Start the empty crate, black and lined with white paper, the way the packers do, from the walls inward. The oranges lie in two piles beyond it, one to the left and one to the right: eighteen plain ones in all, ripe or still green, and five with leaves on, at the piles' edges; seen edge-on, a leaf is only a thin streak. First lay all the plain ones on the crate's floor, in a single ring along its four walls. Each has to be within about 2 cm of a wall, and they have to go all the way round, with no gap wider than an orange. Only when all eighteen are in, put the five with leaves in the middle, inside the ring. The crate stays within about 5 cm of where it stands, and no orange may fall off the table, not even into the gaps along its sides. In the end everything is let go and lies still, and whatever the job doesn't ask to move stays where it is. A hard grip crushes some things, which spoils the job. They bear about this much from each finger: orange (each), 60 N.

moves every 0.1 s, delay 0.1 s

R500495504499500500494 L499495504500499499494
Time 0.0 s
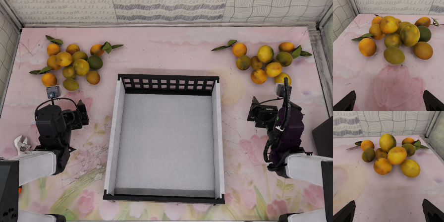C566 R576698348511542590599497489094 L414703350480550584598506520094

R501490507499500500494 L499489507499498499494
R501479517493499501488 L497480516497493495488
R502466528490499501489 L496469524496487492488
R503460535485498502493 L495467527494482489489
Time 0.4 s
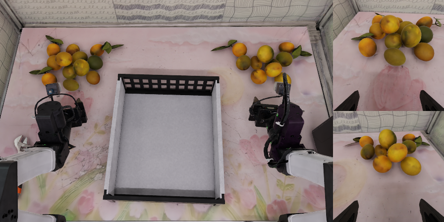C566 R576695352512547587599496489080 L413699355478552582597503524079

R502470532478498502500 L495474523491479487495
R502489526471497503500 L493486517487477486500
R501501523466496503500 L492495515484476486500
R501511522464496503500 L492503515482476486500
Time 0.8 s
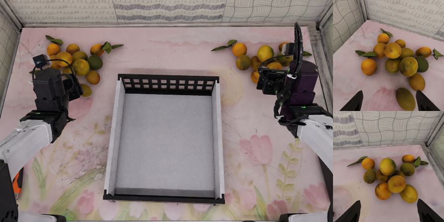C566 R578680366510556582599497490078 L412687365471557577591492540074

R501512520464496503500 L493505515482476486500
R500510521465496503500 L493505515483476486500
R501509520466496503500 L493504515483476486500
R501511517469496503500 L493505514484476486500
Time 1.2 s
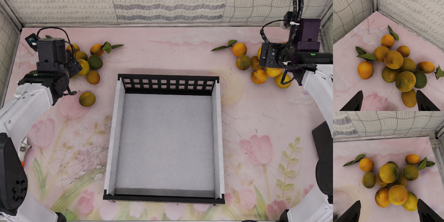C566 R579679380507577564600498492078 L410685376466570563579485559074

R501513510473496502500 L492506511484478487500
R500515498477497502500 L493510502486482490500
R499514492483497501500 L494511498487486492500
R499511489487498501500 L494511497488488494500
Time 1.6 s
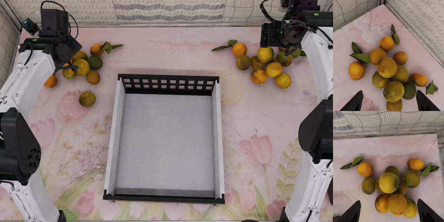C566 R580679390504588548600498495078 L409684385465579551565481574074

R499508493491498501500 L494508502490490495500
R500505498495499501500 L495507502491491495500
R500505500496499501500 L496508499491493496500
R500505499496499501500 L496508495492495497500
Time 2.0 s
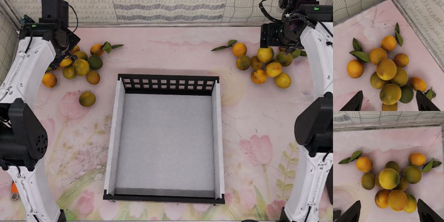C566 R580681389504591542600498495078 L407684388465583543557482580074

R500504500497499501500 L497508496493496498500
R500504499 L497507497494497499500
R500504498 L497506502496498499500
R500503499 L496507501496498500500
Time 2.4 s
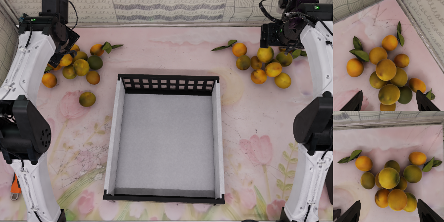C566 R580681389504591540600498495078 L407684389466585540554483583074

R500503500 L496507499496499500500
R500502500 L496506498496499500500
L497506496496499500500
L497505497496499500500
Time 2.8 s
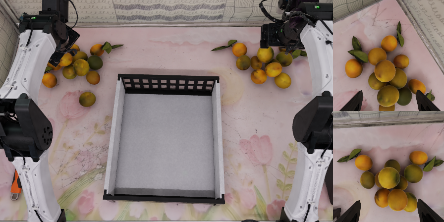C566 R580682388503592539600499496078 L407685390466585539553483583074

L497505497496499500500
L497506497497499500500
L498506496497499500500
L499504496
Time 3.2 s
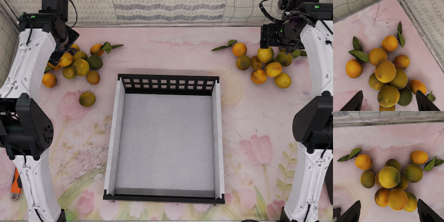C566 R580682388503592539600499496078 L406685390466586538553484583074

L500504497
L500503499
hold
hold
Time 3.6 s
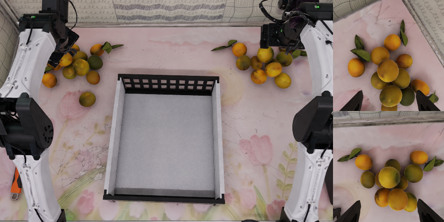C566 R580682388503592539600499496078 L406686389466587536553486584074

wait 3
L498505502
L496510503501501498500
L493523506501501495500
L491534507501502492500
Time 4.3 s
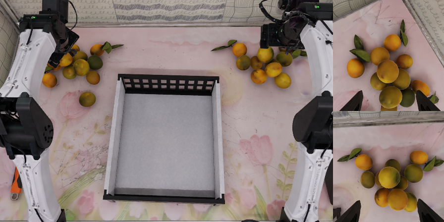C566 R580682388503592539600499496078 L405688389466587536552485584074

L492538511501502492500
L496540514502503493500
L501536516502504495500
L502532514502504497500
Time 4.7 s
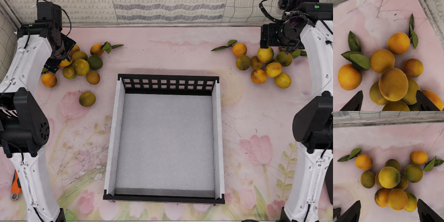C566 R580682388503592539600499496078 L401700391472590535550483585074

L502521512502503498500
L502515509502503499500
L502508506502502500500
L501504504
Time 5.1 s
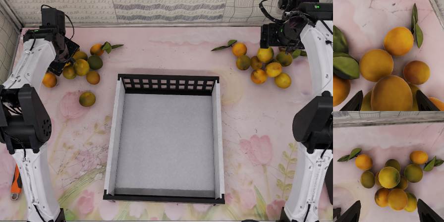C566 R580682388503592539600499496078 L402706393474590536551481584074

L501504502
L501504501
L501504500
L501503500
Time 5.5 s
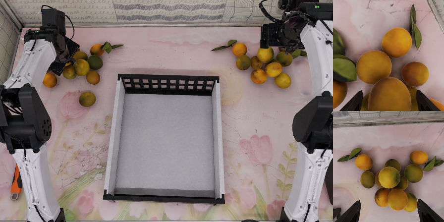C566 R580682388503592539600499496078 L402707394474589537551480584074

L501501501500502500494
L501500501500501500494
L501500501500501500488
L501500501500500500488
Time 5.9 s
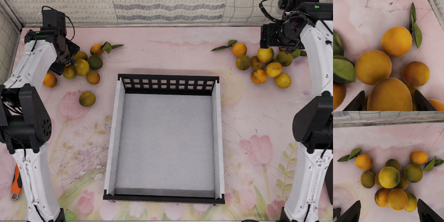C566 R580682388503592539600499496078 L402708394475589537552480583065

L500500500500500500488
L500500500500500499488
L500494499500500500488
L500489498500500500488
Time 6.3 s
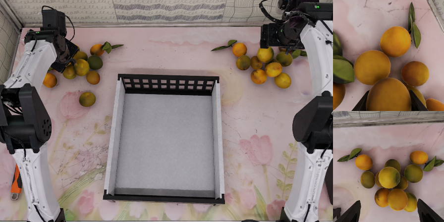C566 R580682388503592539600499496078 L402708395475589538552480583052

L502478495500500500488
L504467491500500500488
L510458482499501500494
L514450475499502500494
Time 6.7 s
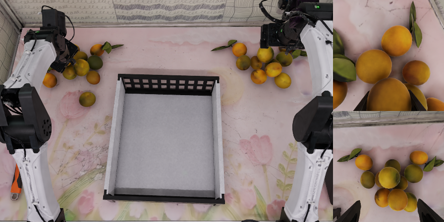C566 R580682389503592539600499496078 L402707394475590536552481583050

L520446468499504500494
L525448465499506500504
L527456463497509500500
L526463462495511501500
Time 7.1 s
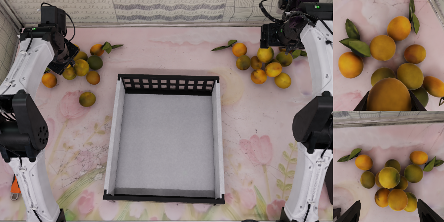C566 R580682389503592539600499496078 L408698385477591533556485582050

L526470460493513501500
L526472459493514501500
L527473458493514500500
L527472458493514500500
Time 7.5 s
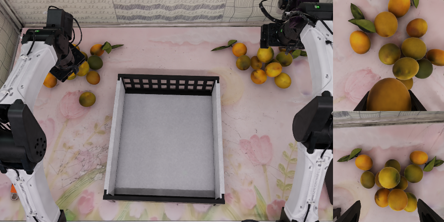C566 R580682389503592539600499496078 L416693374480594527566492575050

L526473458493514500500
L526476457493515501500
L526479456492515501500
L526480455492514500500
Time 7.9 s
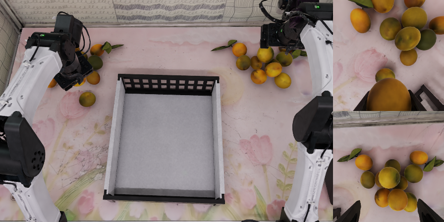C566 R580682389503592539600499496078 L425690362483596522576499565050

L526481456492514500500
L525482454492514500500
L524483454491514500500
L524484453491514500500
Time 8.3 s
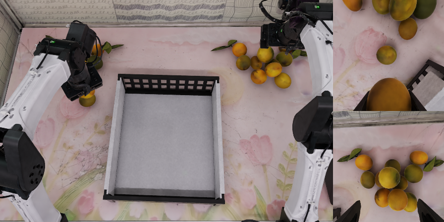C566 R580682389503592539600499496078 L434689351486598515585504553050

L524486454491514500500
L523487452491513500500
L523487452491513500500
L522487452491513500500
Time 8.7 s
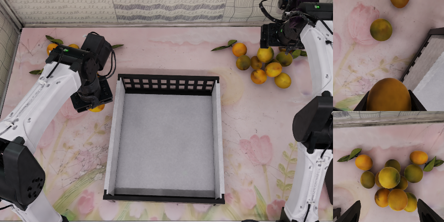C566 R580682389503592539600499496078 L443688339487599508592509539050

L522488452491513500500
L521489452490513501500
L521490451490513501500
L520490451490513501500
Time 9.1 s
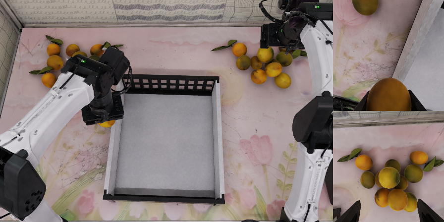C566 R580682389503592539600499496078 L453688327487599501596512524050

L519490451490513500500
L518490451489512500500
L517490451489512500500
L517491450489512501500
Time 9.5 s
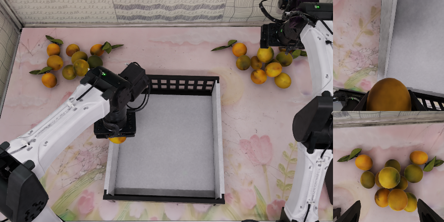C566 R580682389503592539600499496078 L463689313486599492599514506050

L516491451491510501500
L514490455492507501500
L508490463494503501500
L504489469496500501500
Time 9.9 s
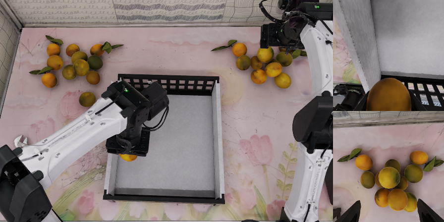C566 R580682389503592539600499496078 L471690301485598487599514492050

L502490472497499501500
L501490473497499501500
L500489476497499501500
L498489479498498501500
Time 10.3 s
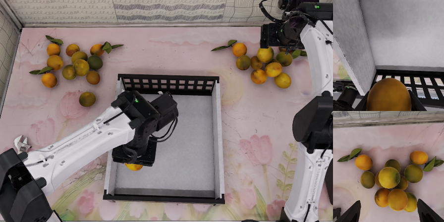C566 R580682389503592539600499496078 L474690296485598485598514490050

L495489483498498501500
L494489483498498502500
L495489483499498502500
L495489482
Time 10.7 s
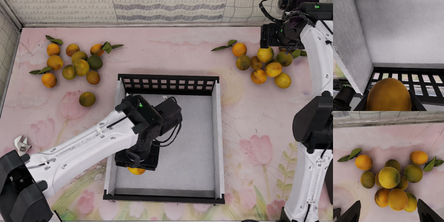C566 R580682389503592539600499496078 L475690294485598485599514490050

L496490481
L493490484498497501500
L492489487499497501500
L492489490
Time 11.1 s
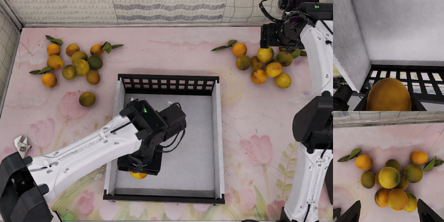C566 R580682389503592539600499496078 L477691291484597484598514490050

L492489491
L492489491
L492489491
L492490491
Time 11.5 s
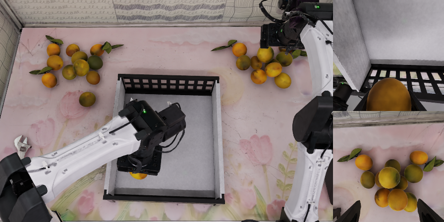C566 R580682389503592539600499496078 L476690291485598485599514491050

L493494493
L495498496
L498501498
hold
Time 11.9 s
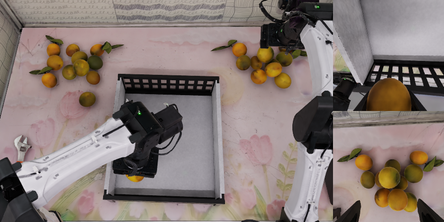C566 R580682389503592539600499496078 L474687289484597484599515492050

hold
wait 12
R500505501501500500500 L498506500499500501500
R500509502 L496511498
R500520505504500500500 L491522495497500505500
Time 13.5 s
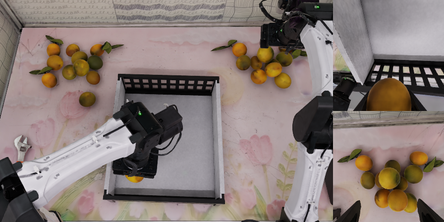C566 R580682389503592540600499496078 L474688288483597483598516492050

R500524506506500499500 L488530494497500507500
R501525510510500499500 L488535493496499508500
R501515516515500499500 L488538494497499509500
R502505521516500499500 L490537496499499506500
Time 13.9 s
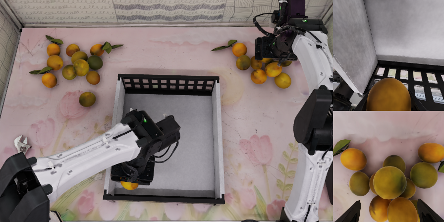C566 R580698388503593537600499496078 L469698284475594477597524490050

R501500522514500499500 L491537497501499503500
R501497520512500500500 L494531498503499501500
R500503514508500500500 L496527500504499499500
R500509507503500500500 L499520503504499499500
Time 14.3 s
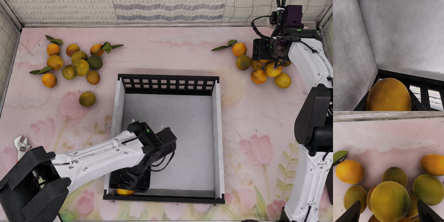C566 R580701393503588547600499496078 L465710281470592474595528490050

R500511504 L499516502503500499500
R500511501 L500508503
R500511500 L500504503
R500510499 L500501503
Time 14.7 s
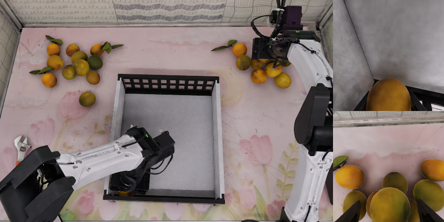C566 R580702395503587550600499496078 L465714281472593476596527491050

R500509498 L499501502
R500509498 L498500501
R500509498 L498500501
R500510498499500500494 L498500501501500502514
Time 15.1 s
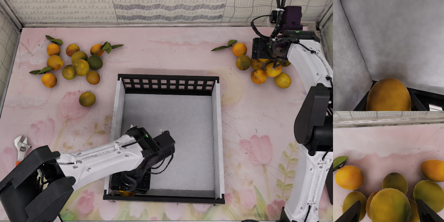C566 R580702396503587550600499496078 L465714282473593477596526491050

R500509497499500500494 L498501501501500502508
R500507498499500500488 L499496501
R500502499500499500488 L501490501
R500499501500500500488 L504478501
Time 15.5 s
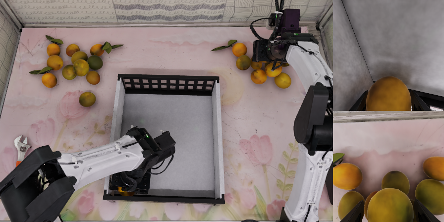C566 R580704395503587549600499496066 L465715282471593477596527491058

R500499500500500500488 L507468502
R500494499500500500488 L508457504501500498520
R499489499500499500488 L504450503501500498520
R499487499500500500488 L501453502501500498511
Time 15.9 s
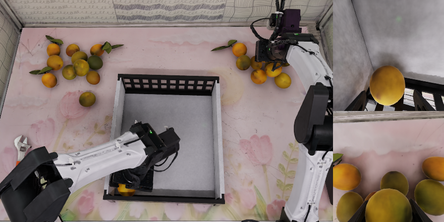C566 R581705395503587549600499496055 L468708283471593478596527491071

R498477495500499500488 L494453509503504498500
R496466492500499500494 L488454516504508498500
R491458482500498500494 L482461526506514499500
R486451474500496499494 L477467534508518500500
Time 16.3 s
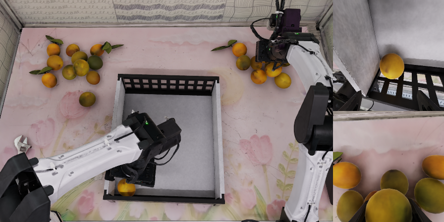C566 R581704393503589546600499496054 L468694287473595483596525487077

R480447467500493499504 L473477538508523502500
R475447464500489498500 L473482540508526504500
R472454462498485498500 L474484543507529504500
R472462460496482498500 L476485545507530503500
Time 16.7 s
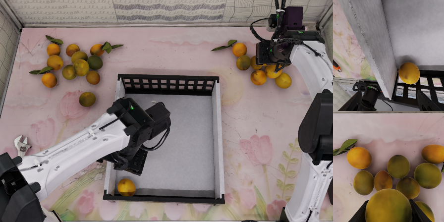C566 R575694384502590544600497503054 L459691297466594494590531469077

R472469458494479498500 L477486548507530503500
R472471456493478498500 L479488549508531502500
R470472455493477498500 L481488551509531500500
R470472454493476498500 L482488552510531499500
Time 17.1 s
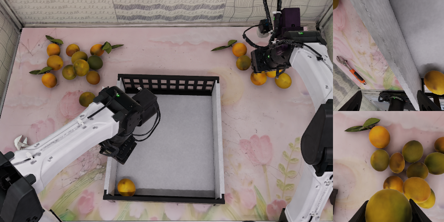C566 R570691375497593537598496518054 L452690307462592503579535450077

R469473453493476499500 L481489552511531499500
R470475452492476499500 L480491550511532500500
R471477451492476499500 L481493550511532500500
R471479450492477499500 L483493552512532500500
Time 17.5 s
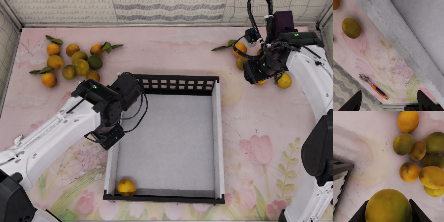C566 R561688364493596527592496539054 L445690320464592517564538433077

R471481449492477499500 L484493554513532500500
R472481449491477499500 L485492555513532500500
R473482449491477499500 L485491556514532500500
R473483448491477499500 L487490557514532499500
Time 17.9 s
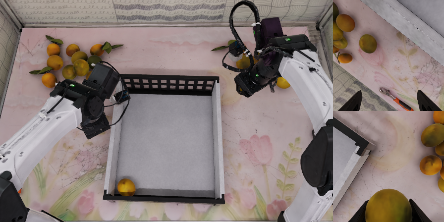C566 R553686352491598516581498558054 L437692331469590530543541420077

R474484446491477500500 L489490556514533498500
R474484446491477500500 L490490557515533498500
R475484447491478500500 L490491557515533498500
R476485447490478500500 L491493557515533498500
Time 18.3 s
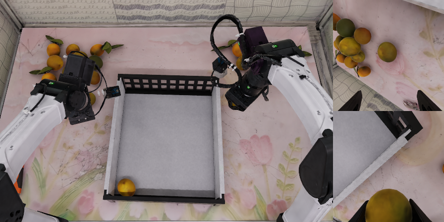C566 R545686340491599505567502574054 L429693343477588542521546414077

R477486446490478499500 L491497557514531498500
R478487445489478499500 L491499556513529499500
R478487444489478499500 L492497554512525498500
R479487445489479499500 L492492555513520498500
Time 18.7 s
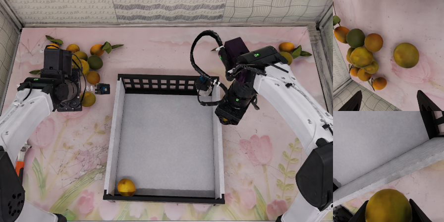C566 R536686329493600495550507586054 L422698354489587549501549413077

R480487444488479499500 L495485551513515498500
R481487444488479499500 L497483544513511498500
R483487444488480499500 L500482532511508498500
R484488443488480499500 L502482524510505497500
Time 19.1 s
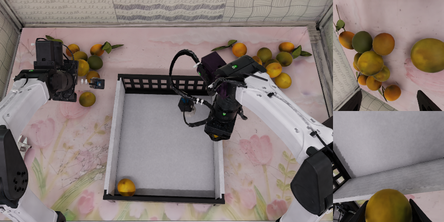C566 R527687317498599486531514594054 L419700364495585552491551415077

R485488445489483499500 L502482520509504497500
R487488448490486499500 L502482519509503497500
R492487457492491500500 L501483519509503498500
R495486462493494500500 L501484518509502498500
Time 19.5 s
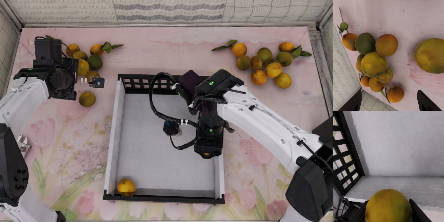C566 R519688305503598479514520597054 L420699365497585553489552416077

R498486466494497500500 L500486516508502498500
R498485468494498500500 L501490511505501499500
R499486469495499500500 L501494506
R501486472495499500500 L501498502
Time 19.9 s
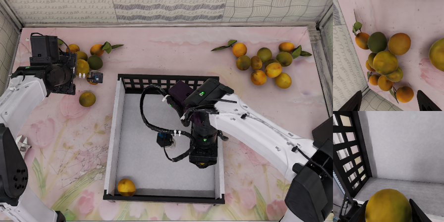C566 R516688299504597477509523597054 L420695370499581559489559420077

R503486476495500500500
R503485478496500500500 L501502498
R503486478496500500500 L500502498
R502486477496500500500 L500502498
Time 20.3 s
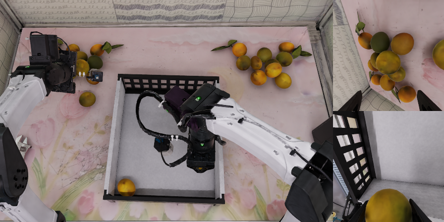C566 R515688296505597476509524597054 L420695370499580559489559420077

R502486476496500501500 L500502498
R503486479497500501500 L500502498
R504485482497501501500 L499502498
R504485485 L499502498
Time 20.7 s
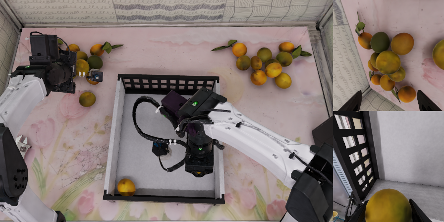C566 R514688294505597475508524597054 L420695370499580559489559420077

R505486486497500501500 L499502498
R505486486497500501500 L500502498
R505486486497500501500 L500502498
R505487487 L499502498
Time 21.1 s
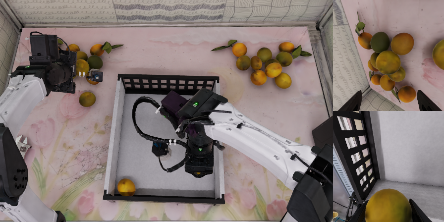C566 R514687293504597475509524597054 L420695370499580559489559420077

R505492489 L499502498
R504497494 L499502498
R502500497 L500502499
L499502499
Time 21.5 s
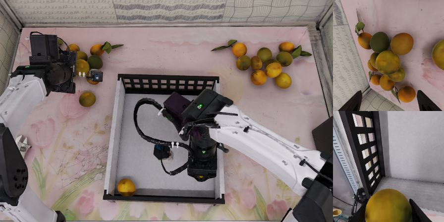C566 R515684290504596473509526596054 L420695370499581559489559420077

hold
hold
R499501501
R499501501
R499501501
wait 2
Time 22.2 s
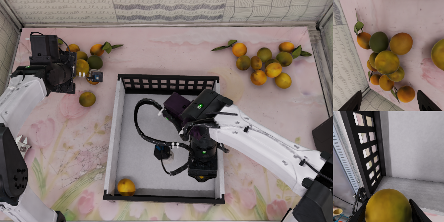C566 R515684290504596473509527596054 L420696370499581559489558419077

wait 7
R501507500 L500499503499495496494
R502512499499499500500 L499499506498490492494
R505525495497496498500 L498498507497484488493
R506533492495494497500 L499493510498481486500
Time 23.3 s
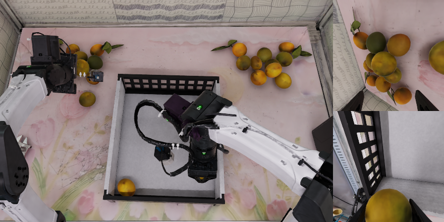C566 R516687289505596472509528596054 L420698370499583556497556417070

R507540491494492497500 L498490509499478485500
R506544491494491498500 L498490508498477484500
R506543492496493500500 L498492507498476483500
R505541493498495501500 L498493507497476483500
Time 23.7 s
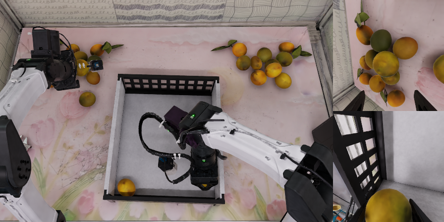C566 R519700285513593466505534594054 L420697372498585553521552417069

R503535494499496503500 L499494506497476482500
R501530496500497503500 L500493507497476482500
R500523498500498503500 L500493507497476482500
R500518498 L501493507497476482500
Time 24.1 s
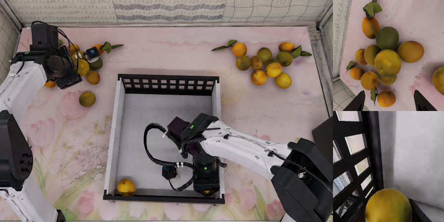C566 R521709284513593465503535594054 L419697374498587550544545422069

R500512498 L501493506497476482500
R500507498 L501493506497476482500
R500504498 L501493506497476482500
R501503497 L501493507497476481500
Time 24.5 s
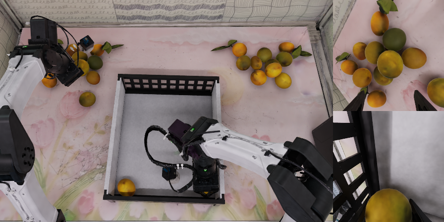C566 R521711284511594466502533594054 L419696376500589546567534434069

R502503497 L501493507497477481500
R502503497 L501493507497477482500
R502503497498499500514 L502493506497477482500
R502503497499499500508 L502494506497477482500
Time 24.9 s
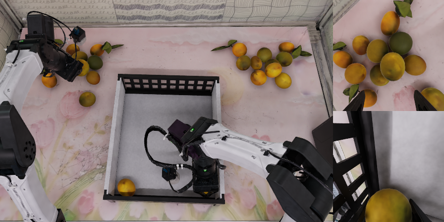C566 R521712283511593466502534594057 L419696378504590542586518453069

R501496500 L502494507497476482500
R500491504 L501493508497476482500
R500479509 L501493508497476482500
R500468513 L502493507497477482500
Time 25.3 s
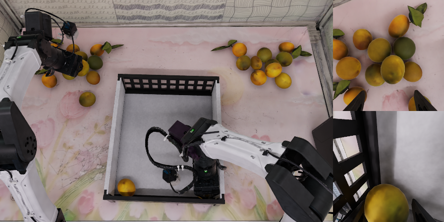C566 R521712283512593464501536593063 L419696380508591540596504471069

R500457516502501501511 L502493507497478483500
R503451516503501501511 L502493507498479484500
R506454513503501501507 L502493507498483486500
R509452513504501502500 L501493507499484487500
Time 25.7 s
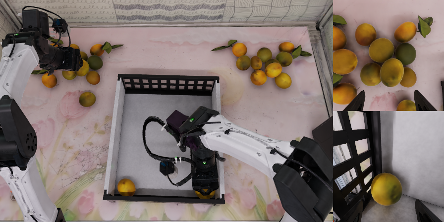C566 R519701287509593465500535594073 L419696381513591539599488494069

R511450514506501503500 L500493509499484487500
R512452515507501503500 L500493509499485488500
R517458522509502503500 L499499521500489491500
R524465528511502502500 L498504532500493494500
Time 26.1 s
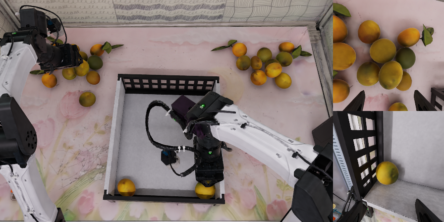C566 R520690290505595468500532595073 L418696383516591539598479508069

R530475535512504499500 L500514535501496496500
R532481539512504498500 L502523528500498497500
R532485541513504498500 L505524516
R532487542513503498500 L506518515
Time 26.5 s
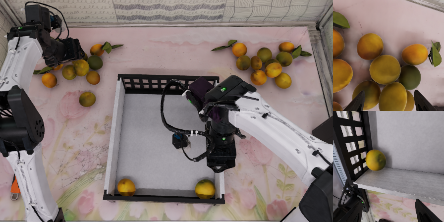C566 R527685300503597474505526597073 L417703392517591538596477513069

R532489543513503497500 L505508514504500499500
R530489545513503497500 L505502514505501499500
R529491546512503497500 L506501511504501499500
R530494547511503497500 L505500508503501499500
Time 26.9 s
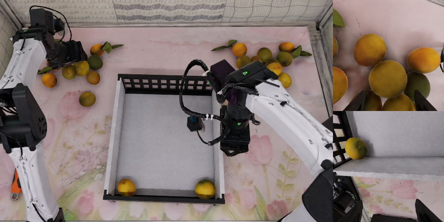C566 R536683311503598482510518598073 L417708394517591538596476514068

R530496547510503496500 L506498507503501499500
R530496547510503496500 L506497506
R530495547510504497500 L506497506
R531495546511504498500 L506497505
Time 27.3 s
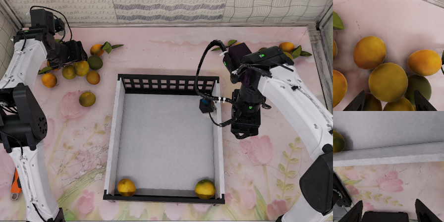C566 R545683324503599488515512598073 L417708395517591539596476514068

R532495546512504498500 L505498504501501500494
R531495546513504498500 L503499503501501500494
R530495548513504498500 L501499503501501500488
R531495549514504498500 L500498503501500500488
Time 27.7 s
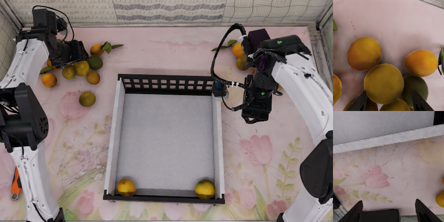C566 R554683335502600495521505598073 L419709395517590539596476513059

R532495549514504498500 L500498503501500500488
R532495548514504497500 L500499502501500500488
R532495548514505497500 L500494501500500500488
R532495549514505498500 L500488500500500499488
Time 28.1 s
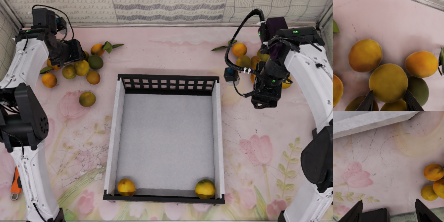C566 R561683346501600502524497597073 L418708396517590540596476513043

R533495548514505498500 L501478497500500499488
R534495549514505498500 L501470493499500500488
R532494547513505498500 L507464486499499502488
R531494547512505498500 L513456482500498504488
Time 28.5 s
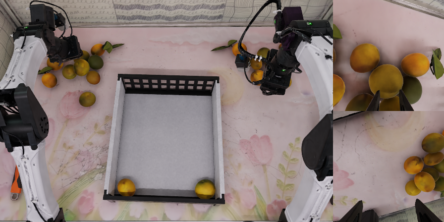C566 R569684357501599511529489595073 L419704397518590541596475513025

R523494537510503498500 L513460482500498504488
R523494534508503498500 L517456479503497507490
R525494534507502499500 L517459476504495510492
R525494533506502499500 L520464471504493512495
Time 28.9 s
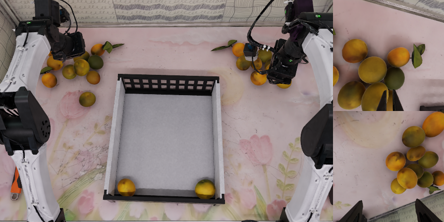C566 R576684368502599517531483594073 L425696393516590540597477512006

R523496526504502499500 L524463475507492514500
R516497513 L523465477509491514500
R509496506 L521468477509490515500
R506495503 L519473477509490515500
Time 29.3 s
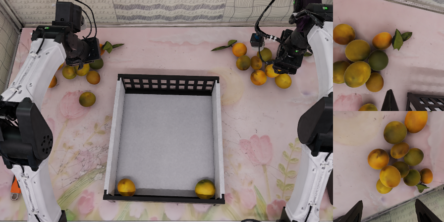C566 R581685375502598520532480593073 L438690384506590542598487513000

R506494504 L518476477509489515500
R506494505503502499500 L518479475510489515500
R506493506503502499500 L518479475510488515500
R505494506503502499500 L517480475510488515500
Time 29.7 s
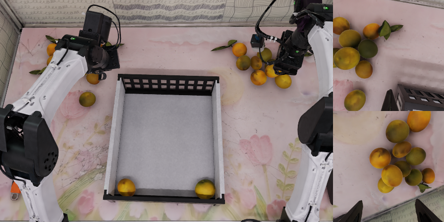C566 R581684375502598519532481593073 L451688375492588547599500517000

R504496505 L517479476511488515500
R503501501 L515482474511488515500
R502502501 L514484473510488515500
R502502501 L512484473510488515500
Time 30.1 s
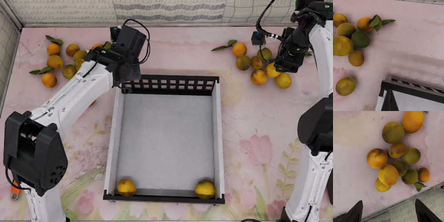C566 R581683376502598521532479592073 L462688369482584551597508521000

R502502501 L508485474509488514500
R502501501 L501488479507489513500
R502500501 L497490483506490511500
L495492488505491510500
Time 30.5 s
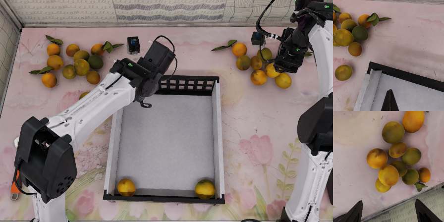C566 R581683376503598521532479592073 L471686362473579556595515526000

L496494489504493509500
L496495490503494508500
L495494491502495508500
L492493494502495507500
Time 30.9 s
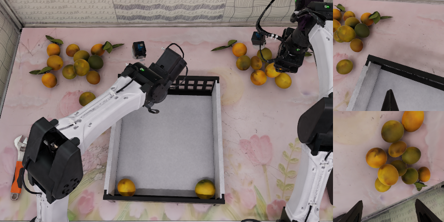C566 R582683376503598521533479592073 L474686359468577556594517530000

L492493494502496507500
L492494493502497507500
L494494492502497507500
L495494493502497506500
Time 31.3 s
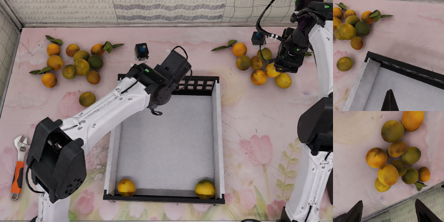C566 R582683376503598521533479592073 L475686358467576556593518531000

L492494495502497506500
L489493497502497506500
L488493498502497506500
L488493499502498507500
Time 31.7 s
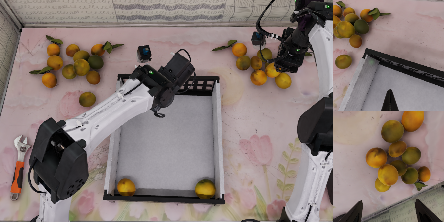C566 R582683376503598521533479592073 L476686357467576555593518532000

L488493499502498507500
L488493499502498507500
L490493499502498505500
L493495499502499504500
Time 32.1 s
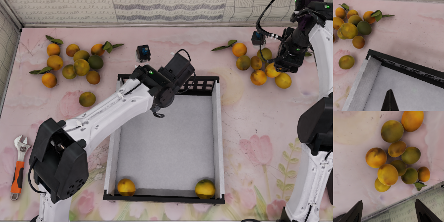C566 R582683376503598521533479592073 L475686357464575556592520533000

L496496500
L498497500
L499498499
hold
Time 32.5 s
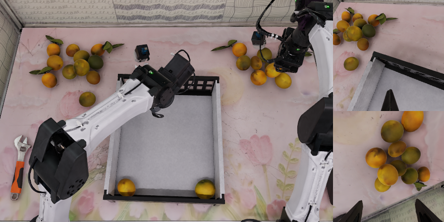C566 R582683376503598521533479592073 L473685357461573557591522534000

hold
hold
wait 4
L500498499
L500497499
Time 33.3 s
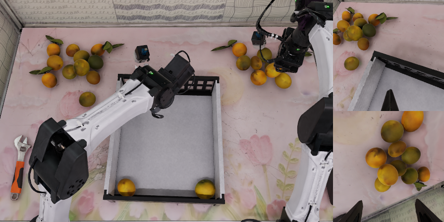C566 R582683376503598521533479592073 L473685357461573556591523534000

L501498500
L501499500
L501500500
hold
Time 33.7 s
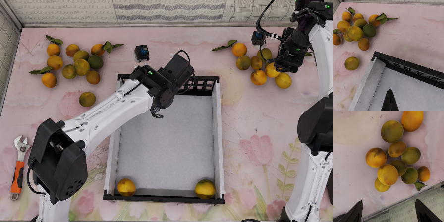C566 R582683376503598521533479592073 L473684357461573557591522534000

hold
R500506501 L495498503499501500540
R501512502 L489496505499502500540
R502526504 L480494509497509502540
R502538504 L473492513495515504538
R502542506 L472492517493520505530
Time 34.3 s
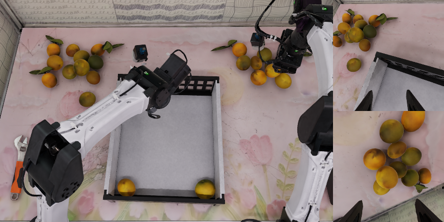C566 R582688377503598521533479592073 L470684356462573556592525529056

R502539510 L477493518493523506512
R502534512 L484498517492526507500
R502532511 L486502515491528507500
R501526507 L486502516491529507500
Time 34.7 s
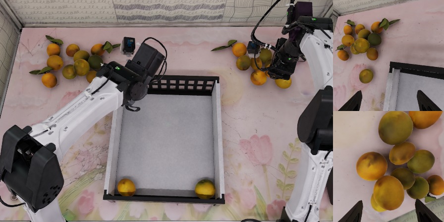C566 R583699379503598521533479592073 L461682360468576557594533509077

R501521504 L485501516492529507500
R500514501 L485499517492529507500
R500510499 L486500516492529506500
R500508496 L486501516492529506500
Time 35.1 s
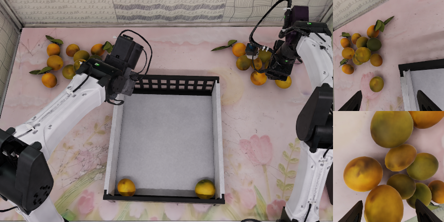C566 R583703381504597523533477592073 L454683362476580555590540482077

R500508495 L486502515492529506500
R500508494 L486501515493529506500
R499505495 L487500516493529505500
R499503498499499500494 L487499517494529505500
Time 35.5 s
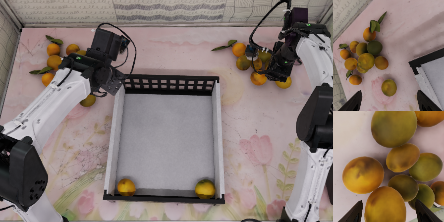C566 R583705380504598522533478592073 L448685364483584552579543456077

R499501499500499500494 L487499518494529505500
R499500500500500500488 L486503517492529506500
R499500500500500500488 L486508516491530507500
R499499500500500500488 L486514515489530507500
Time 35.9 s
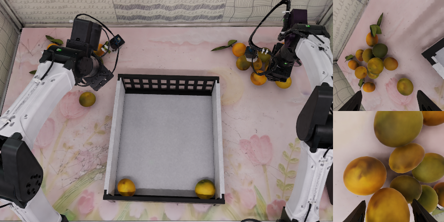C566 R583706380504598521533479592061 L441683367489586550563545437077

R499499500500500500488 L485516513488529507500
R499494500500500500488 L485516513488529506500
R500488500500500500488 L485515512489529506500
R499478499500500500488 L484516511489529506500
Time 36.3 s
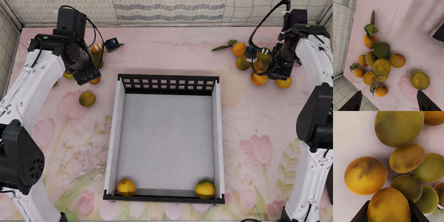C566 R583706380503598521533479592051 L434684370493590544541543419077

R497468499501500500488 L483517510488529506500
R490460496502499499494 L480519512489527505500
R483457491502499497494 L476520512489525504500
R475456486504497494494 L479520509491519502500
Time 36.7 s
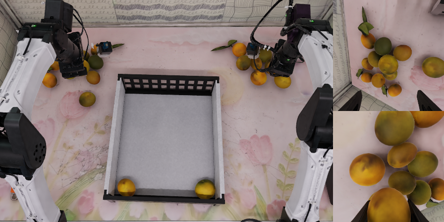C566 R583701379504598520533480592049 L427686373495593537516538409077

R468449485507495492504 L484519508493514500500
R464447485511494490500 L494516504495509499500
R466452486512495489500 L500513504496506497500
R468462487512496488500 L503512503497504497500
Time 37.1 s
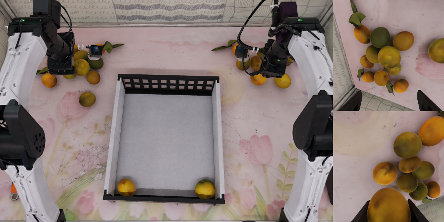C566 R572693374508597521524477594049 L420688374495594533504533406077

R469469489512496487500 L503512504498502496500
R469473489512496487500 L503513504498501496500
R469472489513496487500 L503513504498501496500
R469471490514496487500 L503512504498501497500
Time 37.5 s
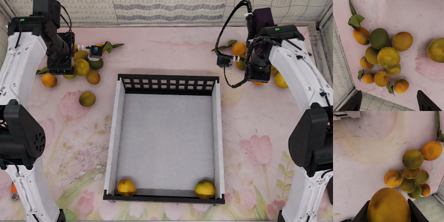C566 R560689368516595527512471595049 L420689374497595532502532405077

R469471490515497488500 L502508504
R469473491515497488500 L501501503
R469475490515497488500 L500497502
R469477490515497488500 L499496501
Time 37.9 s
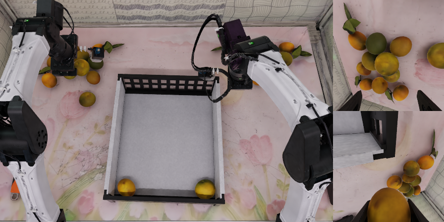C566 R547687362525590535500464593049 L421692375499595530502530405077

R469477489516497488500 L499497500
R469477489516497489500 L499498500
R469477490516497489500 L499498500
R471477491516498490500 L499498500
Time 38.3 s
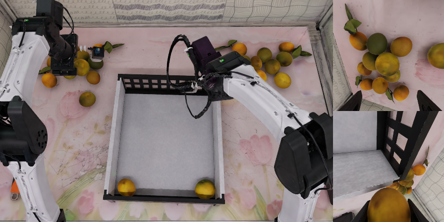C566 R535688357532585543487459590049 L421692375499595530502530405077

R475478492515499491500 L499498500
R482482494513500493500 L499498500
R487485496510501494500 L499498500
R490488497508502495500 L499498500
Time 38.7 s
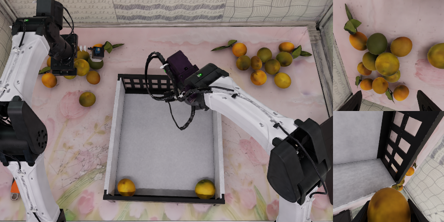C566 R524685353534578552478453585050 L421692375499595530502530405077

R491490497507502496500 L499498500
R490491498506502497500 L499498500
R491490499506502497500 L499498500
R494488501506502498500
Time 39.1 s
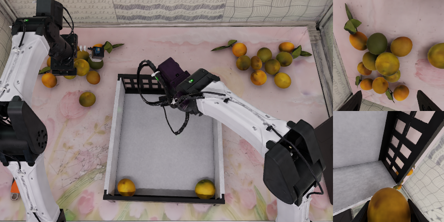C566 R521686351536576554476452584050 L421692375499595530502530405077

R494487502506502498500 L499498500
R493487501506502498500
R491488501506502498500
R492489500506501499500
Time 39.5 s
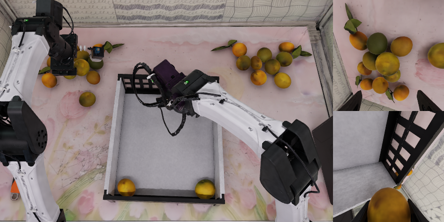C566 R519686350537575554477451584050 L421692375499595530502530405077

R495489501505501499500
R498488503505502499500
R500488503505502498500
R499488504505502499500
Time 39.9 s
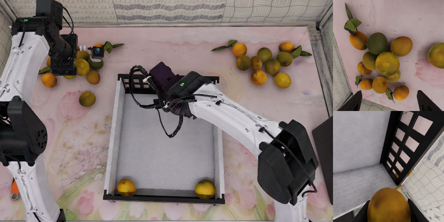C566 R518686349537575554476451584050 L421692375499595530502530405077

R499488504506501499500
R499489504505501499500
R499492502504501499500
R499494502
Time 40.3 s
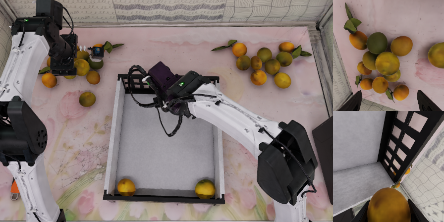C566 R518684350538573556477449583050 L421692375499595530502530405077

R500497501
hold
hold
hold
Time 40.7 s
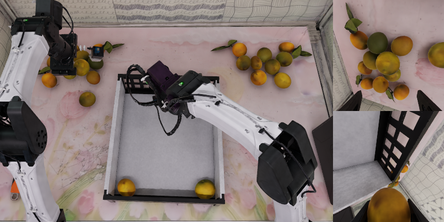C566 R518683351539572558477447581050 L421691375499595531502531405077

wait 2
R502506501499499500500 L500506502501501500500
R503512503498499501500 L500512503502502501500
R505525506496499502500 L500525507505506502500
R509536509494499504500 L500536511507510504500
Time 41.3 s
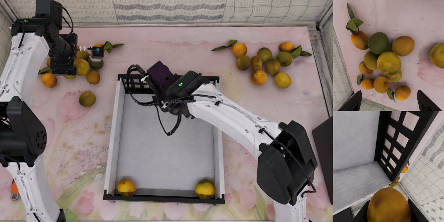C566 R517683351538572558477446581050 L421693375499595532501532405077

R509545510491499506500 L500541517508510504500
R510550513490498507500 L500540523509509504500
R506551512492498506500 L500534524508506502500
R504550511495497505500 L500535521505504502500
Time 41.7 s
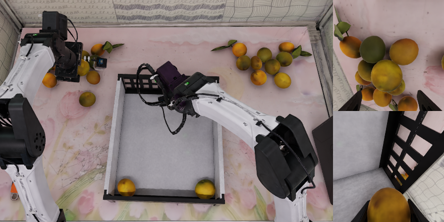C566 R522694354537576553479451585050 L421702378499592538492538408077

R502543509497497504500 L500537514
R501537508498497504500 L501540508
R499527508499497504500 L501536502496501500500
R499522506499498504500 L501531499495501500500
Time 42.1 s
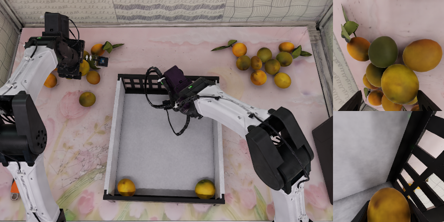C566 R524705356536578552479453586050 L421705383499590544490544411077

R499516504498498503500 L501527497495501500500
R501514502498499502500 L501527497495500500500
R502512500497499502500 L501527497495500500500
R501511499497499502500 L501527497495500500500
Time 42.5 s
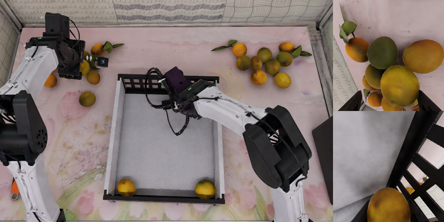C566 R523707357535578553479451585050 L421706384499590544489544411077

R502511499497499502500 L501526498496500500494
R502511498497499502500 L501521498497501500494
R502510498497499501514 L501508498499500500488
R501508498498499501508 L501500499500500499488
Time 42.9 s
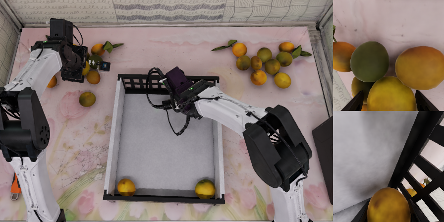C566 R524709357534578552480452585051 L421713383499591541489541409070

R499500497 L501500497499500499488
R499494494 L501500498499500499488
R500482490 L501494498500500499488
R501471486 L501488498500500499488
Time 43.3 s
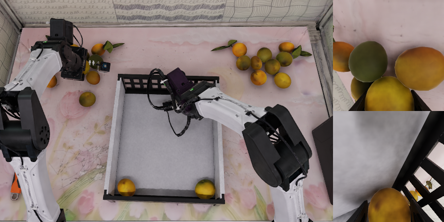C566 R524710357533579551479453586058 L421713383499591541489540409058

R503454480 L502476496500500499488
R501438477 L503464494500500499494
R500427476501500501515 L510450490500499500494
R500423477501501501515 L516437486502498500494
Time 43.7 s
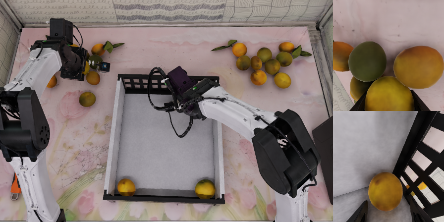C566 R525702353533580550479455587061 L421712382499592538489538408056

R506429484502507505509 L523430484504495501504
R514437487502513509500 L530428482506494501500
R522455493502518512500 L534434481507493502500
R526469498502521515500 L533444479506491502500
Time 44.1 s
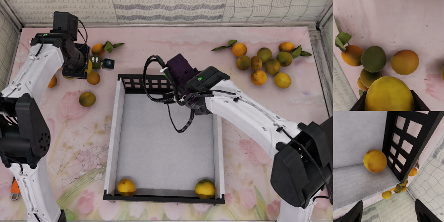C566 R525684350532581550485452586072 L427701377497593537490537408057

R529479503503523516500 L532455475504490502500
R526482505504524517500 L531463472503489502500
R521480507506523519500 L531469470503489502500
R519479508507523520500 L531471469503489502500
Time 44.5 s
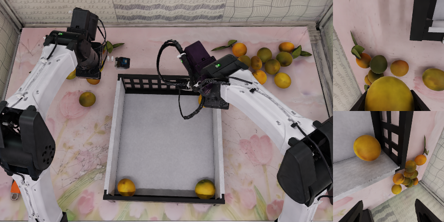C566 R535682352533584542511452587072 L439693371493592539494539408057

R518479509507523520500 L532471470504489502500
R518478511508523520500 L532472471505489502500
R517478512509523520500 L531475471505488502500
R516479512509523520500 L530477471505488502500
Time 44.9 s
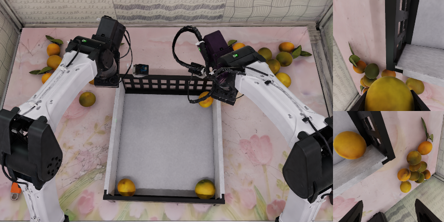C566 R544683356529588537540454579072 L454691362488592538500538408057

R515480512509523520500 L529479472505488502500
R515480514510523521500 L528479472506488502500
R515481515510523521500 L526481472505489502500
R515482516510523520500 L525482474505490502500
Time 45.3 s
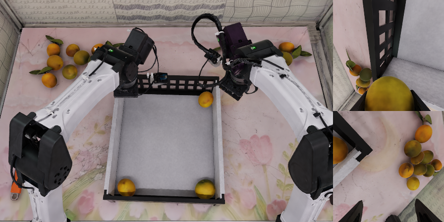C566 R552684359523591533564460565072 L466691354483591538505539408057

R514484516510523520500 L518483479505492501500
R513485516510523520500 L513484485504494501500
R513488516510523520500 L504484493504495500500
R513490516509523519500 L499484497504496501500
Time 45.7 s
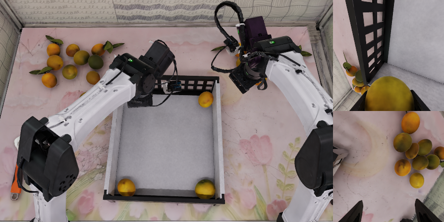C566 R559684362518593533581467549072 L473691348481591538508540409057

R513494516508523519500 L497484500504497501500
R513498515507523519500 L498483500504498501500
R513502515507523519500 L498484500504498500500
R514507515506523519500 L499484500504498500500
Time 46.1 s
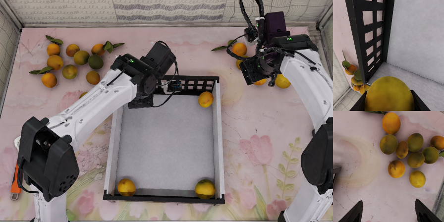C566 R566684366511593536594479527072 L472691348480590538509540409057

R507507511504516514500 L499484500503499500500
R505508511503512511500 L500485500503499500500
R504507510503509509500 L500488500
R505507509503508508500 L499492499
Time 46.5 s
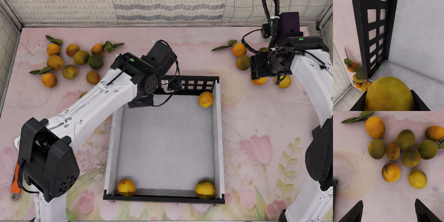C566 R571687368506593538599490510072 L472689348479589539510542410057

R505507508502508507500 L499494499
R506505508502507506500 L500495500
R503502507502505505500 L500498500
R501501506502503504500
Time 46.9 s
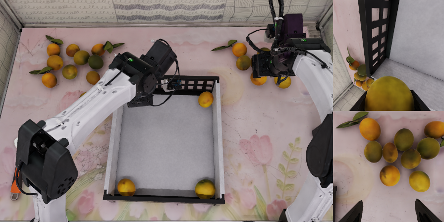C566 R573690370504593538600495503072 L472687348479589540511543410057

R502501506502502503500
R503503507502502503500
R504504506502502502500
R502502505502502502500
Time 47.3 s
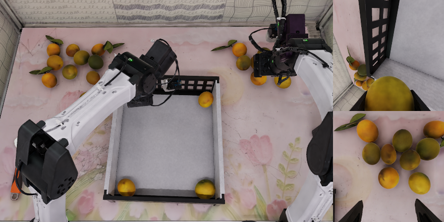C566 R574691371503592538600497502072 L472687348479589540511543410057

R500500504
R498499503
R498499503
R498499502
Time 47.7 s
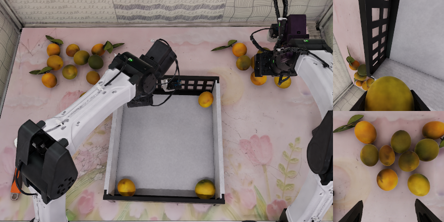C566 R575691371503592539600497501072 L472687348479589540511543410057

R498499502
R499500501
R499500501
hold
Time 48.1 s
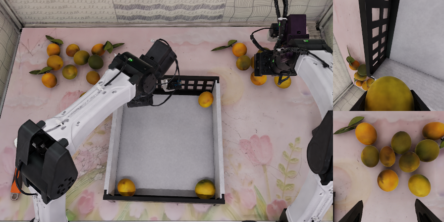C566 R575691372502592540600498500072 L472687348479589540511543410057

hold
hold
R500505501 L499506502
R500511503 L497512503
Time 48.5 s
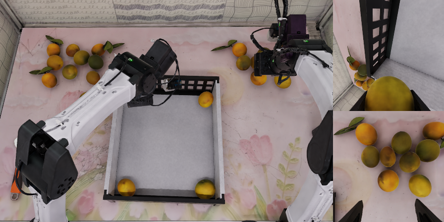C566 R575691372502592540600498500072 L472687348479589541511544411057

R499524505 L494524506
R499535508 L491536508
R499540509 L490542510
R499539512 L489545514
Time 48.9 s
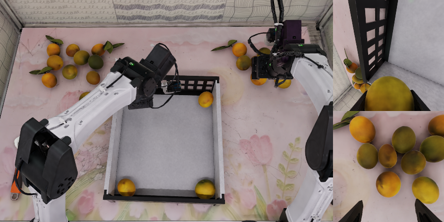C566 R575700372502592538600498500072 L471693349479589541511544411057

R499530513 L490547515
R499523514503499500500 L492549515
R500515511503499500500 L494547512
R500511509 L495544510498502500500
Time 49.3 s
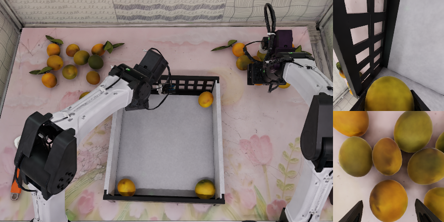C566 R575711375502593538600498500072 L468703353479588542512545411057

R499506505 L496535507
R499503503 L497529505
R499501502 L497523503497501500500
L497521500497501501500
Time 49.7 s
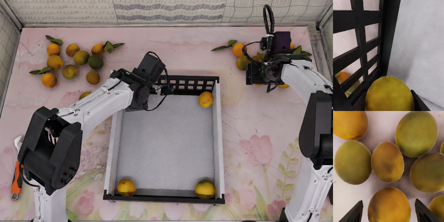C566 R574713376501592539600499500072 L467709355480588544511546412057

L496520498496501501500
L496519497495501502500
R500502500500500500494 L495519496495501502500
R500501500500500500494 L495519496495501502500
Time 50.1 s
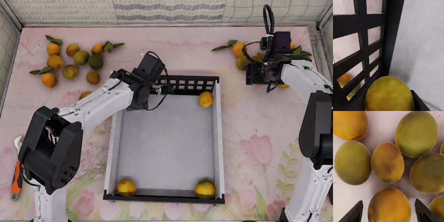C566 R574713376501592539600499500071 L468710356481588544511546412057

R500501500500500500488 L496517496496501502514
R500501500500500500488 L497512497497500501508
R500501500500500500488 L500501497
R500501500500500500488 L501494496
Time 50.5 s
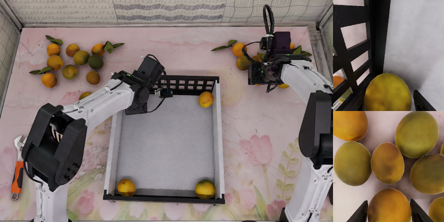C566 R574713377501592540600499500056 L466714355480589541510544411066

R500495499500500500488 L501484492
R500490498500500500488 L502474488
R500480497500500500488 L501458485
R499469496500500500494 L501442483
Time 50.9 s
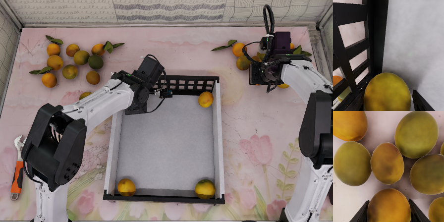C566 R574713377501592540600499500052 L466713354479589540510542410065

R494454492500502500494 L501434485503494495508
R490439490501504500494 L499432488504488491508
R483430489504509500504 L492446489503482489505
R476426489507514499500 L487459490502479487500
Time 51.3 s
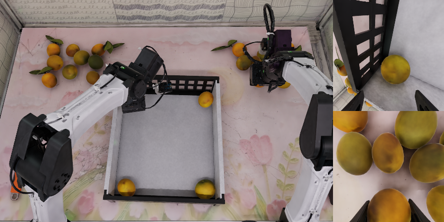C566 R573707373501594535600500497052 L466696351481589540518544412072

R481441491506512499500 L489474490501484490500
R482451488505515499500 L484478493501482489500
R484456486504519498500 L483478495503481488500
R481456481504522498500 L480478496504478486500
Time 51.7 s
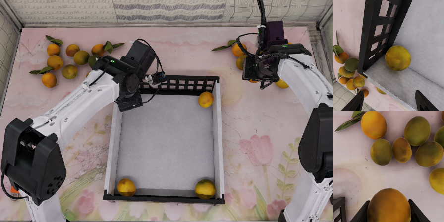C566 R565698369505594535599500486052 L462693350482591537536541416072

R474451480506523498500 L477479496505477485500
R473450480508524498500 L478482496504476484500
R475453479508526498500 L479486497504476484500
R476459478508527498500 L480487499505476484500
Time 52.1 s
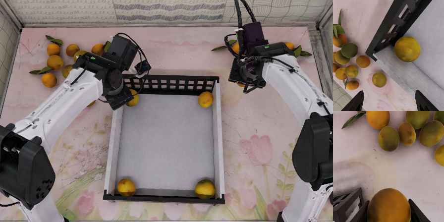C566 R553692362512593533595499469052 L454690351485592535559537428072

R477463476507527498500 L481489498505477484500
R477466475507527498500 L481489499506477483500
R477467475507527498500 L482489500506477483500
R478472475507527498500 L482490501507477483500
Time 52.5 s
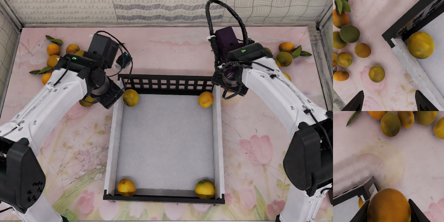C566 R543688355518593532588499452052 L447690351489594533576530443072

R478478475506527497500 L483491502507477484500
R479485474504526496500 L484492502507477484500
R479490474503526495500 L484493503507476484500
R480492473503525495500 L485494504507477484500
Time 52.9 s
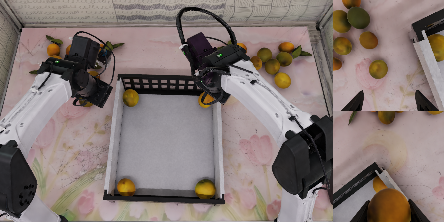C566 R532684348524592530576502435052 L440692352493594534591520463072

R484490475503523495500 L486494504507479485500
R491489480503519495500 L491492504506483487500
R496488483503514494500 L492492504506486489500
R499488486503511494500 L493492504506489491500
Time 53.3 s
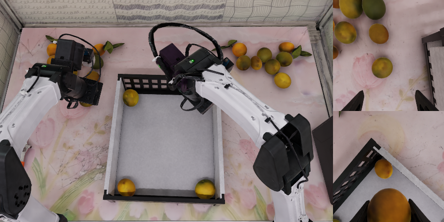C566 R522686341528592525563502422052 L434694353497594535598510482072

R500488487503508494500 L492493502506490493500
R500488489503506494500 L493492502506492494500
R501488491503504494500 L495490503506493494500
R504488494503503494500 L497488503505495495500
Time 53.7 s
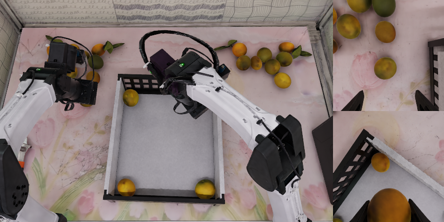C566 R518686338530592523557502418052 L431696353499594535600504491072

R504488495503502494500 L497489503505496497500
R503488495503501494500 L496490502504497498500
R501488494503501494500 L495492502504498498500
R501488494503500494500 L495492501504498498500
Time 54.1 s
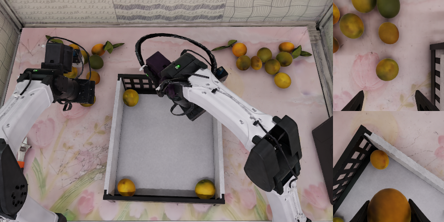C566 R516686336531592523555503416052 L429696354500593537600502495072

R504488495503500494500 L497492501504499498500
R507487497502500494500 L500491501504499499500
R509487499502500493500 L501489502504500499500
R509487499502500493500 L501488501504500499500
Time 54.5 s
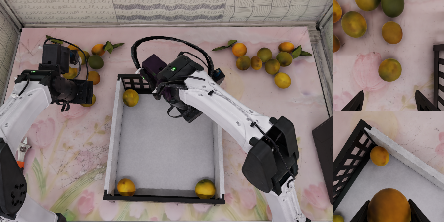C566 R515686335531592523555503416052 L428697354500593537600501496072

R509488499503500494500 L501488501504500499500
R510488498503500494500 L501488501503500499500
R508489498502500495500 L501489501503500499500
R506490498502500496500 L501493501
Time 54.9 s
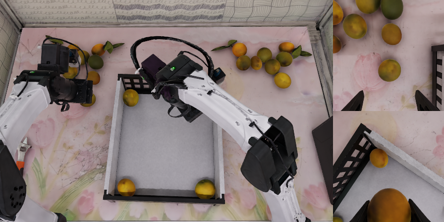C566 R516686335534591523555501416052 L428695354501592538600501496072

R504491499 L500496500
R502495500
R501497500
R499497500
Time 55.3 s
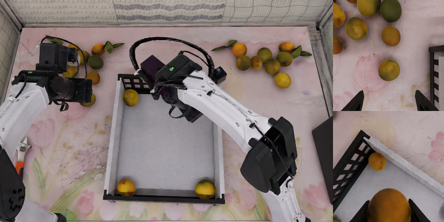C566 R518684335537590524555500416052 L428694354501592540600500496072

R499497500
R499498500
R499498500
R499498500
R499498500
R499498500
R499498500
R499498500
R499498500
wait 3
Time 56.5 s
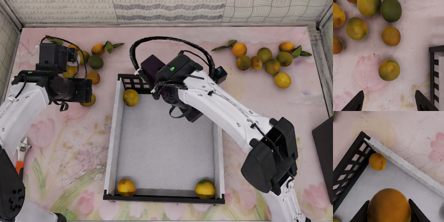C566 R518683335537590525555501416052 L428694354501592540600500496072

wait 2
R501506501 L501506501
R502512501500500500500 L501512503
R507525501499501497500 L501525506
R512537501498502493500 L501536509
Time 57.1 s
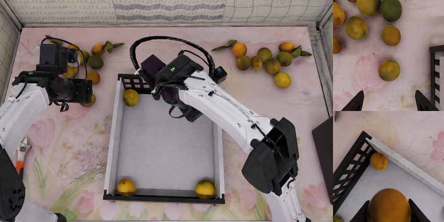C566 R517684335536590526555502416052 L428695354501592540600500496072

R514546504498503491500 L501545511
R516549507498504490500 L501550512
R517553509499503491500 L501544512
R518558509498502491500 L501536513
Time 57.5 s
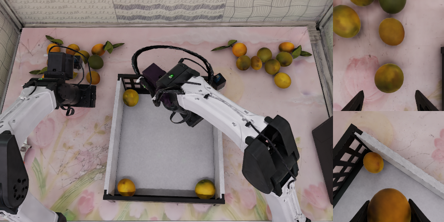C566 R519692335539589525554500416052 L429707355501592539600500496072

R518555508498502493500 L501527512
R516548509499501494500 L501522510
R513539508499501495500 L501517506
R512534505498500495500 L501514503
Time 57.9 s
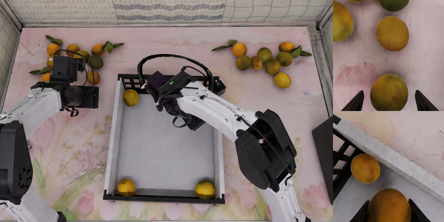C566 R522703336542588524552499414052 L429712358501591541600500496072

R511528503497500494500 L500513501
R512525500496499494500 L500513499
R512522499496499493500 L500512498
R513521498496499493500 L500507498
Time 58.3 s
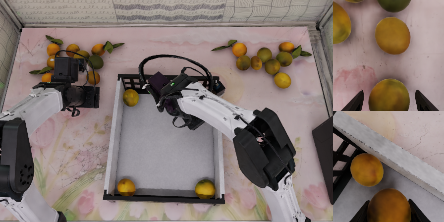C566 R521706338541588525552501414052 L429714359501591541600500496072

R514521502496500493500 L500503500500500500494
R514521506495500493500 L500501501500500500494
R512518509496500494500 L500501500500500500488
R509512513497500495500 L500501499500500500488
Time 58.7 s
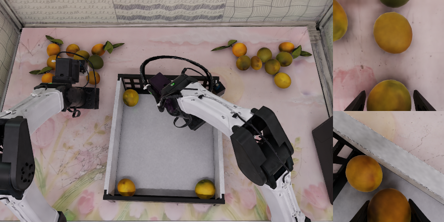C566 R523709339543587524552498414052 L429716359501592540600500496065

R505506510499499496500 L500500500500500500488
R505505508499499497500 L500500500500500500488
R507508505499500496500 L500494499500500500488
R507509504498500497500 L500489499500500500488
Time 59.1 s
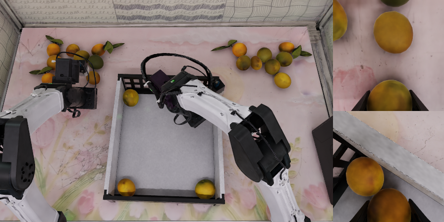C566 R523709341543587523552497415052 L429716359501592540600500496053

R507508504499500497500 L501478497500500500488
R507508504499500497500 L502467496500500500494
R506509504499500497514 L506454491499501500494
R505509504499501497508 L510442491501502500494
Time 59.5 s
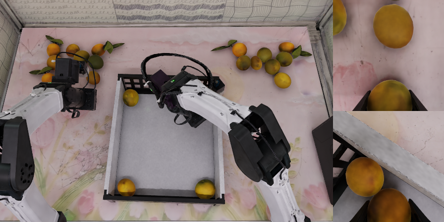C566 R523709341544587523553496415054 L429715357501593537600500496051

R504507504 L509447494502502500504
R499496499 L515452487499505500500
R498488498 L519459480495507500500
R497477498 L523461473491511500500
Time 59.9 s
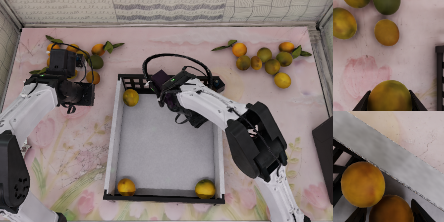C566 R525711342546586522552494415060 L431703354502593536600500493051

R497466497 L526459470491513500500
R498457494500500500515 L525461469491514499500
R499451490499500500515 L524466467491514499500
R500454488499500500509 L520472471492512499500
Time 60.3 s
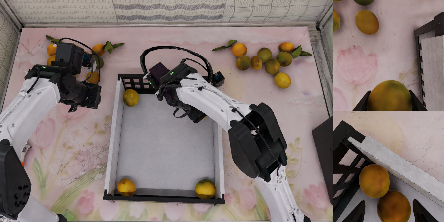C566 R523704344546586524552496415070 L439695347506596526598499482052

R503449489500499501500 L519474472492511500500
R506445489501498502500 L520475472493511500500
R507443490501497503500 L520475474494511499500
R517447495500493503500 L523476469493513499500
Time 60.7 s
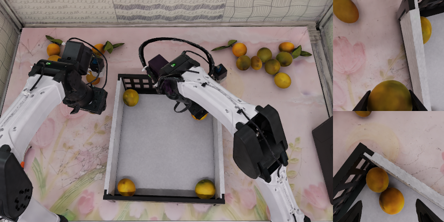C566 R524692345546585525553496415074 L446692338508599514596496471052

R529456499498489502500 L525475466492514499500
R539470502496485501500 L528475463491515498500
R542480504496482501500 L529476460490515498500
R536487508497480503500 L528479459489515498500
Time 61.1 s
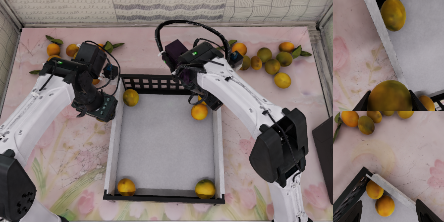C566 R535684347545586526559494419074 L453690330510599505591493460052

R530489511498478505500 L528481458488515499500
R527490514499477507500 L528483458488515499500
R525491514500476508500 L528486458487515499500
R524492514500476509500 L527490457486515499500
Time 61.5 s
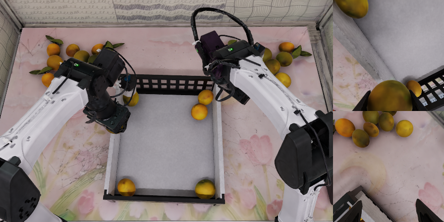C566 R551683350542587527570488430074 L463686319511599494584488447052

R522492515501475509500 L527493457485515499500
R520493516501475510500 L526494457485515499500
R520494517502474510500 L526493458485515499500
R519495517502474510500 L526493458487514499500
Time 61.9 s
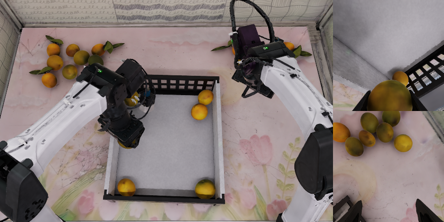C566 R567685355534589530582488444074 L473687306509597479574479436052

R518495517503474509500 L527493458488513499500
R517495518504473509500 L525493459489510500500
R516496518504473509500 L524493461490507501500
R516497519504474509500 L518493469492503501500
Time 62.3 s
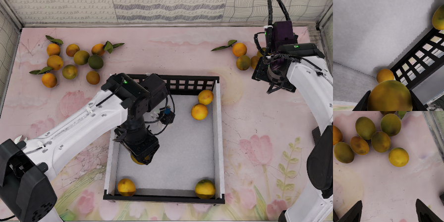C566 R579688359526591531590489458074 L481687296507595470565473429052

R512498518504476509500 L512492475494500501500
R503499516504479508500 L506492482495499502500
R497501517505482508500 L502492487496498502500
R495499518505486507500 L500492490497499502500
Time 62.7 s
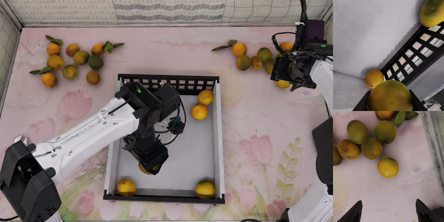C566 R591690361519593532595491471074 L486688290506594467563471428052

R493497518506488507500 L499492492497499501500
R493495518507490507500 L498492492497500501500
R493494516507492507500 L498493492497500501500
R491492514507493506500 L498493492497500501500
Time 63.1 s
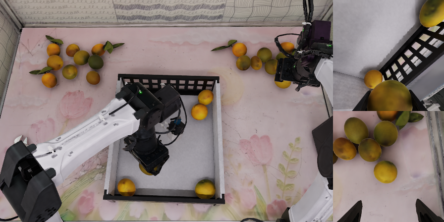C566 R594692363515593532597492479074 L486687290506594467564471429052

R490492515507494506500 L498493493
R489492514507494506500 L499494494
R491493515506495506500 L499495496
R493494514506495506500 L499497498
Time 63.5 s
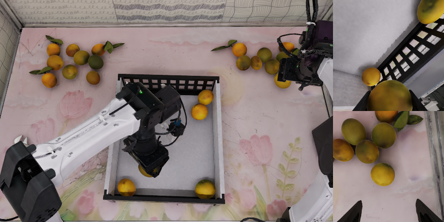C566 R596693364514593533598492481074 L485686288505593465564470429052

R490493514506496506500
R487492512506496507500
R485490512507496507500
R484490511507495506500
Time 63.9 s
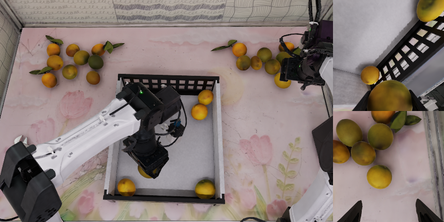C566 R597694365514593533598492481074 L485686288504593464564470430052

R485490511507496506500
R485490510506496506500
R486491508506496506500
R489491506504497504500
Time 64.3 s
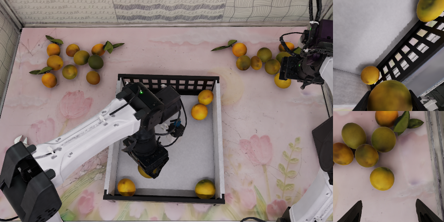C566 R596694367511593535598495482074 L485686288504593464564470430052

R493492504503498503500
R496493502
R498493501
R499493501
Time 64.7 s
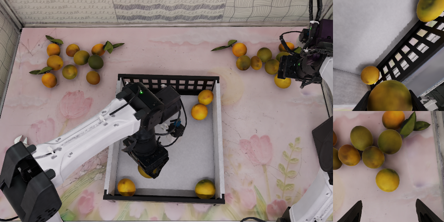C566 R594693368507593537599499484074 L485686288504593464564470430052

R500494501
R500495500
R500496499
R500498499
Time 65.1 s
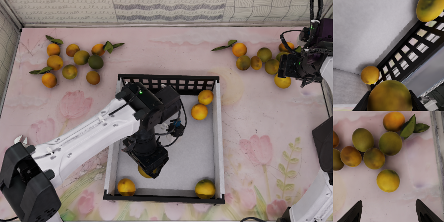C566 R594692368507592538599499484074 L485686288505593464564470430052

hold
hold
hold
R500502499
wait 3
R500502499
hold
R500507501 L499506498
R500513503 L498512496499500501500
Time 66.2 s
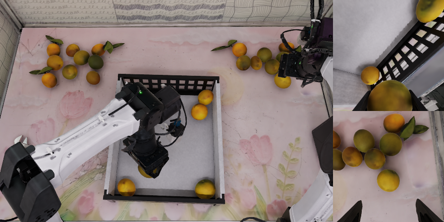C566 R594691368507592539599499484074 L485686288505593464564470430052

R500526506 L495524492498501503500
R500539509 L492536488496501505500
R500551509 L491544486495502505500
R500561508 L493547486496503505500
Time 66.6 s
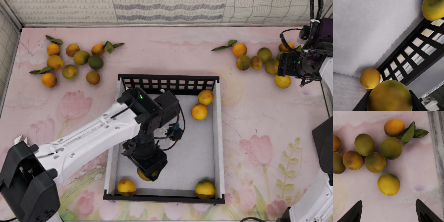C566 R594693370507591541599499484074 L484692286503593463565470430052

R500557507 L494547487497502504500
R501548507 L495548488498502503500
R501537506 L495546490498501503500
R501531504 L496542491498501503500
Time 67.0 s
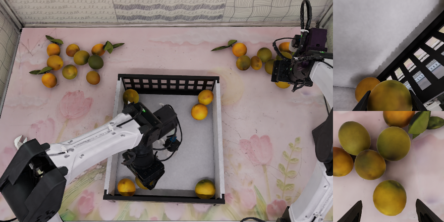C566 R594706372507592539599499484074 L482703283501592461564469430052

R501527500 L497534493
R500525497 L497527493
R500524495 L496520494498501503500
R500523495497501500500 L495516493497501503500
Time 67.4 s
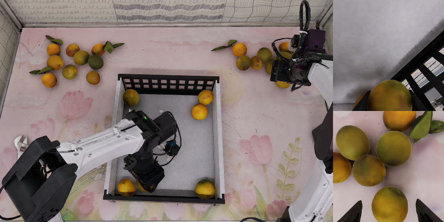C566 R594707374508591541599499484074 L482710282502592462564469429052

R499524494496500501500 L494514492497501504500
R499521494496500501500 L493513491496501505500
R500513497498500500494 L492512491496501505500
R500504500500501500494 L492512491496501505500
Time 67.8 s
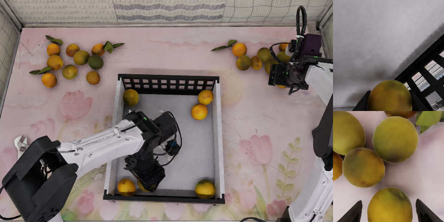C566 R594713373507592538599499484074 L482711282503593463563469429052

R501499502501501500488 L493511492497501504514
R501498502501500500488 L496507495498500503508
R500498500500500500488 L498498500
R500498500500500500488 L498492503
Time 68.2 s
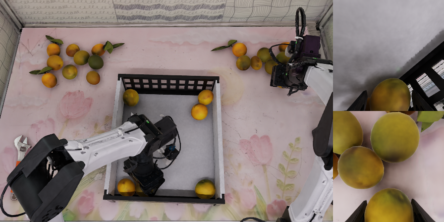C566 R595713373508592538599498484059 L480714280499592460564470430061

R499493499500500500488 L496480506
R499487499500500500488 L495470509
R498475497500500500488 L493455513
R497464495500500500494 L490445515
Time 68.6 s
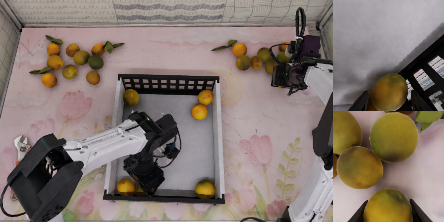C566 R595713373508592538599498484055 L480710281498591459565470430060

R490451489500499500494 L485440519503499499508
R484438486501498499494 L481440521505497500508
R478433484503497498504 L475452524507494501505
R475436482502496497500 L472462527508492502500
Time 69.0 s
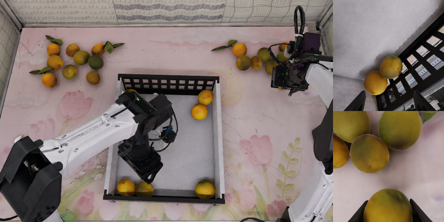C566 R590705368506594534599498487055 L478694290502593463567471432067

R475447477500494495500 L471474532510491502500
R476457472497493494500 L473479536512490501500
R475463470496493493500 L474483539514490500500
R475466467496492492500 L476484541515490499500
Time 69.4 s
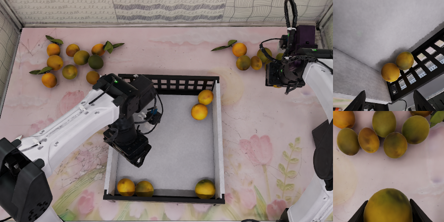C566 R581695363506594533600495494055 L471690298503595469575477438067

R474469465495492492500 L477485544516489499500
R475472463495491492500 L479486546518489498500
R476476461494492492500 L479487547518489498500
R477479460494492491500 L479488548519488498500
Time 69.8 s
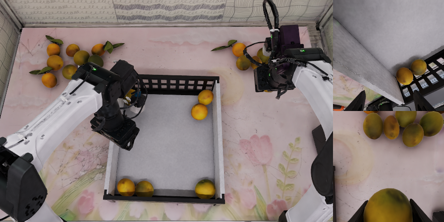C566 R570689355508595530599490505055 L464689310506598479582483446067

R476481460494492491500 L479487550519488499500
R476482461494492492500 L479488551520488499500
R477484461495493492500 L480488552520487499500
R478485461495493492500 L479491552519487499500
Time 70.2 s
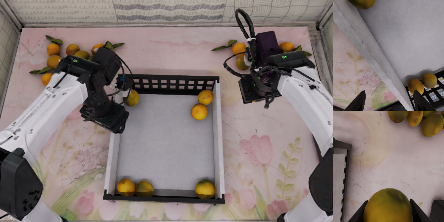C566 R559686346511596525597484518055 L457689323508599492588489455067

R479486460495494491500 L479491553519487499500
R479486461495494492500 L478493554519486500500
R479487461495494492500 L479496554519486500500
R480487461495494492500 L478498555518486500500
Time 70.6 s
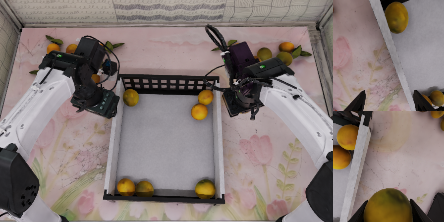C566 R548685336515597520593480530055 L451689335509599506594494465067

R480488461495494491500 L478498555518486500500
R481488462495494491500 L477498556519486500500
R481488464496494491500 L477498557519486500500
R481488466496494492500 L477497557520485500500
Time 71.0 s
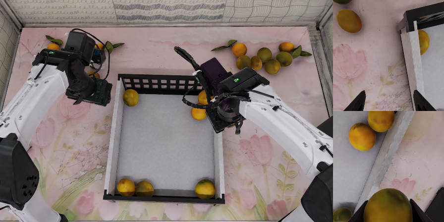C566 R536685324519597515587476542055 L444692349507598520598497479067

R479489468496494492500 L476499557518486500500
R479491469495494491500 L475498557518487501500
R480493470495495491500 L476498555516490501500
R483494472496497491500 L478496551514492501500
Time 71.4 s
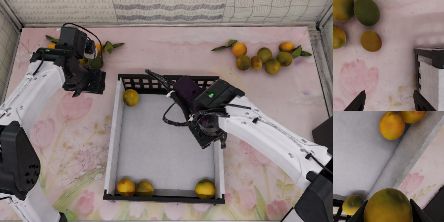C566 R525685314522597513581474552055 L437696361504595530599499490067

R491493478498499493500 L483492543512495501500
R494492481499500494500 L487490534510496501500
R497491484499501495500 L489489526509498501500
R497491487499501495500 L490489523508498501500
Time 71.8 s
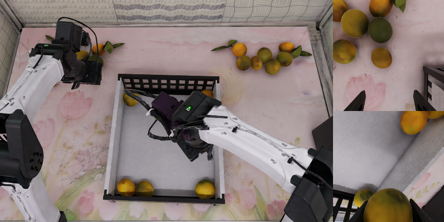C566 R519685308525596512579473555055 L434697369503594534600499493067

R498492488499501496500 L490490521507498501500
R500492490499501496500 L491491521507498501500
R503492492499501496500 L492491518506499501500
R502492492499501497500 L493490516506499501500
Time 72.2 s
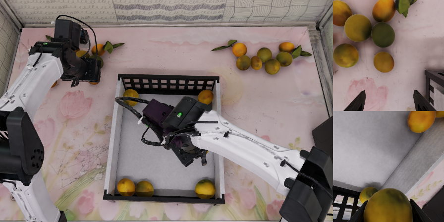C566 R516685306526596512578472556055 L433697371503594534600499494067

R502492492499501497500 L493489515506499501500
R501492491499501497500 L493489514506499501500
R500492490499501497500 L493490514506499501500
R502492492499501497500 L493490513506499501500
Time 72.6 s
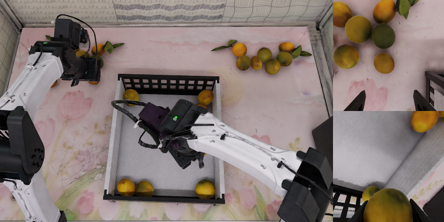C566 R514685304526596512578472556055 L433697372503594535600499494067

R504492494499501497500 L494491512506499501500
R506492496499501497500 L496494509504500501500
R506492496499501497500 L498496506
R506493497 L500497503
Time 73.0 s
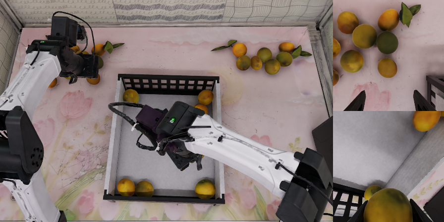C566 R514685303527596512578471555055 L432695374502592539600500495067

R505496497
R504498498 L500502499
R502499499 L500502499
L500502499
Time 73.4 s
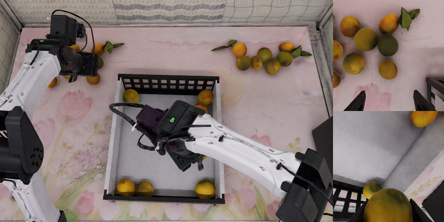C566 R515683302529595510578470555055 L431694375502592540600500495067

L500502499
L500502499
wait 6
R501505501500500499500
R503511500
R506524497497500493500
R511536495495500487500
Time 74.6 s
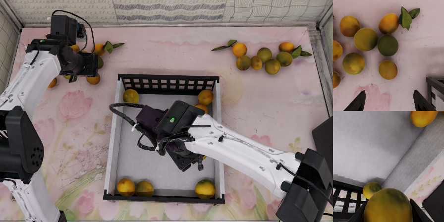C566 R515684302529595510578470555055 L431694375502592540600500495067

R513544493493501483500
R515548492492501481500
R515546492495501486500
R515542492497500491500
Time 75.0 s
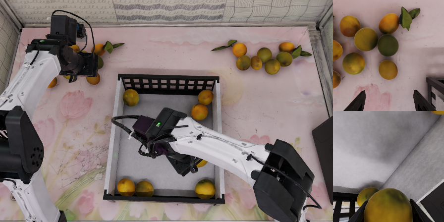C566 R518698300545589503572462558055 L431694375502592540600500495067

R513536492499500496500
R510531495
R507526497
R506521497
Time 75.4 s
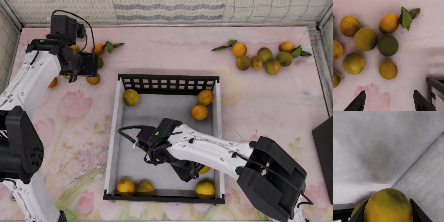C566 R521707299547588503571460558055 L431694375502592540600500495067

R506515497
R506510497499500497500
R507507497498500497500
R508506496498500496500
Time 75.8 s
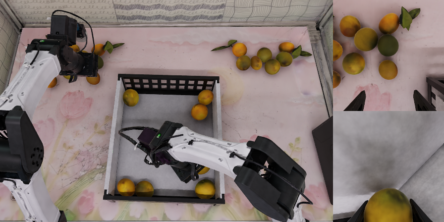C566 R520709299545589504572461558055 L431694375502592540600500495067

R508506496498500496500
R508505496498500496500
R508505496498500497514
R506504497499500498508
R502498497
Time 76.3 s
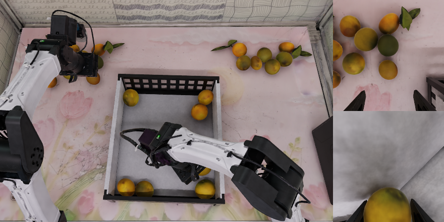C566 R522710298548588503571460558062 L431694375502592540600500495067

R498492498
R495481497
R492471497
R491460503499495501500
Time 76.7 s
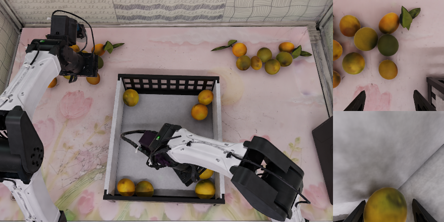C566 R522709297549587503570459559064 L431695375502592540600500495067

R492453508497489501500
R497456512496482501510
R500459514495477501510
R503464517494474501506
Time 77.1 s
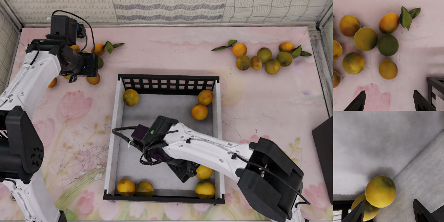C566 R519700300548587506564460566070 L431695375502592540600500495067

R502466521494473502500
R501468525494472503500
R501470527494472503500
R500473528495471504500
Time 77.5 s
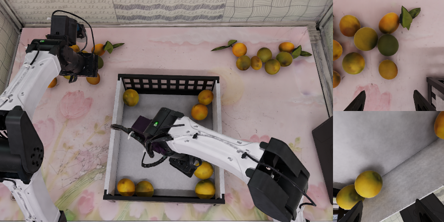C566 R518694305547588511545465582073 L431695375502592540600500495067

R499475529495471504500
R498477530495471505500
R495479533496471506500
R493481534497470506500
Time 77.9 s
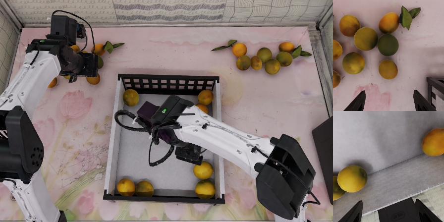C566 R519691313544589515522473594073 L431695375502592539600500495067

R492482534497470507500
R492482535497470507500
R491483535497470507500
R491484535497470507500
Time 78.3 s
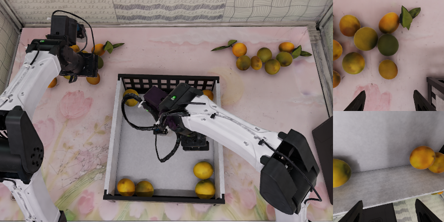C566 R519690321538590519497480598073 L431695375502592539600500495067

R490486534497470507500
R490488526498478507500
R489490523498482507500
R489491521498485507500
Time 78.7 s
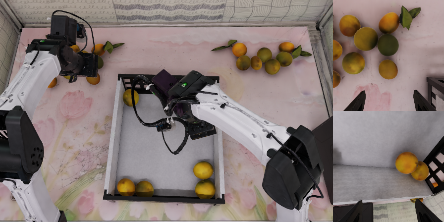C566 R519688329532592523475484595073 L431695375502592539600500495067

R489493520498487507500
R489496518498489506500
R490499516498491505500
R491499515499493505500
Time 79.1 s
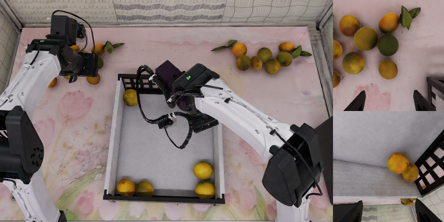C566 R518687334528593525463486592073 L431695375502592539600500495067

R491497515500495506500
R491496515500496506500
R491496514500497506500
R491497511500498506500
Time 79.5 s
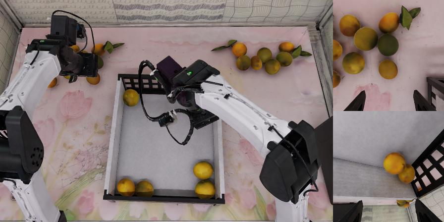C566 R518687337527593526460487591073 L431695375502592539600500495067

R492497507500498506500
R492497506500498506500
R492497506500499506500
R492497506500499506500
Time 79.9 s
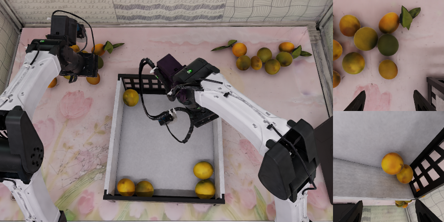C566 R518687337527593526459487590073 L431695375502592539600500495067

R493497505500500505500
R495498504500500504500
R497500501
hold
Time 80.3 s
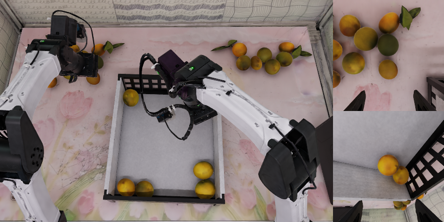C566 R516686339522594526460485590073 L431695375502592539600500495067

hold
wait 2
R501505501 L500505501
R501510502 L500511503
R503522504 L499524506
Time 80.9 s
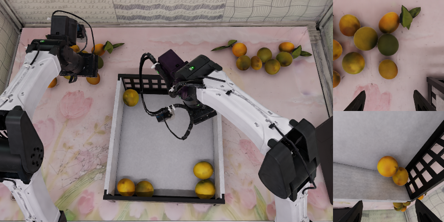C566 R516687339521594526460484590073 L431695375502592539600500495067

R505533505 L499535511
R506542506 L499540514
R504544508 L499539516503499500500
R502541509 L500531517505499500500
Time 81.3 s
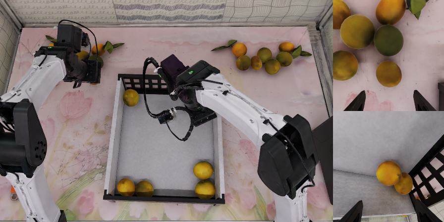C566 R518697341523594524460486591073 L431709375501594535600500495067

R501539509 L500523517506500499500
R500533508 L500515516506500499500
R500528507 L500509514505500499500
R501521505 L500504511504500500500
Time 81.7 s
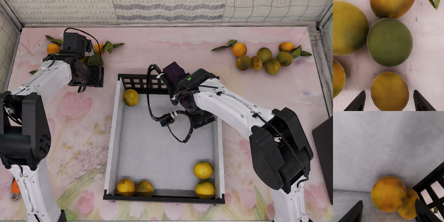C566 R518707343522594525460486591073 L431716378501593537600500496067

R501516503 L501501508503500500500
R502511500 L501499506
R502508498 L501498505
R503506496 L501499505
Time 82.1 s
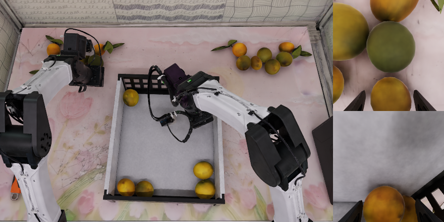C566 R518711345521594527460483590073 L431717379501593538600500496067

R503506496 L501499505
R504506495 L501499504502500500494
R503505496 L501500503501500500494
R502504497499500498494 L501501502501500500488
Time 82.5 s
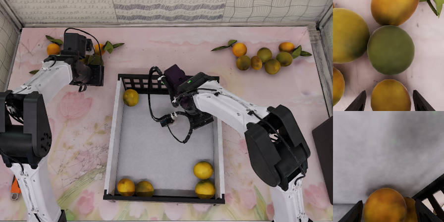C566 R518712345521594526460484590073 L431717380501592539600500496064

R501502499500500499494 L500501501500500500488
R501501499500500499488 L500500500500500500488
R501500500500500500488 L500500500500500500488
R500499500501500500488 L500494499500500500488
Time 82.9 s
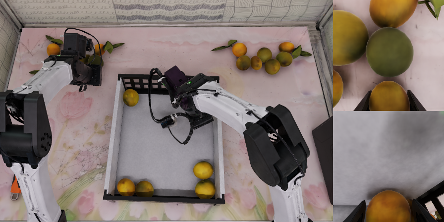C566 R518713344522594525460485590058 L431717380502592540600500496048

R500499500501500500488 L499488499500500500488
R500495500500500499488 L500476498500500500488
R502492499499501498488 L500465497500500500488
R504491498498502495488 L503451494500500500494
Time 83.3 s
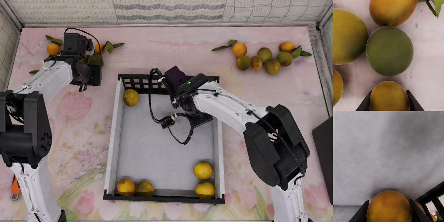C566 R518713344522594525460486590054 L431717379502592538600500496046

R508490496497503492494 L505438493502501500494
R508491498498504491494 L505436494503501500494
R508494499499503492494 L510435488503503500504
R507496500500502494504 L516440481500505500500
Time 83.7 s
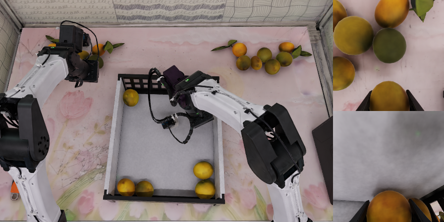C566 R520713343528594520461492592053 L431705377502593537600500495045

R504496501501502496500 L515454480499505500500
R504496502501501496500 L511464486500503500500
R504495502501501496500 L505473492
R504495502501501496500 L502477496
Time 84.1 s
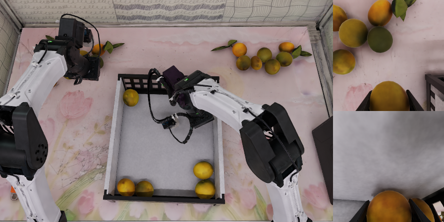C566 R521713343529594520462492592053 L435699373503594533600500492045

R504496501501501496500 L502476499504501499500
R504496501501501496500 L510468491502505499500
R503496501501501497500 L518462482499508499500
R501497501501500498514 L525463473496512499500
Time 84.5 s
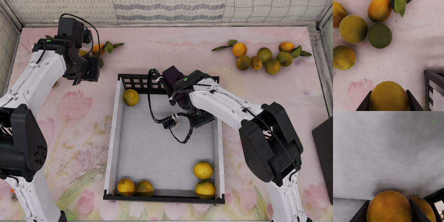C566 R521713343531593519462493592053 L435696371503595532600500490045

R500497501502500499511 L528471466493513499500
R499492502502500500507 L528482459490514498500
R498488503 L527487457488514498500
R498477502 L528489457488514498500
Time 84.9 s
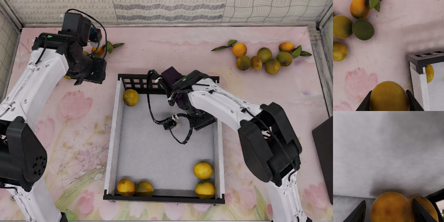C566 R522712342533592519462494592064 L444688362507596527598499478045

R498467500 L529489457489514498500
R499456497501500501512 L528489460490514498500
R498448495501500502512 L525490461490513498500
R498451493500499503507 L519492468492510498500
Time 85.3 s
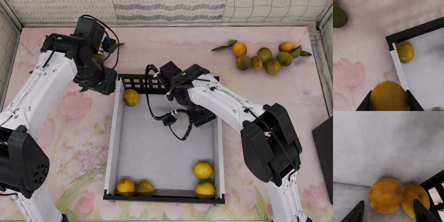C566 R522705344535592520462494593071 L453685350510598516594496465045

R501448493501502504500 L518494469492509499500
R503447492501505505500 L519494469492509499500
R504451493501506505500 L518495470492509498500
R512458498503512507500 L521495465491511498500
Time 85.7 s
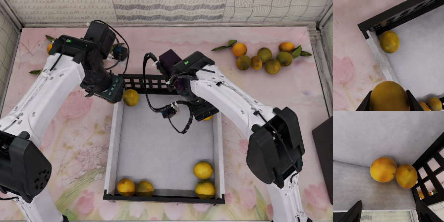C566 R522691344534592521465491593075 L460684341511599508589493455045

R520466501504518509500 L523496462490512498500
R523475504505522510500 L527496457489513498500
R522480507506525512500 L528498454488513498500
R517484507507525514500 L526499453487513499500
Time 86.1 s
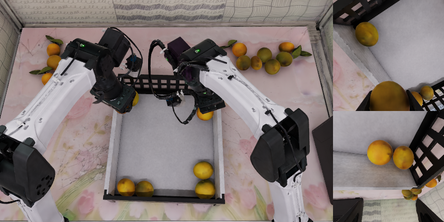C566 R529685347536592519484486598075 L468683332513599499583489445045

R513486507508525515500 L524500452486513499500
R512486508509524516500 L524501451486513499500
R510487509510525516500 L524502451486513499500
R510488510511525516500 L523503451486513499500
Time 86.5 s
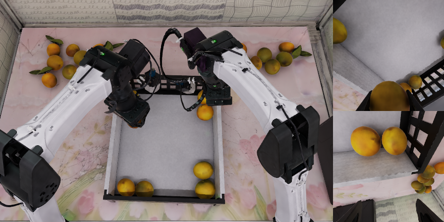C566 R536684350534593516506481598075 L477683321513599491575484436045

R511490511510525515500 L523504451485513499500
R511492511510525515500 L522505452485512500500
R510492511510525516500 L522506452485512500500
R510492512511525516500 L522508452485511500500
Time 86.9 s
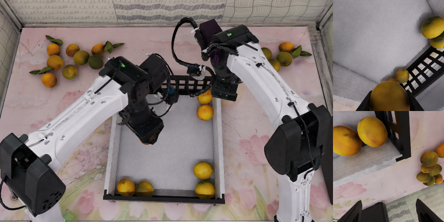C566 R542683353531594516532474591075 L485682308513597481565478427045

R510492512511525516500 L522510453486509501500
R510491512511525515500 L521512455486507503500
R509491513512525515500 L520513456487504505500
R509491513512525515500 L516513463488501506500
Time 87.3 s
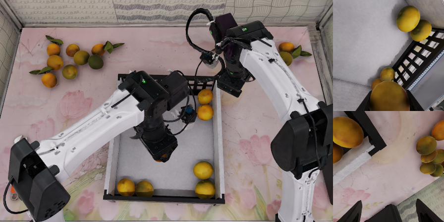C566 R549683356529595515555471578075 L494682296512596474555472421045

R509491514512525516500 L511512470490499506500
R510490514512525516500 L504510480491497505500
R510490514513525515500 L500509487492497504500
R510490515513525515500 L497509491493497504500
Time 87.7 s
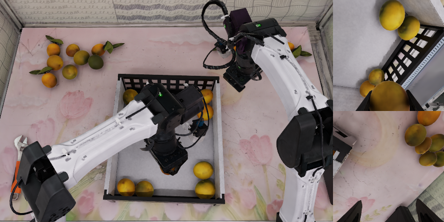C566 R556684360525596515575471559075 L498683289510595470554470421045

R509490515513524515500 L497509491493498504500
R510490516513524515500 L497509492493498504500
R510491516513525515500 L497509492493498504500
R510491517514525514500 L496509492494499504500
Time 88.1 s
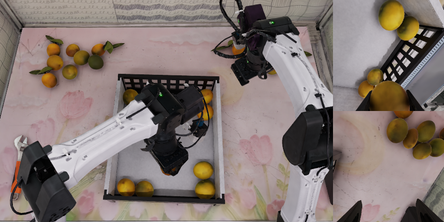C566 R563684363522596517591473532075 L499684288510594468555468423045

R510492517514525514500 L496506494496499503500
R509493518514525514500 L497502496497500502500
R510492518514525514500 L498499498
R511493519514525514500
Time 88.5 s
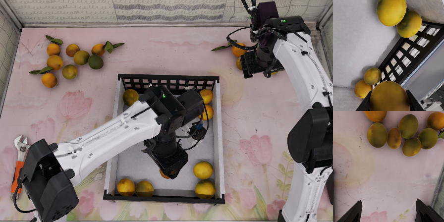C566 R568684366520596520597477509075 L498686287507593465557467424045

R511494520514524514500
R510495519513523514500
R507496518512520513500 L501499502
R505497517511517511500 L501499502
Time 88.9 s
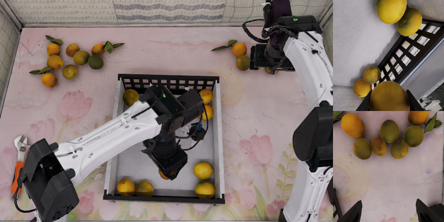C566 R575684369519595523597486480075 L497686286507593464557467425045

R500498515509511509500 L501499502
R499499514508509508500 L501499501
R499500514508508508500 L501499501
R501500515508509508500 L501499501
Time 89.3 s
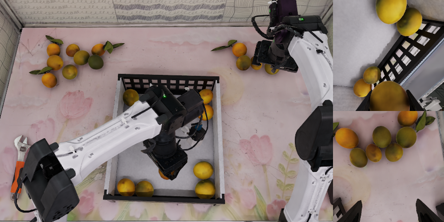C566 R576684370518595525594490469075 L497686286507593464557467425045

R503501515508510508500 L501499501
R503502515508510508500
R500502514507506507500
R497502513506503506500
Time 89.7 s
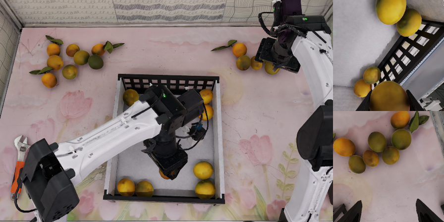C566 R579684371518595527591494460075 L498686287507593464557467425045

R496502511505501506500
R495502510504500505500
R495502510504499505500
R496502510504499505500
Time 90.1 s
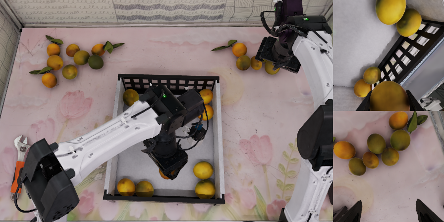C566 R579684371518595527590495458075 L498685287507593464556466425046

R496501509504499504500
R498501506503499503500
R498501503
R499502500
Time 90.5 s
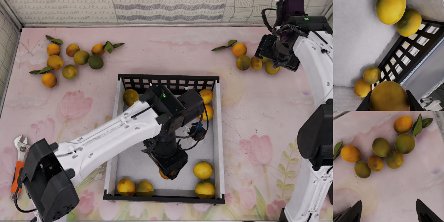C566 R578684374513594531591501458075 L498685287507593464556466425046

hold
hold
hold
hold
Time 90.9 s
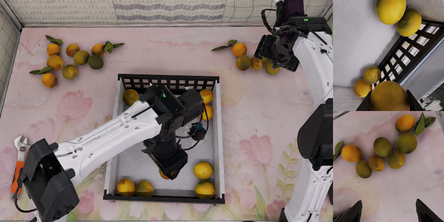C566 R578685374513594531591501458075 L498685287507593464556466425046

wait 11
R506500503502508502500
R512501507504515504500
R518502511506522506500
R520504514507525508500
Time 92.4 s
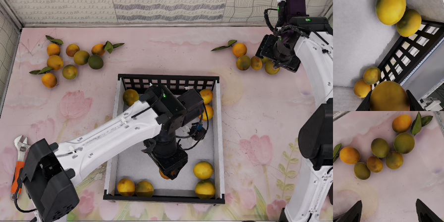C566 R580685374513594531588503453075 L498686287507593464556466425046

R519506518508526508500
R518508520508527509500
R519509523509527509500
R522506526510527509500
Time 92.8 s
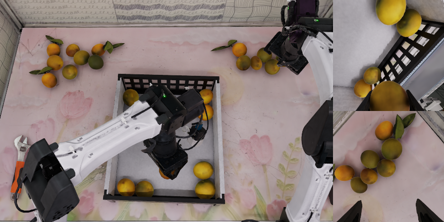C566 R586687376515594531573511433075 L498686287507593464556467424046

R516502523509520506500
R515501522508515505500
R512502519507511504500
R513502519506509503500
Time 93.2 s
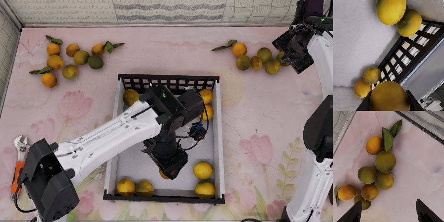C566 R592689379516593533558518421075 L498686287507593464556467424046

R510503518505508503500
R509503517505507503500
R505502514504505503500
R504502513504503502500
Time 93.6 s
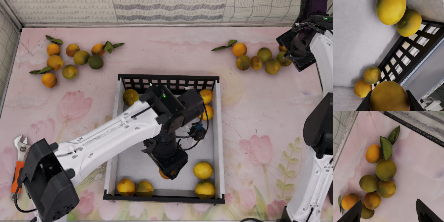C566 R596691382517592534552521417075 L498686287507593464556467424046

R504501514504502502500
R505502514503502502500
R506503515503502502500
R504503512503501501500
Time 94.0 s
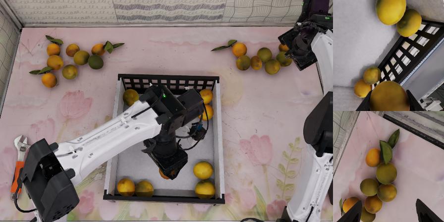C566 R597691384518592535551522417075 L498686287507593464556467424046

R501503507
R499502506
R498502507
R498502506
R498502506
R498502506
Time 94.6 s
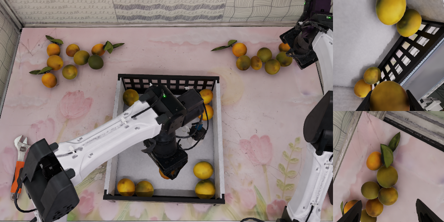C566 R599691385518592536550523417075 L498686287507593464556467424046

R498502505
R499502503
R499500503
R500497502
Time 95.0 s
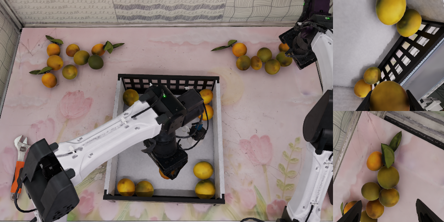C566 R598693385517592536550523417075 L498686287507593464556467424046

R500495502
R501497501
R500498500
hold
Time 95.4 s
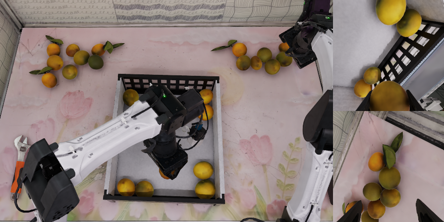C566 R598692386517591537550525417075 L498686287507593464556467424046

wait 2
R500504501 L499506499
R500508503 L499512497500499501500
R501518506499501497500 L497525494498498504500
R502528509498502494500 L495534491497497506500
R504537510497503492500 L495540489497496507500
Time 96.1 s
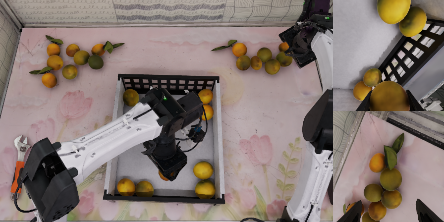C566 R599693387518591538549525417075 L497690286506593463557467425046

R504541511497503490500 L496545488497496507500
R502537511498502492500 L498547489498496505500
R503532511500502494500 L498548490498497504500
R504526509500501495500 L498543492499498502500
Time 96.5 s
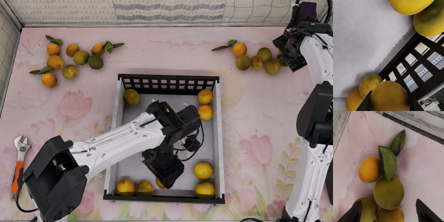C566 R599705390523591534549520415075 L494702282501592460561468428046

R504522507500501496500 L500537493
R503519505500501496500 L501528495
R503515503500501497500 L501523495
R503511501499501497500 L500516495
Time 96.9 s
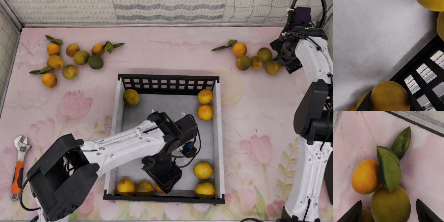C566 R600711393524590535549520415075 L494711281502592461562468428046

R502508499499501497500 L499512495
R502509497498501497500 L499509495
R502508497498501497500 L498508494498500503500
R501508497498500497500 L497508494498500503500
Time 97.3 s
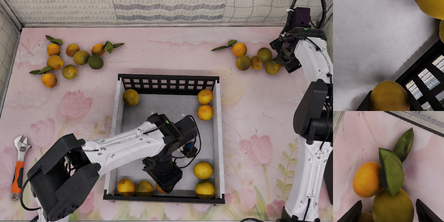C566 R600711394525590536549521415075 L494712281503592462562468428046

R501508496497500497500 L497508494498500503500
R501508496498500498494 L496507495498499503514
R500509496498500499494 L497506496498499502508
R498507497498500499488 L498498499
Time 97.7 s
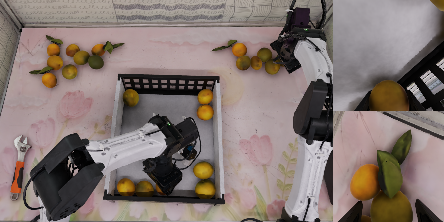C566 R601712393526590535549519415072 L494714280501592461563469429052

R498502500499500500488 L498491502
R498499501500500500488 L496480505
R500498500500500500488 L494469508
R500493498500500500488 L492458514
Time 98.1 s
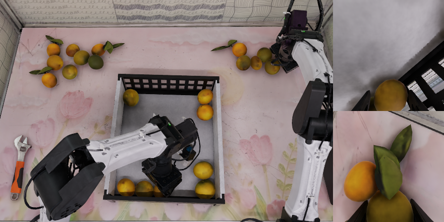C566 R600714393527590535549518415056 L493712280499591459563469429053

R499489497500500500488 L488450518502499499500
R499487497500500500488 L486455515
R496477494500500501494 L481458517503499499519
R493466491500500500494 L476462520504498500519
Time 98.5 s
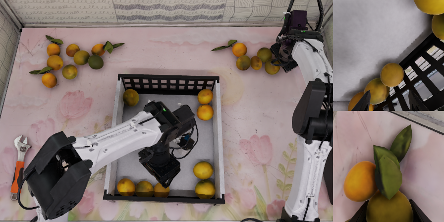C566 R600714393527590535549518415054 L491703285501592460565469431057

R487455484499499501494 L472465527505494500511
R481444479499497501504 L470467531507492500500
R483445484502497501500 L477473521506495500500
R480446482503495501500 L477477522508495500500
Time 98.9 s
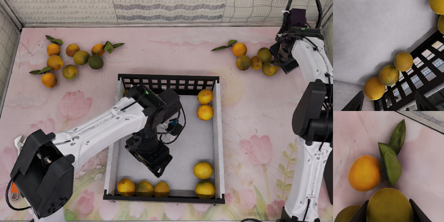C566 R597708388527591531551514415054 L483696294504593463572472437072

R480452478502493502500 L475479526509493500500
R476457472499490502500 L471479532510490500500
R473457470498486503500 L468479537511488500500
R469457470498482504500 L468480537512488500500
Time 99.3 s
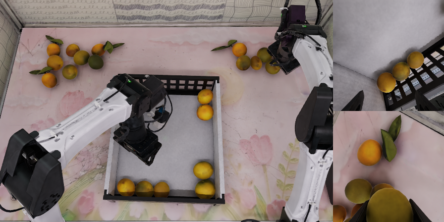C566 R592701382525592529555512417054 L477694301505595468578476442072

R468459469497479505500 L469481536513488500500
R467463468496478505500 L470482537513488500500
R467466466495477505500 L471482539514487500500
R466470464494476505500 L471484541514487500500
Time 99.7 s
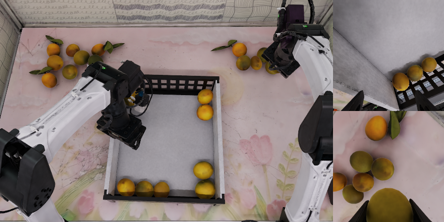C566 R584694374518595527568508427054 L467692311507597475585482452072

R465471462494476506500 L471484542515487500500
R465472462494476506500 L471485542515487501500
R465473461494476506500 L471486543515487501500
R465475461494476506500 L471487543515486501500
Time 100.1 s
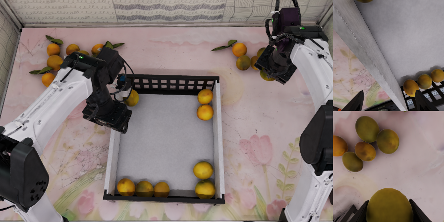C566 R575690364509597521582505443054 L458691323508598485592487463072

R465477459494476507500 L470489543514486501500
R466478459494477507500 L469491544514486502500
R466479458494477507500 L470493544514486502500
R466479458494477507500 L470496545513486502500
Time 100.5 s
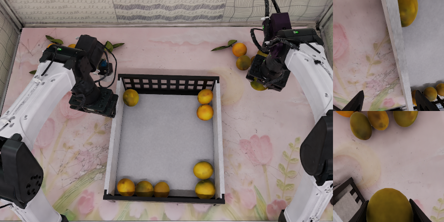C566 R564688353502599513593503464054 L447689335509600498597491477072

R466481457493477507500 L469497545513486502500
R466482457493477507500 L468496546513485502500
R466483456493477507500 L468496546513485502500
R467484455492477507500 L468495546514485503500
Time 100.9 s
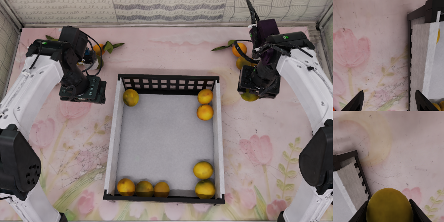C566 R556686345498600506598503482054 L439691345508600505599493489072

R467484455492477508500 L468496546514485503500
R468485455492478508500 L467496546514485503500
R468486454492478508500 L466496547514485503500
R468486454491478508500 L465496547513485503500
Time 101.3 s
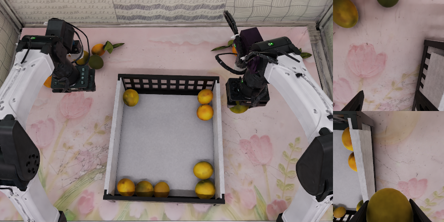C566 R546686335495600497600505504054 L430692356504599514600495504072

R468485454491478508500 L465496547513485503500
R469486453491479508500 L465496547513487503500
R470487452490479508500 L465497545512489503500
R471487451490479508500 L466497544510491503500
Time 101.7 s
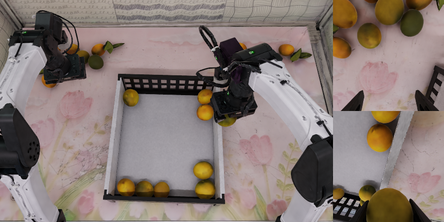C566 R535686325494599487596509525054 L421694368501598521599496517072

R471486452490479508500 L466497543509493503500
R471487452490479508500 L471496536507496502500
R472487451489480508500 L476496526505498502500
R472488451489481508500 L484494516504499502500
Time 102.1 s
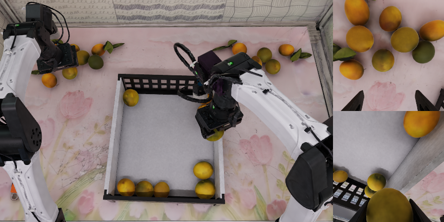C566 R524686314495597478587515547054 L412696380498596527597495524072

R473490451489483508500 L490492509503500502500
R474491452490486507500 L494492506503501502500
R477492456490489506500 L494492506503501502500
R483491463491493505500 L494493507503501502500
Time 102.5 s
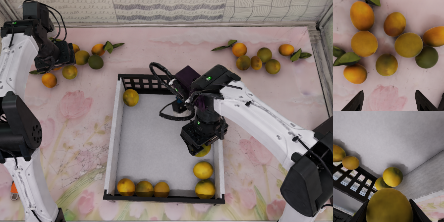C566 R516686304496596473578520560054 L411696380498596527597495524072

R487490469492496504500 L494493507503500502500
R490491472492498503500 L494494506503500502500
R491492473492499502500 L495497504
R491492474492500502500 L496499502
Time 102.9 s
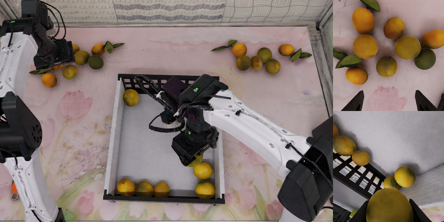C566 R510686298496595471573523565054 L410694382497596529597496523072

R493493476492501502500 L497499503
R496493481493501501500 L499499503
R497493482493502501500 L499499502
R497493482493502501500
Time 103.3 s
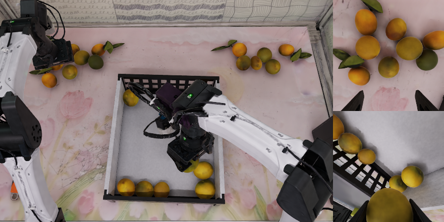C566 R508686295496595470572524565054 L409694382496596529597497524072

R495494481493502501500
R495494480493501501500
R496494482493501502500
R498494485493502502500
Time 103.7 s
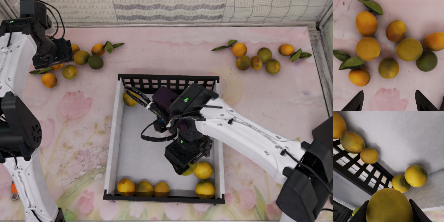C566 R507686293497595469572523565054 L409694382496595530597497524072

R500494488493502502500
R500494488494502502500
R500494489494502502500
R500494489494502502500
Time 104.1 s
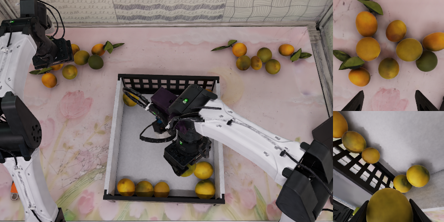C566 R506686292497595468572524565054 L409694382496595530597497524072

R501495490494501501500
R502495491496501500500
R503496494
R502497497
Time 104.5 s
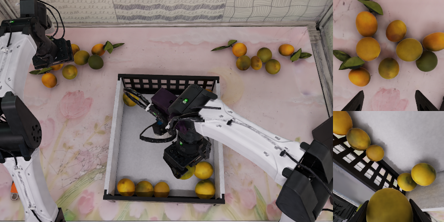C566 R506685290495593464573528563054 L409694382496595530597497524072

R501498499
R501498500
R500498500
R500498500
R500498501
R500498501
R500498501
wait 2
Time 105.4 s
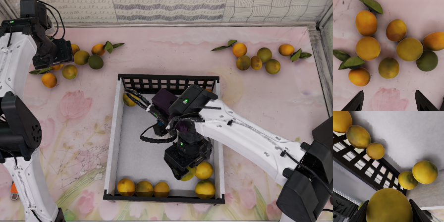C566 R506685289495593463573528562054 L409694382496595529597497524072

hold
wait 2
R499506499500499501500 L500505501
R498511498 L500511502
R496524494498500502500 L500524505
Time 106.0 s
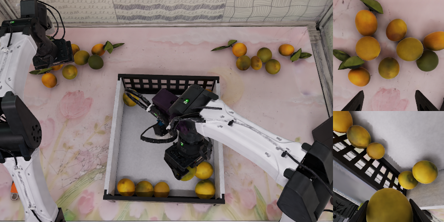C566 R506685289496593463573528562054 L409695382496596529597497524072

R492533493497501504500 L499534508
R489540492497502506500 L499540511
R486542493497502509500 L499544513
R484541495498502509500 L499541513
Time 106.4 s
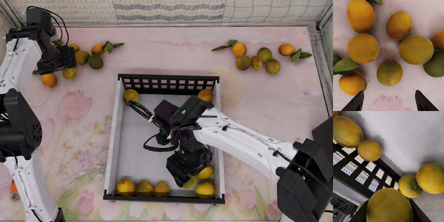C566 R508695285497591459573530561054 L409704382496596528597497524072

R484540496500502508500 L500535512
R484535497500501507500 L500524510
R487533497500501505500 L500517509
R488527499500501504500 L500511507
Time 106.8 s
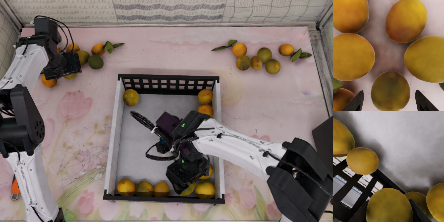C566 R506705283492591459572533561054 L409714384496596528597497524072

R491525499 L500509505
R493519499 L500508503
R494515499 L500508501
R495511499 L501508500
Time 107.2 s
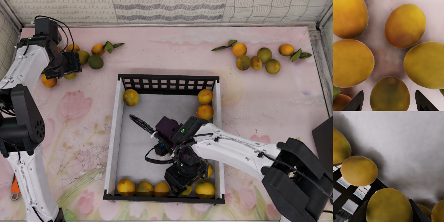C566 R505709283490592461571534561054 L409714386496595530597496524072

R496511499497501500500 L501508500
R497511498497501499500 L501508500499500499494
R497511498496501499500 L501506500499500499494
R498509498497501499514 L500503500500500499488
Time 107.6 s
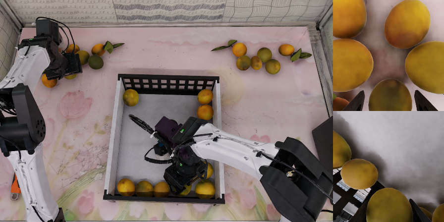C566 R504710283489591461572534561054 L409716386496595529597497524068

R498505499498500500508 L500499501501500500488
R500496502 L500498501501500500488
R502490504 L500498500500500500488
R505479506 L500492500500500500488
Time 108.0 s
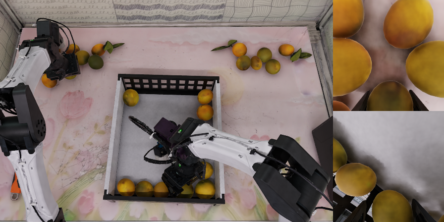C566 R504712282490591459572535559063 L409717386497596529597496524053

R508467509 L500486499500500500488
R512452513501500500510 L501475498500500500488
R516441515502500501510 L501464497500500500488
R522439520503499501506 L507449495502498501494
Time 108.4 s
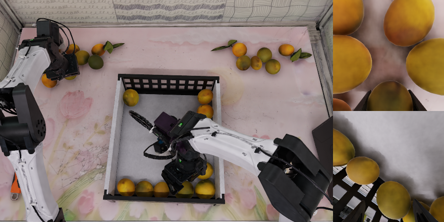C566 R504705284490590458572536559068 L409717385497596528597496524050

R528443523504499500500 L513437492503497501494
R535458526505498498500 L519432487505493502494
R539470528507498496500 L525429486507490502504
R540478531509497496500 L531434483507487503500
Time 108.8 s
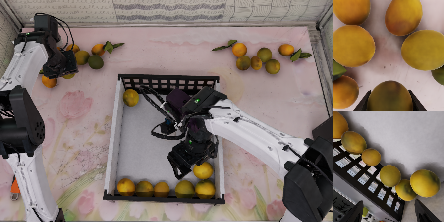C566 R511691294486591461573536558071 L413705381495596527596497528050

R539481534511497496500 L531446478505484503500
R538483537513497497500 L529459473503482503500
R538484537514497497500 L527466471503481503500
R538485538514497497500 L527468471504481503500
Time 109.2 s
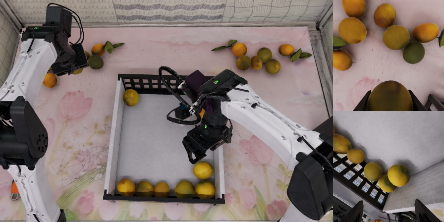C566 R519688303487593466575531559071 L422695377490595529593498538050

R538486539514497497500 L528466472505481504500
R538486539515497497500 L528467472506480504500
R538488539515497497500 L528470471506480504500
R537489540515497497500 L527474469505479504500
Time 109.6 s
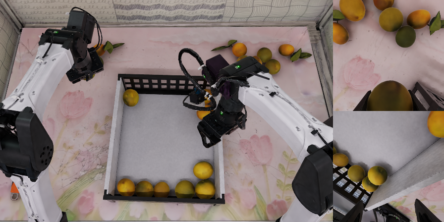C566 R529687313488596475576525560071 L433691369484595528586500551050

R535489543515497497500 L526476470505479504500
R535490544516497497500 L526478469506479504500
R535493544515497496500 L525479468506479504500
R535497543514497496500 L525480467506479504500
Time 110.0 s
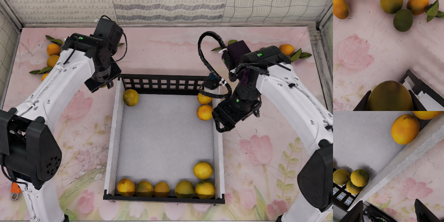C566 R538685324488598486576518562071 L445689361477594526577501563050

R535498545513497496500 L524480468506479504500
R535499545513498496500 L524481468506479505500
R536499546513498495500 L524481469506479505500
R536499545514498495500 L524483471506480505500
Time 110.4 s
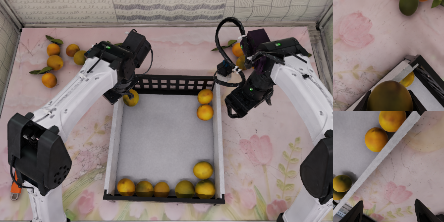C566 R547685336488599496577512563071 L455688352471593525566500575050

R536499545514498495500 L524489471504481505500
R536499545514499495500 L522495471502484506500
R536499546514499495500 L520496471501487506500
R536500546514499495500 L514494476502490505500
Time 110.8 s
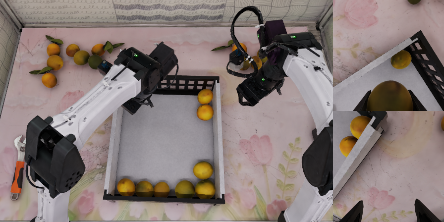C566 R556686347489599505577505563071 L466687344467592523555498583050

R537500546514499495500 L508492481502493505500
R537500546513499495500 L500490488502495505500
R537500547514500495500 L495490493501497505500
R537500547514500495500 L493490496501498505500
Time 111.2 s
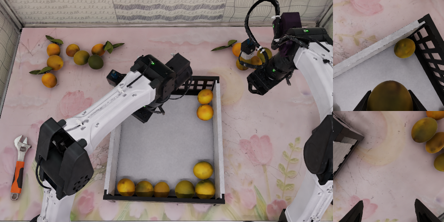C566 R565688358490598515578498563071 L471687340466591522550498586050

R537501545513500495500 L493491496501499505500
R536500545512500495500 L493491497501499505500
R534500543511499496500 L493491497501500505500
R527499534509499496500 L494492497500500504500
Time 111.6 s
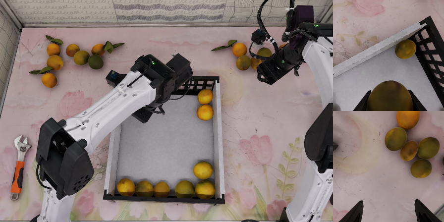C566 R575690370492597524578492562071 L471687339464591522549498587050

R524498528507499497500 L496495497500500503500
R520498524506499497500 L498497498
R519497523505499498500
R517499518504500498500
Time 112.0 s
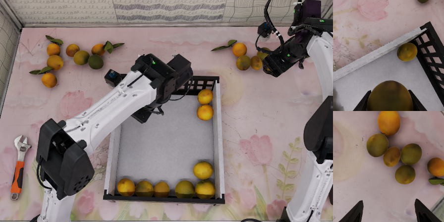C566 R580691377493596528578488562071 L469685339461590522549500587050

R516499515503500498500
R513498509
R512498510
R512498509
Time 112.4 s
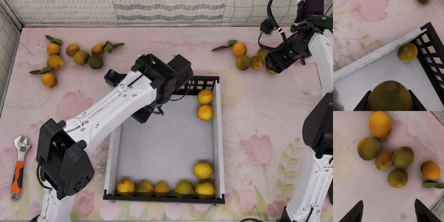C566 R582692381493595530578486561071 L469685338461589522549500587050

R514499510
R515500510
R513499508
R511499505
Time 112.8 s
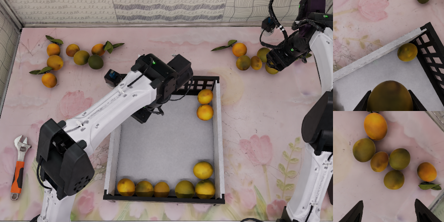C566 R584692383493595530578486561071 L469685338461589522549500587050

R508498503
R508497503
R508497503
R508497503
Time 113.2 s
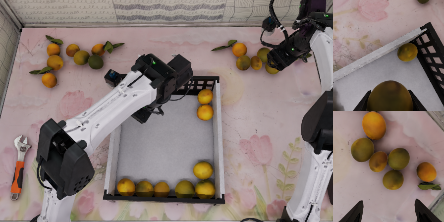C566 R584692384493595530578486562071 L469685338461589522549500587050

R507498503
R506500502
R504500502
hold
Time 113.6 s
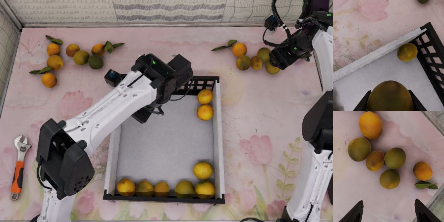C566 R586691384494595531578485561071 L469685339461589522549500587050

hold
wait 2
R501505502 L499505500
R501511503 L498509501
R502524506 L495520502501501501500
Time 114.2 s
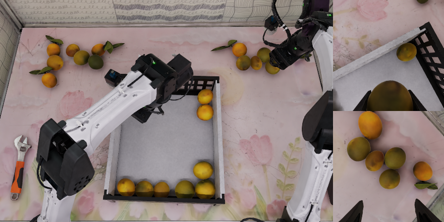C566 R586692384494595531577485561071 L470685339462590523549499587050

R503537508 L490530503
R503546508 L488535505502501502500
R503549508 L489532509505502501500
R502541508 L489530512506502500500
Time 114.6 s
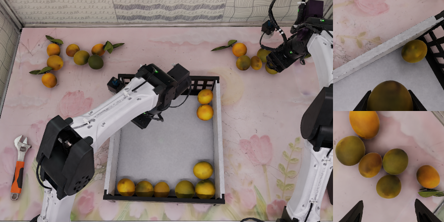C566 R586701387494595531577485562071 L468696338460589521550502587050

R502532508 L489529513507502500500
R503523507 L490526514507501499500
R502518505 L490524514506501499500
R502513501 L491521513505501499500
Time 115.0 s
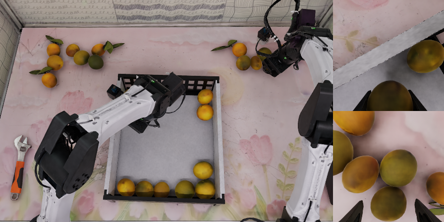C566 R587710389494595531577485561071 L465707340460589523550500586050

R501510499 L492519511504501500500
R501509497 L492516507
R501509496 L492514505
R501509496 L492510502
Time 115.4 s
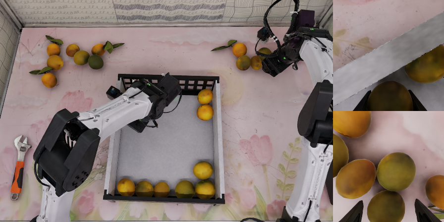C566 R587711390494594533577484561071 L465712342462589526551496586050

R501509495 L492507502500500503500
R501507496498501500494 L492504500500500503500
R501505498499501500494 L491504500500500503500
R501502500500501500488 L492502503500500503500
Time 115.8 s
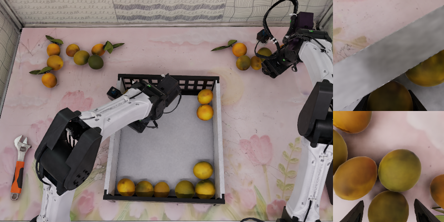C566 R587713389494595531577485561068 L465714343463589527551496586050

R500502500500501500488 L492502506500500503500
R500501500500500500488 L492502508500500503500
R499500500500500500488 L495501511
R499494499500500500488 L497498513
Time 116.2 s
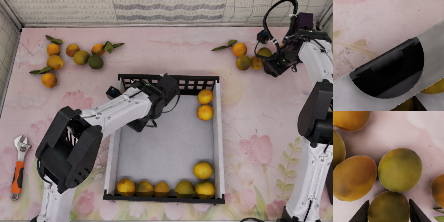C566 R587713389494595531577484561053 L464715344461589526551497586050

R499488499500500500488 L498498514
R498477497500500500488 L497498510
R497466495500500500494 L497498509
R492454491500500500494 L497498509
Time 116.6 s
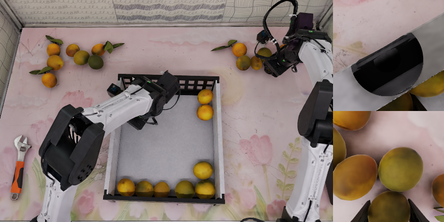C566 R587713388494596529578486562050 L464715345461588525551499586050

R487442489502500499494 L497498509
R488443490503501499504 L497498509
R482438487505501498500 L497498509
R475439484505500497500 L497498509
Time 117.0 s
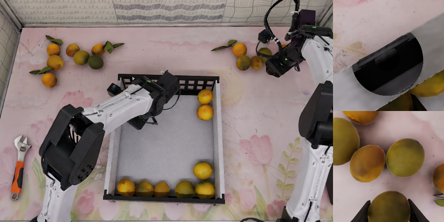C566 R587707384495596526578487561050 L464715346460588525552499586050

R469445477503500496500 L498499508503499500514
R467451472501500496500 L497499507503499500508
R467457469500501495500 L498494505
R469460468500502495500 L498489501
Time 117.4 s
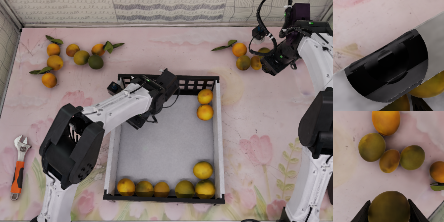C566 R577696378499597526577484562050 L464715348462589526552497585059

R470463467500503494500 L497478499
R470464467501503494500 L497468497
R472466468501503495500 L496457493
R473469469501503495500 L495449488498499503500
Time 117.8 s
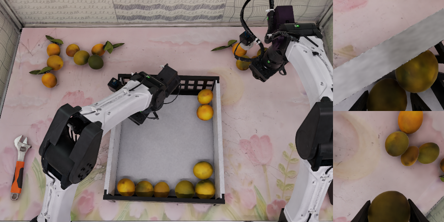C566 R568691369504597523576482562050 L465711350462588529552494585058

R481472475502503496500 L496453484497500502500
R482475475501503496500 L497450481496500501509
R482476475501503496500 L497449479496500501509
R482476476502502496500 L498451479495500501506
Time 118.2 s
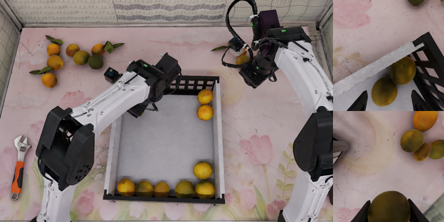C566 R561688362508597521576481562050 L464699352461587530551493586064

R478476472502502496500 L494449482496501501500
R476476470502502496500 L489449485496502501500
R481477475502502497500 L489459485496502501500
R480478473501503496500 L481469493496503501500
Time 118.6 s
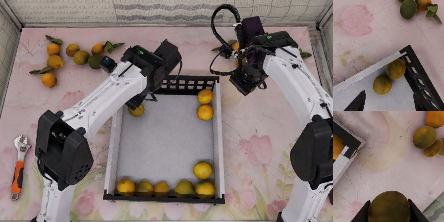C566 R553687355512597519575479562050 L464686354461587531550492586067

R479480470501503495500 L475479500496504501500
R475481464500503495500 L471485508497505501500
R471481461500503495500 L471485513499506500500
R472480462501503495500 L475485517500508499500
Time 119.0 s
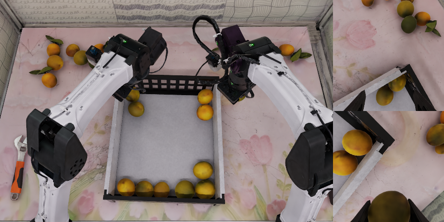C566 R545687348516597516574477563050 L454683358458586529550495587067

R475481462501504494500 L479486519501509498500
R477483462500504494500 L480487520502509498500
R477483462500504494500 L482488522503509498500
R478484462500505494500 L483490523503509497500
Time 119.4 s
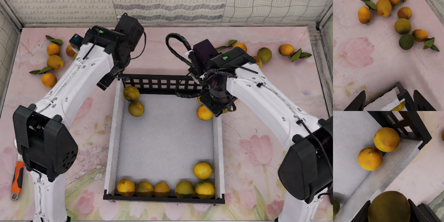C566 R533686338521597515573474563050 L442682367458585531552494585067

R477485463500505494500 L484492524502509497500
R477486464500504494500 L485496525502509497500
R476488466500504494500 L487502526501509496500
R476490468500504495500 L489511525499510496500
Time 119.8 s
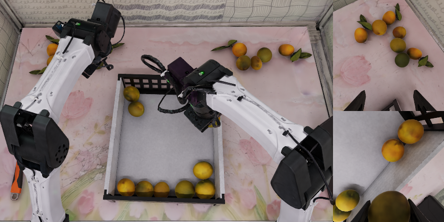C566 R524685327526596513573472563050 L431678376458583537555491583067

R478492469500504496500 L490516526499510496500
R484492474501503497500 L491517527499510496500
R488490480501503497500 L491515528500510496500
R495490488501503498500 L492515530501510496500
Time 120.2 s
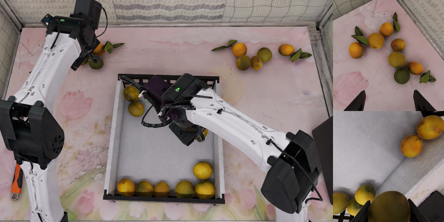C566 R516686318528595512573471562050 L421682384458582538557491581067

R499490493501502498500 L493517529501510496500
R503490495 L494518528501510495500
R503489495 L497518526501510495500
R503490496 L503514521501509495500
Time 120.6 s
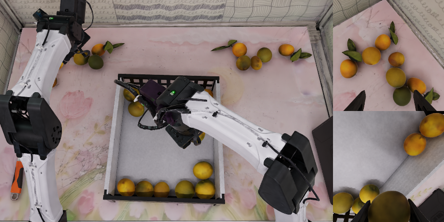C566 R514686317529595512574470560050 L412687393459582541560490579067

R502490496 L507512518501508495500
R502490497 L510510515501508495500
R501492498 L511510514501507495500
R502495499 L512510511500506495500
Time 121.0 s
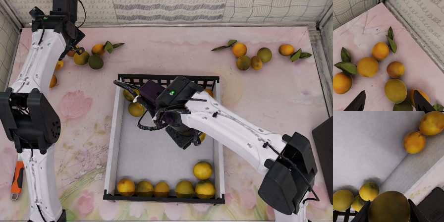C566 R515684316530595511574469560050 L407690398460581543562489578067

R502497500 L512509510500506495500
R501497501 L514508507500506495500
R500497501 L515507506500506495500
R500497500 L515507507500505495500
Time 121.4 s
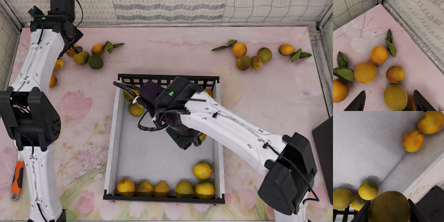C566 R515684316531594511573468560050 L405691401461581543563489577067

R500498500 L514509508500505495500
R499498500 L514510507499505495500
R499498500 L515509504499505495500
R499498500 L517507503499505495500
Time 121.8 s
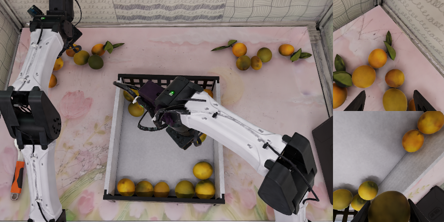C566 R515684316531594512573468560050 L404693402460581544563489577067

R499498500 L519505502499505495500
R499498500 L519505502499505494500
L519505501499505494500
L519506500499505495500
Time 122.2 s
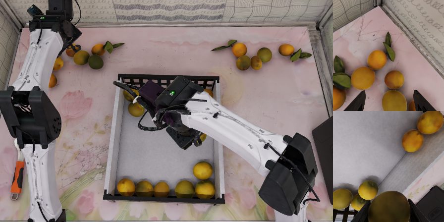C566 R515683316531594512573468560050 L404692403461581545563488577067

L516506499498504496500
L511505499498503497500
L509504498498502498500
L507503499
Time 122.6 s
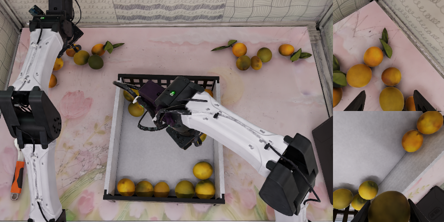C566 R515683316531594512573468560050 L406694403466583545564486575067

L504502499
hold
hold
L498498501
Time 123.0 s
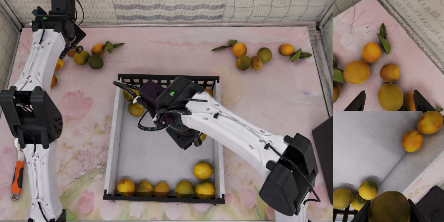C566 R515683316531594512573468560050 L408694403467583544565487575067

L498498501
L498498501
L498499500
L498499500
L498499500
L498499500
L498499500
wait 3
R502506499 L496500498499505501506
R504512498500501499500 L493501496498510502506
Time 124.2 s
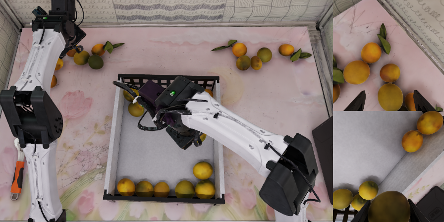C566 R515683316530594512573469560050 L408695403467583544565487574068

R508525496500504496500 L493501494495517502500
R513535493500506493500 L492490496496522502500
R515543492500507491500 L493478500498526501500
R515546493501508491500 L495476499498528501500
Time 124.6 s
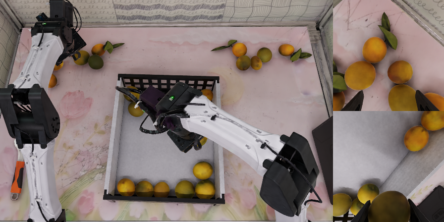C566 R517689315533594511575467558050 L405702400470587540575496566073

R513547495501506493500 L498478498497530501500
R513549495501504494500 L500483497496530502500
R512547496500502495500 L500487495495531502500
R511544496500501496500 L500488494494531502500
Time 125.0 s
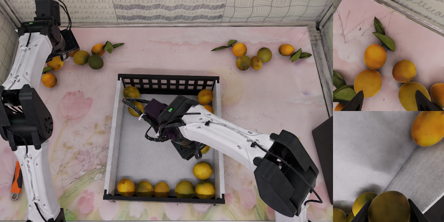C566 R520700312538592510576463553050 L403701399478588541589501546073

R508535498500500497500 L499488493494531501500
R508529498499500496500 L499488494494531501500
R507522498499500496500 L492499492496524500500
R508518498498500495500 L487513488496518500500
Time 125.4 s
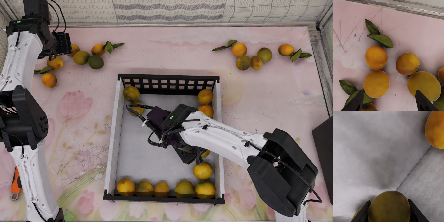C566 R520707312536592512577463552050 L400699397486590541598507519073

R510516496498500494500 L487530488496512498500
R511515495497500494500 L488529494500508498500
R511515495497500494500 L494518506505506498500
R512515494497500494500 L499514512506505498500
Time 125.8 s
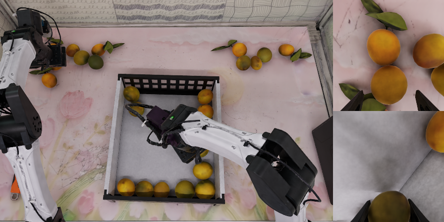C566 R520708313536592513577463552050 L395712392489594533599508512073

R510513495497500494514 L503508514506504498500
R507508497498500496508 L504509511505503498500
R501497499 L505511506502503498500
R498490498 L505511503500503497500
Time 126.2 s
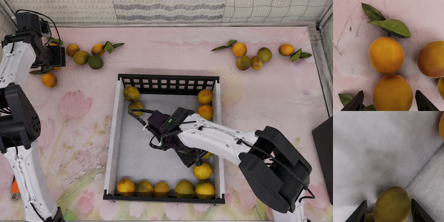C566 R523711311541591511575460553059 L394713395488592539599508511073

R494479495 L505509502500503497500
R490468494 L505507502500502497500
R488456495500500501514 L506504502501502497500
R491449495500501501514 L506504502501502497500
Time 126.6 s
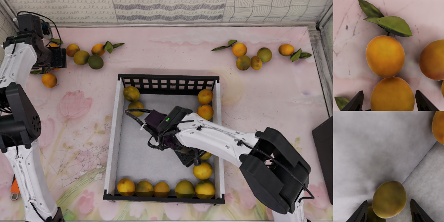C566 R521707311542590511575459553061 L394715395489592538599508510073

R496453495499501501508 L505504501501502498500
R505452501500503502500 L504505500500502498494
R512451507501504503500 L502505499499501499494
R512456508502504504500 L501502500499500499488
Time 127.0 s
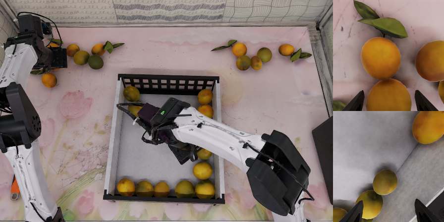C566 R519697311542590511575459552071 L395715395491592539599506509069

R518462517504506506500 L500501500500500500488
R523469523505507506500 L500500500500500500488
R527475531507509507500 L500500500500500500488
R527477536509509509500 L500500499499500500488
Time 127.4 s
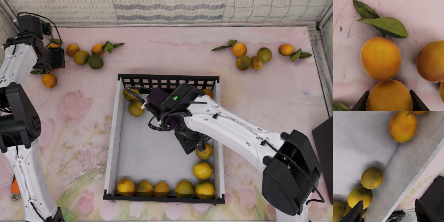C566 R526689318540591510581460544071 L395716395492591539599505509054

R524479538512509511500 L500494499499500500488
R521480539513509512500 L501489500499500500488
R521483539513509512500 L502478500499500500494
R522487539513509511500 L503468500500500500494
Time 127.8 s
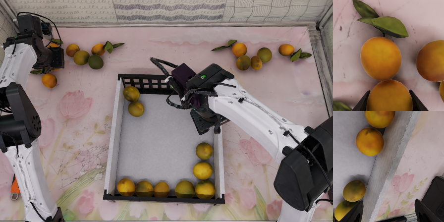C566 R534686327535593513588463531071 L395715395492592538599505509053

R521489538513509511500 L508457497501500501494
R520489537513509511500 L515452492501502502504
R512488528511506509500 L515456491
R512487530511506510500 L519449486500504504500
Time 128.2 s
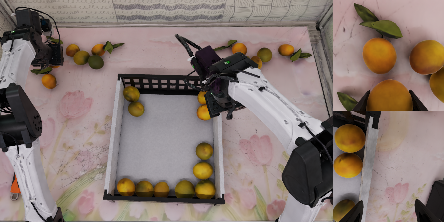C566 R544686339531593517593466515071 L398711393493593535600505506053

R514487533512507511500 L520443483501506506500
R517488538513508512500 L523441480501509508500
R520488542514510513500 L526442477500512510500
R519489544515510513500 L528449473498514512500
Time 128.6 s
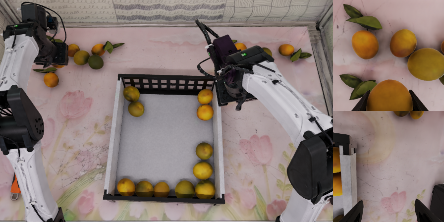C566 R551686345529594520595470504071 L405703389493594533600508500053

R516490546515509514500 L528457470497515512500
R514492549515509514500 L527464467496515513500
R514494551515509514500 L526466466496515513500
R515496551515509513500 L525466468497515513500
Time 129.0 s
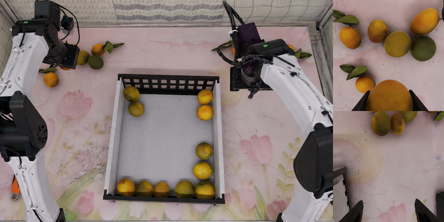C566 R560686356524593526597478489071 L416696381489595529597516483053

R516496550515509513500 L525466468497515513500
R516495551516510513500 L525468468497514513500
R516494552517510513500 L525470467497514513500
R517494552517511513500 L525473466497514513500
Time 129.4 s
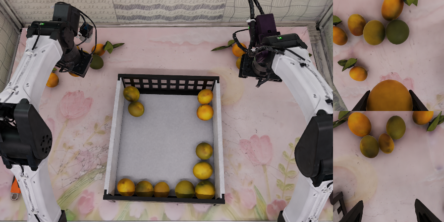C566 R568689366521593532596486476071 L426692371484596525591524466053

R517494552517510513500 L524474466497514512500
R518494552517509512500 L524476466497514512500
R519495552516508511500 L523476466497514512500
R518495551514506509500 L523478465497514513500
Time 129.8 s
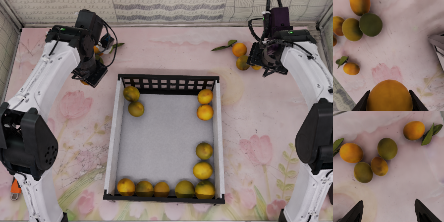C566 R576692377518591538593496463071 L437691362479595521581529450053

R517495550512504508500 L523479465497514513500
R513493542510501506500 L522480466497514513500
R510492534509500505500 L521480466497514513500
R504491522507498504500 L520481466497514512500
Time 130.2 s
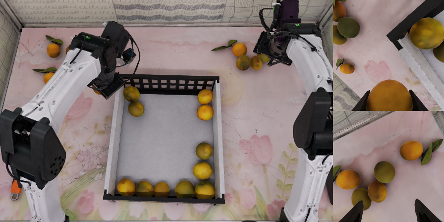C566 R583695389517589543590503457071 L449690351473594519567533434053

R499490516506498504500 L520482465497514512500
R497489512506498504500 L519482465497514512500
R497489512506498503500 L519482465497514513500
R498490512505498503500 L518483466498512512500
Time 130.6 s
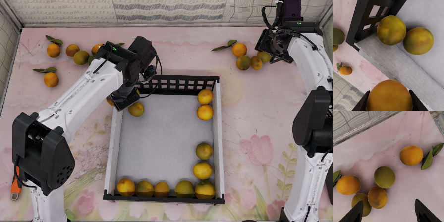C566 R583695391517589543590504457071 L459691343468593519554534423053

R498490511505498503500 L515484469498509510500
R498490511505498502500 L508485476499506509500
R500494507504498502500 L504486481500503507500
R500496505 L502487485501501506500
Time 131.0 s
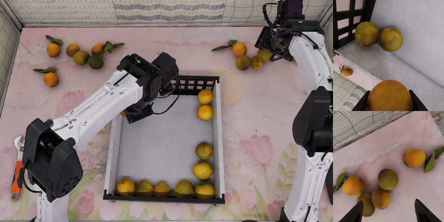C566 R583693392514588546590507458071 L467690333464591519541534416053

R500497504 L503488487502500505500
R500498502 L503489488502500505500
L502490490502500504500
L498490494502499504500
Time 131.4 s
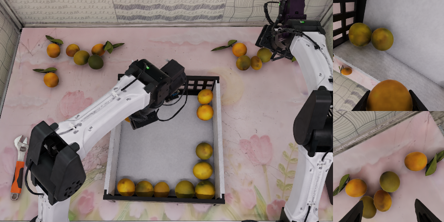C566 R583692394513587548591509459071 L470690330463591519539534414053

L498490495502499504500
L498491494502499504500
L500491493502499504500
L501491492502499504500
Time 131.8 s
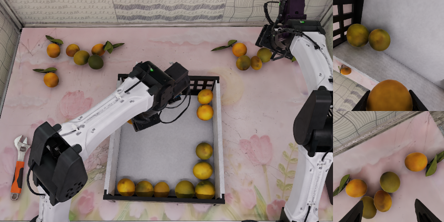C566 R583692394513587548591509459071 L471690328462591519539534414053

L498491494502499504500
L495490496502499503500
L494490498502499503500
L493490498502499503500
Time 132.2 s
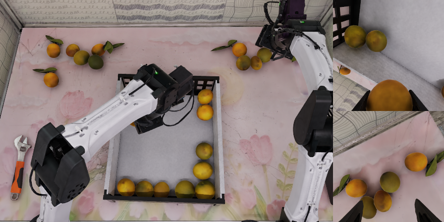C566 R583692394513587548591509459071 L473690327462591519539534414053

L493490498502499503500
L493490498502499503500
L494490499502500503500
L496491499
L498492500
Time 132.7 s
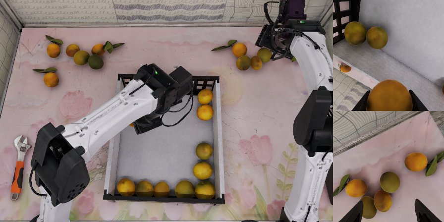C566 R583692394513587548591509459071 L471689327460589519539536415053

L499494500
L500495500
L500496500
L501496500
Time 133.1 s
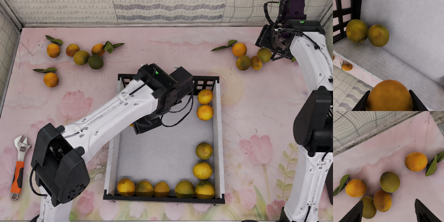C566 R583692394513587548591509459071 L471688326458589520538537415053

L501497500
L501498500
hold
hold
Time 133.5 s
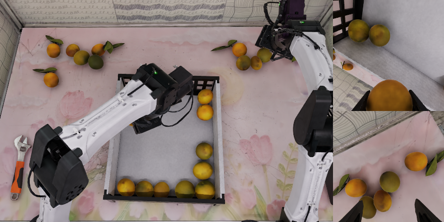C566 R583693394513587548591509459071 L471687326459589521538537415053

hold
L499506502
L498512503
L495525505
L491537506
L489544509
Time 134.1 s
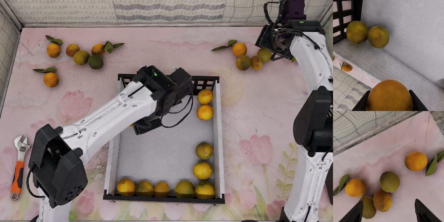C566 R583693394513587548591509459071 L471691326459589521538537415053

L489546512
L491545514
L492545514
L494541513
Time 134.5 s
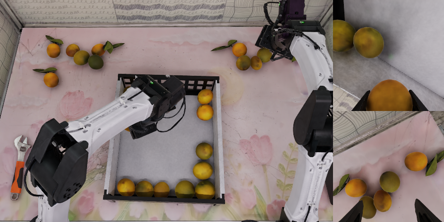C566 R583693394513587548591509459071 L467702328459589520538537415053

L494540511
L495535509
L494532506
L494527503498501502500
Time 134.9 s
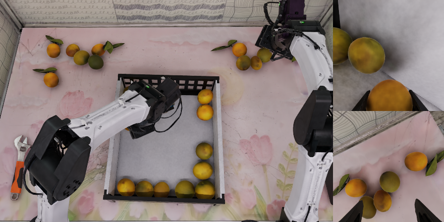C566 R583693394513587548591509459071 L466710331462589523539538416053

L494522501497500503500
L494520499497500503500
L494518499496500503500
L494518499496500503500
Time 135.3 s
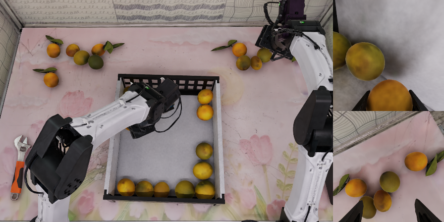C566 R583693394513587548591509459071 L466711332462589524539539416053

L494518498496500503500
L494516498497500503514
L496511498498501502508
L499501498
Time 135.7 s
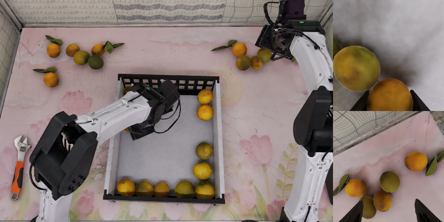C566 R583693394513587548591509459071 L465715331460589521538537415063

L501494497
L503483495
L504473493
L505463494502494497500
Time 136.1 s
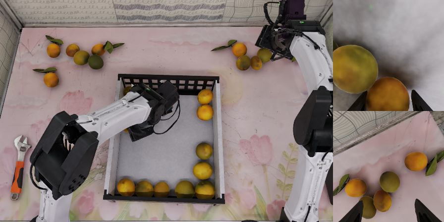C566 R583693394513587548591509459071 L464714330458589520537537415061

L507457496506489493500
L507459496509483490500
L507463496510480488500
L508468496510477487500
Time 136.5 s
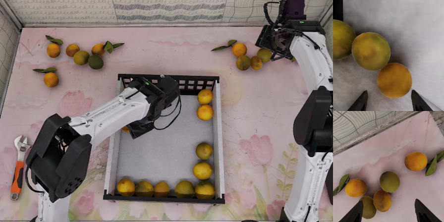C566 R583693394513587548591509459071 L465707331459589521546540421061

L508472497510476486500
L508473498510475485509
L508471500511475484509
L509470501512475484506
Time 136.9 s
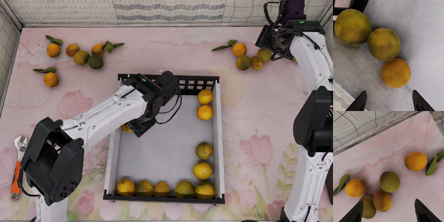C566 R583693394513587548591509459071 L467702332464591521567541438069

L509470503512475484500
L508471504512474484500
L509472505512474484500
L509474506512474483500
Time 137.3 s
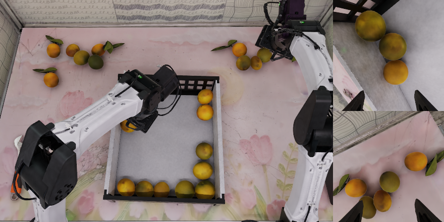C566 R583693394513587548591509459071 L468697334468592523581539456070

L511474507512475483500
L512476510512475483500
L514477513513475483500
L514480514513476484500
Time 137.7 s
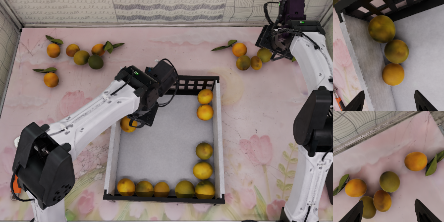C566 R583693394513587548591509459071 L470693337473593525593532482070

L514484513512479485500
L513486512510481486500
L511488510508486488500
L511489510507489490500
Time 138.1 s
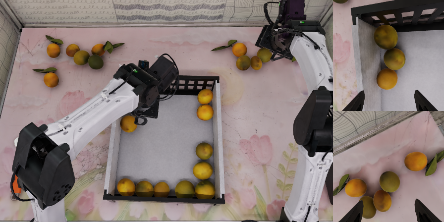C566 R583693394513587548591509459071 L472692340476593528597525499070

L511491510505492492500
L512491511505494493500
L511493510504495494500
L509496506502496495500
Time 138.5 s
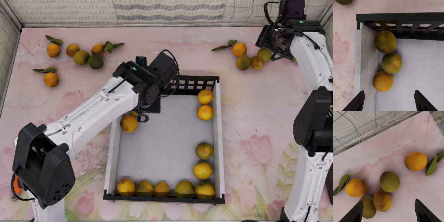C566 R583692394513587548591509459071 L473690343479593531598520507070

L507497504501497496500
L506496503501498496500
L506495503501498496500
L506495503501499496500
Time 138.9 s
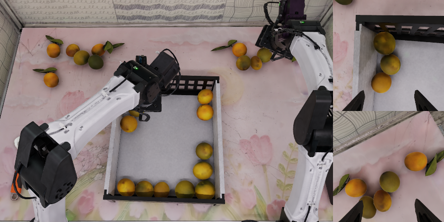C566 R583692394513587548591509459071 L474690343479593531598520508070

L505496502501499497500
L503498501
hold
hold
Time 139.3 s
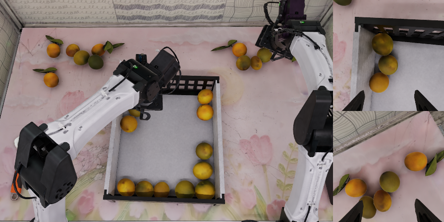C566 R583692394513587548591509459071 L475689344481593531598517509070

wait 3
R500506502 L500506501
R501512503 L499511502500500501500
R501525507 L497522504502499504500
R502535513500501499500 L494533505502499506500
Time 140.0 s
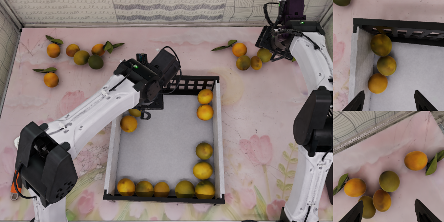C566 R583694393513587547591509459071 L476690344481593532598516510070

R502543517 L490542506503499509500
R503553519 L489543509505498509500
R502558517 L489539510505499507500
R501555514 L489534512505499505500
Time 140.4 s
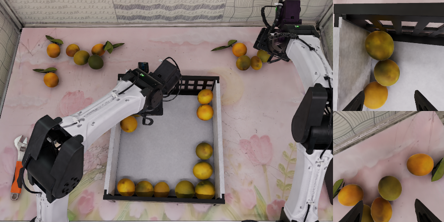C566 R583700397514586549591509459071 L474702345475592532597523510070

R501544512 L490528511505499503500
R501535510 L490525510504500503500
R501528507 L491519506503501502500
R501525506 L493515505502501503500
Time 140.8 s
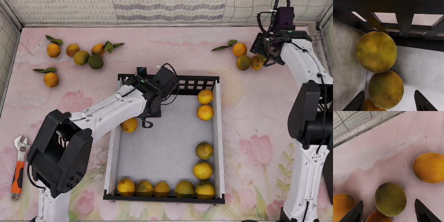C566 R583707399514586548591509459071 L471711348474590533596523513070

R501524504 L494510503502501503500
R501525503 L495507501501502503500
R501525503 L494505499500502503500
R501525502 L493504498500501504500
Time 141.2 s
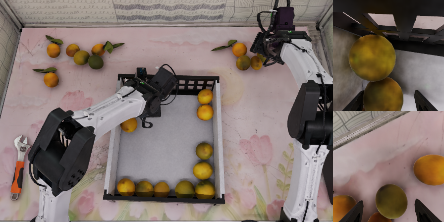C566 R583708400514586549591509459071 L471713349474590535597522513070

R501523501498500500494 L493504498500501504500
R501514501499500500494 L493504497500501504500
R501503502500500500488 L494504497500501503494
R501498502501500500488 L496503498500501502494
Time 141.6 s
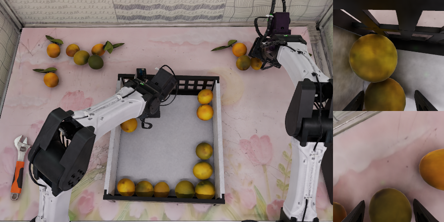C566 R583714400514587547591508459063 L470715348473590535596524513068

R500499501500500500488 L498500500500500501488
R500500499499500500488 L499498501501500500488
R499494499499500501488 L500498501500500500488
R499489498499500501488 L501499501500500499488
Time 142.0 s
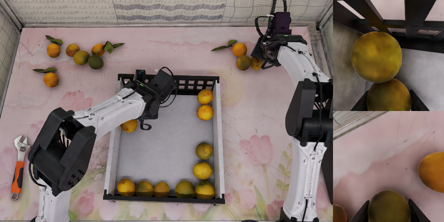C566 R584714400514587548591508458052 L469715348471589535596526512054

R499478497499500501488 L501496500500501499488
R499468498500499501488 L501492500501501500488
R493456494501498500494 L499493500502504501488
R488447489501497499494 L496494499503506502494
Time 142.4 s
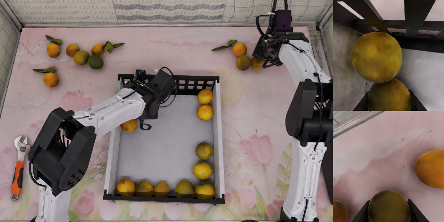C566 R584712399514588545591507458050 L469715348471589535596526512051

R488450488501498499494 L495494499503506502494
R484443484502496498504 L495496500503504502494
R477441482502493496500 L495498500502503502504
R471442477500490494500 L495498500502501502500
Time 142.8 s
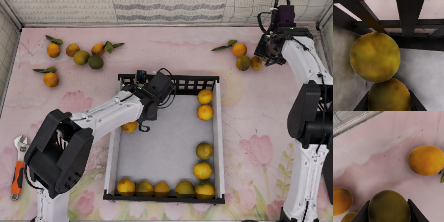C566 R583705395515589542591505458050 L469715348473588538596526508050

R468449471498488492500 L494498500
R469458466495486491500 L494498499
R471465462493486490500 L494498499
R472468462493486489500 L494498499
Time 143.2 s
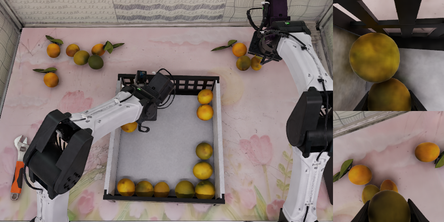C566 R574694389515590542595499469050 L469715348474588539596526507050

R472469461493486489500 L494498499
R471469460494486489500 L494498499501500503514
R471470460494486490500 L495499500500500502512
R472473459494487490500 L497494500500500502508
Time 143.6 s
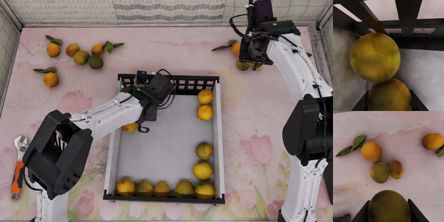C566 R564690380518591536598488483050 L469715348473588540596527507058

R473474460494487490500 L502488500
R474477459494487489500 L505478499
R474479458494486489500 L508467498
R476481459494487489500 L511454500
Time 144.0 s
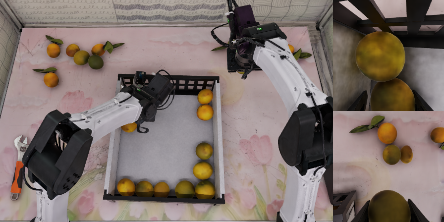C566 R553686369522592532597477499050 L467713348470587539595530506062

R478481461495488490500 L511445500502499497500
R485482469496491492500 L510450499502499497500
R487483469496491492500 L506452501502498496506
R486483468496491492500 L501455503501497495506
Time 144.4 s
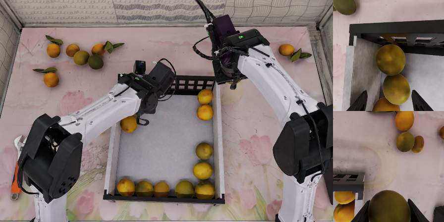C566 R545686362525592529595471510050 L468701350469586540595530508063

R488483470497491493500 L500461504501496495500
R483483466496490492500 L493465511503494493500
R481483463495489491500 L484470517504491492500
R478484459494488490500 L477476523505488491500
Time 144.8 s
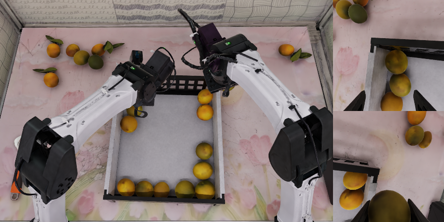C566 R539685355528592527592466520050 L466692352468586540595529511067

R476485457494487490500 L477479527507487490500
R478486458494487490500 L479483528508487489500
R480487459494488489500 L481486529508488488500
R481488459494490490500 L482488532509488488500
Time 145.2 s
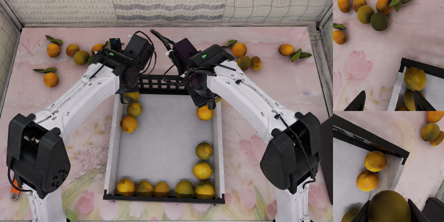C566 R528685346531591526585461536050 L453688360465585539593526526067

R481489459495491490500 L484490535510488487500
R481490462496494492500 L486495536509489487500
R481492465497496493500 L487500536508489487500
R487494472498499495500 L486505537508489487500
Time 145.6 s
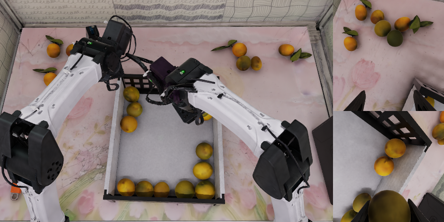C566 R518684334534590525577457547050 L440684370464584541589517543067

R492496477498500495500 L486506537508489487500
R500495484499501496500 L486505538509489487500
R503494489499501496500 L486505539510489487500
R505494492499501497500 L486506539510489487500
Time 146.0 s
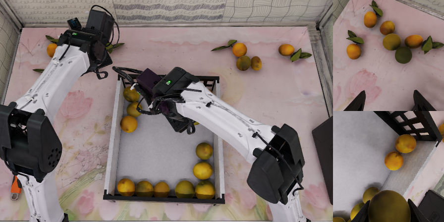C566 R515684330536590525577457547050 L431686377463583541583511554067

R505494493499500497500 L486507539510489487500
R504494494499500497500 L485509539510489487500
R504494494499500497500 L485510539510489487500
R504494494 L486511538509490487500
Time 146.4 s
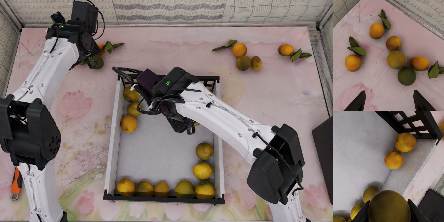C566 R515684329536590524577457547050 L421688387461583541575502566067

R503496496 L489510536509492488500
R502497497 L495509530508495490500
R501498499 L499509525506497491500
R501498500 L502507524506499492500
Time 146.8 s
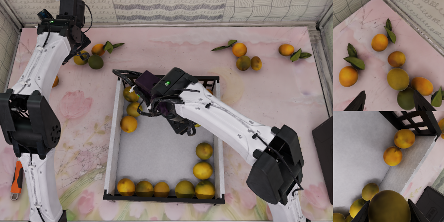C566 R516683328538589523576455547050 L412690394461582541568495573067

L503507523505500492500
L503507519504500492500
L504507518504500493500
L507506514503501493500
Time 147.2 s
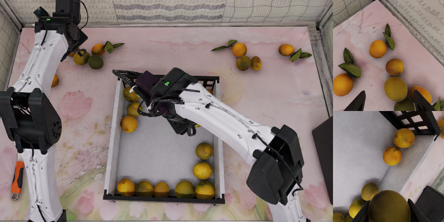C566 R516683328539589523576455547050 L409691398461581543566492575067

L508507513502502493500
L507507514502502493500
L505508514502502494500
L505509513502502494500
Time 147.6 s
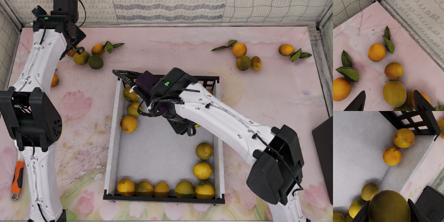C566 R516683328539589523576455547050 L407692400461581543565491576067

L508508511501503494500
L511506510502503494500
L512505509502503494500
L512505508502503495500
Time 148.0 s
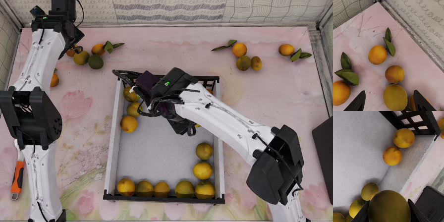C566 R516683328539589523576455547050 L406693401461582543564490576067

L512505508502503495500
L512505508502503495500
L511505508502503495500
L508504507502502496500
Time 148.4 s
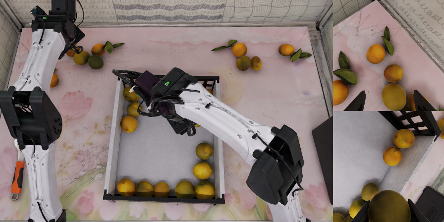C566 R516683328538589523576455547050 L407693401463582543565489575067

L505501506502501498500
L502498504
L500496503
L499497501
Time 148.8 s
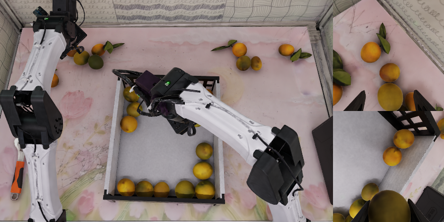C566 R516683328538589524576455547050 L408695403466583545565487574067

L499497500
L499498500
hold
hold
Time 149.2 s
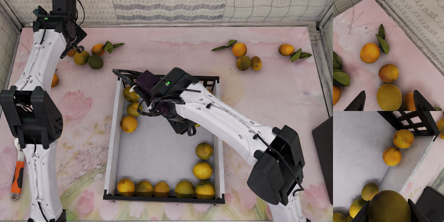C566 R516683328538589524576455547050 L408694403466582545565486574067

hold
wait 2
R502506500 L499505501
R503512500499499499500 L498511502
R507524500497498498500 L497524507
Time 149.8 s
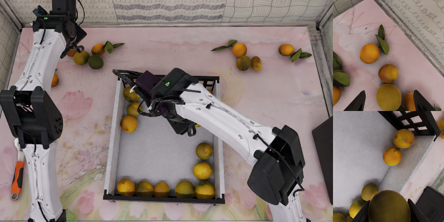C566 R516683327538589523576455547050 L408694403466582546565486574067

R508532502495498497500 L495537510
R510539503494498497500 L495548512
R509542505494497497500 L495552511
R509546505495498498500 L494545510
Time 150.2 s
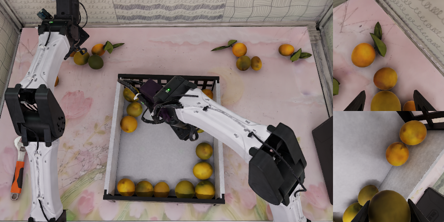C566 R519692326541589520572454551050 L408702407466582546565485574067

R507547504496499499500 L494537509
R505545504 L495526507
R503541504 L497518507
R501535504 L498509505
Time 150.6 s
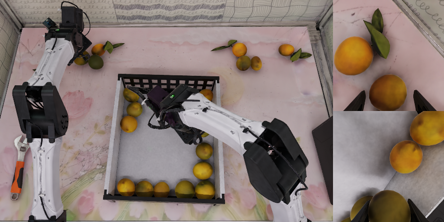C566 R523703327542589519571454553050 L407714409466583544565487575067

R501530503 L499505504
R501524502 L499503503
R502519501497500499500 L499504502
R502516500497500498500 L499504502
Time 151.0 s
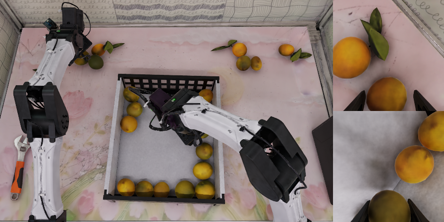C566 R522707327541589520572455553050 L407714409466582545565486575067

R503516499496500498500 L499504502
R503515498496501498500 L499505501499501500494
R503515498496501498500 L499505500499501500494
R503514498496501498514 L500503500499501499488
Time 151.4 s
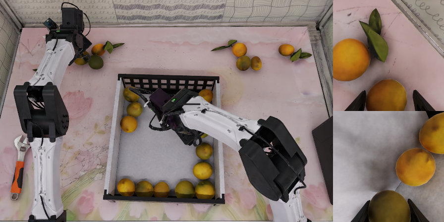C566 R522708328541589520572455553050 L406715410465582545565486575064

R502510498497500499508 L501501500499501499488
R499500497 L501500500500501499488
R496492496 L502501499499501500488
R492481493 L501496498500500500488
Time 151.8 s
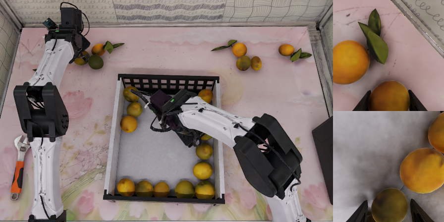C566 R523711328543588518571455554058 L406715410466582546566486574051

R489470492 L500490499500500500488
R486453492 L499478497501500500488
R485442491 L500466496501500500494
R496438497500499503509 L505453489501501501494
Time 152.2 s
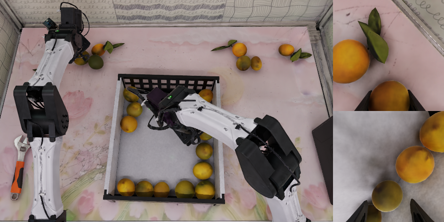C566 R520702327543588518570455555058 L406715410467583545566487574048

R507437503500498504509 L509440482500502501494
R520447512500495505506 L514435474500504502504
R526456520501492507500 L518433469499506504500
R530468526501490508500 L524441465497510505500
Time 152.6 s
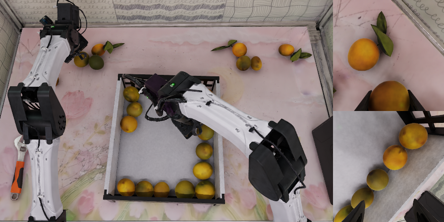C566 R522691330540589519570456556066 L407707404467584542567490573048

R528477528501487510500 L525452465495512506500
R524484530502485510500 L523463461492514508500
R521487532503484511500 L520467459491514509500
R518487534504483512500 L520468457492514509500
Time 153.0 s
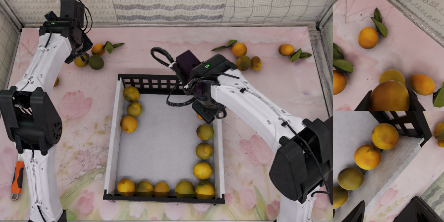C566 R534686339534592520568461562066 L416697395469586541577497564048

R517486535504483513500 L520466457493515510500
R517486536505483513500 L520466458493515510500
R516486536506483513500 L520467458493515510500
R516486536506483513500 L519472457493515510500
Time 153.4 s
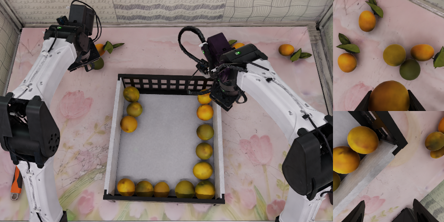C566 R544687349524595522564468570066 L425692383470588537586508551048

R515486536506483514500 L519476454492515510500
R515487537506483514500 L518477454492514510500
R514488540507482514500 L518477455493514509500
R513491543507482513500 L517479454493514509500
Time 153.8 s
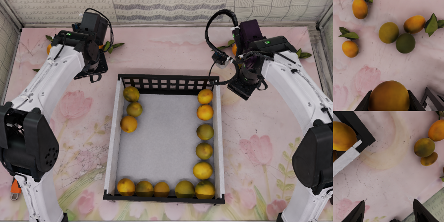C566 R554687358512596525559473576066 L433690371470589533592518535048

R512496543506482513500 L517481453492514510500
R512499542506482513500 L517482454492514510500
R513499541506482513500 L517484454492514510500
R513498540506483512500 L515486452492514510500
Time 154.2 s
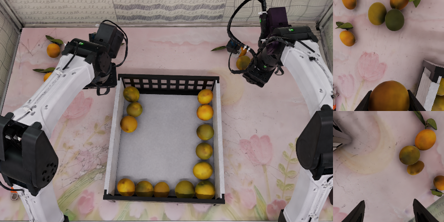C566 R564689370498596527551478583066 L443688357469590529595528515048

R513498539506484512500 L514486452492514510500
R512500535505486510500 L513485452492514510500
R512502530503488509500 L513486453492514510500
R507500523502491507500 L512488452492514510500
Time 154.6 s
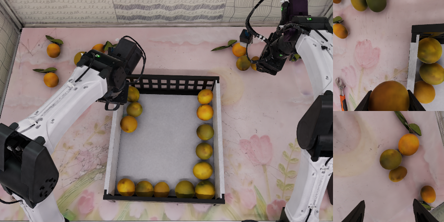C566 R572691381489595530545478587066 L451688346468591527594534499048

R503499517502493506500 L512489452492514510500
R496496508501495505500 L511489452491514510500
R493494504501496505500 L511489453491514510500
R491492503502497504500 L510489453492513510500
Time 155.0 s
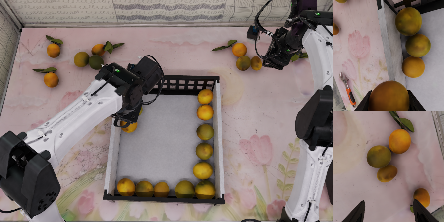C566 R576693386486595529542479588066 L461688331466591524589539478048

R491492503502497504500 L509490451492513510500
R491493503502498504500 L508490452493511509500
R491493503502498504500 L505490456494508508500
R492494504502498504500 L500490465496504506500
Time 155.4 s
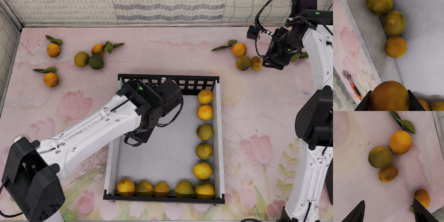C566 R576693386485594529541479589066 L468689320463590522582543462048

R494496503502499503500 L497491469497501505500
R496498502 L496491472498499504500
R498501500 L496492473498499504500
L495492475498499504500
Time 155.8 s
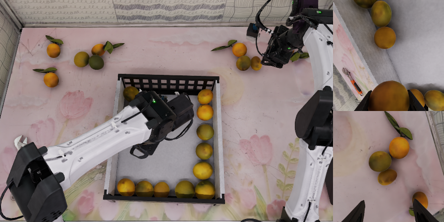C566 R574691387481593531541479589066 L471688313462590522579544458048

L493492479499499503500
L491493483499498503500
L491493484499498503500
L491492484499498503500
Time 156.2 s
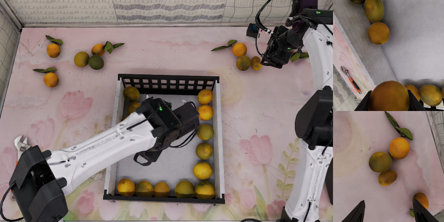C566 R574692387481593530541479589066 L474689309462590521579544457048

R500497500 L492492483499499503500
R500497500 L492492482499499503500
R500497500 L491493484499498504500
R500497500 L489493487499498504500
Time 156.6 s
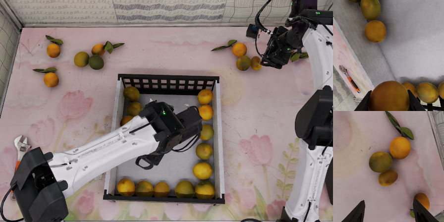C566 R574692387481593530541479589067 L475689307462590521579543456048

R500497500 L487492489499498504500
R500497500 L487493491499498504500
R500497500 L488493491499498503500
R500497500 L488493491499499503500
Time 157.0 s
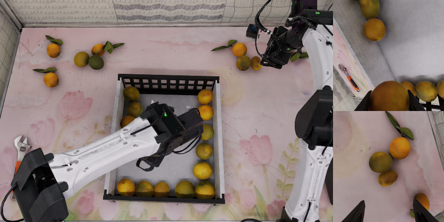C566 R574692387481593530541479589067 L475689306462590521579544457048

R500497500 L489493492500499503500
R501497500 L492493494
R501497500 L495494497
R501497500 L497497500
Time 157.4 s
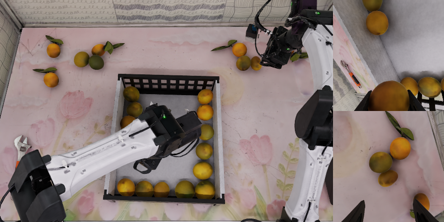C566 R574692387481593530541479589067 L472687304459589520578545457048

R501497500
R501497500 L500501502
R501498500 L500500502
R501498500 L500500502
R501498500 L501500502
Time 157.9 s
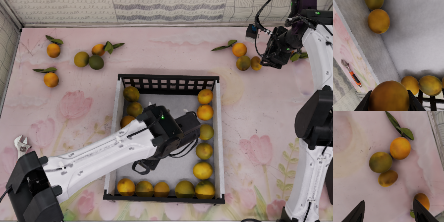C566 R574692387481593530541479589067 L472687304459589520578545458048

R501497500
R501498500
R501498500
R501498500
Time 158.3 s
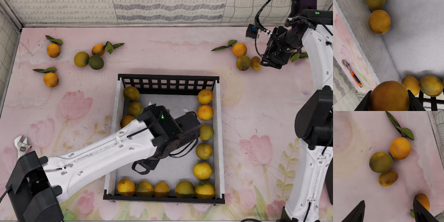C566 R574692387481593530541479589067 L472687304459589520578546458048

R501498500
R501498500
R500498500
hold
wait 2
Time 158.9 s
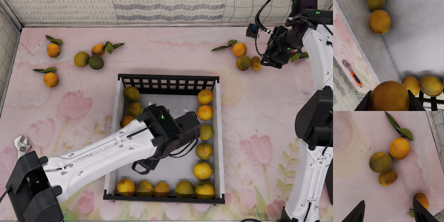C566 R574692387481593531541479589067 L472687304459589520578546458048

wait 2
L500507499
L498512498499500500500
L494525494497500500500
L491535491496500500500
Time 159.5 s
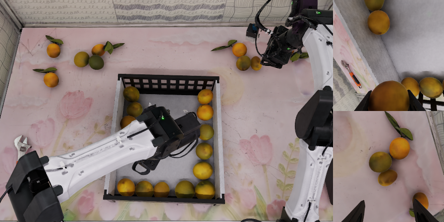C566 R574692387481593531541479589067 L471689304458589520578546457048

L490541490496499499500
L493542492496499497500
L495541493497499495500
L496540494498499495500
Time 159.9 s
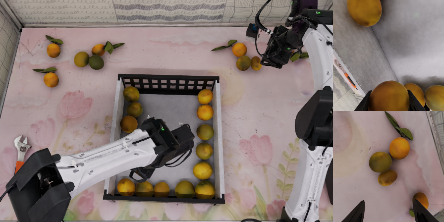C566 R574692387481593531541479589067 L467701300455588517576547455048

L496536496499499495500
L498531497499499495500
L499525498499499496500
L499520498499500497500
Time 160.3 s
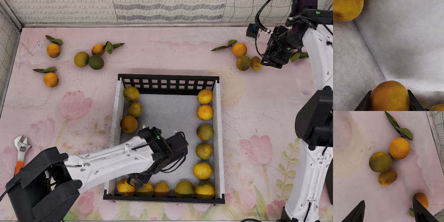C566 R574692387481593531541479589067 L465711299457589517577546456048

L499514498498500498500
L498510497
L498507497497499499500
L496507496497499500500
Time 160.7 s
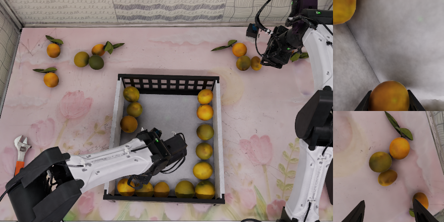C566 R574692387481593531541479589067 L466713299460590519578544456048

L496507496496499500500
L495506496496499501500
L496506496497500501514
L497505497498500501508
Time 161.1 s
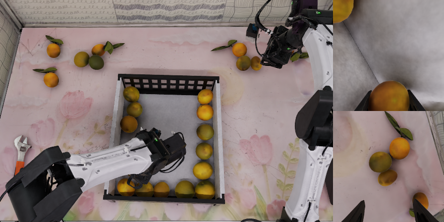C566 R574692387481593531541479589067 L466714299459590517579544456050

L500499497
L504493497
L508482497
L510472497
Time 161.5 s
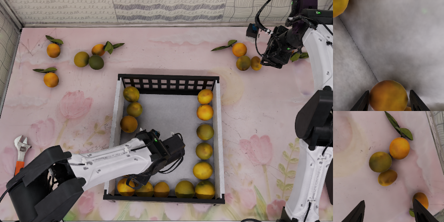C566 R574692387481593531541479589067 L465715298458590515578544455056

L512458504503496497500
L510450510505493496500
L506449519508489494512
L504450525511486493512
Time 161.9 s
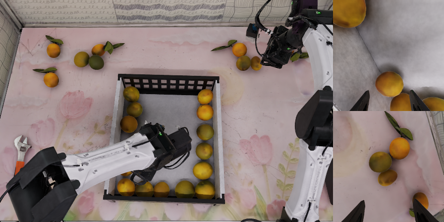C566 R574692387481593531541479589067 L469705300461590516580543458058

L501458531512484493507
L500464535514484493500
L501471539515484493500
L502478542515485493500
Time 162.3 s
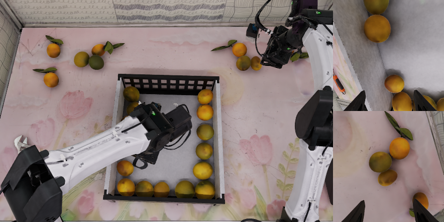C566 R574692387481593531541479589067 L471695310466592520589538475067

L505484545515485493500
L507490548515485493500
L509493549515485493500
L509494546515486492500
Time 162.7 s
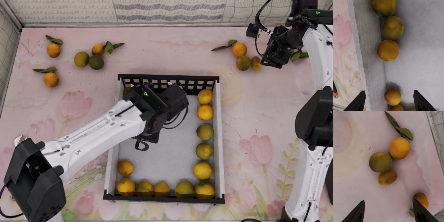C566 R574692387481593531541479589067 L472691323469592525594534492067

L508493538514488493500
L507493533512491495500
L508493530511493496500
L507493528509494496500
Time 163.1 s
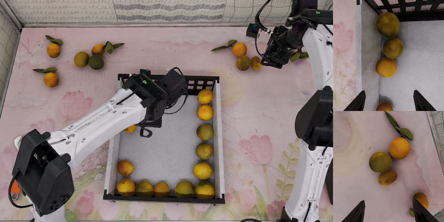C566 R574692387481593531541479589067 L473691333471591529596529505067

L505494524508495497500
L504493521508495497500
L504493517507496498500
L505493517507497498500
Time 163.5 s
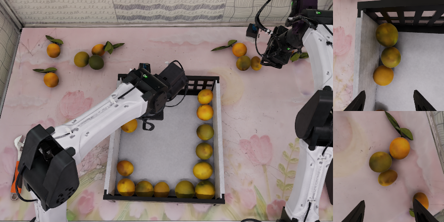C566 R574692387481593531541479589067 L474691338471591531596527509067

L505493518506498499500
L504493519506498499500
L503493518506498499500
L502493514505498499500
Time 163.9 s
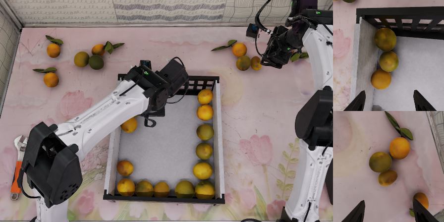C566 R574692387481593531541479589067 L475691341472591532596526511067

L502493511505499499500
L503492510505499499500
L503493509505499500500
L502493509505499500500
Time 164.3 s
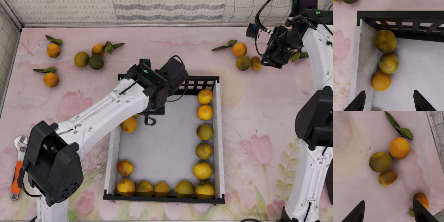C566 R574692387481593531541479589067 L475691342472591532596526512067

L502494508504499500500
L501496505
L501498503
hold
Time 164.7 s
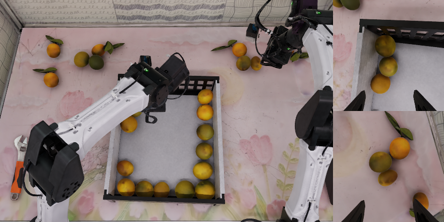C566 R574692387481593531541479589067 L475690344472589535596525513067

hold
hold
hold
hold
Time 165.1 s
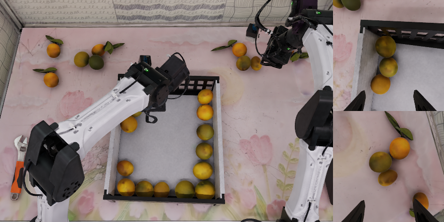C566 R574692387481593531541479589067 L475689344472589535596525513067

R496503501500501499506 L499505501
R490505502499502498506 L497510501
R481512503499507495500 L494522503
R474516505499511493500 L489533503
R474525507499515491500 L487540504
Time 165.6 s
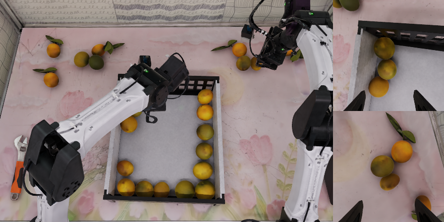C566 R570694387484594530542479588072 L475692345472589536596524515067

R478526511500518490500 L489541506
R489530515501516492500 L491540507
R498539516500513494500 L493539507
R506547514499509496500 L494533506
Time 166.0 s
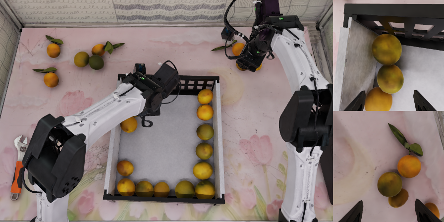C566 R559699389495594532551474582072 L470706346470589534595526515067

R509549511498506497500 L495529506500503499500
R508540508498503498500 L497522504500503499500
R506531508499502498500 L497518502
R506524506 L499512499
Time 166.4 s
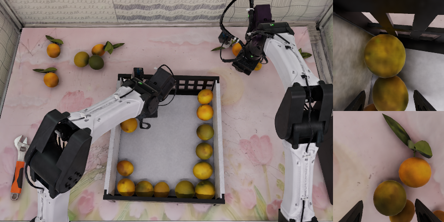C566 R560707391498595532553474581072 L468712348471589535596525515067

R506521504 L499509497
R506520502497502499500 L498508496498502500500
R506521500496502499500 L497508494497502500500
R505521500496501499500 L497508494497502501500
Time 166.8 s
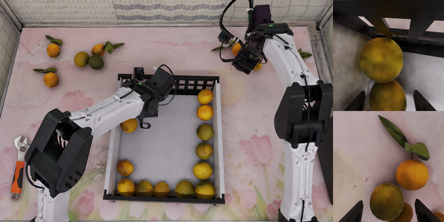C566 R561708392498594533553473580072 L469713349472589537596524515067

R506519500497501499500 L498505495497501500500
R505514501498501499494 L500503497498501500494
R504506502499501499494 L500503498499500499494
R502500503501501500488 L500503498499500500488
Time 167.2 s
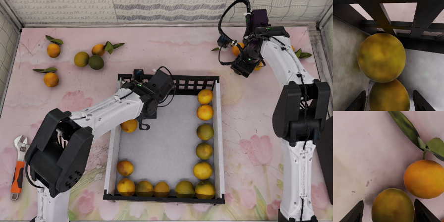C566 R561713392499595530553475581069 L468714348472589536596525513064

R501498502501500500488 L500502498499500500488
R501499500500500500488 L500500500500500500488
R500499500500500500488 L501500500500500500488
R499494498500500500488 L501497500500501500488
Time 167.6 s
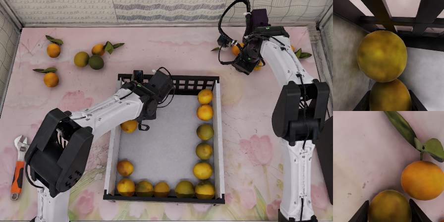C566 R561713393500595531554474580054 L468715348471589535596526513050

R499489498500500500488 L501494500500501500488
R499479496500500500488 L500495500502504502488
R499468495500500500494 L499495501503507503494
R495456493501499500494 L498497501503507503494
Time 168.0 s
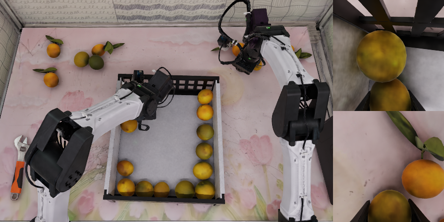C566 R561712392500596529554475581051 L468715348472589535596526512048

R490447491502498500494 L496498501503505503494
R491452491502498500504 L496498501503503502504
R484449486503496499500 L496498500502502502500
R477444483505493497500 L497498500
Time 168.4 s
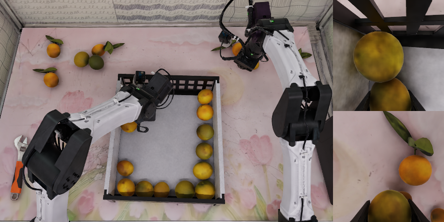C566 R561706390500596528553477581051 L468715348473588538596527507048

R479451485505494498500 L497498500
R476454482505492497500 L497498500
R476461479504491496500 L497498500
R484473481502493496500 L497498500
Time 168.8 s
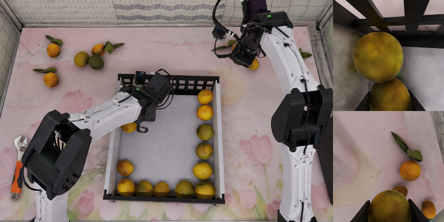C566 R553694386500595531547473584051 L468715348473588538596527506048

R489478487502494497500 L497498500
R486476486503493497500 L497499500501499501514
R480473480503492497500 L497499500501499501514
R470469474504489496500 L499494499501499501510
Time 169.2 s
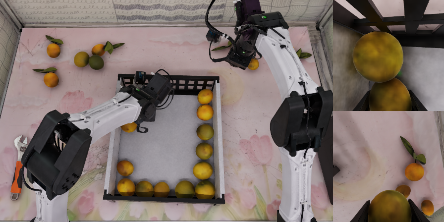C566 R550692383501595530543472586051 L468715348473588538596527506056

R463465473506487496500 L502486501
R462467472507487496500 L505475500
R466472474507488496500 L507463502
R470477477507490496500 L509449504503499499515
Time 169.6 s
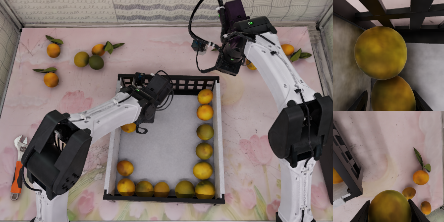C566 R538687374501595531531470590051 L467715347471588537596529506061

R472480480507490496500 L510441503504499499515
R478482485507492497500 L507444500503500499508
R478483484507492497500 L499444503503504499500
R476483483507492497500 L491446506502508500500
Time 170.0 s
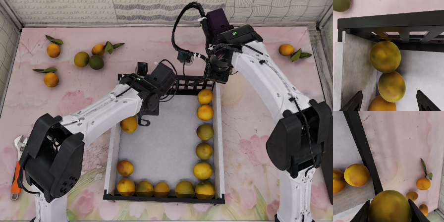C566 R529686368502595532522468592051 L470702349472588538596528506075

R479482485507493497500 L489452508502509500500
R474483482507491497500 L483459516502515499500
R472484480507491497500 L477466521502520499500
R470486476507490497500 L473474526501526499500
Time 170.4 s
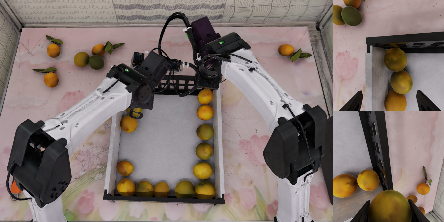C566 R521686362503594534513466593051 L465692351474587541595530497075

R466486475507490497500 L473479528502529498500
R468486476507492498500 L477483530502532498500
R471486478506494499500 L480485532503534497500
R479486483506498500500 L482485533504535497500
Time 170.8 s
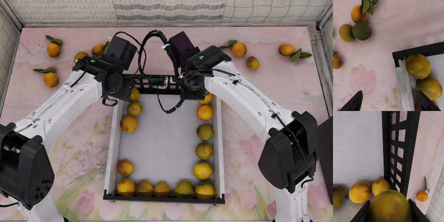C566 R510687354503593536501464593051 L453690358482589543592530475075

R485486487505500501500 L482484533505535496500
R493486492505501501500 L482485533506535496500
R498487496504501502500 L483486534506536496500
R501487498504501501500 L484488536506536496500
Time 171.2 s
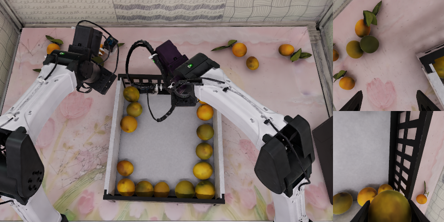C566 R504687351503593537499463593051 L441690365495589545582529451075

R501487498504500501500 L485491539506536497500
R501487498504500501500 L485496537505536497500
R501487498504500502500 L485498534504536497500
R500487498504500502500 L485499531504535497500
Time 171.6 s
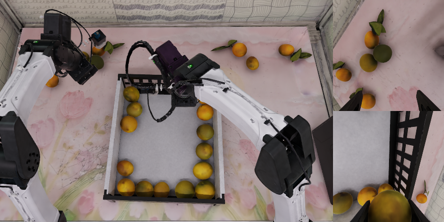C566 R505686350503592538500462593051 L431691375508589545565530430075

R499489499503500502500 L487500526503532496500
R498494500 L494499518502526496500
L499499513502521496500
R499503500 L501499510502516495500
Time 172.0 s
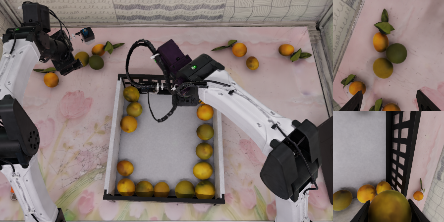C566 R505682350501591541500459591051 L421693383519589542545531416075

R500503500 L501498510502513495500
R500503500 L502498511502510495500
R500503500 L501497509501508495500
R500503500 L503496507501506495500
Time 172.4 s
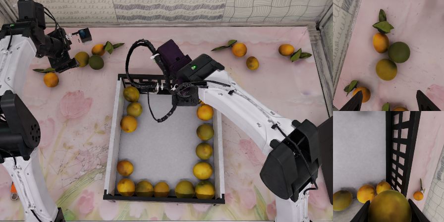C566 R505682350501591541501459591051 L420695385523588541538531413075

R500503500 L503496506501505495500
R500503500 L504496506502504495500
R500503500 L502497508502503495500
R500503500 L501497508502503495500
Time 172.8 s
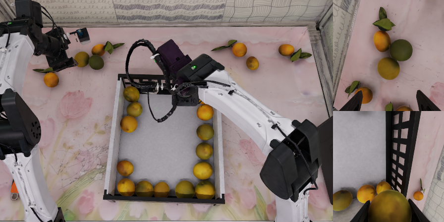C566 R505682350501591541501459591051 L418695386524589540535530411075

R500503500 L503496508502503495500
R500502500 L505495505502503495500
R500502500 L507494504502503495500
R500502500 L508494504502502495500
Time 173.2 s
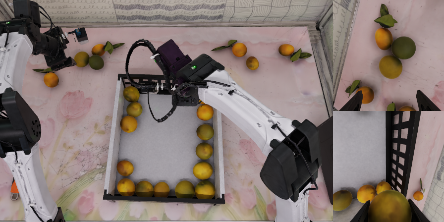C566 R505682350501591541501459591051 L417696387524589540535530411075

R500502500 L508494504502502495500
R500502500 L508494504502502495500
R500502500 L506494504502502496500
R500502500 L505497503501501497500
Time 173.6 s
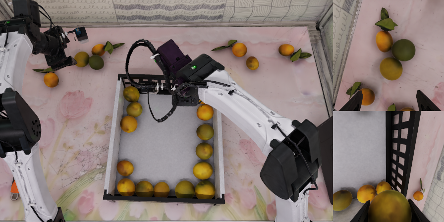C566 R505682350501591541501459591051 L418695388526588540535530411075

R500502500 L503499501
R500502500
hold
hold
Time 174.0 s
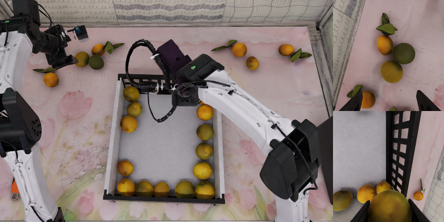C566 R505683350501591541501459591051 L419694388529587541534530411075

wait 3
R501505502 L500506502500499500500
R501511503 L500512503499498499500
R503524507 L501525506498494498500
R505534510 L502537509497490496500
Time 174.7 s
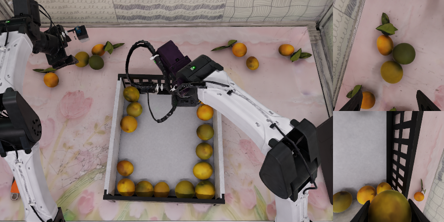C566 R505685350501591541500459591051 L419695388529587541535530411075

R506541513 L503545511496490496500
R506542516 L502546513497490496500
R505539518 L503540513499493498500
R503535518503499502500 L504532512500495499500
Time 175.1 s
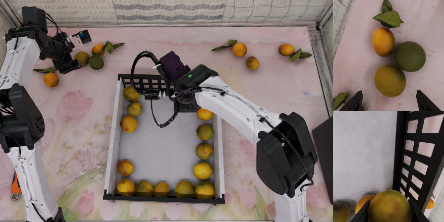C566 R507698351504592539500461592051 L419708391529587539544524413075

R501529517503499503500 L504522511
R500525514503498503500 L504516509
R500518512502498503500 L503509506
R500513510502499502500 L502503505
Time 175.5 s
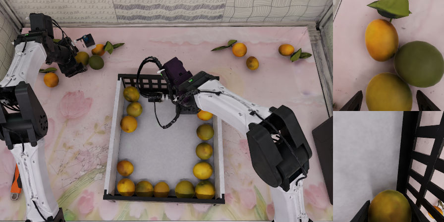C566 R509708355504592540500460592051 L420715393529587539546523414075

R499507507 L502500504
R500504504 L502501503
R501502502 L502501502
R502502502 L502501502
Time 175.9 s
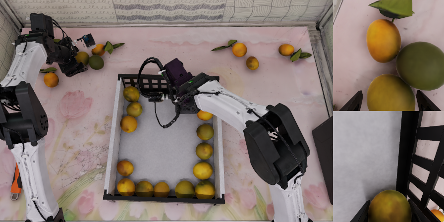C566 R508710357503591541501459591051 L420715394529587540546524415075

R502502501 L501502502501500501494
R502502501 L500503500500500501494
R502503501499499501514 L499503499500500501488
R501502501499499501508 L499503498499500501488
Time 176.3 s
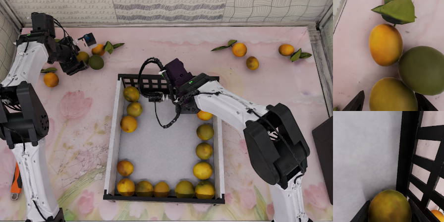C566 R508711357503591541500459591053 L420715395528587541546525415068

R500497498 L499502498499500500488
R499492495 L500500499500500500488
R500482490 L500494499500500500488
R501471487 L499489498500500500488
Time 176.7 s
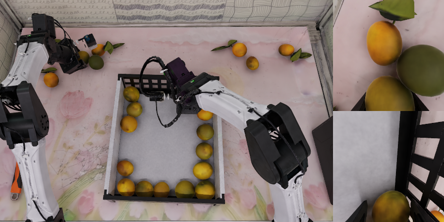C566 R509711357502591541500459591060 L420716395528587541546525415054

R503453484 L500477496500500500488
R503438482 L500466494500500500488
R508428489502506504508 L504452487500500501494
R512425496503512507508 L509438481501501502494
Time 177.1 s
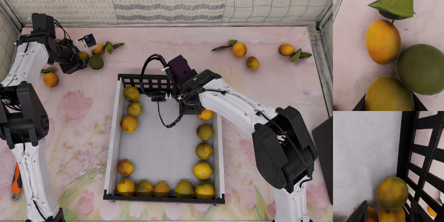C566 R511703354503592539500461592061 L420716393528588539546523415052

R521440503502518509505 L515432477502503503494
R529456507500522510500 L519432474503504505504
R536472510499525511500 L521442470502505507500
R535477512499526512500 L521454466500505509500
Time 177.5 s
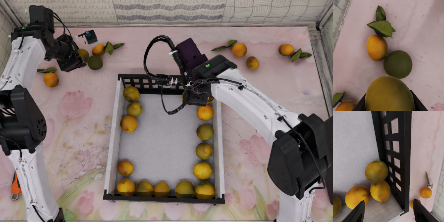C566 R516689357502591541516459590066 L424702387525589537543524413052

R531477513501526513500 L519462465499506510500
R527475514502525514500 L519465464499506510500
R526475516503525514500 L518466464500506511500
R526476517503526515500 L518467463501506511500
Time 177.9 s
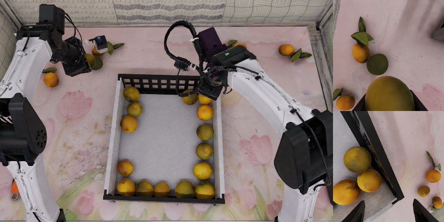C566 R529689361505592538542464583066 L432696376520593532536523410052

R527478518504526514500 L518468463501506511500
R527482517503526514500 L518470463501506511500
R527485517503525514500 L518473463501506511500
R526487519503525514500 L518476462501506511500
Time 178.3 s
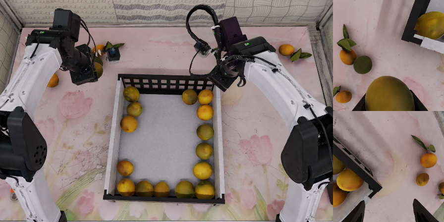C566 R540687367504592538566469568066 L440691364512595528526524407052

R525490520502525514500 L517478462500505511500
R524493522502526514500 L517479463500504511500
R525498521501526514500 L517481462500504511500
R526501519501526513500 L516483461500503511500
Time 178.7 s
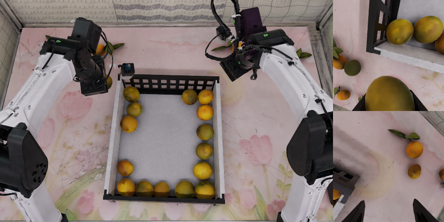C566 R550685373503592539584476549066 L448689352504597525515524404052

R526501519501526513500 L515484460500503511500
R525500520502526513500 L515485461500503510500
R525500523503525513500 L515486461500503510500
R527502523503525513500 L514487461500502511500
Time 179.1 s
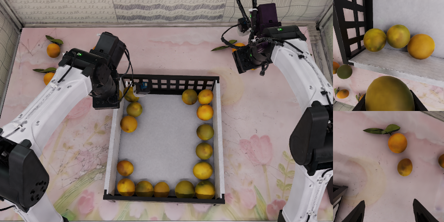C566 R562689378503593538597487523066 L456689339494597522504522403052

R527503524503521511500 L514487461500502511500
R528504525503518510500 L513488461500502511500
R521502521503511507500 L511489462500501510500
R513499517503507505500 L509489465501500508500
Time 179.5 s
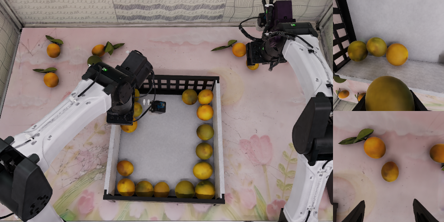C566 R571693383503593537600495505066 L464689328487597521497520402052

R506496512503503503500 L504488473501499506500
R501493509503502502500 L501487477502498505500
R497492507503501501500 L499487481502498503500
R497492507 L499488482502498503500
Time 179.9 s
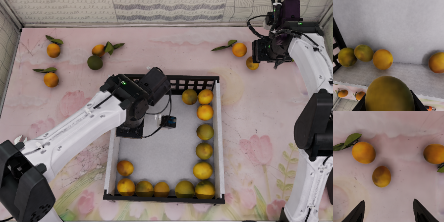C566 R575694385502593537600497501066 L469690319482596520493519402052

R498492507 L498488484502499502500
R497492507 L497488487
R498492506 L495488490
R498494505 L495487491
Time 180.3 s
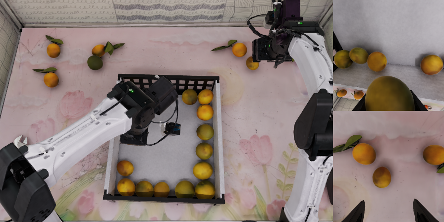C566 R575693385502592538600497500066 L471690316481596520493519402052

R498497503 L496487491
R498499501 L496488489
R498500500 L497488489
R498500500 L495488492
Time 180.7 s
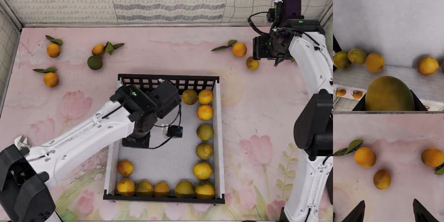C566 R575692386502592539600498499066 L472690314480596520493519402052

R498501500 L493487495
L492487497
L492487497
L492488497
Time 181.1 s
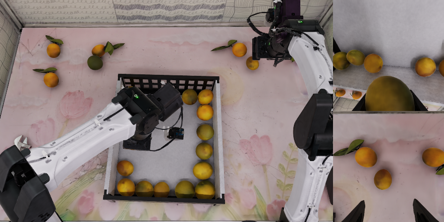C566 R575692386502592539600498500066 L473690313480596520493519402052

L492488497
L493489497
L495493498
L497498499
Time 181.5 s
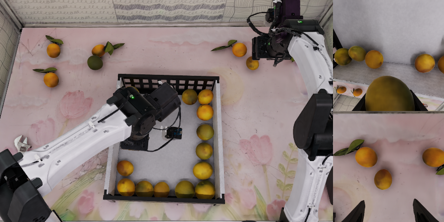C566 R575692386502592539600498500066 L471687312480596522494521402052

hold
hold
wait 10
R498505501 L499507501
R496511503 L498512501
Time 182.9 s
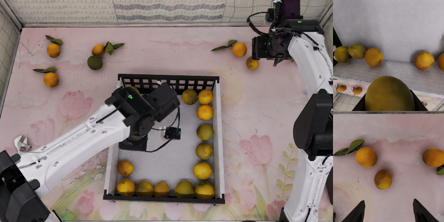C566 R575692387502592540600498500066 L471687312480595522494521402052

R493524506499498500500 L494524501
R490536508 L493531501
R491544508498498500500 L492536503
R492547507 L494535506502500498500
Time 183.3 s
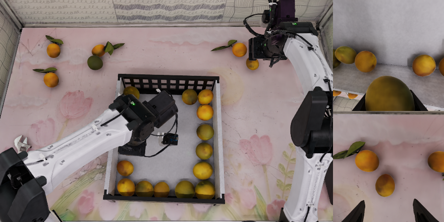C566 R573698389502592540600498501066 L468696310477595519493518402052

R496540506 L496533509503501496500
R498532507 L497532509504501496500
R499522505 L498529509503501497500
R499517504 L499526508503501497500
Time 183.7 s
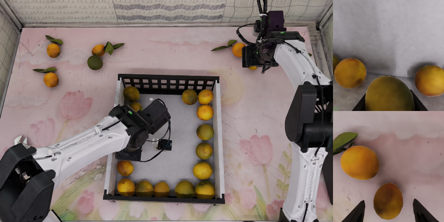C566 R571710391501592539600498502066 L464707310477595519494518402052

R499512500 L502519509503501497500
R499509499 L500516507
R499508496 L501510506
R499507496 L501506504
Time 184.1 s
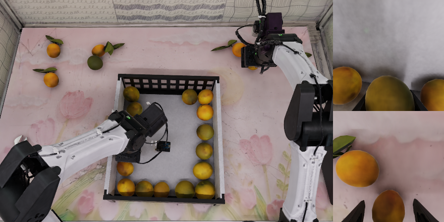C566 R571712393501591541600498502066 L464713311479596521495521402052

R499507495 L500504503
R499508495 L499504501
R499507495498499501494 L499504501
R499506497499499501494 L498504500
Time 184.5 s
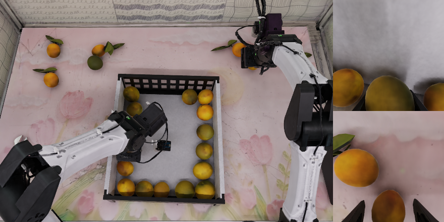C566 R571713392501592540600498502066 L464713312480595522495522402052

R499503499500499501488 L498503501499501501514
R500501500500500500488 L499503500499501501508
R500499501500500500488 L500497499
R500499501500500500488 L501491498
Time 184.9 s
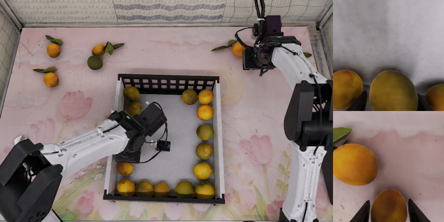C566 R571714392501592539600498502050 L464714312480596522494521402061

R500493500500500500488 L501480496
R500487500500500501488 L501469495
R499476499500500501488 L501452497501499499513
R498465498500500500488 L501440497502499498513
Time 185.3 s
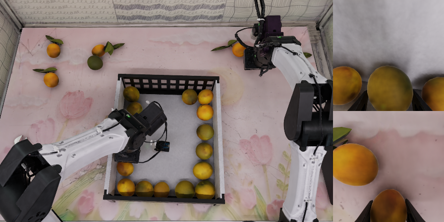C566 R571714391501593538600498502042 L463710311478596520493519402065

R491451495502500500488 L497437504502495496507
R485441493503501500494 L491441509502490495500
R477437488504502500494 L485456517502484494500
R473430488506504500494 L481470522502480492500
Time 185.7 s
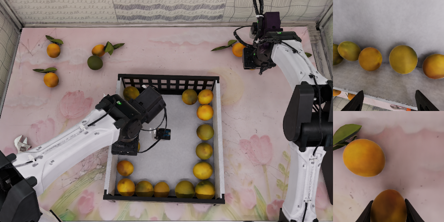C566 R568710389500594535600499503041 L464694316481595523498523403072

R472431487508505500504 L482480525502478490500
R474436486508507499500 L486486527503477488500
R475444484507509499500 L490490530504477487500
R475453481505509499500 L492493532504477487500
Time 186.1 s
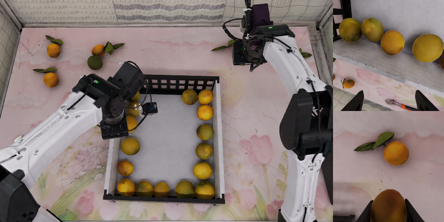C566 R556697385499593538600500502041 L456689325483596523522526406072

R474460479505510498500 L494494535505477486500
R474463478505510498500 L495494537506476486500
R474465477505510498500 L495494538507476485500
R474466478505510499500 L495494539507476485500
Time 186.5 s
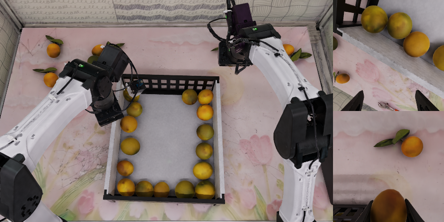C566 R544691380502592539600499498041 L451688336486597522546526415072

R475467478506511499500 L495495540507476485500
R475470478506511499500 L495495541508476485500
R475471478506511498500 L495496541508476485500
R474472478506511498500 L494496541508476485500
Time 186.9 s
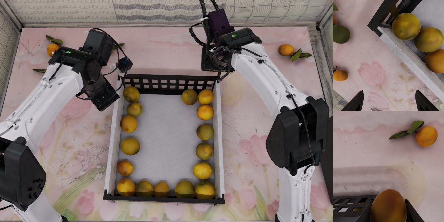C566 R532689373504592540600499493041 L447689347491597524567524430072

R475473479507511498500 L494496542508476485500
R475472481508511499500 L494496542508476485500
R475472483508511499500 L494498542509475485500
R475473484508511500500 L494498542509475485500
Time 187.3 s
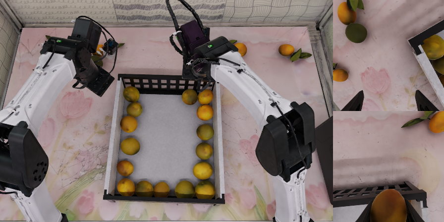C566 R519688365507591540599497488041 L442690359495596528584519450072

R474475485508511499500 L494499543509475485500
R474481485507511499500 L494499544509475486500
R475488485505511498500 L493500544509477486500
R479493486504510497500 L493500541508479487500
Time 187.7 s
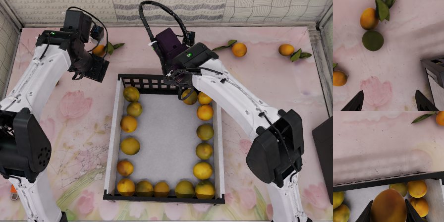C566 R507684359507589544598500482042 L437692371497595532595512473072

R488494490504509496500 L496498534507483489500
R494492492504508496500 L497497531507488491500
R497489495504507497500 L499496526506492493500
R497488497504506497500 L500496525505494494500
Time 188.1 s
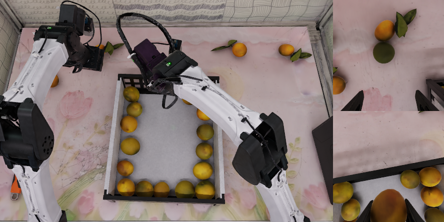C566 R498686354510589544597500478042 L434694381499594535599505489072

R498489497504505497500 L500497522505495495500
R499490497504505497500 L500497519504496496500
R503490498504504496500 L501497513503497496500
R503489500504504497500 L502495514503498497500
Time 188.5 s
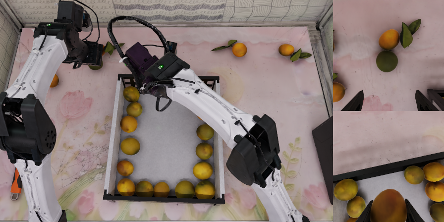C566 R495686353511589544597500476042 L432695385499593537600504493072

R502489500504503497500 L501496513503498497500
R501489500504503497500 L501497514503499497500
R500490499504503497500 L500499512502499497500
R503490500504503496500 L501498510502499497500
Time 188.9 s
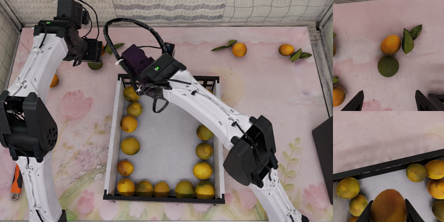C566 R493686352511589544597500475042 L432695388499592538600503494072

R506489501504503496500 L502497507502499497500
R508489503504502496500 L504496505
R509488504504502497500 L504495505502500497500
R508488504504502497500 L504495505
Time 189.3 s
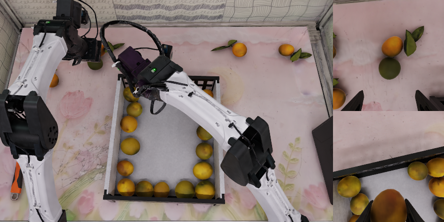C566 R492686351512589544597500475042 L431695389500592538600503495072

R508488504504502497500 L504495505
R507489503503502498500 L503496505
R505492503503502498500 L502497504
R504495501 L501499502
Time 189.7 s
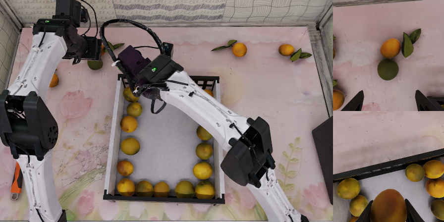C566 R493684352514588546597498474042 L432694389501592539600501494072

R502497501
hold
hold
hold
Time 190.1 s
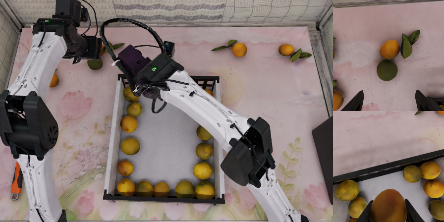C566 R494683352516587547596498473042 L432694390502592540600500495072

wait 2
R501507501 L499506502
R502512503 L498512503
R505526506 L498525506
R508533509 L498537507499499501500
R508536513 L498545507
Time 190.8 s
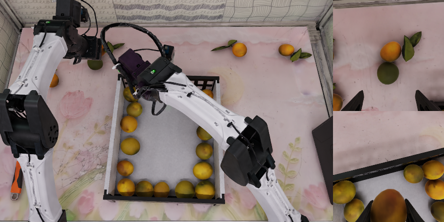C566 R495690352518587546596495473042 L432697391502592540600500495072

R506530517503499505500 L499547508
R504525520504499506500 L499539508
R502525518504498506500 L499530509
R499520516504498506500 L498521507
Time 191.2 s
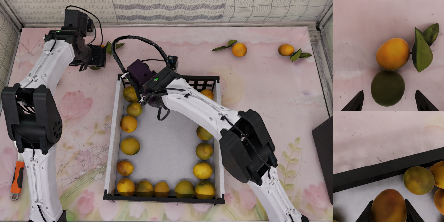C566 R499704354520587544596493472042 L432711393502593538600500495072

R499521513503498505500 L498515505
R498517510501498505500 L499510502
R499516507500498504500 L499507500
R499514504499498503500 L499506498
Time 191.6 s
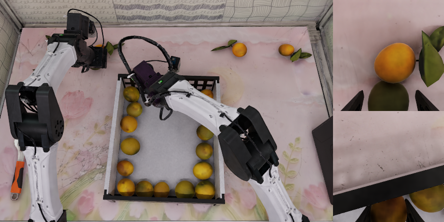C566 R499708358517586548596497472042 L432714395502592540600500496072

R500513501498498502500 L499506497
R501512499497498501500 L499507496
R501512498497498501500 L499507496
R501512498497498501500 L499506497499500501494
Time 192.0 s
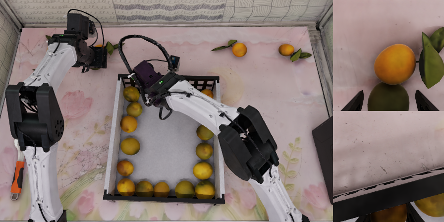C566 R498708359516586549596498472042 L432715395502592539600500496072

R501513498497498501500 L499503499500500501494
R501511498497499500514 L500501500500500500488
R500507499498499500508 L500500500500500500488
R500499499 L500499500500500500488
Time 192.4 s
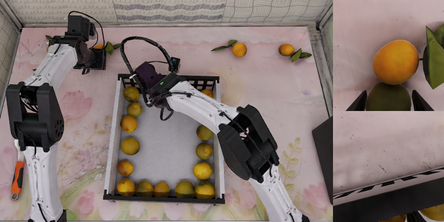C566 R499711359515587548596498473048 L432716394502592539600500496060

R499492498 L500499500500500500488
R500480497 L500494500500500500488
R500468496 L500489499500500500488
R501450496500500500518 L501477498500500500488
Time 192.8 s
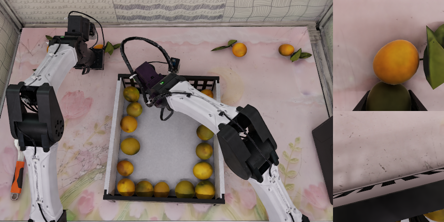C566 R499711358515587547596498474050 L432716394501592539600500496051

R501436496501501501518 L501467497500500500488
R505425497501500501510 L507451494501500500494
R510418497501499500500 L511437493503500500494
R521429502501496499500 L517431488504500500494
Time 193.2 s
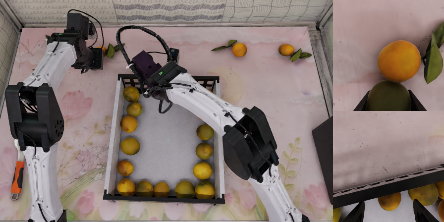C566 R498696360514587547597498474067 L431713392501594535600500496050

R531445506500493498500 L524426485505500500504
R531465504499494497500 L522436489506501500500
R533475510499492497500 L523443487505500500500
R532481512499489497500 L522450483504499500500
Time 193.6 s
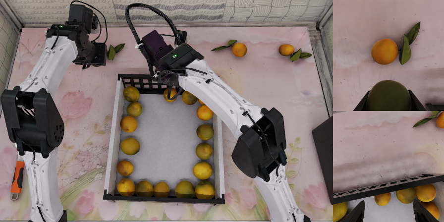C566 R505686364514587548597497478067 L438701389501593536600501495050

R533483515500487498500 L526453478504499501500
R532478520502486499500 L531451475505499501500
R533475524504486500500 L534455472505500500500
R531474526505485500500 L533461472504499500500
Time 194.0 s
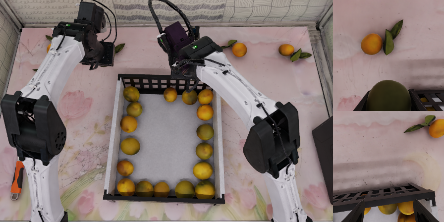C566 R519687370513589544599491489067 L448693382501593537600502494050

R530477525505484500500 L531469471503498500500
R528479524505484500500 L531473471503498501500
R528480524504483500500 L531476470503498501500
R528480525504484500500 L531476470504498501500
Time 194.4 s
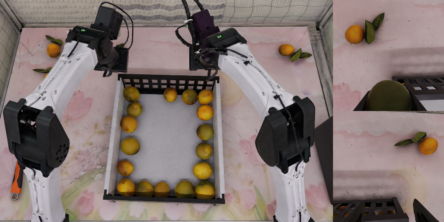C566 R531688378509589545599489501067 L459690373500593536600503492050

R528482525505484500500 L531477471504497500500
R527484527505484500500 L530477472504497500500
R525488529505483500500 L530479474505497500500
R524492529504483499500 L529481472504497500500
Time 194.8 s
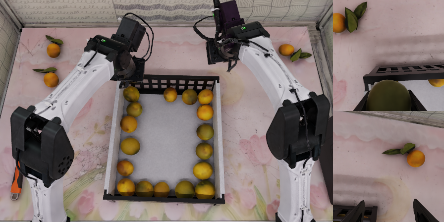C566 R543687385505589546598488513067 L471690365499593536600504492050

R523499529504484499500 L527482473504497500500
R520504525502486499500 L523482477505497499500
R513502520502488500500 L515481483505497499500
R509499518503490501500 L508480489505497499500
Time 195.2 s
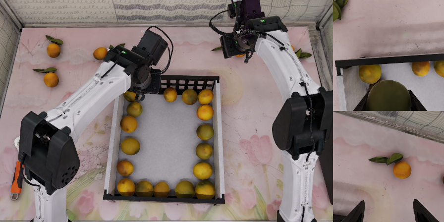C566 R552689392502588547596486523067 L480691357499594535599505491050

R507497514503492501500 L505478494505497499500
R506496513503494501500 L503479495505497499500
R504495513503495501500 L503479495505498499500
R502495512503496501500 L503479495505499499500
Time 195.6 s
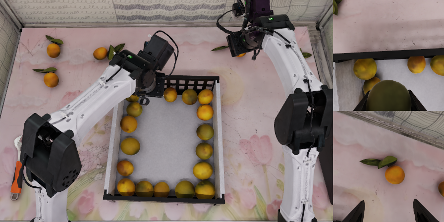C566 R557692396500588547594485529067 L482691355498593536600505493050

R500495509502497502500 L501479496505499499500
R501495507502498502500 L500480497504499499500
R502496506 L499479497504499499500
R503497506 L499479497504499499500
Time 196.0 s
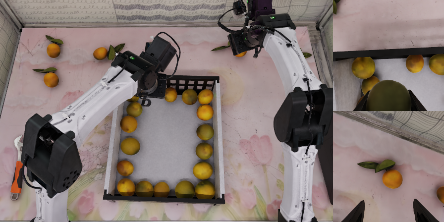C566 R558692398499588548594485531067 L483691355498593536600505494050

R503497507 L499479497504500499500
R501496507 L499479497504500499500
R498494506 L499481498504500499500
R496493504 L499487499503500499500
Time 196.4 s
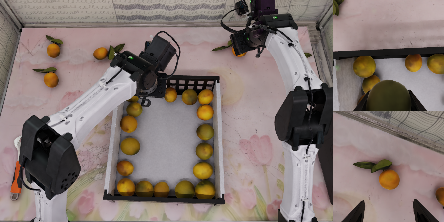C566 R560693399499588547594485531067 L483688355498593538600504494050

R495492503 L499495500
R496493502 L499502500
R496493502 L499504499
R496493502 L500504500
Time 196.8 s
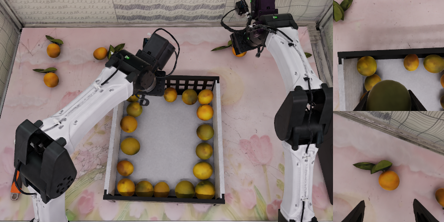C566 R560693400498588548594485531067 L482685355499592540600503494050

R497494502 L500504500
R499497501 L500504500
L500504500
R500503498 L500503500
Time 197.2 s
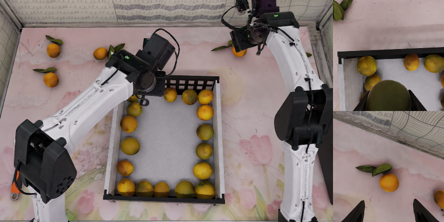C566 R559691401497587550594485531067 L482685354499592540600504494050

R500503499 L500502501
R500503499
R501503499 L500502501
R500501500
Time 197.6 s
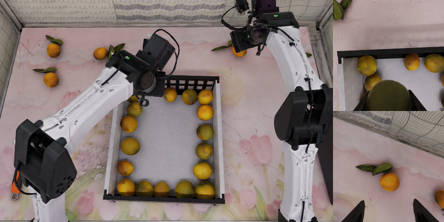C566 R559691400497587549594486531067 L482685354499592540600504494050

L500502501
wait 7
L501502500
L501502499
R501506502 L501508501
R502512504 L500513502
R502524508 L500525506
R502535511 L501533509
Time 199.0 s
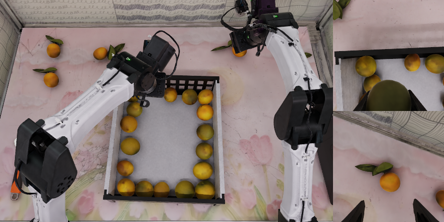C566 R559693401497587548594486531067 L482688354499592539600504494050

R503542513 L503539512
R504544514 L503540514
R504536514 L504537516
R502528513 L505534516503501498500
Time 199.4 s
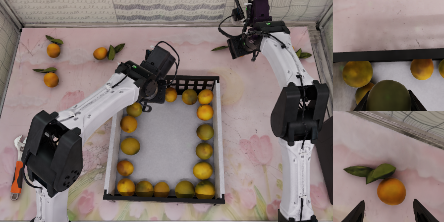C566 R560706403498588547594486531067 L482702356497593537600506494050

R501518511503500500500 L505527515503501498500
R500513509503499500500 L504523513503501498500
R500507507 L504516511502501498500
R500503505 L503511509
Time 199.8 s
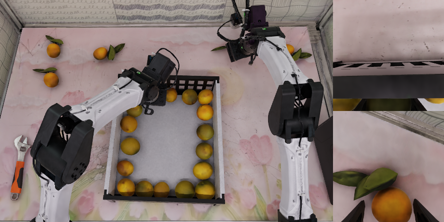C566 R560713405498588547594486531067 L483712359497592538600505494050

R500500504 L502506506
R500499504 L502502504
R500499503 L501500502
R500499503
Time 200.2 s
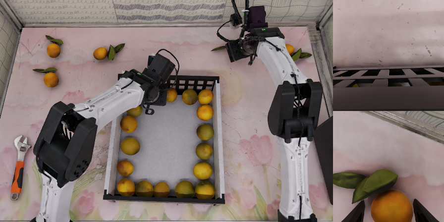C566 R560713406498588548594486531067 L483714361498592539600504494050

R501500502501500500494
R501502501501500500494
R500502500500500500488 L500501501500500500514
R500503499500500500488 L500501500500500500508
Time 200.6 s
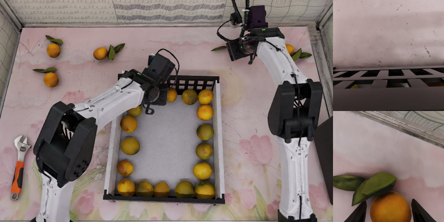C566 R560713407498587549594485531060 L483714361499592539600504494052

R500501499500500500488 L500496500
R499502498499500500488 L500492499
R499496497499500500488 L500481498
R500490497499500500488 L500470497
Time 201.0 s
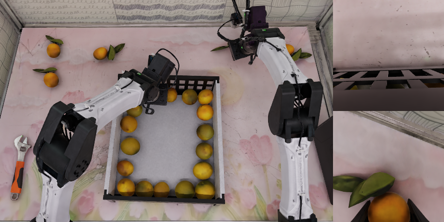C566 R560713407498587549594485530049 L483714361499592539600504494058

R499479495499500500488 L499453498
R498468493499500500494 L499439498
R492454488499499500494 L490430498502499499510
R487441485501498500494 L482426497502498499510
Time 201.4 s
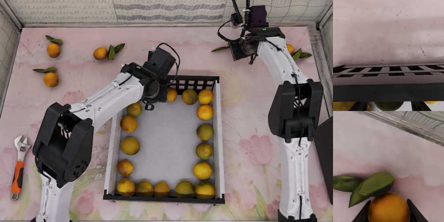C566 R561713406498588547594486531048 L483706361498592538600505494060

R480433482503495500504 L470439498501497499506
R473426480505493501500 L461454498500496499500
R467430477506489501500 L456470498499496500500
R466441473505487501500 L457477498500497500500
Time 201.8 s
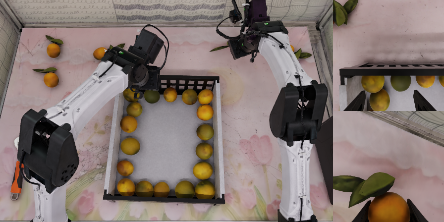C566 R556702401496589545593486535048 L475692363497592540600504498067

R465454470503486501500 L458482497500497500500
R465460470502486500500 L460483497500498499500
R464461471503486501500 L461483499501497498500
R464460470504486501500 L460483500502497498500
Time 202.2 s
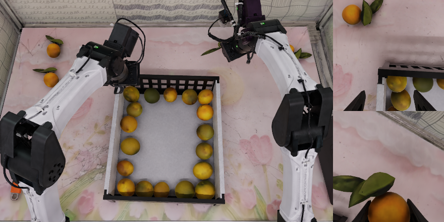C566 R547695393491589544588487546048 L460690364495593537600504504067

R463460468504485502500 L461484501503498498500
R463460470505485502500 L462484503503498498500
R462462471506485502500 L463484504504498498500
R462466470505486502500 L463485505504498498500
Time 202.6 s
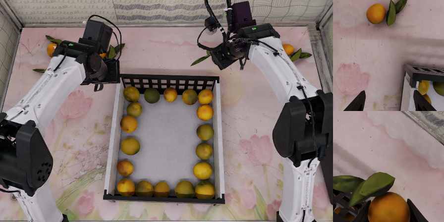C566 R536691383485590541580487558048 L445690366493593536600504509067

R462469470505486502500 L463486504504498498500
R462469471506486503500 L463486505504498498500
R463470471506486503500 L464487505504498499500
R463471471506486503500 L464488505504498499500
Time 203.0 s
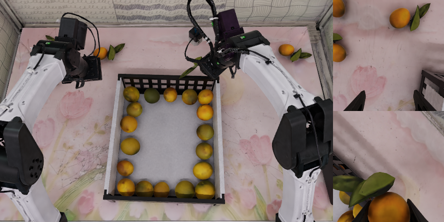C566 R525689373479590537571488569048 L431690368492593536599503514067

R462471472506486504500 L464491505504498499500
R462473471506485504500 L464493505503498499500
R462475470506485504500 L464496505503498499500
R462475470506486504500 L464499506503498499500
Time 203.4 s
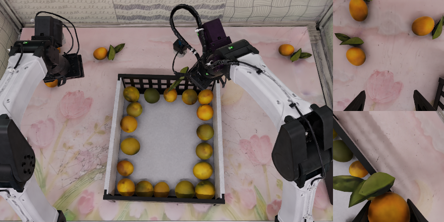C566 R513688363473590534560488579048 L416690370490592537598503520067

R462475470505486504500 L464502507502498499500
R462476470505486504500 L465507508501498499500
R464477471505487504500 L468509508
R467478472505489504500 L473505510
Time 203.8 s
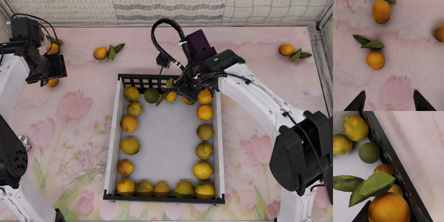C566 R503688355469590530550488586048 L404693370489593536597503524067

R474477478505492505500 L481498511504501499500
R478476482505495505500 L488494511505502499500
R482475486505497505500 L493493510504502499500
R483476488505498505500 L495494509503502499500
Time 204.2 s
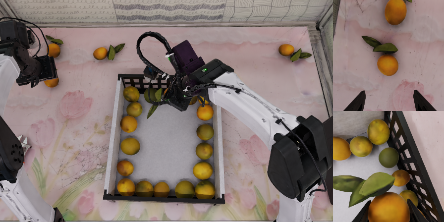C566 R495689348466590528542488590048 L396695371489593536597502525067

R484476489504499504500 L496495508503501499500
R487477490504499504500 L497495507
R491476494504500504500 L498493507
R492477495504501504500 L500493506
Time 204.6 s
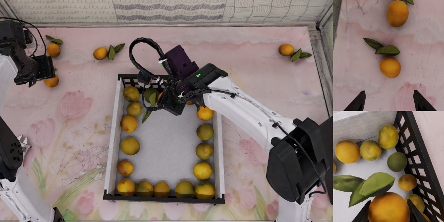C566 R492689345465590527539488591048 L395696372489593536597502524067

R492477494504501504500 L500494506
R490477493504501504500 L501494506
R490478492504501503500 L501493506
R493477495505501503500 L500494505
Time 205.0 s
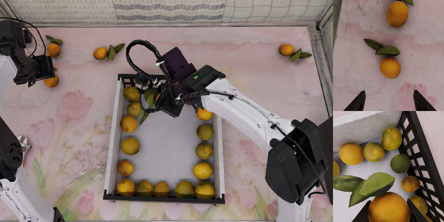C566 R490689344464590526539489591048 L395696372490592537597501524067

R496477497505501503500 L500496504
R498478499505502503500 L500499501
R499477500505502503500 L501500500
R498476500505502503500
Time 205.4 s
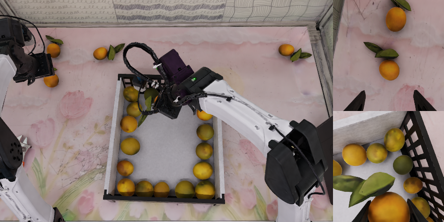C566 R489689343465590526539489591048 L395694373490592538597500524067

R498476500505501503500
R498478499504501503500
R498485500503501502500
R499494500
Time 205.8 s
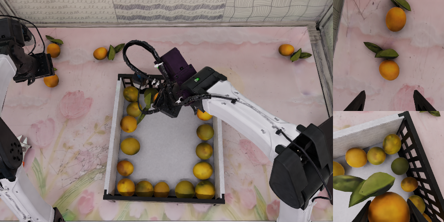C566 R489684342463588530540486591048 L395694373490592538597500524067

hold
R499502501
R499502501
R499502501
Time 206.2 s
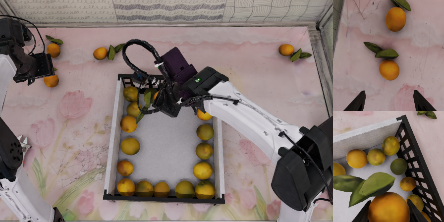C566 R489683343462587531541485590048 L395694373490592538597500524067

R499502501
R499502501
R499502501
R499502501
R499502501
R499502501
hold
R499502501
R500503500
R500503500
R500503500
hold
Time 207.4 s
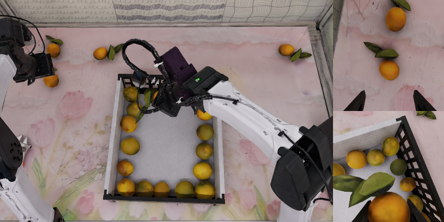C566 R489683343463587531541485590048 L395694373490592538597500524067

hold
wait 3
R500505500 L499506501
R500511501 L499512503
R500524502 L499525506
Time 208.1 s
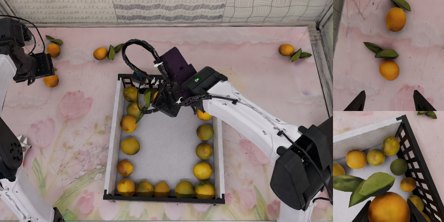C566 R488683343462587532541485590048 L395694374490591539597500524067

R501539502 L499538507
R502550501 L499546506
R502552502 L498546507
R501547504 L498537508
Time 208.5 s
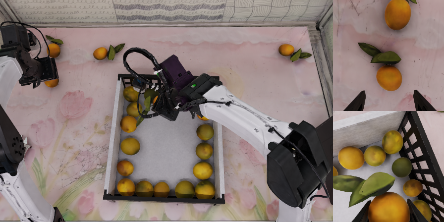C566 R488693343463588530541486590048 L395705375490592537597500524067

R500541505 L498530509
R500534505 L498522508
R501530504 L498517505
R502524503 L499512502
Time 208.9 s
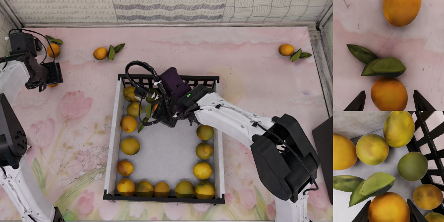C566 R488706343463588530541486590048 L394713378490592538597500524067

R503519502 L500509500
R503513501 L500507498
R504509500 L500507497
R505508499 L500508496
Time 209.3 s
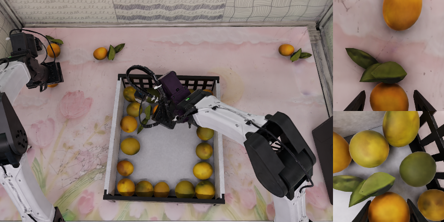C566 R487710344462587532541485590048 L394714379490591540597500524067

R506508498 L501508496
R507509498 L501508496498501500494
R507509497 L500506498498501500494
R506508497498499499514 L500503499499501500488
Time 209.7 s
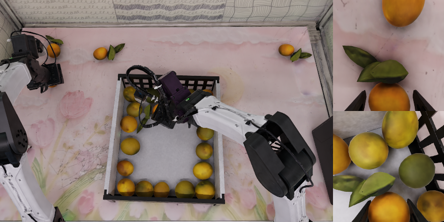C566 R487710344462587532541485590048 L394716378490592538597501524062

R503506497498499500514 L500500500500501501488
R502498498499499500510 L500498500500500501488
R502492497 L500498500500500500488
R503481495 L500492500501500500488
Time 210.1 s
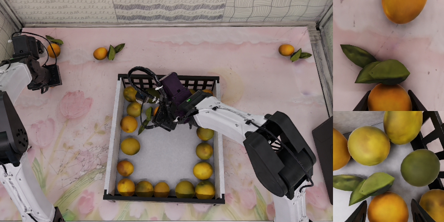C566 R487711344462587531540485590061 L394717378490592538597501524050

R504470494 L501486500501500500488
R510454497 L502474498500500500488
R513436502 L504462497501500500494
R520432510503502503500 L512450493501501500494
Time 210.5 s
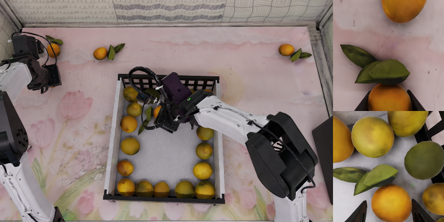C566 R490709342464589528539487591061 L394716377490593536597501523048

R527439513504502503500 L519438493503501501494
R535455512502503501500 L527435493505503501504
R538467512501503500500 L534438493505505501500
R537471513502503500500 L537448489504506500500
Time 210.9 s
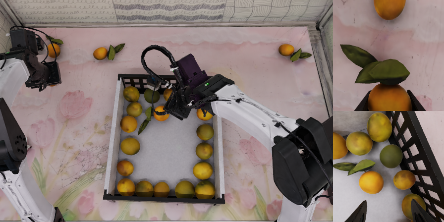C566 R500696349464588532544486589061 L401704373492593536598501519048

R536470514504503501500 L537457486503506500500
R535469514505503502500 L537464483502507500500
R536471514505504502500 L539468480502508500500
R537476513504504501500 L539471479501508500500
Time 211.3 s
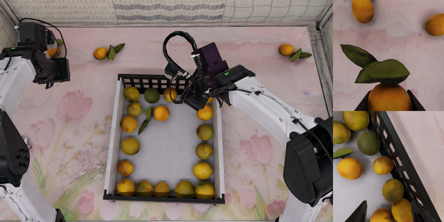C566 R511692354466587536549483586061 L412696370495593538599500511048

R538481512503504500500 L540472479502509500500
R538483511503504500500 L540473480502509500500
R538483511503503501500 L540475480502509500500
R537482511504503501500 L540476480502509500500
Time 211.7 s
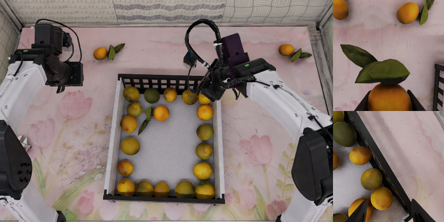C566 R526690362469586541555481581061 L427691364500593537600500498048

R537482512504503501500 L540478480503509500500
R536483512504503501500 L540479479503508500500
R535483514505503501500 L539480479503508500500
R535483516505504501500 L539481480503508500500
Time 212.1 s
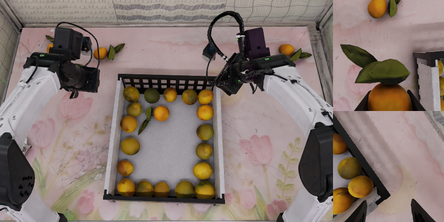C566 R539689367472585544560480578061 L441689358505593537599500486048

R534483518506504501500 L538482480502508500500
R534484520506504501500 L538484480502508500500
R533484523506503501500 L538485480502507500500
R533487524506503501500 L538485479503507499500
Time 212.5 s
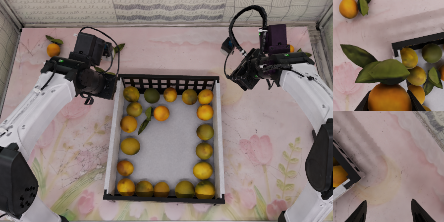C566 R550688371474584548564478573061 L453688353509593536597500475048

R533491524505503501500 L538485479503507499500
R534494522505504501500 L537485480503507499500
R534494523505504501500 L537485482503507499500
R534493524505504501500 L537486482503507499500
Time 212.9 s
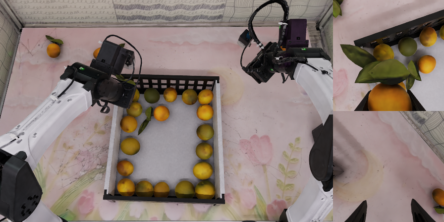C566 R563689377477582552569476569061 L467687346513593534594500465048

R534492525506503501500 L538486482503507499500
R534493525506503501500 L539487483503507499500
R534494524505504501500 L540487484503507498500
R534495524505504501500 L540488487503507498500
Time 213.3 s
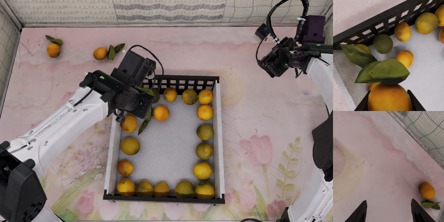C566 R576690383480581556573474564061 L480687338516593533589500454048

R534495524505504501500 L541490488503507498500
R533496522504503500500 L540493488502506499500
R531496521504502500500 L537493489502504499500
R522495517503500500500 L529492493502501499500
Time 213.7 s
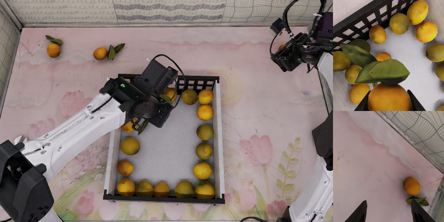C566 R588691390484579559576472558061 L493687333520593531584500445048

R517495513 L523491495503499499500
R513496510501499501500 L519491496503498499500
R511496508 L518491496
R510498506 L516491497502499499500
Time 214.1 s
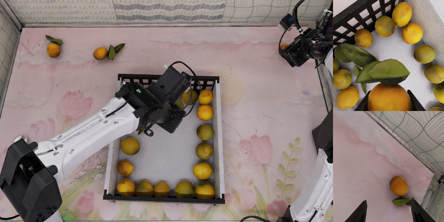C566 R595692394485577562576470557061 L500688329521593531582500443048

R508498504 L514491499
R504497502 L509491500
R503497502 L508491500502498499500
R503496502 L509491499
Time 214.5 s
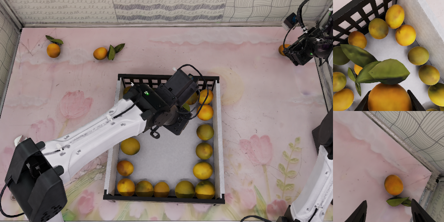C566 R598693396485577561577470557061 L504688328522593531582500442048

R505496504 L511491499502498499500
R506497503 L512491499
R504497502 L509492499
R501497500 L505491501502498499500
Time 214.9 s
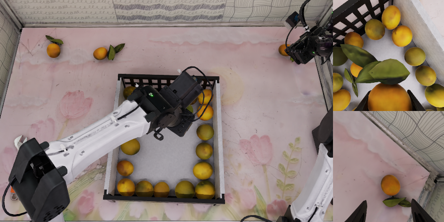C566 R600693397485577562576470557061 L506688327522593531581500442048

R499496499 L503491502502498499500
R498496500 L503491502502498499500
R498496500 L503491502
R498495500 L503491502
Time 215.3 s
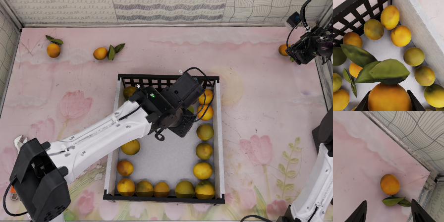C566 R601693397484578561576470557061 L507688327522593531582500442048

R498496500 L503492502
R499498499 L502495501
L500497500
hold
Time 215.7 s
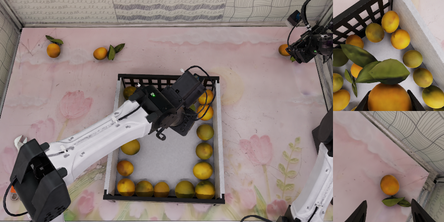C566 R600692397483577561576471558061 L508686328522592532582500443048

hold
hold
hold
R501505504499505500507 L501505500
R501509506496508499507 L501511500
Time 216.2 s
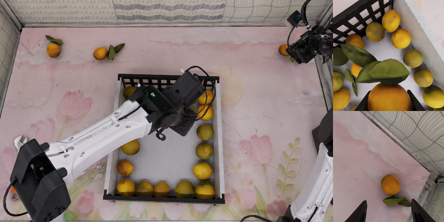C566 R600692397483578561576472558062 L507686328521592532583501444048

R502514509492515498500 L501524500
R505517510489520497500 L500537499
R502521509488521497500 L500546499
R500526508487521497500 L502548501
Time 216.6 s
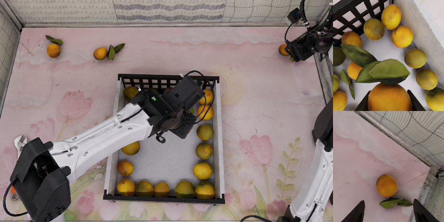C566 R602696401490581558583474550067 L507692327521592532583501444048

R503533507490516498500 L504547503
R506538507492512498500 L504545504
R506537505495507498500 L504538504
R505530506497505497500 L503533504
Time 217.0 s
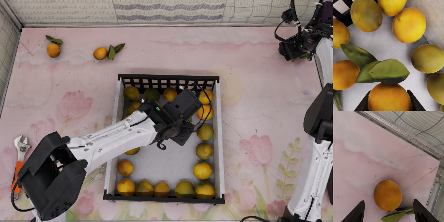C566 R603706404497586551588478541067 L507706327520593531583501444048

R504518507499503497500 L502524504
R504508509502503497500 L501520503
R503507506501503497500 L500514502
R502505503500502497500 L498511501
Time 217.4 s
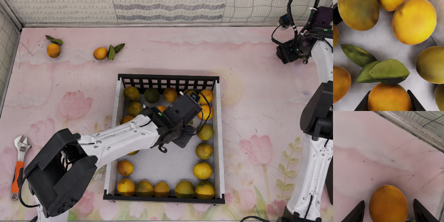C566 R603712405498587550589478540067 L508712327522592533583500444048

R502504502500502497500 L497510499
R502504502500502497500 L496510499
R502504501500502497500 L496509498
R502504501500502497500 L497505499
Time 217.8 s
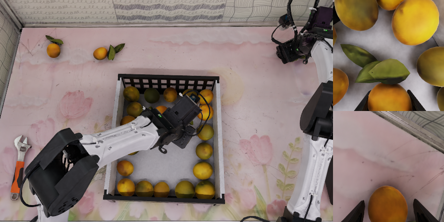C566 R604712406499586550589478540067 L508714327522592533583500444048

R501505501500502498494 L499502500500501500514
R499505501499501499494 L500501500500500500514
R498506500499500500488 L500495499500500500510
R498505499499500500488 L499490498
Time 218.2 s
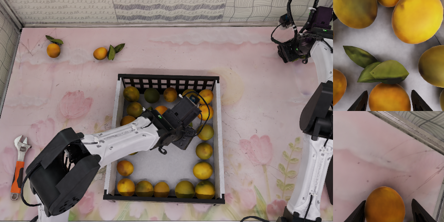C566 R604712406502586551589476538060 L508714327522592533583500443061

R499503498499500500488 L497478498
R501501498499500500488 L496467499
R501496497499500500488 L492453503
R500491497499500501488 L488441508
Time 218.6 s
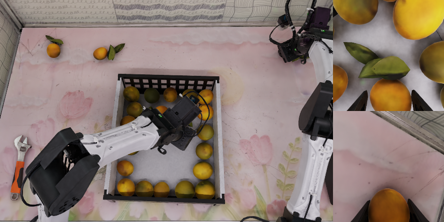C566 R604713406502586551589476539049 L507713327520593531582501443061

R500489497499500500488 L488446507
R498477494499500500494 L480454510501498499507
R496466493500500500494 L473463510500497500507
R488455489500500500494 L466469513500496500500
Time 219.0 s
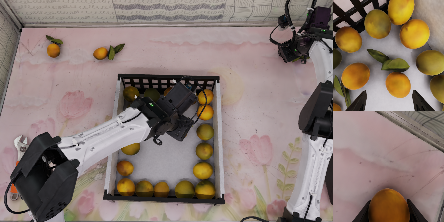C566 R604713406502587549589476539048 L503700331521592534583501445066

R481444485501499500504 L465469517501495499500
R481444486 L476471512502497498500
R476440486505497500500 L477474512503496498500
R474442486506496500500 L474476515503495498500
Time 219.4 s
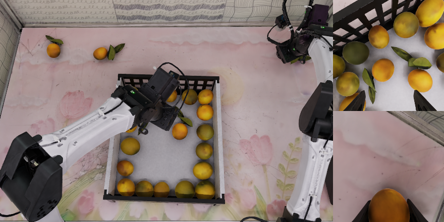C566 R599708401501589545589479540048 L492696337517592535587503451068

R470447481505495500500 L468476519503494497500
R467447483506494500500 L462476521504492497500
R464448483507492500500 L462478521504492498500
R464449483508492500500 L464480519504493498500
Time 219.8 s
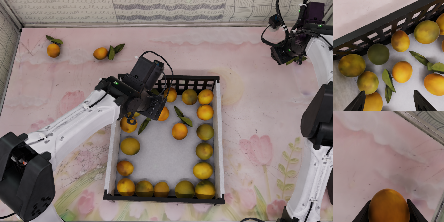C566 R590701394498590543587480545048 L482693344515591539591503458068

R464452482508491500500 L465484518503493498500
R463454482509490500500 L464485520503493498500
R463456482509490500500 L464484521504492498500
R462458481508489500500 L466483522505493497500
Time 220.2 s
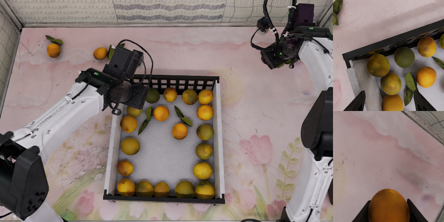C566 R578696387495590543583480552048 L469692352510590541595504468068

R461459482508489501500 L467483523506493497500
R461461481508489501500 L468483524506493497500
R461463480508489501500 L468484525506493497500
R460465479508489501500 L469484527506493497500
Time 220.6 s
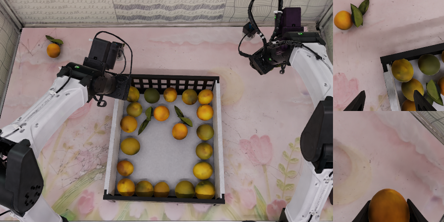C566 R566692380491590543578480559048 L456691358506589544597504477068

R460466479508488502500 L469486529506493497500
R460467479507489502500 L469489530505493498500
R461468478507489502500 L468493529505493498500
R461470478507489502500 L468494528504493498500
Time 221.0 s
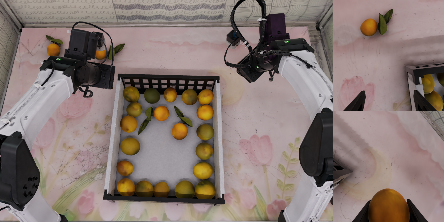C566 R554689373486590542571480567048 L444689367503588548599504487068

R461472476507489502500 L468493528505492498500
R461472477507490502500 L467492529505492498500
R462473478507490503500 L468493529505492498500
R462473478507490503500 L467494529505492498500
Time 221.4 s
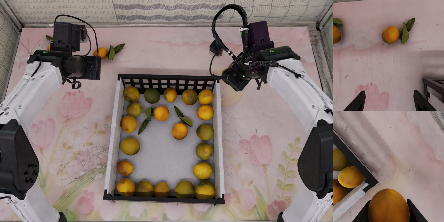C566 R541688365482590540563480575048 L432690374498586550600504497068

R463475478506491503500 L467495529505493498500
R463476477506491503500 L467495529505493498500
R463476477506492503500 L466495529505492498500
R463477476506492503500 L466495529506492498500
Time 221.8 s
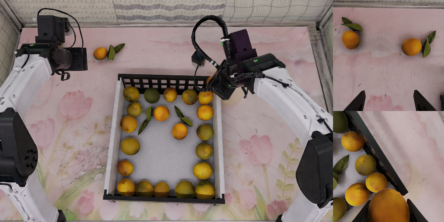C566 R527687356476590538554480582048 L418691384493585552600503508068

R464477477506492503500 L466496528505492498500
R464477478506492503500 L466497528505493498500
R464478478506492504500 L466497529505494498500
R464478478506493504500 L466499528504494498500
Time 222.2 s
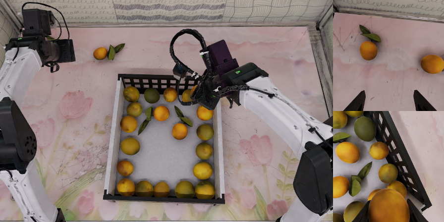C566 R516687350473590536546480586048 L407692391489583554599503516068

R464478477506493504500 L468499526503496498500
R464478477506492504500 L469500524502497498500
R464478477505493504500 L476501517
R465479478505494504500 L483501512
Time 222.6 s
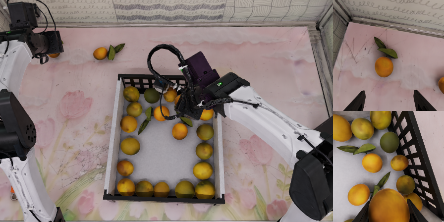C566 R503687341470589533538479590048 L396693400485581557597502522068

R465480479505495504500 L493500505
R467481482505496504500 L499498502
R474481489504498505500 L503497501
R477481493504500505500 L503496502
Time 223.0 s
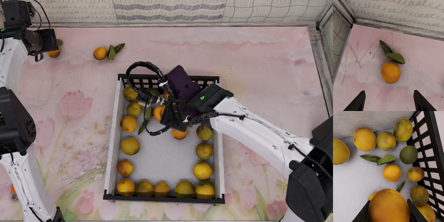C566 R493687333467589531531479593048 L392694402486582556597502523068

R480482497504501505500 L502497502
R479482498504500504500 L502497502
R481483498504500504500 L502498501
R483483499504500504500
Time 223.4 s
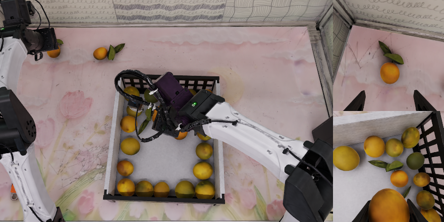C566 R488687330467589531530479593048 L392694402487582556598501522068

R489484500503500504500
R489484501503500504500
R488483502504500504500
R486483500504500504500
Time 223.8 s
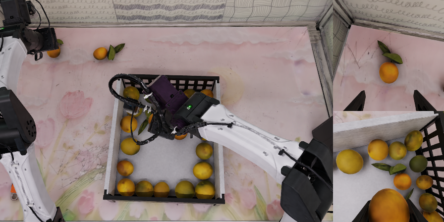C566 R486687328467589531530479593048 L393694402487582556598500521068

R485483499504500504500
R488483501503500504500
R491483503503501505500
R493483505503501504500
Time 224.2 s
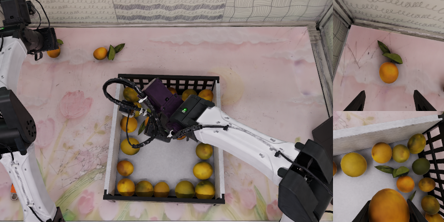C566 R483687327467589531530478593048 L393693402487582556598500521068

R494483504503500504500
R494483504503500504500
R494483504503500504500
R495485503503500504500
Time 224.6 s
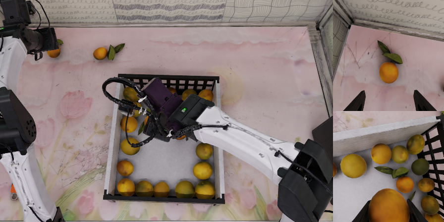C566 R483687327466588532530478593048 L393693402487582556598500521068

R497488502502500503500
R498491501
R499492500
R499493500
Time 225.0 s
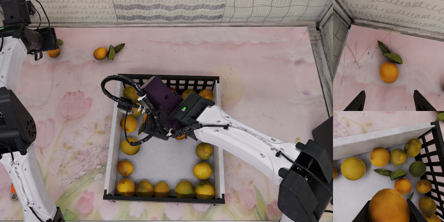C566 R482685328465588533531478592048 L393693402487582556598500521068

R500494500
R500494500
R500495500
R500496500
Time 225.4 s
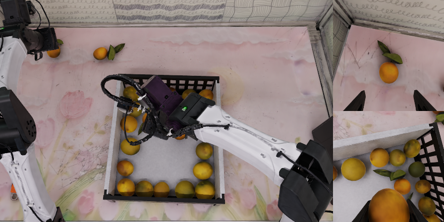C566 R482684328464587533531477592048 L393693402487582556598500521068

R500498500
hold
hold
hold
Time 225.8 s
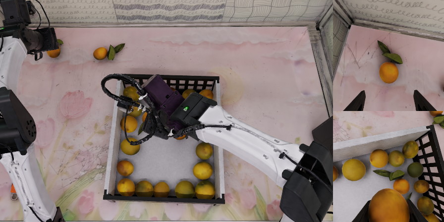C566 R482683328464587534531477592048 L393693402487582556598500521068

R500507500 L499505502
R500513500 L498511504
R500527499 L497524508
R502541498 L497535511
R503551497 L496542513
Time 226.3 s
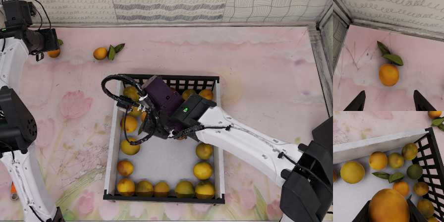C566 R481686328463586535532476592048 L392698404487582556598500521068

R501553499 L496543513
R499554501 L496535512
R499557501 L497526512
R500554500 L497514511503500501500
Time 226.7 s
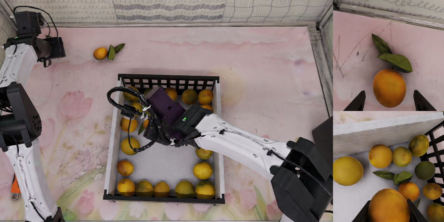C566 R481696328462585536532476592048 L392712406488583554598501522068

R501549500 L497507510504500501500
R501539500 L498501507503500501500
R502533500 L499499505
R504528498498500497500 L499500502
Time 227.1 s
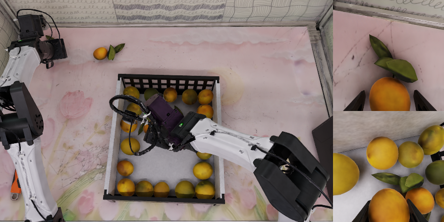C566 R481705329461585536532476592048 L391715408487582556598500522068

R506526497498500496500
R507525496497500496500
R508526495497500495500
R508526494496499495500 L500503500499501500494
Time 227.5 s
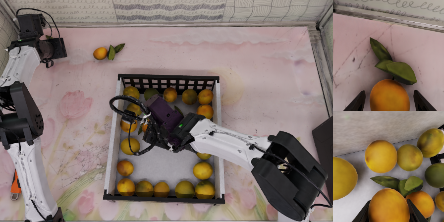C566 R480705329460584537532475591048 L391714409487581557598501522068

R508526494496499495500 L500504499499500500494
R508524494496499495514 L500503499499500500488
R506516496498500496514 L500501499500500500488
R504502497499500498510 L500500499500500499488
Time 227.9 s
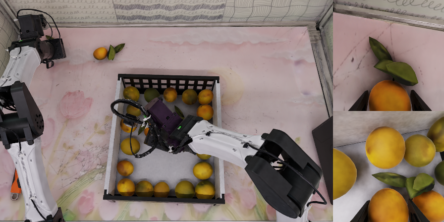C566 R481711328463586535531476592056 L391715409487582556598501521056

R502491498 L500500499500500499488
R503479496 L500494498500500500488
R505468494 L500488498500500500488
R515455494499502500500 L502477496500500500488
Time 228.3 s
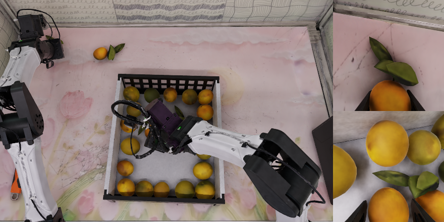C566 R482711327464587534531477592061 L391715409487582556598501521046

R522445497500504501500 L504466493500500500488
R529444501500508503500 L511454487500501500494
R536450504499512503500 L517443481500502500494
R544462505497515503533 L523438478502503500494
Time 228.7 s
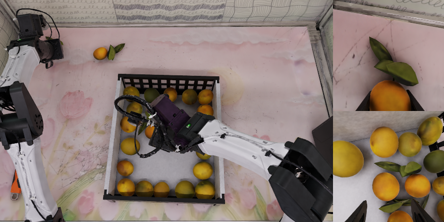C566 R487699326464586535534477591061 L392714407488583554598501521046

R548472503495517502533 L528440477504505500504
R550481500494517501518 L534449475504507500500
R550484499494517501500 L536458474503509500500
R551485499494517502500 L536463475503511500500
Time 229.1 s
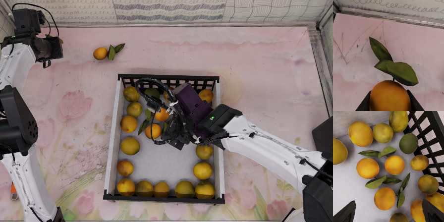C566 R502691329468586539551481584093 L400701397490584553599501516046

R551486499495517502500 L536463476505513500500
R550486499495517503500 L537462476505514500500
R549488499495516503500 L538462476506515500500
R548488498495516503500 L539462477507515500500
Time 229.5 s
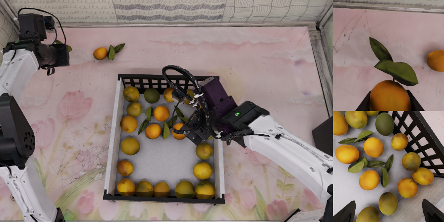C566 R516688331474587541564483575093 L408697389496585552600501506046

R547489497495515504500 L539466476506516499500
R545488496495515504500 L539469475506516499500
R545488496495515504500 L539471475506515499500
R544486496495515504500 L539473472505515499500
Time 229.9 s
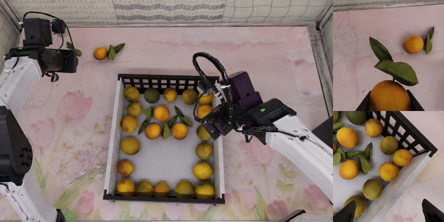C566 R534685334480588544578487561093 L420692379504585553600501491046

R544486495494514505500 L540473473505516499500
R543485494494513505500 L539474473506516499500
R542483494495513505500 L539477471505515498500
R538479495497510504500 L539479470505515498500
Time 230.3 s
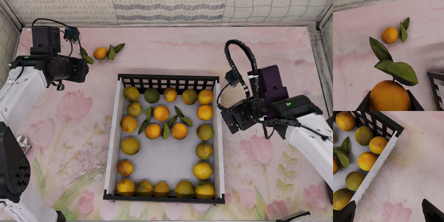C566 R547684334485589542587491549093 L430689371511584553598501478046

R535474498499507504500 L539480471505515498500
R526473499500503503500 L539481470505515498500
R519476498 L539482470504515498500
R508481495501497502500 L539482470504515498500
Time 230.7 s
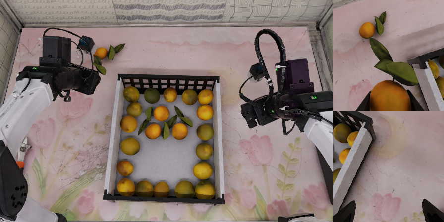C566 R560681335488590541592494539093 L441688361519584551594500465046

R501485494501496502500 L538483469504515498500
R498486495501497502500 L538486467503515498500
R498486496502498502500 L537488466503515498500
R498485497502498502500 L537489466502515498500
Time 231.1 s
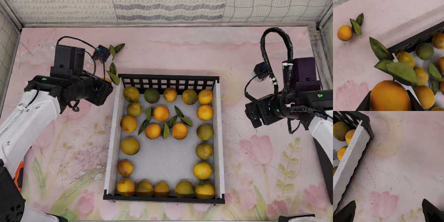C566 R562681335488591540591495540093 L454686351527583548587501450046

R498485497502498502500 L537490465502515498500
R498486498502498502500 L537489465502515497500
R499491498 L536490464502515497500
R500497498 L535491464501515497500
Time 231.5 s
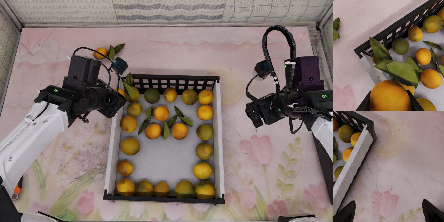C566 R561677334485590542591495542093 L465685341534583544579501438046

L535492464501514498500
L535492464501514498500
L534493463501514498500
L532493464501514498500
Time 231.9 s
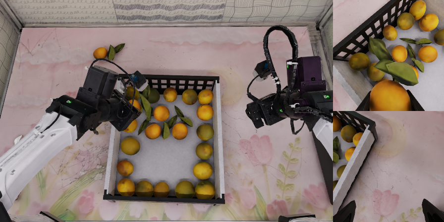C566 R561677333485590541590496543093 L475685332539583539570501428046

L532494464501513498500
L532494465501512498500
L532494465501511498500
L530493467501508497500
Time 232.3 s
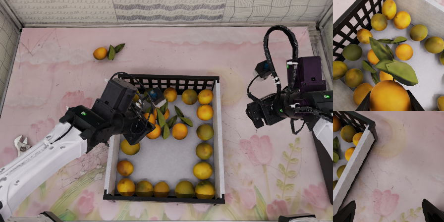C566 R561677333485590541590496542093 L487686320545583531557500418046

L526493471501505497500
L520492478502503497500
L516491484502501497500
L514491487502499497500
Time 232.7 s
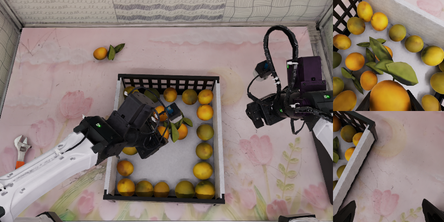C566 R561677333485590541590496542093 L494687312547584527551500414046

L513492487502499497500
L512492488502499497500
L509492491502499497500
L506493494502498497500
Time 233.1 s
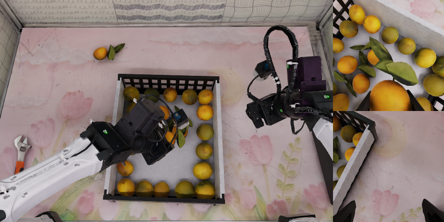C566 R561677333485590541590496542093 L499686308548584527550500413046

L505493495502498497500
L506493494502499497500
L507494492501499497500
L508494491501499497500
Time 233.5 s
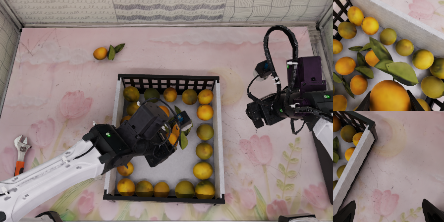C566 R561677333485590541590496542093 L500686308548583528550500413046

L506494493
L504494496
L502495498
L501495498
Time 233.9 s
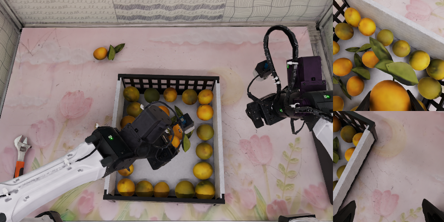C566 R561677334485590541590496542093 L501686306548583528550500414046

L501495498
L501495497
L501495497
L501494498
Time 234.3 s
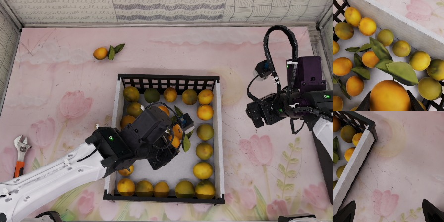C566 R561677334485590541590496542093 L501686306548583528551500414046

L501493499
L500495500
L500499500
hold
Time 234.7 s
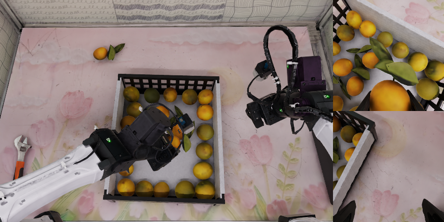C566 R561677334485590541590496542093 L502684306550582529551500414046

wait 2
L500507501
L500513501
L500525503
L501535504
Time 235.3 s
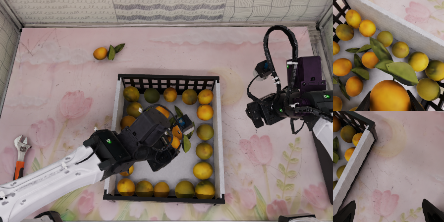C566 R561677334485590541590496542093 L501686305550582529551500414046

L502542506
L503546507
L505543507
L506539508
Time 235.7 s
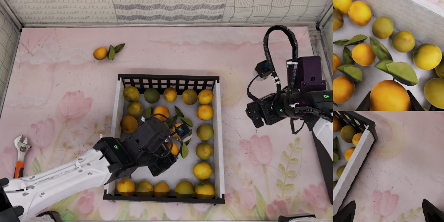C566 R561677334485590541590496542093 L500700304548583528551499414046

L506532508502501498500
L506527507502501498500
L505520507502501498500
L504516506
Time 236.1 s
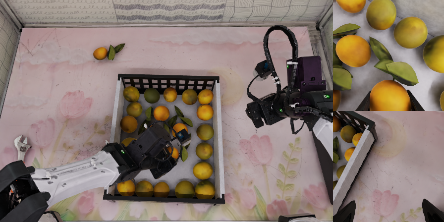C566 R561677334485590541590496542093 L501711305548583529551500414046

L502511505
L501507504
L500506503
L499506502
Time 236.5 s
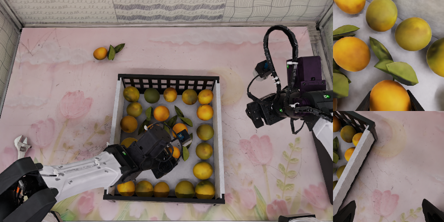C566 R561677334485590541590496542093 L502712306550581530551500414046

L498507501
L498508501
L499507500499501501514
L500505499499501500514
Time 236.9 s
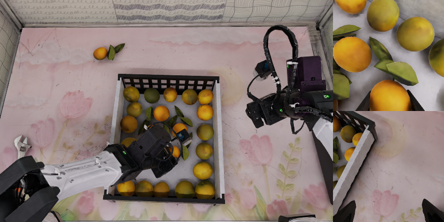C566 R561677334485590541590496542093 L502713307549582530551501414048

L500497499499501500510
L498492498
L496481497
L496469497
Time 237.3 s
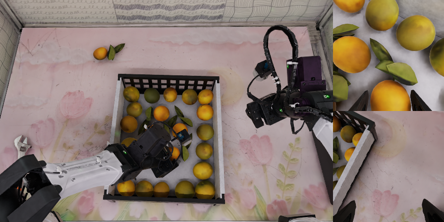C566 R561677334485590541590496542093 L501713306549582529550500414059

L496451500
L496440503
L488441507501500500509
L481447510500501502509
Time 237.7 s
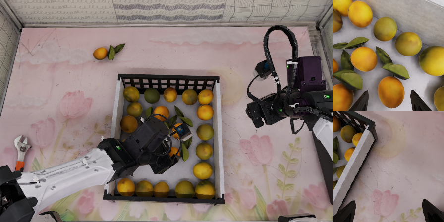C566 R561677334485590541590496542093 L502700308551580531551500414061

L473464515499501503505
L470475518499502503500
L469484521500503503500
L472486522501505502500
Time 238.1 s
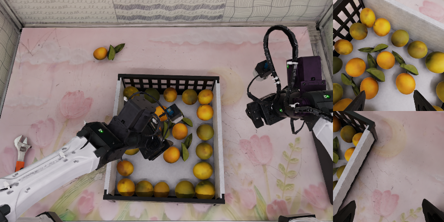C566 R561677334485590541590496542093 L494689316550580533552502415067

L475485525503506500500
L477487526503506499500
L477492526502506500500
L478494526502506500500
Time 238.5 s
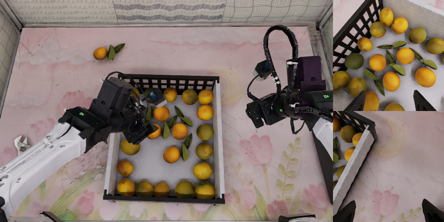C566 R561677334485590541590496542093 L483686328550579535552505415067

L479494527502507500500
L479494527503507499500
L479494528503507499500
L479495527503506499500
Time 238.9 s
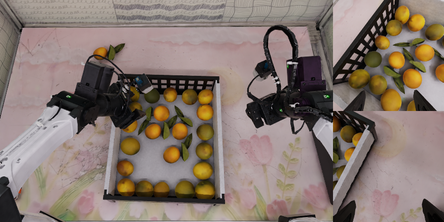C566 R561677334485590541590496542093 L475686337551578537550508414067

L480495528503506499500
L480495528503506499500
L480496528502506498500
L479497527502506498500
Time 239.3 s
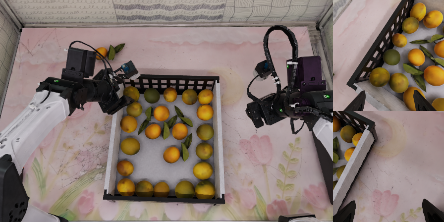C566 R561677334485590541590496542093 L467686348552576539549511413067

L479498527502506498500
L480498526502506498500
L481499527502506498500
L481500527502506498500
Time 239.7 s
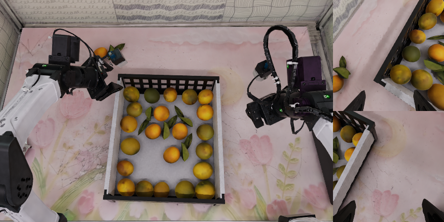C566 R561677334485590541590496542093 L457687361553574541547515413067

L480501526502506498500
L480502526501506498500
L480503525501505498500
L480503526501505497500
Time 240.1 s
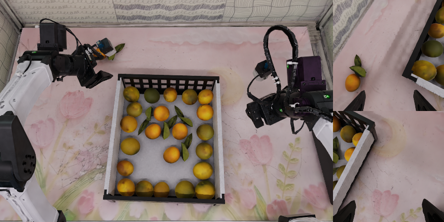C566 R561677334485590541590496542093 L449688371554573543545519412067

L480505525501505497500
L480506525500505497500
L482507523500505497500
L485507520499505497500
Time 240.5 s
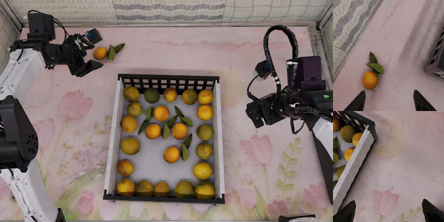C566 R561677334485590541590496542093 L440690382555570545543522412067

L491506512498504497500
L493505509497503497500
L496504505496503497500
L496503506496503497500
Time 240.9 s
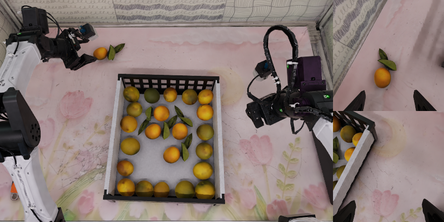C566 R561677334485590541590496542093 L435692389556569545541524412067

L496504503496502497500
L498505500495502497500
L501504497495501497500
L501503498496502497500
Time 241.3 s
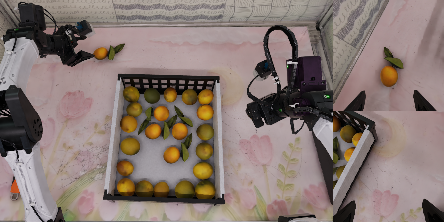C566 R561677334485590541590496542093 L432693393556569545540525412067

L501503499496501497500
L499503501496501497500
L499504500496501497500
L500504498496501497500
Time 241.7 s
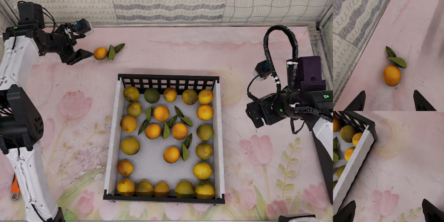C566 R561677334485590541590496542093 L431694395556569545540525412067

L503503495495501497500
L504502494496501497500
L505501495496501497500
L505501495496501497500
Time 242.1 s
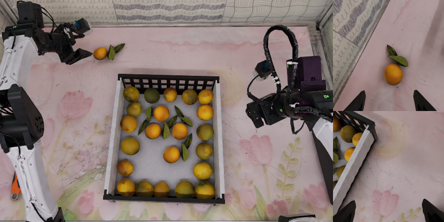C566 R561677334485590541590496542093 L430694395556570545540525412067

L505501495496501497500
L504501495497501497500
L503502496497501498500
L502502497
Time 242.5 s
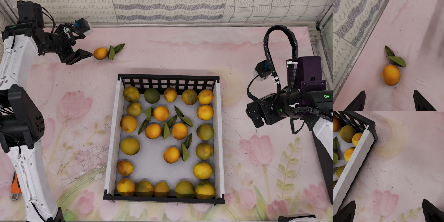C566 R561677334485590541590496542093 L431694394558569543540522411067

L501501499
hold
hold
hold
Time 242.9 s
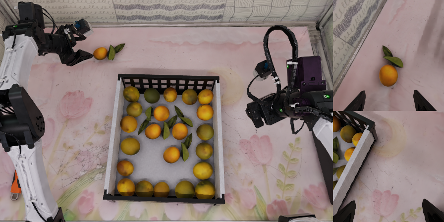C566 R561677334485590541590496542093 L431695393559570541540520410067

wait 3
L502506503
L503511505
L506523510
L508533513
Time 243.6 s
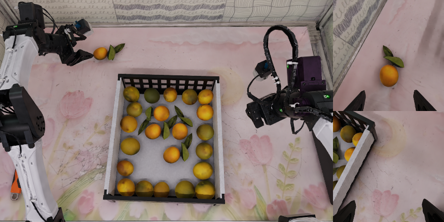C566 R561677334485590541590496542093 L431697394559570541540520410067

L512538516
L515538517
L514533516
L510526515
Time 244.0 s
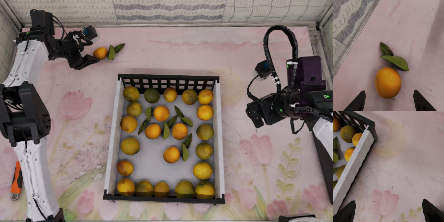C566 R561677334485590541590496542093 L435710397560570539539518410067

L505516514503498501500
L503509513504498501500
L501503510503498501500
L501501508502498502500
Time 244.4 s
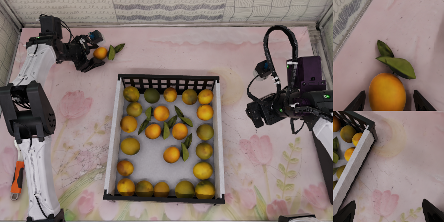C566 R561677334485590541590496542093 L437715399560569540539519410067

L502500505
L502500504
L501501503
L501501503
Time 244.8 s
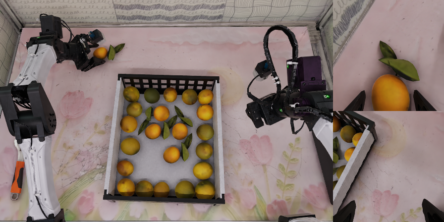C566 R561677334485590541590496542093 L437714400560569541540520410067

L500502503501499501494
L500502502501499501494
L500502501500499501488
L500502500500500500488
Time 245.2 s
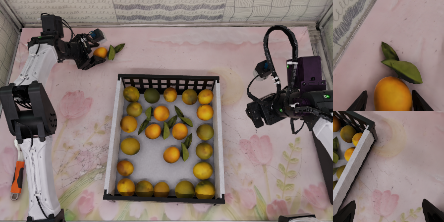C566 R561677334485590541590496542093 L437714401559569543540521411060

L500503498499500500488
L500503498499500500488
L499497497499500500488
L498491497499500500488
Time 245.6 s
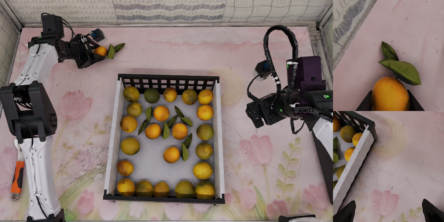C566 R561677334485590541590496542093 L437714401558569543540521411045

L498480496499500500488
L497468494500500500488
L498452490500500500494
L500436486501501500494
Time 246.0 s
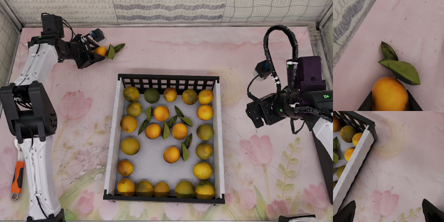C566 R561677334485590541590496542093 L437714401558570542540519411043

L504426479502502500494
L509421476505504500504
L514430470505506500500
L519444466504508500500
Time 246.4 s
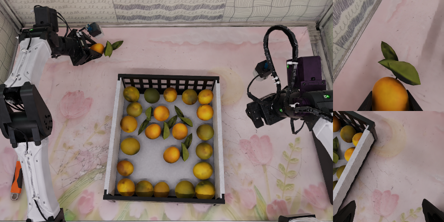C566 R561677334485590541590496542093 L438700395558571540540518410043

L522458462503509499500
L523466460502510499500
L523467460503510499500
L523463462506511498500
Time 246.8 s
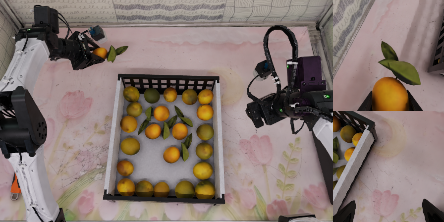C566 R561677334485590541590496542093 L444693383560572534534516407043

L524463461506511498500
L524464462507511497500
L525467462507511497500
L526470462507511496500
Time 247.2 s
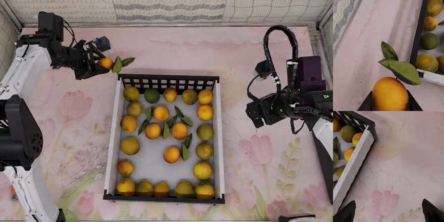C566 R561677334485590541590496542093 L451689369562573528525515404043

L526471462507511496500
L525472463507511496500
L525473462507511496500
L525474462506511496500
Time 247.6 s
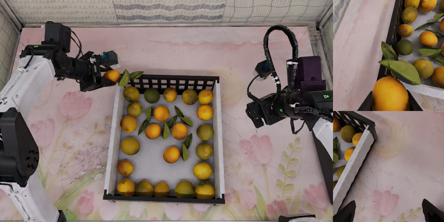C566 R561677334485590541590496542093 L456688358564573523517516403043

L525476461506511496500
L525478461506511495500
L525480460505511495500
L525480461505510495500
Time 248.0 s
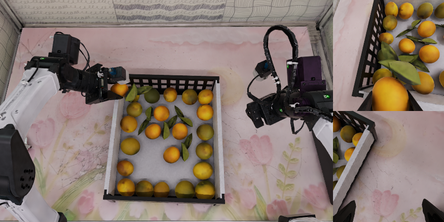C566 R561677334485590541590496542093 L463686345566573517508516402043

L525480462505510495500
L525481461505510495500
L524482461505510495500
L524484461504510495500
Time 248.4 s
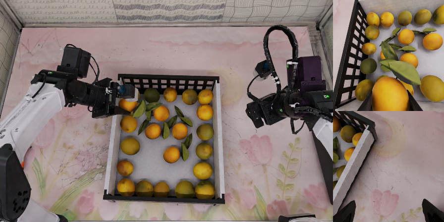C566 R561677334485590541590496542093 L470686332568573511499517401043

L523486461504510495500
L523486462503509495500
L523487461503508495500
L523487462503508495500
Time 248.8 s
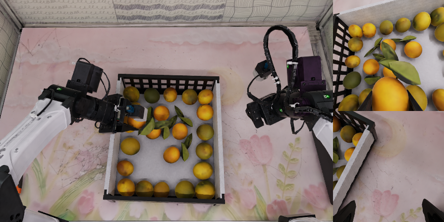C566 R561677334485590541590496542093 L477686318569572504487518402043

L522488463503507496500
L520489468503505496500
L515490476502502497500
L511491482502500497500
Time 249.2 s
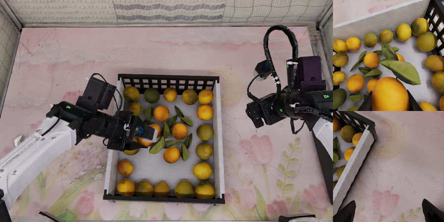C566 R561677334485590541590496542093 L483686307570571499480518404043

L509491486503499497500
L508491487503500497500
L508490489503500497500
L507489492503500497500
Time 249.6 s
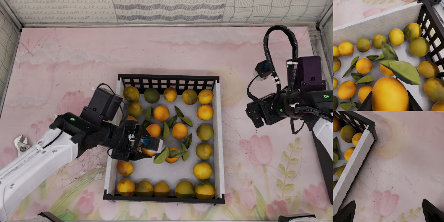C566 R561677334485590541590496542093 L486686301571571498479518404043

L504490495503499498500
L504490495503499498500
L504490495503499497500
L505491493503500497500
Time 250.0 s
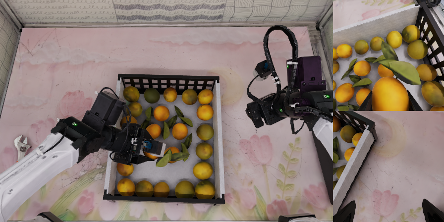C566 R561677334485590541590496542093 L488686299570571498480518404043

L504491493503500497500
L504490496503500497500
L502489499503500497500
L502489501503500497500
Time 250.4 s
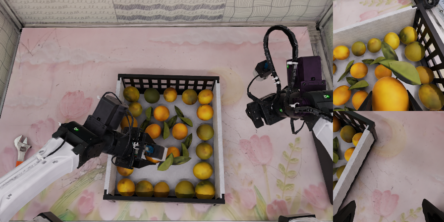C566 R561677334485590541590496542093 L489687297570571498480518404043

L501489500503500497500
L501489500503500497500
L501489500503500497500
L501491500502500498500
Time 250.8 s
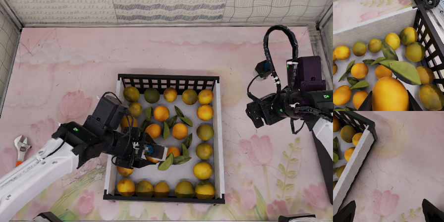C566 R561677334485590541590496542093 L489686297571570499480519404043

L501494500
L501498500
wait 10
L501504500
L501510500
L501523499
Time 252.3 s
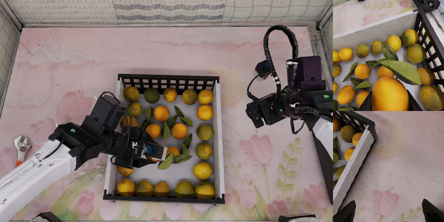C566 R561677334485590541590496542093 L489684297572569500480521404043

L500536499
L499548497
L500549499
L502544502
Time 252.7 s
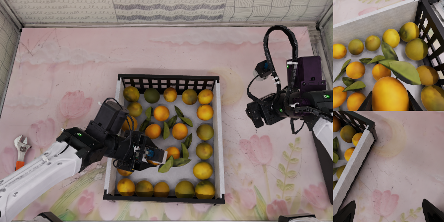C566 R561677334485590541590496542093 L489696296571571499480518404043

L502539503503500498500
L502533503503500497500
L501529502503500497500
L501522502503501498500
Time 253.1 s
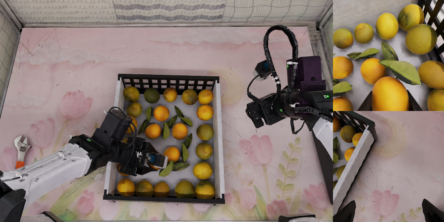C566 R561677334485590541590496542093 L489707297571570499480519404043

L500518502
L499512501
L498509498
L497509497
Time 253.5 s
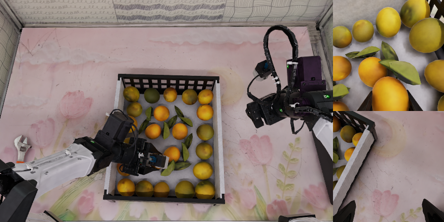C566 R561677334485590541590496542093 L490709298572569500480521404043

L496509497
L496509497
L496509497
L496509497499500501514
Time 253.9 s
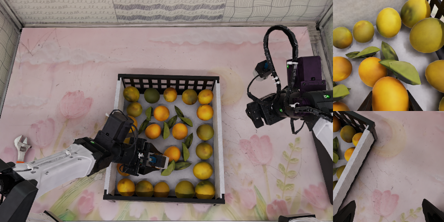C566 R561677334485590541590496542093 L490709298573568501480522405043

L496509497499500501514
L496503496498500501510
L497493497
L495479498
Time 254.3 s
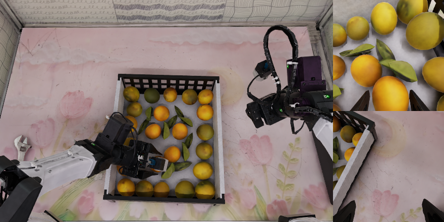C566 R561677334485590541590496542093 L489711296572569499479520404056

L493468498
L488456504499494500500
L484451509498488501500
L479459512495482503500
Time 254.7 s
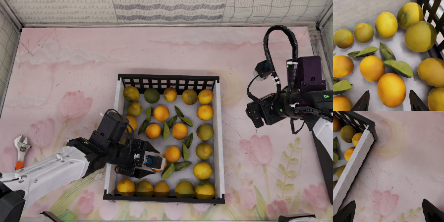C566 R561677334485590541590496542093 L487701297573568503483522404056

L475469512492477506500
L473479514490474507538
L472483516489472508538
L471483519491471507520
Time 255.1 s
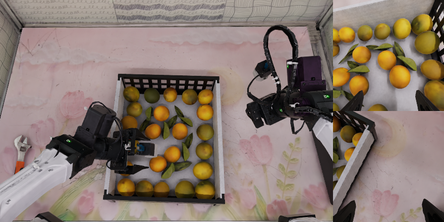C566 R561677334485590541590496542093 L482694301570570511500517401083

L470483521492470507500
L469484522493470506500
L469485522493470506500
L468486523493470506500
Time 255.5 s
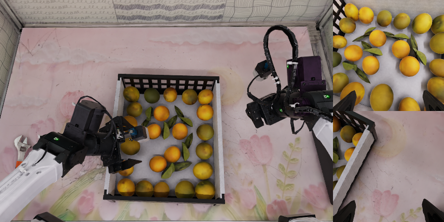C566 R561677334485590541590496542093 L475691307562575523525509403093

L468486523494470506500
L467486523494470506500
L467486522494471506500
L467485522494470506500
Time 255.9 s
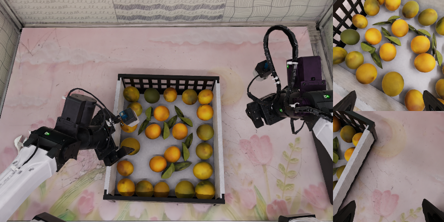C566 R561677334485590541590496542093 L466689315550580533552503414093

L467486522494470506500
L466488521493470507500
L465488520493470507500
L465486520493470507500
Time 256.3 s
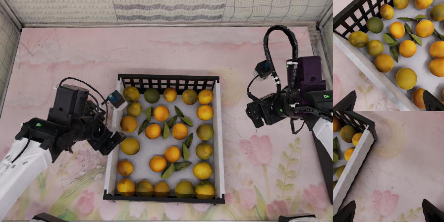C566 R561677334485590541590496542093 L458686323537584539572501430093

L466485519494471507500
L473488513496477506500
L475489510497482505500
L476489508497485504500
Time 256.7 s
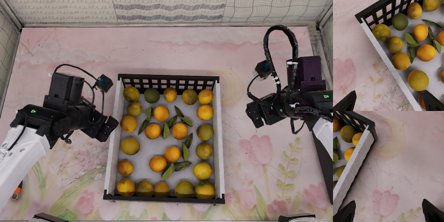C566 R561677334485590541590496542093 L452684328525588541585501447093

L477487510498487504500
L480487509499489504500
L484488506499491504500
L486490504499493503500
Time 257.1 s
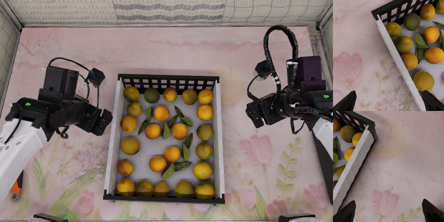C566 R561677334485590541590496542093 L448682331521589541589501454093

L487490505500494503500
L486489505500495503500
L486488506501495503500
L487488506501496503500
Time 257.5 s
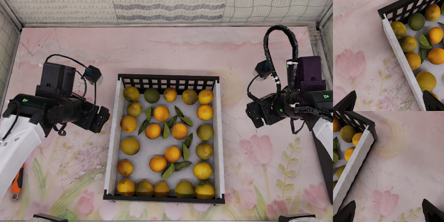C566 R561677334485590541590496542093 L445681333519590540590500457093

L490490504501497503500
L492491502501498503500
L493492501501498503500
L493492501501498503500
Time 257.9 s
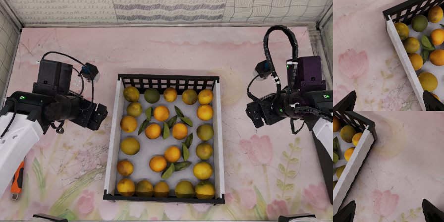C566 R561677334485590541590496542093 L444680333518590540591500458093

L494492502501498502500
L495495501
L497497500
hold
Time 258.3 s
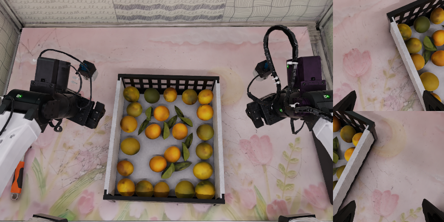C566 R561677334485590541590496542093 L443679334516590541591502459093

hold
hold
hold
hold
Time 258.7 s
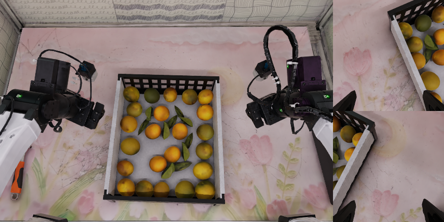C566 R561677334485590541590496542093 L442679334516590541591502460093

hold
hold
hold
hold
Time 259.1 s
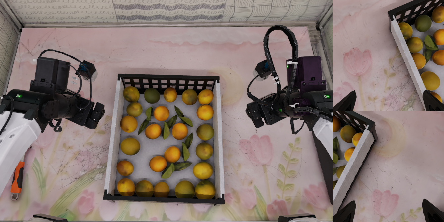C566 R561677334485590541590496542093 L442679334516590541591503460093

hold
hold
hold
hold
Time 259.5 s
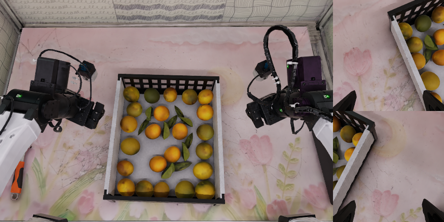C566 R561677334485590541590496542093 L442679334516590541591503460093

hold
hold
hold
hold
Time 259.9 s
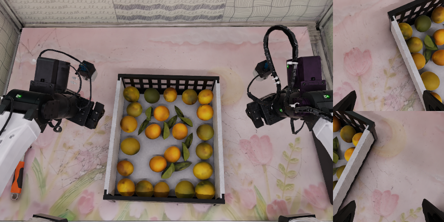C566 R561677334485590541590496542093 L442679334516590541591503460093

done
